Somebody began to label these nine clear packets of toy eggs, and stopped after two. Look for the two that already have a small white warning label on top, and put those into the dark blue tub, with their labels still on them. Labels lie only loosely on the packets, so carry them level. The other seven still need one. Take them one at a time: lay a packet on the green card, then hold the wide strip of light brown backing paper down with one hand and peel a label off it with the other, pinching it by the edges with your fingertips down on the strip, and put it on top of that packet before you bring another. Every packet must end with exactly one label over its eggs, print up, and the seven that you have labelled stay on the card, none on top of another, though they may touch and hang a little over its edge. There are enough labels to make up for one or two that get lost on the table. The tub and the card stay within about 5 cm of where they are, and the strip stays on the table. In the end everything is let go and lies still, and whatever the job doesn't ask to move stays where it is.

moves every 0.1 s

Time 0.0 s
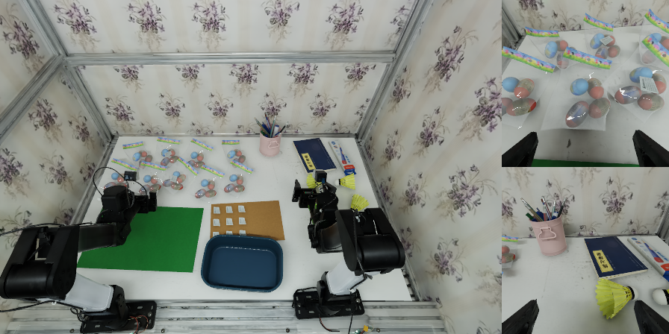C551 R551690389498519598600504502090 L401699384496547588600507500090

R497500498496499501460 L502495502498502501500
R493501496493499502460 L504490504495504502500
R487499492487498503460 L509486509491508503500
R481497490483497505460 L514482513488512505500
R478500489477497505460 L517488513484515506500
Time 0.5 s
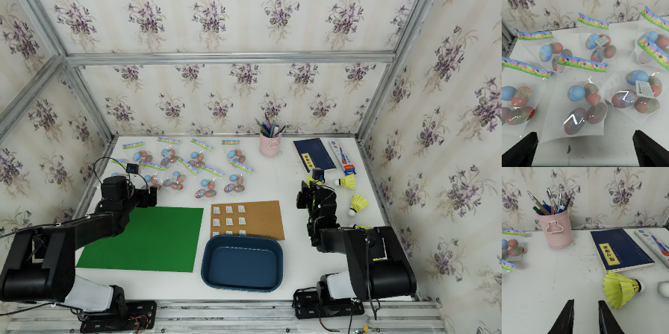C551 R547688387494529596600506505012 L402695388500554584599510494090

R478508486472497506479 L519499509480516506500
R478517482468497505500 L522508506477518507500
R479520478466497505500 L523516504474519507500
R479518476467497505500 L523516502474519507500
R478513475468497506500 L523512502475519507500
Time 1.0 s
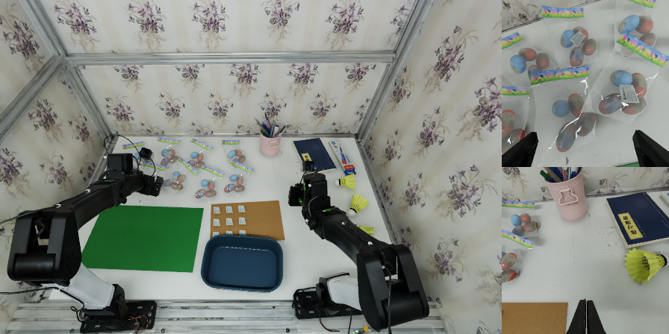C551 R538689383487558581599514506000 L408694395509573568595514473090

R477509475470497506500 L523510501475519507500
R476508474470496506500 L522510500475519506500
R476511474469496506500 L521510499475518506500
R476512473469496506500 L521510497474518506500
R475514473469496507500 L521510496474518507500
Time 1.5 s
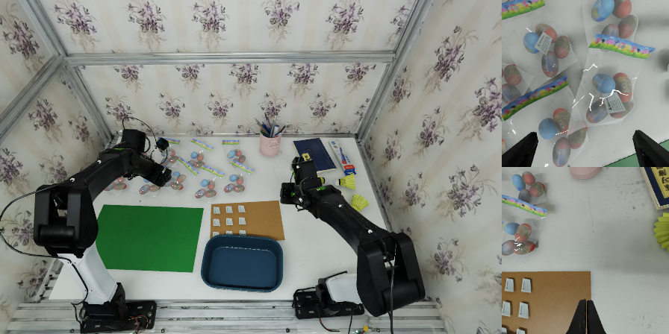C551 R529691377479580556597522505000 L415694402514588545586512451090

R474516473470496507500 L521509496474519507500
R476524475472496506500 L519509493474518506500
R479530477476497506500 L516509491475517506500
R485523482483498505500 L511509485480512505500
R490519488490499504500 L507508481483509504500
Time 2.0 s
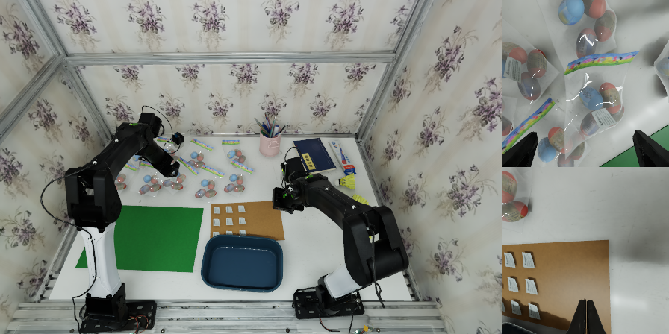C551 R522701370473592530596528501000 L422695407514596523575505434090

R493517493495499503500 L505507480486506503500
R494520495497499502500 L504504488489505502500
R495521497498499502500 L504504491492504502500
R494515499 L503504492493504502500
R494510502 L503505491494503502500
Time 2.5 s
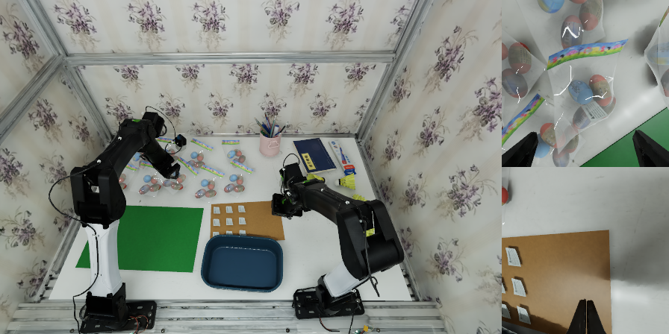C551 R522708368472593526596529500000 L423696405513598515572501431090

R494508502 L503504493495503501500
R495509501 L502504493496502501500
R496510500 L502504495496502501500
R496510500 L502503496497501501500
R495508500 L501503497
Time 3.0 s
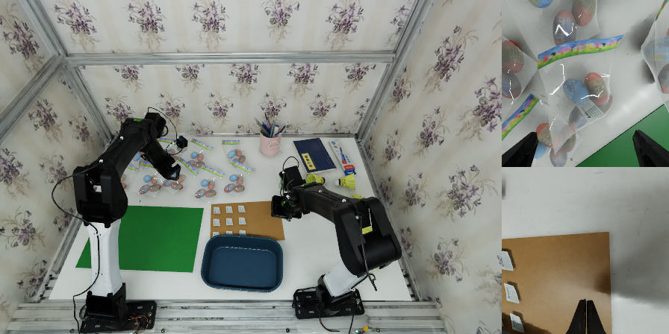C551 R522711369472592527596529500000 L423697404513599512571499430090

R496505500 L500501498
R496503500
R496502500
R496502499
R496502498
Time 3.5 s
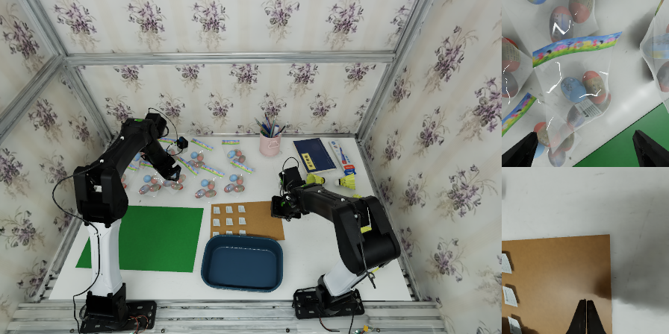C551 R522712369472592528596529500000 L423697403512599510571499429090

R497502498
R497502498
R498501498
hold
hold
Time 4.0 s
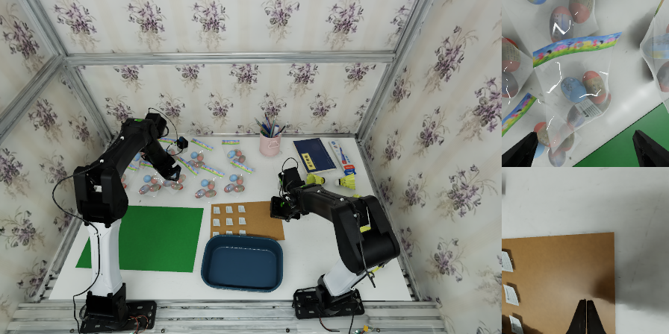C551 R521712369471592527595530500000 L423697403512599510571499429090

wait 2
R500503500
R500506500
R500508500
R500509501
R500506502
R499505503
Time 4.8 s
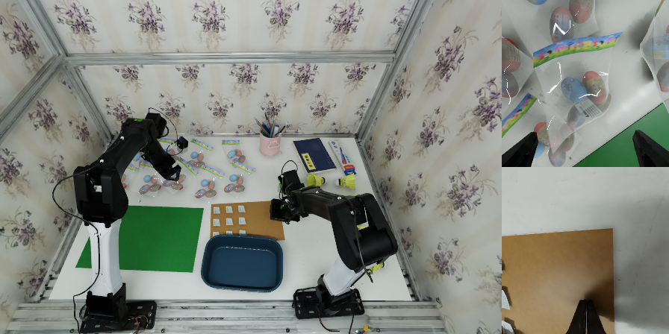C551 R521715368471592526595530500000 L423697403512599510571499429090

R499506503
R500508502
R500511501
R500500500
hold
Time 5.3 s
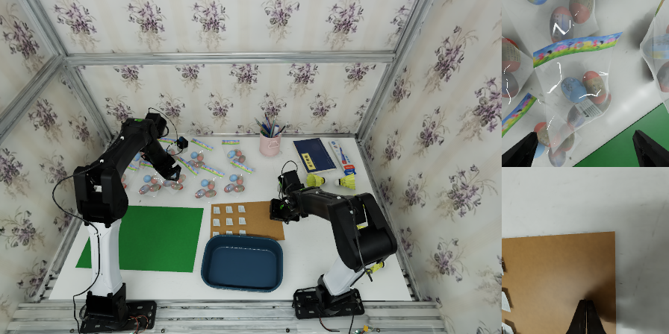C551 R521716369470592527595531501000 L423697403512599510571499429090

R501500500
R501500500
R501503500
R500506500
R500507500
R501507500
R501507500
R501507499
R501507499
R501507499
R501507499
R501507499
R501507499
R501507499 L502508500
R501507499 L503517500
R501507499 L504527500
R501507499 L504533499
R501507499 L504524500
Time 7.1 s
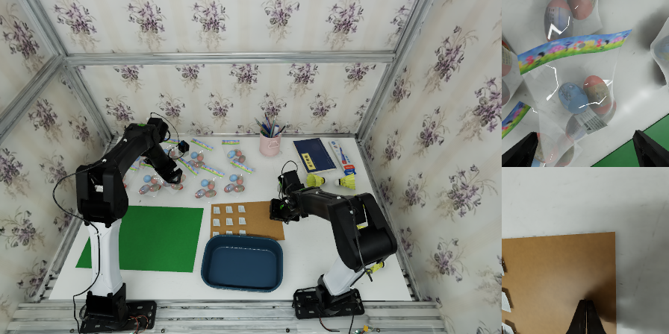C551 R520716369470591527595531500000 L423703404512599511571499429090

R501507499 L505522501
R501507499 L506520501
R501507499 L506521499
R501507499 L505517498
R501507499 L504516497
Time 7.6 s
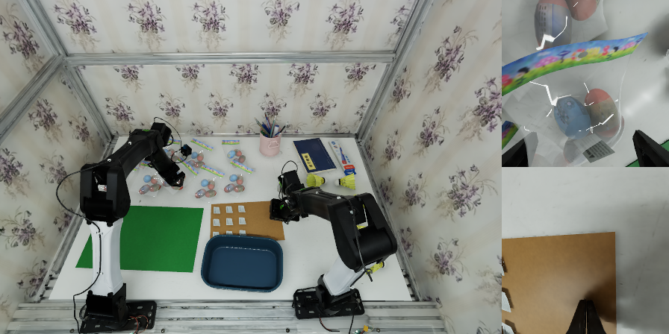C551 R520716369470591527595531500000 L424709405512598512571500429090

R501507499 L503514497
R501507499 L504515496
R501507499 L504516495
R501507499 L504514495
R501507499 L503512494
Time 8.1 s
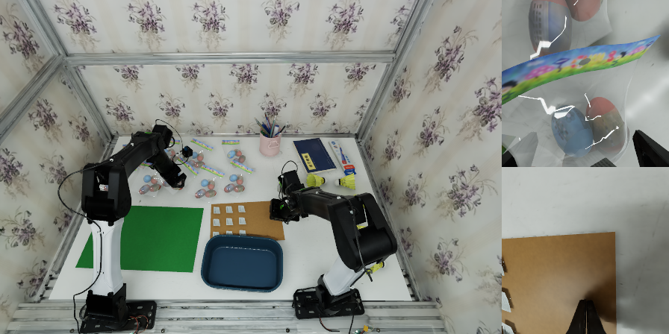C551 R520716369470591527595531500000 L425712406513598513571500429090

R501507499 L502509494
R501507499 L502508494498501500495
R501507499 L502507493498501500495
R501507499 L502507493497501500494
R501507499 L501505494498500501494
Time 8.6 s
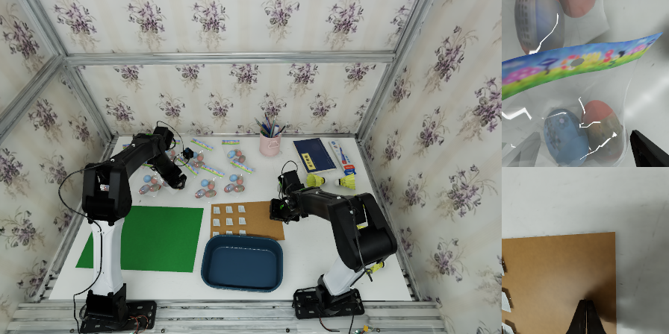C551 R520716369470591527595531500000 L425713405513598512570499429083

R501507499 L500502497499500501494
R501507499 L500501497499500500494
R501507499 L500499499500500500494
R501507499 L500499500500500500494
R501507499 L499499500500500500494
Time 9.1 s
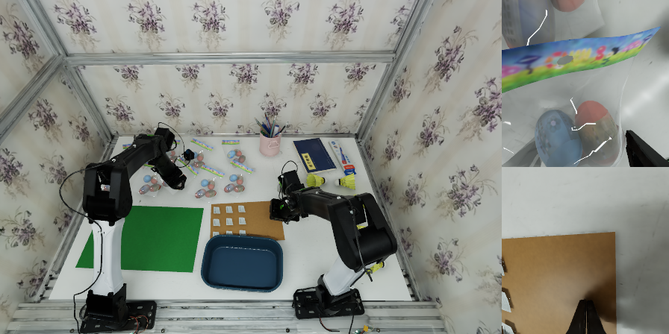C551 R520716369470591527595531500000 L426714404513599510570498429073

R501507499 L498498501500500500494
R501507499 L498498501500500500494
R501507499 L499498501500500500494
R501507499 L500498501500500500495
R501507499 L500499501500500500507
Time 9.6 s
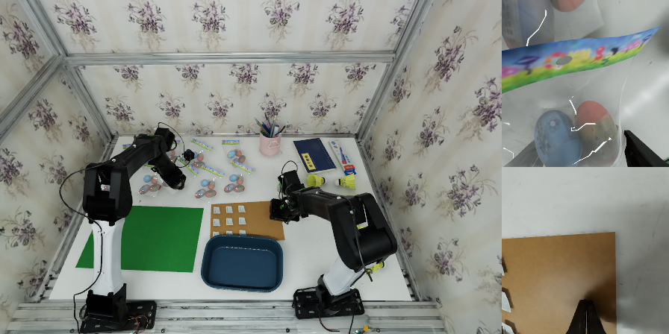C551 R520716369470591527595531501000 L426714404512599510570499429070

R501507499 L500496501
R501507499 L500493501
R501507499 L500494501
R501507499 L500496501
R501507499 L501497501
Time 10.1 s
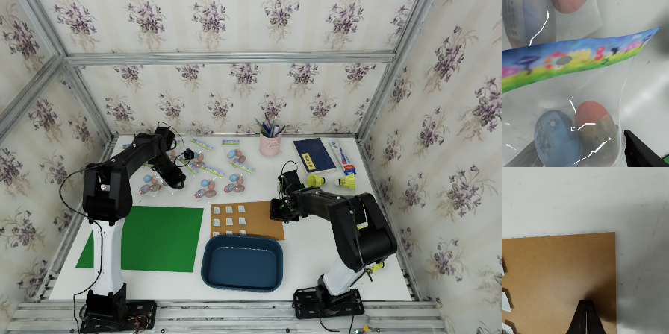C551 R520716369470591527595531501000 L426713404512599510570498429070

R501507499 L501497501
R501507499 L501497501
R501507499 L500497502
R501507499 L500497502
R501507499 L500498502
R501507499
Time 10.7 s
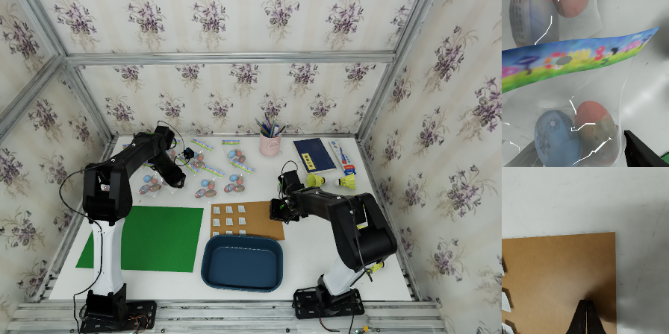C551 R520716369470591527595531501000 L426712404512599510570499429070

R501507499
R501507499
R501507499 L500490498
R501507499 L500479496
R501507499 L503460490
R501507499 L506443482501498500500
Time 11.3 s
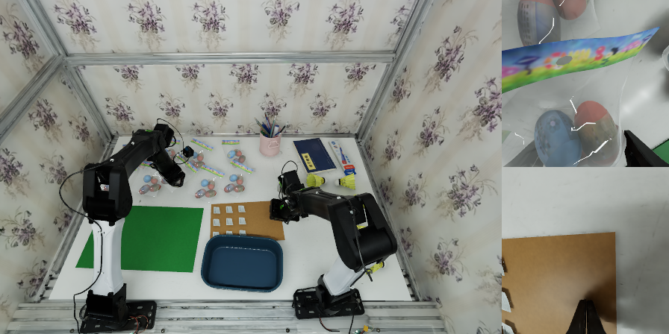C551 R520716369470591527595531501000 L426709404512599509570498429070

R501507499 L515438467502496500500
R501507499 L525435455503493500500
R501507499 L531452450502493499500
R501507499 L530473451500492500500
R501507499 L525491455499490500500
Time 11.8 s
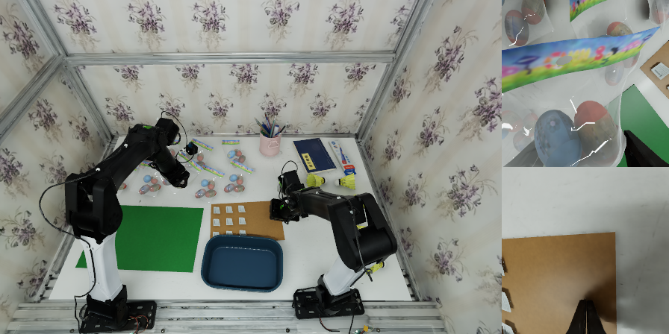C551 R520716369470591527595531501000 L436691388512599510573498432070

R501507499 L515498470499491500500
R501507499 L516494474502491500500
R501507499 L519490475505490499500
R501507499 L524490467505490499500
R501507499 L521489475505492499500
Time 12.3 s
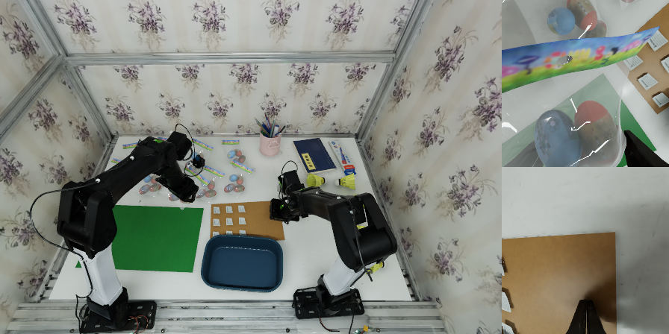C551 R520716369470591527595531501000 L444692374510599508579497438070

R501507499 L520490477505492499500
R501507499 L519493476505491499500
R501507499 L521495467504490499500
R501507499 L518493474504492499500
R501507499 L518491476505491498500
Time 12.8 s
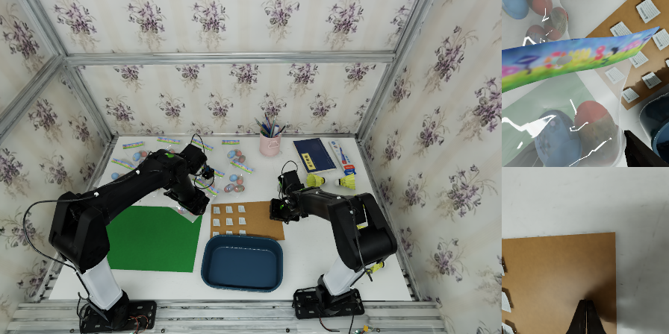C551 R520716369470591527595531501000 L453691362509599509582498443070

R501507499 L518493475505490499500
R501507499 L520495468504489500500
R501507499 L518494474504492499500
R501507499 L517494475504491499500
R501507499 L516495473504489499500
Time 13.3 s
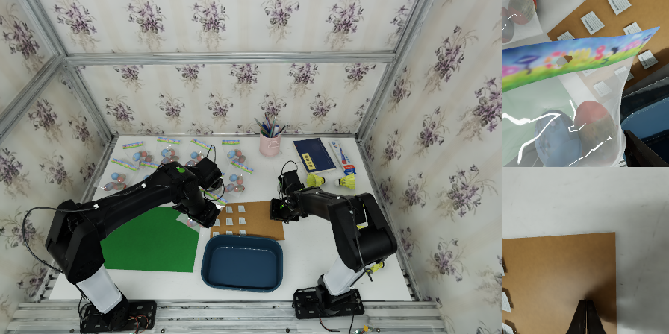C551 R520716369470591527595531501000 L462691351507599511586499449070

R501507499 L519495468504489499500
R501507499 L515495474503491499500
R501507499 L515495475503490499500
R501507499 L514495474503489499500
R501507499 L517496468503488500500
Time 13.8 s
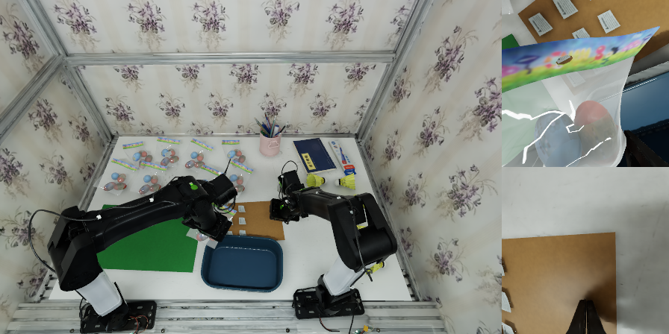C551 R520716369470591527595531501000 L471691339507599512590499456070

R501507499 L513496472503491500500
R501507499 L511497473503490500500
R501507499 L512498474503489500500
R501507499 L516499469503489500500
R501507499 L512499476502491500500
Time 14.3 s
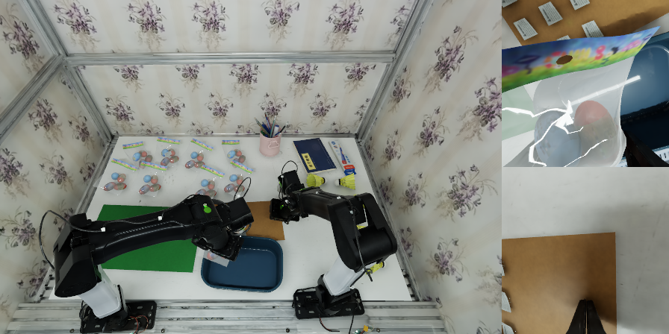C551 R520716369470591527595531501000 L480691326507599513592499462070

R501507499 L511509481502491500500
R501507499 L511518485503490501500
R501507499 L509530488503492501500
R501507499 L506537489502495501500
R501507499 L501529497502495501500
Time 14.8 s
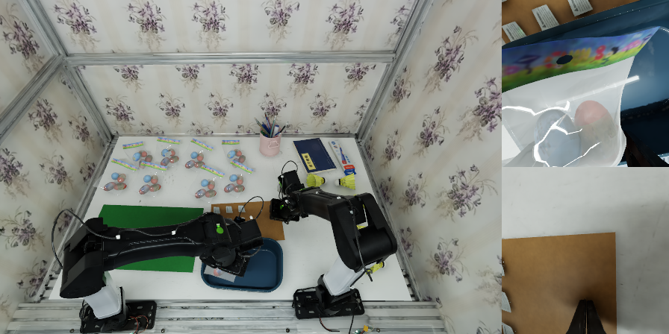C551 R520716369470591527595531501000 L483698318504599513595500467070

R501507499 L501524503503496499500
R501507499 L502521504504498498500
R501507499 L500523503504499499500
R501507499 L499521502503499500500
R501507499 L500514503503499500500
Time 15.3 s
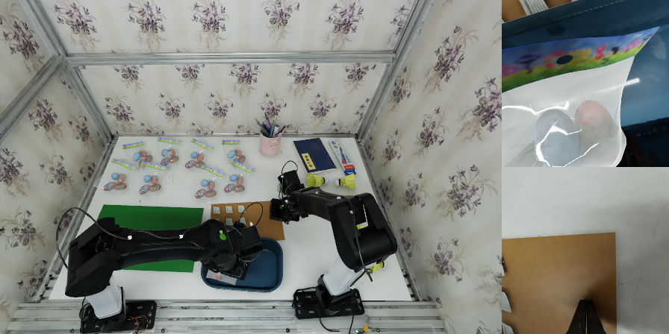C551 R520716369470591527595531501000 L483706319505599513595499470070

R501507499 L500512502503499500500
R501507499 L499512502503499501500
R501507499 L497514501503500501500
R501507499 L496515501502500502500
R501507499 L495514501
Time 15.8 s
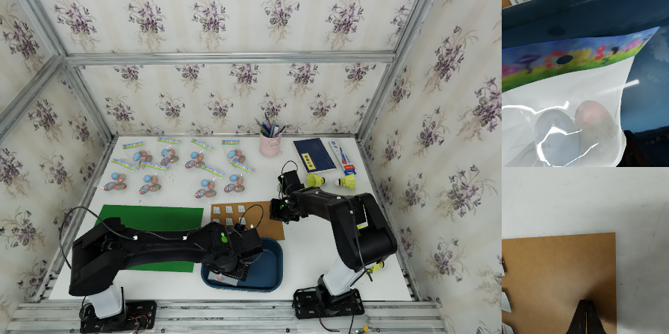C551 R520716369470591527595531501000 L484709319505599513596499470070

R501507499 L496512501
R501507499 L496510501
R501507499 L496507501
R501507499 L496506501
R501507499 L495505500
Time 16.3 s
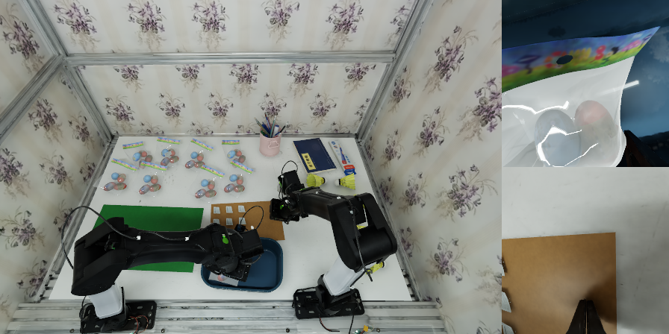C551 R520716369470591527595531501000 L484711319506599514596499470070

R501507499 L495505500
R501507499 L494506500502500502500
R501507499 L495505500
R501507499 L497502501
R501507499
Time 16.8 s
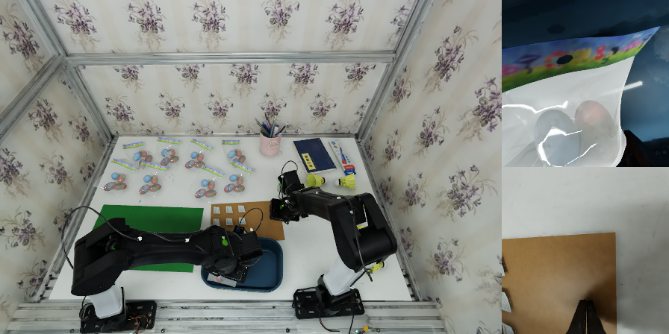C551 R520716369470591527595531501000 L483712319504599515595501470070

R501507499
R501507499
R501507499
R501507499
R501507499 L500500499500500500514
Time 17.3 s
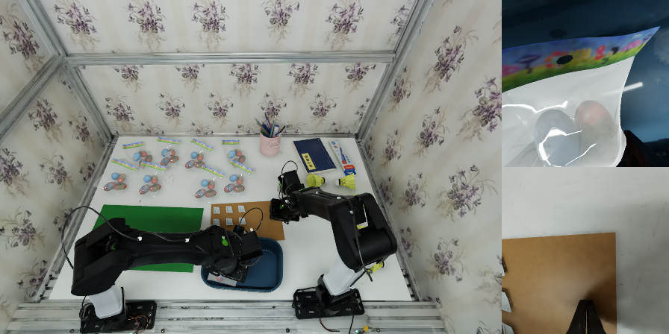C551 R520716369470591527595531501000 L483712319504599516596501470072

R501507499 L500500499500500500508
R501507499
R501507499
R501507499
R501507499
R501507499
R501507499 L500489500
R501507499 L500478500
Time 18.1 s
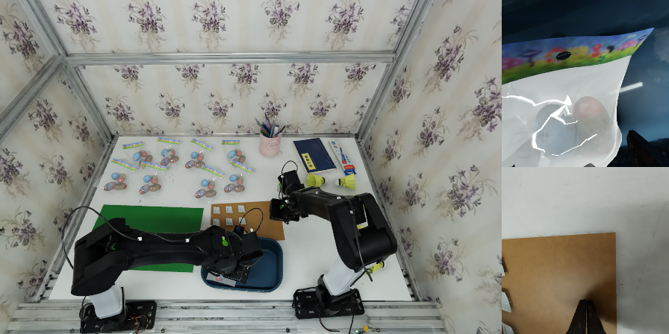C551 R520716369470591527595532501000 L483712319504599515596501470078

R501507499 L501455501
R501507499 L502435502
R501507499 L493426514502499498500
R501507499 L479428524502498499500
R501507499 L466453532501498502511
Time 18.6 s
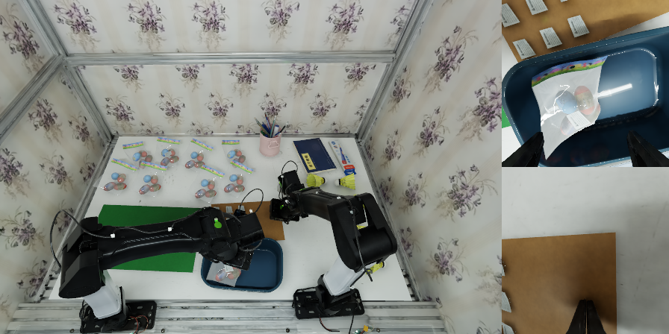C551 R520716369470591527595532501000 L484691324508598518596497472080

R501507499 L462473538501498504511
R501507499 L464487537501500503507
R501507499 L476490526502502502500
R501507499 L479490526503503500500
R501507499 L478491529503502499500
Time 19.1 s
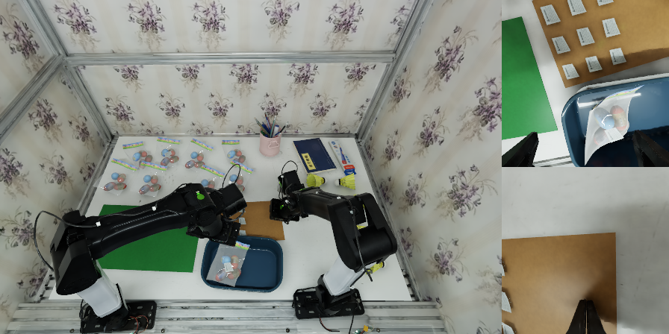C551 R520716369470591527595532501000 L473688337503598519597501476088

R501507499 L474492535503502499500
R501507499 L479493529502501499500
R501507499 L482492529503502498500
R501507499 L482492531504502497500
R501507499 L480493537504502497500
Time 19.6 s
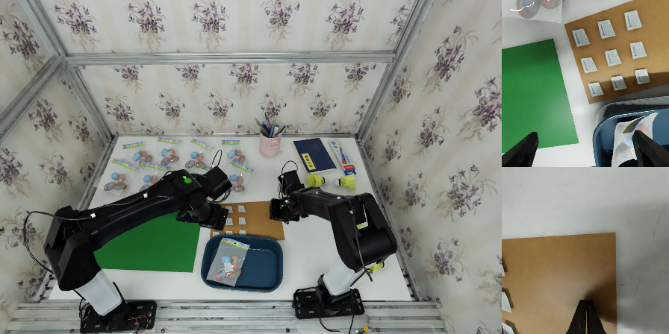C551 R520716369470591527595532501000 L463688349501598521598503479088

R501507499 L483493531504501497500
R501507499 L485493531503502497500
R501507499 L486494533503502496500
R501507499 L483494539504502496500
R501507499 L488494535503502496500
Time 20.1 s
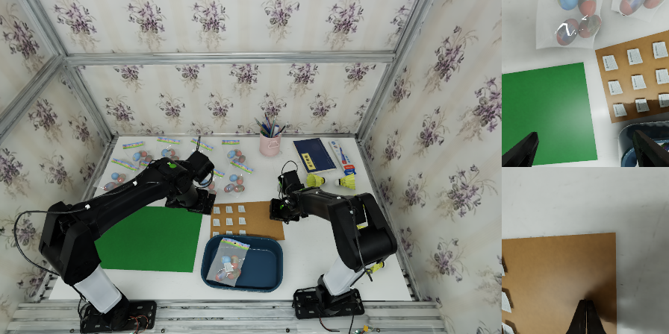C551 R520716369470591527595532501000 L453687361501597524598504483088

R501507499 L491494535503502496500
R501507499 L491494537504503496500
R501507499 L487494542504502496500
R501507499 L488494535504502496500
R501507499 L488494536504502496500
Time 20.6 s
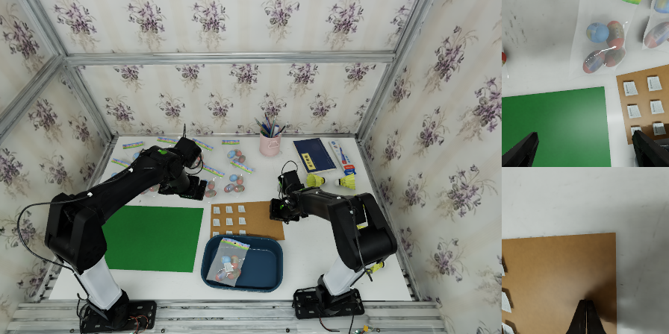C551 R520716369470591527595532501000 L445687374500597526599504485088

R501507499 L488494537504502496500
R501507499 L485493544504501495500
R501507499 L488494537504501496500
R501507499 L488494536504502496500
R501507499 L487494537504502496500
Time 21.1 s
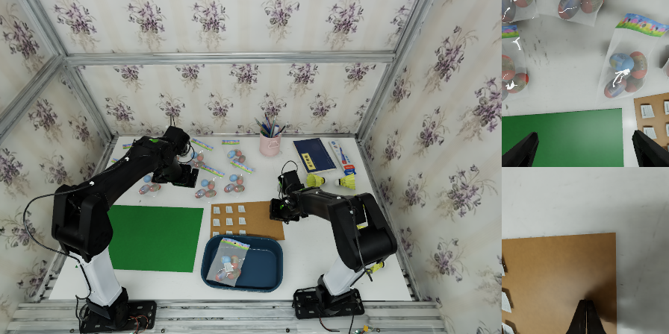C551 R520716369469591527595532501000 L438688385500596528599504487088

R501507499 L484494543505502496500
R501507499 L486495536504501496500
R501507499 L485495535504501496500
R501507499 L486494538504502496500
R501507499 L483494543505502496500
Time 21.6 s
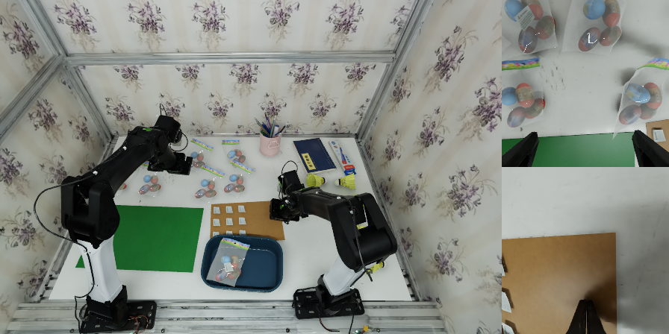C551 R520716369469591527595532501000 L431687400501595532599502489088

R501507499 L485495534504501497500
R501507499 L483497531503501497500
R501507499 L483496534503501497500
R501507499 L480496541503501497500
R501507499 L483497532502501497500
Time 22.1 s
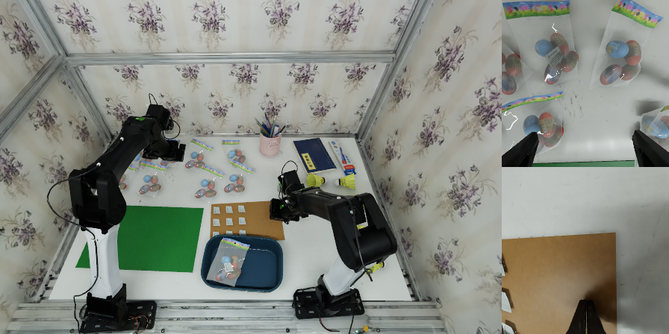C551 R520716369469591527595532501000 L424687412501593536600502491088

R501507499 L482501528501501497500
R501507499 L482503528501502497500
R501507499 L481504534502501497500
R501507499 L484504527501501497500
R501507499 L487511518
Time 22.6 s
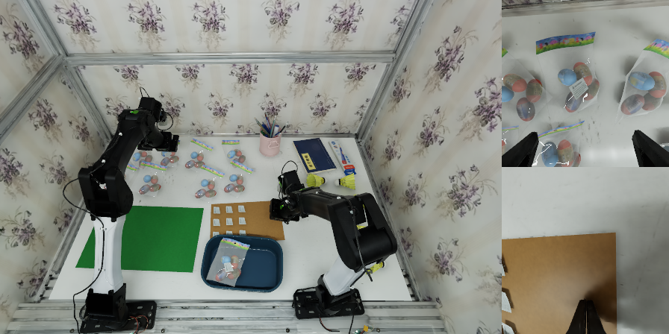C551 R520716369469591527595532501000 L415689426500592539600502495088

R501507499 L493515511500502497500
R501507499 L495517510501503497500
R501507499 L495517512502502497500
R501507499 L495513514502502497500
R501507499 L496511513503502497500
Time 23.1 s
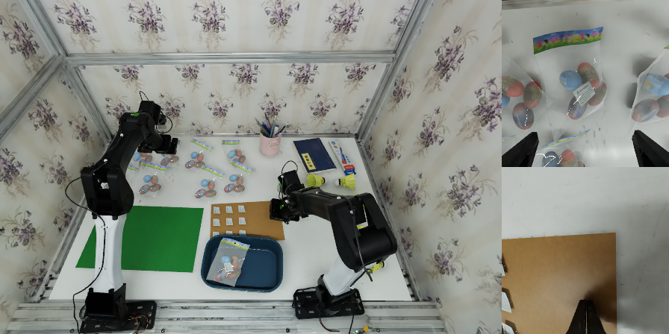C551 R520716369469591527595532501000 L413694427500593537600502494088

R501507499 L498511511503502497500
R501507499 L499508510503502497500
R501507499 L499507509503502497500
R501507499 L499505510504502497500
R501507499 L499507509503501497500
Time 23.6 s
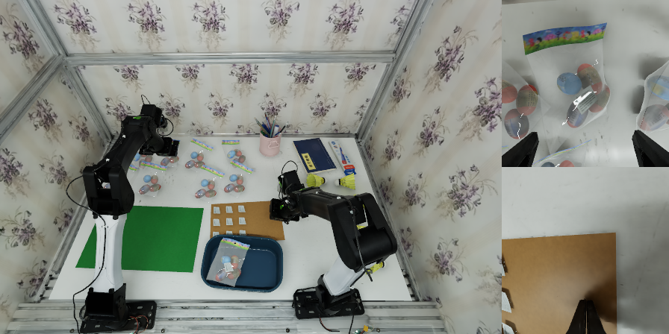C551 R520716369469591527595532501000 L413698428500593536600502494088

R501507499 L499504508503501497500
R501507499 L499499508504501497500
R501507499 L499500507503501497500
R501507499 L499499506503501497500
R502507499 L498495508504501497500
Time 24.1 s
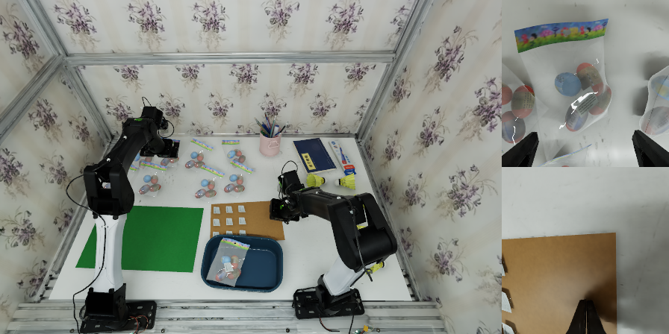C551 R520716369469591527595532501000 L413701428500593536600502494088

R501507499 L499495507504501497500
R501507499 L499495506503501497500
R501507499 L499496504
R501507499 L501496502
R501507499 L501496502
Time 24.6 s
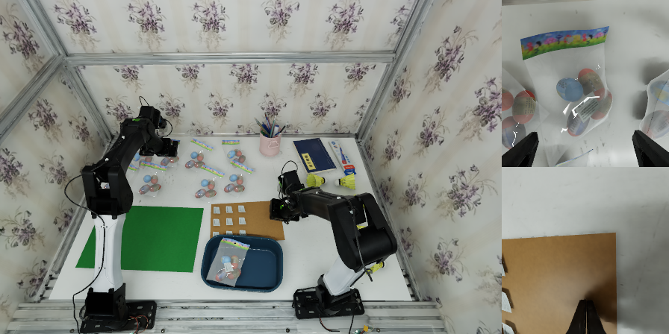C551 R520716369469591527595532501000 L412701430503592538600499494088

R501507499 L501496501
R501507499 L501497501
R501507499 L500497501
R501507499 L500497500
R501507499 L500497500
R501507499 L500497501
R501507499 L500497501
R501507499 L500497501
R501507499 L500498500
R502507499
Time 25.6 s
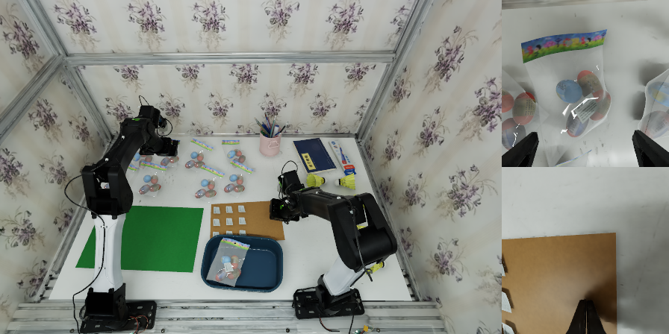C551 R520716369469591527595532501000 L412700430503592539600499493088

R501507499
R501507499 L500506503500501501500
R501507499 L500513507
R501507499 L500521511500502501500
R501507499 L500531514
R501507499 L500534510497502500500
R501507499 L500537507496501500500
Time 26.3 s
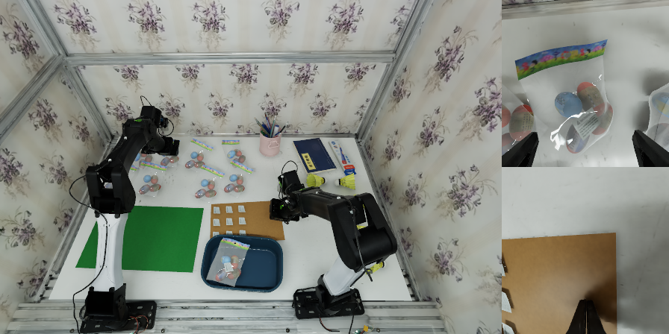C551 R520716369469591527595532501000 L412702434504591541600500492088

R502507499 L500532506
R501507498 L500528506
R501507498 L500524505
R501507499 L500524505
R502507499 L500524505
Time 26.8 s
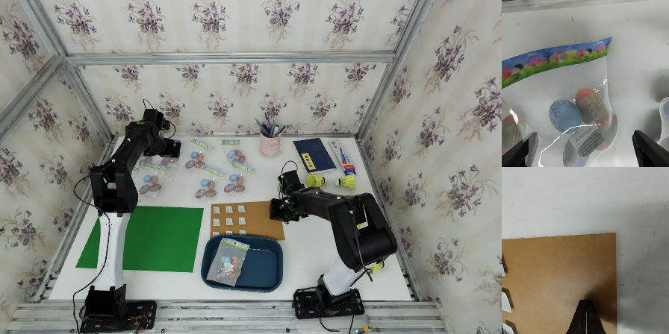C551 R520716369469591527595532501000 L413707435504591540600500491088

R501507499 L500525505
R501507498 L500526504
R501507499 L500524502
R502507499 L500521502
R501507499 L500518501
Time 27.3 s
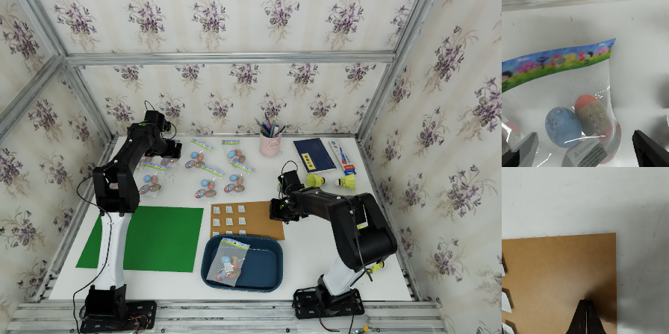C551 R520716369469591527595532501000 L413710437504591540600500491088

R501507498 L500517501498500500495
R501507499 L500518500498500500495
R502507499 L500518500498500500494
R502507499 L500516499498500500494
R501507499 L500514498497500500494
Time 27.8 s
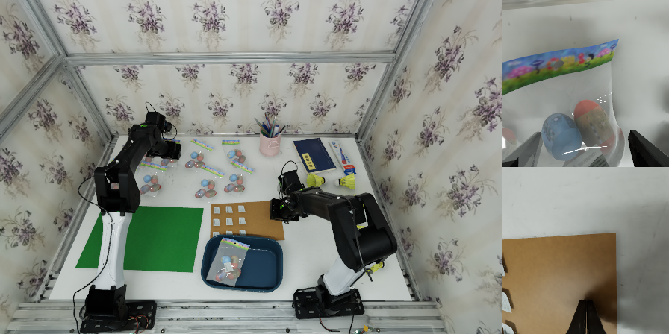C551 R520716369469591527595532501000 L413712437504591540600500491079

R501507499 L500509497498500500494
R501507498 L499505497498500500494
R501507498 L499499498499500500494
R501507499 L499499498500500500494
R502507498 L499499498500500500494
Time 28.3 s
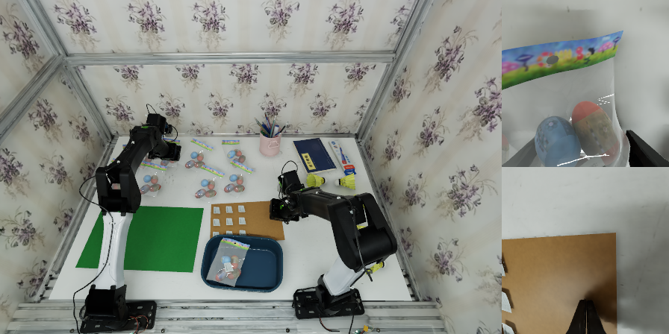C551 R520716369469591527595532501000 L413714437504592539600500491073

R502507499 L499499498499500500495
R502507498 L499499498499500500507
R501507499 L499496498
R501507498 L499494498
R502507498 L499494498
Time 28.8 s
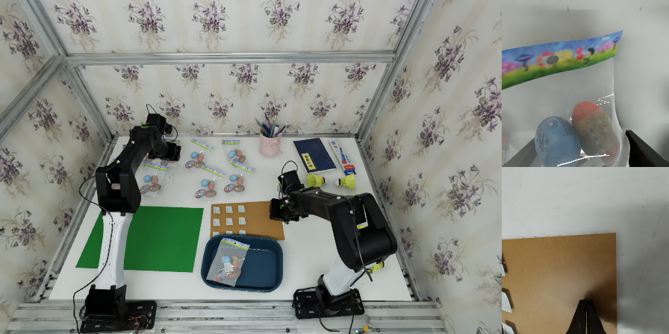C551 R520716369469591527595532501000 L413714437504592539600500491073

R502507499 L499494499
R501507498 L499494501
R502507499 L500495502
R502507499 L500496503
R502507499 L500496503
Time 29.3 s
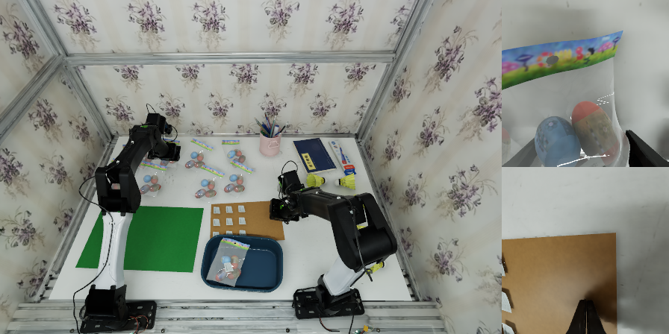C551 R520716369469591527595532501000 L413714436504592538600500491073

R501507498 L500496503
R501507498 L500499502
R502507499 L500501500
R501507498
R501507498
R502507498
R502507499 L501491497
R502507498 L504481494
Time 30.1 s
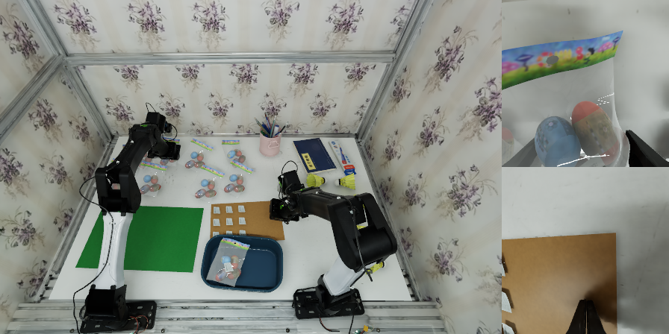C551 R520716369469591527595532501000 L413713437504592539600500491073

R502507498 L507460487
R501507498 L511439484
R502507498 L517420478503500500500
R502507498 L514425483506500500500
R501507498 L521422476506500500500
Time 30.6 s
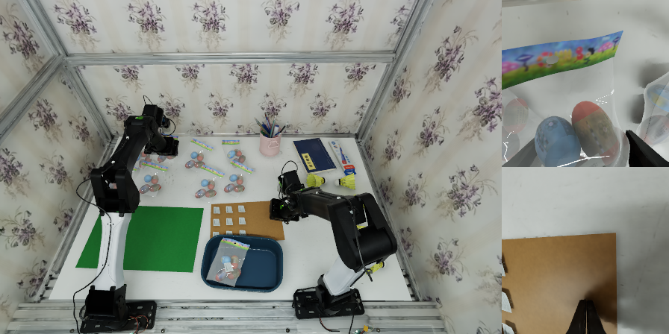C551 R520716369469591527595532501000 L415699431504593537600499490073

R502507498 L526444470504501500500
R502507498 L529466462
R502507498 L531480458500501501500
R502507498 L523481476504500500500
R502507499 L523477482508500500500
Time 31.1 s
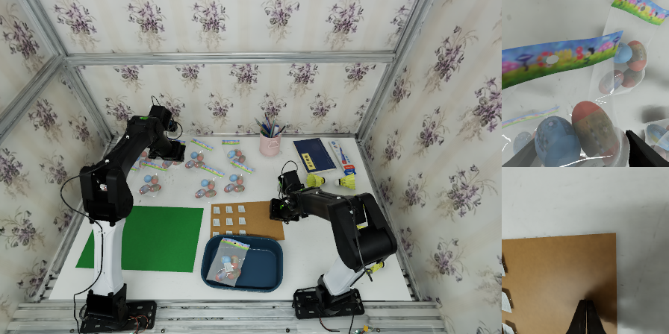C551 R520716369469591527595532501000 L425693416506595531599498487073

R501507498 L523476481509499500500
R502507498 L526477472508500500500
R502507498 L523475481508500500500
R502507498 L524475481509500500500
R502507498 L523478479508499500500
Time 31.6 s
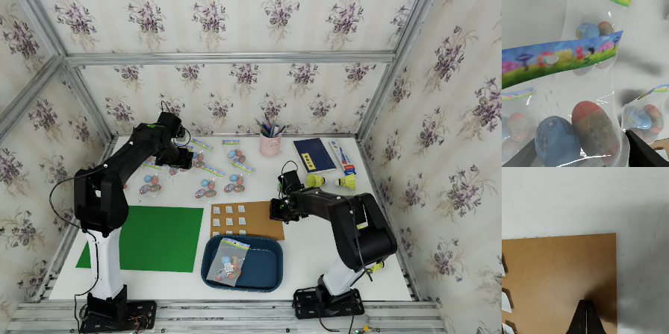C551 R520716369469591527595532501000 L434692406507594532599498484073

R502507498 L525482469506499500500
R502507498 L522480478507499500500
R502507498 L522479478507499500500
R502507498 L521480477507499500500
R502507498 L524483469506499500500
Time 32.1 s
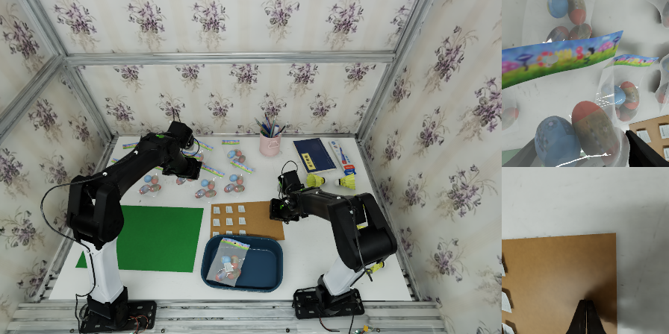C551 R520716369469591528595532501000 L443691395507594532598499482073

R502507498 L521483475506500500500
R502507498 L521483476506499499500
R502507498 L520483475506498499500
R502507498 L523485468506499500500
R502507498 L519485475506499500500
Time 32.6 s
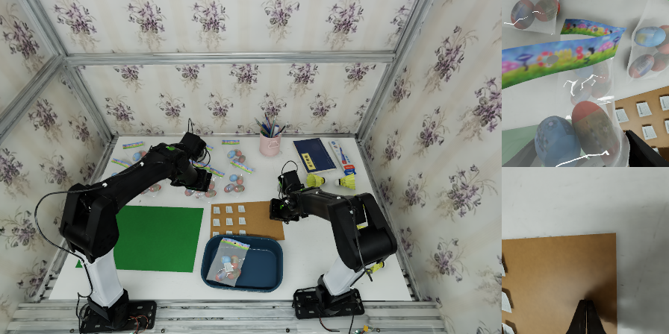C551 R520716369469591528595532501000 L453691383508594532598499478073

R502507498 L520484475506499499500
R502507498 L519485475506498499500
R502507498 L521487468505498500500
R502507498 L518487474505499499500
R502507498 L518487474505498499500
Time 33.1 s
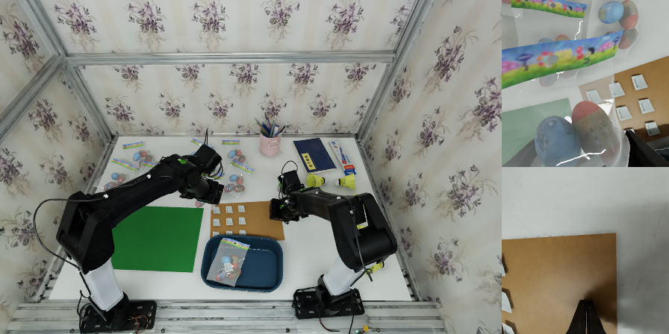C551 R520716369469591528595532501000 L463690372509594532597499475073

R502507498 L517488472505498500500
R502507498 L520488467505498500500
R502507498 L516488472504498500500
R502507498 L514488472504498500500
R502507498 L513489471503497500500
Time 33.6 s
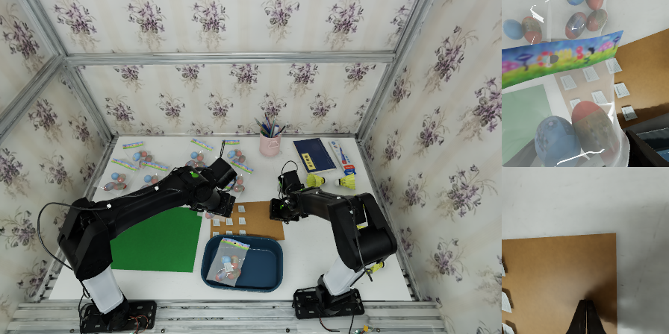C551 R520716369469591528595532501000 L473689361510594533596499473073

R502507498 L516489466503498500500
R502507498 L512489471503498500500
R502507498 L511489471503498500500
R502507498 L511489471504497501500
R502507498 L516488466504498501500
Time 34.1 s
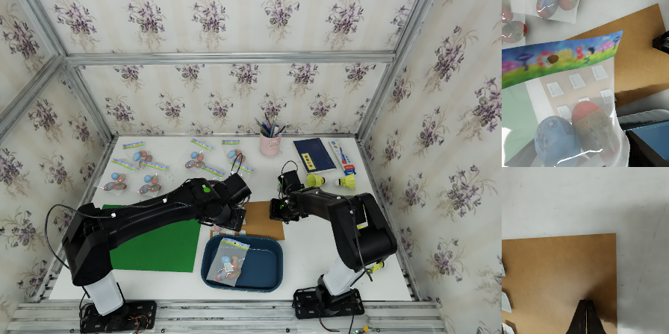C551 R520716369469591528595532501000 L481690349510594532596500471073

R502507498 L513488472504498500500
R502507498 L514488475504498499500
R502507498 L515488476504497499500
R502507498 L520488471504498500500
R502507498 L517491476504498500500
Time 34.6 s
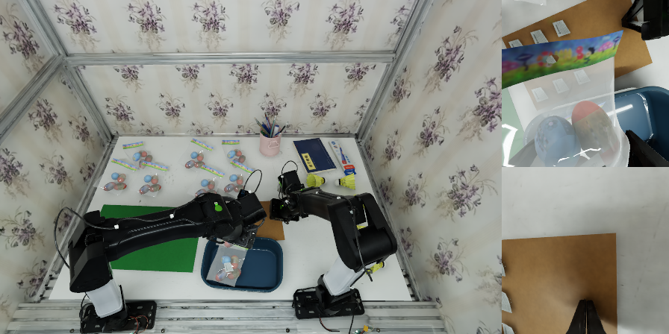C551 R520716369469591528595532501000 L491688336513594532595498468073

R502507498 L516495475503498501500
R502507498 L514497475503497502500
R502507498 L519495471503498502500
R502507498 L514494476503499502500
R502507498 L513499477503498502500
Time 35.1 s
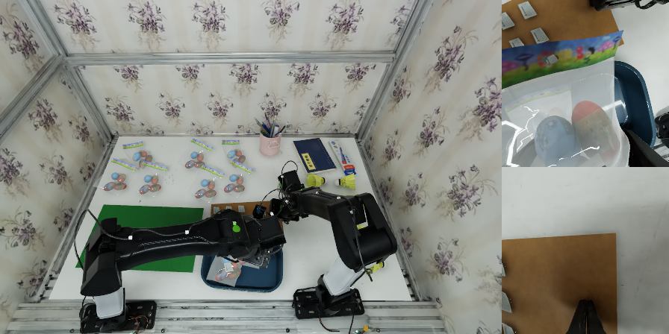C551 R520716369469591528595532501000 L500688325514594531594498465073

R502507498 L512504477503498502500
R502507498 L510505482504498502500
R502507498 L506514486504498501500
R502507498 L501521495504497501500
R502507498 L498530501504497500500
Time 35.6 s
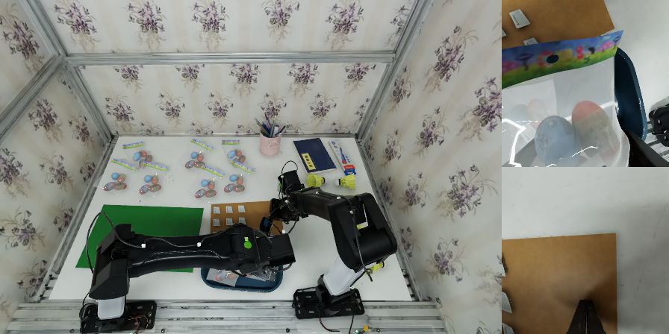C551 R520716369469591528595532501000 L504694318512594531594499466073

R502507498 L497536502504498501500
R502507498 L499526502504498500500
R502507498 L502520502505499499500
R502507498 L503516502505499498500
R502507498 L500517502505499499500
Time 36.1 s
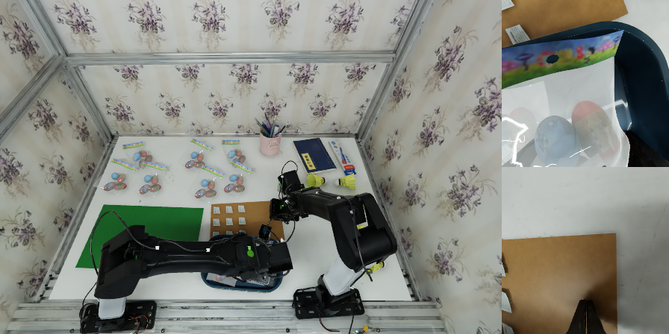C551 R520716369469591528595532501000 L503705318511594531594500466073

R502507498 L499517501504499500500
R502507498 L499511501504499500500
R502507498 L499508501504499500500
R502507498 L498508501504499500500
R502507498 L497510501504499501500
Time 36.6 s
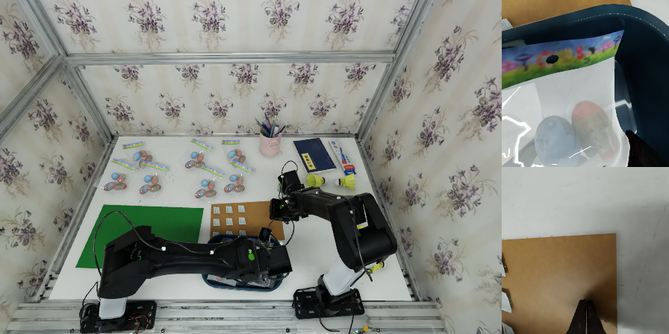C551 R520716369469591528595532501000 L504709319512594531594499467073

R502507498 L496511500504499501500
R502507498 L496511500504499501500
R502507498 L496509500504499501500
R502507498 L496506500504499501500
R502507498 L496503500504499501500
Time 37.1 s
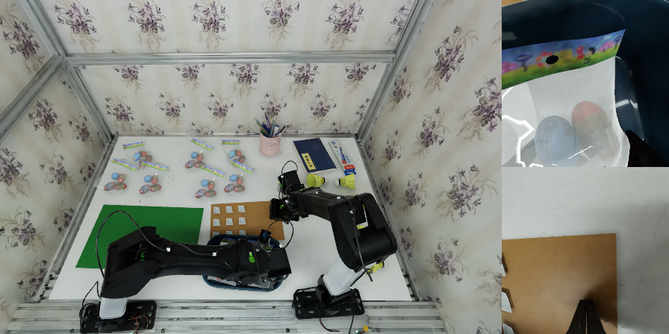C551 R520716369469591528595532501000 L504712319513594532594499467073

R502507498 L495502500504499502500
R502507498 L495501500504500502500
R502507498 L495501500504500502500
R502507498 L495501500503499502500
R502507498 L496500501
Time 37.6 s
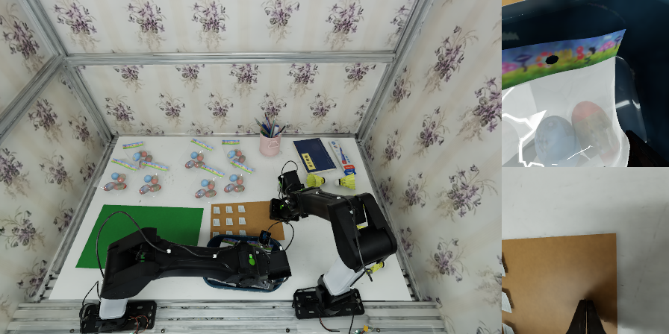C551 R520716369469591528595532501000 L504712318512593534594500467073

R502507498 L496500501
R502507498 L496501501
R502507498 L497501501
R502507498 L497501500
R502507498 L497501500
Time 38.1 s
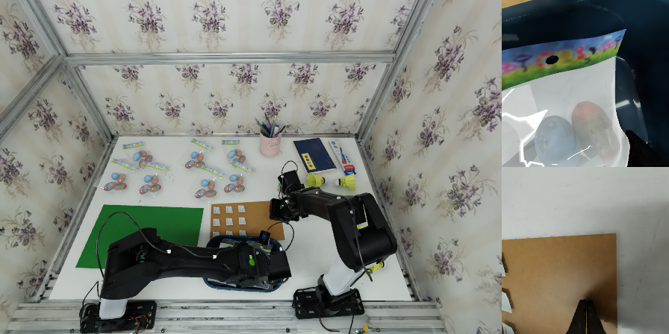C551 R520716369469591528595532501000 L504712319512593535595500468073

R502507498
R502507498
R502507498 L500500500500501500514
R502507498 L500500500500501500508
R502507498
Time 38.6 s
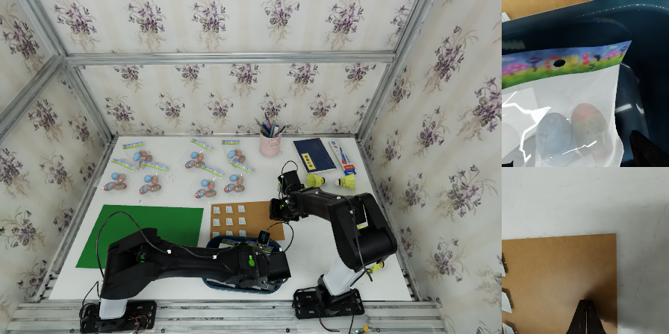C551 R520716369469591528595532501000 L503713319511593536595501468083

R502507498 L501499499
R502507498 L502498499
R502507498 L502498499
R502507498 L502498499
R502507498 L502488499
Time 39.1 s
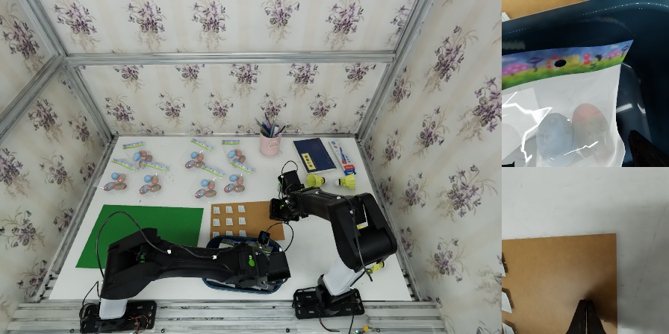C551 R520716369469591528595532501000 L503713319511593536595502467081

R502507498 L502477499
R502507498 L502454500
R502507498 L503434501499500497500
R502507498 L493428516498500497500
R502507498 L480433530497500498500
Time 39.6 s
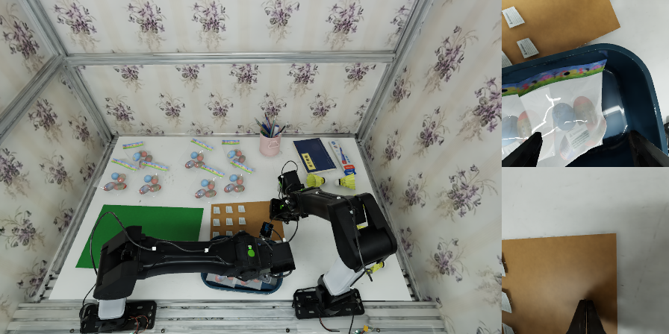C551 R520716369469591528595532501000 L504699319512593536594501466081

R502507498 L470458538495500500508
R502507498 L467479540495500502508
R502507498 L471491534494502502506
R502507498 L482495521495504500500
R502507498 L483494521495504499500
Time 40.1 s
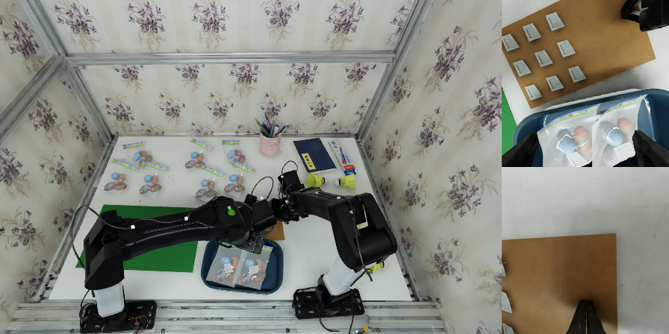C551 R520716369469591528595532501000 L492691337507595531595504468089

R502507498 L483492525496504498500
R502507498 L480491532496503497500
R502507498 L484491526497502497500
R502507498 L484491525497503497500
R502507498 L485491526497503497500
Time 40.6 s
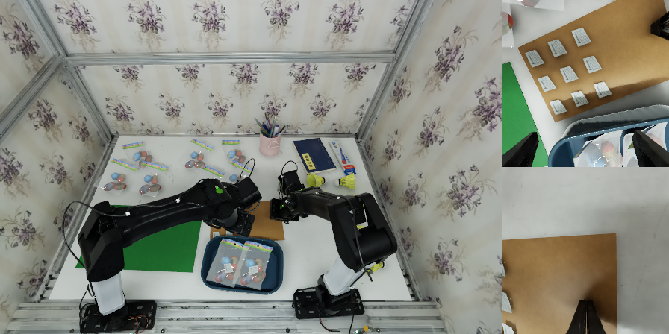C551 R520716369469591528595532501000 L483691348505596527594504467089

R502507498 L482491532497503497500
R502507498 L486490528498502496500
R502507498 L488490529498503496500
R502507498 L489492530497503496500
R502507498 L487493536497503497500
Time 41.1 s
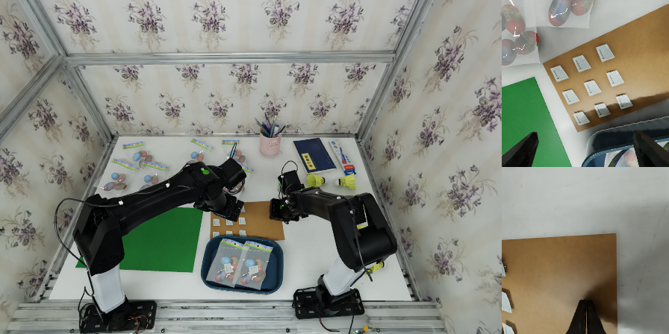C551 R520716369469591528595532501000 L475689360506597524594503467089

R502507498 L489497530497502498500
R502507498 L487499529496503498500
R502507498 L487499529496503498500
R502507498 L485497535496503498500
R502507498 L488497530497502498500
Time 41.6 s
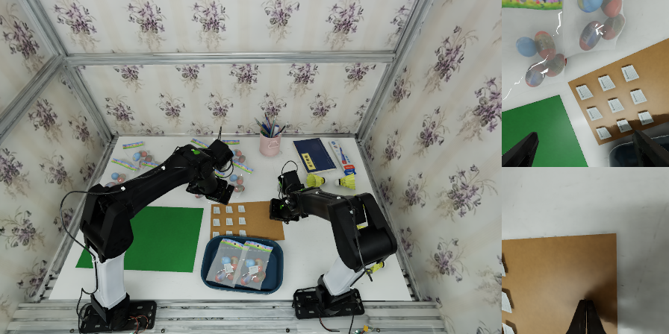C551 R520716369469591528595532501000 L467689373505598521594503466089

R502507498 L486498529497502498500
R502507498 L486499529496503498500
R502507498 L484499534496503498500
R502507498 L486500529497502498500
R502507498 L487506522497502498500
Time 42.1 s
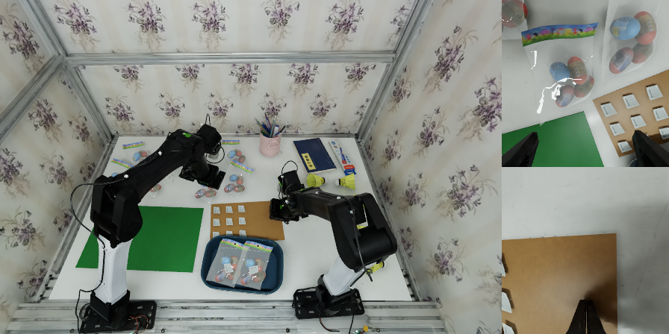C551 R520716369469591528595532501000 L459690386504598518594503466089

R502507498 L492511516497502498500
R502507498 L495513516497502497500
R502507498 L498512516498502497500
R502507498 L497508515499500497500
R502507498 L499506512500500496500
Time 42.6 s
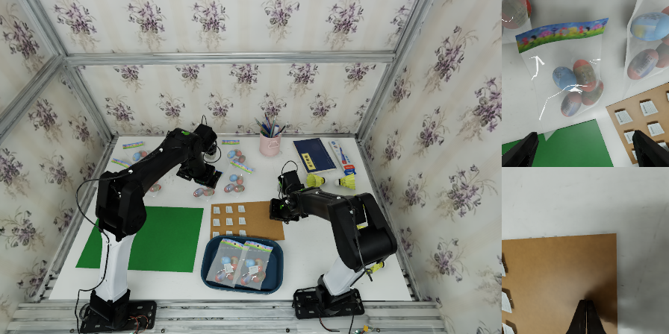C551 R520716369469591528595532501000 L455695389502599514593503464089

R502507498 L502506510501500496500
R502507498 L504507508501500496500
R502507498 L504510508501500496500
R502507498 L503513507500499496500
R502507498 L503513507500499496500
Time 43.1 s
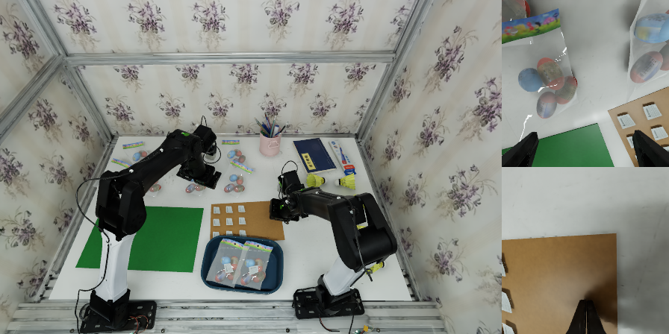C551 R520716369469591528595532501000 L455697390503599515593503463089

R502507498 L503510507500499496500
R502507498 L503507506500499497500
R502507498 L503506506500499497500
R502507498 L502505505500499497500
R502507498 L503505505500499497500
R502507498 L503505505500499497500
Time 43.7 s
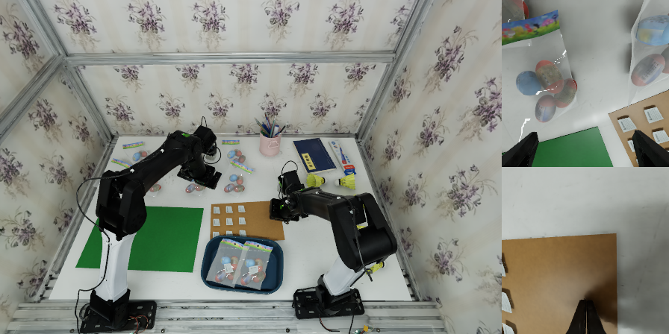C551 R520716369469591528595532501000 L455698391504599515593502463089

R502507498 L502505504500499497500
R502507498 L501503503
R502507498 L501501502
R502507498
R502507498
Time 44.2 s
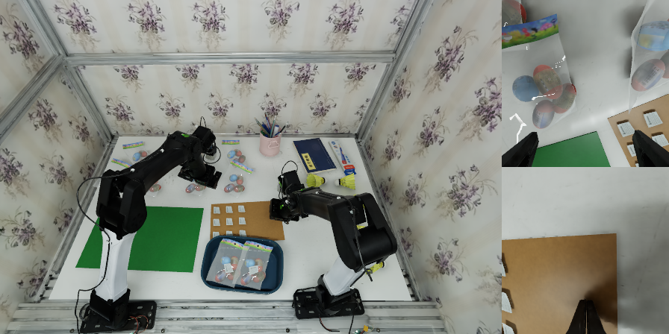C551 R520716369469591528595532501000 L456699392506599515593500464089

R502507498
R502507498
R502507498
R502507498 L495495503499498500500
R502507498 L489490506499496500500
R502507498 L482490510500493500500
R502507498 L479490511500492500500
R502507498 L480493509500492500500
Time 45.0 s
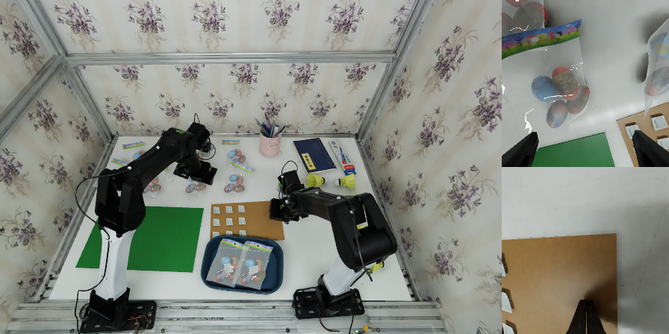C551 R520716369469591528595532501000 L452698395506599515595500468089

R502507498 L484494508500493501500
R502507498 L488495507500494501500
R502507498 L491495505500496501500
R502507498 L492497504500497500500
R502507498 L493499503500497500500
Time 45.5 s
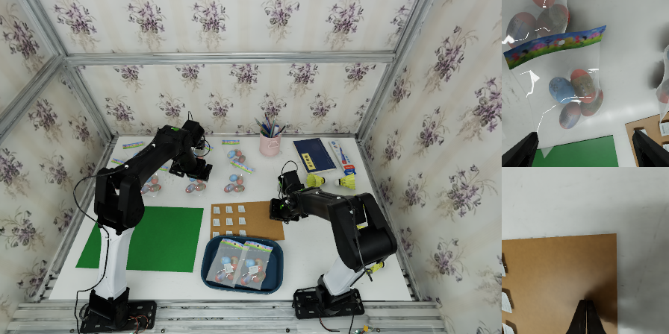C551 R520716369469591528595532501000 L447698398505599515597499475089

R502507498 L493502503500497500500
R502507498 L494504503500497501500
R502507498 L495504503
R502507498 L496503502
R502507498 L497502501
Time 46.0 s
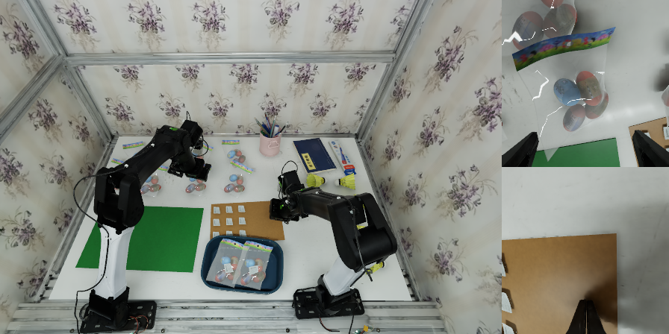C551 R520716369469591528595532501000 L446699398505599515597499477089

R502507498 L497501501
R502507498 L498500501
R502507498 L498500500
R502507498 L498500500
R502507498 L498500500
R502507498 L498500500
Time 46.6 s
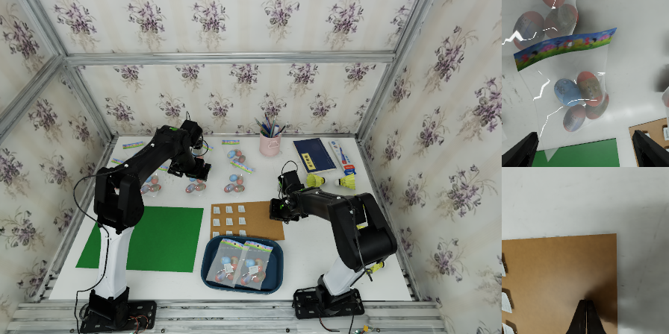C551 R520716369469591528595532501000 L446699398504599515597499477089

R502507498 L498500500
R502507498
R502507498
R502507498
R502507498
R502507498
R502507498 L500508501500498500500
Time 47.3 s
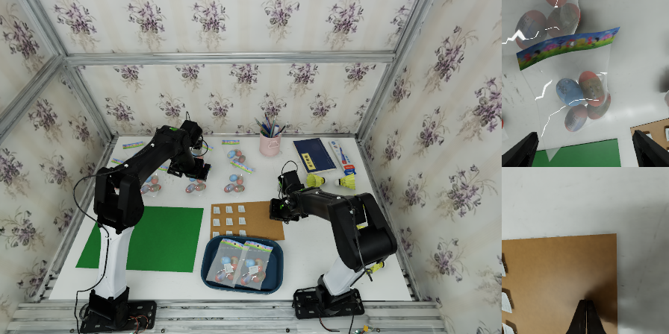C551 R520716369469591528595532501000 L445699398504599515597500478089

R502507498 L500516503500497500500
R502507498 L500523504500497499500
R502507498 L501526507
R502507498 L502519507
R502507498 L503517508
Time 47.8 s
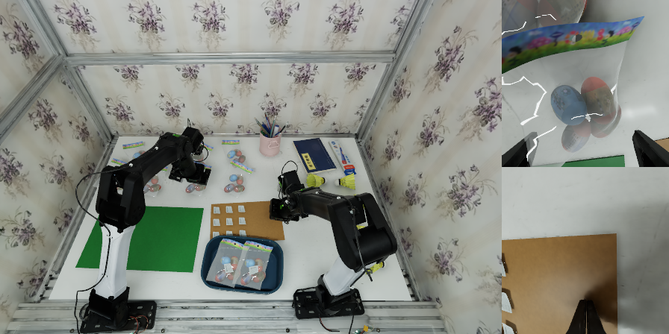C551 R520716369469591528595532501000 L444708399503599514598500480089

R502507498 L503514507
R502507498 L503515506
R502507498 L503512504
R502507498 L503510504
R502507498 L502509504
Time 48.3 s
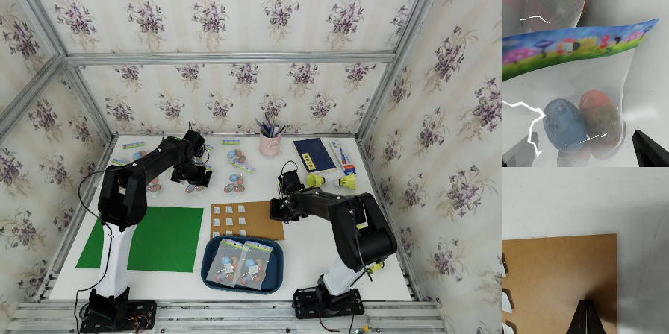C551 R520716369469591528595532501000 L445712400503599515598500480089

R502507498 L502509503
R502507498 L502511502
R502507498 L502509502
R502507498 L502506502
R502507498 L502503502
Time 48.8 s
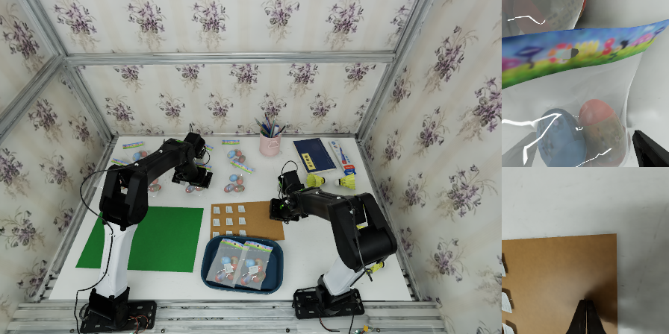C551 R520716369469591528595532501000 L445715401503599515598500480089

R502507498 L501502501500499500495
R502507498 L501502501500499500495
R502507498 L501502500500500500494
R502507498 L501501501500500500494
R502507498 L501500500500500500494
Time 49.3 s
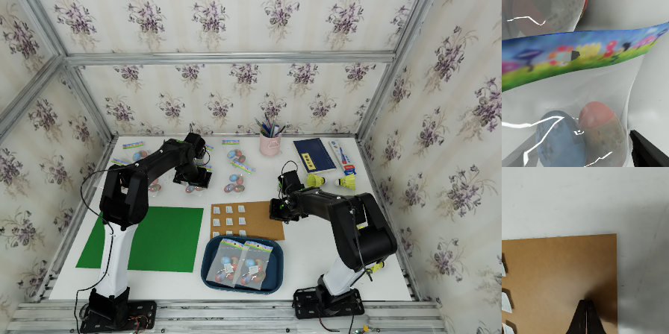C551 R520716369469591528595532501000 L445715401503599515598500481080

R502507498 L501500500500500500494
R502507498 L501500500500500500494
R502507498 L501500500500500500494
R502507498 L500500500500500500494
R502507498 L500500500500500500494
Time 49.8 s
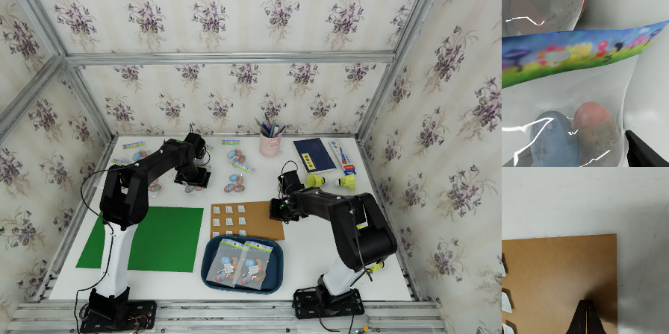C551 R520716369469591528595532501000 L445715401504599515598499481071

R502507498 L500500500500500500494
R502507498 L500500500500500500494
R502507498 L500500500500500500495
R502508498 L500500500500500500507
R502507498 L500497500
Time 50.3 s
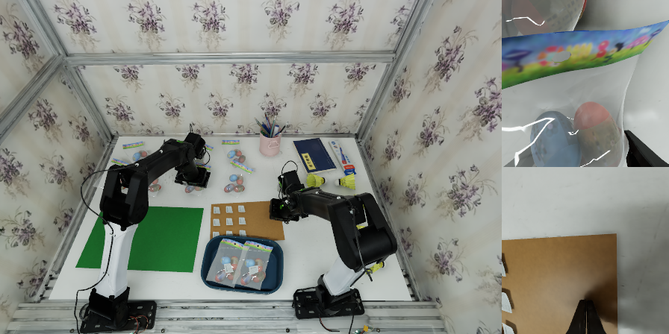C551 R520716369469591528595532501000 L445715401504599515598499481069

R502507498 L500494500
R502507498 L500495500
R502507498 L500495500
R502507498 L500495500
R502507498 L500495500
R502507498 L500495500
R502507498 L501495500
R502507498 L501496501
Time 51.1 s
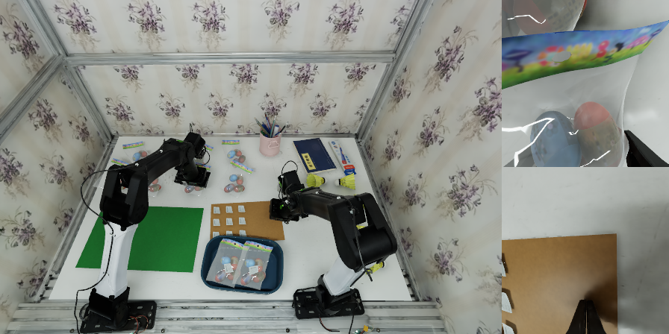C551 R520716369469591528595532501000 L445715401503599515598499481069

R502507498 L501497501
R502507498 L501497501
R502507498 L501498501
R502507498 L500498501
R502507498
R502507498
R502507498 L500489499
R502507498 L500480498
R502507498 L499467484
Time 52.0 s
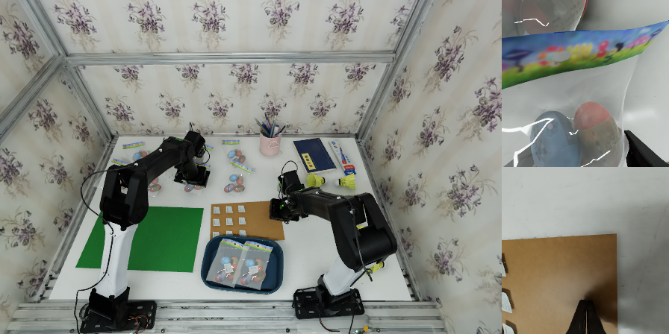C551 R520716369469591528595532501000 L445713401503599514598500481069

R502507498 L498457471
R502507498 L497462458
R502507498 L498470452502499500500
R502507498 L501485451
R502507498 L502494453
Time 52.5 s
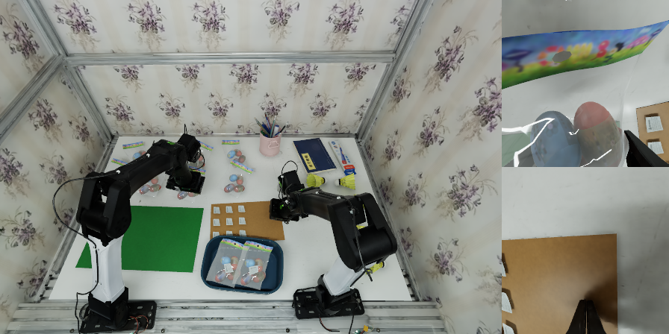C551 R520716369469591528595532501000 L443703384502599513598500482069

R502507498 L502496457502498499500
R502507498 L502494460504498498500
R502507498 L503497463505498498500
R502507498 L503502467505498498500
R502507498 L503504476504498498500
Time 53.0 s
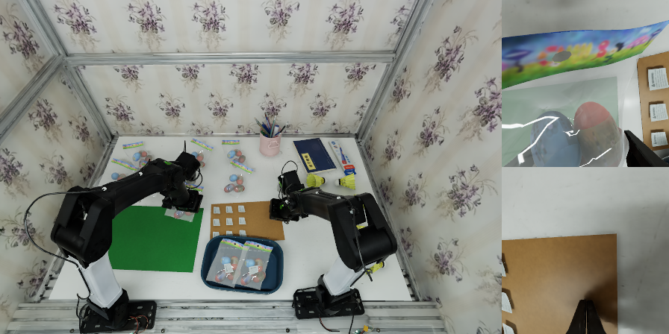C551 R520716369469591528595532501000 L443705366502599512599500483069

R502507498 L502510487504499499500
R502507498 L502512495504499499500
R502507498 L502513497504499499500
R502507498 L502511498504500498500
R502507498 L502507499504500498500
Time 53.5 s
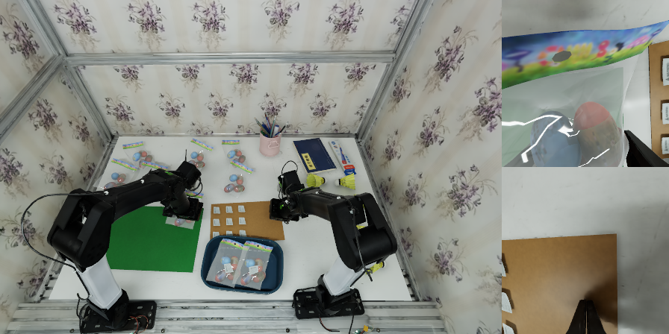C551 R520716369469591528595532501000 L443710363502599513599500485069

R502507498 L502506500503501499500
R502507498 L502505501503501499500
R502507498 L502507500
R502507498 L501510498
R502508498 L501512497
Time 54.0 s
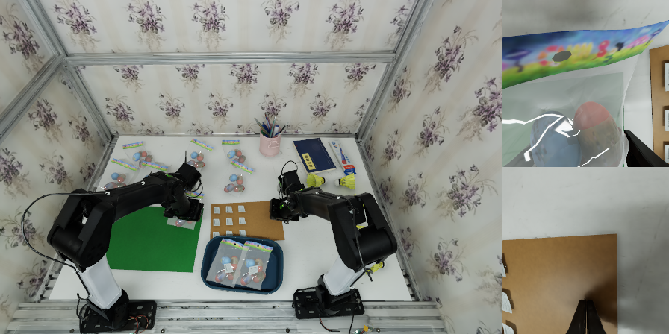C551 R520716369469591528595532501000 L444712364503599515599500485069

R502507498 L501510497
R502507498 L500508497
R502507498 L500507496
R502507498 L500507496
R502507498 L499507495
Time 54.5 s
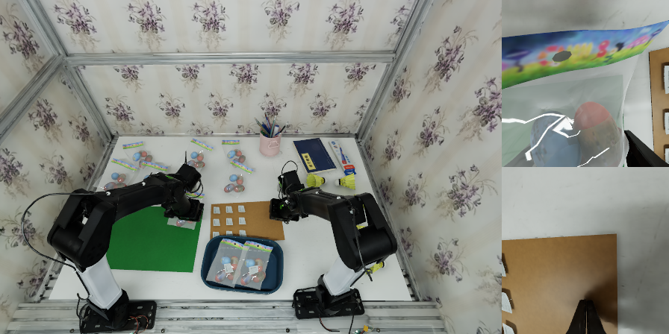C551 R520716369469591528595532501000 L444712365503599517599499485069

R502507498 L499507495
R502507498 L499506496
R502507498 L500503498
R502507498
R502507498
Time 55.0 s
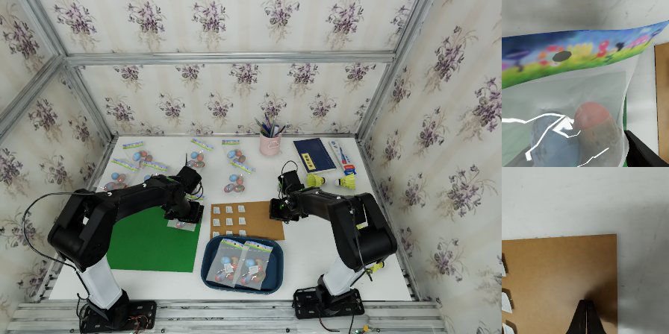C551 R520716369469591528595532501000 L444714364503599516599500484069

R502507498
R502507498
R502507498 L500501500500500500514
R502507498 L500501500500500500509
R502507498
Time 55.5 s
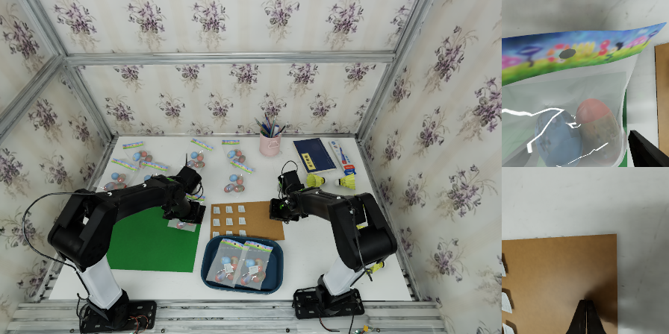C551 R520716369469591528595532501000 L444714364503599516599500484081

R502507498
R502507498
R502507498
R502507498
R502507498 L500489499
R502507498 L500478500
R502507498 L500455500
R502507498 L501433503
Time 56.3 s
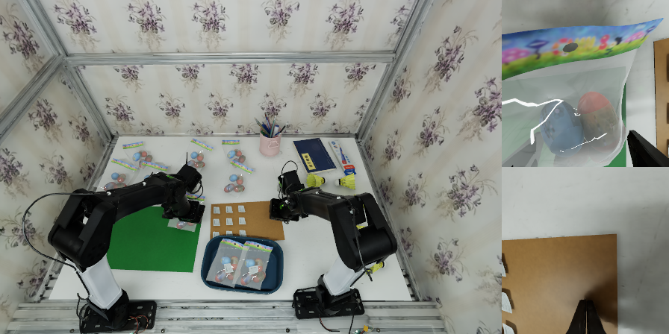C551 R520716369469591528595532501000 L444710364502599514599501484079

R502507498 L507419502501498499500
R502508498 L510416497499497499500
R502507498 L520442490495493500495
R502507498 L527469484491489501495
R502507498 L533493483487486503494
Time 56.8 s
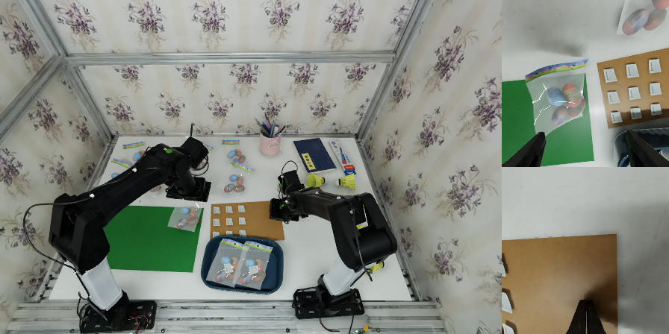C551 R520716369469591528595532501000 L453685367505598519599497487075

R502507498 L523503486488487503494
R502507498 L524499490490486502494
R502507498 L528493492492484500494
R502507498 L538491494492484499494
R502507498 L531495493493487499494
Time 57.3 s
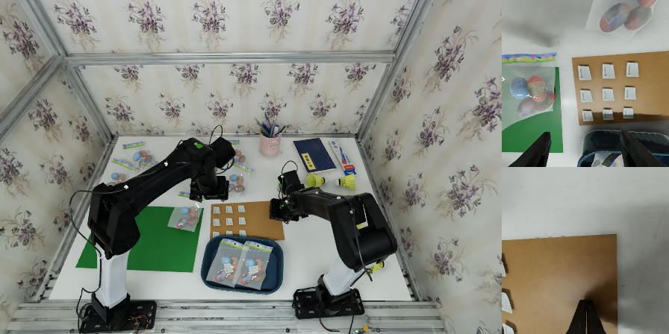C551 R520716369469591528595532501000 L469687366501600509600499502063

R502507498 L527502490491486500494
R502507498 L527507489490485501494
R502507498 L526506492492486500494
R502507498 L518519490493490500494
R502507498 L505527490494493500494
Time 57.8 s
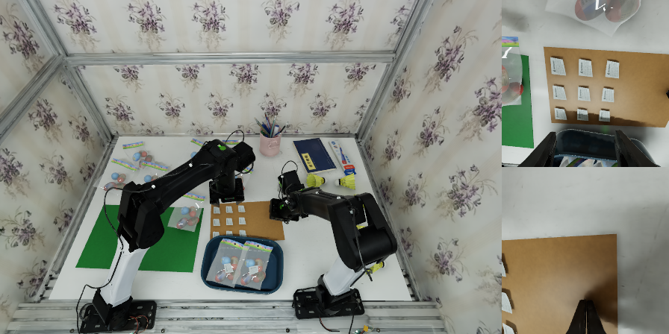C551 R520716369469591528595532501000 L480693365499600502599501514053

R502507498 L499524493496495500494
R502507498 L501523498498496498494
R502507498 L504518501500497497494
R502507498 L504517501500498496494
R502507498 L504514501500498497500
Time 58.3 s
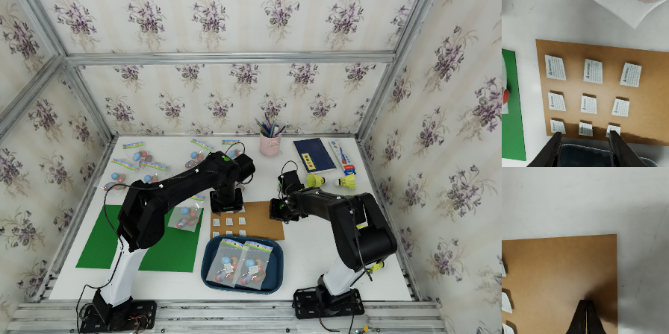C551 R520716369469591528595532501000 L478703363497600499599503516043

R502507498 L504509501500499497500
R502507498 L504506501500499497500
R502507498 L502507500499499497500
R502507498 L501508499
R502507498 L501507498
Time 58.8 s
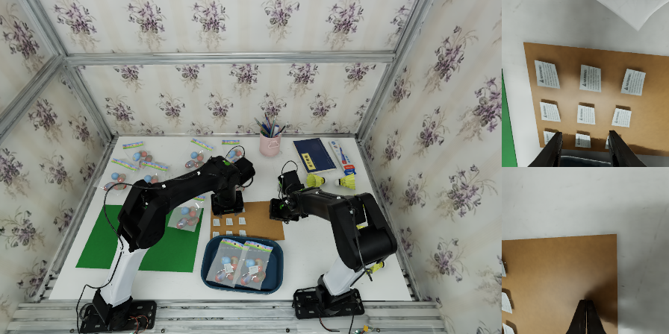C551 R520716369469591528595532501000 L479708364498600500599501516042

R502507498 L501507499
R502507498 L501507499
R502507498 L501504499
R502507497 L501502498
R502507498 L500501498
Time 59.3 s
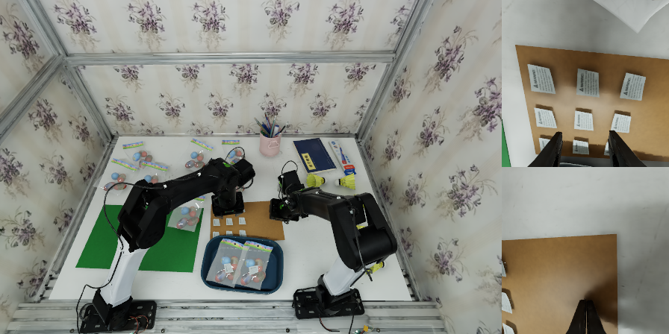C551 R520716369469591528595532501000 L480710364500600501599500516042

R502507498 L499501497
R502507498 L499501497
R502507498 L499501497
R502507497 L498501497
R502507498 L498501497
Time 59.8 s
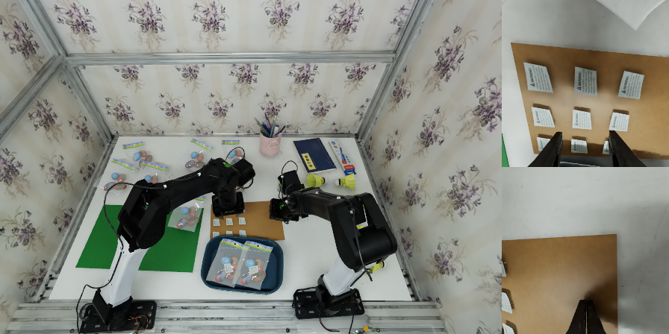C551 R520716369469591528595532501000 L480710364501600500599499516042

R502507498 L498501498
R502507497 L498500498
R502507498 L498500498
R502507498
R502507498
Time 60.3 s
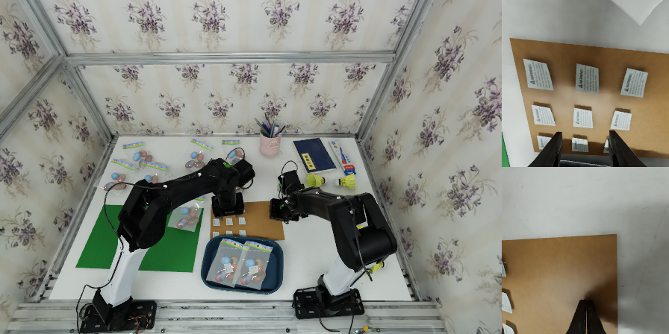C551 R520716369469591528595532501000 L480710363500600499599500517042

R502507498
R502507498 L499506498
R502507498 L499511497
R502507498 L500512497
R502507498 L503509501503500498500
R502507497 L505506504504500498500
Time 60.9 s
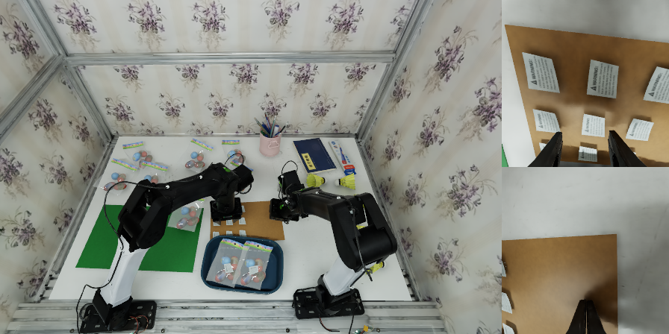C551 R520716369469591528595532501000 L478715360498600496598503517042

R502507497 L506504504504500498500
R502507498 L507503505504500497500
R502507498 L506504505503500498500
R502507497 L505505504503500498500
R502507498 L506506504503501498500
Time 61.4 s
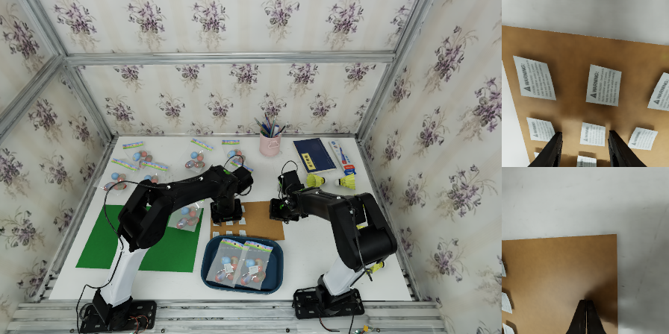C551 R520716369469591528595532501000 L478717361499600497598502518042

R502507498 L505505503503501499500
R502507498 L504504503
R502507497 L504504502502501499495
R502507497 L504504502502501499495
R502507498 L503504502502501499494
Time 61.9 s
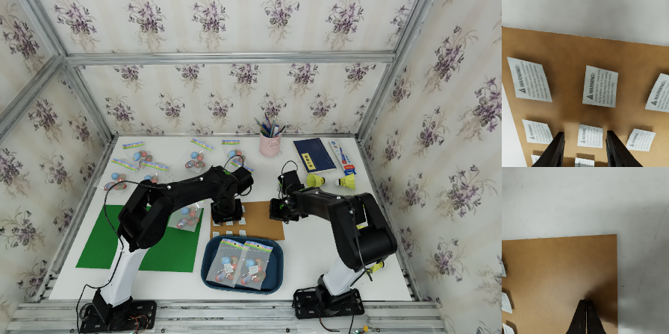C551 R520716369469591528595532501000 L479717361500600498598501518037

R502507497 L503504503502501500494
R502507498 L501504502502500500494
R502507498 L501504502501500500494
R502507497 L501504501501500500494
R502507497 L500503501501500500494
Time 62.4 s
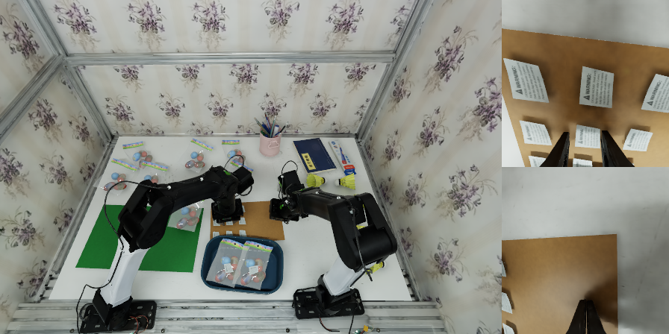C551 R520716369469591528595532501000 L479717361500600498598500518028

R502507498 L500504501501500500494
R502507498 L500504501501501501494
R502507498 L500504501501501501494
R502507497 L500504501501500501494
R502507497 L499504501501500501494
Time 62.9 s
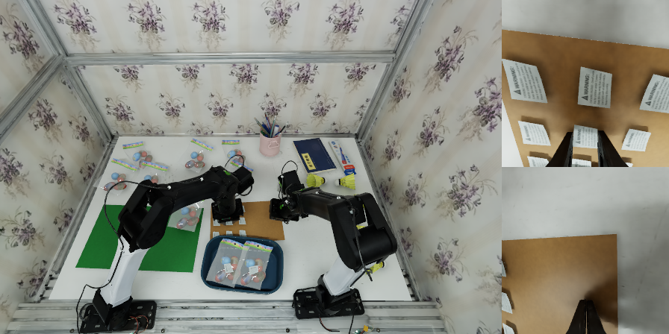C551 R520716369469591528595532501000 L479717361501600498598500518022

R502507497 L499504501501500501495
R502507498 L499504501501501501495
R502507497 L499503500501500501507
R502507498 L499503500
R502507497 L498503500
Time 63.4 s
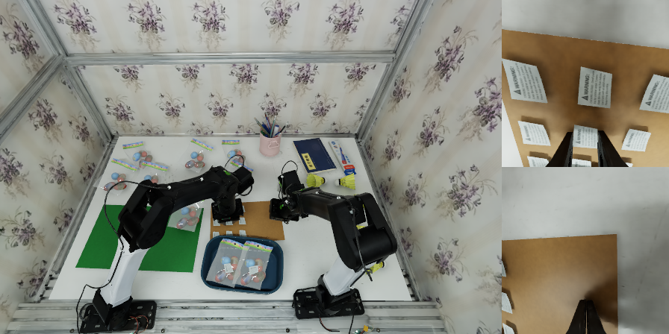C551 R520716369469591528595532501000 L479717361501600498598500518022

R502507497 L498503500
R502507498 L498503500
R502507497 L498503500
R502507497 L498503500
R502507498 L498503500
R502507497 L498496500
R502507497 L498488500
R502507497 L499479500
R502507498 L499470501
R502507497 L499458501
R502507497 L499450501
R503507497 L499450501
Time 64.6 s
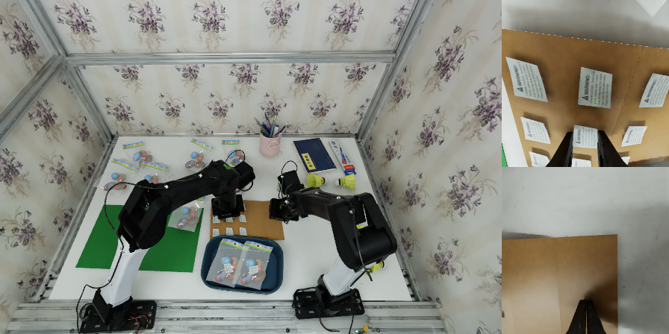C551 R520716369469591528595532501000 L480710362500600498598501518022

R503507497 L498452500
R503507497 L496463499
R503507497 L496472498
R503507497 L497478499
R503507496 L499478501503501498500
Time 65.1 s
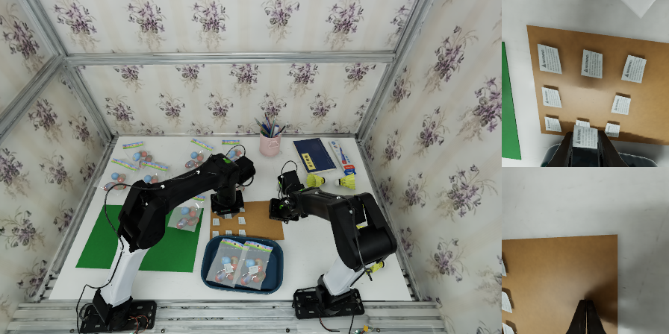C551 R520716369469591528595532501000 L479705361498600496598503518022

R503507497 L500478502503501498500
R503507497 L501478502504501498500
R503507497 L501479503504500497500
R503507497 L501484502503500498500
R503507496 L501491501
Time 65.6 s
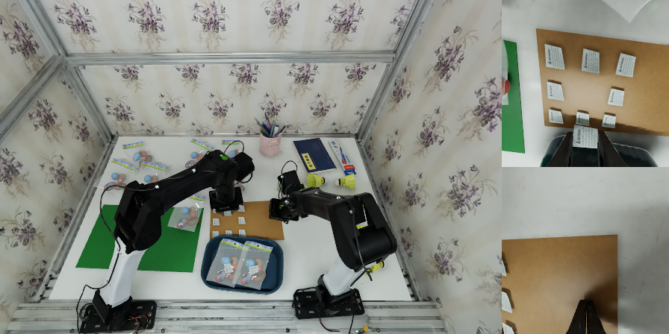C551 R520716369469591528595532501000 L479699362500600499598500518022

R503507497 L501498501
R503507497 L500503500
R503507497 L500503500
R503507496 L501503500
R503507496 L501503500
R503507496 L501503500
R503507497 L501503500
R503507497 L500503500
R503507497 L501503500
R503507496 L500503500
R503507496 L501503500
R503507497 L500503500
R503507497 L500503500
R503507496 L500503500
R503507496 L500503500
R503507496 L500503500
R503507496 L494496501
R503507496 L488488501
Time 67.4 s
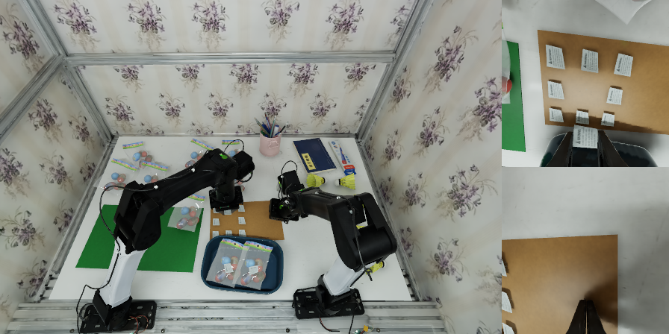C551 R520716369469591528595532501000 L479699362500600499598500518022

R503507497 L474488502
R503507496 L461488501
R503507496 L451488502
R503507497 L451484505503500497500
R503507496 L455484507504501496500
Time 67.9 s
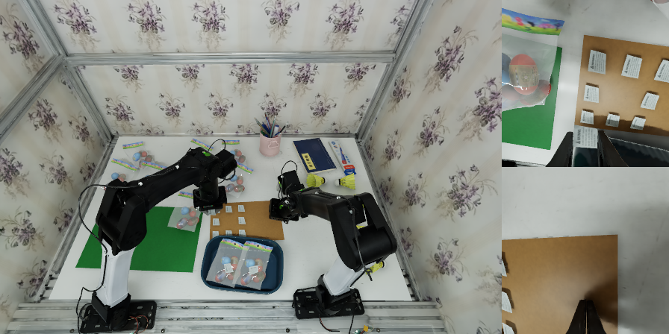C551 R520716369469591528595532501000 L464698362497600496598504519022

R503507496 L456487506504502496500
R503507496 L469489505503503497500
R503507496 L468493504503503497500
R503507496 L469495504503503497500
R503507496 L466496502503502498500
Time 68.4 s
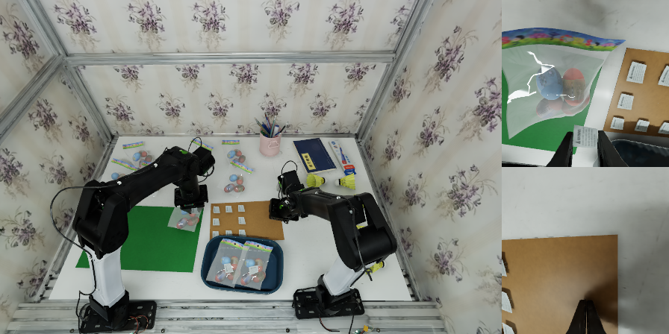C551 R520716369469591528595532501000 L450699363498600496598503518022

R503507496 L474500504504501498500
R503507497 L485504504504501497500
R503507496 L492507502504502498500
R503507496 L494505503504501498500
R503507497 L496503503504501497500
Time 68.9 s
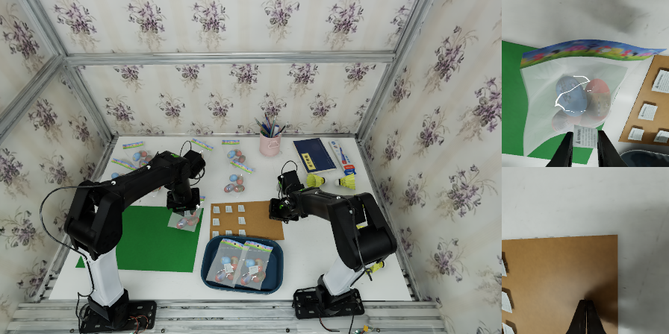C551 R520716369469591528595532501000 L445703363498600496598503517022

R503507496 L497501504504500497500
R503507496 L496501503503500498500
R503507497 L497501503503500498500
R503507496 L497503502503499498500
R503507496 L496502501
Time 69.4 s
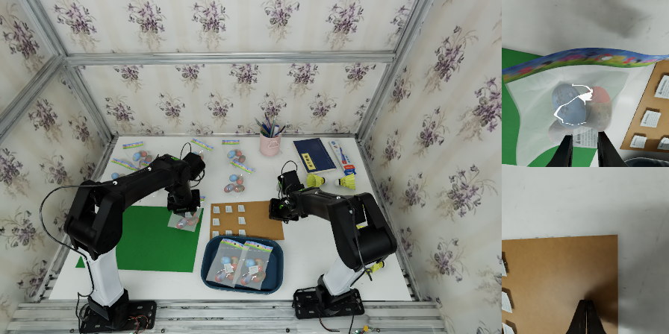C551 R520716369469591528595532501000 L445706363499600498599501516022

R503507496 L497500501
R503507496 L496498501
R503507496 L496498500
R503507496 L496498499
R503507496 L496498499
R503507496 L496498500
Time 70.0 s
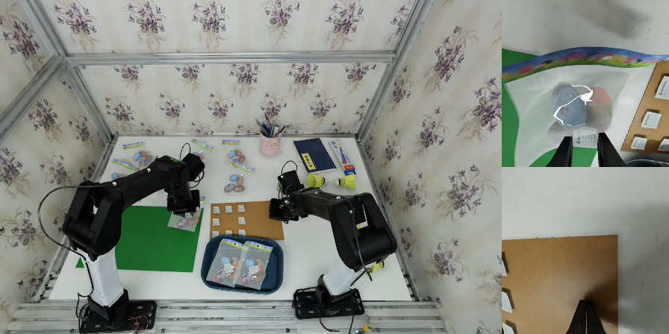C551 R520716369469591528595532501000 L445706364500600499599500517022

R503507496 L497498501
R503507496 L498498500
R503507496 L500498499
R503507496 L500498499
R503507496 L500498499
R503507496 L500498499
R503507496 L500498499
R503507496 L500498499
R503507496 L500498499
R503507496
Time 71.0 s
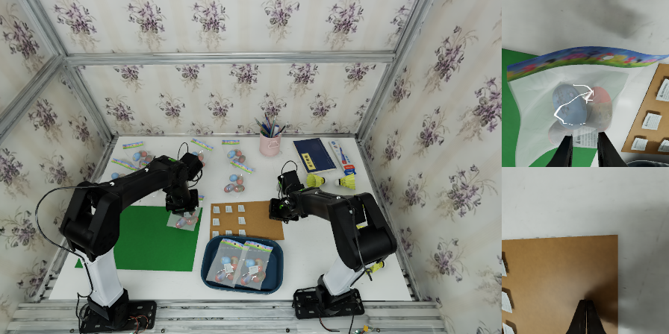C551 R520716369469591528595532501000 L444706364500600500598500518022

R503507496
R503507496
R503507496
R503507496
R503507496
R503507496
R503507496 L501500500500500500519
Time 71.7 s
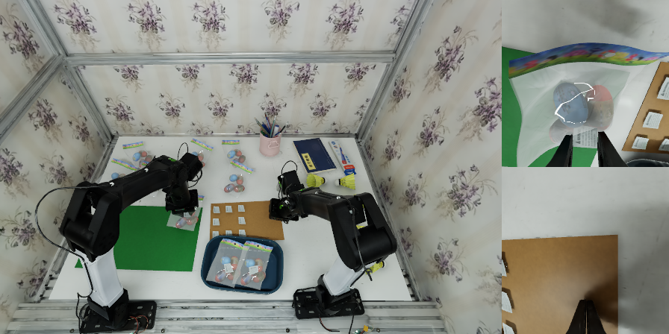C551 R520716369469591528595532501000 L443706364500600499598500518025

R503507496 L501500500500500500519
R503507496 L501500501500500500512
R503507496
R503507496
R503507496
R503507496 L502489501
R503507496 L502478501
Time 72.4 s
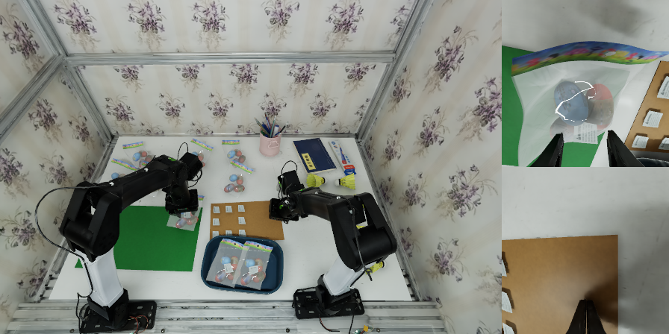C551 R520716369469591528595532501000 L444705364500600499598500518040

R503507496 L513464511503505499500
R503507496 L522456518504510499500
R503507496 L529468524506514500540
R503507496 L533489522504517502540
R503507496 L531512519501517505531
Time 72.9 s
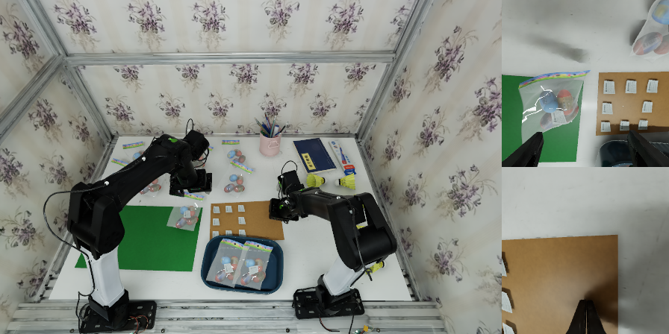C551 R520716369469591528595532501000 L453688373506599511599493507079

R503507496 L529518522501517505511
R503507496 L531513528504517504506
R503507496 L532509531507517503500
R503507496 L533509531508518503500
R503507496 L533511530507518503500
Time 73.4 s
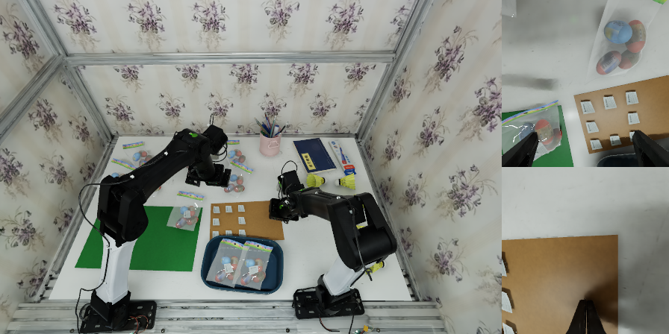C551 R520716369469591528595532501000 L467690384508598515599494484089

R503507496 L533512530507517503500
R503507496 L522513521505512504500
R503507496 L519516517504511504500
R503507496 L518518515503511504500
R503507496 L520518519504510503500
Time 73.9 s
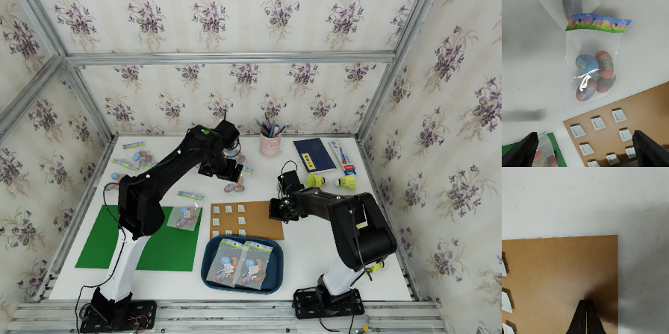C551 R520716369469591528595532501000 L476690392511597521595496470089

R503507496 L518520517503509503500
R503507496 L515519513502508504500
R503507496 L510517509502506504500
R503507496 L507519505501504504500
R503507496 L504521502500503504500
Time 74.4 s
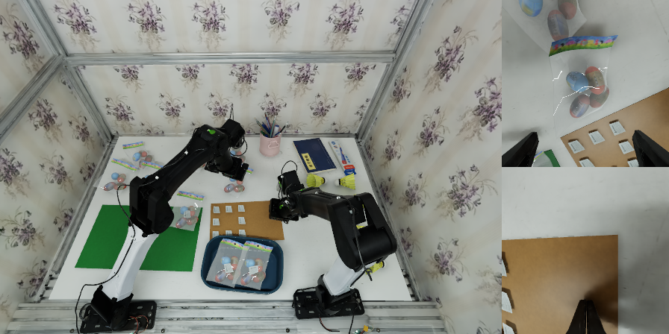C551 R520716369469591528595532501000 L480692396513596523593497462089

R503507496 L504524503500502503500
R503507496 L505526504500502503500
R503507496 L506526505501502502500
R503507496 L507521507502502501500
R503507496 L506520506502502502500
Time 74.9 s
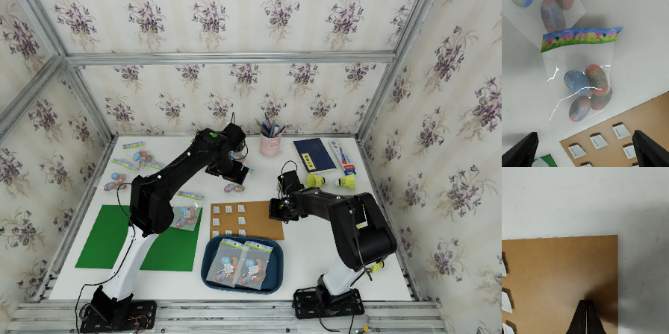C551 R520716369469591528595532501000 L480696396511597522592498461089

R503507496 L507514506502501501500
R503507496 L506513505
R503507496 L505513505
R503507496 L505513505
R503507496 L505513504
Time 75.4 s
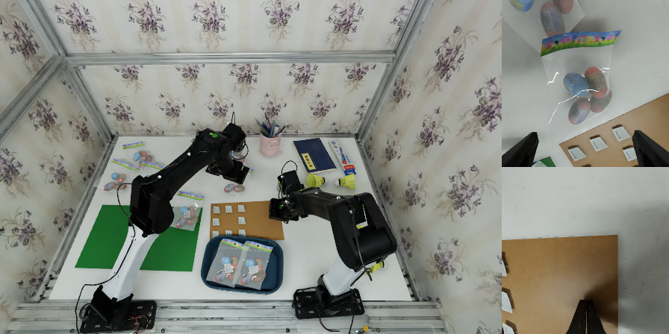C551 R520716369469591528595532501000 L481696396512597523592498461089

R503507496 L505513504
R503507496 L503512502
R503507496 L500509501
R503507496 L499503501
R503507496
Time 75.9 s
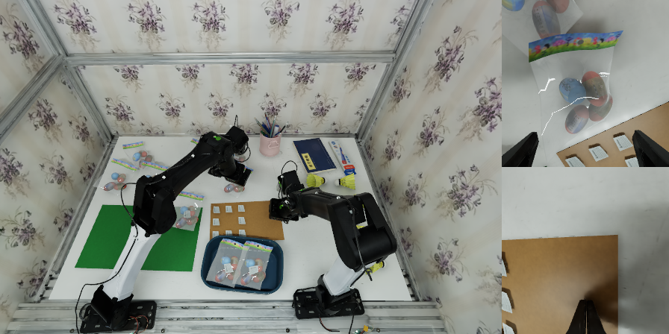C551 R520716369469591528595532501000 L482700397511597523592499460089

R503507496
R503507496
R503507496 L501507501500501500500
R503507496 L502515503500502500500
R503507496 L503523505
R503507496 L504527507
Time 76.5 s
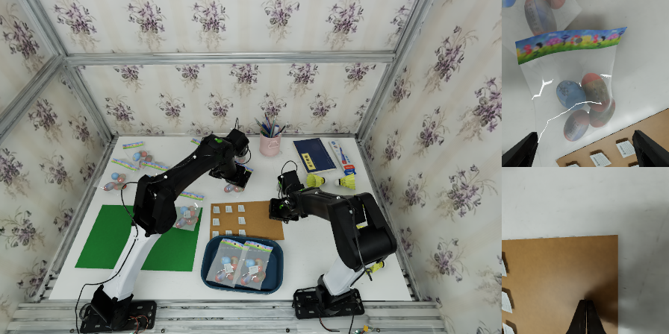C551 R520716369469591528595532501000 L482704398510597523591500459089

R503507496 L504520507
R503507496 L503519507
R503507496 L503516507
R503507496 L502516506
R503507496 L501513504
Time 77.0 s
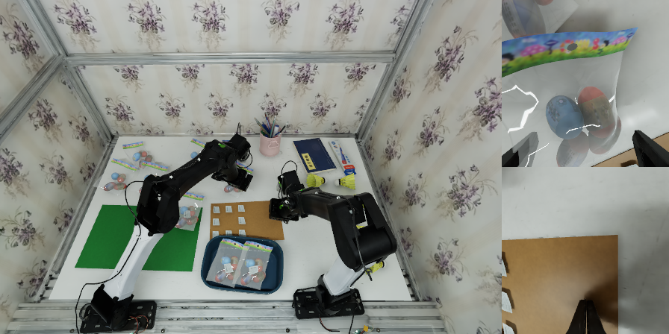C551 R520716369469591528595532501000 L484711399511597523591500458089

R503507496 L501512503
R503507496 L501511503
R503507496 L500511504
R503507496 L500513503
R503507496 L500511502
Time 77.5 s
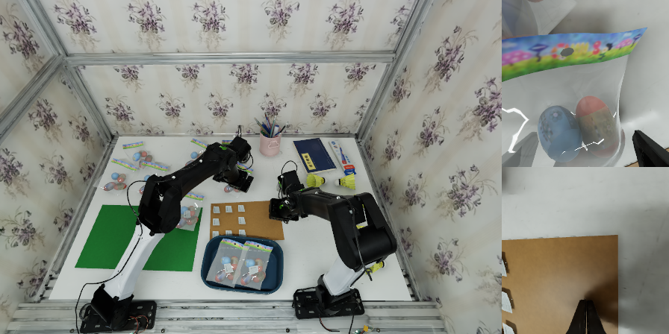C551 R520716369469591528595532501000 L484714400511596524591500458089

R503507496 L499508501
R503507496 L499505501
R503507496 L499503501500500500495
R503507496 L499503500499500500495
R503507496 L498503500499500500494
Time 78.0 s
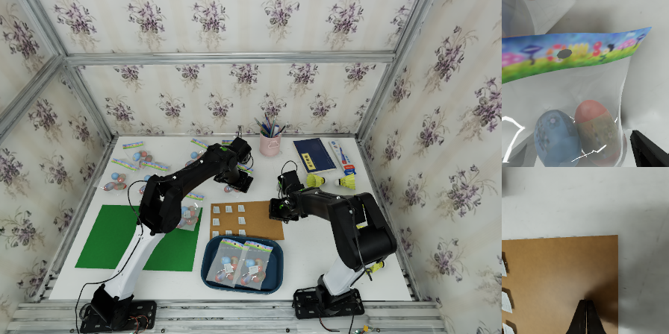C551 R520716369469591528595532501000 L485715401511596524591500458084

R503507496 L498503500499500500494
R503507496 L500502499499500500494
R503507496 L500502499499500500494
R503507496 L500502499499500500494
R503507496 L500500500500500500494
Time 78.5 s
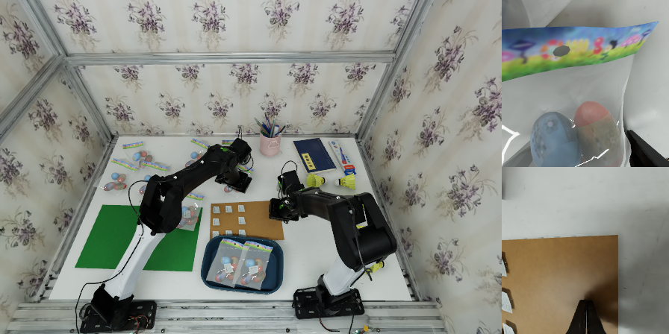C551 R520716369469591528595532501000 L484716400511597523591500458074

R503507496 L501498500500500499494
R503507496 L500498500500500500494
R503507496 L500498500500500500494
R503507496 L500498500500500500495
R503507496 L500498500500500500507
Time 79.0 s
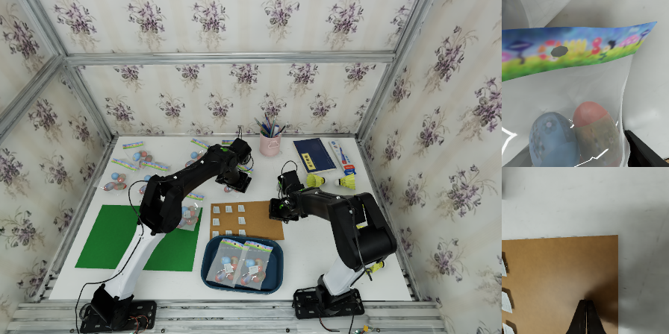C551 R520716369469591528595532501000 L485716400511597523591500458071

R503507496 L500496500
R503507496 L500493500
R503507496 L500493500
R503507496 L501494501
R503507496 L501496501
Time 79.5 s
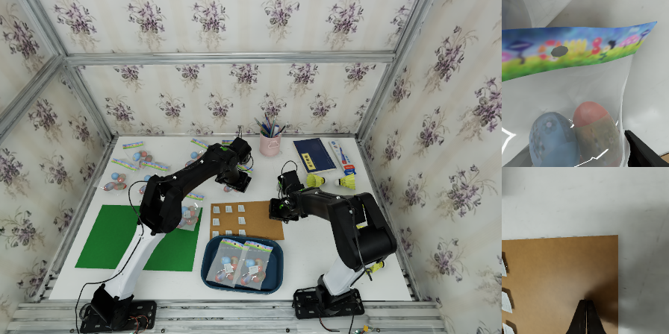C551 R520716370469591528595532501000 L484715400511597523591500458070

R503507496 L501497501
R503507496 L501497502
R503507496 L501497502
R503507496 L501497502
R503507496 L501498501
R503507496
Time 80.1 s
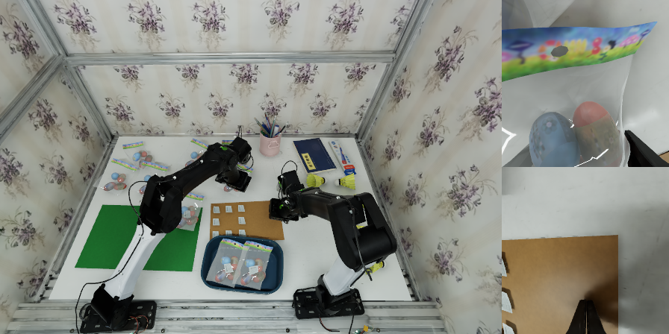C551 R520716370469591528595532501000 L484715400511597523591500458070

R503507496
R503507496 L498489497
R503507496 L496479494
R503507496 L492459488
R503507496 L489438484
R503507496 L483419480503500498500
R503507496 L487428486504500497500
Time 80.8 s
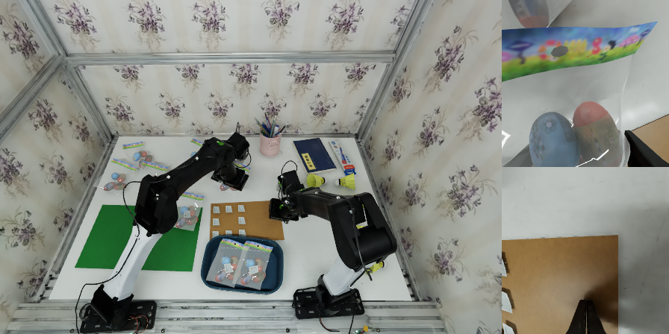C551 R520716370469591528595532501000 L482707396509598520591501458070

R503507496 L483428483504499497500
R503507496 L472453480502497499500
R503507496 L461470477500495500500
R503507496 L453479476500494500500
R503507496 L468481488503495498500
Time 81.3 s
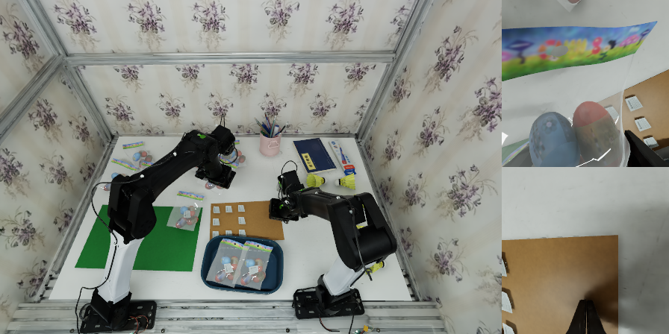C551 R520716370469591528595532501000 L469692387507598519592501461070

R503507496 L472483492505495496500
R503507496 L472485491506495496500
R503507496 L464488485504495497500
R503507496 L471484491505495497500
R503507496 L472483493506496496500
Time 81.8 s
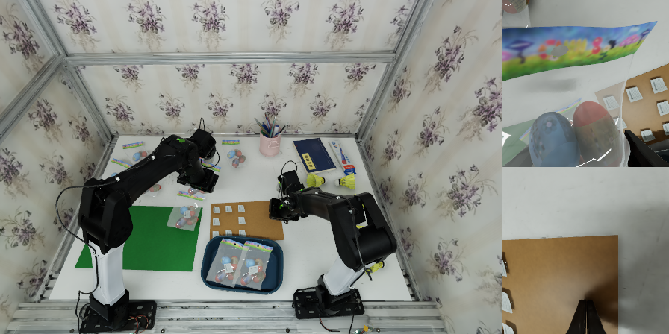C551 R520716370469591528595532501000 L456690382506598520595501468070

R503507496 L470486490506496496500
R503507496 L463490483504495497500
R503507496 L471488488504496497500
R503507496 L472488489505496497500
R503507496 L471490488505496497500
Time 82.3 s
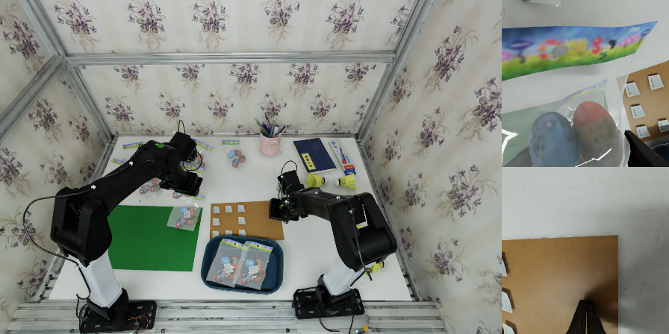C551 R520716370469591528595532501000 L443689376505597522597501474070

R503507496 L463493482504496498500
R503507496 L470491488504496498500
R503507496 L471490488504497498500
R503507496 L470492486504497498500
R503507496 L463495480503496498500
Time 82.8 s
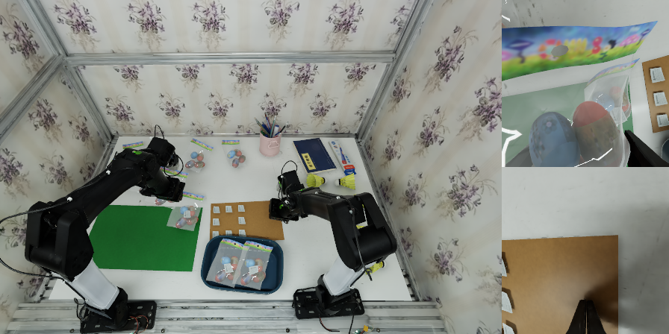C551 R520716370469591528595532501000 L430689370504597522598500481070

R503507496 L471494485503497498500
R503507496 L477501489504498498500
R503507496 L480511489503499499500
R503507496 L485524489
R503507496 L490529495503499498500
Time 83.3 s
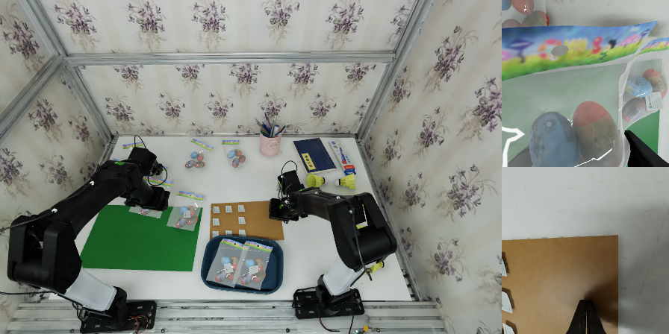C551 R520716370469591528595532501000 L419694364502598521599501485070

R503507496 L498530502505500498500
R503507496 L501529505506501498500
R503507496 L502520507506500498500
R503507496 L502519507506500498500
R503507496 L502519506505500498500
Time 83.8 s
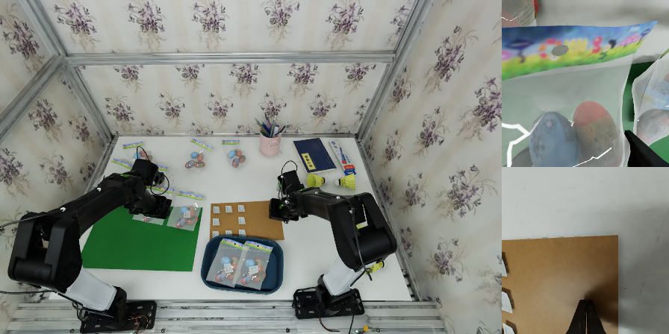C551 R520716370469591528595532501000 L419704364503597524599501485070

R503507496 L501521503503500498500
R503507496 L501519503
R503507496 L501512503
R504507496 L501510502503500499500
R503507496 L501509501
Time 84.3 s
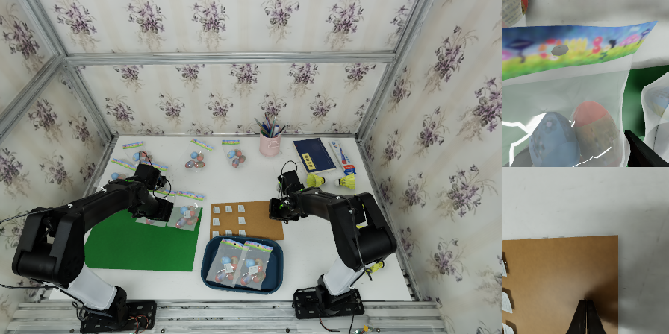C551 R520716370469591528595532501000 L419710365503597525599501485070

R503507496 L500511499
R503507496 L500512499
R503507496 L500513499
R503507496 L501511499
R503507496 L501507499
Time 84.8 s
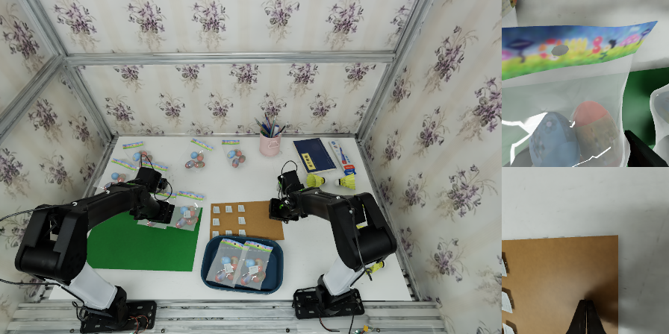C551 R520716370469591528595532501000 L419713366503597525599501485070

R503507496 L500504499
R503507496 L500503498
R503507496 L500503497
R503507496 L500504497
R503507496 L500502497
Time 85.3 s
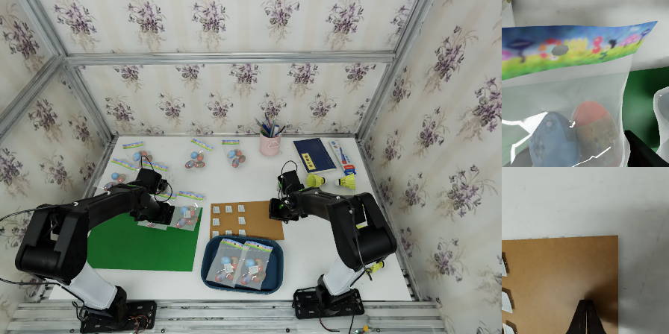C551 R520716370469591528595532501000 L419714365503597525599501485070

R503507496
R503507496
R503507496 L501498501
R503507496 L501498501
R503507496 L500498500
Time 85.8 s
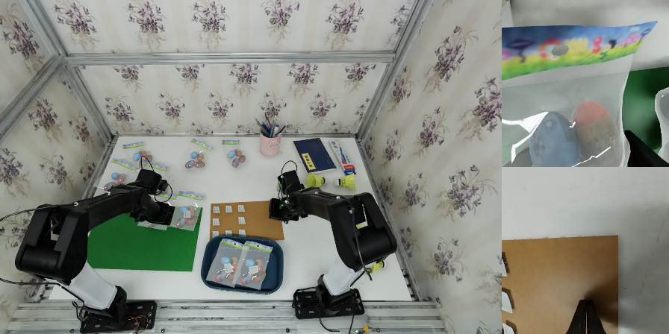C551 R520716370469591528595532501000 L419715365503597526599500485070

R503507496 L500498500
R503507496 L500498500
R504507496 L500498500
R503507496
R503507496
R503507496
R503507496
R503507496
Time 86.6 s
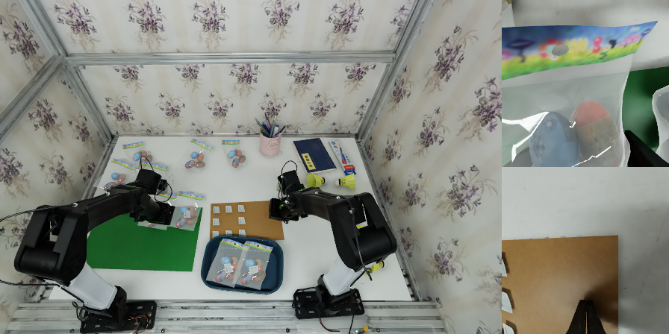C551 R520716370469591528595532501000 L419714365504596526599500485070

R503507496 L500500500499500500514
R503507496 L500500500499500500508
R503507496
R503507496
R503507496
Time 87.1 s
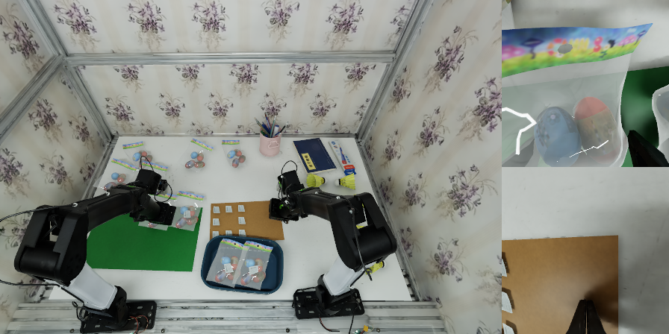C551 R520716370469591528595532501000 L419714365504596526599500485079

R503507496
R503507496
R503507496 L500489501
R503507496 L500478502
R503507496 L500458501
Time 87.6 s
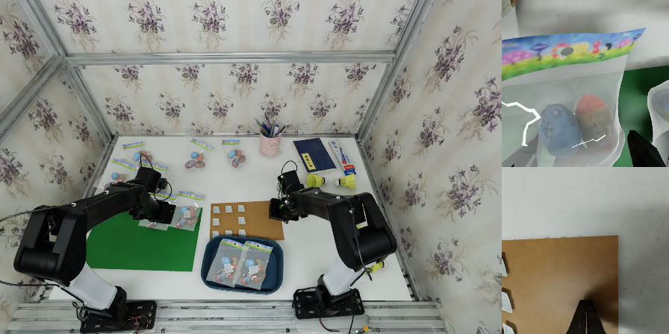C551 R520716370469591528595532501000 L419712365504597525599500485079

R503507496 L500442500
R503507496 L500432497
R503507496 L499431492
R503507496 L512453486494498500495
R503507496 L526473483491496500495
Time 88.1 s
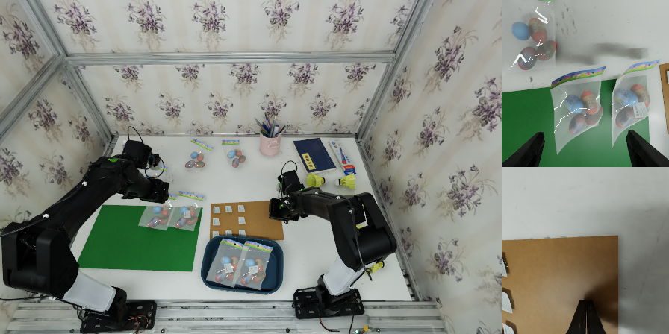C551 R520716370469591528595532501000 L421684369505595531599499486076

R503507496 L534489482490495500494
R504507496 L540499485489494500494
R503507496 L539505490490491501494
R503507496 L539507493491490501494
R503507496 L527506495494491502494
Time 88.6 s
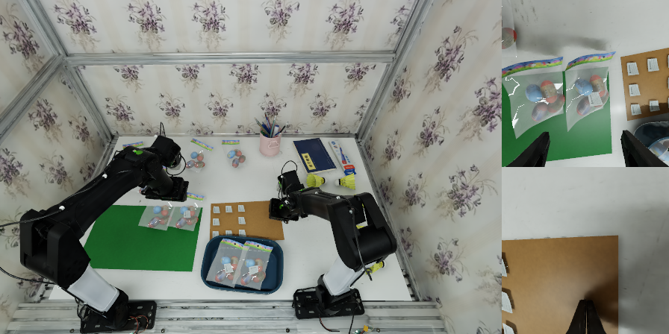C551 R520716370469591528595532501000 L439682365508597521599495489066

R504507496 L526505496495490502494
R504507496 L529504497495490502494
R503507496 L539505498495491502494
R503507496 L529506498496493502494
R504507496 L527507497495492503494
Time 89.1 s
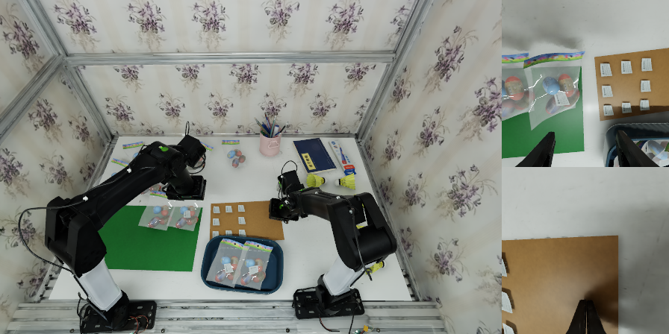C551 R520716370469591529595532501000 L453682365508598517600493496055

R504507496 L529506496495491503494
R503507496 L538505498495491503494
R503507496 L530507496495493503494
R504507496 L527508495495492503494
R504507496 L529507495494491503494
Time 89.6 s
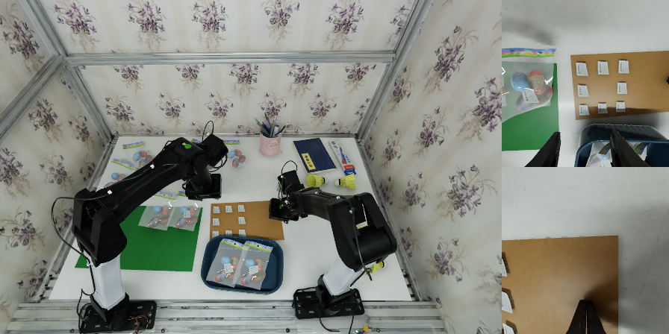C551 R520716370469591529595532501000 L467681365508599513600492504044

R503507496 L537507495494492503500
R504507496 L531508494495494503500
R504507496 L529510491493494503500
R503507496 L529510491492492503500
R503507496 L537509493492492502500
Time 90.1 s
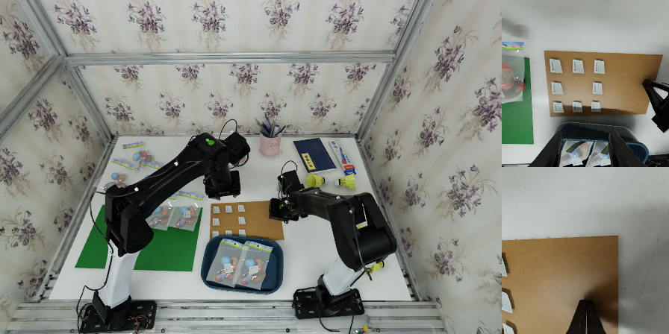C551 R520716370469591529595532501000 L482680366509599511599490511042

R504507496 L527512490493494503500
R503507496 L518525487492495505500
R504507496 L511537488491495507500
R503507496 L509548493493496507500
R504507496 L507553494494498507500
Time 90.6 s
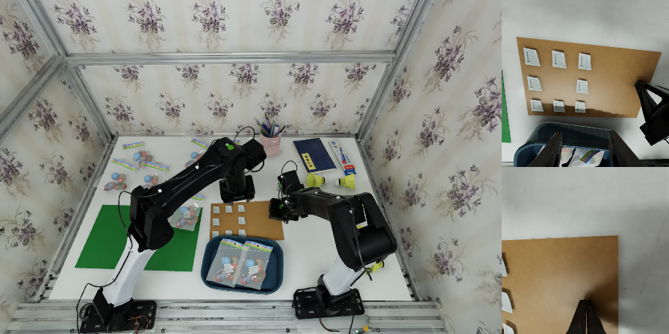C551 R520716370469591529595532501000 L490689364506600504598494517042

R504507496 L503543494496499505500
R503507496 L504538497497499504500
R504507496 L504535499498500503500
R504507496 L503535499498500503500
R503507496 L502536497497500504500
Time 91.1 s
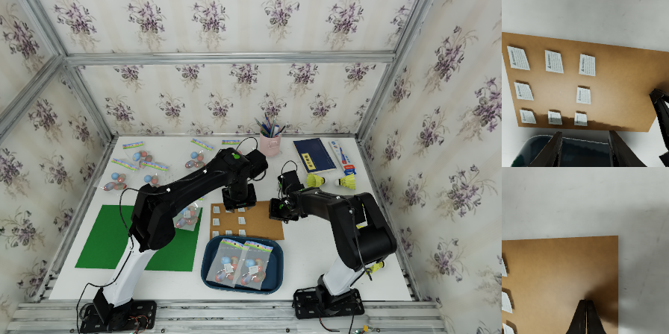C551 R520716370469591529595532501000 L490699364504600502598496518042

R504507496 L501531497498500504500
R504507496 L501528496498500504500
R504507496 L500525495498500504500
R504507496 L500525496498500504500
R504507496 L500525495497501504500
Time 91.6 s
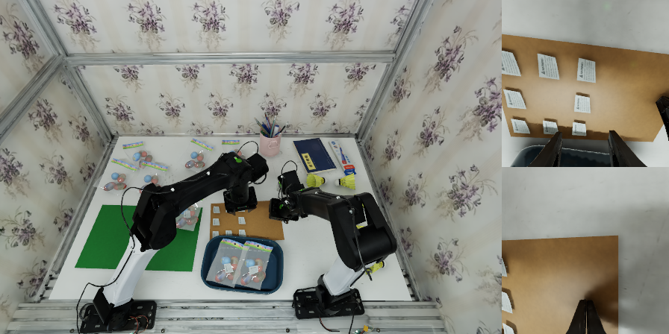C551 R520716370469591529595532501000 L491703364504600502598496518042

R504507496 L499527494497501504500
R504507496 L498525494497501505500
R504507496 L498522494497501504500
R504507496 L499518494498501504500
R504507496 L498516494498501504500
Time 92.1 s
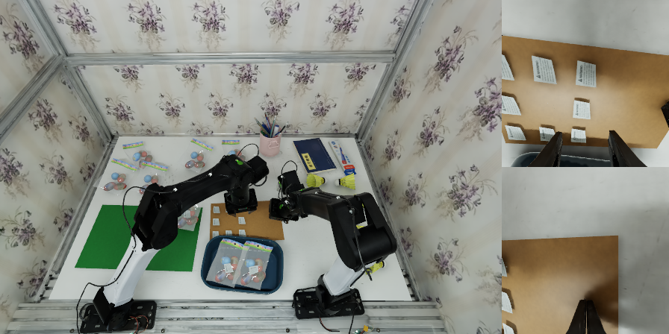C551 R520716370469591529595532501000 L491706364504600501598496518042

R504507496 L497516494498500504500
R504507496 L497516493498501504500
R504507496 L498514494498500504500
R504507496 L499510497499500503500
R504507496 L499504500
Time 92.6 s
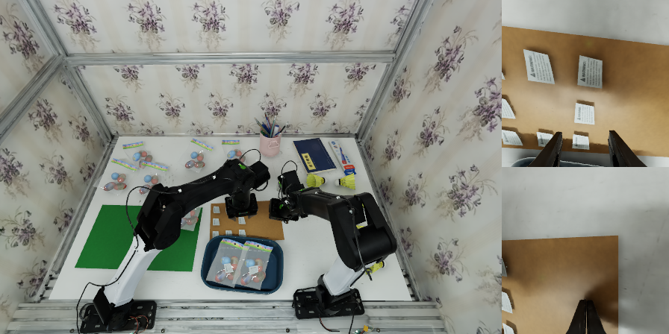C551 R520716370469591529595532501000 L491710362500600499598500517042

R504507496 L499499502
R504507496 L499497502
R504507496 L499497502
R504507496 L499497502
R504507496 L499497501
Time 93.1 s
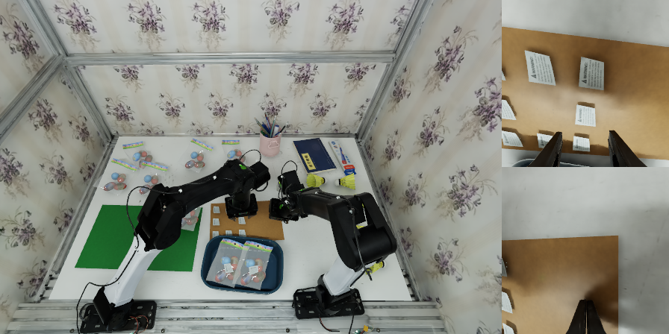C551 R520716370469591529595532501000 L491711363500600499598501518042

R504507496 L500497501
R504507496 L500497501
R504507496 L500497500
R504507496 L500497500
R504507496 L500498500
R504507496 L500497500
R504507496 L500497500
R504507496 L500498500
R504507496 L500498500
R504507496 L500498500
R504507496 L500498500
R504507496 L500498500
R504507496 L500505500
R504507496 L501512499
R504507496 L501516499
R504507496 L501518499
R504507495 L503515500
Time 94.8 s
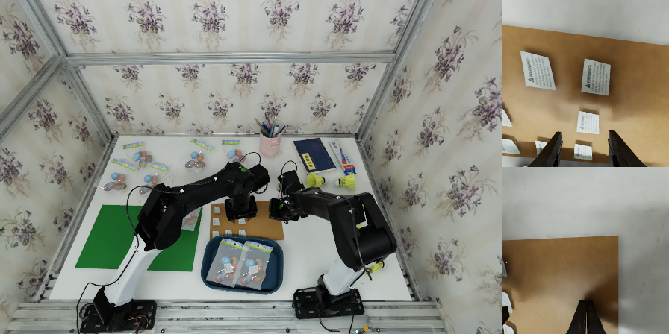C551 R520716370469591529595532501000 L490714362499600499598501518042

R504507496 L503514501
R504507496 L502514500
R504507496 L501515499
R504507496 L501513499
R504507496 L502511499
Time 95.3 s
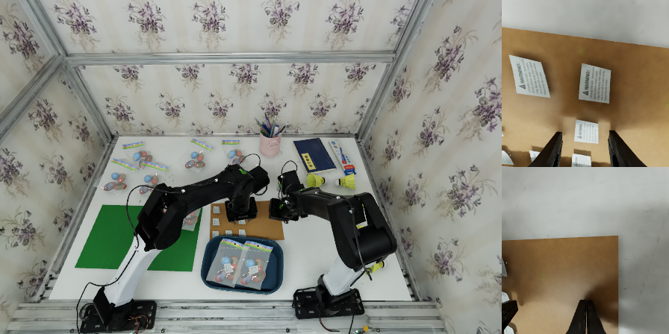C551 R520716370469591529595532501000 L491716363500600500598500518042

R504507496 L501509499499500500495
R504507496 L501509499499500500495
R504507496 L500509498499501500494
R504507496 L500509498499501500494
R504507496 L500509498499501501494
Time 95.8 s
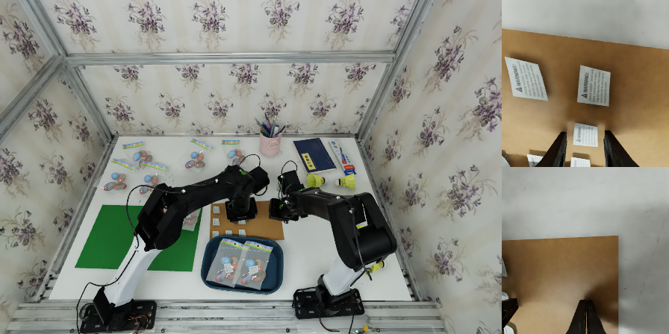C551 R520716370469591529595532501000 L491717363500600500598500518033

R504507496 L501506499499501500494
R504507496 L501505499499500500494
R504507496 L501505499499500500494
R504507496 L500505498499500501494
R504507495 L500504498499500501494
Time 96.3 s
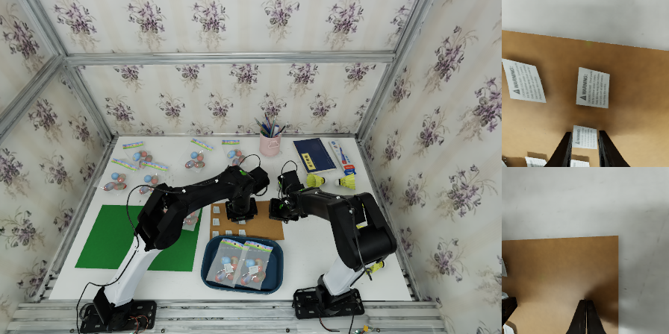C551 R520716370469591529595532501000 L491717363500600500598500518024

R504507496 L500504498499501501494
R504507496 L500503498499500500494
R504507496 L500503498499500500495
R504507496 L500503498499500500495
R504507495 L500495499499500500507
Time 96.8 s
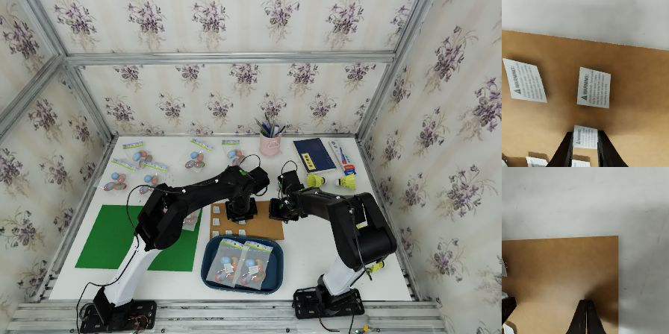C551 R520716370469591529595532501000 L491717363500600500598500518022

R504507496 L500488499
R504507496 L500478499
R504507496 L500470499
R504507496 L500458499
R504507496 L500452499
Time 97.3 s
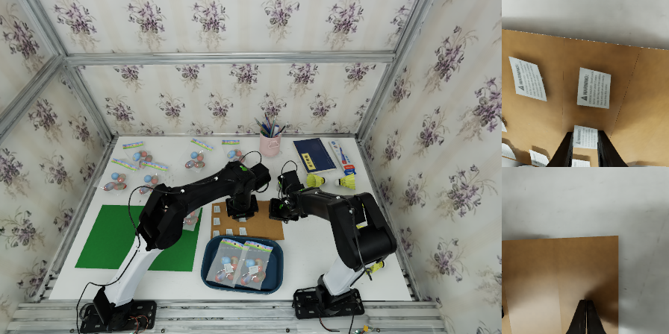C551 R520716370469591529595532501000 L492711363500600499598500518022

R504507495 L498453498
R504507495 L495459498
R504507496 L492473495
R504507495 L492483495
R504507496 L492490495
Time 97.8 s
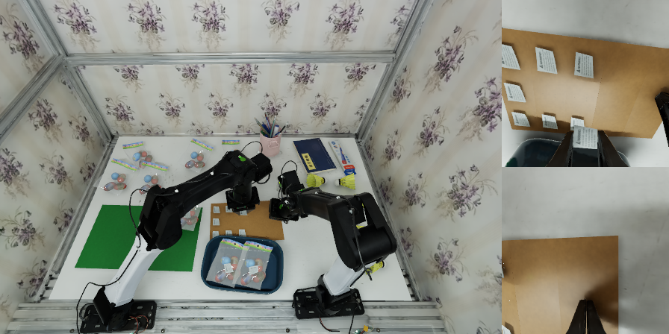C551 R520716370469591529595532501000 L492702363501600499598499518022

R504507496 L495491498
R504507496 L496490499
R504507496 L497490500
R504507496 L499492501
R504507496 L500493502
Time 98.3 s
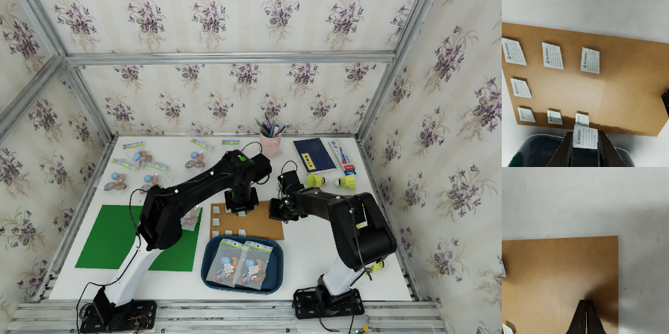C551 R520716370469591529595533501000 L491701362499600498598501518022

R504507495 L500493502
R504507495 L500494502
R504507496 L500495502
R504507496 L500495501
R504507495 L500495501
R504507496 L500496501
R504507495 L500496501
R504507495 L500496501
R504507496 L500496501
R504507495 L500497501
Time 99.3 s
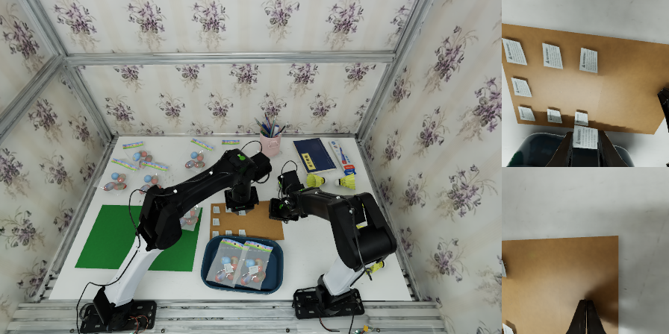C551 R520716370469591529595533501000 L491700362500600499598500518022

R504507495
R504507496
R504507496
R504507495
R504507496 L493494500
R504507496 L487486501
R504507496 L473487500
R504507495 L459493500
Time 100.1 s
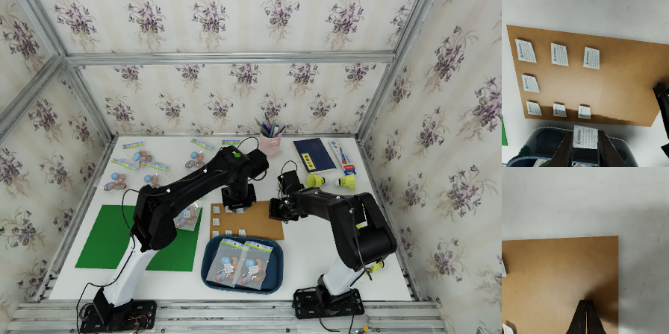C551 R520716370469590529595533501000 L487695361501600499598499518022

R504507496 L451500501
R504507496 L454504505
R504507495 L459505507
R504507495 L460506506501503499500
R504507496 L472506506501503499500
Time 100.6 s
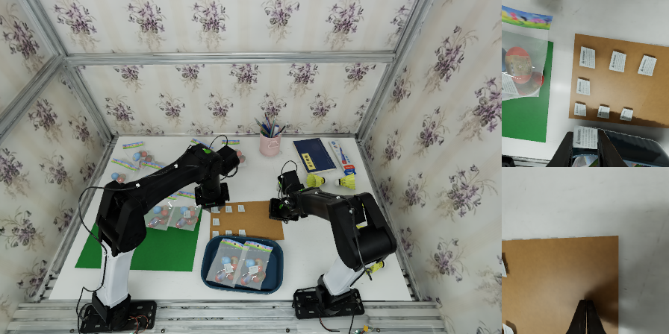C551 R520716370468590529595533501000 L467694362499600498598501520022

R504507495 L471505505501503499500
R504507495 L468506504501503499500
R504507496 L459507502
R504507495 L467505504
R504507495 L469504504
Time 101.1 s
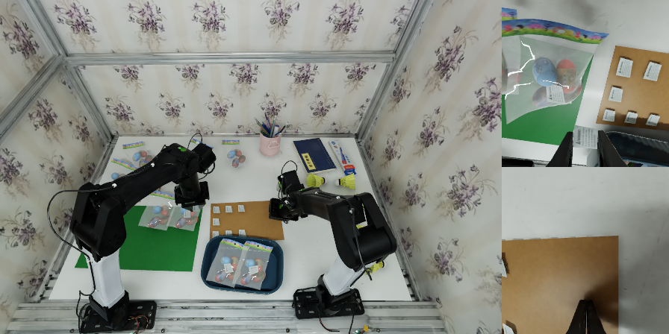C551 R520716370468590529595533501000 L453693363500600499598500520022

R504507495 L467506504501503500500
R504507495 L460507501500503501500
R504507496 L467506502
R504507495 L467505503
R504507495 L465506503500503500500
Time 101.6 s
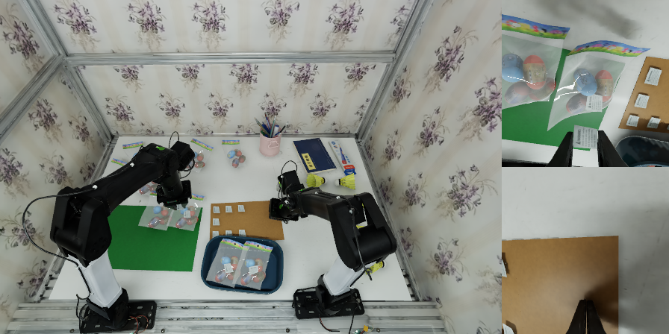C551 R520716370468590529595533501000 L439693363500600500598500520022

R504507495 L459507501499503500500
R504507495 L467506501
R504507495 L468508501499504500500
R504507495 L469510501499504500500
R504507496 L467512500499504500500
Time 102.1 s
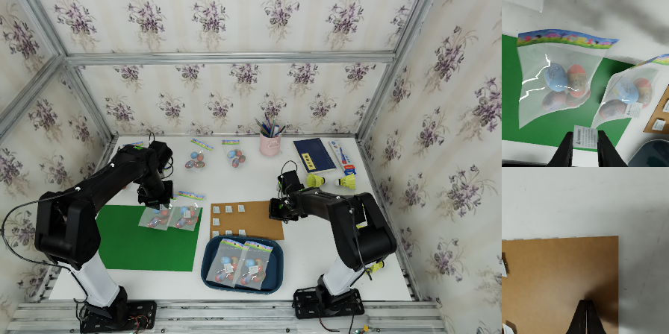C551 R520716370468590529595533501000 L424694364500600500598500520022

R504507495 L476510501
R504507495 L486515501500503500500
R504507495 L493519501500503500500
R504507495 L495523500
R504507495 L496521501
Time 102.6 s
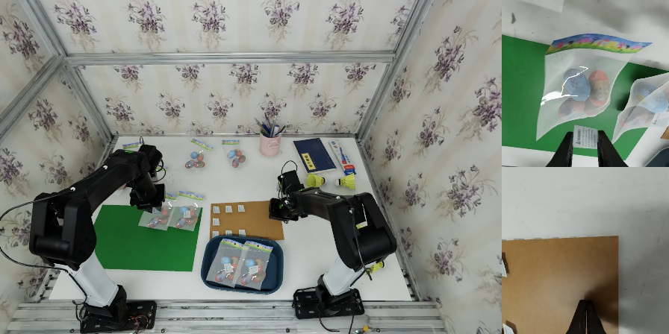C551 R520716370468590529595533501000 L419698363500600499598500518022

R504507495 L496519503
R504507495 L497518503
R504507495 L498518502
R504507495 L499519501
R504507495 L499520501
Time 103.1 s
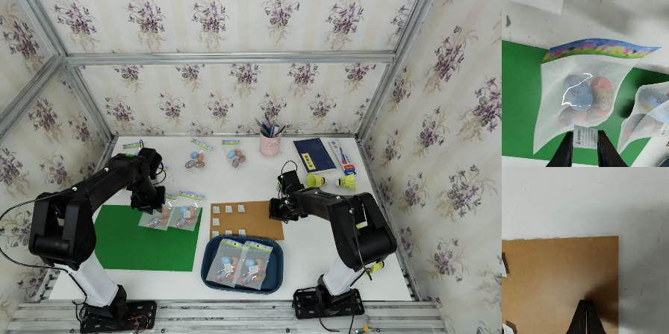C551 R520716370468590529595533501000 L418701364500600501598499518022

R504507495 L499518500
R504507495 L499516500
R504507495 L498515500
R504507495 L498514499
R504507495 L498514498497500500500
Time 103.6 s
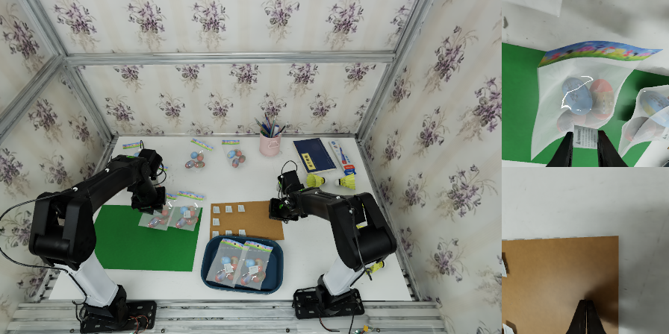C551 R520716370468590529595533501000 L418702364501600502598499518022

R504507495 L498514497497500500500
R504507495 L499512498497500500500
R504507495 L500509499
R504507495 L500504500
R504507495
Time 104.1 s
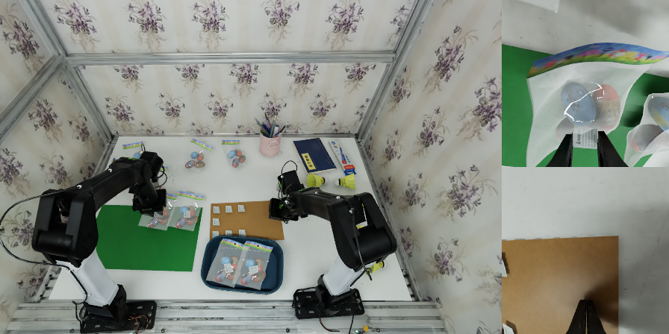C551 R520716370468590529595533501000 L418706364500600500598500518022

R504507495
R504507495
R504507495
R504507495 L501499499499500500519
R504507495 L501499500499500500519
R504507495 L501499499499500500512
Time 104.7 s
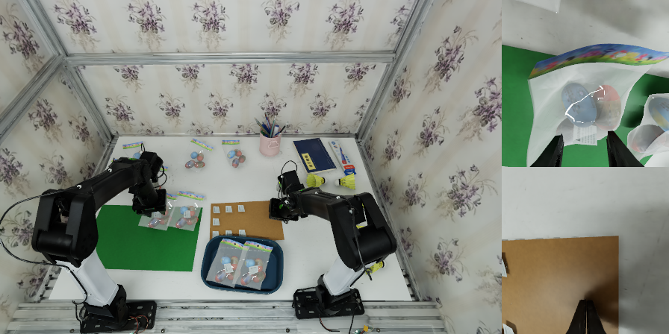C551 R520716370468590529595533501000 L418706364500600500598500518039

R504507495
R504507495
R504507495
R504507495 L501488501
R504507495 L501477502
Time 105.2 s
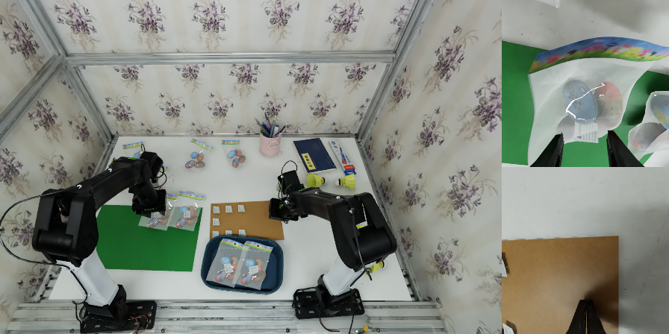C551 R520716370468590529595533501000 L418705363500600499598500518040

R504507495 L492463508502503499500
R504507495 L484454512503505499500
R504507495 L472464517503509499540
R504507495 L466479518503511500540
R504507495 L464494518501514500531
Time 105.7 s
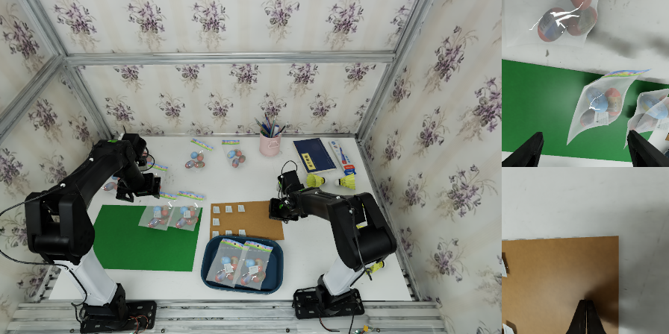C551 R520716370468590529595533501000 L409692371501600504599499513081

R504507495 L475502512500513500511
R504507495 L476501517502514500506
R504507495 L474498522504514500500
R504507495 L468496529505515499500
R504507495 L474497523504512499500
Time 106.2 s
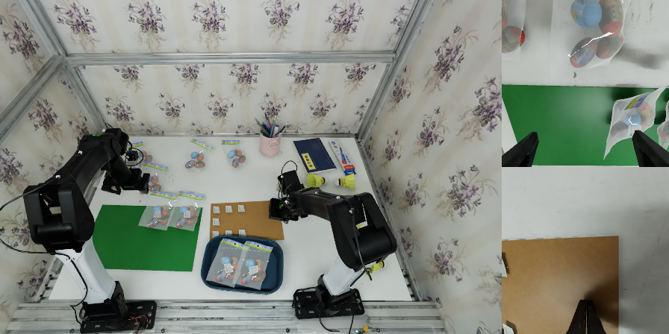C551 R520716370468590529595533501000 L396693379501600505600499500089

R504507495 L475498521504513499500
R504507495 L475498522504514499500
R504507495 L470498528505515499500
R504507495 L475498522505512499500
R504507495 L475499520504512499500
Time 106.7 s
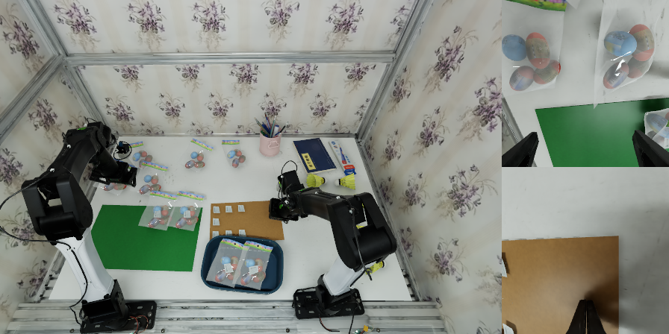C551 R520716370468590529595533501000 L384693387502600509599500487089

R504507495 L475498522504513498500
R504507495 L470497528506514498500
R504507495 L476499521505512498500
R504507495 L479502517504511498500
R504507495 L484503515503511498500
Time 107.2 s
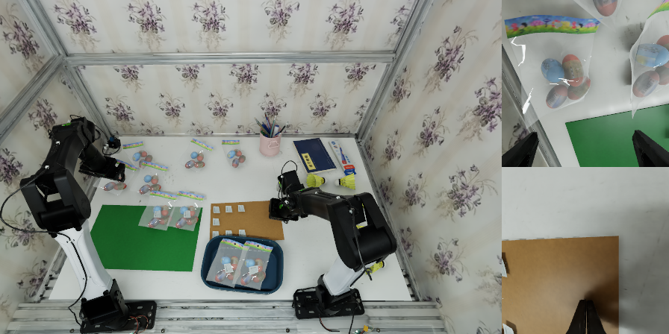C551 R520716370468590529595533501000 L373693394504599512597500475089

R504507495 L484504517503510498500
R504507495 L486504515503509498500
R504507495 L488503512503507498500
R504507495 L493501508503506498500
R504507495 L498503506502505498500
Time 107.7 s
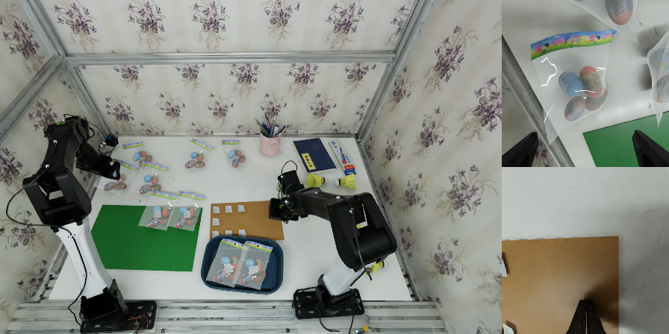C551 R520716370468590529595533501000 L367695399505599514594500467089

R504507495 L500505505502503498500
R504507495 L500507506502502499500
R504507495 L499509506502502499500
R504507495 L499511505
R504507495 L499512505
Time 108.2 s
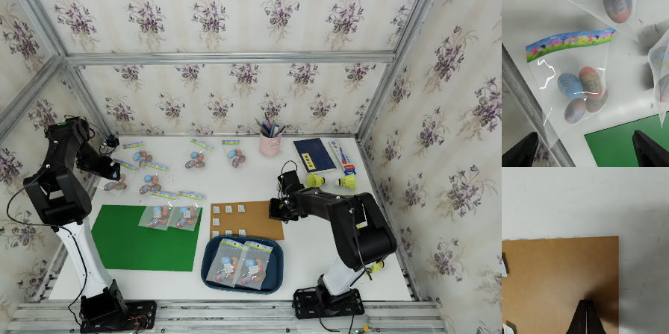C551 R520716370468590529595533501000 L367697399505599513594500465089

R504507495 L499511504
R504507495 L499508504
R504507495 L499506504
R504507495 L499505504
R504507495 L500505504
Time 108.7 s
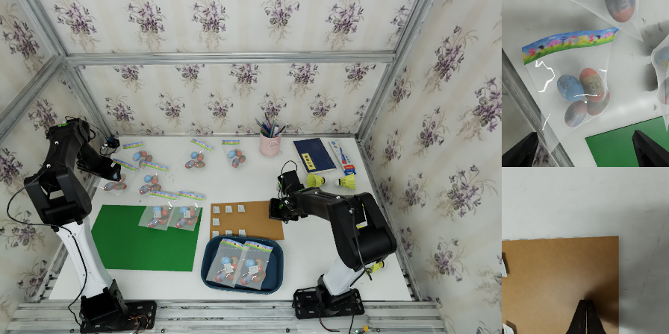C551 R520716370468590529595533501000 L367698399506599513593500464089

R504507495 L500505503
R504507495 L500503502
R504507495 L500502501
R504507495 L500500501
R504507495
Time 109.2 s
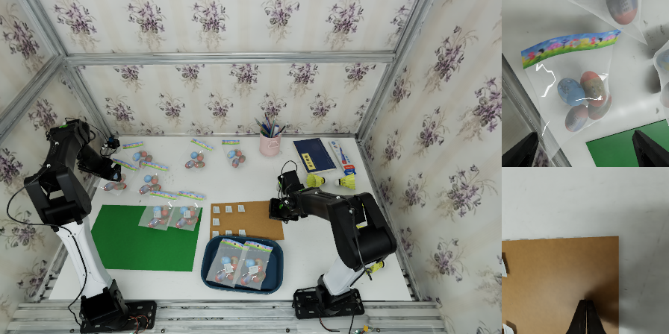C551 R520716370468590529595533501000 L367699400507599514593499464089

R504507495
R504507495
R504507495 L501507501
R504507495 L501515502500498500500
R504507495 L502524504
R504507495 L502526506
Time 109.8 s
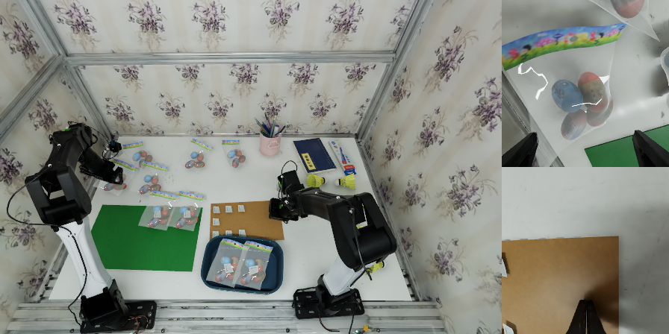C551 R520716370468590529595533501000 L367704400507599513593498465089

R504507495 L501517507
R504507495 L501515508
R504507495 L501513508
R504507495 L501514507
R504507495 L502511504
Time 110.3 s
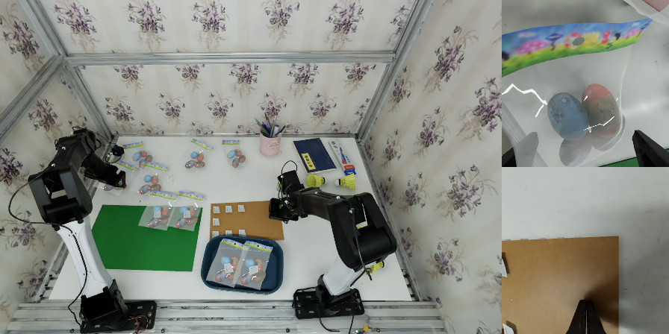C551 R520716370468590529595533501000 L366711401507599514594498465089

R504507495 L502510504
R504507495 L502508504
R504507495 L503509504
R504507495 L503510503
R504507495 L503508503
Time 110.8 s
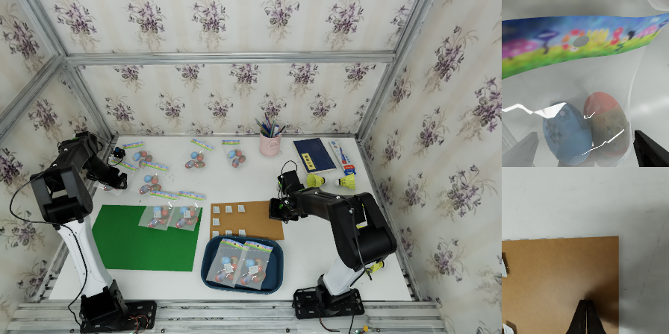C551 R520716370468590529595533501000 L366714402507599515594499466089

R504507495 L504504503
R504507495 L504502502
R504507495 L504501501500499500495
R504507495 L504500501500499500495
R504507495 L504500501500499500494
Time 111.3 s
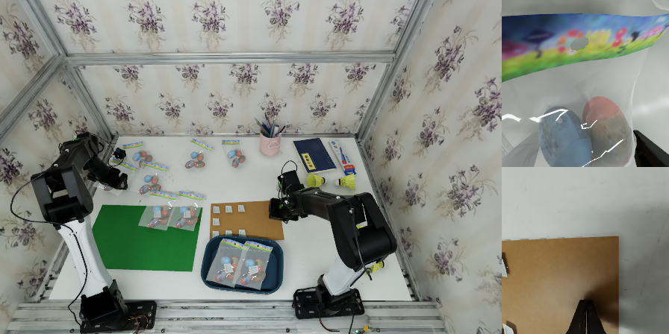C551 R520716370468590529595533501000 L367715402507599515594498466084

R504507495 L502499502500499501494
R504507495 L501499501500500501494
R504507495 L500499501500500501494
R504507495 L499499501500500501494
R504507495497500498500 L498499501501500501494
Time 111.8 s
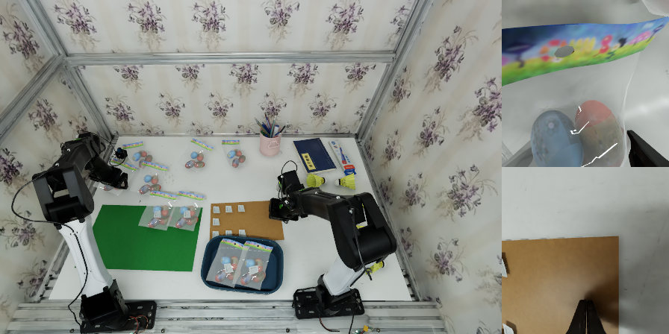C551 R520716370468590529595533501000 L368716402508599514594498466074

R504507495 L497499501501500501494
R504507495 L497499501501500501494
R504507495497500498500 L497498501501500501494
R504507495498500498500 L497499501501500501494
R504507495498500498500 L497499501501500501494
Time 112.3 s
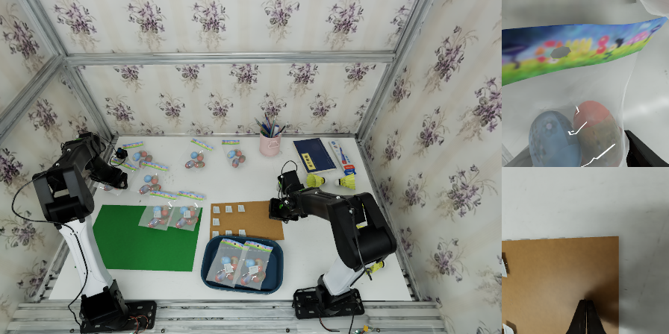C551 R520716370468590529595533501000 L368716402508599514594497466069

R504507495498500498500 L498499501501500501507
R504507495497500498500 L499499502
R504507495497500498500 L499496502
R504507495498500498500 L499494501
R504507495498500498500 L499494501
R504507495498500498500 L499494501
R504507495497500498500 L499494501
R504507495497500498500 L499494501
R504507495497500498500 L499494501
R504507495497500498500 L499494501
R504507495498500498500 L499494501
R504507495498500498500 L499494501
R504507495498500498500 L499494501
R504507495497500498500 L499494501
R504507495497500498500 L499495501
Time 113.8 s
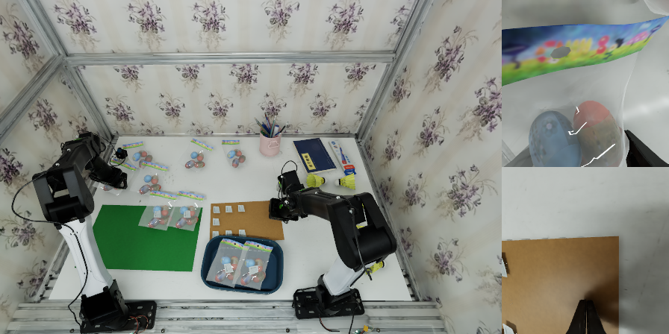C551 R520716370468590529595533501000 L367715402506599514594499466069

R504507495498500498500 L500495501
R504507495497500498500 L501495501
R504507495497500498500 L502496501
R504507495497500498500 L503498500
R504507495497500498500 L503500498
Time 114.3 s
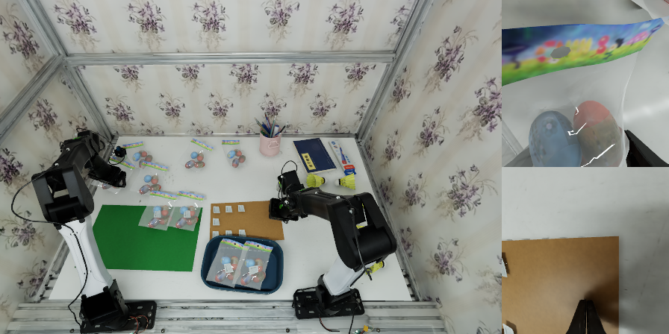C551 R520716370468590529595533501000 L367714403505599516594501466069

R504507495497500498500 L503502497
R504507495498500498500 L503502497
R504507495498500498500 L503501498
R504507495497500498500 L503502498
R504507495497500498500 L502501499
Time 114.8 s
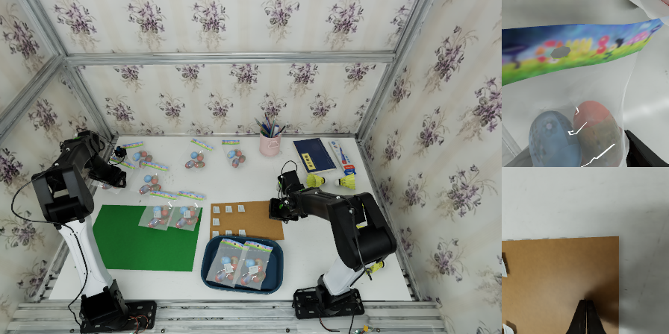C551 R520716370468590529595533501000 L367714403506599515594499466069

R504507495497500498500 L501501499
R504507495497500498500
R504507495497500498500
R504507495497500498500
R504507495497500498500 L501492498
R504507495497500498500 L501482497
R504507495497500498500 L502469485500498500500
R504507495497500498500 L502458474501496500500
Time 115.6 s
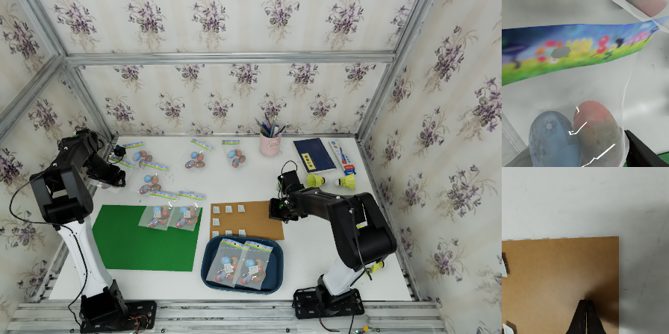C551 R520716370468590529595533501000 L368711401507599514594498466069

R504507495498500498500 L502467462501494500500
R504507495497500498500 L502483455499492500500
R504507495497500498500 L499501454498491499500
R504507495497500498500 L498509457498491500500
R504507495497500498500 L496508461500491501500
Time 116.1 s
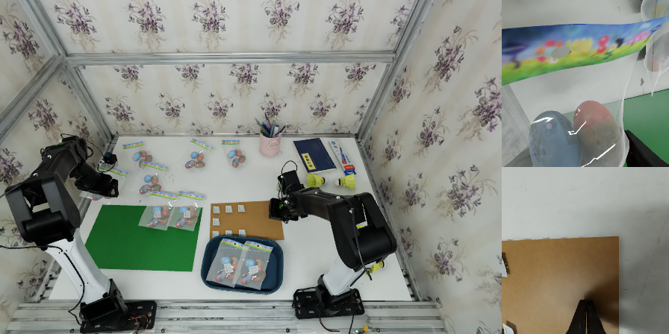C551 R520716370468590529595533501000 L371701381507599513596497474069

R504507495497500498500 L496504464502491501500
R504507495497500498500 L495506467503491502500
R504507495497500498500 L494512471503492502500
R504507495497500498500 L495514479502494502500
R504507495497500498500 L494519491501496502500
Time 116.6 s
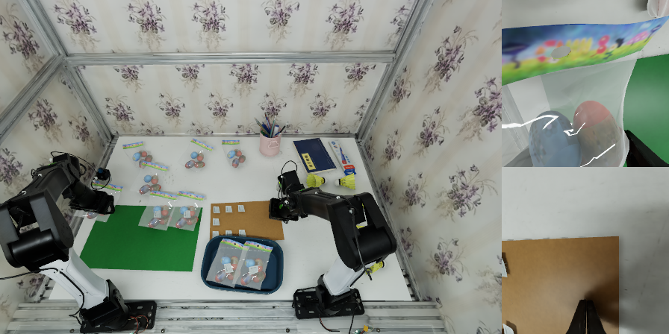C551 R520716370468590529595533501000 L371703366506599514598497482069

R504507495497500498500 L494521499502497502500
R504507495497500498500 L494522502501498502500
R504507495497500498500 L494521500
R504507495497500498500 L494516502
R504507495497500498500 L494516501
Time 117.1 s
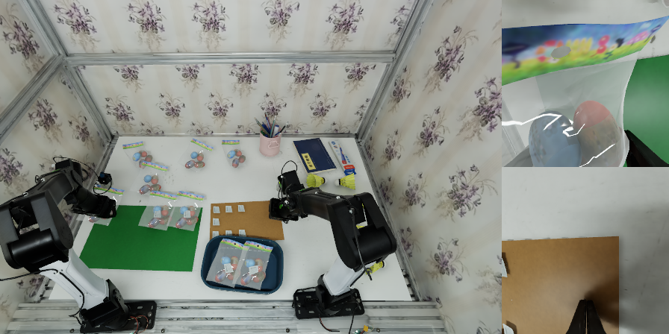C551 R520716370468590529594533501000 L371708366504599517598499483069

R504507495497500498500 L495517501
R504507495497500498500 L495519500
R504507495497500498500 L495521499
R504507495497500498500 L496522499
R504507495497500498500 L496521498498498500500
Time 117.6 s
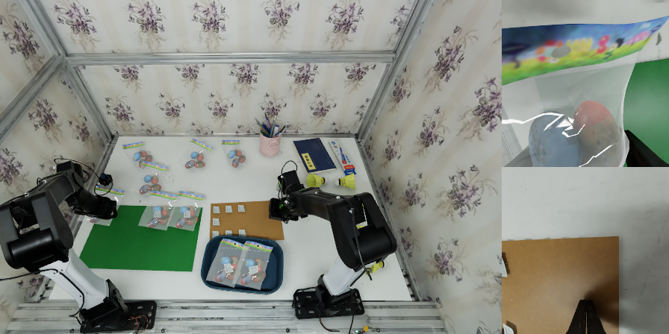C551 R520716370468590529594533501000 L371709366504598518599500483069

R504507495497500498500 L496519498497498500500
R504507495497500498500 L496517498497498500500
R504507495497500498500 L496515499497498500500
R504507495497500498500 L497515498497498499500
R504507495497500498500 L497516498497498499500
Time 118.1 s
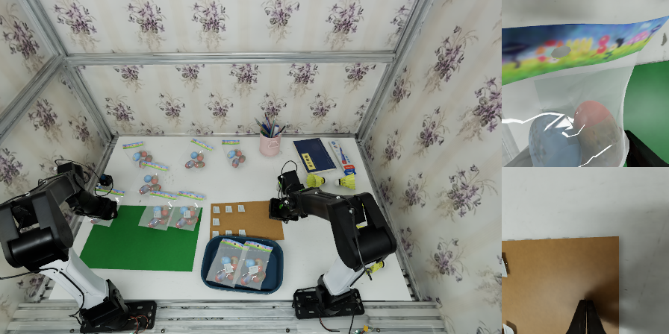C551 R520716370468590529594533501000 L370711366504598518599499484069

R504507495497500498500 L497513497497498500500
R504507495497500498500 L498508498
R504507495497500498500 L498502499
R504507495497500498500
R504507495497500498500
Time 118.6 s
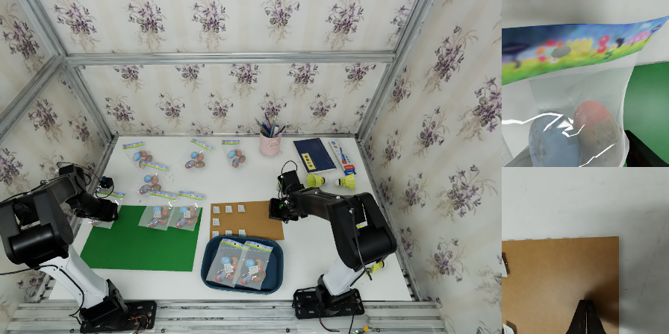C551 R520716370468590529594533501000 L370714366503599517599499485069

R504507495497500498500
R504507495497500498500
R504507495497500498500
R504507495497500498500
R504507495497500498500 L501500500500500499514
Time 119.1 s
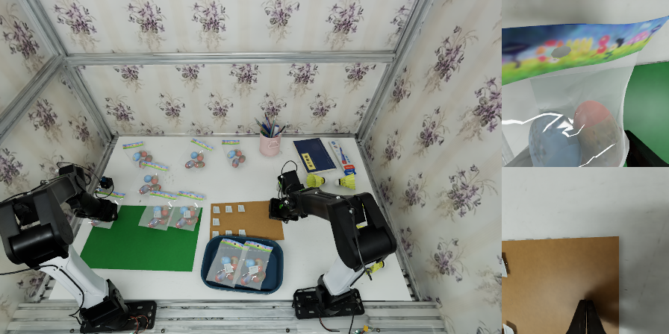C551 R520716370468590529594533501000 L370714366503599516599500485069

R504507495497500498500 L501500500500501499509
R504507495497500498500
R504507495497500498500
R504507495497500498500
R504507495497500498500
R504507495497500498500
R504507495497500498500 L501489500
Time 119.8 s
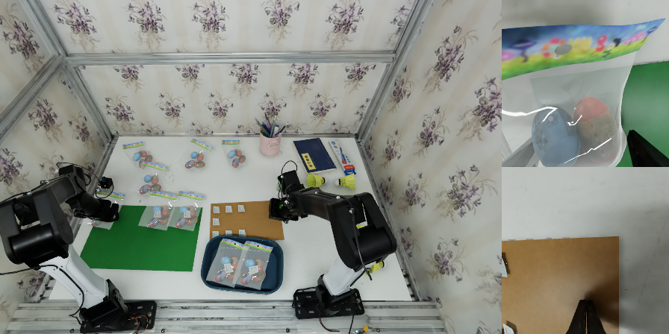C551 R520716370468590529594533501000 L369714366503599516599499485079

R504507495497500498500 L501478500
R504507495497500498500 L500456502
R504507495497500498500 L500436503
R504507495497500498500 L502421502
R504507495497500498500 L505415497
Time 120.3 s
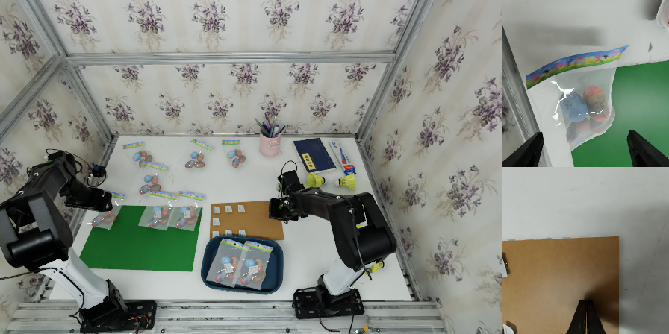C551 R520716370468590529594533501000 L368697368503598517599500485079

R504507495497500498500 L522436491499498500495
R504507495497500498500 L538460487496497499495
R504507495497500498500 L549478484494496498494
R504507495497500498500 L551486488495495499494
R504507495497500498500 L547489490497492501494
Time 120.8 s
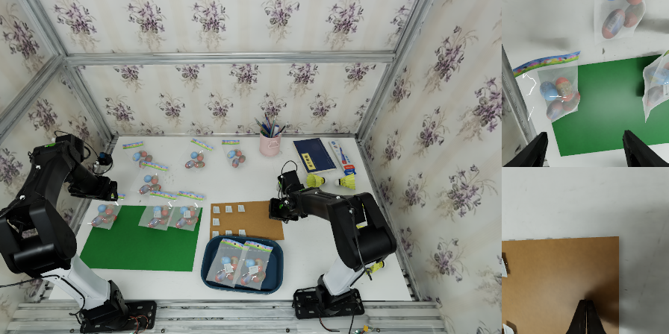C551 R520716370468590529594533501000 L382685367505599514599497485069

R504507495497500498500 L545491490497491502494
R504507495497500498500 L532492491498492502494
R504507495497500498500 L530493492499491502494
R504507495497500498500 L532494492499491503494
R504507495497500498500 L539493493499491503494
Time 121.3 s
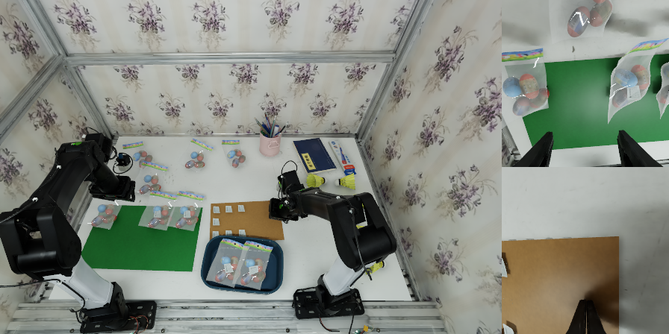C551 R520716370468590529594533501000 L398684366504599510600497491059

R504507495497500498500 L532492494500493503494
R505507495497500498500 L530492494500492502494
R504507495497500498500 L531492494500491503494
R504507495497500498500 L537492494500491503494
R504507495497500498500 L531491496501493503494
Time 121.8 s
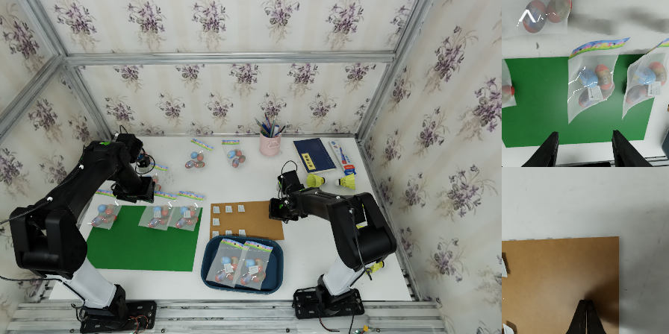C551 R520716370468590529594533501000 L413685364504600507600496495049

R504507495497500498500 L529491498501492502494
R504507495497500498500 L530492500501491503494
R504507495497500498500 L537493500500491503500
R505507495497500498500 L531496499500493503500
R504507495497500498500 L530496499499492503500
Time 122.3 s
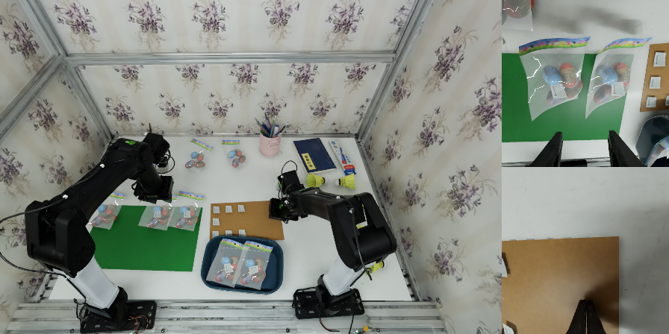C551 R520716370468590529594533501000 L429684363504600505600496500042

R504507495497500498500 L530495498499491503500
R504507495497500498500 L537494500500491503500
R504507495497500498500 L530495498500494503500
R504507495497500498500 L529496497500493503500
R504507495497500498500 L531496498499492503500
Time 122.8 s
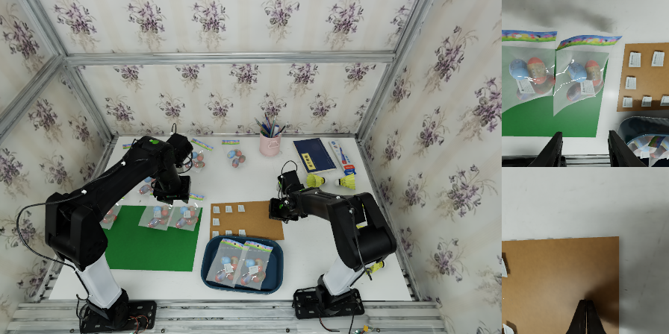C551 R520716370468590529594533501000 L443684363503600503600497505042

R505507495497500498500 L538496498499492503500
R504507495497500498500 L531496497500494503500
R504507495497500498500 L530497496499493503500
R504507495497500498500 L530496496499492503500
R505507495497500498500 L538496497499492503500
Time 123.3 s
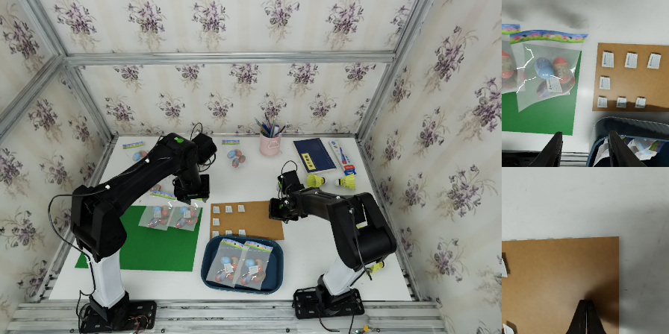C551 R520716370468590529594533501000 L458683363503600501599497511042

R504507495497500498500 L530498495499494503500
R504507495497500498500 L522510494499494503500
R505507495497500498500 L517521494499494503500
R504507495497500498500 L512519496499495502500
R504507495497500498500 L509530498500497502500
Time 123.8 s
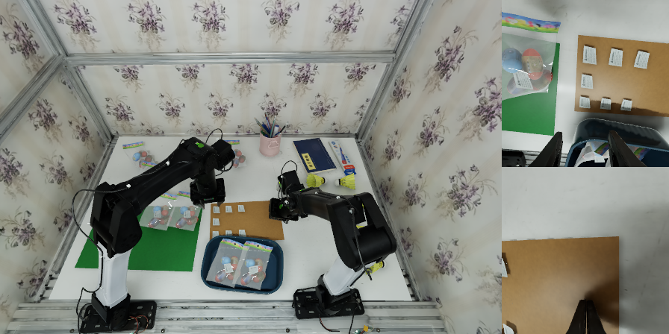C551 R520716370468590529594533501000 L467688361501600499599499515042

R504507495497500498500 L505534499
R505507495497500498500 L503530500
R505507495497500498500 L505526502
R504507495497500498500 L507522504504500499500
R504507495497500498500 L505523503503500499500
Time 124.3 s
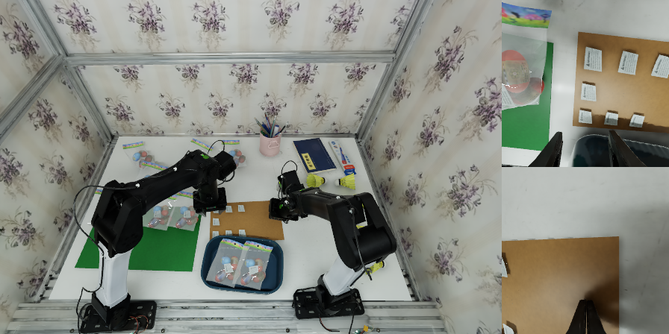C551 R520716370468590529594533501000 L467700360500600497599501517042

R504507495497500498500 L504520502
R504507495497500498500 L505516502
R504507495497500498500 L504513502
R505507495497500498500 L504512501
R505507495497500498500 L502512500
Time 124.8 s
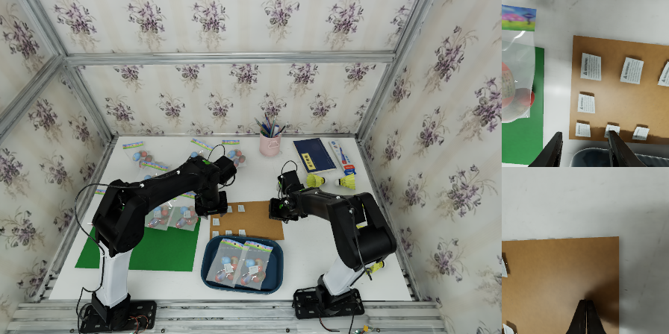C551 R520716370468590529594533501000 L467705361501600499599499517042

R504507495497500498500 L502512499
R504507495497500498500 L502512498
R505507495497500498500 L501511498
R505507495497500498500 L501508498
R505507495497500498500 L502506498
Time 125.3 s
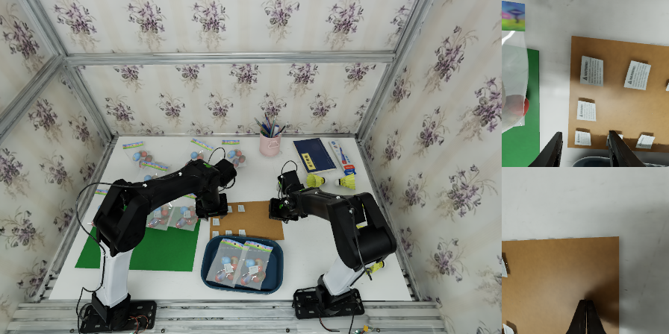C551 R520716370468590529594533501000 L467709361501600499599499517042

R504507495497500498500 L502504499
R504507495497500498500 L501503498
R504507495497500498500 L501503498
R504507495497500498500 L501503498
R504507495497500498500 L501503498
R505507495497500498500 L500502498
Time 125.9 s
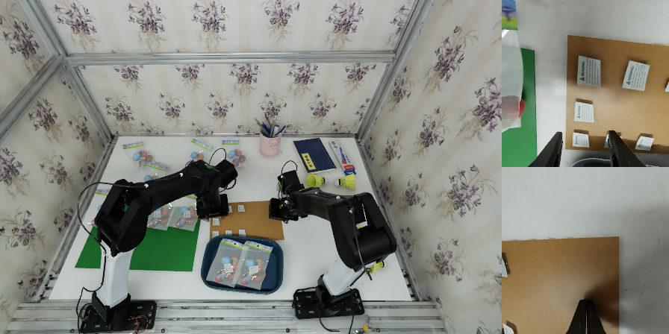C551 R520716370468590529594533501000 L468709361501600499599499517042

R504507495497500498500
R504507495497500498500
R504507495497500498500 L498500501
R504507495497500498500
R504507495497500498500
R505507495497500498500
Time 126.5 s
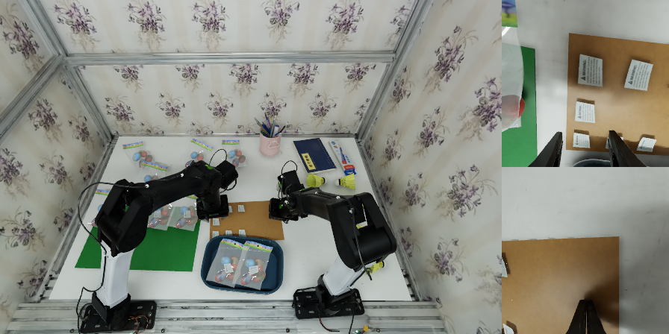C551 R520716370468590529594533501000 L468710361500600499599500517042

R505507495497500498500
R504507495497500498500
R505507495497500498500 L500506501
R505507495497500498500 L500514502
R504507495497500498500 L500517502
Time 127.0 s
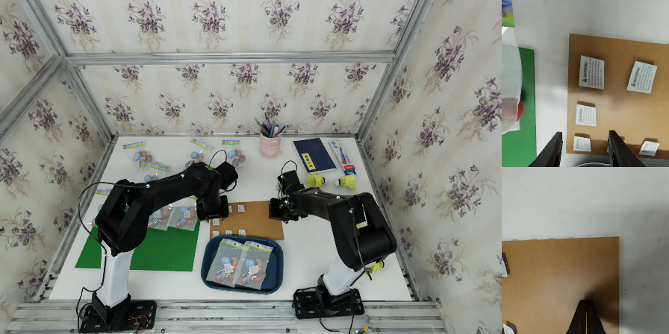C551 R520716370468590529594533501000 L468712361500600499599500517042

R504507495497500498500 L500516503
R505507495497500498500 L501512504
R505507495497500498500 L501509505
R504507495497500498500 L501508504
R504507495497500498500 L500509503
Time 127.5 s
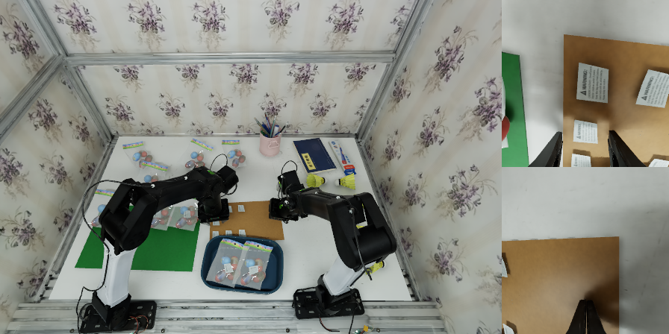C551 R519716370468590529594533501000 L468716361500600499599500517042

R504507495497500498500 L500506502
R505507495497500498500 L500504502
R505507495497500498500 L500502502500500500495
R504507495497500498500 L499502502500500500495
R505507495497500498500 L499502502500500500494
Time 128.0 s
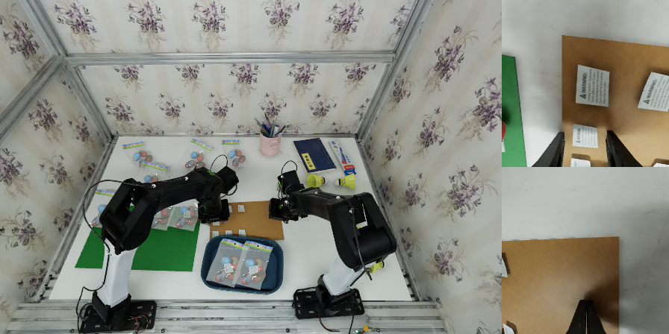C551 R519716370468590529594533501000 L468717361500600499599500517037

R504507495497500498500 L499502502500500500494
R504507495497500498500 L499502502500500500494
R505507495497500498500 L500502501500500500494
R505507495497500498500 L500502500500500500494
R505507495497500498500 L500502500500500500494
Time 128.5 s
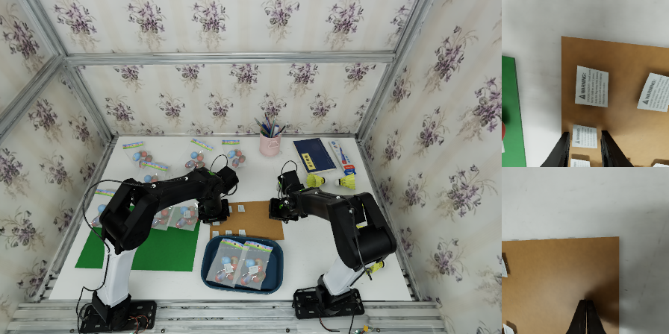C551 R519716370468590529594533501000 L468717361500600499599500517027

R504507495497500498500 L500502500500500500494
R505507495497500498500 L499502499499500501494
R505507495497500498500 L499502499499500501494
R504507495497500498500 L499502499499500500494
R504507495497500498500 L500502500500500500495
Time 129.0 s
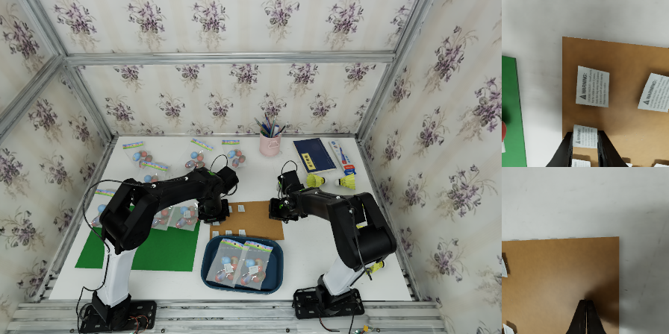C551 R519716370468590529594533501000 L468717361500600500599500517022

R504507495497500498500 L500502500500500500495
R505507495497500498500 L500494499499500500507
R505507495497500498500 L500486499
R504507495497500498500 L500477500
R504507495497500498500 L501468500
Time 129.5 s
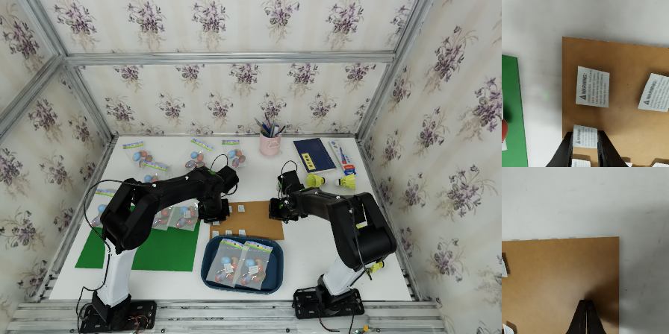C551 R519716370468590529594533501000 L468716361499600499599501517022

R505507495497500498500 L501457500
R505507495497500498500 L501450499
R505507495497500498500 L501449499
R505507495497500498500 L500451498
R505507495497500498500 L499460498502500498500
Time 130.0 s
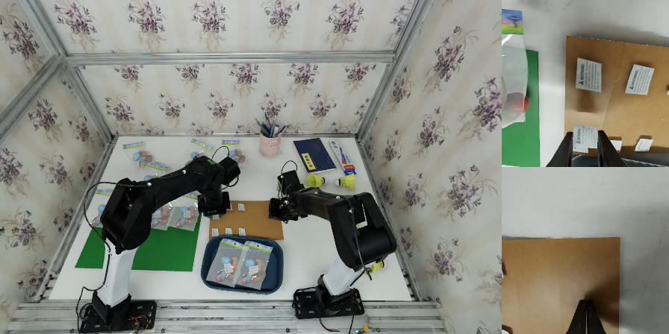C551 R519716370468590529594533502000 L468707362498600497599502517022

R505507495497500498500 L499467497502500498500
R505507494497500498500 L499472497503500498500
R505507495497500498500 L500473499503500497500
R505507495497500498500 L501473501504500496500
R505507495497500498500 L501473501504500496500
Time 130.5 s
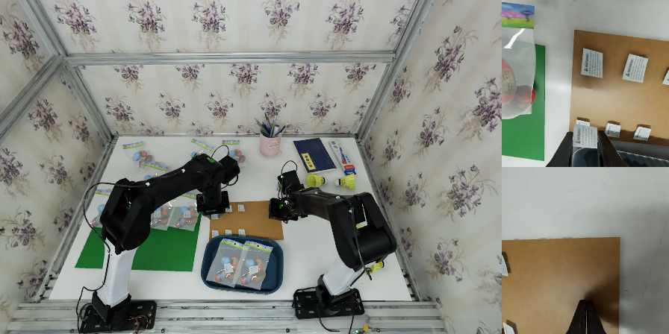C551 R519716370468590529594533502000 L468704361497600496599504517022

R505507494497500498500 L502476501504501496500
R505507494497500498500 L502483501503500497500
R505507494497500498500 L501494500
R505507495497500498500 L500502499
R505507494497500498500 L500504499
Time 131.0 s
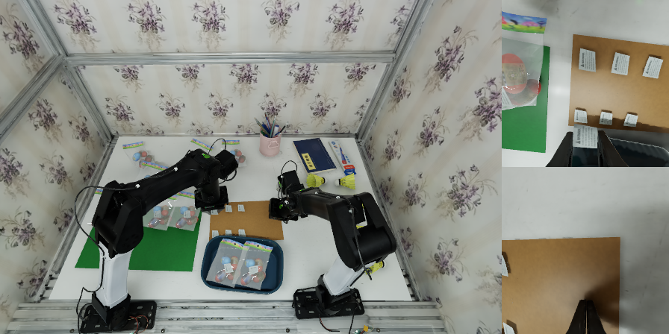C551 R519716370468590529594533502000 L468698362500600500599500517022

R505507494497500498500 L500504499
R505507494497500498500 L500504499
R505507494497500498500 L500504499
R505507494497500498500 L500504499
R505507494497500498500 L500504499
R505507494497500498500 L500504499
R505507495497500498500 L500503499
R505507495497500498500 L500503500
R505507494497500498500 L500502500
R505507494497500498500 L501502500
R505507495497500498500 L501502500
R505507495497500498500
R505507494497500498500
R505507494497500498500
R505507495497500498500
R505507494497500498500 L495494500
R505507494497500498500 L489487500
R505507494497500498500 L475487501
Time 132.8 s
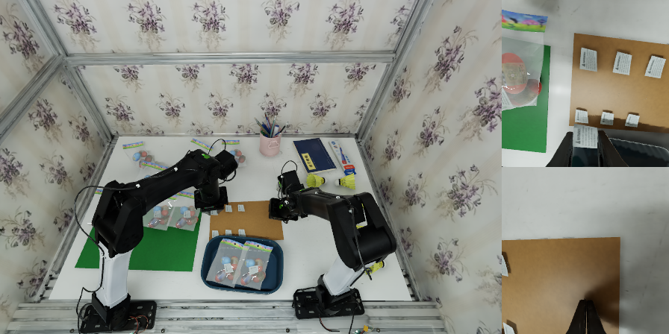C551 R519716370468590529594533502000 L467699361500600499599500517022

R505507495497500498500 L461487501
R505507495497500498500 L457487500
R505507494497500498500 L457485502502502499500
R505507494497500498500 L460485504504503498500
R505507494497500498500 L458487504504503498500
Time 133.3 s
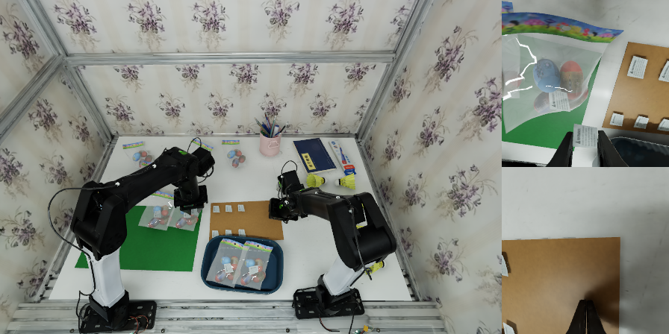C551 R519716370468590529594533502000 L450698361498600496598502519022

R505507494497500498500 L456488504504503498500
R505507494497500498500 L457488505504503498500
R505507494497500498500 L458489505504504498500
R505507494497500498500 L458490504504504498500
R505507494497500498500 L457490504504504499500
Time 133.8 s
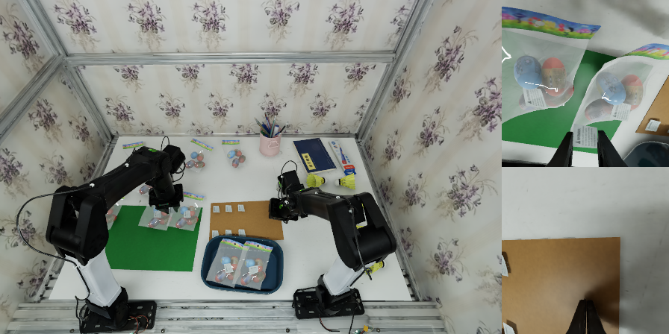C551 R519716370468590529594533502000 L431698362499600495598501520022

R505507494497500498500 L457489504504504499500
R505507494497500498500 L457489504505505499500
R505507494497500498500 L457490503504505499500
R505507495497500498500 L457491503504505499500
R505507495497500498500 L457491504504505500500
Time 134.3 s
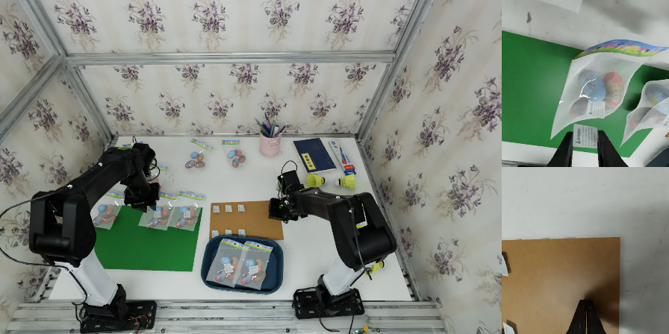C551 R519716370468590529594533502000 L413697363501600496598500520022

R505507494497500498500 L457491503504505500500
R505507494497500498500 L457490503504505500500
R505507494497500498500 L456490503504504500500
R505507494497500498500 L456490504504504501500
R505507494497500498500 L456490505504505501500
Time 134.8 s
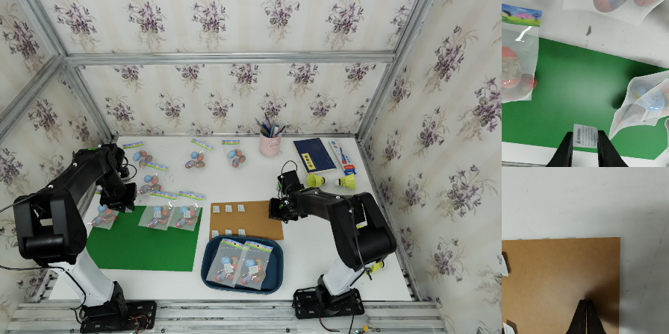C551 R519716370468590529594533502000 L395697363502600496598499521022

R505507494497500498500 L456490507504505501500
R505507494497500498500 L454491508504505501500
R505507494497500498500 L455494506502505501500
R505507494497500498500 L457498505501505501500
R505507494497500498500 L461500505501504501500
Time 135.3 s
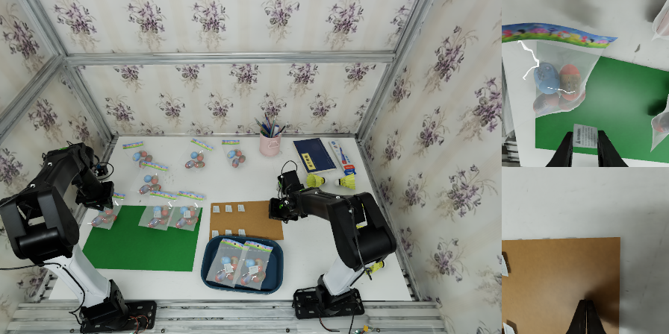C551 R519716370468590529594533502000 L377697364502600499598498520022

R505507494497500498500 L468501504501504501500
R505507494497500498500 L478505504501504501500
R505507494497500498500 L487508505502504502500
R505507494497500498500 L491510506503503502500
R505507494497500498500 L492511504502502502500
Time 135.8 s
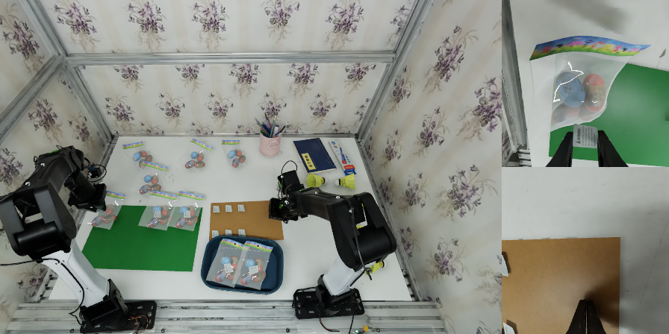C551 R519716370468590529594533502000 L370700365502600499599498517022

R505507494497500498500 L493508502
R505507494497500498500 L494507503
R505507495497500498500 L495507502
R505507494497500498500 L496508501
R505507494497501498500 L496509501
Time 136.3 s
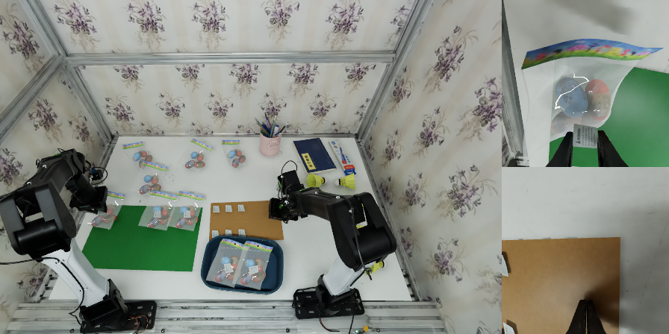C551 R519716370468590529594533502000 L370704365502600499599498517022

R505507494497500498500 L496509501
R505507494497500498500 L496507502
R505507494497500498500 L496504502
R505507494497500498500 L496501502
R505507494497500498500 L496500501
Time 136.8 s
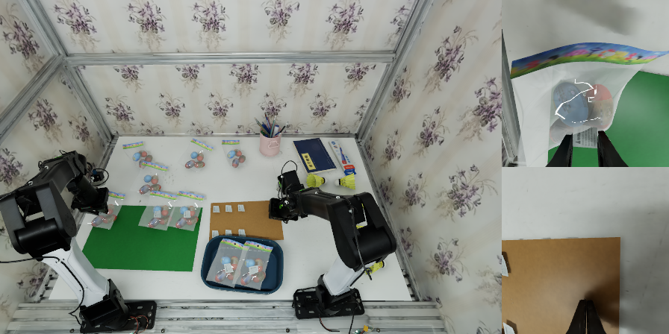C551 R519716370468590529594533502000 L370706365502600499599498517022

R505507494497501498500 L496500500
R505507494497500498500 L497500500
R505507494497500498500 L497500500
R505507494497500498500
R505507494497500498500
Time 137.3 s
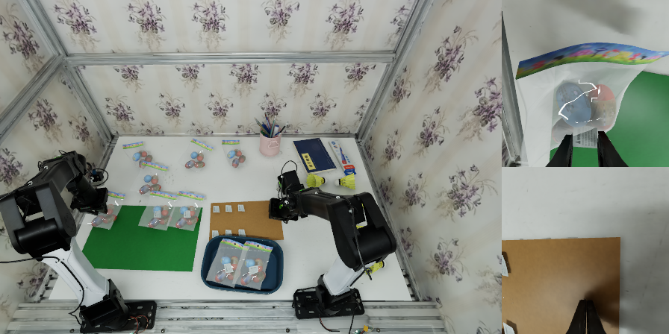C551 R519716370468590529594533502000 L369706365501600499599499516022

R505507494497500498500
R505507494497500497500
R505507494497500497500
R505507494497501498500 L500499500500500500519
R505507494497500498500 L500499500500500500519
R505507494497500498500 L500499501500500500512
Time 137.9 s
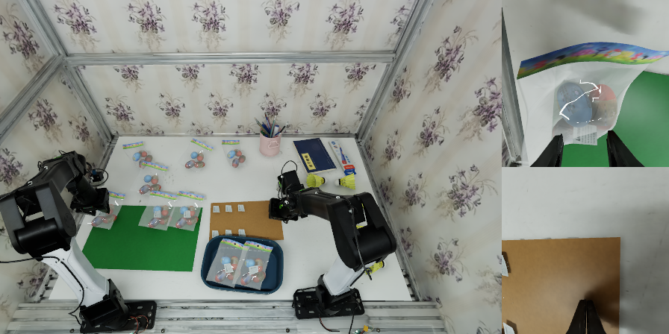C551 R519716370468590529594533502000 L369706365501600499599499516040

R505507494497500498500
R505507494497500498500
R505507494497500498500
R505507494497500497500 L500488501
R505507494497500498500 L500478501
R505507494497501498500 L507460507502502500500
R505507494497500498500 L515448512502504500500
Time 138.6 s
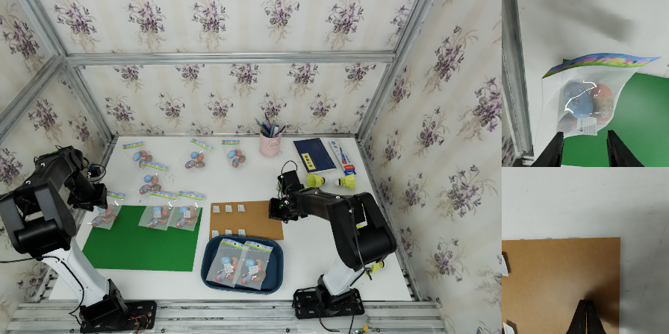C551 R519716370468590529594533502000 L368700368500600501599500516040

R505507494497500498500 L525456518503506499540
R505507494497500498500 L535470522503508499540
R505507494497500497500 L541486521501508498531
R505507494497500497500 L530494513499505498510
R505507494497500498500 L527498518501504498506
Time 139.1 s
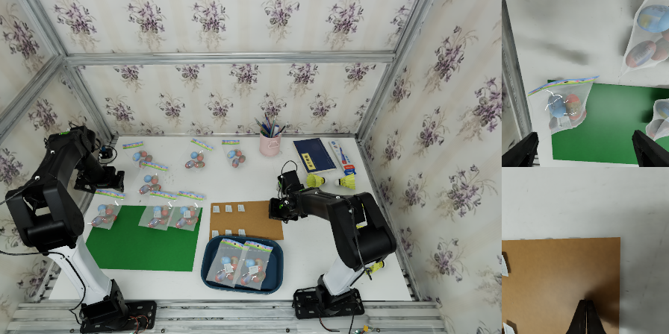C551 R519716370468590529594533502000 L378689378499600506600501505088

R505507494497500498500 L529500522502505498500
R505507494497500498500 L534499529504506498500
R505507494497500497500 L530499524503506498500
R505507494497500498500 L529498524504505497500
R505507494497500498500 L529498526504505497500
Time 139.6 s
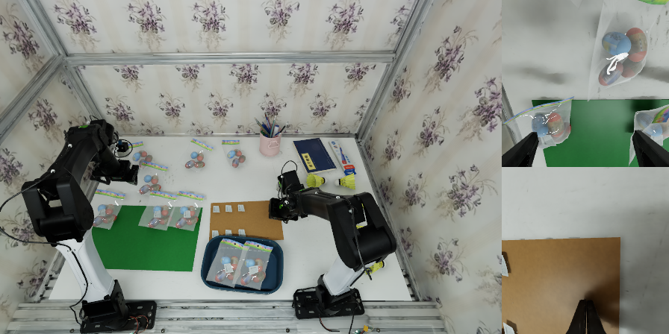C551 R519716370468590529594533502000 L387690387499600509600501496089

R505507494497500498500 L534498531505507497500
R505507494497501498500 L531499525504506498500
R505507494497500498500 L528506519503505497500
R505507494497500497500 L521510516503503497500
R505507494497500498500 L518512517504503498500
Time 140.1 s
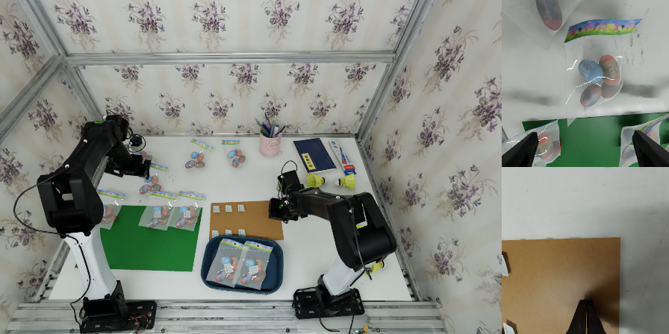C551 R519716370468590529594533502000 L395691394500599512599501489089

R505507494497501498500 L519511517504503498500
R505507494497500498500 L518508515504503498500
R505507494497500497500 L514509511503501498500
R505507494497500497500 L510509508502501498500
R505507494497501498500 L509510505502500497500
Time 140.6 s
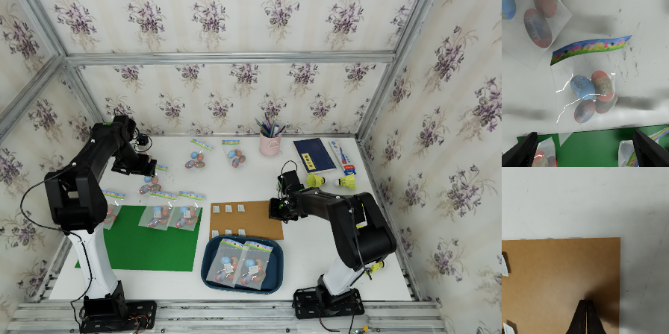C551 R519716370468590529594533502000 L398695399500599515599502486089

R505507494497500498500 L509513503
R505507494497500498500 L509515501
R505507494497500498500 L509512502
R505507494497500497500 L509508503
R505507494497500497500 L509506502
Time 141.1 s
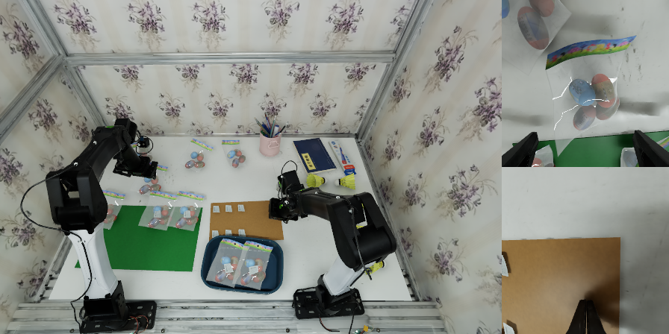C551 R519716370468590529594533502000 L398698399501599516599502486089

R505507494497501498500 L509505501
R505507494497500498500 L509505500
R505507494497500498500 L509505500
R505507494497500498500 L509505499
R505507494497500497500 L508504500
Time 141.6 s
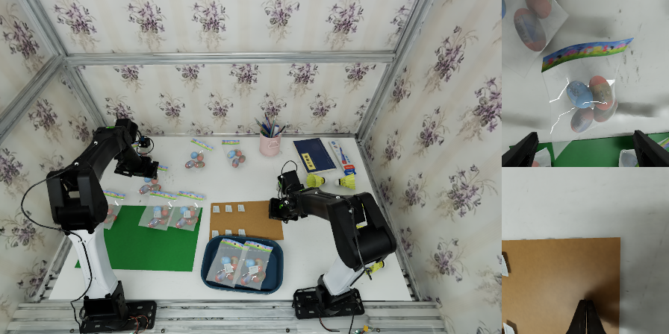C551 R519716370468590529594533502000 L399698399502599516599500486089

R505507494497500497500 L506503500
R505507494497500498500 L503501501
R505507494497500498500
R505507494497500498500
R505507494497500497500
R505507494497500497500 L501508501500502501500
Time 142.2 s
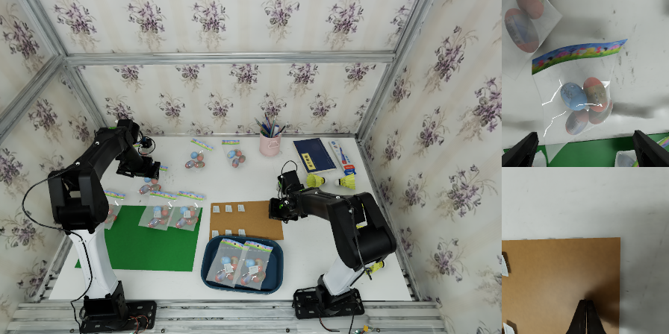C551 R519716370468590529594533502000 L401699399503599516599499486089

R505507494497500498500 L502516502500504501500
R505507494497500498500 L503524503500505501500
R505507494497500498500 L502527506500505501500
R505507494497500497500 L501517507501504501500
R505507494497501497500 L500514508502503500500
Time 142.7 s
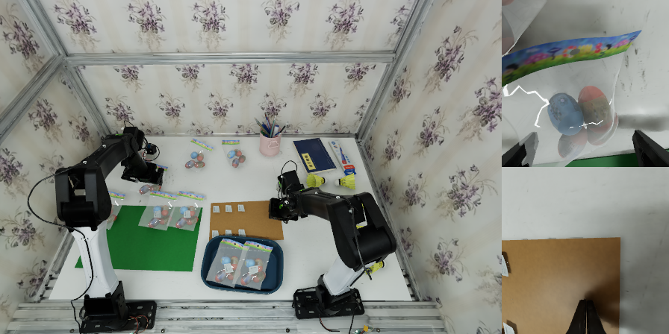C551 R519716370468590529594533502000 L402708400504599514599499483089

R505507494497500498500 L500511507503502500500
R505507494497500498500 L500513506
R505507494497500498500 L500510504
R505507494497500498500 L500508505
R505507494497500497500 L500506504
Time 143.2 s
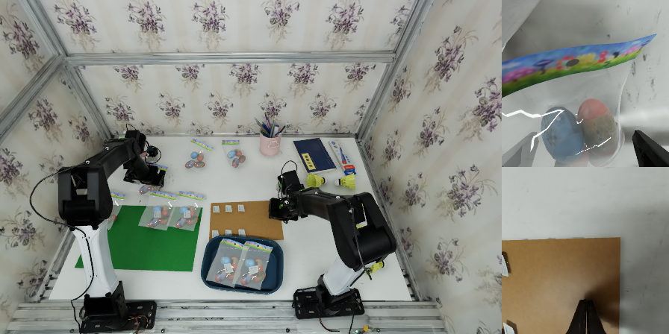C551 R519716370468590529594533502000 L402712401504599515599499483089

R505507494497500497500 L500507504
R505507494497500498500 L500509503
R505507494497500498500 L500507502
R505507494497500498500 L500504502
R505507494497500497500
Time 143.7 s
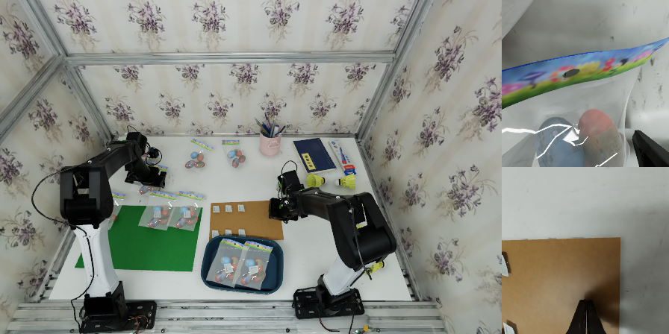C551 R519716370468590529594533502000 L402715401504599515599499483089

R505507494497500497500 L500499502500502501495
R505507494497501498500 L501500501500502501495
R505507494497500498500 L500499501500502501494
R505507494497500498500 L500498501500501501494
R505507494497500498500 L499497501500501501494
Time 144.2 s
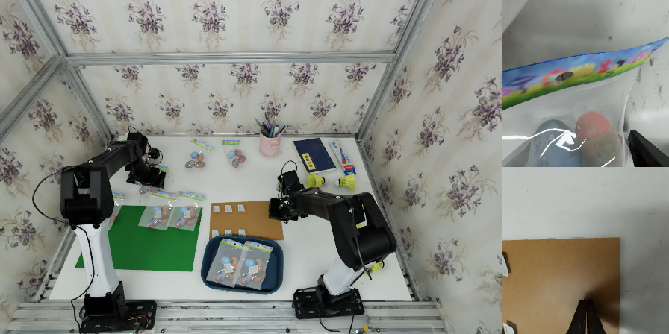C551 R519716370468590529594533502000 L402716401504599515598499482080

R505507494497501497500 L499497501501500501494
R505507494497500497500 L499497501501500500494
R505507494497500498500 L499497501500500500494
R505507494497500498500 L499498501500500500494
R505507494497500498500 L499498501500500500494
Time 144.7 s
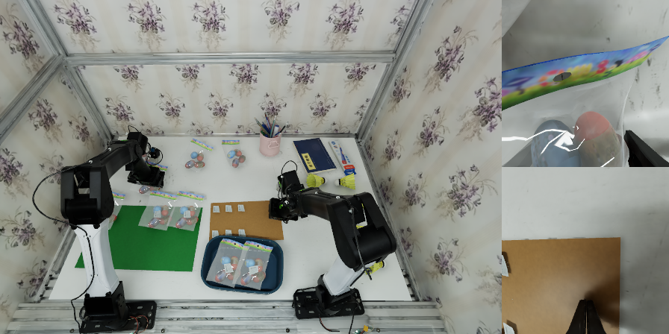C551 R519716370468590529594533502000 L402715402504599515598499481072

R505507494497500497500 L499499501500500500494
R505507494497500497500 L499500500500500500495
R505507494497500498500 L499500500500500500507
R505507494497500498500 L499498500
R505507494497500498500 L499495500
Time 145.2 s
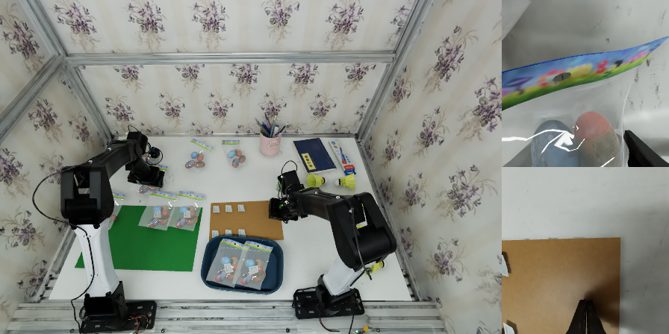C551 R519716370468590529594533502000 L402715402504599515598499481071

R505507494497501497500 L499495500
R505507494497500497500 L499496500
R505507494497500498500 L499498500
R505507494497500498500 L499498500
R505507494497500498500 L499498500
R505507494497500497500 L499498501
R505507494497500497500 L499498500
R505507494497501498500 L499498500
R505507494497500498500
R505507494497500498500
R505507494497500498500
R506507494497500497500
R505507494497501497500
R505507494497501497500
R505507494497500498500
R505507494497500498500 L500488499
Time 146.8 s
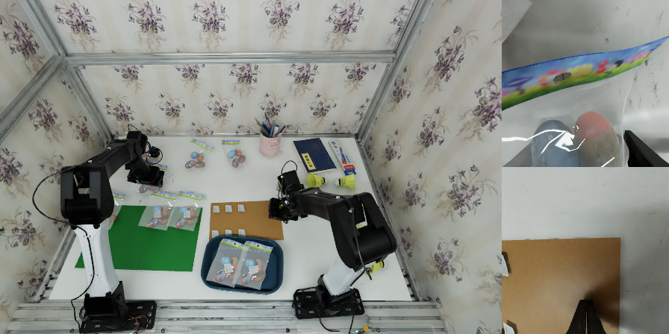C551 R519716370468590529594533502000 L402714402504599515598499481071

R505507494497500498500 L500477497
R505507494497500498500 L501456495
R505507494497500497500 L501436494
R505507494497500497500 L499424485
R505507494497500498500 L497423475501499500500
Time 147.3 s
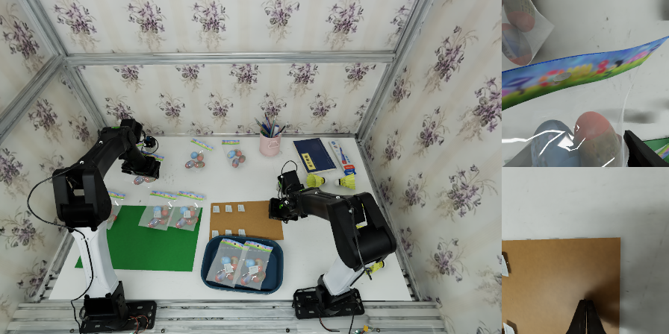C551 R519716370468590529594533502000 L402697401504598517598500481071

R505507494497500498500 L494449459499498500500
R505507494497500498500 L491474450497497500500
R506507494497500497500 L488494446496496500500
R506507494497500497500 L489501461496497500500
R505507494497501497500 L490500468499497500500
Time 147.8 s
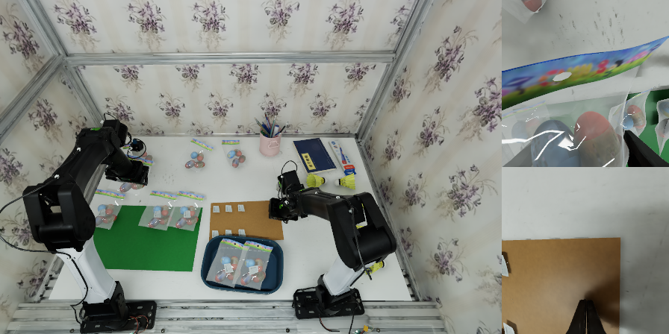C551 R519716370468590529594533502000 L399687384503599515599499484071

R505507494497500498500 L490499468
R505507494497500498500 L488499459501497500500
R505507494497500498500 L490496472503497500500
R505507494497500498500 L492504478504498500500
R505507494497500497500 L493515480503498500500
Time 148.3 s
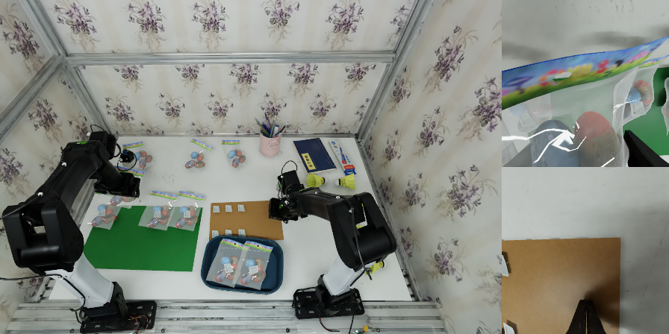C551 R519716370468590529594533502000 L396688370503599515599499487071

R506507494497501497500 L495529483
R506507494497501497500 L496533493
R505507494497500498500 L498535504504500500500
R505507494497500498500 L498535508505500500500
R505507494497500498500 L498526509504500500500
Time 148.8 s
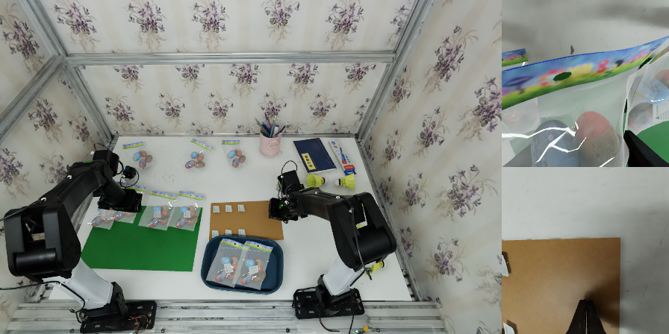C551 R519716370468590529594533502000 L395700365502599513599499488071

R505507494497500498500 L498524509504500500500
R505507494497500497500 L498524508
R506507494497501497500 L498527504
R506507494497500497500 L499525502
R505507494497500498500 L499518502
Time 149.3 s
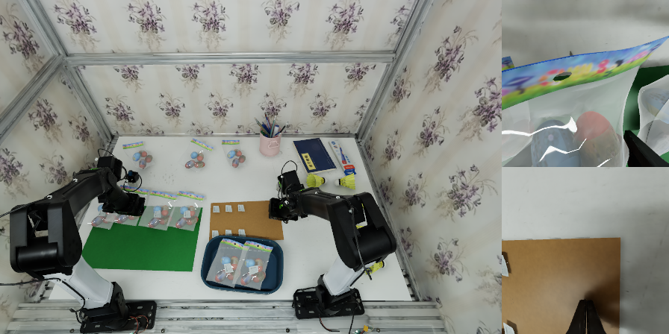C551 R519716370468590529594533502000 L395707367502599516599500488071

R505507494497500498500 L499515502
R505507494497500498500 L499515502
R505507494497500498500 L499518500
R505507494497500497500 L499519499
R506507494497501497500 L499518499
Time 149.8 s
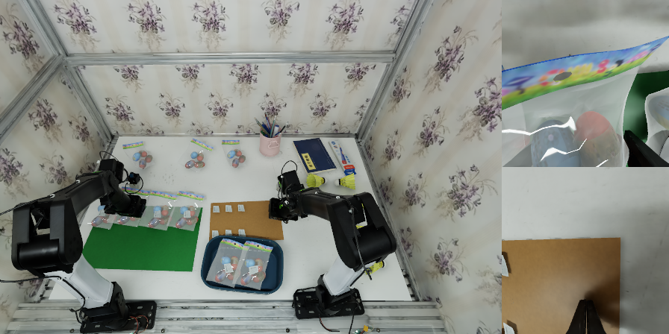C551 R519716370468590529594533502000 L395710367502598517599500488071

R506507494497501497500 L499516499
R505507494497500498500 L499513499
R505507494497500498500 L500511498
R505507494497500498500 L500509498
R505507494497500498500 L500509497
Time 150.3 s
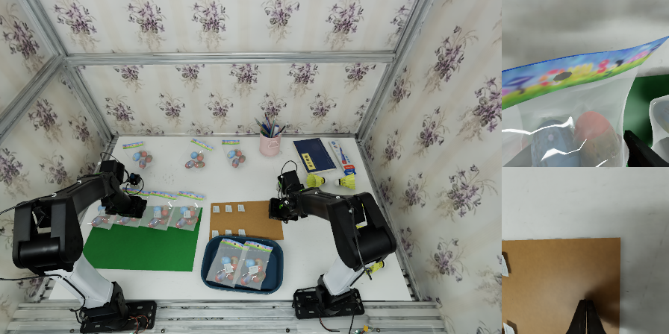C551 R519716370468590529594533502000 L395712368502598518599500487071

R505507494497500497500 L500509497
R506507494497500497500 L500509497
R506507494497500497500 L500508497
R505507494497500498500 L500505498
R505507494497500498500
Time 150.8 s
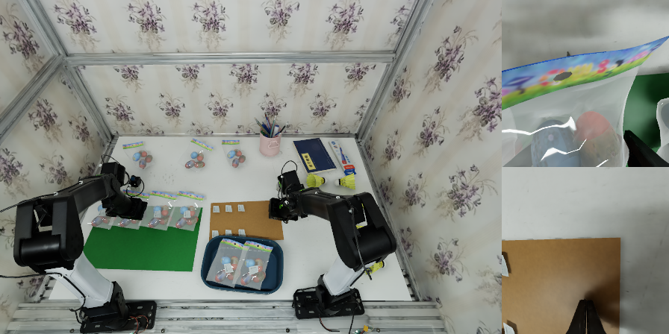C551 R519716370468590529594533502000 L395714367502599516599500488071

R505507494497500498500
R505507494497500497500
R506507494497500497500
R506507494497501497500
R505507494497500498500 L500500500499500500514
R505507494497500498500 L500500500499499500508
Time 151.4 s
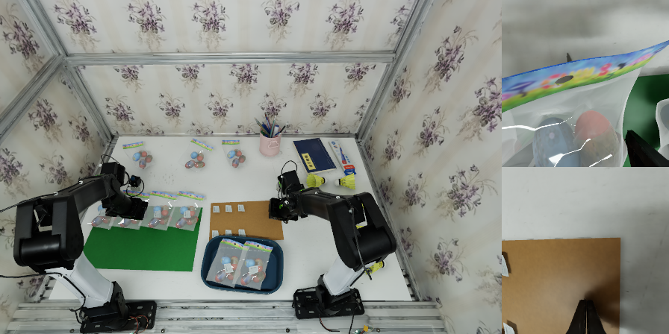C551 R519716370468590529594533502000 L395714367502599516599500488078

R505507494497500498500
R505507494497500498500
R506507494497500497500
R506507494497500497500
R506507494497500497500
R505507494497500498500 L500487501
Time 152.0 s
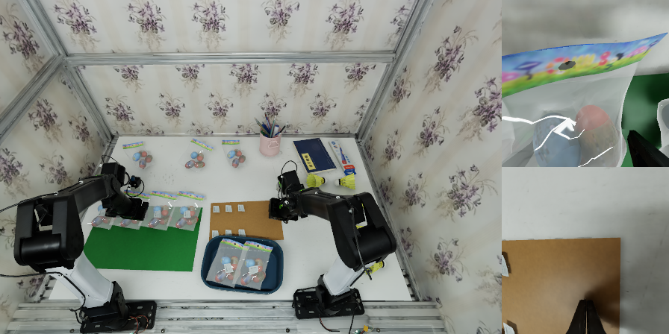C551 R519716370468590529594533502000 L395714367503599515599499488079

R505507494497500498500 L500477502
R505507494497500498500 L500456502
R506507494497501497500 L500440499
R506507494497501497500 L503426497
R505507494497500497500 L506421493
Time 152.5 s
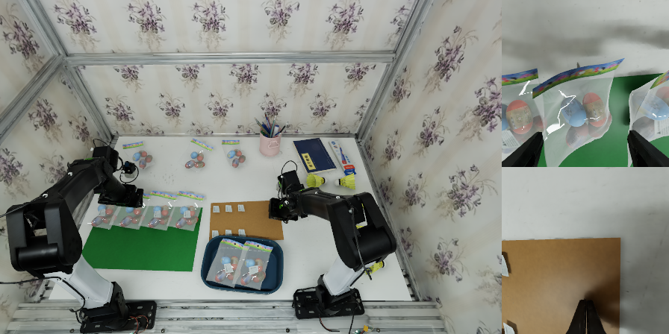C551 R519716370468590529594533502000 L394696371502598518599500489079

R505507494497500498500 L525435490497499499495
R505507494497500498500 L542450487495497498495
R505507494497500498500 L554473486493496498494
R505507494497500498500 L551487487493494499494
R505507494497500497500 L544497491494491499494
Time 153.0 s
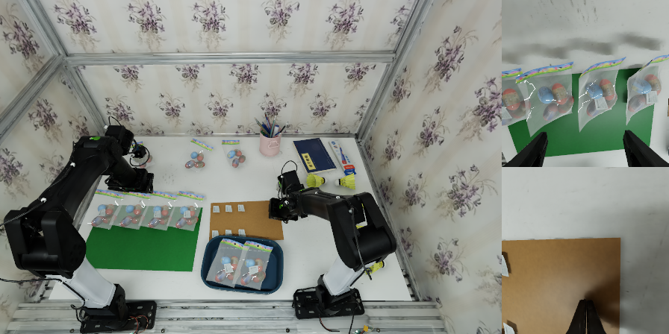C551 R519716370468590529594533502000 L412679370505599516599496490070

R506507494497501497500 L528500495496492500494
R506507494497500497500 L528501499497492501494
R505507494497500498500 L532499501498492501494
R505507494497500498500 L540498504499493501494
R505507494497500498500 L531499502500495501494
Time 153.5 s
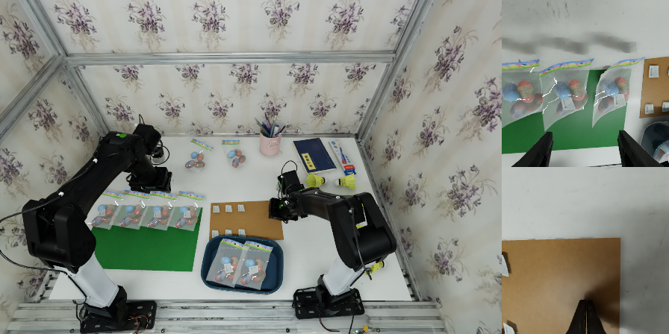C551 R519716370468590529594533502000 L427680370506599512600494496059

R505507494497500498500 L529499502499493501494
R505507494497500497500 L531499502499493501494
R506507494497500497500 L539499505499493501494
R506507494497501497500 L531500502499495501494
R505507494497500498500 L530500501499494502494
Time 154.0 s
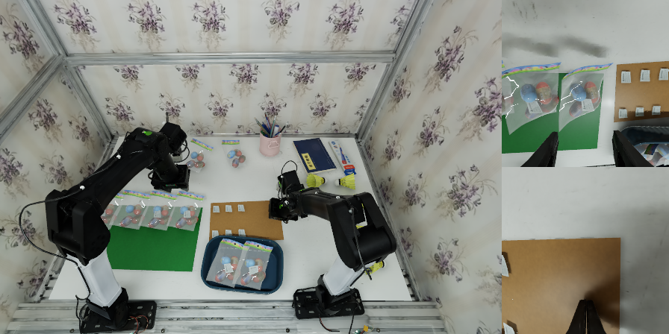C551 R519716370468590529594533502000 L441680372507599511600492501049

R505507494497500498500 L531499501499493502494
R505507494497500498500 L538499503499493501494
R505507494497500498500 L531500501500495501495
R506507494497500497500 L529501500499495501500
R506507494497501497500 L531500501499494501500
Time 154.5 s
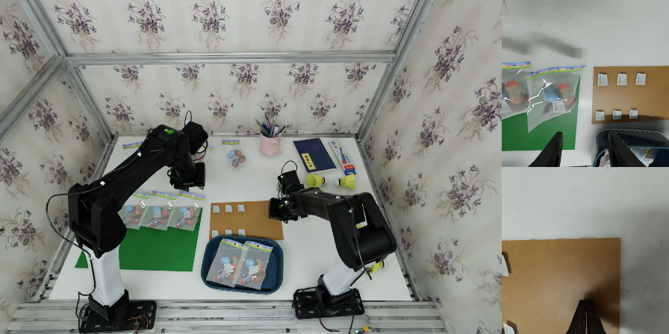C551 R519716370468590529594533502000 L455680373508599510599491507041

R506507494497501497500 L539499503499494501500
R505507494497500498500 L532501500499496502500
R505507494497500498500 L530505498498495502500
R505507494497500498500 L528509498497494503500
R505507494497500497500 L534510501497494503500
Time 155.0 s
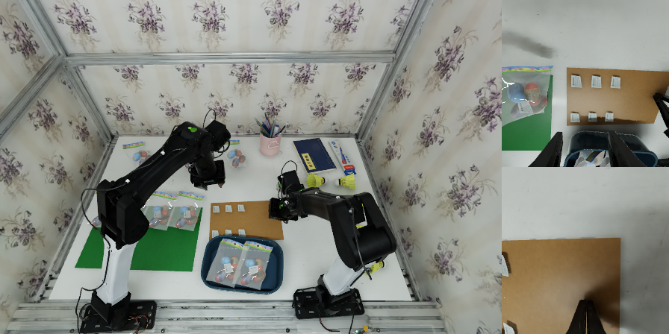C551 R519716370468590529594533502000 L470681375509599509599490513041

R505507494497500497500 L531523499496495504500
R505507494497500497500 L524533496495496505500
R505507494497500498500 L509528494496497505500
R505507494497500498500 L503531497497498505500
R505507494497500498500 L501535498498499504500
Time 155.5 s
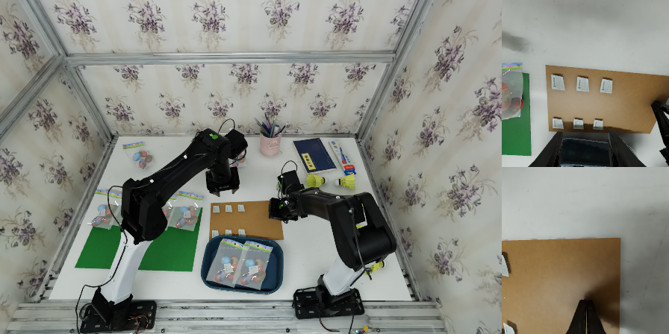C551 R519716370468590529594533502000 L478689375506600504598494517041

R505507494497500498500 L501532499498500504500
R506507494497500497500 L502531501499500503500
R506507494497501497500 L503528502500501503500
R506507494497500497500 L502528500500501503500
R505507494497500498500 L501527500499501503500
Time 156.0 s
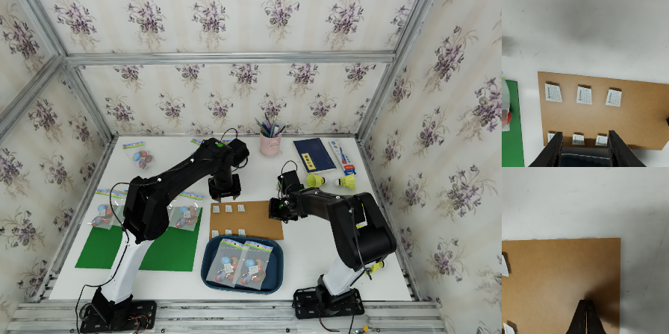C551 R519716370468590529594533502000 L478700375504600501598496518041

R505507494497500498500 L501522499499501503500
R505507494497500498500 L501519499
R505507494497500497500 L500517498500501503500
R506507494497500497500 L500517497499501503500
R506507494497500497500 L500517498499501503500
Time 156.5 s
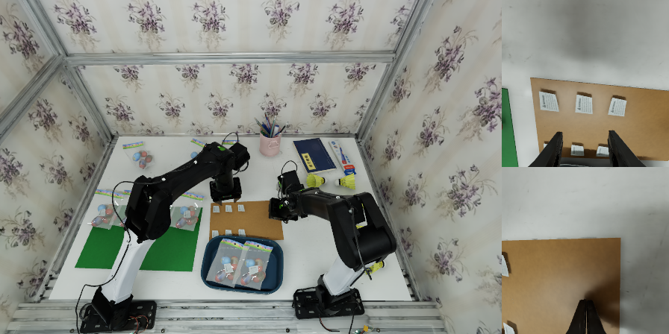C551 R519716370468590529594533502000 L478705375503600500598497518041

R505507494497500498500 L500517497499501503500
R505507494497500498500 L499517497499501503500
R505507494497500498500 L499513496499501503500
R506507494497500497500 L499511497500501503500
R506507494497500497500 L499509496500501503500
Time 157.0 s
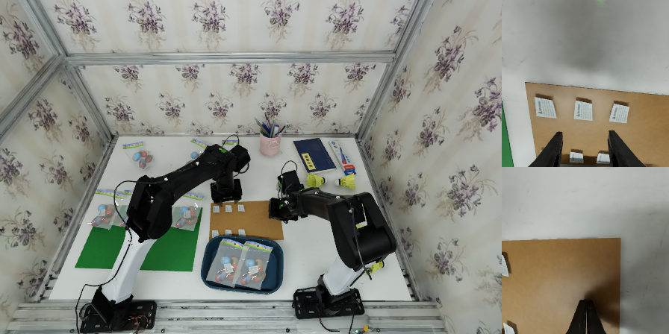C551 R519716370468590529594533502000 L479708376503600500598497518041

R506507494497500497500 L499508496499501503500
R505507494497500498500 L498508496499501503500
R505507494497500498500 L499507496500501503500
R505507494497500498500 L499506496500501503500
R506507494497501497500 L498504498
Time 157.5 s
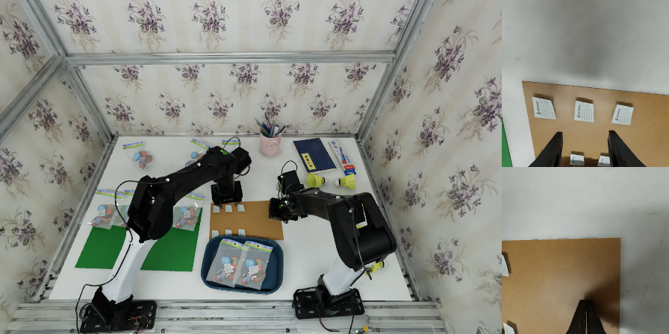C551 R519716370468590529594533502000 L479709374501600499598499518041

R506507494497501497500 L498502500
R506507494497500497500 L498501501
R505507494497500498500 L498501501
R505507494497500498500
R505507494497500498500
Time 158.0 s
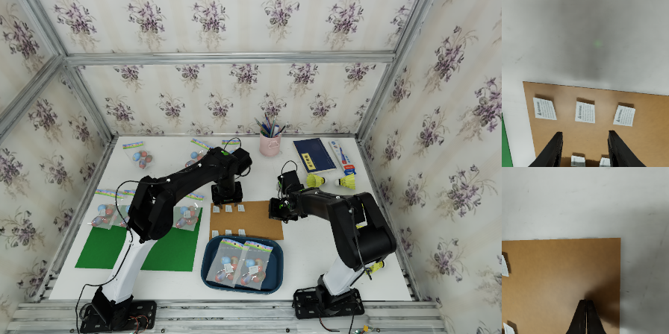C551 R519716370468590529594533502000 L479710374500600500599500517041

R505507494497500498500
R506507494497500497500 L500508501
R506507494497501497500 L500515502
R506507494497500497500 L500517502
R505507494497500498500 L501515503
R505507494497500498500 L502510503
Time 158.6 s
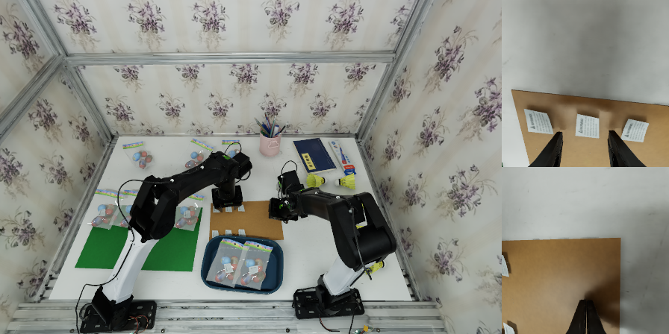C551 R519716370468590529594533502000 L478715374499600498599501517041

R505507494497500498500 L502507504
R506507494497500497500 L501506503
R506507494497501497500 L501506503
R506507494497500497500 L501504502
R505507494497500498500 L500504501
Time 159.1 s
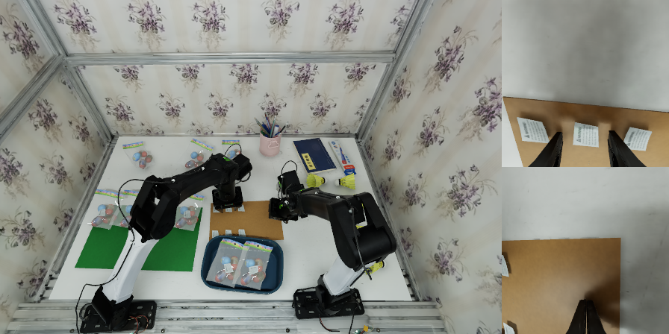C551 R519716370468590529594533502000 L478717374499600499599501517041

R505507494497500498500 L500504501500500500495
R505507494497500498500 L499504501500500500495
R505507494497500497500 L499504500500500500494
R506507494497500497500 L499504500499500500494
R506507494497501497500 L498504500499500500494
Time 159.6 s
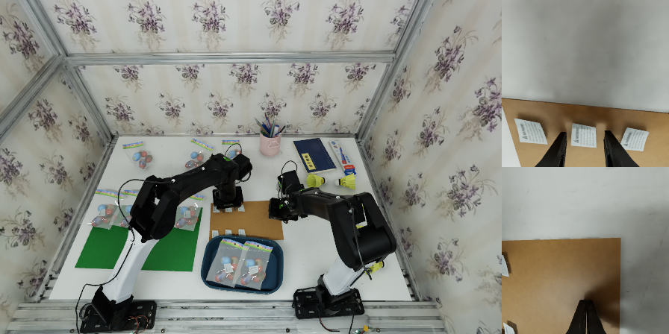C551 R519716370468590529594533502000 L479717375500600500599500517033

R505507494497500498500 L498504500499500500494
R505507494497500498500 L499504499499500500494
R505507494497500498500 L500504499499500500494
R505507494497500497500 L499504499499500500494
R506507494497500497500 L499503499499500500494
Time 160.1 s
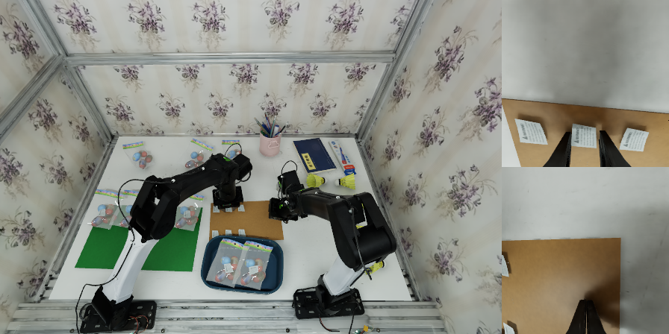C551 R519716370468590529594533502000 L479717375500600500599500517025

R506507494497500497500 L499504499499500500494
R505507494497500498500 L500504498499500500494
R505507494497500498500 L500504498499500500494
R505507494497500498500 L500503498499500500495
R505507494497500497500 L500504499499500500495
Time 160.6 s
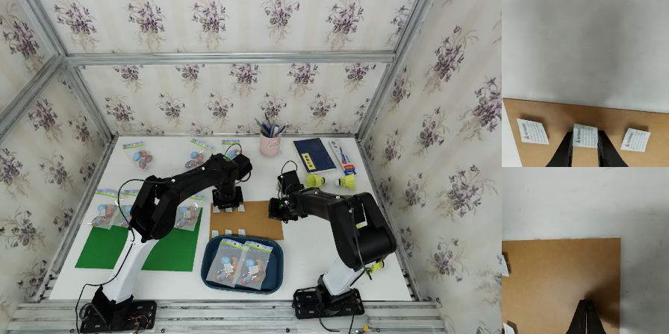C551 R519716370468590529594533502000 L478717375499600500599501517022

R506507494497500497500 L499496499499500500507
R506507494497500497500 L500488499
R505507494497500498500 L500479499
R505507494497500498500 L501470500
R505507494497500498500 L501459500
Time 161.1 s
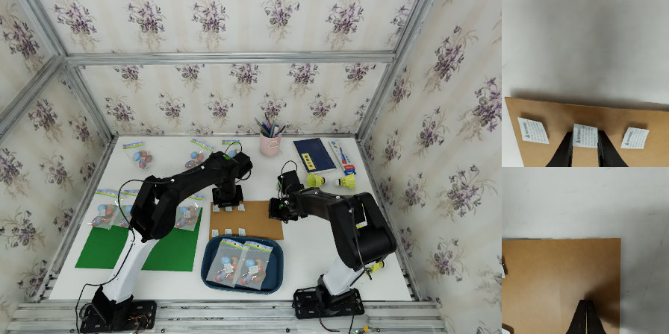C551 R519716370468590529594533502000 L479714375499600499599501517022

R506507494497500497500 L501452500
R506507494497501497500 L500454499
R506507494497501497500 L498461496
R506507493496500497500 L495476493497500501500
R505507493496500498500 L495486493497500501500
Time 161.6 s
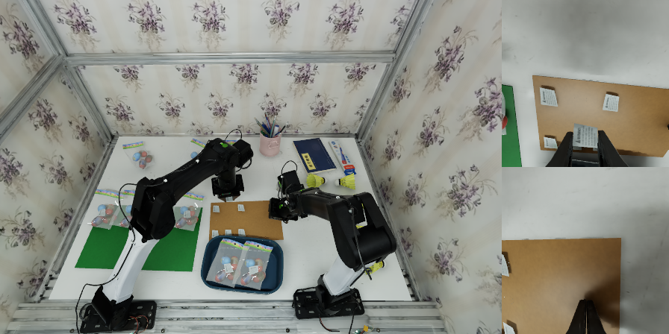C551 R519716370468590529594533502000 L480701376500600501599499517022

R505507493496500498500 L496491494
R505507493496500497500 L499492496
R506507494497501497500 L500491497
R506507494497501497500 L500491498
R505507493496500497500 L501492499
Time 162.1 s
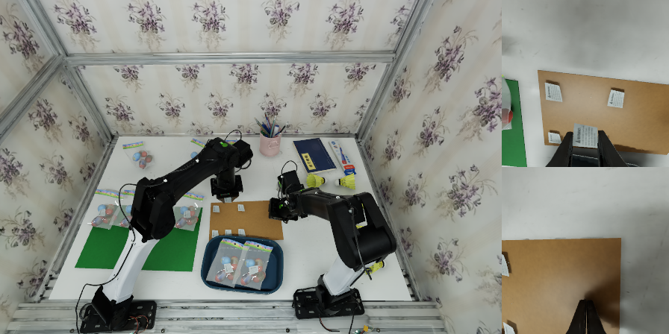C551 R519716370468590529594533502000 L479701375499600499599501517022

R505507493496500498500 L502493499
R505507493496500498500 L501496499
R505507493496500498500 L501497500
R506507494497501497500 L501498500
R506507494497501497500 L501498501
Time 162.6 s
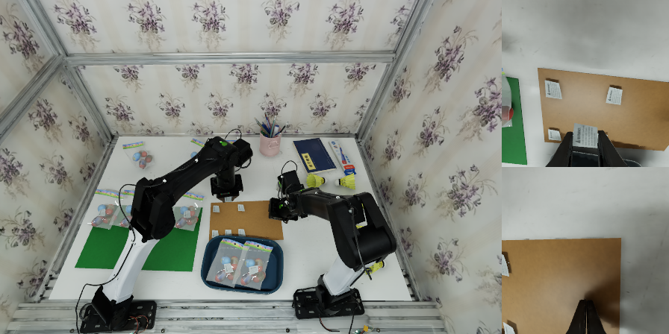C551 R519716370467590529594533502000 L479700374500600499599500517022

R506507494497501497500
R505507493496500498500
R505507493496500498500
R505507493496500498500
R506507494497500497500
R506507494497501497500
R506507494497501497500
R506507493496500497500 L494492500
R505507493496500498500 L487484499
R505507493496500498500 L472485497
R505507493497500497500 L459485495
R506507494497501497500 L452486494
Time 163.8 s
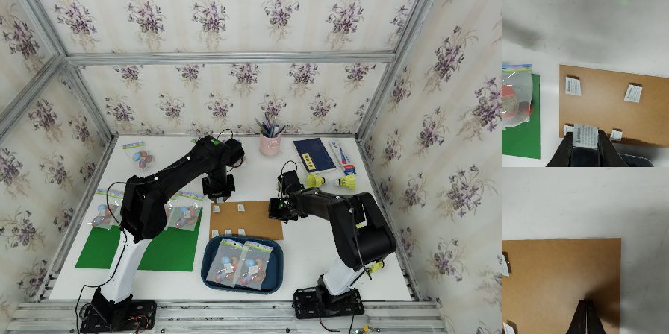C551 R519716370467590529594533502000 L472699373498600496598503518022

R506507494497501497500 L470488500503501498500
R505507493496500498500 L473492500504502498500
R505507493496500498500 L470496499503503498500
R505507493496500498500 L459498494502502499500
R506507494497500497500 L467494499503502498500
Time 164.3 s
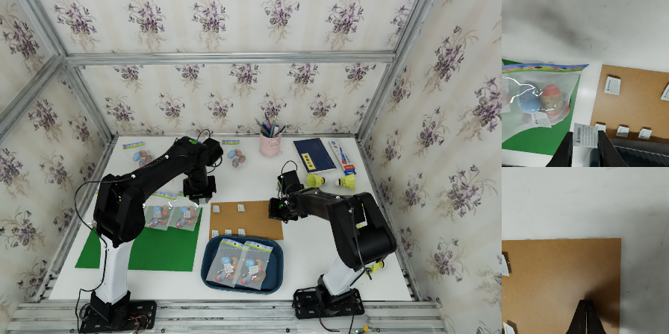C551 R519716370467590529594533502000 L455697371498600496598502518022

R506507494497501497500 L467492501504501498500
R506507494497501497500 L467494500504502498500
R506507494496500497500 L459496495503502499500
R505507493496500498500 L467496497503502499500
R505507493496500498500 L466495498503502499500
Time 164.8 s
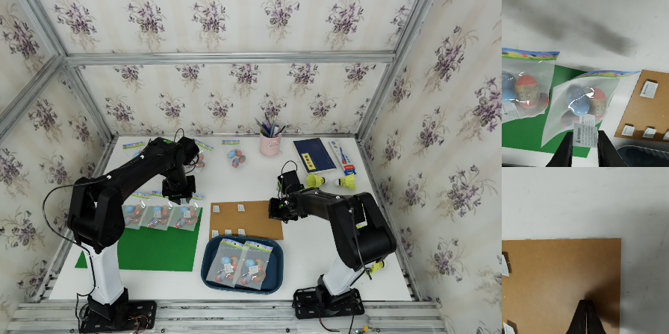C551 R519716370467590529594533502000 L441696370500600497598501520022

R506507493496500497500 L466496498503503499500
R506507494497501497500 L459498494502503499500
R506507494497501497500 L466497496502503500500
R506507493496500497500 L466496496503503499500
R505507493496500498500 L465497496503503500500
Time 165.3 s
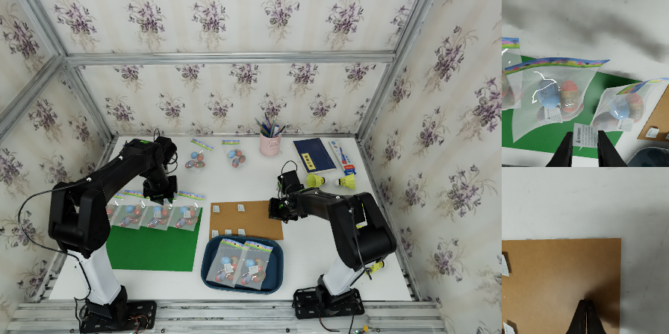C551 R519716370467590529594533502000 L427696369500600498598500519022

R505507493496500498500 L459498493502503500500
R506507493496500497500 L466497495502502500500
R506507494497501497500 L466497495502503500500
R506507494497501497500 L465498494502504500500
R506507493496500497500 L459499493502504500500
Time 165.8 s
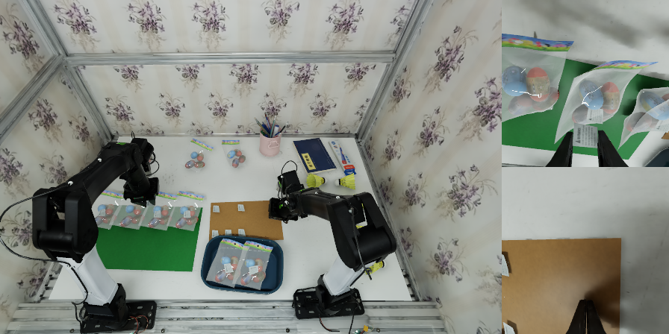C551 R519716370467590529594533502000 L412695367501600498598500519022

R505507493496500498500 L467498494502503500500
R505507493496500498500 L467500494502503500500
R506507493496500497500 L468502494502504500500
R506507493497501497500 L467503493501504500500
R506507494497501497500 L475502495502503501500
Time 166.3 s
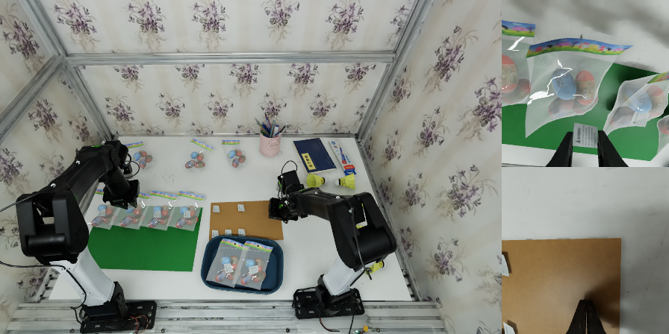C551 R519716370467590529594534502000 L397696365501600498598499520022

R506507493496500497500 L486508497502503501500
R505507493496500498500 L493513497502503501500
R505507493496500498500 L494515498502503501500
R506507493496500497500 L494514499502502501500
R506507493497501497500 L494512501
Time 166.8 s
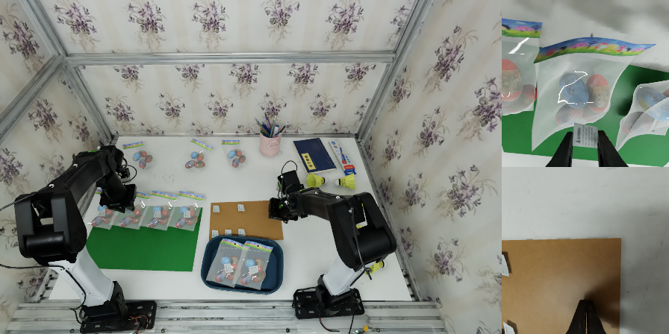C551 R519716370467590529594534502000 L394700365501600498599499517022

R506507494497501497500 L495512500
R506507493496500497500 L497512500
R505507493496500498500 L498513499
R505507493496500498500 L498513499
R505507493496500497500 L498513498
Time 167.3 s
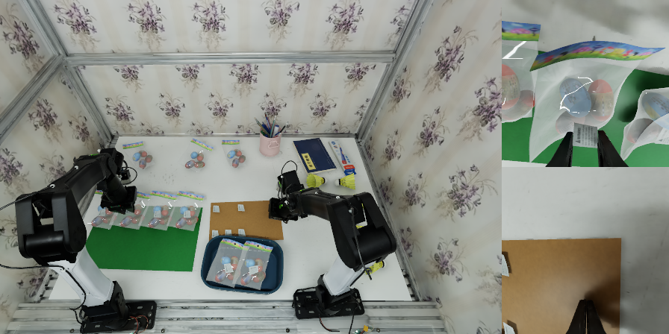C551 R519716370467590529594534502000 L394703365501600499599499517022

R506507494497501497500 L498511498
R506507494497501497500 L498509498
R506507493496500497500 L498508497
R505507493496500498500 L498508496
R505507493496500498500 L498507496
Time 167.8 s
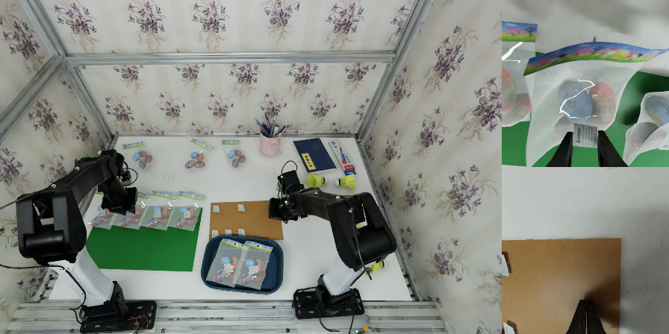C551 R519716370467590529594534502000 L394705365501600500599499517022

R505507493496500497500 L498504498
R506507494497501497500 L498502499
R506507494497501497500
R506507493496500497500
R505507493496500498500
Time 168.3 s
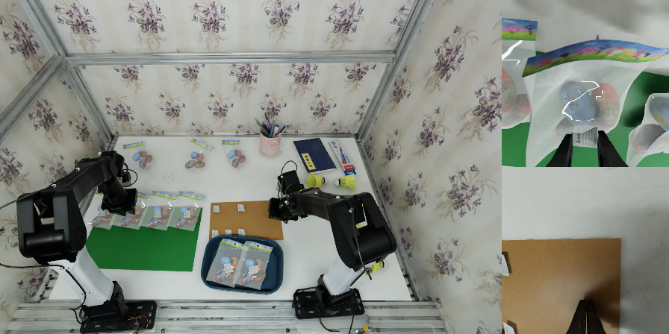C551 R519716370467590529594534502000 L393706364501600499599499517022

R505507493496500498500
R505507493496500497500
R506507493497501497500 L500500500500500500518
R506507494497501497500 L500499500500500500518
R506507493496500497500 L501500500500500500512
R505507493496500498500 L500500500
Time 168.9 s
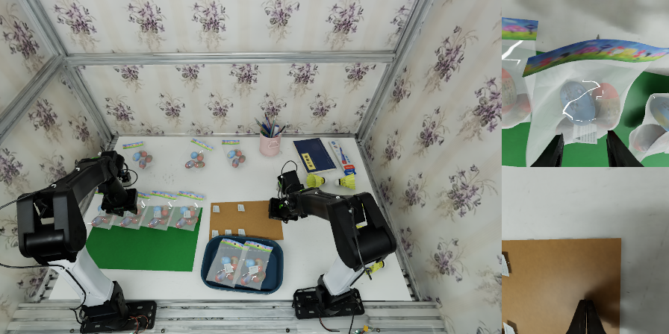C551 R519716370467590529594534502000 L393706364501600499599500517039

R505507493496500498500
R506507493496500497500
R506507493496500497500 L500489500
R506507494497501497500 L500478500
R506507494497500497500 L500462512503498501500
R506507493496500497500 L499449524506495502500
R505507493496500498500 L499459535508492503540
R505507493496500498500 L500478537507489503540
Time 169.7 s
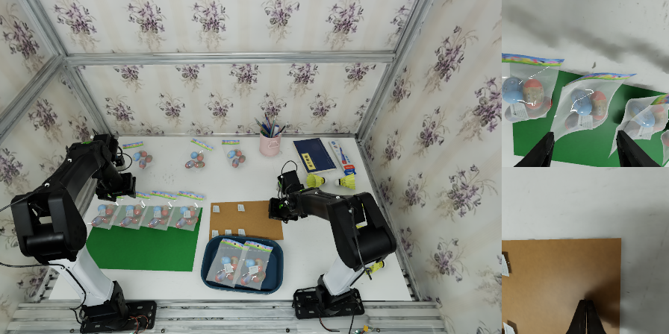C551 R519716370467590529594534502000 L392693372498600507598500520058

R506507493496500497500 L501496537505487503531
R506507493496501497500 L504501526503490503511
R506507494497501497500 L503496533507490503506
R506507494496500497500 L501492540510489504500
R506507493496500497500 L500491551513487505500
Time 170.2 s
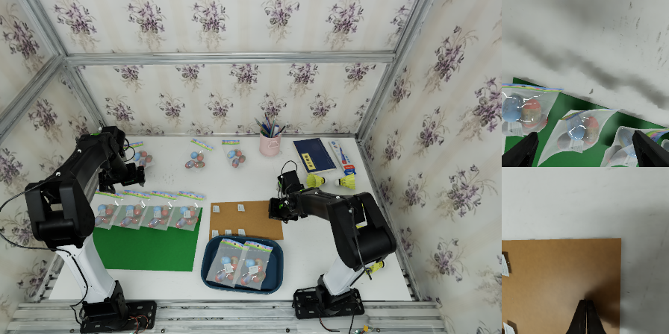C551 R519716370467590529594534502000 L391694385493599511594503533089

R505507493496500498500 L501493541511490504500
R505507493496500497500 L502494540510490504500
R506507493496500497500 L501493543511489505500
R506507493496500497500 L500492552513487505500
R506507493496500497500 L501493541511490504500
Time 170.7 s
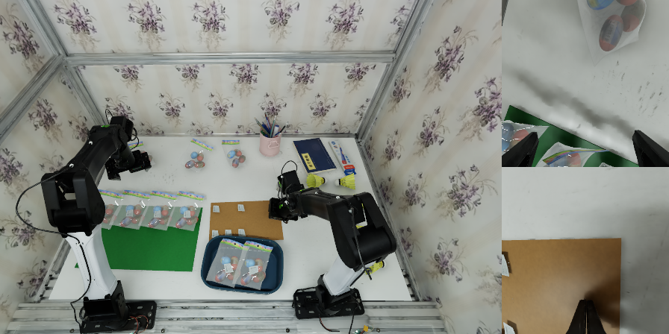C551 R519716370467590529594534502000 L391694400486597520590504544089

R506507493496500497500 L501493540511489504500
R506507493496500497500 L500492542511489505500
R505507493496500497500 L500491550513488505500
R505507493496500497500 L502493539510490504500
R506507493496500497500 L502496533509490504500
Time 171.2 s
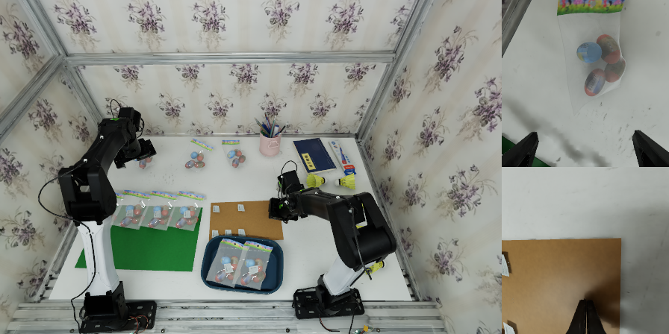C551 R519716370467590529594534502000 L390695416479594528584502555089

R505507493496500498500 L501498529508491504500
R505507493496500498500 L501499529508492504500
R505507493496500497500 L502500525507493503500
R506507493496501497500 L502499520506494503500
R506507494497501497500 L503496515505495502500
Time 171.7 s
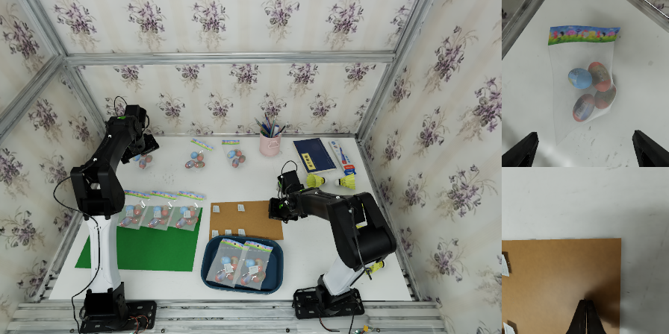C551 R519716370467590529594534502000 L389697425473591532579501562089

R506507493496500497500 L503497510504496502500
R505507493496500497500 L504500507503497502500
R505507493496500498500 L504503506502498501500
R505507493496500498500 L505506507
R505507493496500497500 L505508508
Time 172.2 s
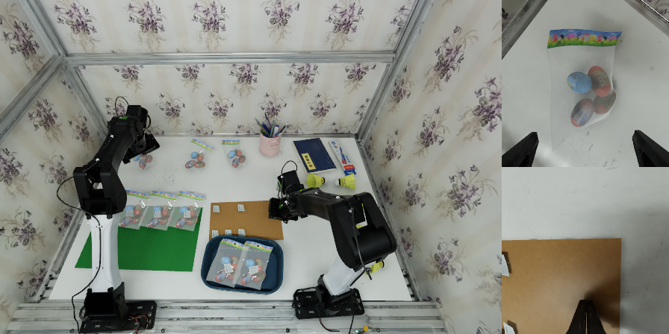C551 R519716370467590530594534502000 L389698425472590532577502564089

R506507493496501497500 L505506508503499501500
R506507494497501497500 L505502508504499501500
R506507493496500497500 L505500507504499501500
R505507493496500498500 L505498506503500501500
R505507493496500498500 L505496506503500501500
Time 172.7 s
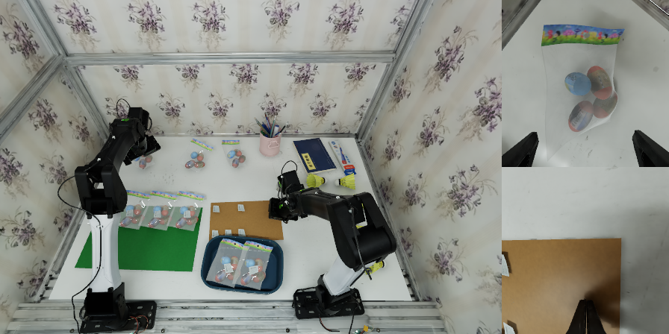C551 R519716370467590530594534502000 L389700426471590532577502564089

R506507493496500497500 L505496506503500501500
R506507494497501497500 L504496505503500501500
R506507493496501497500 L502496504
R506507493496500497500 L500497502
R505507493496500498500 L499498500
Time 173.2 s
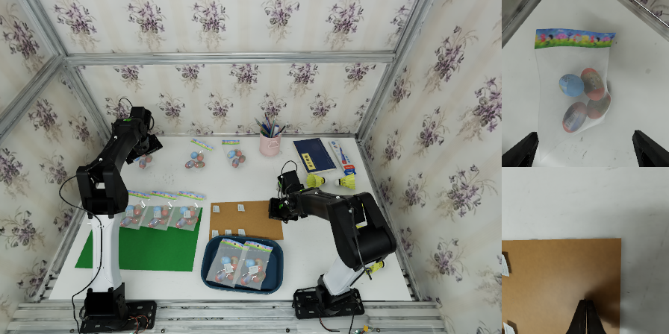C551 R519716370467590530594534502000 L390700428471589534577501564089

R505507493496500498500 L499498500
R506507493496500497500
R506507493496501497500
R506507494497501497500
R506507493496500497500
R506507493496500497500
R505507493496500498500
R505507493496500497500 L497507503500502500500
R506507493496500497500 L494516506500504500500
R506507493496500497500 L492524509500505500500
R506507493496500497500 L492531511499505500500
R506507493496500497500 L493526510499504499500
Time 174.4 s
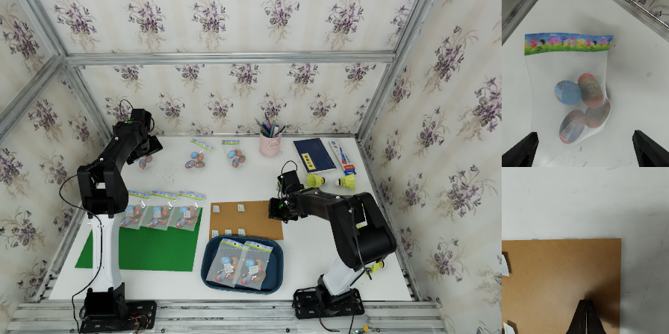C551 R519716370467590530594534502000 L389704430470588536579501562089

R506507493496500497500 L493528509499503498500
R505507493496500497500 L494526509499503498500
R506507493496500497500 L495523510500502498500
R506507493496500497500 L497520508
R505507493496500498500 L497517508
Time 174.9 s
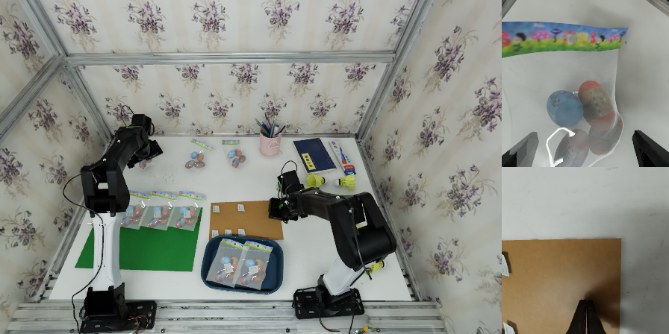C551 R519716370467590530594534502000 L387711431470589534579503561089

R505507493496500498500 L497513509501502498500
R506507493496500497500 L497511510502502498500
R506507493496501497500 L496513509501502498500
R506507493496501497500 L497514507
R506507493496500497500 L498512506
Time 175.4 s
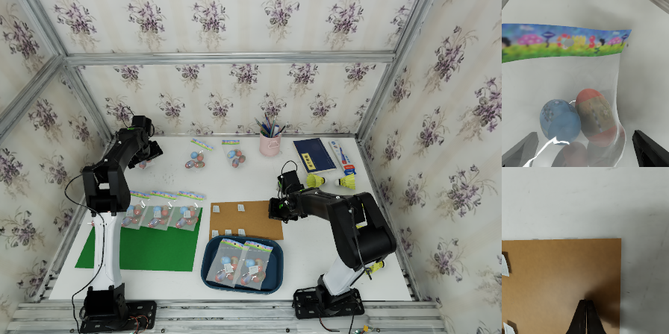C551 R519716370467590530594534502000 L386714433470589535579502561089

R506507493496500497500 L499509505
R505507493496500497500 L499507505501502498495
R506507493496500497500 L499506504501502498495
R506507493496500498500 L499507503500502498494
R505507493496500498500 L499507501499501498494
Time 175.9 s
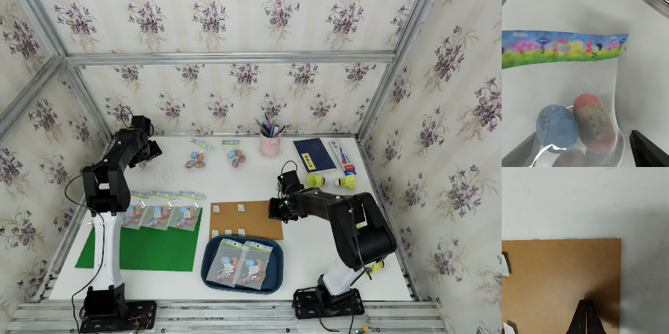C551 R519716370467590530594534502000 L386714434471589537580501560082

R506507493496500497500 L500507500499501499494
R506507493496501497500 L501504500499501499494
R506507493496501497500 L501500501500500500494
R506507493496500497500 L501498501500500500494
R506507493496500497500 L500498501500500500494
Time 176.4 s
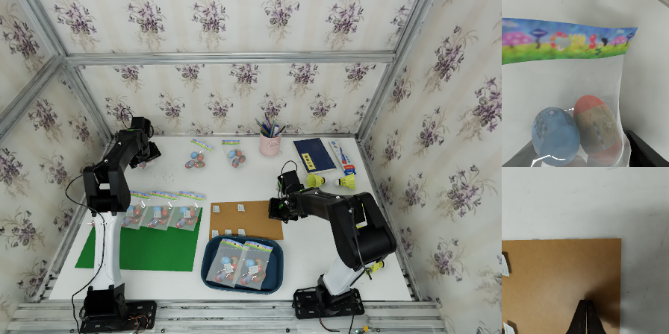C551 R519716370467590530594534502000 L386716434473589536580500560073

R505507493496500497500 L500499500500500500494
R506507493496500497500 L500500498500500500494
R506507493496500497500 L500500498500500500494
R505507493496500498500 L500500498500500500507
R505507493496500498500
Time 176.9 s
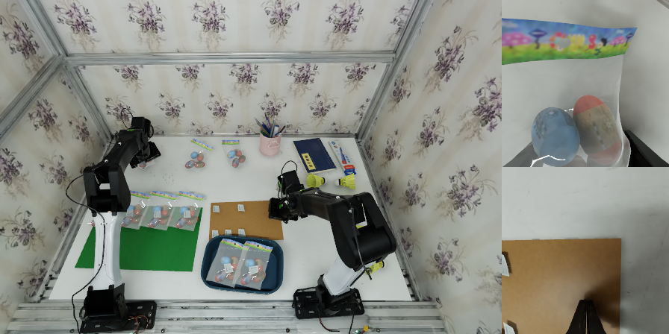C551 R519716370467590530594534502000 L386716434473589536580500560070

R506507493496500497500 L500497498
R506507493496501497500 L500494499
R506507493496501497500 L500494499
R506507493496500497500 L500494499
R506507493496500497500 L500494499
R505507493496500497500 L500494499
R506507493496500497500 L500494499
R506507493496500497500 L500495499
R505507493496500498500 L500495499
R505507493496500498500 L500495499
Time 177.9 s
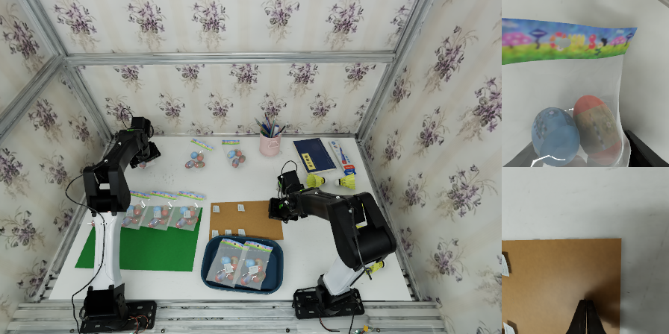C551 R519716370467590530594534502000 L386716434473589536580500560070

R506507493496500497500 L500495499
R506507493496501497500 L500495500
R506507493496501497500 L500495500
R506507493496500497500 L500495500
R506507493496500497500 L500495500
R505507493496500497500 L500496501
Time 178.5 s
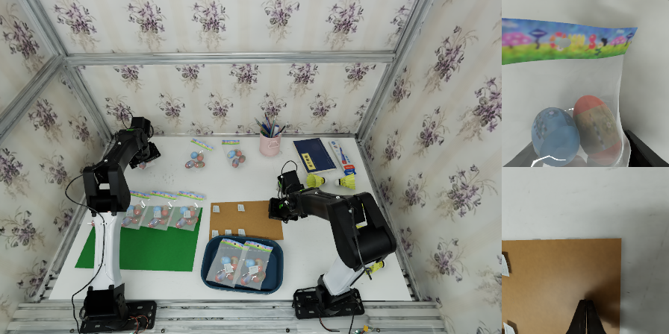C551 R519716370467590530594534502000 L386716433473590535580501560070

R506507493496500497500 L500496503
R506507493496500497500 L500496504
R505507493496500498500 L500498503
R505507493496500497500 L500498503
R506507493496500497500 L500498503
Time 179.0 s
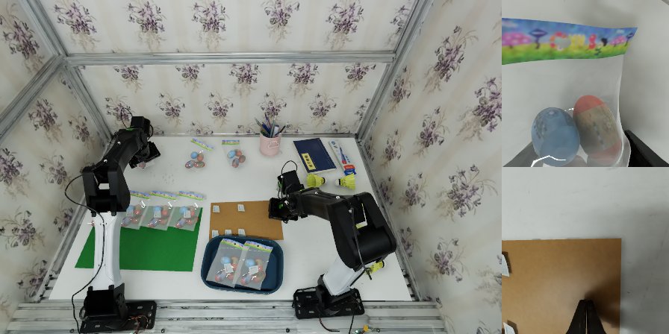C551 R519716370467590530594534502000 L386715433473589535580501560070

R506507493496500497500 L500499503
R506507493496500497500 L500501502
R506507493496500497500
R506507493496500497500
R505507493496500497500 L500502500
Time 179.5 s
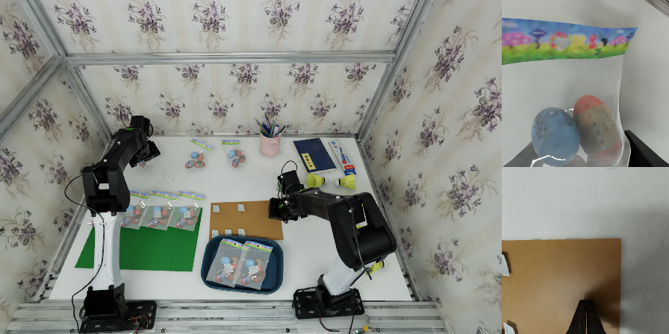C551 R519716370467590530594534502000 L386714434473589537580500560070

R506507493496500497500 L500502499
R506507493496500498500 L500502499
R505507493496500497500 L501492495
R506507493496500497500 L501482492
R506507493496501497500 L502462481
R506507493496500497500 L503445473499501500500
R506507493496500497500 L504441458499505500500
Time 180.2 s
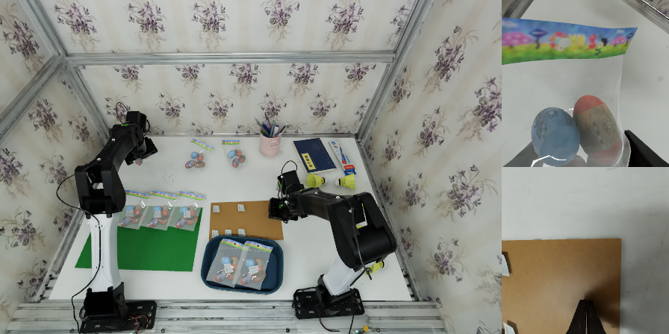C551 R519716370467590530594534502000 L386703429473589538581500559070

R505507493496500498500 L505444450499508500500
R505507493496500498500 L505465446497510500500
R506507493496500497500 L503480455498511500500
R506507493496501497500 L502493460499511500500
R506507493496501497500 L502501474499509500500
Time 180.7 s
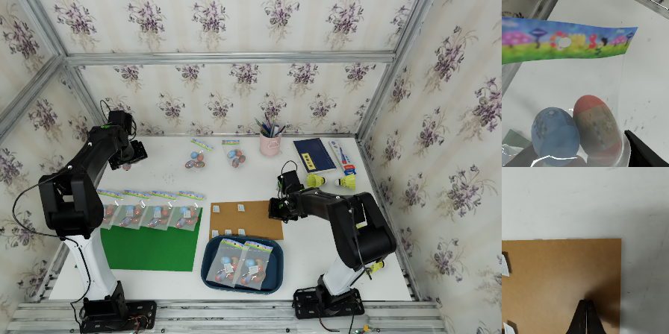C551 R519716370467590530594534502000 L388688408477589538587501550070

R506507493496500497500 L503501475500510500500
R506507493496500497500 L503499474502511500500
R505507493496500497500 L503500463501512500500
R506507493496500497500 L502497474502510500500
R506507493496500497500 L502496476502511500500
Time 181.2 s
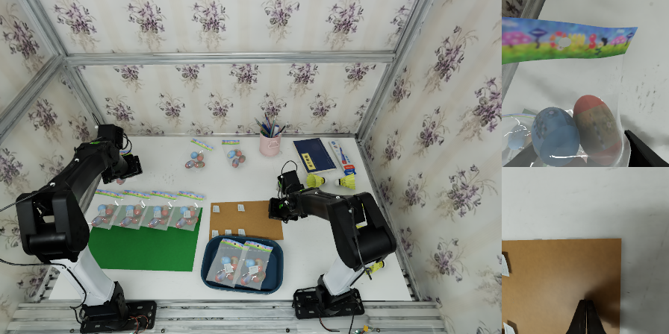C551 R519716370467590530594534502000 L389687393482589541592500539070

R505507493496500497500 L503500474502512500500
R505507493496500498500 L504505463500513500500
R506507493496500497500 L503502472500510500500
R506507493496500497500 L503499475501511500500
R506507493496501497500 L504501473501512499500
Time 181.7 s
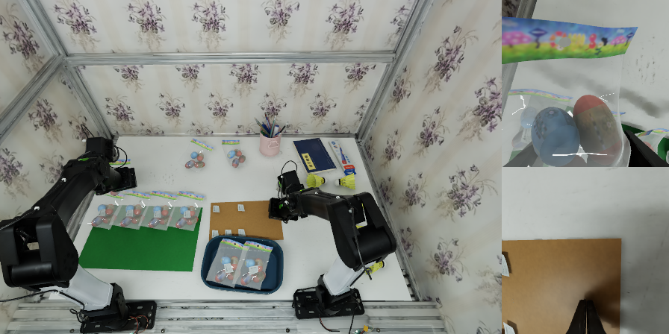C551 R519716370467590530594534502000 L389686381487589544596500529070

R506507493496500497500 L504505462499513499500
R505507493496500497500 L504504471499511499500
R505507493496500497500 L505502471500512499500
R506507493496500498500 L506505467498513499500
R506507493496500497500 L506507458497514499500
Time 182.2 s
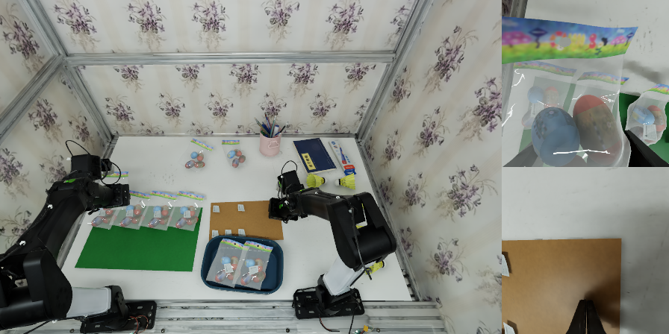C551 R519716370467590530594534502000 L389686366492588547599501515070

R506507493496500497500 L506505468497512499500
R506507493496500497500 L507507467497512499500
R506507493496500497500 L508510463496513498500
R506507493496500497500 L508512454495514498500
R506507493496500497500 L508509464496512498500
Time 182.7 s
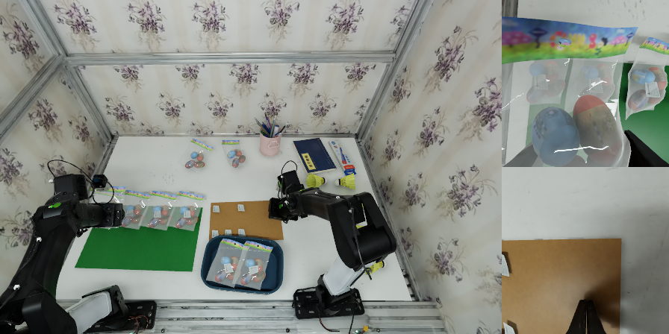C551 R519716370467590530594534502000 L390685351496587549600502504070

R506507493496500497500 L510514466496513497500
R506507493496500497500 L510522465495514497500
R506507493496500497500 L510526463495513497500
R506507493496500497500 L510528468496513497500
R506507493496500497500 L511531474497513497500
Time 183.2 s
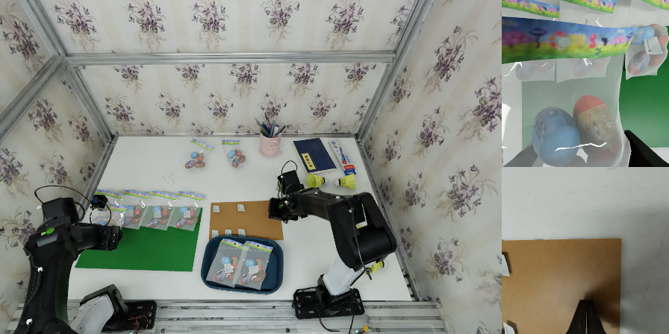C551 R519716370467590530594534502000 L390692338501588548600503493070

R505507493496500497500 L510537480497511496500
R505507493496500497500 L509537485497509496500
R506507493496500497500 L507525494499507497500
R506507493496500498500 L504519501501506498500
R505507493496500497500 L503517505503504498500
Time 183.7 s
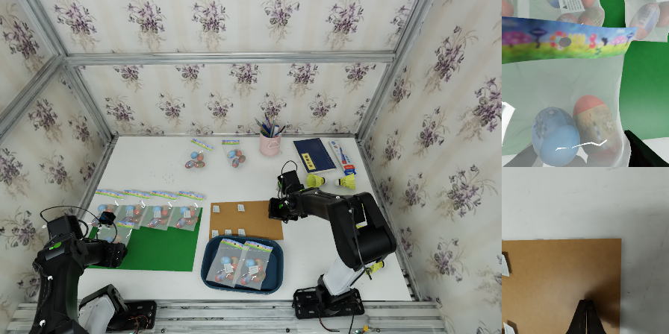C551 R519716370467590530594534502000 L392704331506590544599501486070

R506507493496500497500 L503519504502503498500
R506507493496501497500 L503518503501502497500
R506507493496500497500 L503510504501502497500
R506507493496500497500 L502508505501502497500
R505507493496500497500 L503508504501502497500
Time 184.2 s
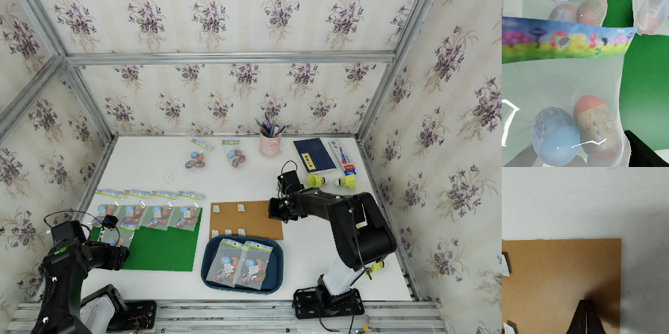C551 R519716370467590530594534502000 L392709332505588547599503484070

R506507493496500497500 L504511503500501497500
R506507493496500497500 L505513501499501497500
R505507493496500497500 L504512502499501497500
R505507493496500498500 L503511501499501497500
R505507493496500498500 L503508501499501496500
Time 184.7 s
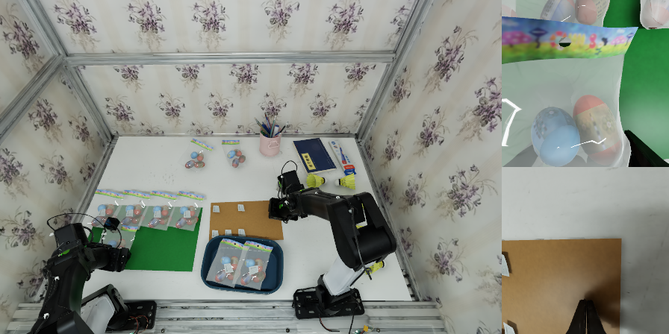C551 R519716370467590530594534502000 L392712332505588547599503484070

R506507493496500497500 L503506501499501496500
R506507493496501497500 L505504501499501496500
R506507493496501497500 L505504501499501496500
R506507493496500497500 L505504500499501496500
R506507493496500497500 L506504500499501496500
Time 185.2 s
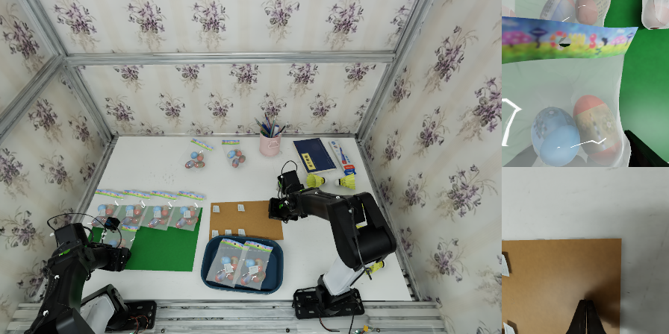C551 R519716370467590530594534502000 L392713332506588547599502484070

R506507493496500497500 L505503500499501497500
R506507493496500497500 L503502500
R506507493496500497500
R505507493496500497500
R506507493496500497500
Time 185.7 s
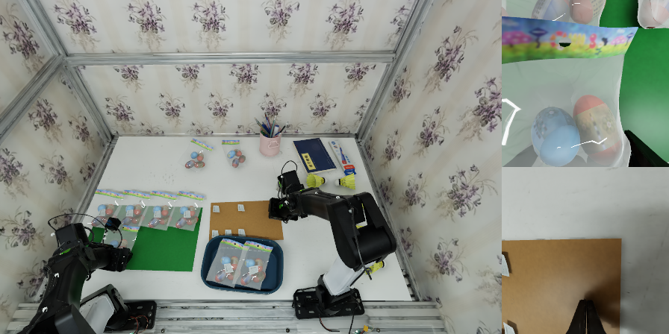C551 R519716370467590530594534502000 L393713332508588546599500483070

R506507493496500497500
R505507493496500497500 L500500499500500500514
R505507493496500497500 L500500499500500500508
R506507493496500497500
R506507493496500497500
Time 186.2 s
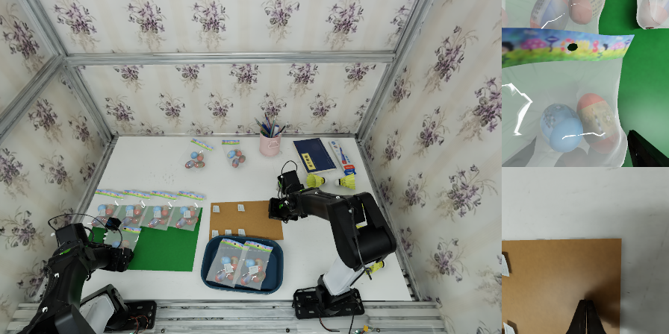C551 R519716370467590530594534502000 L393713332508588547599500483079

R505507493496500497500
R505507493496500497500
R506507493496500497500
R506507493496500497500 L500490499
R506507493496500497500 L500479499
R506507493496500498500 L500458500
R505507493496500497500 L499438502
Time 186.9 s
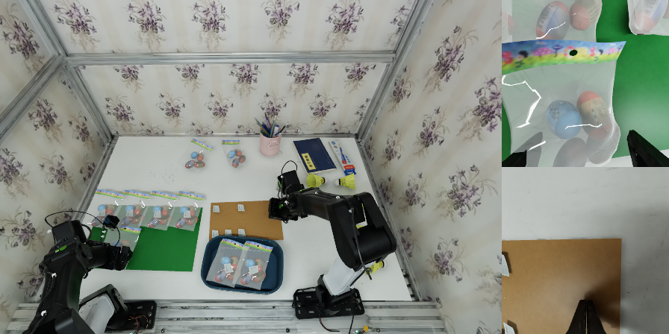C551 R519716370467590530594534502000 L393707333508588546599500483079

R506507493496500497500 L501428500
R506507493496500497500 L505429495497499499500
R506507493496500497500 L520451497492498497495
R506507493496500497500 L532471502489496497495
R506507493496500497500 L538488505487493497494
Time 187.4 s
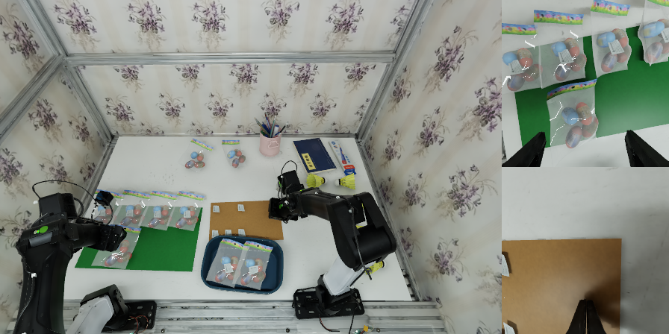C551 R519716370467590530594534502000 L397683337509587549598502478074

R506507493496500497500 L532496509487487499494
R506507493496500497500 L526495515489484501494
R506507493496500497500 L525494520492483503494
R506507493496500497500 L515493516495484503494
R506507493496500497500 L516493518496484504494
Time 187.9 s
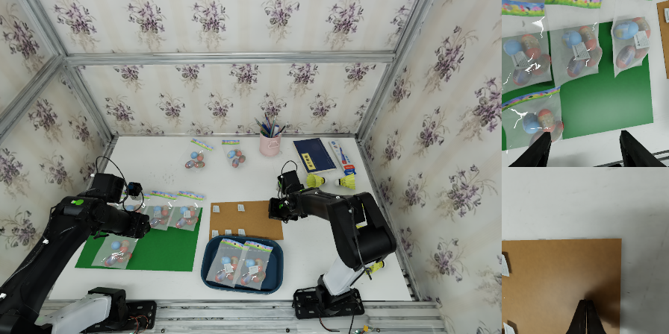C551 R519716370467590530594534502000 L414685342510595531598495483063

R506507493496500497500 L519491521498485503494
R506507493496500497500 L528492525496487503494
R506507493496500497500 L519493519498489503494
R506507493496500497500 L519493520498489503494
R506507493496500497500 L522492520497489504494
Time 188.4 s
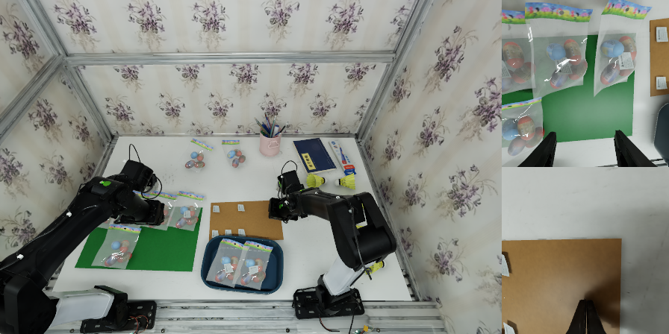C551 R519716370467590530594534502000 L426684349507597524600495493053

R505507493496500497500 L531493524496490504494
R505507493496500497500 L522495518497491504494
R506507493496500497500 L520495516496490504494
R506507493496500497500 L522494516495490504494
R505507493496500497500 L530494521494491504500
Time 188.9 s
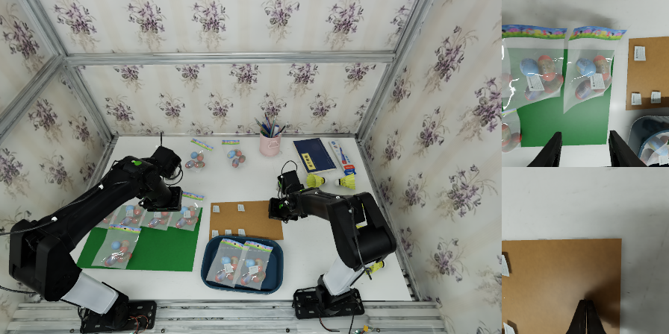C551 R519716370467590530594534502000 L439684358505598518600494500042

R506507493496500497500 L521497514495493504500
R506507493496500497500 L520498512495492504500
R505507493496500497500 L523497512494492504500
R506507493496500497500 L532496518493492504500
R506507493496500497500 L524498512494494504500
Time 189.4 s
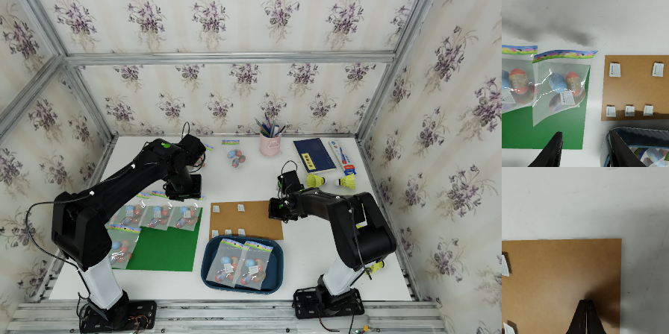C551 R519716370467590530594534502000 L450684366504599512600495506042

R506507493496500497500 L522499509493494504500
R506507493496500497500 L523498507491493504500
R506507493496500497500 L532498513491493504500
R506507493496500497500 L523501507492494504500
R506507493496500497500 L515514499491495505500
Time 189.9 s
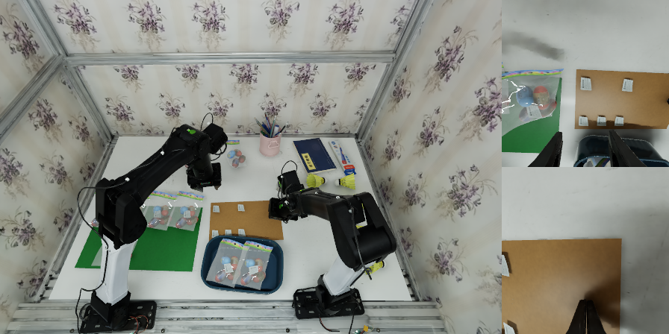C551 R519716370467590530594534502000 L465684375505600506599495512042

R506507493496500497500 L510524496491495506500
R506507493496500497500 L508520498493496505500
R506507493496500497500 L505528498496497504500
R505507493496500497500 L500531496498498503500
R506507493496500497500 L498527496499499503500
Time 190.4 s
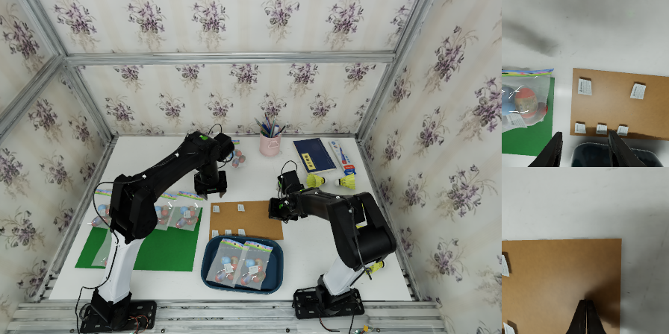C551 R519716370467590530594534502000 L467696374501600497599500515042

R505507493496500497500 L500522500
R506507493496500497500 L503515504504499500500
R506507493496500497500 L502516502503499501500
R506507493496500497500 L501514501503499501500
R506507493496500497500 L502508502503499501500
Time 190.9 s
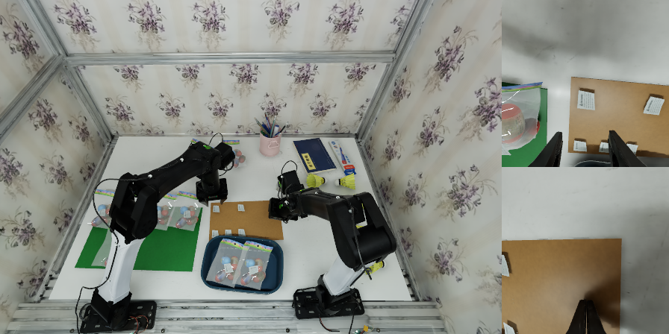C551 R519716370467590530594534502000 L467705374501600497599500516042

R506507493496500497500 L501507501503499501500
R506507493496500497500 L501504501
R505507493496500497500 L500506499
R505507493496500497500 L500505499
R506507493496500497500 L499505499
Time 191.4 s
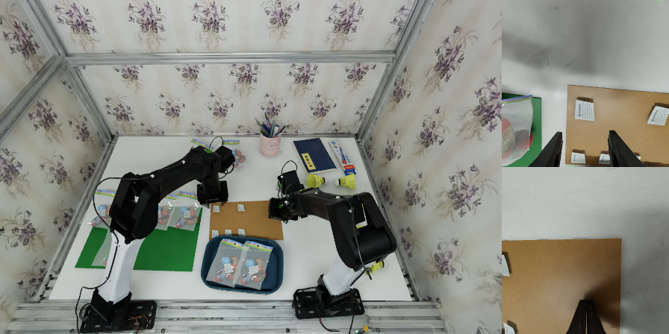C551 R519716370467590530594534502000 L467709374502600498599498516042

R506507493496500497500 L499504499
R506507493496500497500 L499501499
R505507493496500497500
R506507493496500497500 L499498498
R506507493496500497500 L499498498
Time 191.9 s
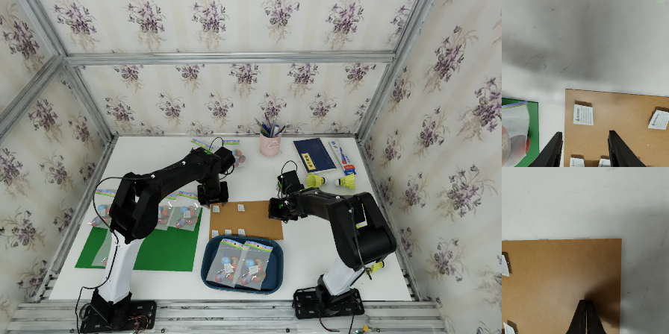C551 R519716370467590530594534502000 L467710375502600499599498516042

R506507493496500497500 L498498497
R506507493496500497500 L498498497
R505507493496500497500 L497498498
R505507493496500497500 L496498499
R506507493496500497500 L496498499
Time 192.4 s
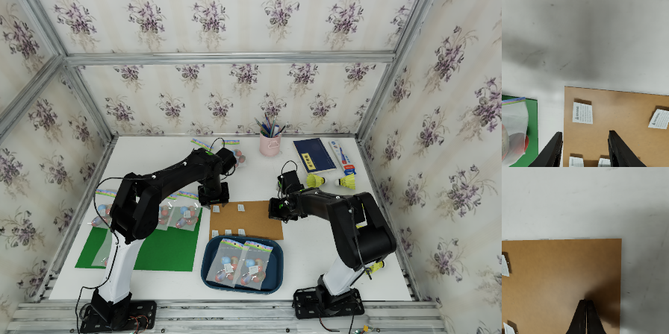C551 R519716370467590530594534502000 L467710374501600499599499517042

R506507493496500497500 L497498500
R506507493496500497500 L498499500
R506507493496500497500
R506507493496500497500
R506507493496500497500
R506507493496500497500
R506507493496500497500 L501506501
R506507493496500497500 L501513502
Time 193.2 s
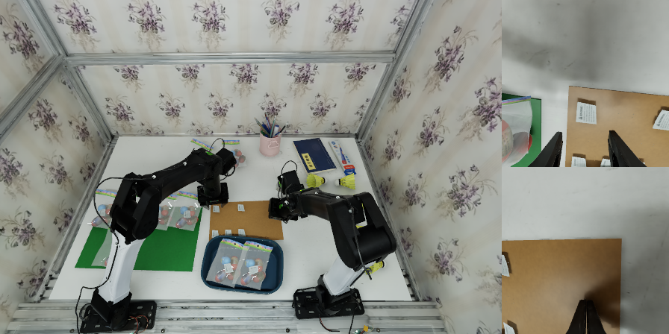C551 R519716370467590530594534502000 L467711374499600499599501517042

R506507493496500497500 L501516503
R506507493496500497500 L502517504
R506507493496500497500 L502516505
R506507493496500497500 L502516504
R506507493496500497500 L502517504
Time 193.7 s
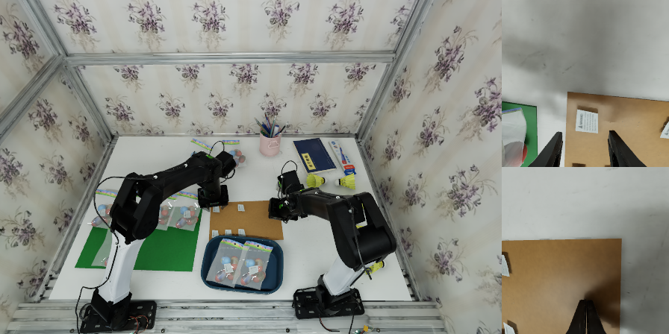C551 R519716370467590530594534502000 L467714374500600499599500517042

R506507493496500497500 L501517504
R506507493496500497500 L501516503
R506507493496500497500 L501514502
R506507493496500497500 L501513502499500500495
R506507493496500497500 L500513502499500500495
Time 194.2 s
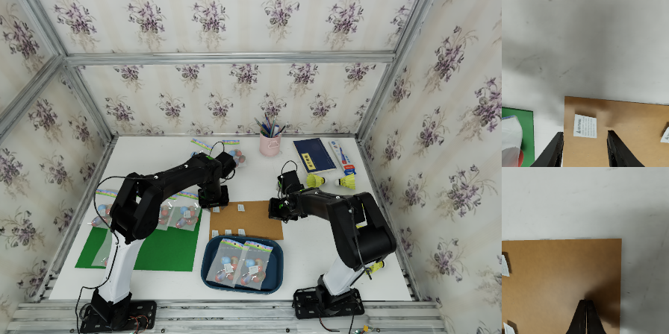C551 R519716370467590530594534502000 L467715374501600500599499517039

R506507493496500497500 L500513502499500501494
R505507493496500497500 L500513501498500501494
R506507493496500497500 L500511501498500501494
R506507493496500497500 L500508501499500500494
R506507493496500497500 L501503502500500500494
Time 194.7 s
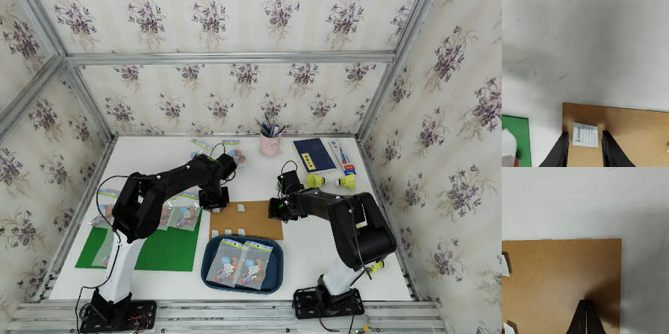C551 R519716370467590530594534502000 L467717374500600499599500517029

R506507493496500497500 L501503501500501500494
R506507493496500497500 L500503500500501500494
R506507493496500497500 L500503501500500500494
R506507493496500497500 L500503500499500500494
R506507493496500497500 L500503499499500500494
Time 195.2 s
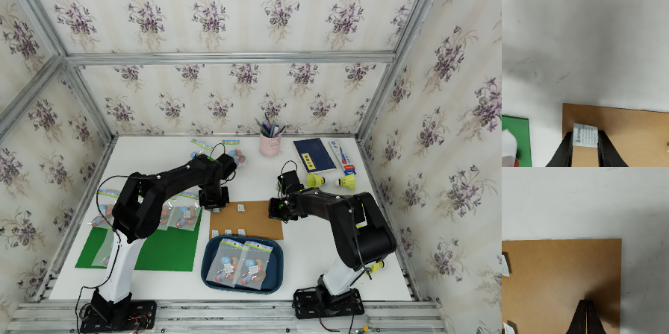C551 R519716370467590530594534502000 L467717374500600500599500517022

R506507493496500497500 L500503499499500500495
R506507493496500497500 L500503499499500500495
R505507493496500497500 L500495499499500500507
R506507493496500497500 L500487499
R506507493496500497500 L501478499
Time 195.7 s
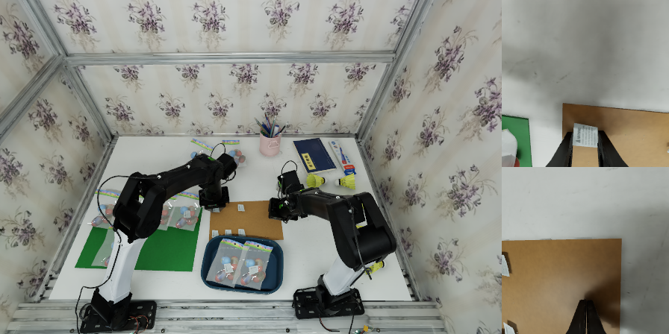C551 R519716370467590530594534502000 L467717374499600499599501517022

R506507493496500497500 L501469500
R506507493496500497500 L501458500
R506507493496500497500 L501452500
R506507493496500497500 L501452499
R506507493496500497500 L499455498
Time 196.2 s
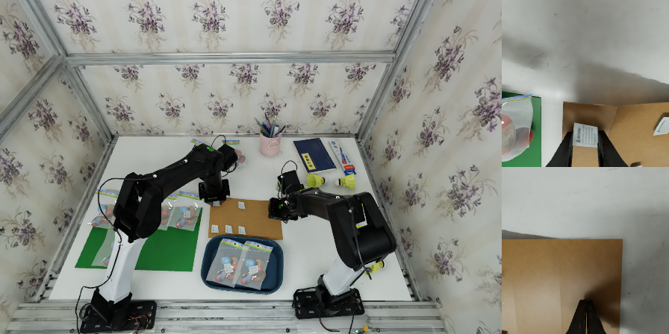C551 R519716370467590530594534502000 L468707375500600499599501517022

R506507493496500497500 L498466496
R506507493496500497500 L496475494
R506507493496500497500 L496481494
R506507493496500497500 L497481496
R506507493496500497500 L498481497
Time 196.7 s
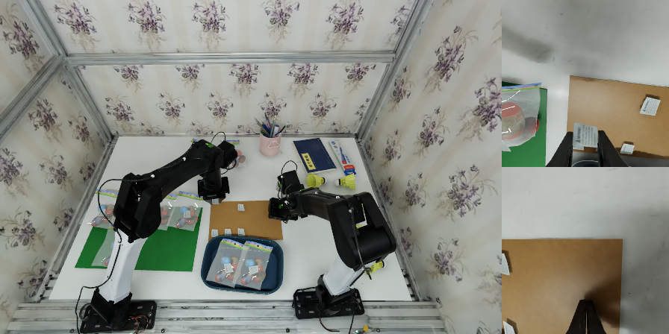C551 R519716370467590530594534502000 L467704375498600497599502517022

R506507493496500497500 L499482499
R506507493496500497500 L500484500503501498500
R506507493496500497500 L501486501503501498500
R506507493496500497500 L501492501
R506507493496500497500
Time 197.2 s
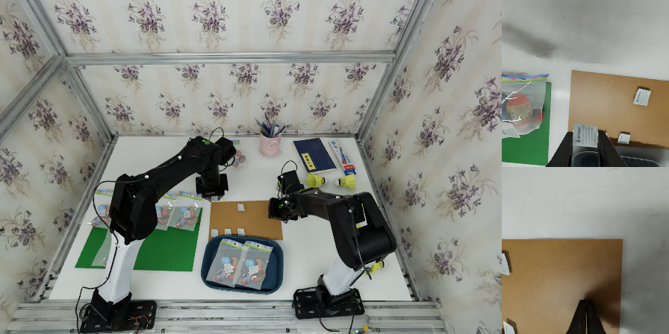C551 R519716370467590530594534502000 L467699374500600500599500516022

R506507493496500497500 L500503500
R506507493496500497500 L500503500
R506507493496500497500 L500503500
R506507493496500497500 L500503500
R506507493496500497500 L500503500
R506507493496500497500 L500503500
R506507493496501497500 L500503500
R506507493496500497500 L500503500
R506507493496500497500 L500503500
R506507493496500497500 L500503500
R506507493496500497500 L500503500
R506507493496500497500 L499503500
R506507493496500497500 L499503499
R506507493496500497500 L500502499
R506507493496500497500
R506507493496500497500
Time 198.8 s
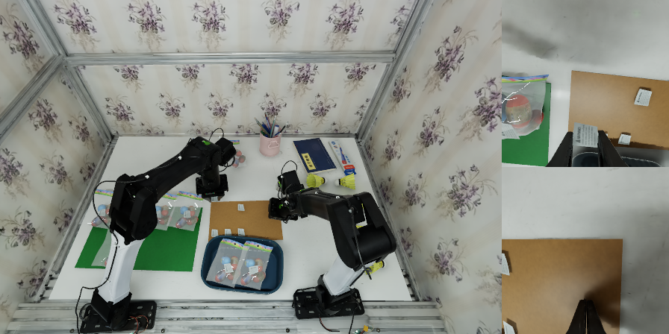C551 R519716370467590530594534502000 L467699374500600499599500516022

R506507493496500497500
R506507493496500497500 L494493497
R506507493496500497500 L488486494
R506507493496500497500 L476486486
R506507493496500497500 L466484480
R506507493496500497500 L459484479
R506507493496500497500 L474486490503500498500
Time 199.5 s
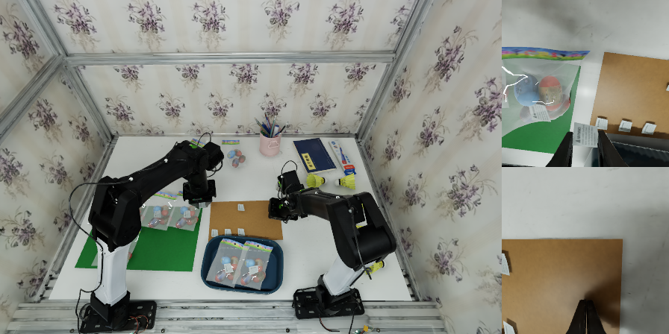C551 R519716370467590530594534502000 L456697367498600496599503516022

R506507493496500497500 L476490491504500497500
R506507493496500497500 L474495488503501498500
R506507493496501497500 L465496480
R506507493496500497500 L472492488503501498500
R506507493496500497500 L473491490504501498500
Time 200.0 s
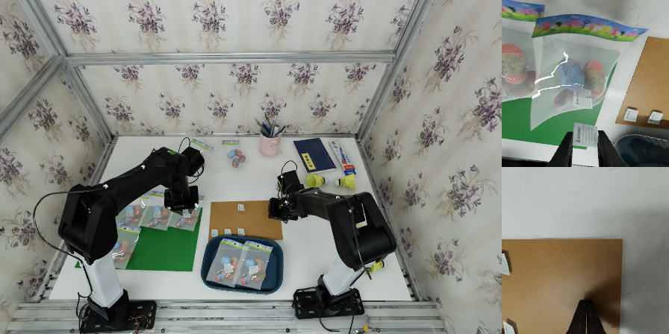C551 R519716370467590530594534502000 L444696360499600497599502517022

R506507493496500497500 L472493488504501498500
R506507493496500497500 L464495482
R506507493496500497500 L472494487502501499500
R506507493496501497500 L472494487503502498500
R506507493496500497500 L471496485502502499500
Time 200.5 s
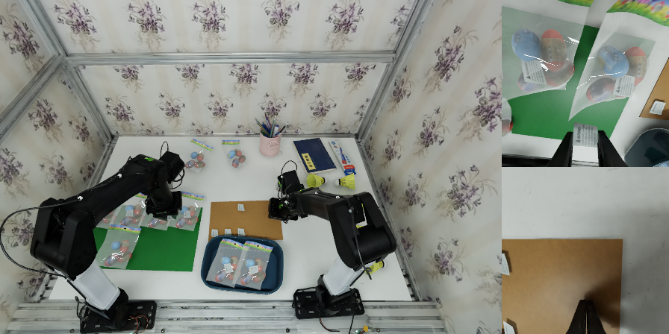C551 R519716370467590530594534502000 L432696354500600498599501517022

R506507493496500497500 L463497479
R506507493496501497500 L472495486
R506507493496500497500 L473495485502503499500
R506507493496500497500 L470497482501503499500
R506507493496500497500 L463498478
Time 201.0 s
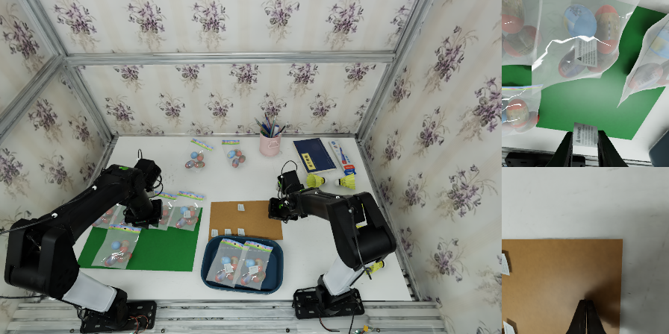C551 R519716370467590530594534502000 L420695347500600498598500518022

R506507493496500497500 L471497484
R506507493496500497500 L473497483501504500500
R506507493496501497500 L471498480500504500500
R506507493496500497500 L464499475500503500500
R506507493496500497500 L471497480
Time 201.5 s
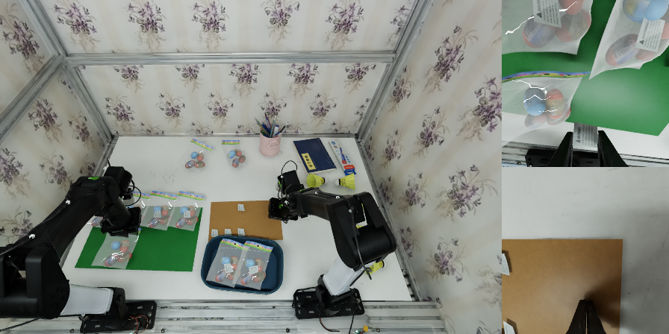C551 R519716370467590530594534502000 L405695339500600500598499520022

R506507493496500497500 L473499480500504500500
R506507493496501497500 L473502480499505500500
R506507493496501497500 L471504478499504500500
R506507493496500497500 L480502484499504500500
R506507493496500497500 L489507490500505499500
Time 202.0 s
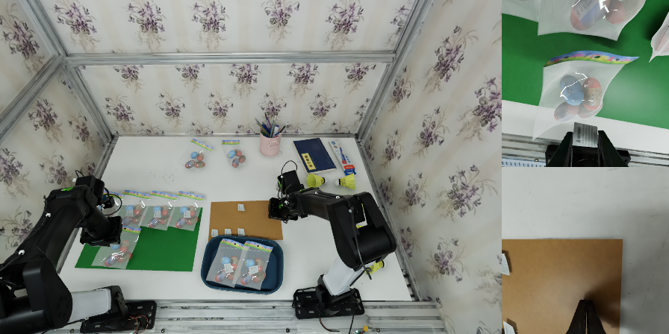C551 R519716370467590530594534502000 L394696333500600500598500520022

R506507493496500497500 L494512494500505499500
R506507493496500497500 L495516495500504499500
R506507493496501497500 L496513499
R506507493496500497500 L497510502503502500500
R506507493496500497500 L499509503
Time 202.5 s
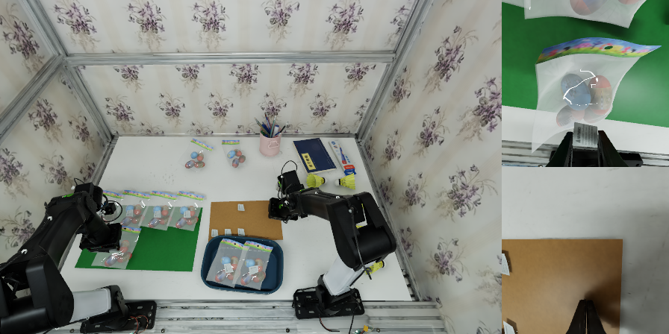C551 R519716370467590530594534502000 L393701330501600498599500516022

R506507493496500497500 L499509504
R506507493496500497500 L499508503
R506507493496500497500 L499508504
R506507493496500497500 L500508503
R506507493496501497500 L500505503
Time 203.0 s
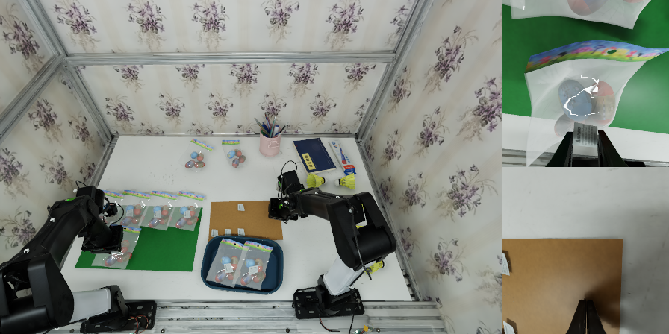C551 R519716370467590530594534502000 L392704331500600499599500515022

R506507493496500497500 L500503502
R506507493496500497500 L500502502
R506507493496500497500 L500502501
R506507493496500497500
R506507493496500497500
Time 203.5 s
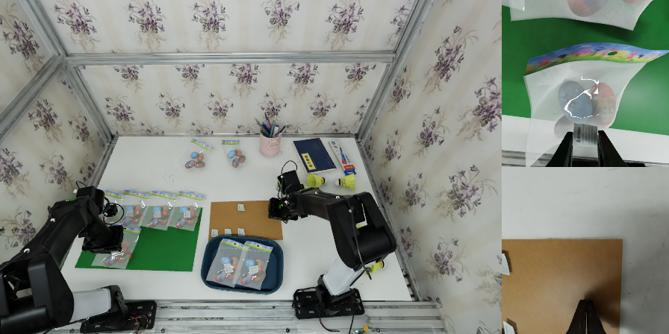C551 R519716370467590530594534502000 L392705331500600500599500515022

R506507493496500497500
R506507493496501497500
R506507493496501497500
R506507493496500497500
R506507493496500497500
R506507493496500497500 L501500500500500500518
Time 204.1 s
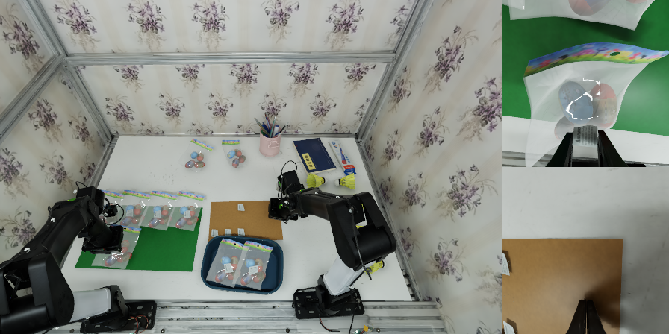C551 R519716370467590530594534502000 L392705331500600499599500515025

R506507493496500497500 L500500500500500500518
R506507493496501497500 L500500500500500500512
R506507493496500497500
R506507493496500497500
R506507493496500497500
R506507493496500497500 L500489500
R506507493496501497500 L500478500
R506507493496500497500 L502458507
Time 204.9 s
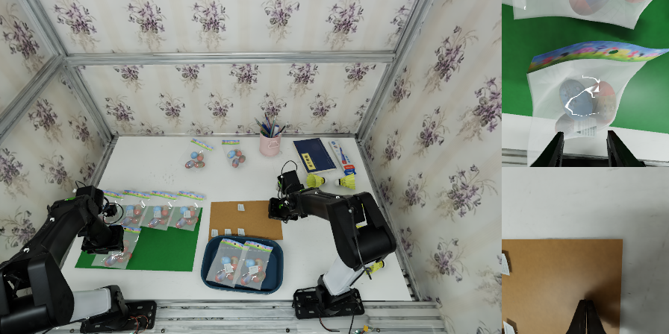C551 R519716370467590530594534502000 L392703331500600499599500515039

R506507493496500497500 L504441512502501500500
R506507493496500497500 L512452521503503500540
R506507493496500497500 L520472524502505499540
R506507493496501497500 L525492527500506498532
R506507493496500497500 L518497521500503498511
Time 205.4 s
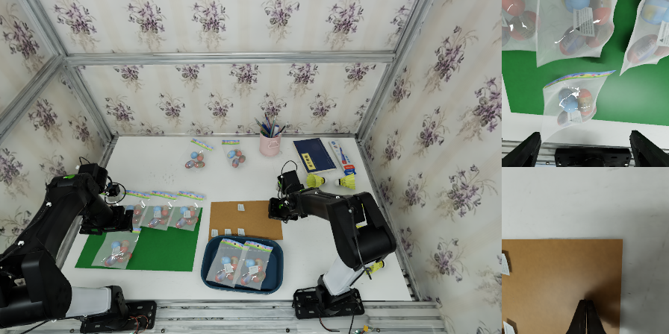C551 R519716370467590530594534502000 L396690340500600503600500509083

R506507493496500497500 L517494529504502498506
R506507493496500497500 L518492537507503498500
R506507493496501497500 L522493545508505498500
R506507493496500497500 L518494538508503499500
R506507493496500497500 L518494538508503499500
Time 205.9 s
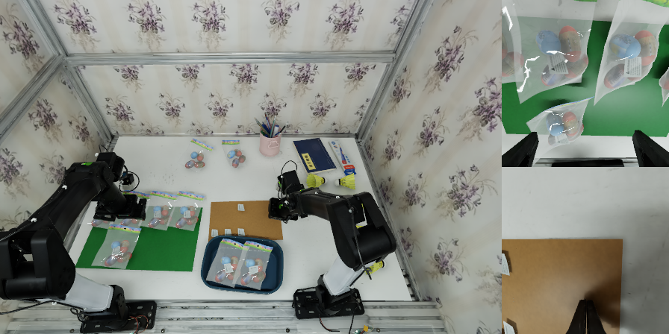C551 R519716370467590530594534502000 L403691352501600506600499502089

R506507493496500497500 L519492540508504498500
R506507493496500497500 L523492547509505498500
R506507493496501497500 L519493539508504498500
R506507493496501497500 L520494538508504498500
R506507493496500497500 L520493540508504498500
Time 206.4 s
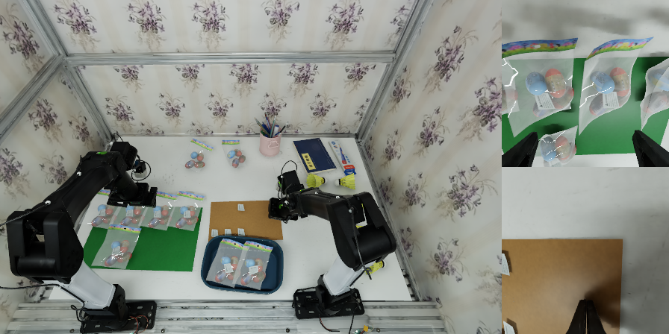C551 R519716370467590530594534502000 L409691365502599511600498495089

R506507493496500497500 L524493547509506498500
R506507493496501497500 L520493538508505498500
R506507493496501497500 L521493538508505498500
R506507493496500497500 L522493539508505498500
R506507493496500497500 L525493547509507498500
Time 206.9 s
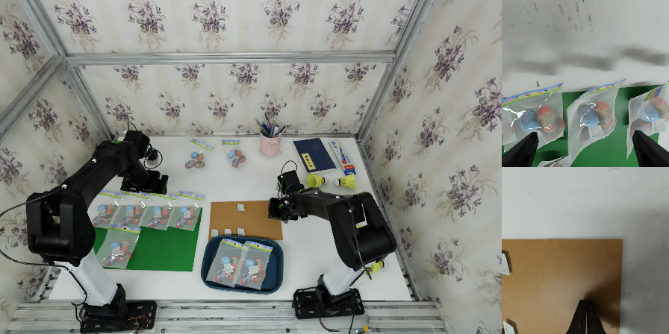C551 R519716370467590530594534502000 L415691379504598517599498489089

R506507493496500497500 L521494538508506498500
R506507493496501497500 L521493538508506498500
R506507493496501497500 L522493539508507498500
R506507492496500497500 L527492546509508498500
R506507493496501497500 L523494536507507498500
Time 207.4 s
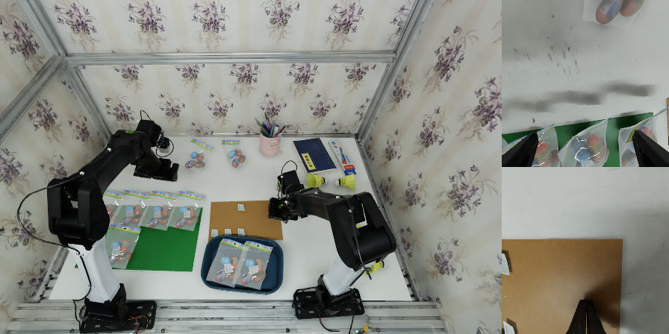C551 R519716370467590530594534502000 L422691394506597523598498482089

R506507492496500497500 L523494536507507498500
R506507493496500497500 L523494538507507498500
R506507493496500497500 L526493545508508498500
R506507493496500497500 L523495533506507498500
R506507493496501497500 L523496531505508499500
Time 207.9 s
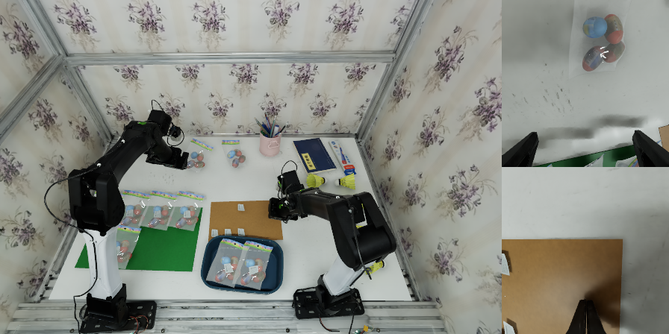C551 R519716370467590530594534502000 L428691408509595530597498475089

R506507493496500497500 L524496532505508499500
R506507493496500497500 L527495539506509498500
R506507493496501497500 L523497529505507498500
R506507492496500497500 L519505520503506499500
R506507492496500497500 L516509515502506499500
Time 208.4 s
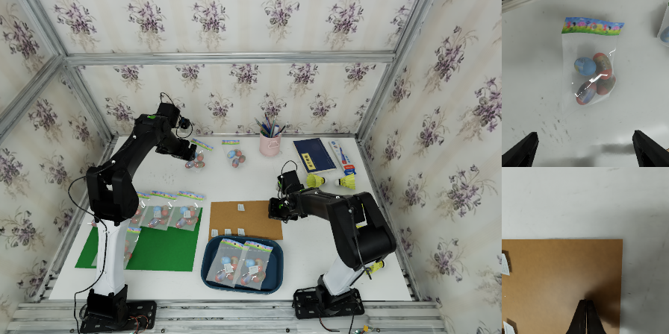C551 R519716370467590530594534502000 L434691420512593535595500468089

R506507493496500497500 L516511516502505499500
R506507493496500497500 L516510516503505499500
R506507493496500497500 L515506512503504499500
R506507493496500497500 L513503509503504498500
R506507493496501497500 L512502509504503498500
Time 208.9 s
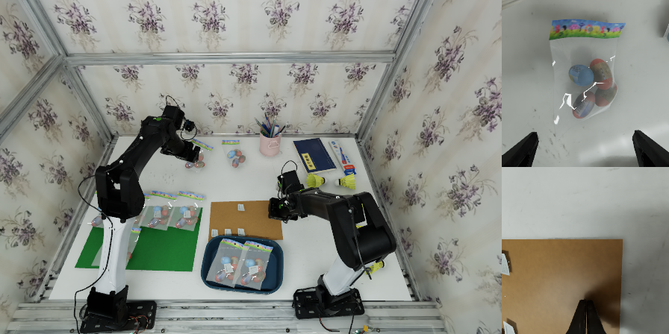C551 R519716370467590530594534502000 L436697423513593533594500465089

R506507493496501497500 L511503509504502498500
R506507493496500497500 L510506507504502498500
R506507493496500497500 L510509505502502499500
R506507492496500497500 L509508504502502499500
R506507493496500497500 L510500507504502498500
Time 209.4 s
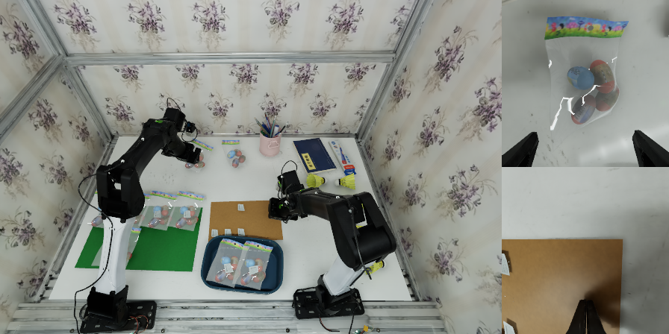C551 R519716370467590530594534502000 L436700423513593534594500465089

R506507493496501497500 L510500506504502498500
R506507493496501497500 L509498505503502498500
R506507493496500497500 L509496505503502498500
R506507493496500497500 L510494505503502498500
R506507493496500497500 L509494505503502499500
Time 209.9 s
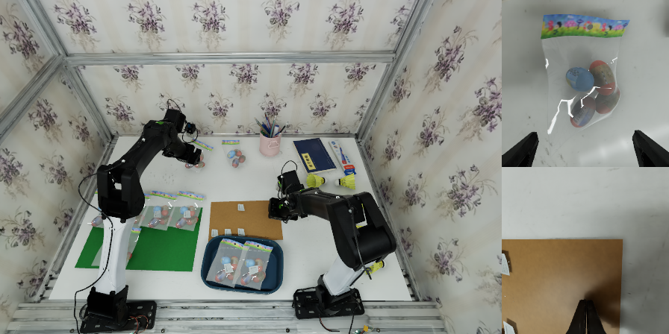C551 R519716370467590530594534502000 L436701424513593534594500465089

R506507493496501497500 L508494505503502499500
R506507493496500497500 L507494505503501499500
R506507493496500497500 L504496504
R506507492496500497500 L501499502
R506507493496501497500
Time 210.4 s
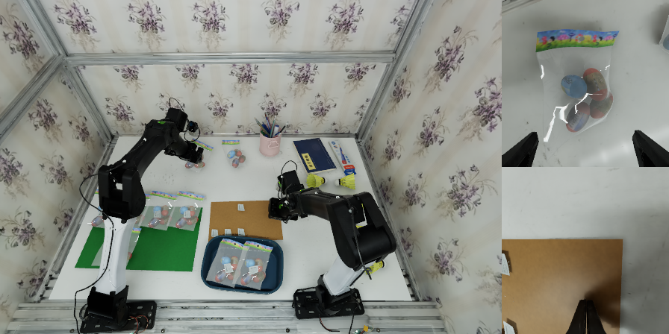C551 R519716370467590530594534502000 L439699425515592536593500463089

R506507492496501497500
R506507493496500497500
R506507492496500497500
R506507493496500497500 L502508503500501500500
R506507493496501497500 L505516506500503500500
R506507492496500497500 L507525509499503500500
R506507492496500497500 L508531511499504500500
R506507493496500497500 L507523508
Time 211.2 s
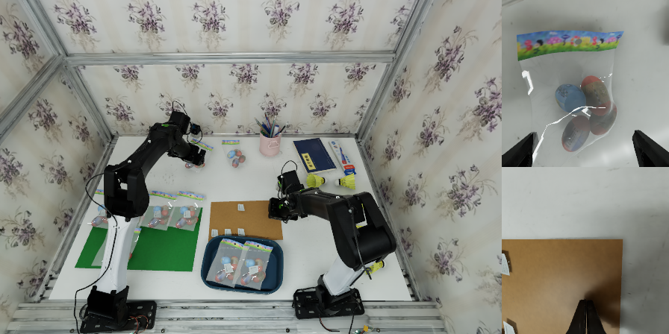C551 R519716370467590530594534502000 L440706427515592535592499462089

R506507493496500497500 L505518507
R506507493496500497500 L505513508
R506507492496500497500 L505513509
R506507492496500497500 L504512506
R506507493496501497500 L503513504
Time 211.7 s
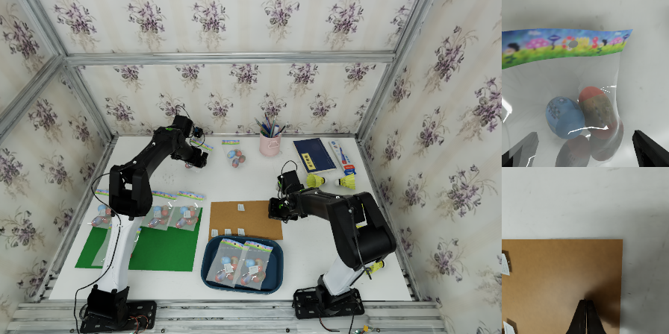C551 R519716370467590530594534502000 L441712430516592536592499461089

R506507493496501497500 L503511504
R506507493496500497500 L503510505
R506507493496500497500 L503511505
R506507493496501497500 L503510504
R506507493496500497500 L503507502
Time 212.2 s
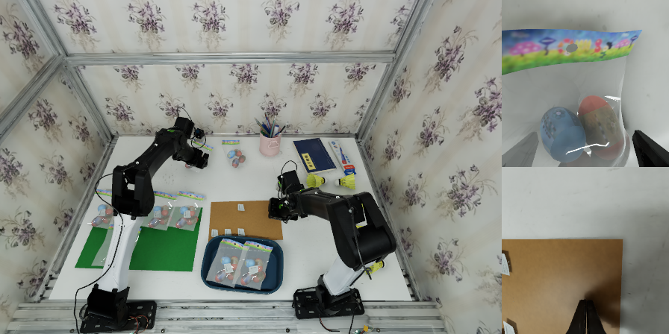C551 R519716370467590530594534502000 L442715431516592536592499461089

R506507493496500497500 L502505501
R506507493496500497500 L502503500500501500495
R506507492496501497500 L502503500500500500495
R506507493496501497500 L501503500500500500494
R506507493496501497500 L501503499499500501494
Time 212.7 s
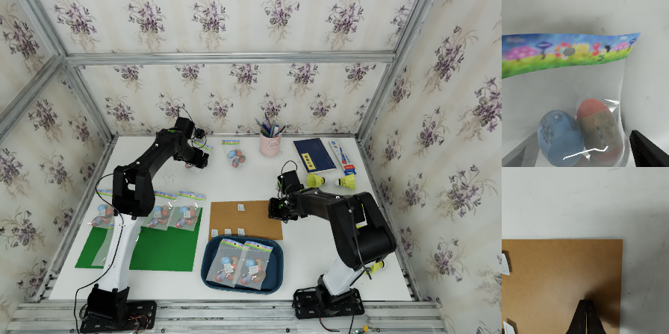C551 R519716370467590530594534502000 L442715432516592537592499460082

R506507493496500497500 L500504499499500501494
R506507493496500497500 L499503499499500501494
R506507492496500497500 L499502498499500501494
R506507492496501497500 L498501498499500501494
R506507493496501497500 L498501498499500501494
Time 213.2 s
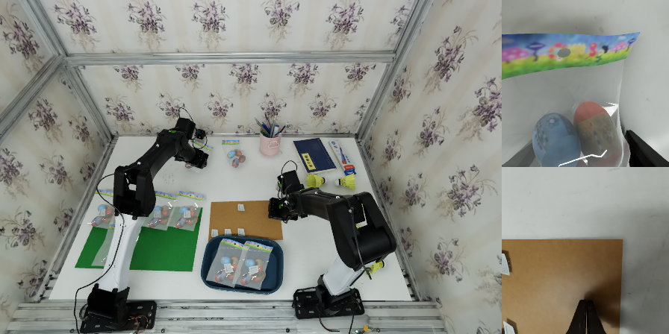C551 R519716370467590530594534502000 L443715432516592536592499460073

R506507493496501497500 L498500499499500500494
R506507493496500497500 L498500499499500500494
R506507493496500497500 L498500499499500500495
R506507493496501497500 L499500499500500500507
R506507493496501497500 L499498500
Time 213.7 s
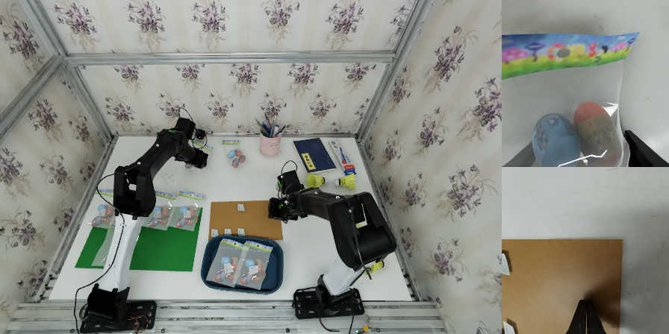C551 R519716370467590530594534502000 L443715431516592536592499460071

R506507493496500497500 L499496500
R506507492496500497500 L499496500
R506507493496501497500 L499496500
R506507492496501497500 L499496500
R506507493496500497500 L499496500
R506507493496500497500 L499496500
R506507493496501497500 L499496500
R506507492496501497500 L499496500
R506507492496501497500 L499496500
R506507493496501497500 L500496500
R506507493496500497500 L500496500
R506507493496500497500 L500496500
R506507493496500497500 L500496500
R506507492496500497500 L500496500
R506507493496501497500 L500496500
R506507492496501497500 L500497500
R506507493496500497500 L500497500
R506507493496500497500 L500497500
R506507492496501497500 L500497500
R506507493496501497500 L500497500
R506507492496500497500 L500497500
R506507493496500497500 L500497500
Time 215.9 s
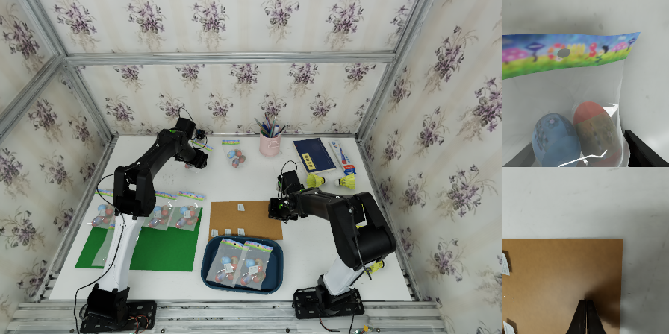C551 R519716370467590530594534502000 L443715431516592535592499460071

R506507492496501497500 L501497500
R506507492496501497500 L501497501
R506507492496500497500 L501497502
R506507492496500497500 L500498502
R506507493496500497500 L500498502
R506507493496501497500 L500488499
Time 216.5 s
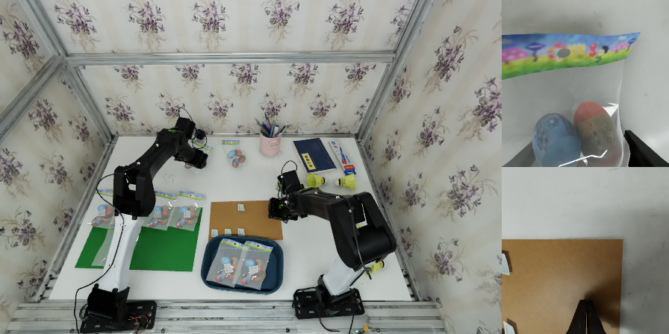C551 R519716370467590530594534502000 L443715431516592535592499460071

R506507493496500497500 L499479495
R506507493496500497500 L497462485
R506507492496500497500 L495449476
R506507492496500497500 L495446463499498500500
R506507493496501497500 L496449455
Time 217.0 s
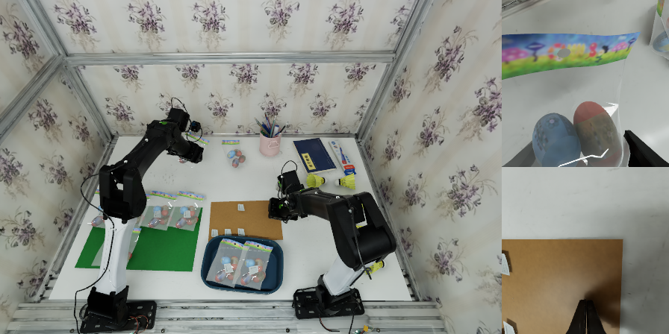C551 R519716370467590530594534502000 L441699425517591537592500460071

R506507492496500497500 L497468451498496501500
R506507492496500497500 L500483453498496501500
R506507492496501497500 L503495457498495501500
R506507493496501497500 L503501475499496501500
R506507492496500497500 L502502478501495500500
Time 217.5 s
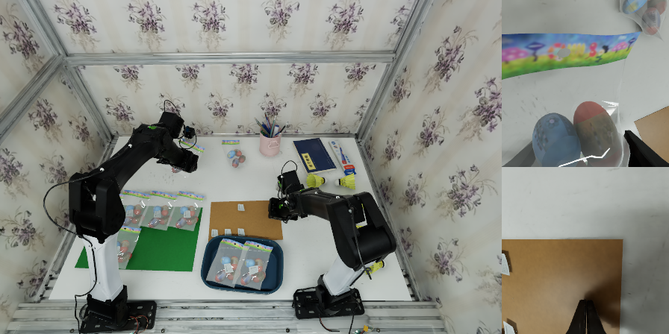C551 R519716370467590530594534502000 L441687403516593534592498462071

R506507493496501497500 L501502476502494500500
R506507492496501497500 L500504464501494501500
R506507493496500497500 L503500477503495501500
R506507493496500497500 L503498479504495500500
R506507493496501497500 L502502477503494500500
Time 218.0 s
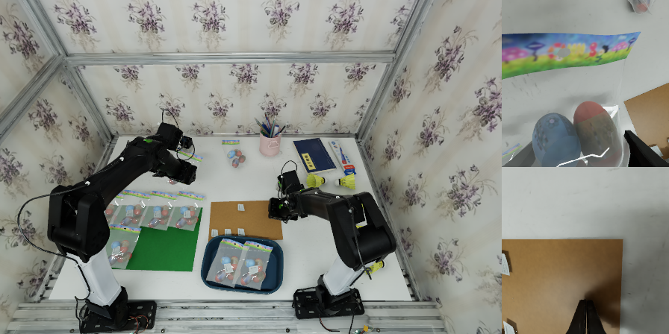C551 R519716370467590530594534502000 L441686389515592535594498465071

R506507493496500497500 L501506466501493501500
R506507492496500497500 L502504476502494501500
R506507492496501497500 L502501477502494501500
R506507492496500497500 L501503475502494501500
R506507492496500497500 L500505466501493501500
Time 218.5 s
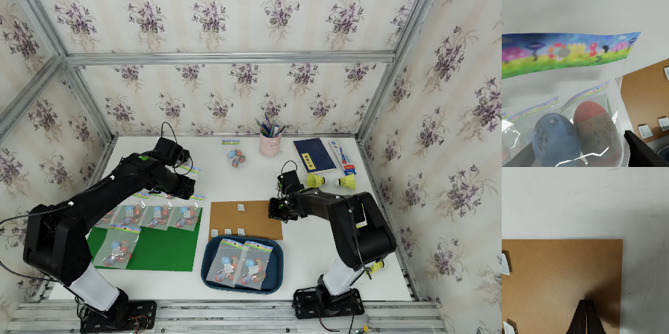C551 R519716370467590530594534502000 L441686374513592536595498469071

R506507493496500497500 L500505475501494501500
R506507493496500497500 L500503476502494501500
R506507493496501497500 L499505473501493501500
R506507493496501497500 L499507463500493502500
R506507493496500497500 L499505474500493502500
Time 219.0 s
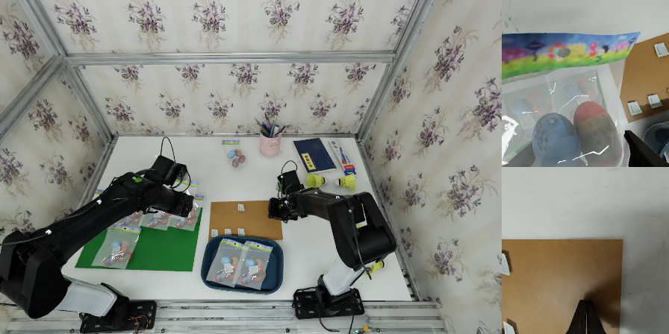C551 R519716370467590530594534502000 L443685360514591538596498472071

R506507493496500497500 L498506473500493502500
R506507492496500497500 L496510470499492503500
R506507493496501497500 L496513460498492503500
R506507493496501497500 L496509471498493503500
R506507493496500497500 L495515474498492503500
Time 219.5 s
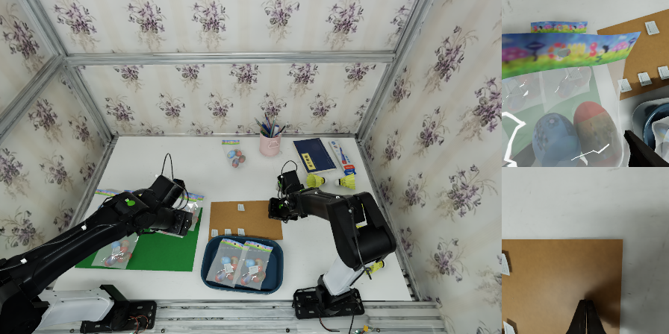C551 R519716370467590530594534502000 L444686346514591539597496475071

R506507492496500497500 L494523473498491504500
R506507492496500497500 L495526471498493505500
R506507492496501497500 L496527477500493504500
R506507493496501497500 L496528484501492503500
R506507493496500497500 L495535489501492503500
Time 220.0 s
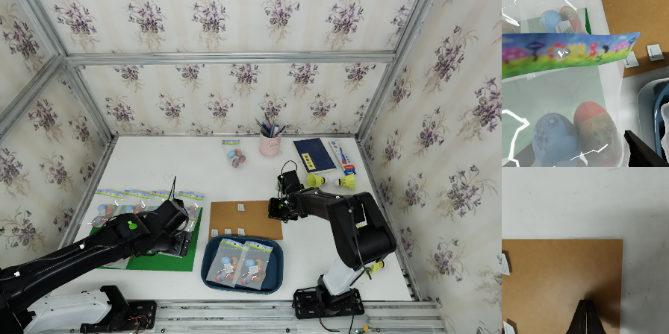C551 R519716370467590530594534502000 L443696334510593537598498478071

R506507492496500497500 L497536494502493502500
R506507493496501497500 L499525501503494501500
R506507492496501497500 L502521505504495501500
R506507492496500497500 L503518508504496500500
R506507493496501497500 L502521507503497501500
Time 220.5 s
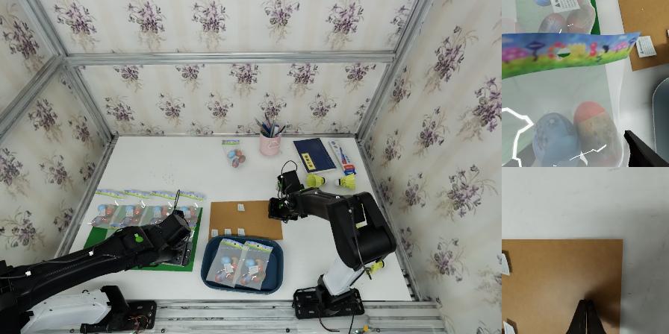C551 R519716370467590530594534502000 L442705331510592538598497481071

R506507493496501497500 L499522505502497503500
R506507493496501497500 L500516506502498503500
R506507493496501497500 L500513506502498503500
R506507492496500497500 L499513505501498503500
R506507492496500497500 L498515504501498504500
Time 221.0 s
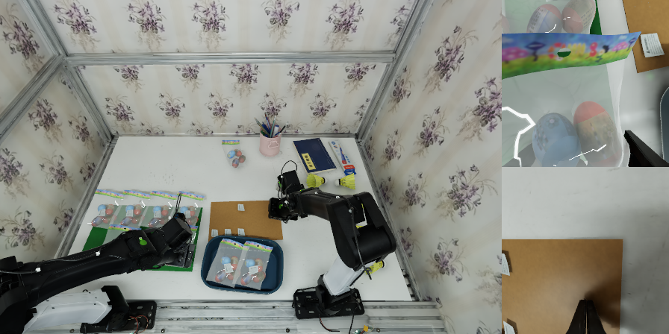C551 R519716370467590530594534502000 L443709332510592538598497482071

R506507493496501497500 L497517503500498504500
R506507492496500497500 L497517503501498504500
R506507492496500497500 L497514503501498504500
R506507492496500497500 L497511504501498504500
R506507493496501497500 L497508504501498504500
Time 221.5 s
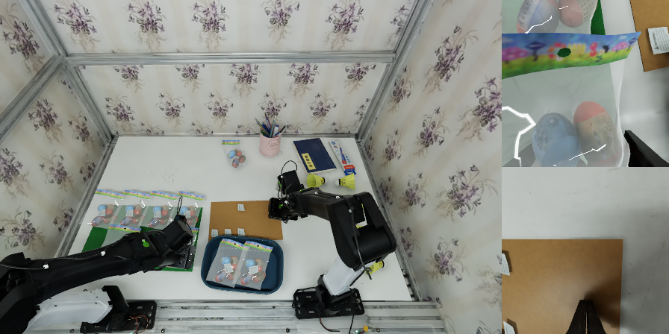C551 R519716370467590530594534502000 L443712332510592538598497482071

R506507492496501497500 L497508503501498504500
R506507492496501497500 L496508502500498504500
R506507492496501497500 L495508502500498504500
R506507492496500497500 L496506501500498504500
R506507492496501497500 L497503501
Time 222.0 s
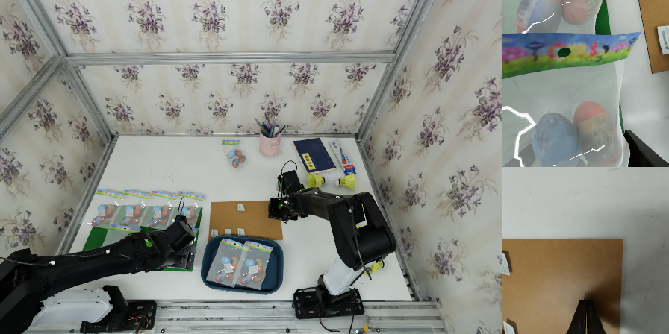C551 R519716370467590530594534502000 L442714332507592539599500483071

R506507492496501497500 L499501501
R506507492496500497500
R506507492496501497500
R506507492496501497500
R506507493496501497500
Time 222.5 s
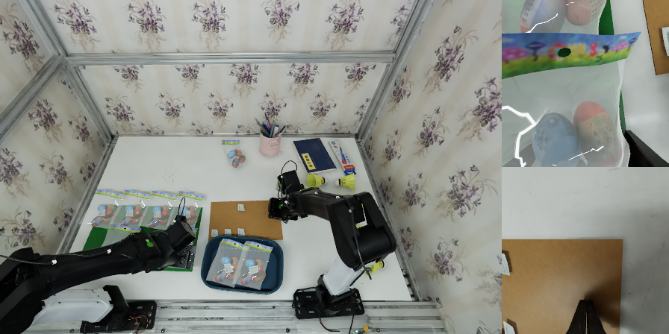C551 R519716370467590530594534502000 L442714333506592539599501484071

R506507493496501497500 L500500500500500500514
R506507493496500497500 L500500500500500500507
R506507492496500497500
R506507492496501497500
R506507492496501497500
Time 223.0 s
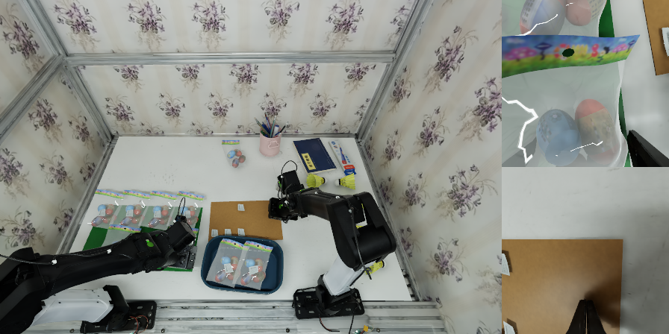C551 R519716370467590530594534502000 L442714333506592539599501484078

R506507492496501497500
R506507492496500497500
R506507492496501497500 L500489500
R506507493496501497500 L500479500
R506507492496501497500 L501457500
R506507492496501497500 L501440500
R506507492496500497500 L498430498
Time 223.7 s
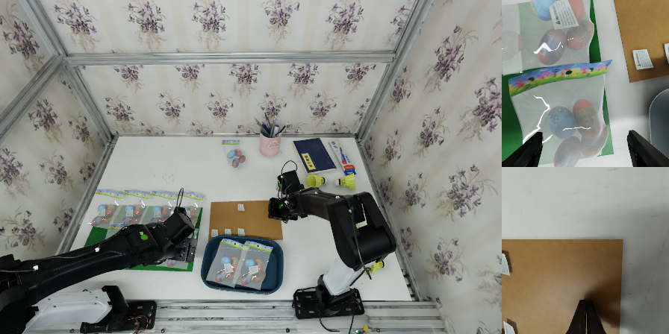C551 R519716370467590530594534502000 L445700335509590542599498484078

R506507492496500497500 L493431494497500502500
R506507492496501497500 L499444499494499503495
R506507492496501497500 L507455507491497503495
R506507493496500497500 L516477515489496502494
R506507492496500497500 L522494519488494500494
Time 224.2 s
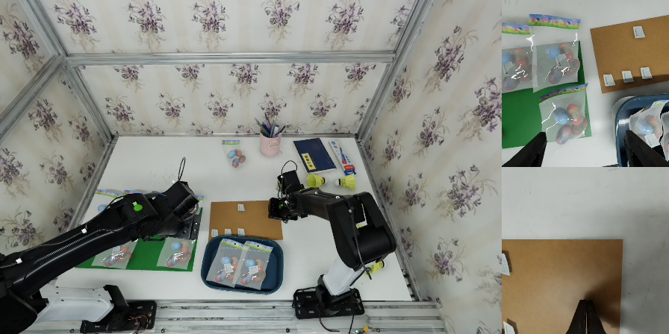C551 R519716370467590530594534502000 L451679341508591540599497486071

R506507492496500497500 L524503519488494498494
R506507492496501497500 L518502512491495497494
R506507492496501497500 L521498515493495495494
R506507492496500497500 L524496518493495495494
R506507492496500497500 L531496525492494494494
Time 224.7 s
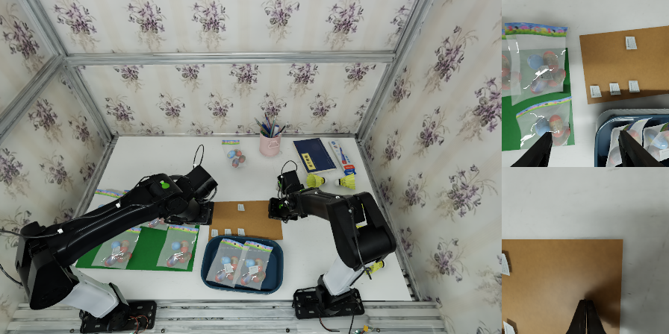C551 R519716370467590530594534502000 L461680350508594533600494493061

R506507492496500497500 L523499518493495495494
R506507492496501497500 L521500516492495495494
R506507492496501497500 L523499518492494495494
R506507492496500497500 L530497525492493495494
R506507492496500497500 L521500517492495496494
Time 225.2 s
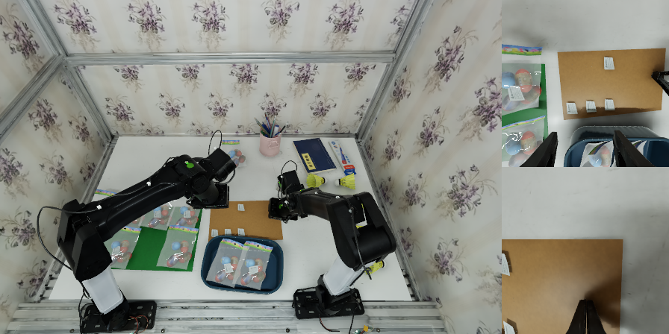C551 R519716370467590530594534502000 L473680360511595528599489499050

R506507492496501497500 L519501515491495496494
R506507492496501497500 L520500516490494496494
R506507492496501497500 L528499524491493495494
R506507492496500497500 L519502515491495497500
R506507492496500497500 L516507512490495498500
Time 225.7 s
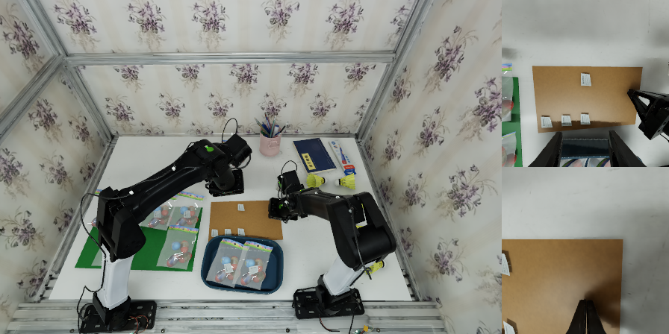C551 R519716370467590530594534502000 L484680370514596524599484506042

R506507492496500497500 L517509514488494499500
R506507492496501497500 L520508518489494498500
R506507492496501497500 L512525510488495501500
R506507492496500497500 L499539498485496506500
R506507493496500497500 L494531493487498506500
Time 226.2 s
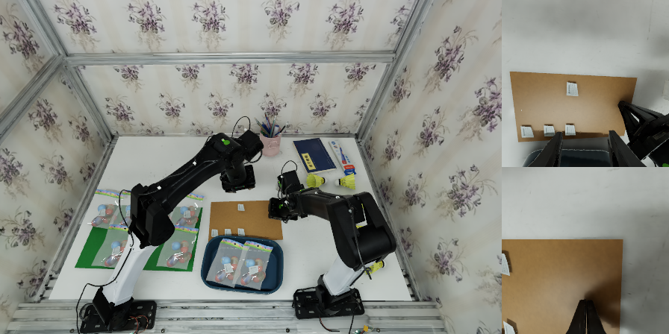C551 R519716370467590530594534502000 L492686376513598518598484512042

R506507492496501497500 L495533495489498505500
R506507492496501497500 L494532495490499505500
R506507492496500497500 L494527495491499504500
R506507493496500497500 L495533496491499504500
R506507492496501497500 L495532496491499504500
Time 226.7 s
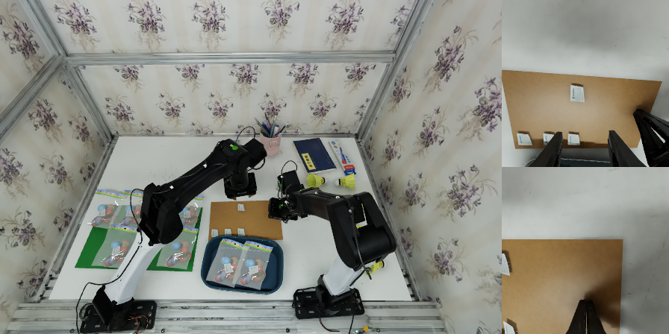C551 R519716370467590530594534502000 L492697376506599510599493514042

R506507492496501497500 L495529496491499504500
R506507492496500497500 L495527497492499503500
R506507492496500497500 L496521498493499502500
R506507492496500497500 L497514498494498501500
R506507492496500497500 L496512498495498501500
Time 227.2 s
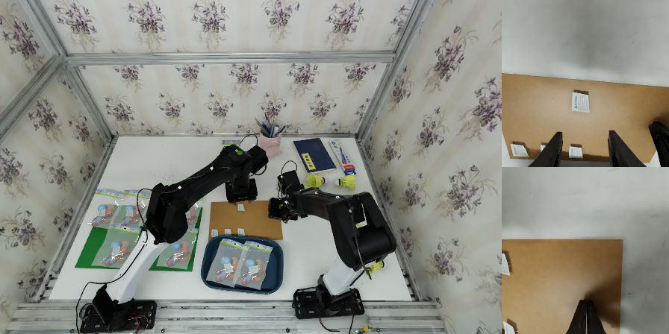C551 R519716370467590530594534502000 L491705375502600505599497514042

R506507492496501497500 L497513499495499501500
R506507492496501497500 L497513498495499501500
R506507492496501497500 L497514498495499501500
R506507492496500497500 L497512498495499501500
R506507492496500497500 L497508499495499500500
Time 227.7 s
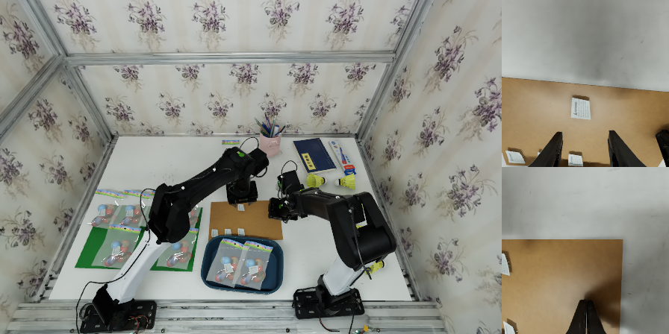C551 R519716370467590530594534502000 L491709375500600503599499514042

R506507492496501497500 L497506499496499500500
R506507492496500497500 L496504498496499500500
R506507492496500497500 L495503497496499500500
R506507492496501497500 L495504497496499500500
R506507492496500497500 L495504497496499500500
R506507492496500497500 L496503497496499500500
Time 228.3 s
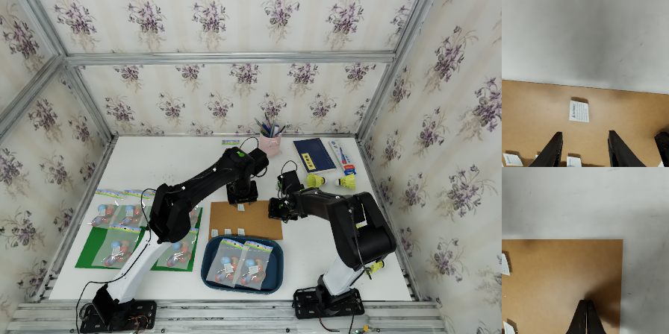C551 R519716370467590530594534502000 L491709376501600503599498515042

R506507492496501497500 L496504497496499501500
R506507492496501497500 L497503496497500501500
R506507492496501497500 L499502497
R506507492496501497500
R506507492496500497500
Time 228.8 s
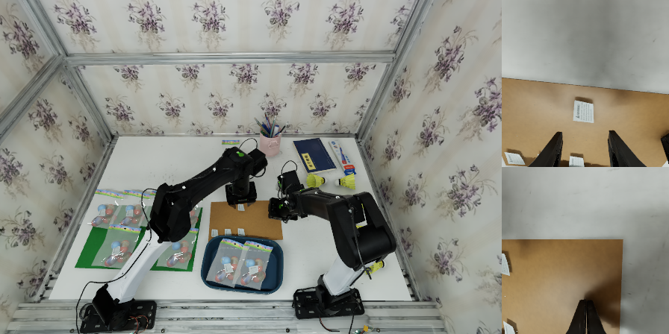C551 R519716370467590530594534502000 L490710375501600499599500516042

R506507492496500497500
R506507492496500497500
R506507492496500497500
R506507492496501497500 L500506502
R506507492496500497500 L499513504
R506507492496500497500 L499517504500500500500
R506507492496500497500 L499516505
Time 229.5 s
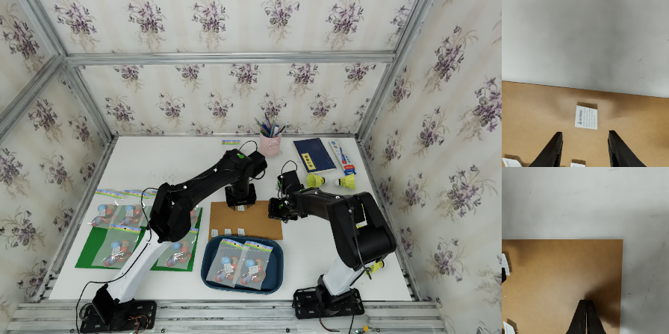C551 R519716370467590530594534502000 L490713375500600499599501516042

R506507492496501497500 L500513506
R506507492496501497500 L500514504
R506507492496500497500 L500514503
R506507492496500497500 L500513502
R506507492496501497500 L500511502
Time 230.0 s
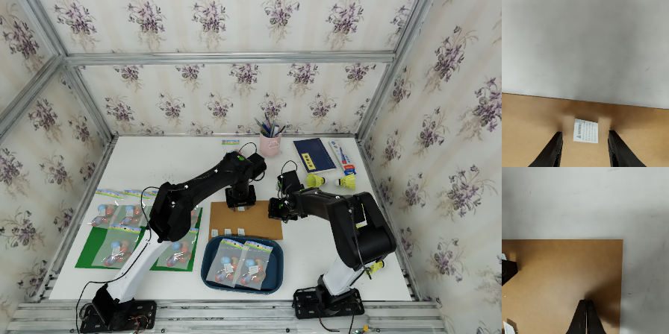C551 R519716370467590530594534502000 L490717375500600499599500516042

R506507492496501497500 L500508502
R506507492496501497500 L501505503501500500495
R506507492496500497500 L500505502501500500495
R506507492496500497500 L500505503501500500494
R506507492496501497500 L500505502501500500494
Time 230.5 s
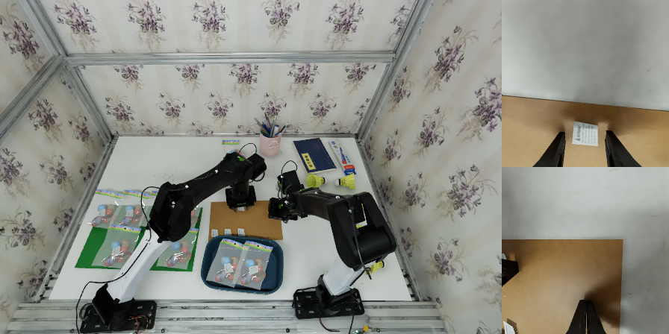C551 R519716370467590530594534502000 L490717375500600499599500516035

R506507492496501497500 L499505502500500501494
R506507492496500497500 L498505501500500501494
R506507492496500497500 L498505501500500501494
R506507492496500497500 L499505502500500501494
R506507492496501497500 L499505501500500501494
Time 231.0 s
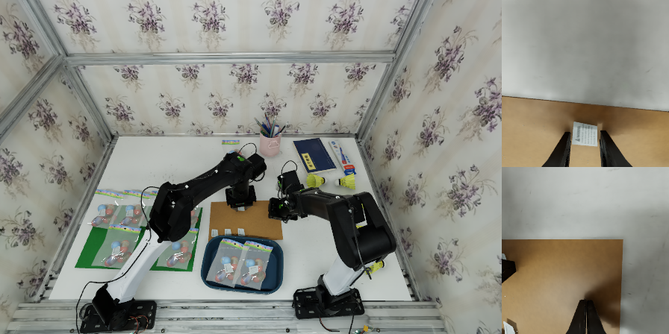C551 R519716370467590530594534502000 L490717375500600499599500516025

R506507492496501497500 L498504500500500501494
R506507492496500497500 L499504501500500501494
R506507492496500497500 L498504500500500501494
R506507492496501497500 L498504500500500501495
R506507492496501497500 L499504500500500501495
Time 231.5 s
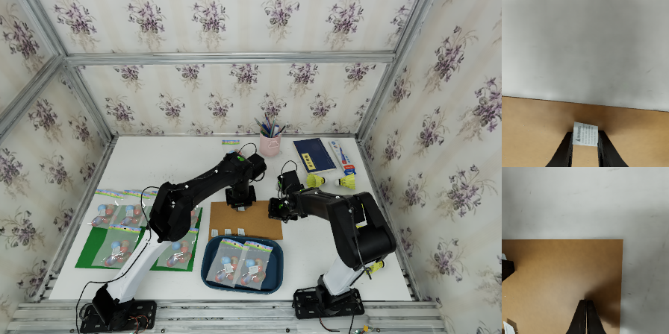C551 R519716370467590530594534502000 L490717375500600499599500516022

R506507492496500497500 L499496500500500501507
R506507492496501497500 L499488500
R506507492496500497500 L499479501501500500500
R506507492496501497500 L500471501
R506507493496501497500 L500459502504500497500
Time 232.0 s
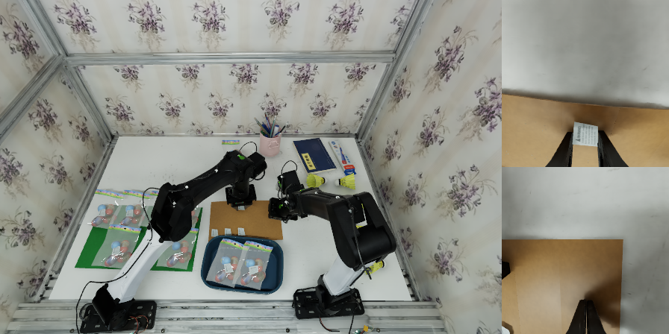C551 R519716370467590530594534502000 L490716375500600498599501516022

R506507492496500497500 L500451502506500495500
R506507492496501497500 L499452501507500494500
R506507492496501497500 L499446501508500494500
R506507492496500497500 L500450501507500494500
R506507492496500497500 L501458502506500495500
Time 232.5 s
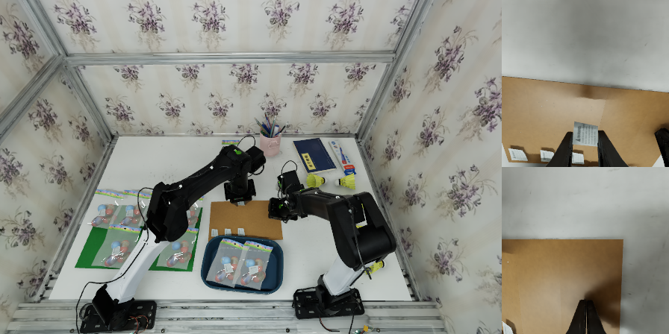C551 R519716370467590530594534502000 L490707376503600501599497516022

R506507492496501497500 L500467501505500496500
R506507492496501497500 L500470501504500497500
R506507492496501497500 L500470501504500497500
R506507492496500497500 L500471501504500497500
R506507492496500497500 L500475501504500497500
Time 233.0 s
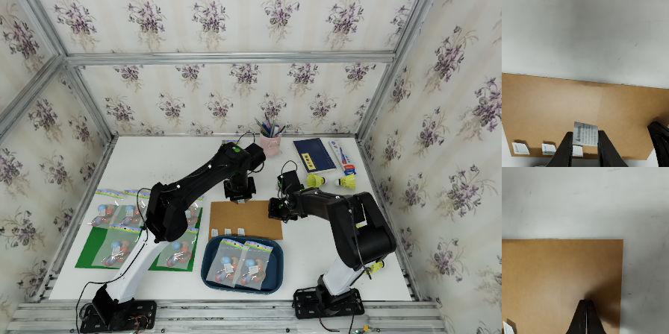C551 R519716370467590530594534502000 L490704376504600503599495516022

R506507492496501497500 L499481500503500498500
R506507492496500497500 L500488500
R506507492496500497500 L500498500
R506507492496500497500 L500503500
R506507492496501497500 L501504500
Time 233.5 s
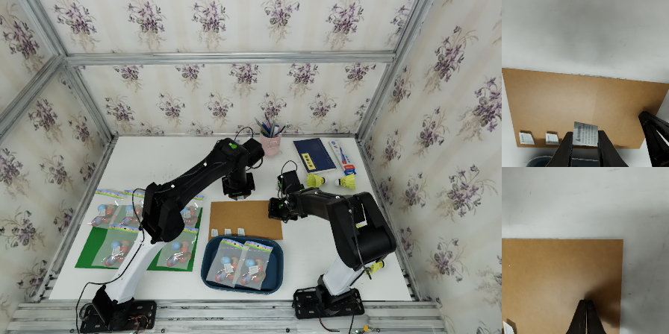C551 R519716370467590530594534502000 L490698376506600506598493516022

R506507492496500497500 L501504501
R506507492496500497500 L501504501
R506507492496501497500 L501505500
R506507492496501497500 L500506500
R506507492496501497500 L500506500
R506507492496501497500 L500506500
R506507492496501497500 L500506500
R506507492496500497500 L500506500
R506507492496500497500 L500506500
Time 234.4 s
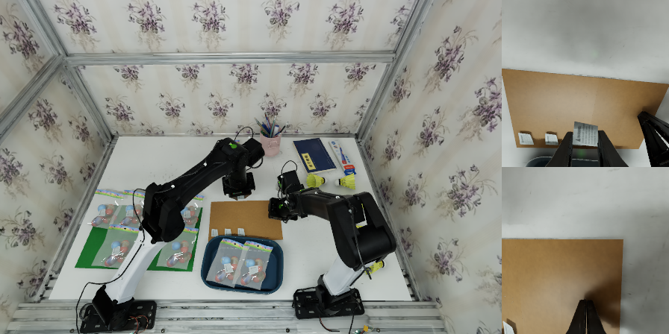C551 R519716370467590530594534502000 L490698376506600506598493516022

R506507492496501497500 L500504500
R506507492496501497500
R506507492496500497500
R506507492496500497500
R506507492496500497500 L498490498501500498500
R506507492496501497500 L496480496503500497500
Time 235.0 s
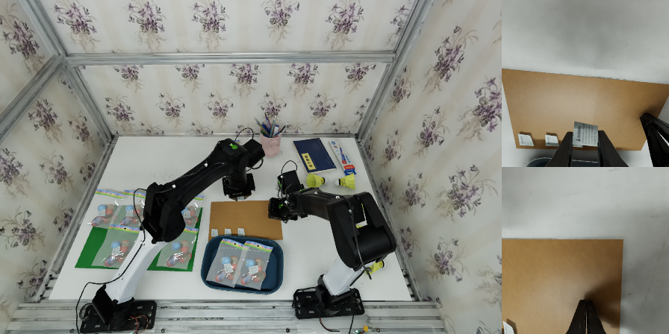C551 R519716370467590530594534502000 L490700376505600504599495516022

R506507492496501497500 L485478486502500498500
R506507492496500497500 L477469479504500496500
R506507492496500497500 L473464475505500495500
R506507492496500497500 L474467477506500494500
R506507492496501497500 L475476478505500495500
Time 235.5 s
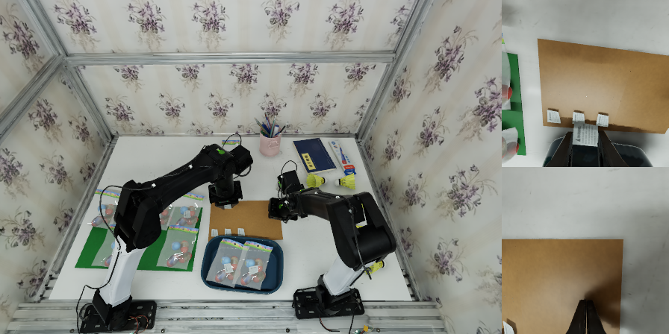C551 R519716370467590530594534502000 L478696365503600502599497516022

R506507492496501497500 L473485476503501497500
R506507492496501497500 L481488483503501497500
R506507492496500497500 L481486483503501497500
R506507492496501497500 L478485480503500497500
R506507492496501497500 L471486473502500497500
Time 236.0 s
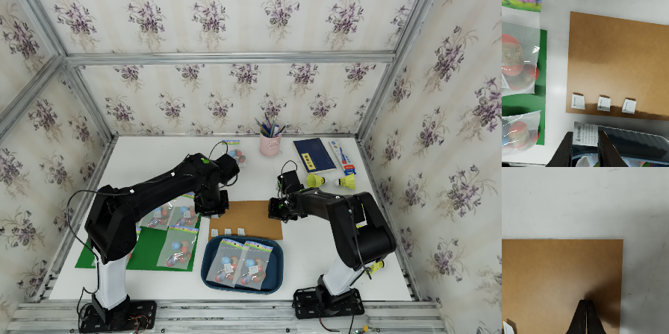C551 R519716370467590530594534502000 L468696355501600501599499516022

R506507492496500497500 L477485479502500497500
R506507492496501497500 L478486480503500497500
R506507492496501497500 L477489478502500498500
R506507492496500497500 L470492470
R507507492496501497500 L476490478
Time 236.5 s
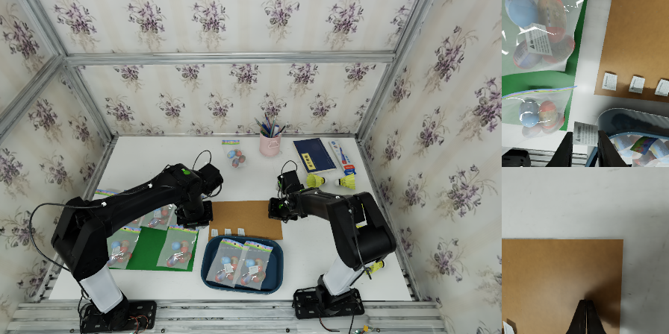C551 R519716370467590530594534502000 L457694345500600500599500516022

R506507492496501497500 L476489479502500498500
R506507492496501497500 L475491477501501499500
R506507492496500497500 L469493470
R506507492496501497500 L476492476
R506507492496501497500 L478499478500500499500
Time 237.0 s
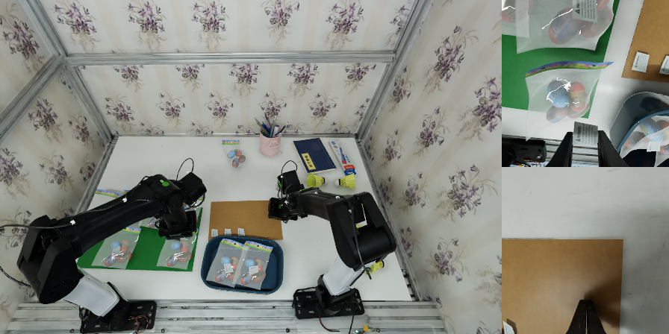C551 R519716370467590530594534502000 L447693336500600500599500516022

R506507492496500497500 L480507480
R506507492496501497500 L482509483499500500500
R506507492496501497500 L491511490
R506507492496500497500 L499511498502501497500
R506507492496500497500 L500513499502501497500
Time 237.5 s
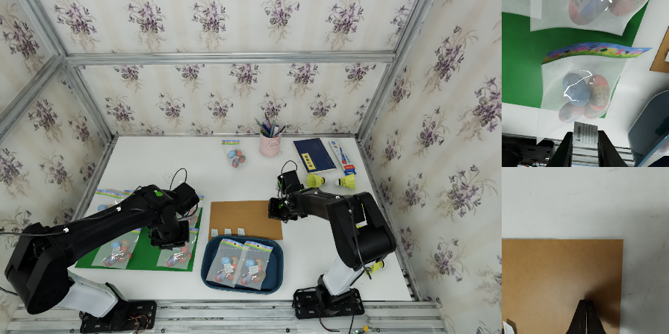C551 R519716370467590530594534502000 L442699331498600497599503516022

R506507492496501497500 L501511500503500497500
R506507492496501497500 L502509501503500497500
R506507492496501497500 L502507501502500497500
R506507492496500497500 L502506501502500498500
R507507492496501497500 L501507501
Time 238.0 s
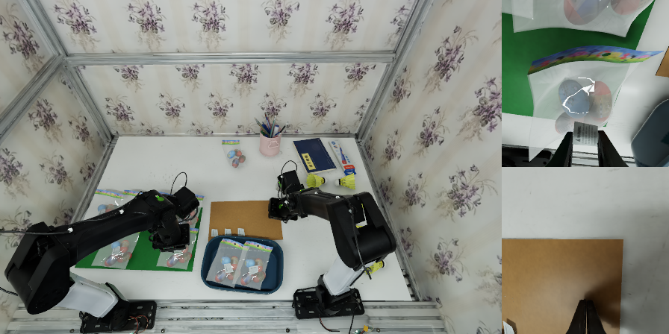C551 R519716370467590530594534502000 L442703331499600499599501516022

R506507492496500497500 L501509500
R506507492496500497500 L500508499
R506507492496501497500 L500505499
R506507492496501497500
R506507492496500497500
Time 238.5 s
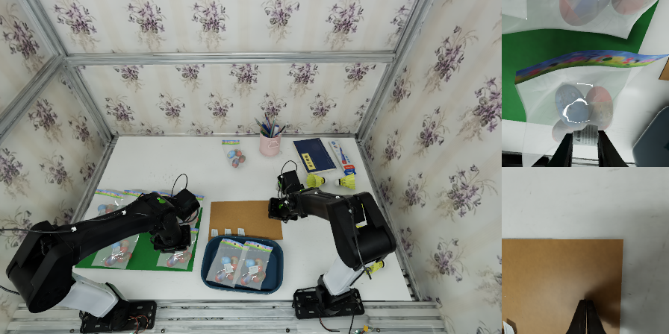C551 R519716370467590530594534502000 L442705331500600499599501516022

R506507492496501497500
R506507492496500497500 L499500498
R506507492496500497500
R506507492496501497500
R506507492496501497500 L501498500
R506507492496500497500 L501498500
R506507492496500497500 L501498500
R506507492496501497500 L501498500
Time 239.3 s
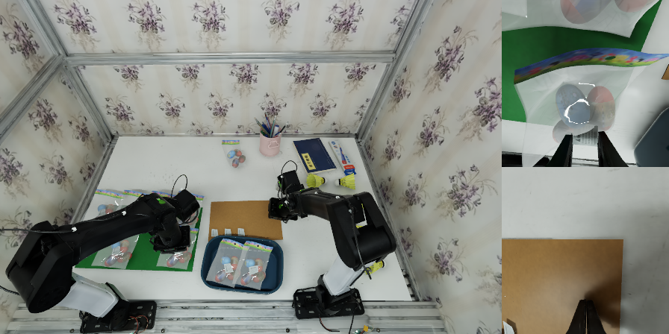C551 R519716370467590530594534502000 L442706331499600499599501516022

R506507492496500497500
R506507492496501497500
R506507492496500497500
R506507492496501497500
R506507492496500497500 L500500500500500500518
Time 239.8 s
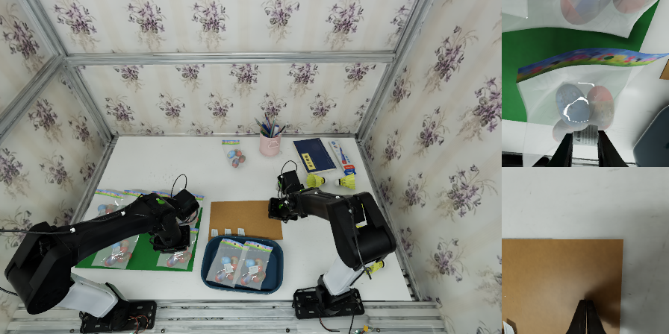C551 R519716370467590530594534502000 L442705331500600500599500516022

R506507492496500497500 L500500500500500500518
R506507492496501497500 L500500500500500500512
R507507492496501497500
R506507492496500497500
R506507492496500497500
R506507492496501497500 L500489500
R506507492496500497500 L501478500
R506507492496501497500 L507463514504500500500
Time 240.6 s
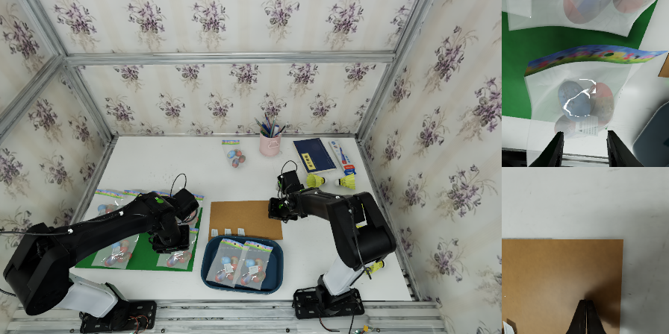C551 R519716370467590530594534502000 L442702331500600500599500516039

R506507492496500497500 L514453527508499501500
R506507492496501497500 L517465537511499503540
R506507492496501497500 L515484538511498506540
R506507492496500497500 L513501537510498508531
R506507492496500497500 L510503529508498507511
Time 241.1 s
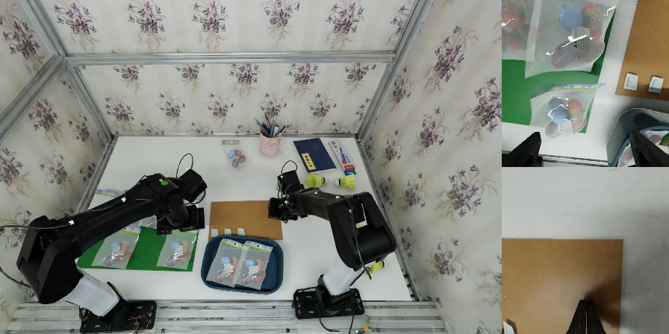C551 R519716370467590530594534502000 L448692343499599511599499516083

R506507492496501497500 L515499535511498505506
R506507492496501497500 L519497541514498503500
R506507492496500497500 L523498548516499503500
R506507492496501497500 L518500539513499503500
R506507492496501497500 L519499540514499503500
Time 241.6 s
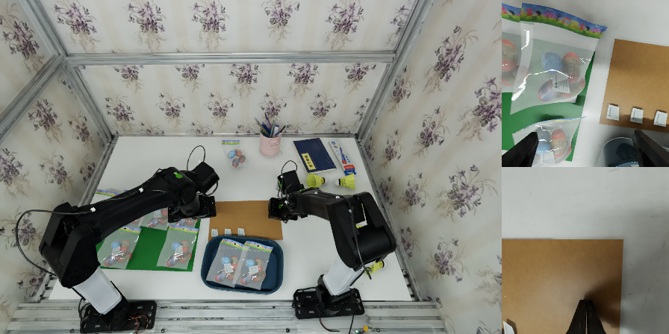C551 R519716370467590530594534502000 L454692356495597525598501518089

R506507492496500497500 L520498542514498503500
R506507492496501497500 L524498549516498503500
R506507492496500497500 L520498540514498503500
R506507492496501497500 L520499540514499503500
R506507492496501497500 L521498542515499503500
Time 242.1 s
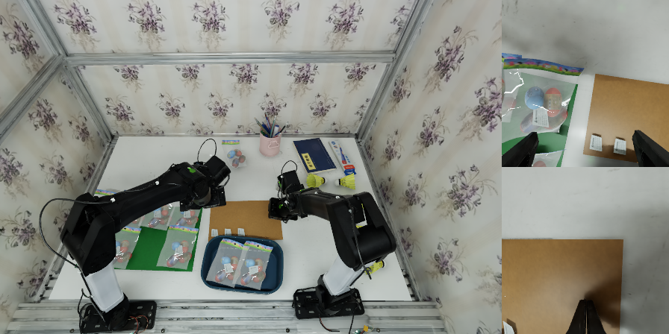C551 R519716370467590530594534502000 L460693369492592538598501519089

R506507492496501497500 L524498549517498503500
R506507492496500497500 L520499540514499503500
R506507492496501497500 L519498540514499504500
R506507492496501497500 L521497542515499504500
R506507492496500497500 L525497549517499504500
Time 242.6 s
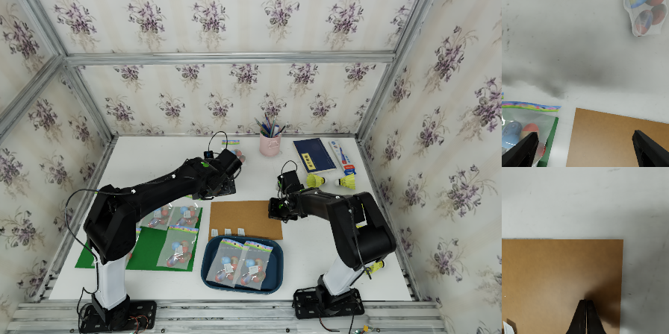C551 R519716370467590530594534502000 L467692384488585551598501521089

R506507492496500497500 L520499539514500504500
R506507492496501497500 L519499539514500504500
R506507492496501497500 L520498541515499504500
R506507492496500497500 L525497548517499504500
R506507492496500497500 L520499539514499503500
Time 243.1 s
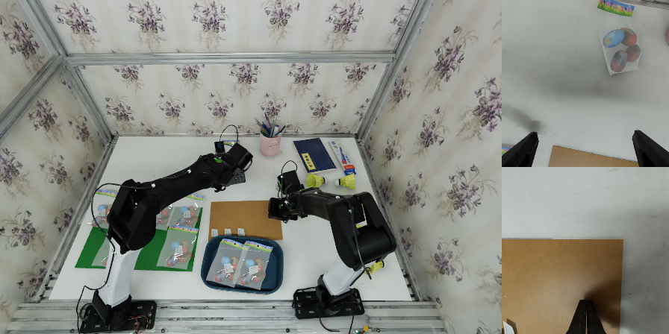C551 R519716370467590530594534502000 L474693398486577563598501522089

R506507492496501497500 L519499538514499504500
R506507492496501497500 L520498540515499504500
R506507492496501497500 L525497547517499504500
R506507492496500497500 L520500537514499504500
R506507492496500497500 L517503533513499504500
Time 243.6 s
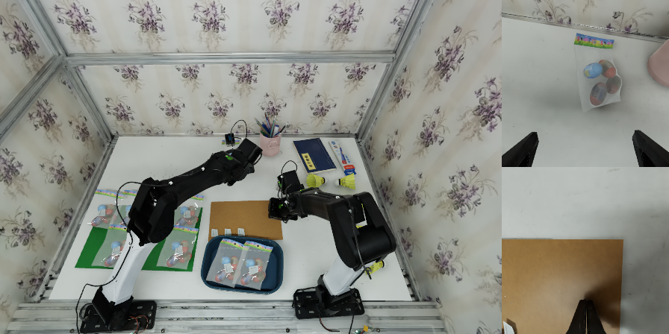C551 R519716370467590530594534502000 L481693411484567572598500522089

R506507492496501497500 L514504529512499504500
R506507492496500497500 L516503530512499503500
R506507492496500497500 L514504527511499503500
R506507492496501497500 L512505523509499503500
R506507492496501497500 L509503517508499503500
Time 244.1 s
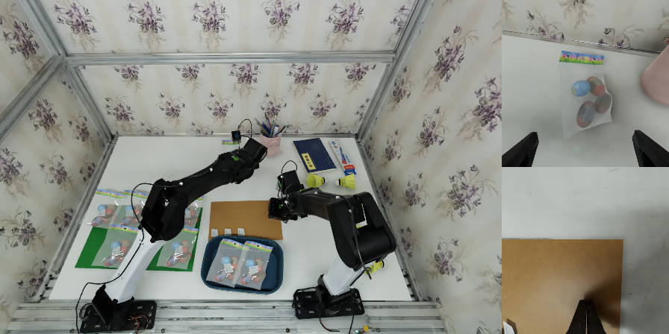C551 R519716370467590530594534502000 L485694420482559579598501522089

R506507492496501497500 L506505513506499502500
R507507492496501497500 L505508510505499501500
R506507492496500497500 L505510509505499501500
R506507492496500497500 L505513509504499501500
R506507492496501497500 L504515508504499501500
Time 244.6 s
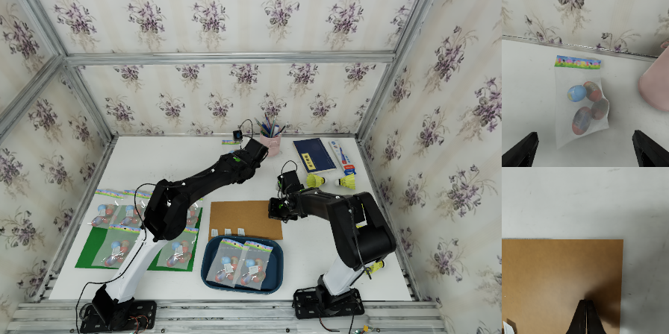C551 R519716370467590530594534502000 L486695422482557580598500522089

R506507492496501497500 L503516507503499502500
R506507492496500497500 L503514506503499502500
R507507492496500497500 L502513505502499502500
R506507492496501497500 L501513504502499502500
R506507492496500497500 L501512504
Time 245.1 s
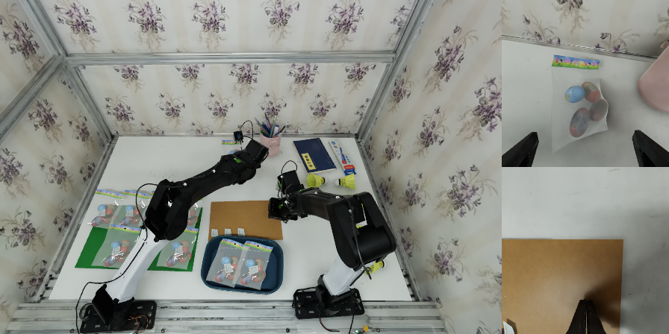C551 R519716370467590530594534502000 L486696422482556581598500522089

R506507492496500497500 L501512504502499502500
R506507492496501497500 L501512504
R506507492496501497500 L501511503
R506507492496500497500 L501507502
R506507492496500497500
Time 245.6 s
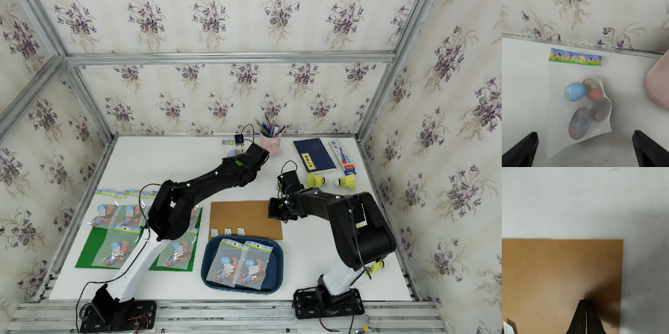C551 R519716370467590530594534502000 L486700423480555581597502523089

R506507492496501497500 L502495501
R506507492496501497500 L502495500
R506507492496501497500 L502495500
R506507492496500497500 L502496500
R506507492496500497500 L502496499
R506507492496501497500 L501496500
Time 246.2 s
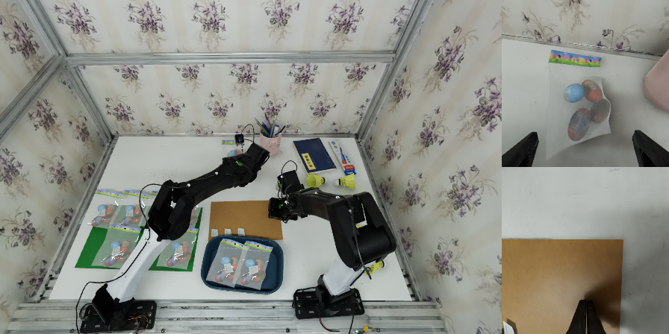C551 R519716370467590530594534502000 L487700423480554581597502523089

R506507492496501497500 L501496500
R506507492496501497500 L500497500
R506507492496500497500 L500497500
R506507492496501497500
R506507492496501497500
R506507492496500497500
R506507492496500497500
R506507492496501497500
R506507492496501497500
R507507492496501497500
R506507492496501497500 L499504505500502500500
R506507492496500497500 L497509510500505500500
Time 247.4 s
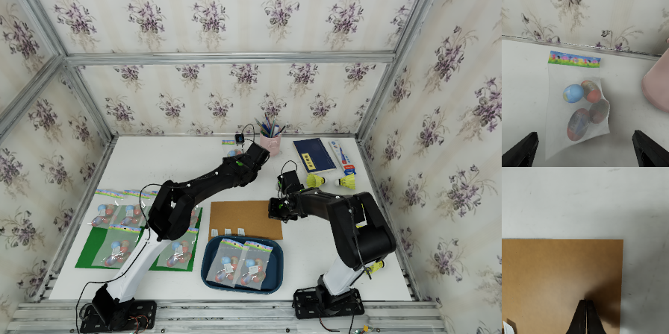C551 R519716370467590530594534502000 L487699424480554582597502522089

R506507492496500497500 L496516516500507499500
R506507492496500497500 L497523518499508499500
R506507492496501497500 L495522522500506499500
R506507492496500497500 L495524524500504498500
R507507492496501497500 L497531521499503499500
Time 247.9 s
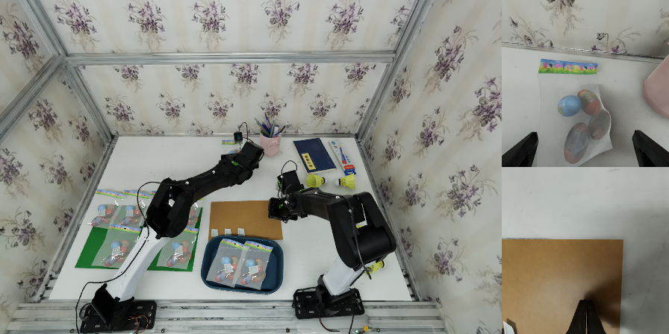C551 R519716370467590530594534502000 L486703429485553584599501517089

R506507492496501497500 L499534518498503500500
R506507492496500497500 L499530515
R506507492496500497500 L499522511
R506507492496500497500 L498518510
R506507492496501497500 L498517510
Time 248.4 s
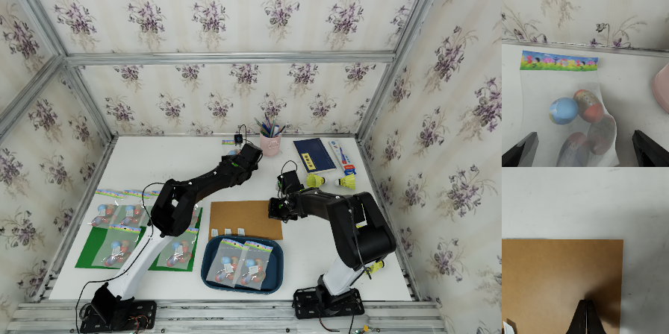C551 R519716370467590530594534502000 L485708432486554583599502515089

R506507492496501497500 L498519511
R507507492496501497500 L497522511
R506507492496500497500 L496521509
R506507492496500497500 L497519507
R506507492496500497500 L498516505499501499495
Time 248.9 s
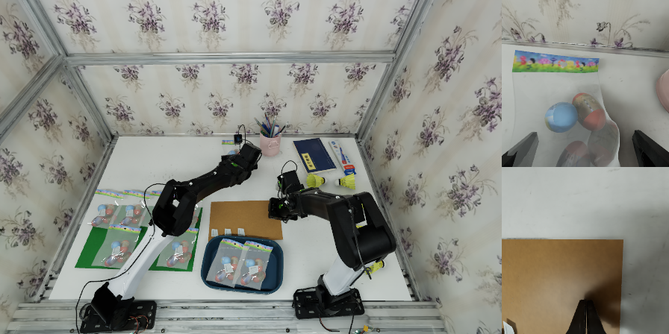C551 R519716370467590530594534502000 L485710434486553583599502515088

R506507492496501497500 L499514505499501499495
R506507492496501497500 L498515504499501499494
R506507492496500497500 L498515504499501499494
R506507492496500497500 L498514503499500500494
R506507492496501497500 L498512502498500500494
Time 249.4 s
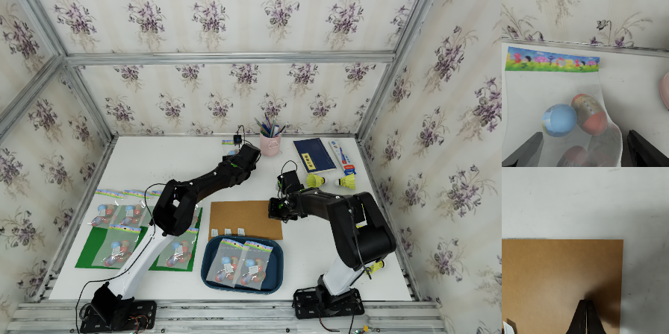C551 R519716370467590530594534502000 L485712435487554583599501515078

R506507492496501497500 L499508501499500500494
R506507492496500497500 L501502500499501500494
R507507492496501497500 L502499499500501500494
R506507492496501497500 L502499499500501500494
R506507492496500497500 L502499499500500500494
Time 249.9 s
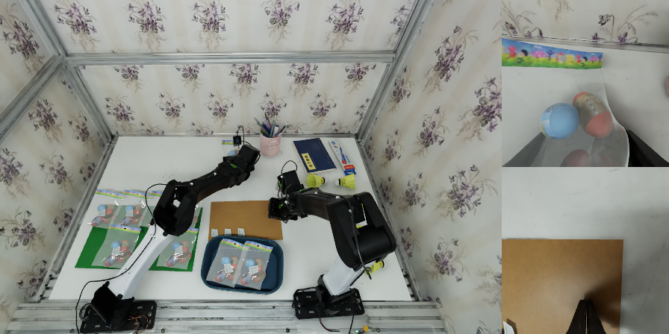C551 R519716370467590530594534502000 L484714436487554583599502515072

R506507492496501497500 L502499499500500500494
R506507492496500497500 L501499499500500500495
R507507492496501497500 L500500499500500500507
R506507492496501497500 L500497499
R506507492496500497500 L500495499
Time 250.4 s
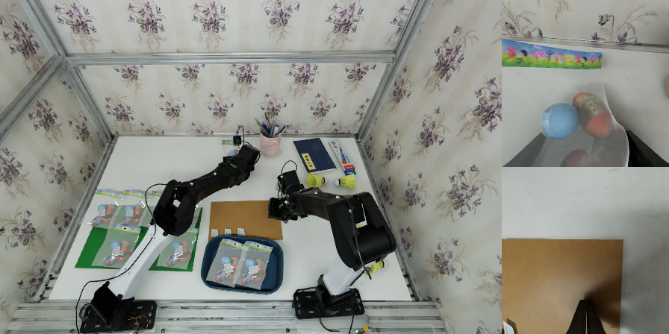C551 R519716370467590530594534502000 L484714436487554583599501515071

R507507492496500497500 L500495500
R506507492496501497500 L500495500
R506507492496501497500 L500495500
R506507492496501497500 L500495500
R507507492496501497500 L499495500
R507507492496501497500 L499495500
R506507492496500497500 L499495500
R506507492496500497500 L499495500
R506507492496501497500 L499495500
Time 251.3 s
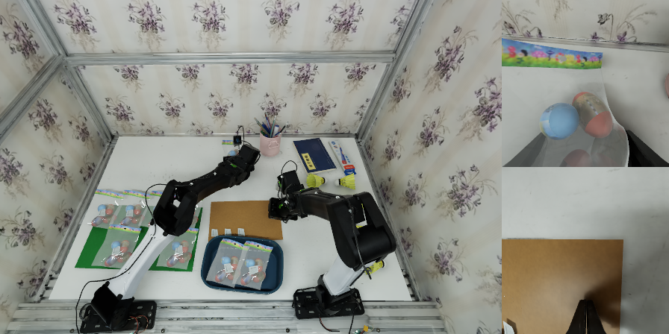C551 R519716370467590530594534502000 L484714436487555583599502515071

R507507492496501497500 L499495500
R506507492496501497500 L499495500
R506507492496500497500 L499496500
R506507492496500497500 L499496500
R506507492496501497500 L499496500
R506507492496501497500 L499496500
R506507492496500497500 L499496500
R506507492496500497500 L500496500
R506507492496501497500 L499496500
R507507492496501497500 L499496500
R507507492496501497500 L499496500
R506507492496500497500 L499496500
R507507492496501497500 L499497500
R507507492496501497500 L500497501
R506507492496500497500 L500498501
R506507492496500497500
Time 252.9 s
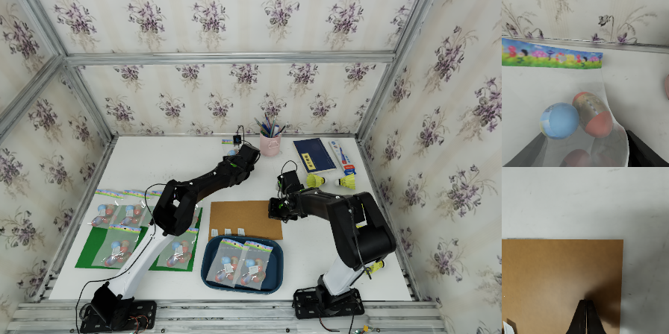C551 R519716370467590530594534502000 L484713436486555583599502515071

R506507492496501497500
R506507492496501497500 L500489499
R507507492496501497500 L499478498
R506507492496500497500 L497457495
R506507492496500497500 L496440493
R506507492496500497500 L489434487
R506507492496501497500 L483435482500501500500
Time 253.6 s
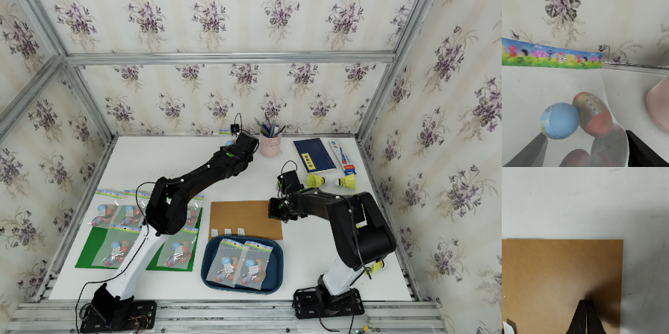C551 R519716370467590530594534502000 L482694433487553584599501515071

R506507492496500497500 L474460475499503500500
R506507492496500497500 L470487471497504501500
R506507492496501497500 L468508472497505501500
R506507492496501497500 L480513486499505499500
R507507492496501497500 L483509487500506498500
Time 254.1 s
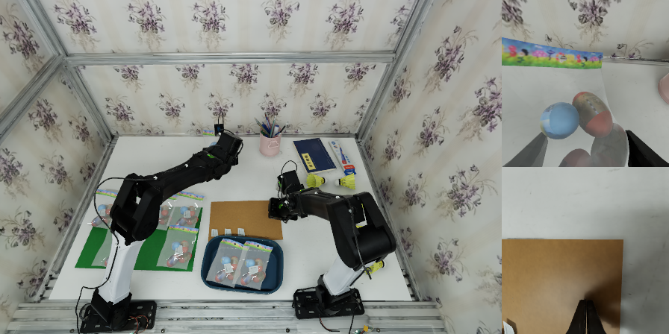C551 R519716370467590530594534502000 L469687420486556582599505513071

R506507492496500497500 L484500486502507496500
R506507492496500497500 L478497479502508496500
R506507492496501497500 L485493487503506496500
R506507492496500497500 L485493489504506496500
R507507492496501497500 L484498487503507496500
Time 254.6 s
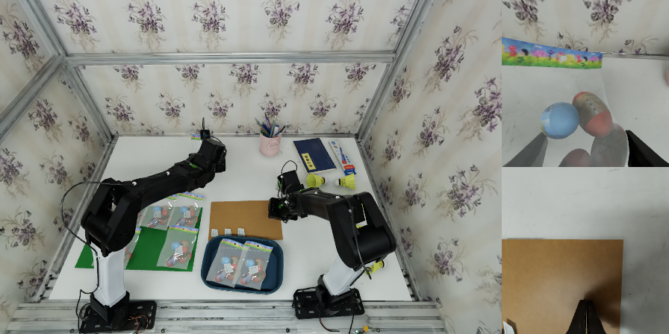C551 R519716370467590530594534502000 L459685411490555583600503509071

R506507492496501497500 L477505478501508498500
R506507492496500497500 L483502486501507497500
R506507492496500497500 L485498487502507497500
R506507492496501497500 L485498485502508497500
R506507492496501497500 L478503478501508498500
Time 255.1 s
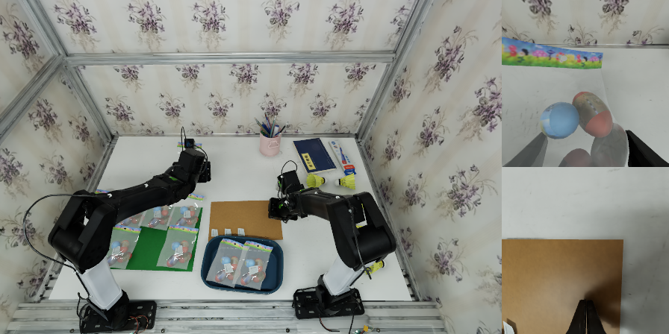C551 R519716370467590530594534502000 L448685403494555583600503506071

R506507492496501497500 L484502485501507498500
R507507492496501497500 L485501486502507497500
R507507492496501497500 L485502484501508497500
R506507492496500497500 L478504477500508498500
R506507492496500497500 L485502484500508498500
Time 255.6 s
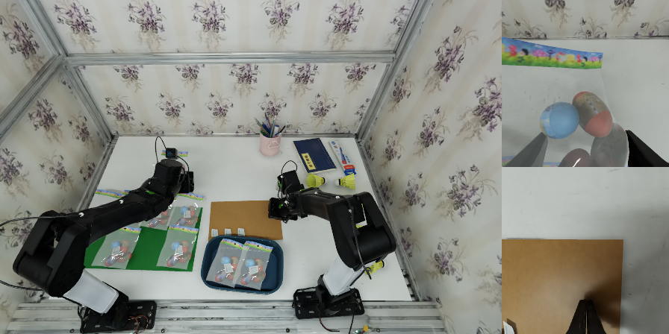C551 R519716370467590530594534502000 L435685392497555583600502502071

R506507492496501497500 L486501485501508498500
R506507492496501497500 L485503483501509498500
R507507492496501497500 L478506476500509499500
R507507492496501497500 L486504483500508498500
R506507492496500497500 L487502484500509498500
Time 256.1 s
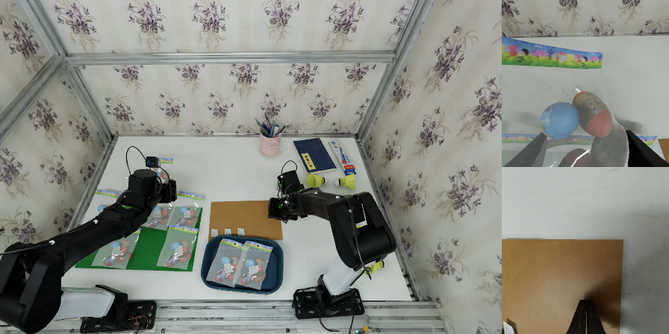C551 R519716371467590530594534502000 L424683383501553585600501499071

R506507492496500497500 L486505482499510499500
R506507492496500497500 L478509475498510499500
R506507492496501497500 L486508480498509499500
R506507492496501497500 L488508480497511499500
R507507492496501497500 L487511478496512499500
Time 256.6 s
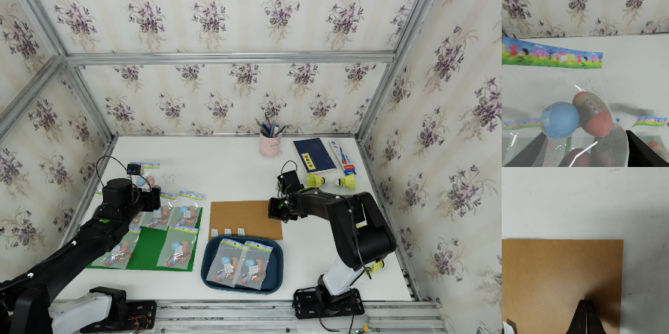C551 R519716371467590530594534502000 L413682375503551586600501496071

R507507492496501497500 L480512472496511499500
R506507492496501497500 L488512478496510499500
R506507492496500497500 L492512478496512499500
R506507492496500497500 L490513476495513499500
R506507492496501497500 L483513471496513498500
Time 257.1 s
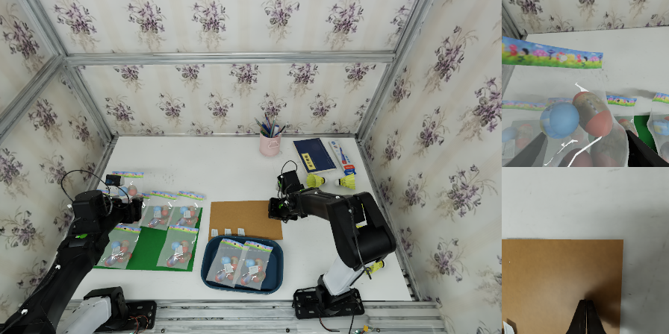C551 R519716371467590530594534502000 L400682365504552586600502494071

R507507492496501497500 L491511477496513498500
R507507492496500497500 L495511478496515497500
R506507492496500497500 L495512476496516497500
R506507492496501497500 L487509471497515496500
R507507492496501497500 L495506478499514496500
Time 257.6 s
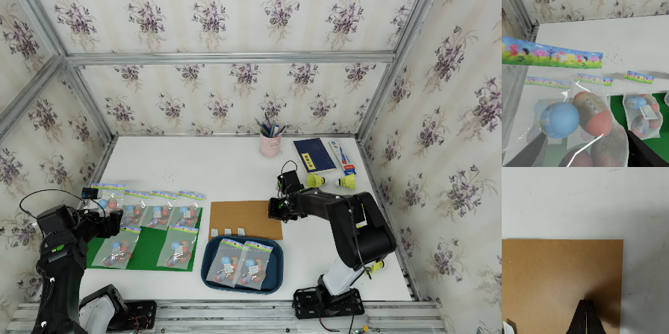C551 R519716371467590530594534502000 L387684354504555584600502493071

R507507492496501497500 L499503480500517496500
R506507492496501497500 L496498480501518496500
R506507492496500497500 L485495476502516496500
R506507492496500497500 L493495483503515496500
R507507492496501497500 L498496483504517495500
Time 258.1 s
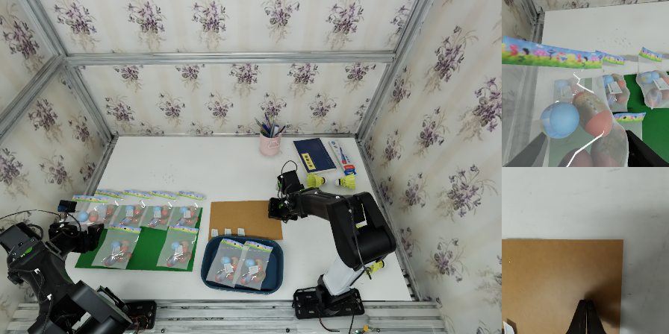C551 R519716371467590530594534502000 L377686344509558581599502487071

R506507492496500497500 L497496481505517495500
R506507492496500497500 L485491477506514495500
R506507492496501497500 L493491485507513496500
R507507492496501497500 L499501487507513495500
R506507492496500497500 L500507487508512495500
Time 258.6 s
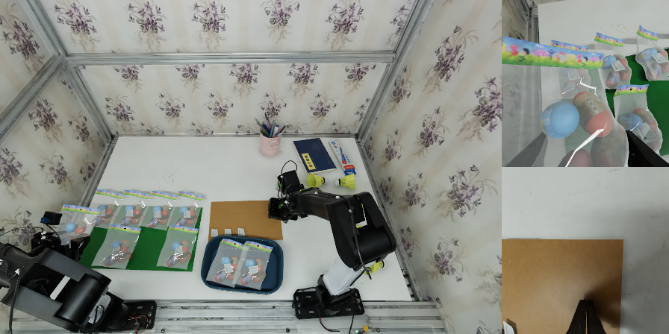C551 R519716371467590530594534502000 L369688335517560578597503477071

R506507492496500497500 L499518492508508493500
R507507492496501497500 L501524498509506494500
R506507492496501497500 L507527505509505495500
R506507492496500497500 L507530506509503495500
R507507492496501497500 L505520507509502495500
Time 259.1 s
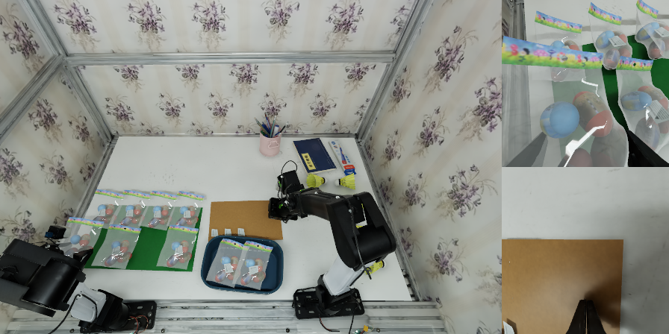C551 R519716371467590530594534502000 L368700332522560577596501472071

R506507492496500497500 L502517508509501496500
R506507492496500497500 L502514508509500496500
R507507492496501497500 L504515508508500494500
R507507492496501497500 L506513507508500493500
R506507492496500497500 L505506507508500493500
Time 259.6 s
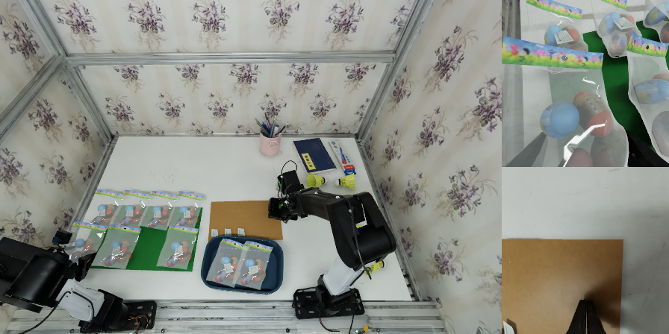C551 R519716371467590530594534502000 L367707332521560577596504471071

R506507492496500497500 L506505507508500493500
R507507492496501497500 L508504507508500492500
R507507492496501497500 L509506506507500491500
R506507492496500497500 L510506506507500491500
R506507492496500497500 L509506506507500491500
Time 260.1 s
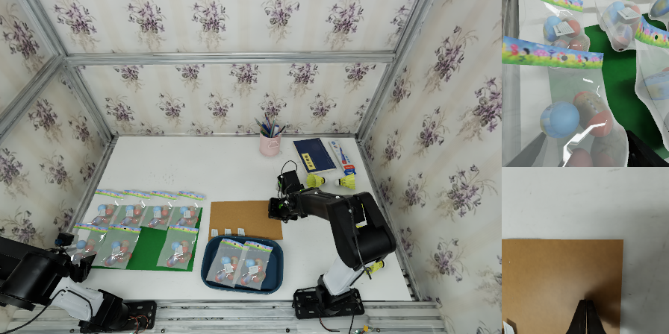C551 R519716371467590530594534502000 L366711332521560577595505471071

R506507492496500497500 L510505506507500491500
R507507492496501497500 L510502505507500491500
R506507492496501497500 L510499505507500491500
R506507492496501497500 L510498505507499491500
R506507492496500497500 L511498506507500491500
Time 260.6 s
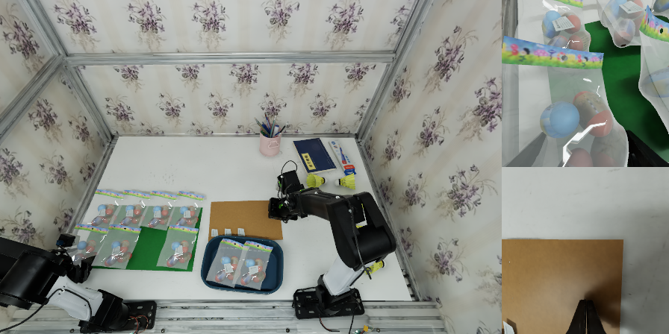C551 R519716371467590530594534502000 L366712332520560578595505471071

R507507492496501497500 L512498505507500490500
R506507492496501497500 L510496505507500491500
R506507492496501497500 L507495504506499494500
R507507492496500497500 L505494503504499496500
R507507492496500497500 L503496502502500497500
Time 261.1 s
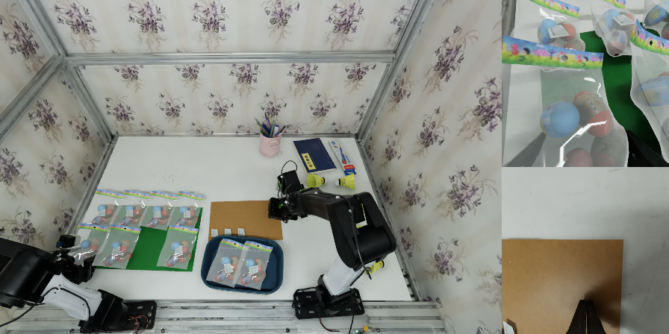C551 R519716371467590530594534502000 L369712334525554581596500471071

R506507492496501497500 L501497501
R506507492496501497500
R507507492496501497500
R507507492496501497500 L498500500
R506507492496500497500 L497500500
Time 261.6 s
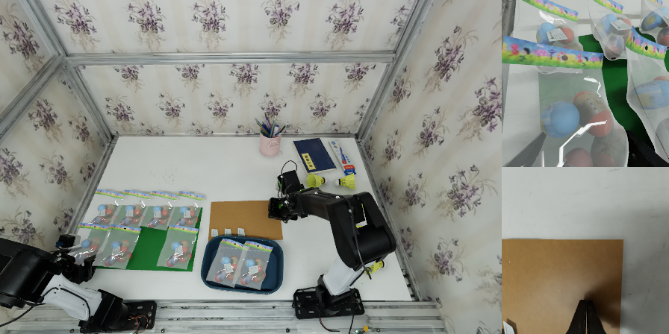C551 R519716371467590530594534502000 L370711334526553581596498471071

R506507492496500497500 L497500500
R506507492496500497500 L498500500
R506507492496501497500
R506507492496501497500
R507507492496501497500
R506507492496500497500
R507507492496500497500
R507507492496501497500 L500501499500500500514
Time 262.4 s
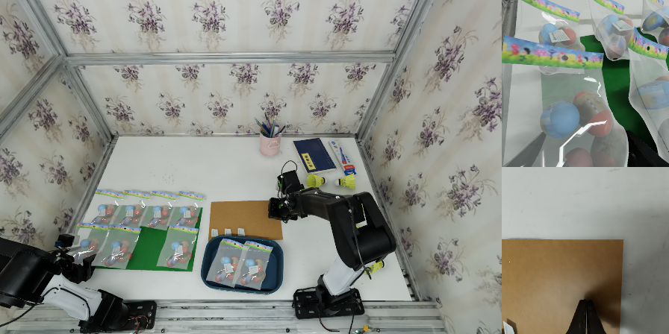C551 R519716371467590530594534502000 L369711334525553581596499471071

R506507492496501497500 L500501499500500500508
R506507492496500497500
R507507492496500497500
R507507492496501497500
R506507492496500497500
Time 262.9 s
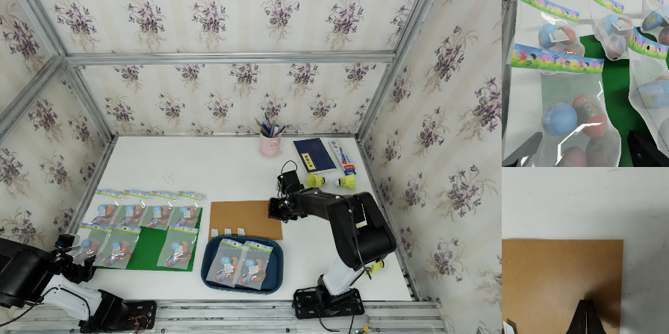C551 R519716371467590530594534502000 L369711334525553581596500471079

R506507492496500497500
R506507492496501497500 L500490500
R507507492496501497500 L500479500
R507507492496501497500 L500457500
R507507492496500497500 L500440500
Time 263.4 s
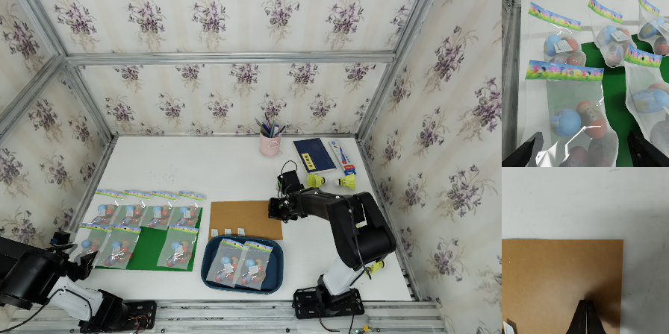C551 R519716371467590530594534502000 L368704334525553581596501471079

R506507492496500497500 L513435501497498500500
R506507492496500497500 L529440502493497497500
R507507492496501497500 L545464502489496494495
R507507492496500497500 L550485503486495493495
R507507492496500497500 L548500502484492493494
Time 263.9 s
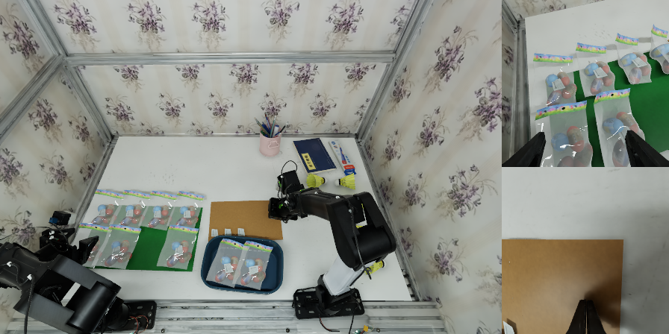C551 R519716371467590530594534502000 L377684336521557579595506470075

R506507492496501497500 L534508500486491493494
R506507492496500497500 L528508501486489496494
R507507492496501497500 L527508503486489497494
R506507492496501497500 L534507505485489499494
R506507492496500497500 L519504504489488501494
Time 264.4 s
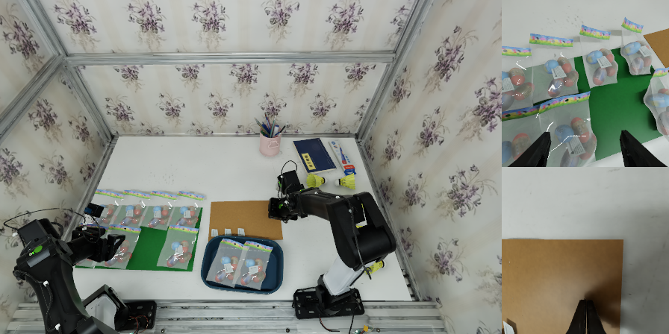C551 R519716371467590530594534502000 L399685337526570567595495469064

R506507492496500497500 L515503506490484502494
R507507492496501497500 L515504509489483503494
R507507492496501497500 L526502512490485504494
R506507492496501497500 L513497512494483504494
R506507492496500497500 L509492516497480505494
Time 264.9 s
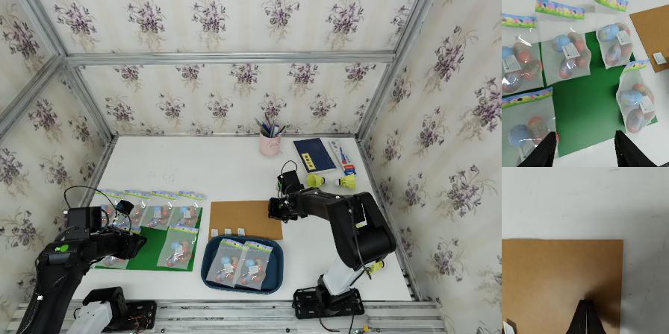C551 R519716371467590530594534502000 L413689335523583551596490473053

R507507492496501497500 L513488521498479505494
R507507492496501497500 L527487522497483504494
R507507492496500497500 L518487522501483503494
R506507492496501497500 L517487522501482502494
R506507492496500497500 L523488521501483502495
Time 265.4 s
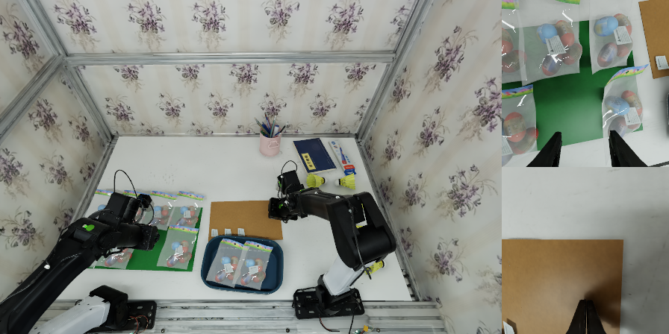C551 R519716371467590530594534502000 L424690337514591540598492483043

R507507492496501497500 L535486522499486501500
R507507492496501497500 L527487519501488501500
R506507492496500497500 L525490517500487501500
R506507492496500497500 L528490514499488501500
R507507492496501497500 L538489516497489501500
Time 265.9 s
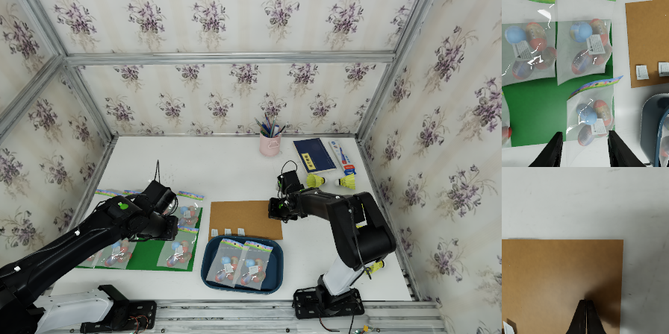C551 R519716371467590530594534502000 L438689341509595529599494491041

R507507492496501497500 L529491515499490500500
R506507492496500497500 L528493513498490501500
R507507492496501497500 L531493511497490501500
R507507492496501497500 L541493513495491501500
R506507492496500497500 L532495510497493501500
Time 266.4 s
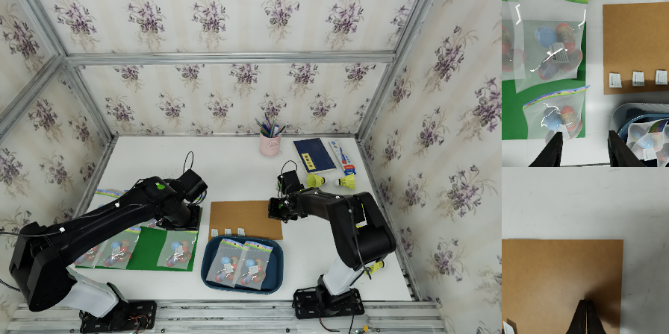C551 R519716371467590530594534502000 L452689345505598521600495498041

R506507492496500497500 L531495507496492500500
R507507492496501497500 L533495505494492500500
R507507492496501497500 L542495507492493500500
R507507492496500497500 L533497505494494500500
R506507492496500497500 L532497503493494501500
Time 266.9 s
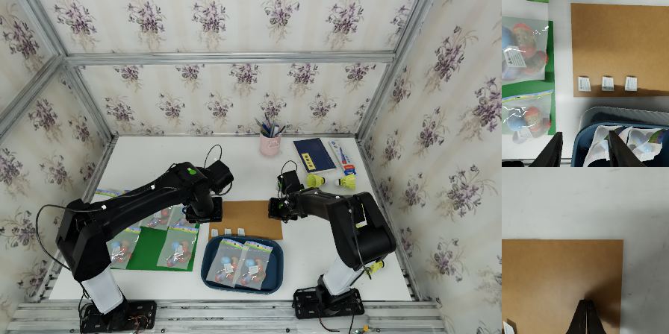C551 R519716371467590530594534502000 L467689348504599510600496506041

R506507492496500497500 L533497501492494502500
R506507492496501497500 L542497504491494501500
R507507492496501497500 L531499501493495501500
R507507492496501497500 L528502498491494502500
R506507492496500497500 L530502498490494503500
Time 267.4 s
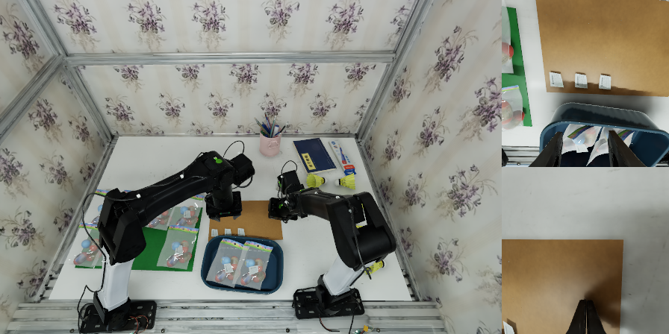C551 R519716371467590530594534502000 L482689351504600498599496512041

R507507492496501497500 L537503501490494503500
R506507492496501497500 L527520497492496503500
R506507492496500497500 L512531492493497504500
R506507492496500497500 L501527491496497504500
R507507492496501497500 L503527498
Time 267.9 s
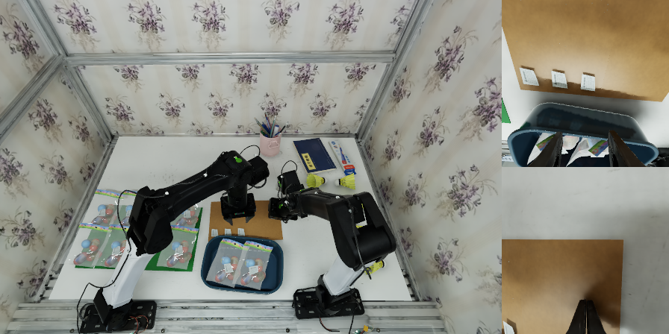C551 R519716371467590530594534502000 L489696350502599487599500515041

R507507492496501497500 L506527501
R506507492496500497500 L506527502503499500500
R507507492496500497500 L507523503504500499500
R507507492496501497500 L507517504504500499500
R506507492496501497500 L507515504504500499500
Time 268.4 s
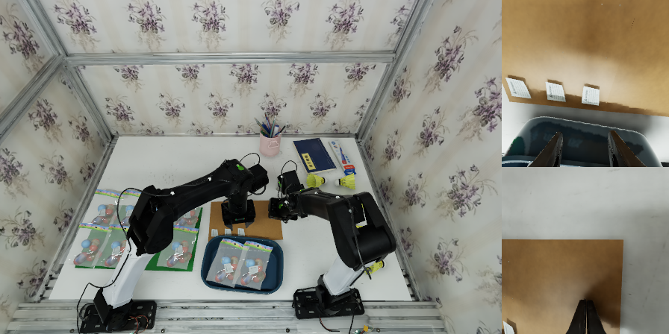C551 R519716371467590530594534502000 L489704350501599486599501516041

R506507492496500497500 L506513503504500499500
R507507492496501497500 L505514502503500500500
R507507492496501497500 L504514502503500500500
R507507492496500497500 L505513502503500500500
R506507492496500497500 L504514501
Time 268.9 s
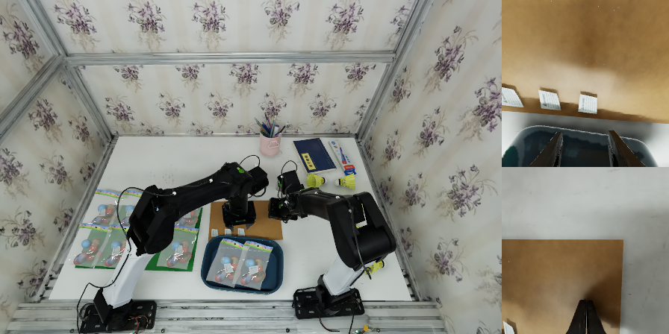C551 R519716371467590530594534502000 L490707351502599487599500516041

R506507492496500497500 L503511501
R506507492496500497500 L503509501
R506507492496501497500 L503508500
R507507492496501497500 L503507500
R507507492496501497500 L502507500
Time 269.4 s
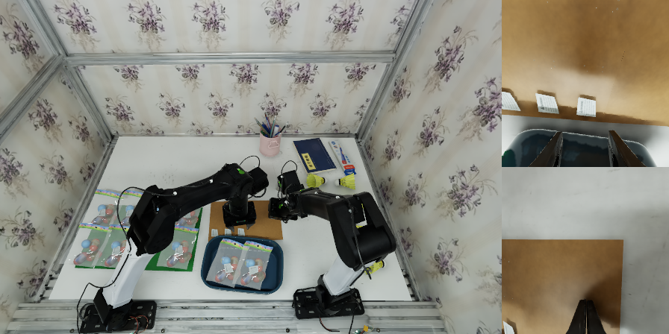C551 R519716371467590530594534502000 L490708351503599488599499516041

R507507492496501497500 L502507500
R506507492496500497500 L502506500
R507507492496500497500 L501504500
R507507492496501497500 L500502502
R506507492496500497500 L498500502
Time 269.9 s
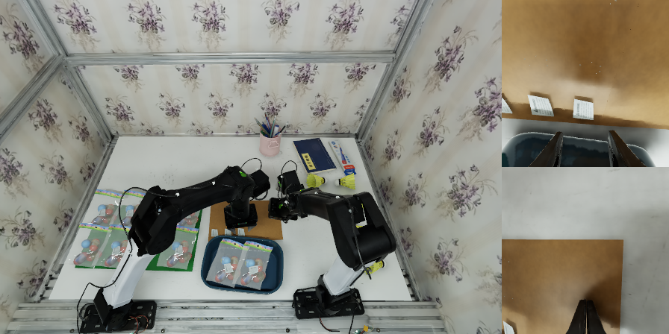C551 R519716371467590530594534502000 L491710350502599488599500516041

R506507492496500497500 L498499502
R507507492496501497500 L499499502
R506507492496501497500
R506507492496500497500
R507507492496500497500
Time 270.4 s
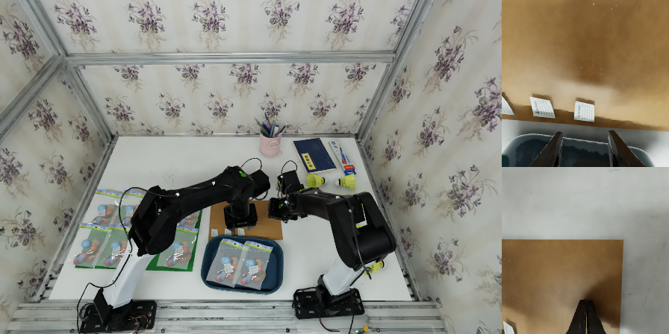C551 R519716371467590530594534502000 L491710351502599489599500516041

R507507492496501497500 L499506501
R506507492496500497500 L499513503
R507507492496501497500 L499516503
R507507492496501497500 L499517504
R507507492496500497500 L500514503
R506507492496500497500 L501511503
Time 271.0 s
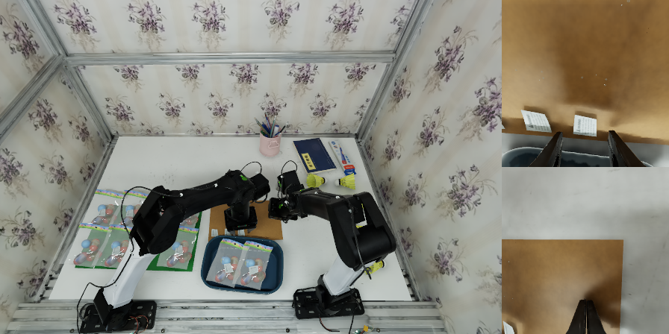C551 R519716371467590530594534502000 L491715351501599488599501516041

R506507492496501497500 L501510503
R506507492496500497500 L500510503
R507507492496500497500 L499508502
R507507492496501497500 L499506501
R506507492496501497500 L499504501500500500495
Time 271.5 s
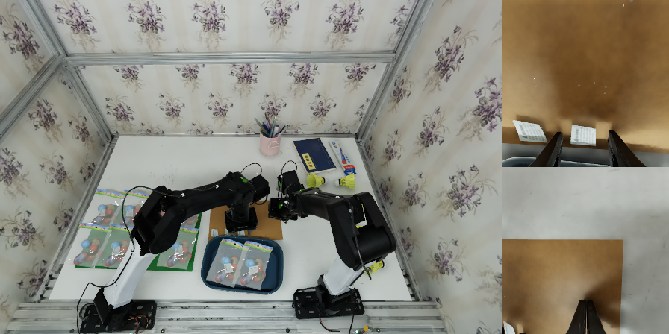C551 R519716371467590530594534502000 L491717351502599489599500516040

R507507492496500497500 L499503501500500500495
R507507492496501497500 L498503501500500500494
R506507492496500497500 L498503501500500500494
R507507492496500497500 L498503501500500500494
R507507492496501497500 L498503500500500500494
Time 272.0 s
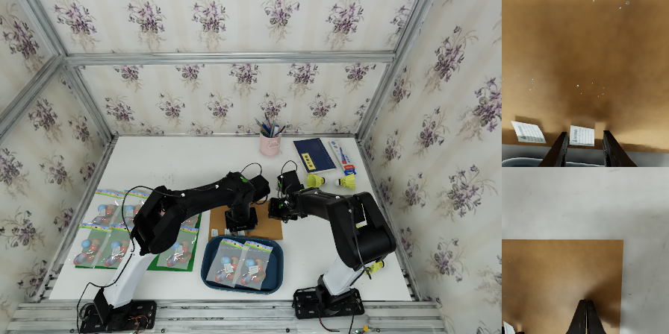C551 R519716371467590530594534502000 L491717351502599489599500516031

R506507492496500497500 L498503500500500500494
R506507492496500497500 L498503500500500501494
R506507492496500497500 L499503500500500500494
R506507492496500497500 L499503500500500500494
R507507492496501497500 L500503500500500500494
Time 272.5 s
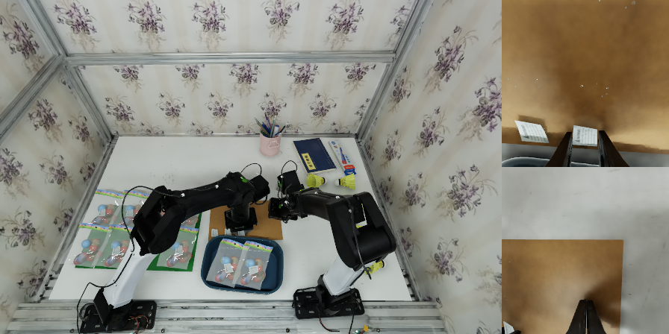C551 R519716371467590530594534502000 L491717351501599489599501516023

R507507492496501497500 L500503500499500500494
R506507492496500497500 L500503500499500499494
R507507492496500497500 L501503501500500499495
R507507492496501497500 L502503500500500499495
R506507492496501497500 L501495499499500500507
R507507492496500497500 L500487499
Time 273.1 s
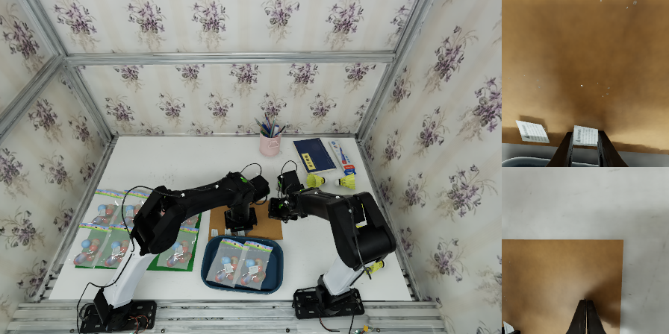C551 R519716371467590530594534502000 L490717351501599489599501516022

R507507492496500497500 L501478500
R506507492496500497500 L502469500
R506507492496500497500 L502460500
R507507492496501497500 L501454500
R507507492496501497500 L499455500
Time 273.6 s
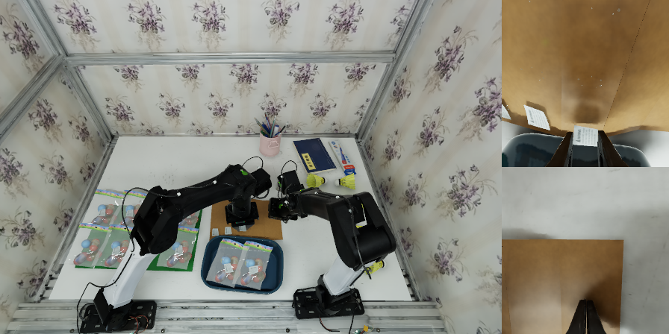C551 R519716371467589530594534502000 L492708352502599490599500516022

R507507492496500497500 L497459498
R507507492496500497500 L494472495
R507507492496500497500 L493480495
R507507492496501497500 L494487495
R507507492496501497500 L496488497
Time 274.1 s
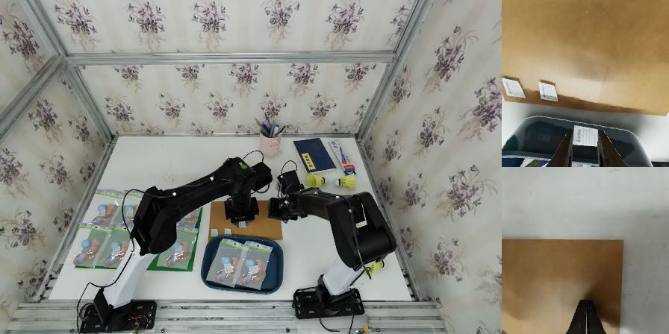C551 R519716371467589530594534502000 L492702352501599489599501516022

R507507492496501497500 L498488498
R507507492496501497500 L498488499
R507507492496501497500 L499489499
R507507492496501497500 L499492500
R507507492496500497500 L500494500
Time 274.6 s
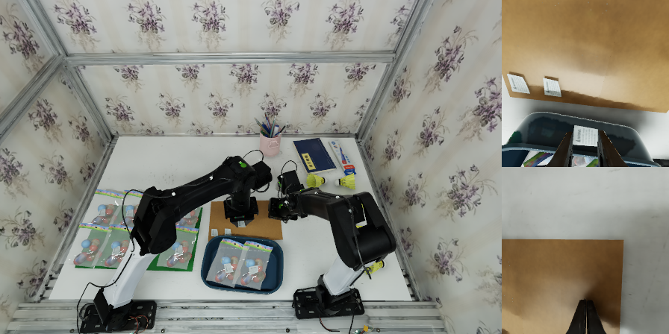C551 R519716371467589530594534502000 L491700351500599488599502516022

R507507492496500497500 L500495500
R507507492496501497500 L501496501
R507507492496501497500 L501496501
R507507492496500497500 L501496501
R507507492496500497500 L501496501
R507507492496501497500 L500497500
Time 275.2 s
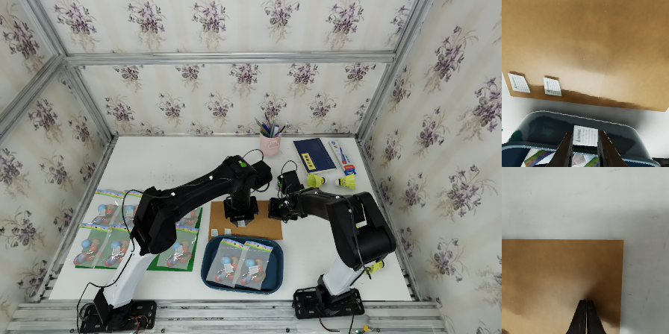C551 R519716371467589530594534502000 L491700351500599488599502516022

R507507492496501497500 L500497500
R507507492496500497500 L500498500
R507507492496501497500
R507507492496501497500
R507507492496500497500 L500502500
R507507492496500497500 L500502500
R507507492496501497500 L500502500
R507507492496501497500 L500502500
R507507492496500497500
R507507492496500497500 L500502500
R507507492496501497500 L497492500
R507507492496501497500 L494482499
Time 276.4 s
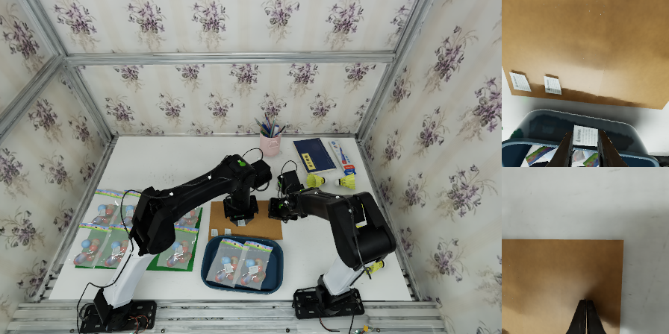C551 R519716371467589530594534502000 L491698351501599489599501516022

R507507492496501497500 L480480497
R507507492496500497500 L466480496
R507507492496500497500 L456484493
R507507492496501497500 L456490495
R507507492496501497500 L460496497502502498500
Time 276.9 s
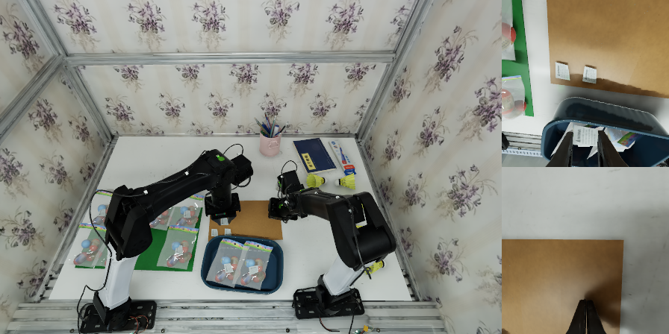C551 R519716371467589530594534502000 L478692349500599488598502518022

R507507492496501497500 L461501497502502498500
R507507492496501497500 L473502500502502498500
R507507492496501497500 L473501501502502498500
R507507492496501497500 L470501501502503499500
R507507492496500497500 L461502497
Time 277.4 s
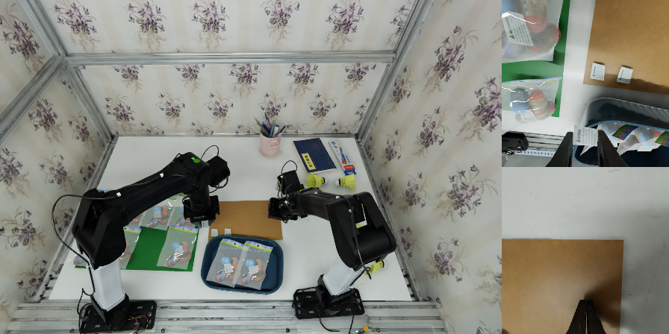C551 R519716371467589530594534502000 L461692346501599487598501518022

R507507492496501497500 L470500499
R507507492496501497500 L470500499502502499500
R507507492496501497500 L468502499502503499500
R507507492496501497500 L459503496
R507507492496500497500 L469501499
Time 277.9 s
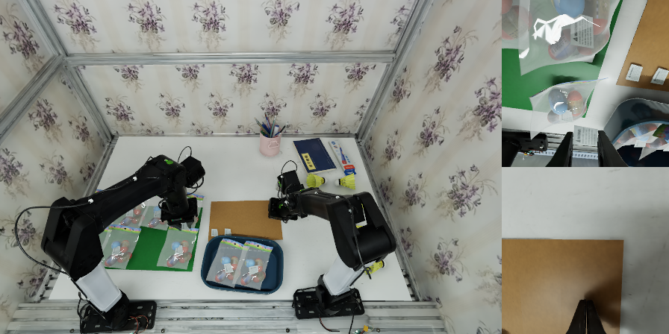C551 R519716371467589530594534502000 L446691344502599488598500519022

R507507492496500497500 L469501499502503500500
R507507492496501497500 L467502498501503500500
R507507492496501497500 L459503494500503501500
R507507492496501497500 L467501497
R507507492496500497500 L468501497501504501500
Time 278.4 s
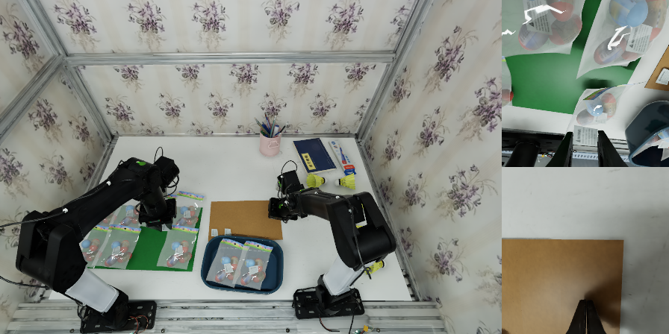C551 R519716371467589530594534502000 L433691343503599489598499520022

R507507492496501497500 L465502495500504501500
R507507492496501497500 L458503492499504501500
R507507492496501497500 L466502495499503501500
R507507492496500497500 L468502494499504501500
R507507492496500497500 L465503493498505501500
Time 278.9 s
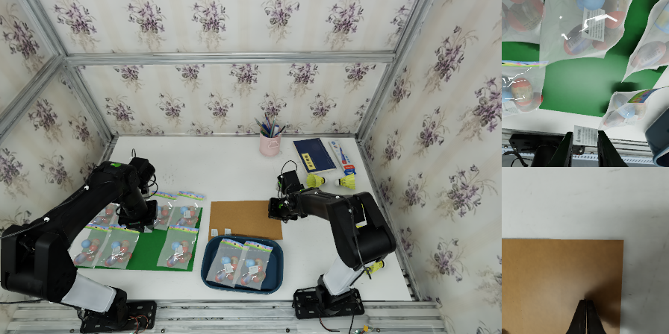C551 R519716371467589530594534502000 L418691342504600491598498519022

R507507492496501497500 L458503490498505501500
R507507492496500497500 L466502492499504501500
R507507492496500497500 L468501492498505501500
R507507492496501497500 L466502491498505501500
R506507492496500497500 L459502490498505501500
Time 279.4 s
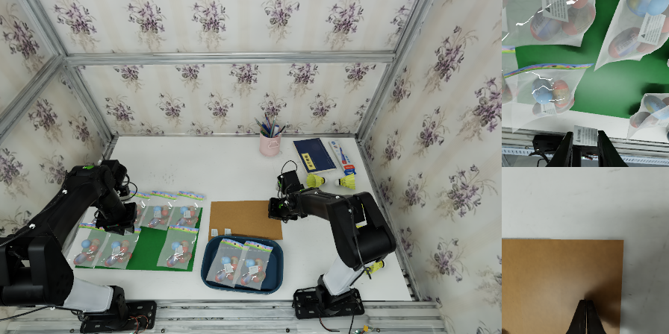C551 R519716371467589530594534502000 L403691340503600491598498520022

R507507492496501497500 L467502491498504501500
R507507492496501497500 L468502492498506500500
R507507492496500497500 L466502492498506500500
R507507492496501497500 L459502491498505500500
R507507492496501497500 L468502493498505500500
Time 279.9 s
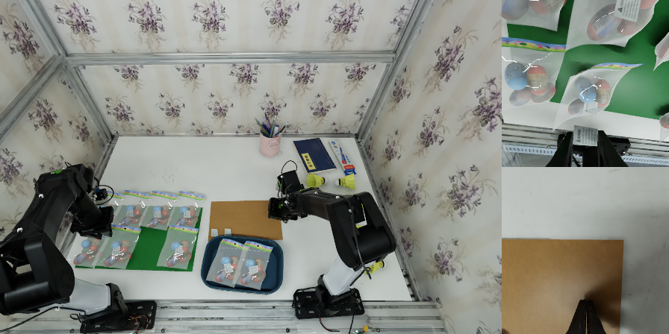C551 R519716371467589530594534502000 L387691336503600492598499521022

R507507492496501497500 L469502495498506500500
R507507492496500497500 L465503497498506499500
R507507492496500497500 L458502497498505499500
R507507492496501497500 L467502499498504500500
R507507492496501497500 L471509501499505500500
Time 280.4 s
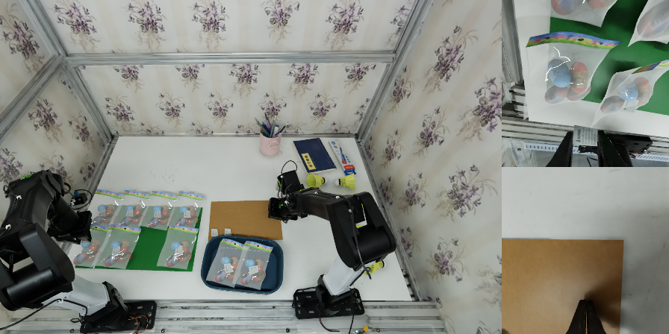C551 R519716371467589530594534502000 L374691333503599490598499520022

R507507492496501497500 L474515502500505500500
R507507492496501497500 L478516504500504500500
R507507492496500497500 L484520504500503500500
R507507492496501497500 L493523504500504500500
R507507492496501497500 L497525503
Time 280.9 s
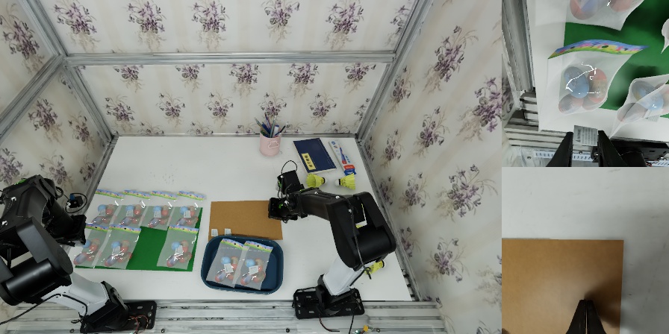C551 R519716371467589530594534502000 L368695332502600491598500518022

R507507492496501497500 L498523504
R507507492496501497500 L497520505
R507507492496500497500 L497518505
R507507492496501497500 L498517504
R507507492496501497500 L498517503
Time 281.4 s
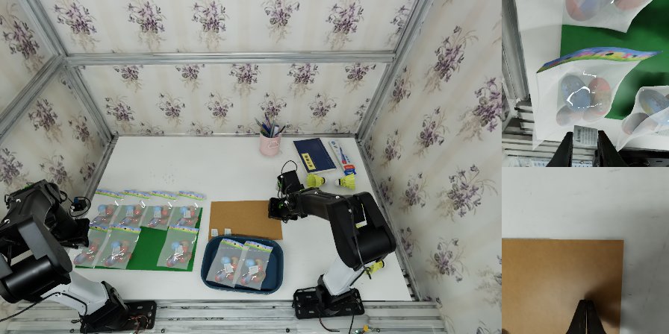C551 R519716371467589530594534502000 L368701333502600491599500516022

R507507492496500497500 L499517502
R507507492496501497500 L499515502
R507507492496501497500 L499512502
R507507492496501497500 L499510502
R507507492496501497500 L499509502
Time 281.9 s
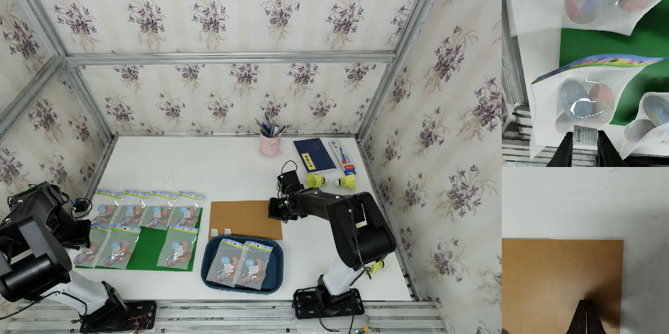C551 R519716371467589530594534502000 L367703333501600492599500516022

R507507492496501497500 L500508501
R507507492496501497500 L500508500
R507507492496500497500 L500508500
R507507492496500497500 L500507500
R507507492496501497500 L500504500
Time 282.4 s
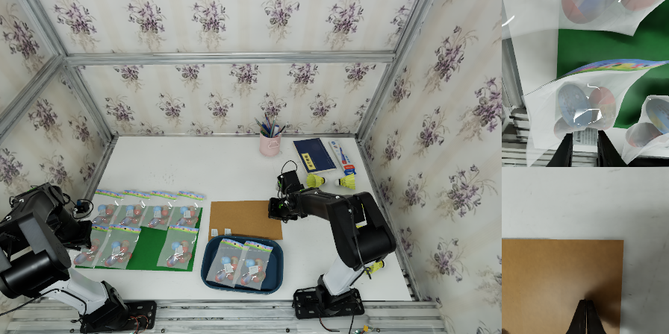C551 R519716371467589530594534502000 L367705333502600490599499516022

R507507492496501497500
R507507492496500497500
R507507492496501497500
R506499493496501497500 L501500500499499500519
R505490494496500497500 L501500500499499500519
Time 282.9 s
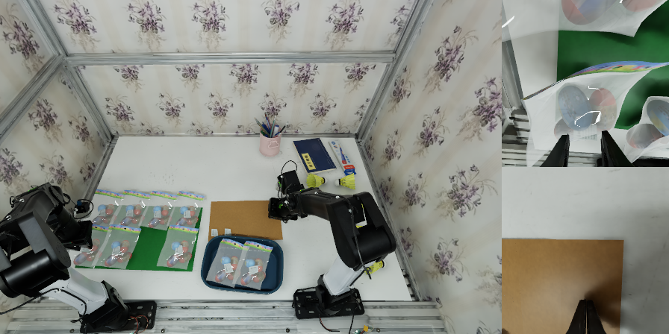C551 R519716370467590530594534502000 L367705333502599490599499515034

R507473495496500497500 L500490500500499500511
R508456497496501497500 L500481500
R518441498500500498540 L500461500
R527432498503500500540 L500444502
R536437492502500500540 L508433500505501501500
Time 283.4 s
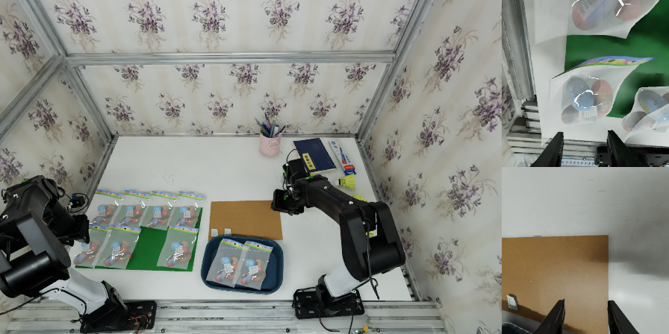C551 R524702370470592527595531499043 L366696335501600491599500515040

R537446487500498500540 L517430496508502500500
R527458486499496500540 L530443492513504499540
R518466486500495500523 L537456493517506498540
R508474489501495501507 L543471496520508497532
R503479493502496501500 L543482499522509497511
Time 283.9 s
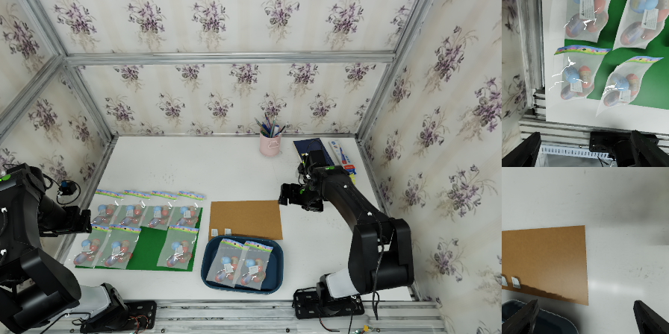C551 R534693366472593523595530498088 L374677333497599510599502511086

R501480498504497502500 L541490502522509497506
R500480502505498502500 L535493506521508498500
R500480504506499502500 L527493511520507499500
R500480504506499502500 L521493512518505499500
R500482504506499502500 L517494512516504499500
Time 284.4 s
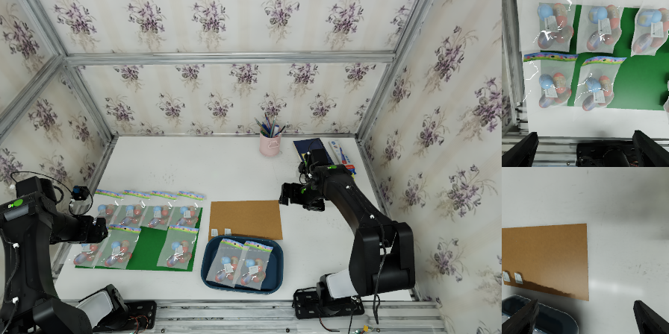C551 R534689366470592525595531500088 L386676331500596528600500502089

R500489502503499501500 L515494512515503499500
R500497500 L514493511514503499500
L513493511513503499500
R500502500 L513492510513503499500
L513493510513502499500
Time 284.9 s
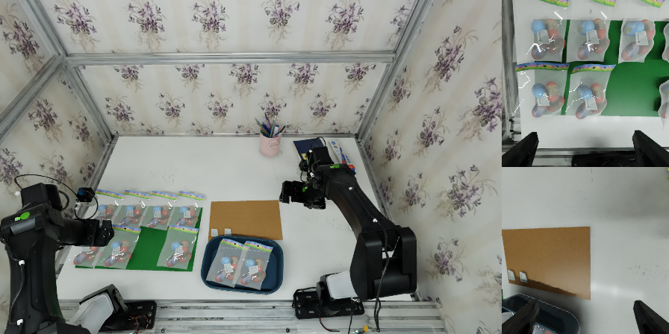C551 R534687366470592526595531501088 L390677332500593538600500499089

L511493509511502499500
L508492509509501499500
L505492509508501499500
L504493509507501499500
L504493508506501499500
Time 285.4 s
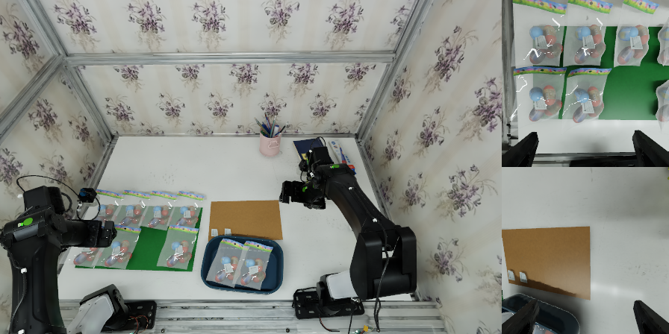C551 R534687366470592526595531501088 L391676333500591542600500499089

L504493507506501499500
L503494506505501499500
L502496504504501499500
L501498503
hold
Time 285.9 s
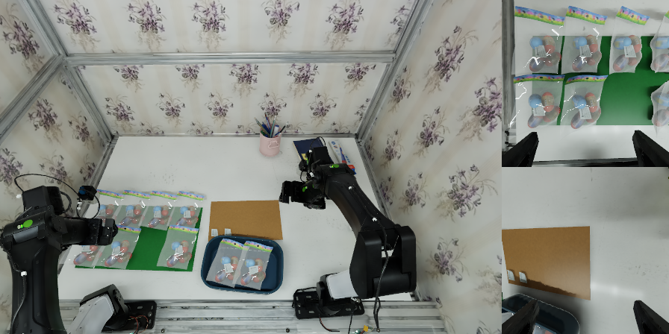C551 R534688366470592526595531501088 L392675334502589546600499497089

hold
hold
hold
hold
hold
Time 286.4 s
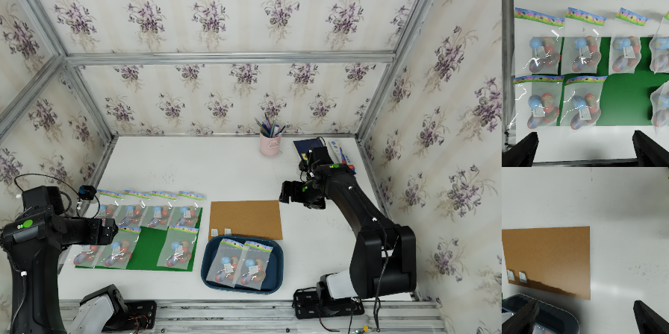C551 R534688366470592526595531501088 L392674334502588547600499497089

hold
hold
hold
hold
hold
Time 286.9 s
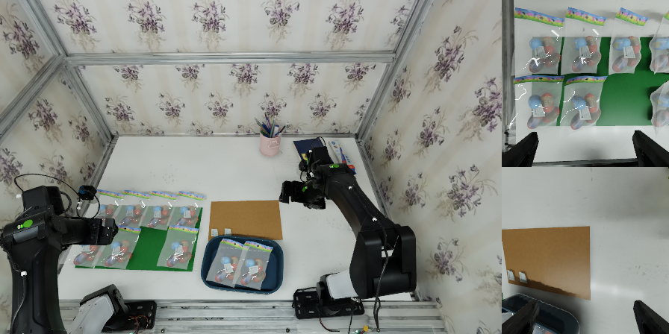C551 R534688366470592526595531501088 L392674334502588547600499497089

hold
hold
hold
hold
hold
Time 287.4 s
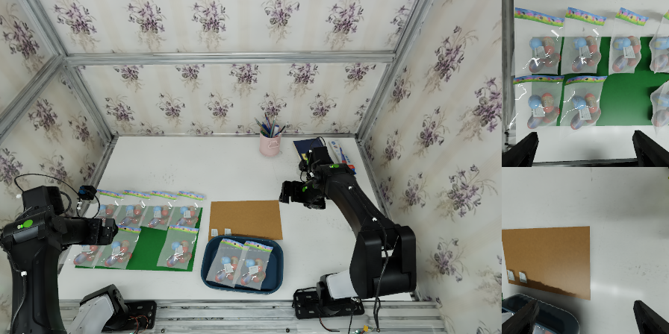C551 R534688366470592526595531501088 L392675334502588547600499497089

done
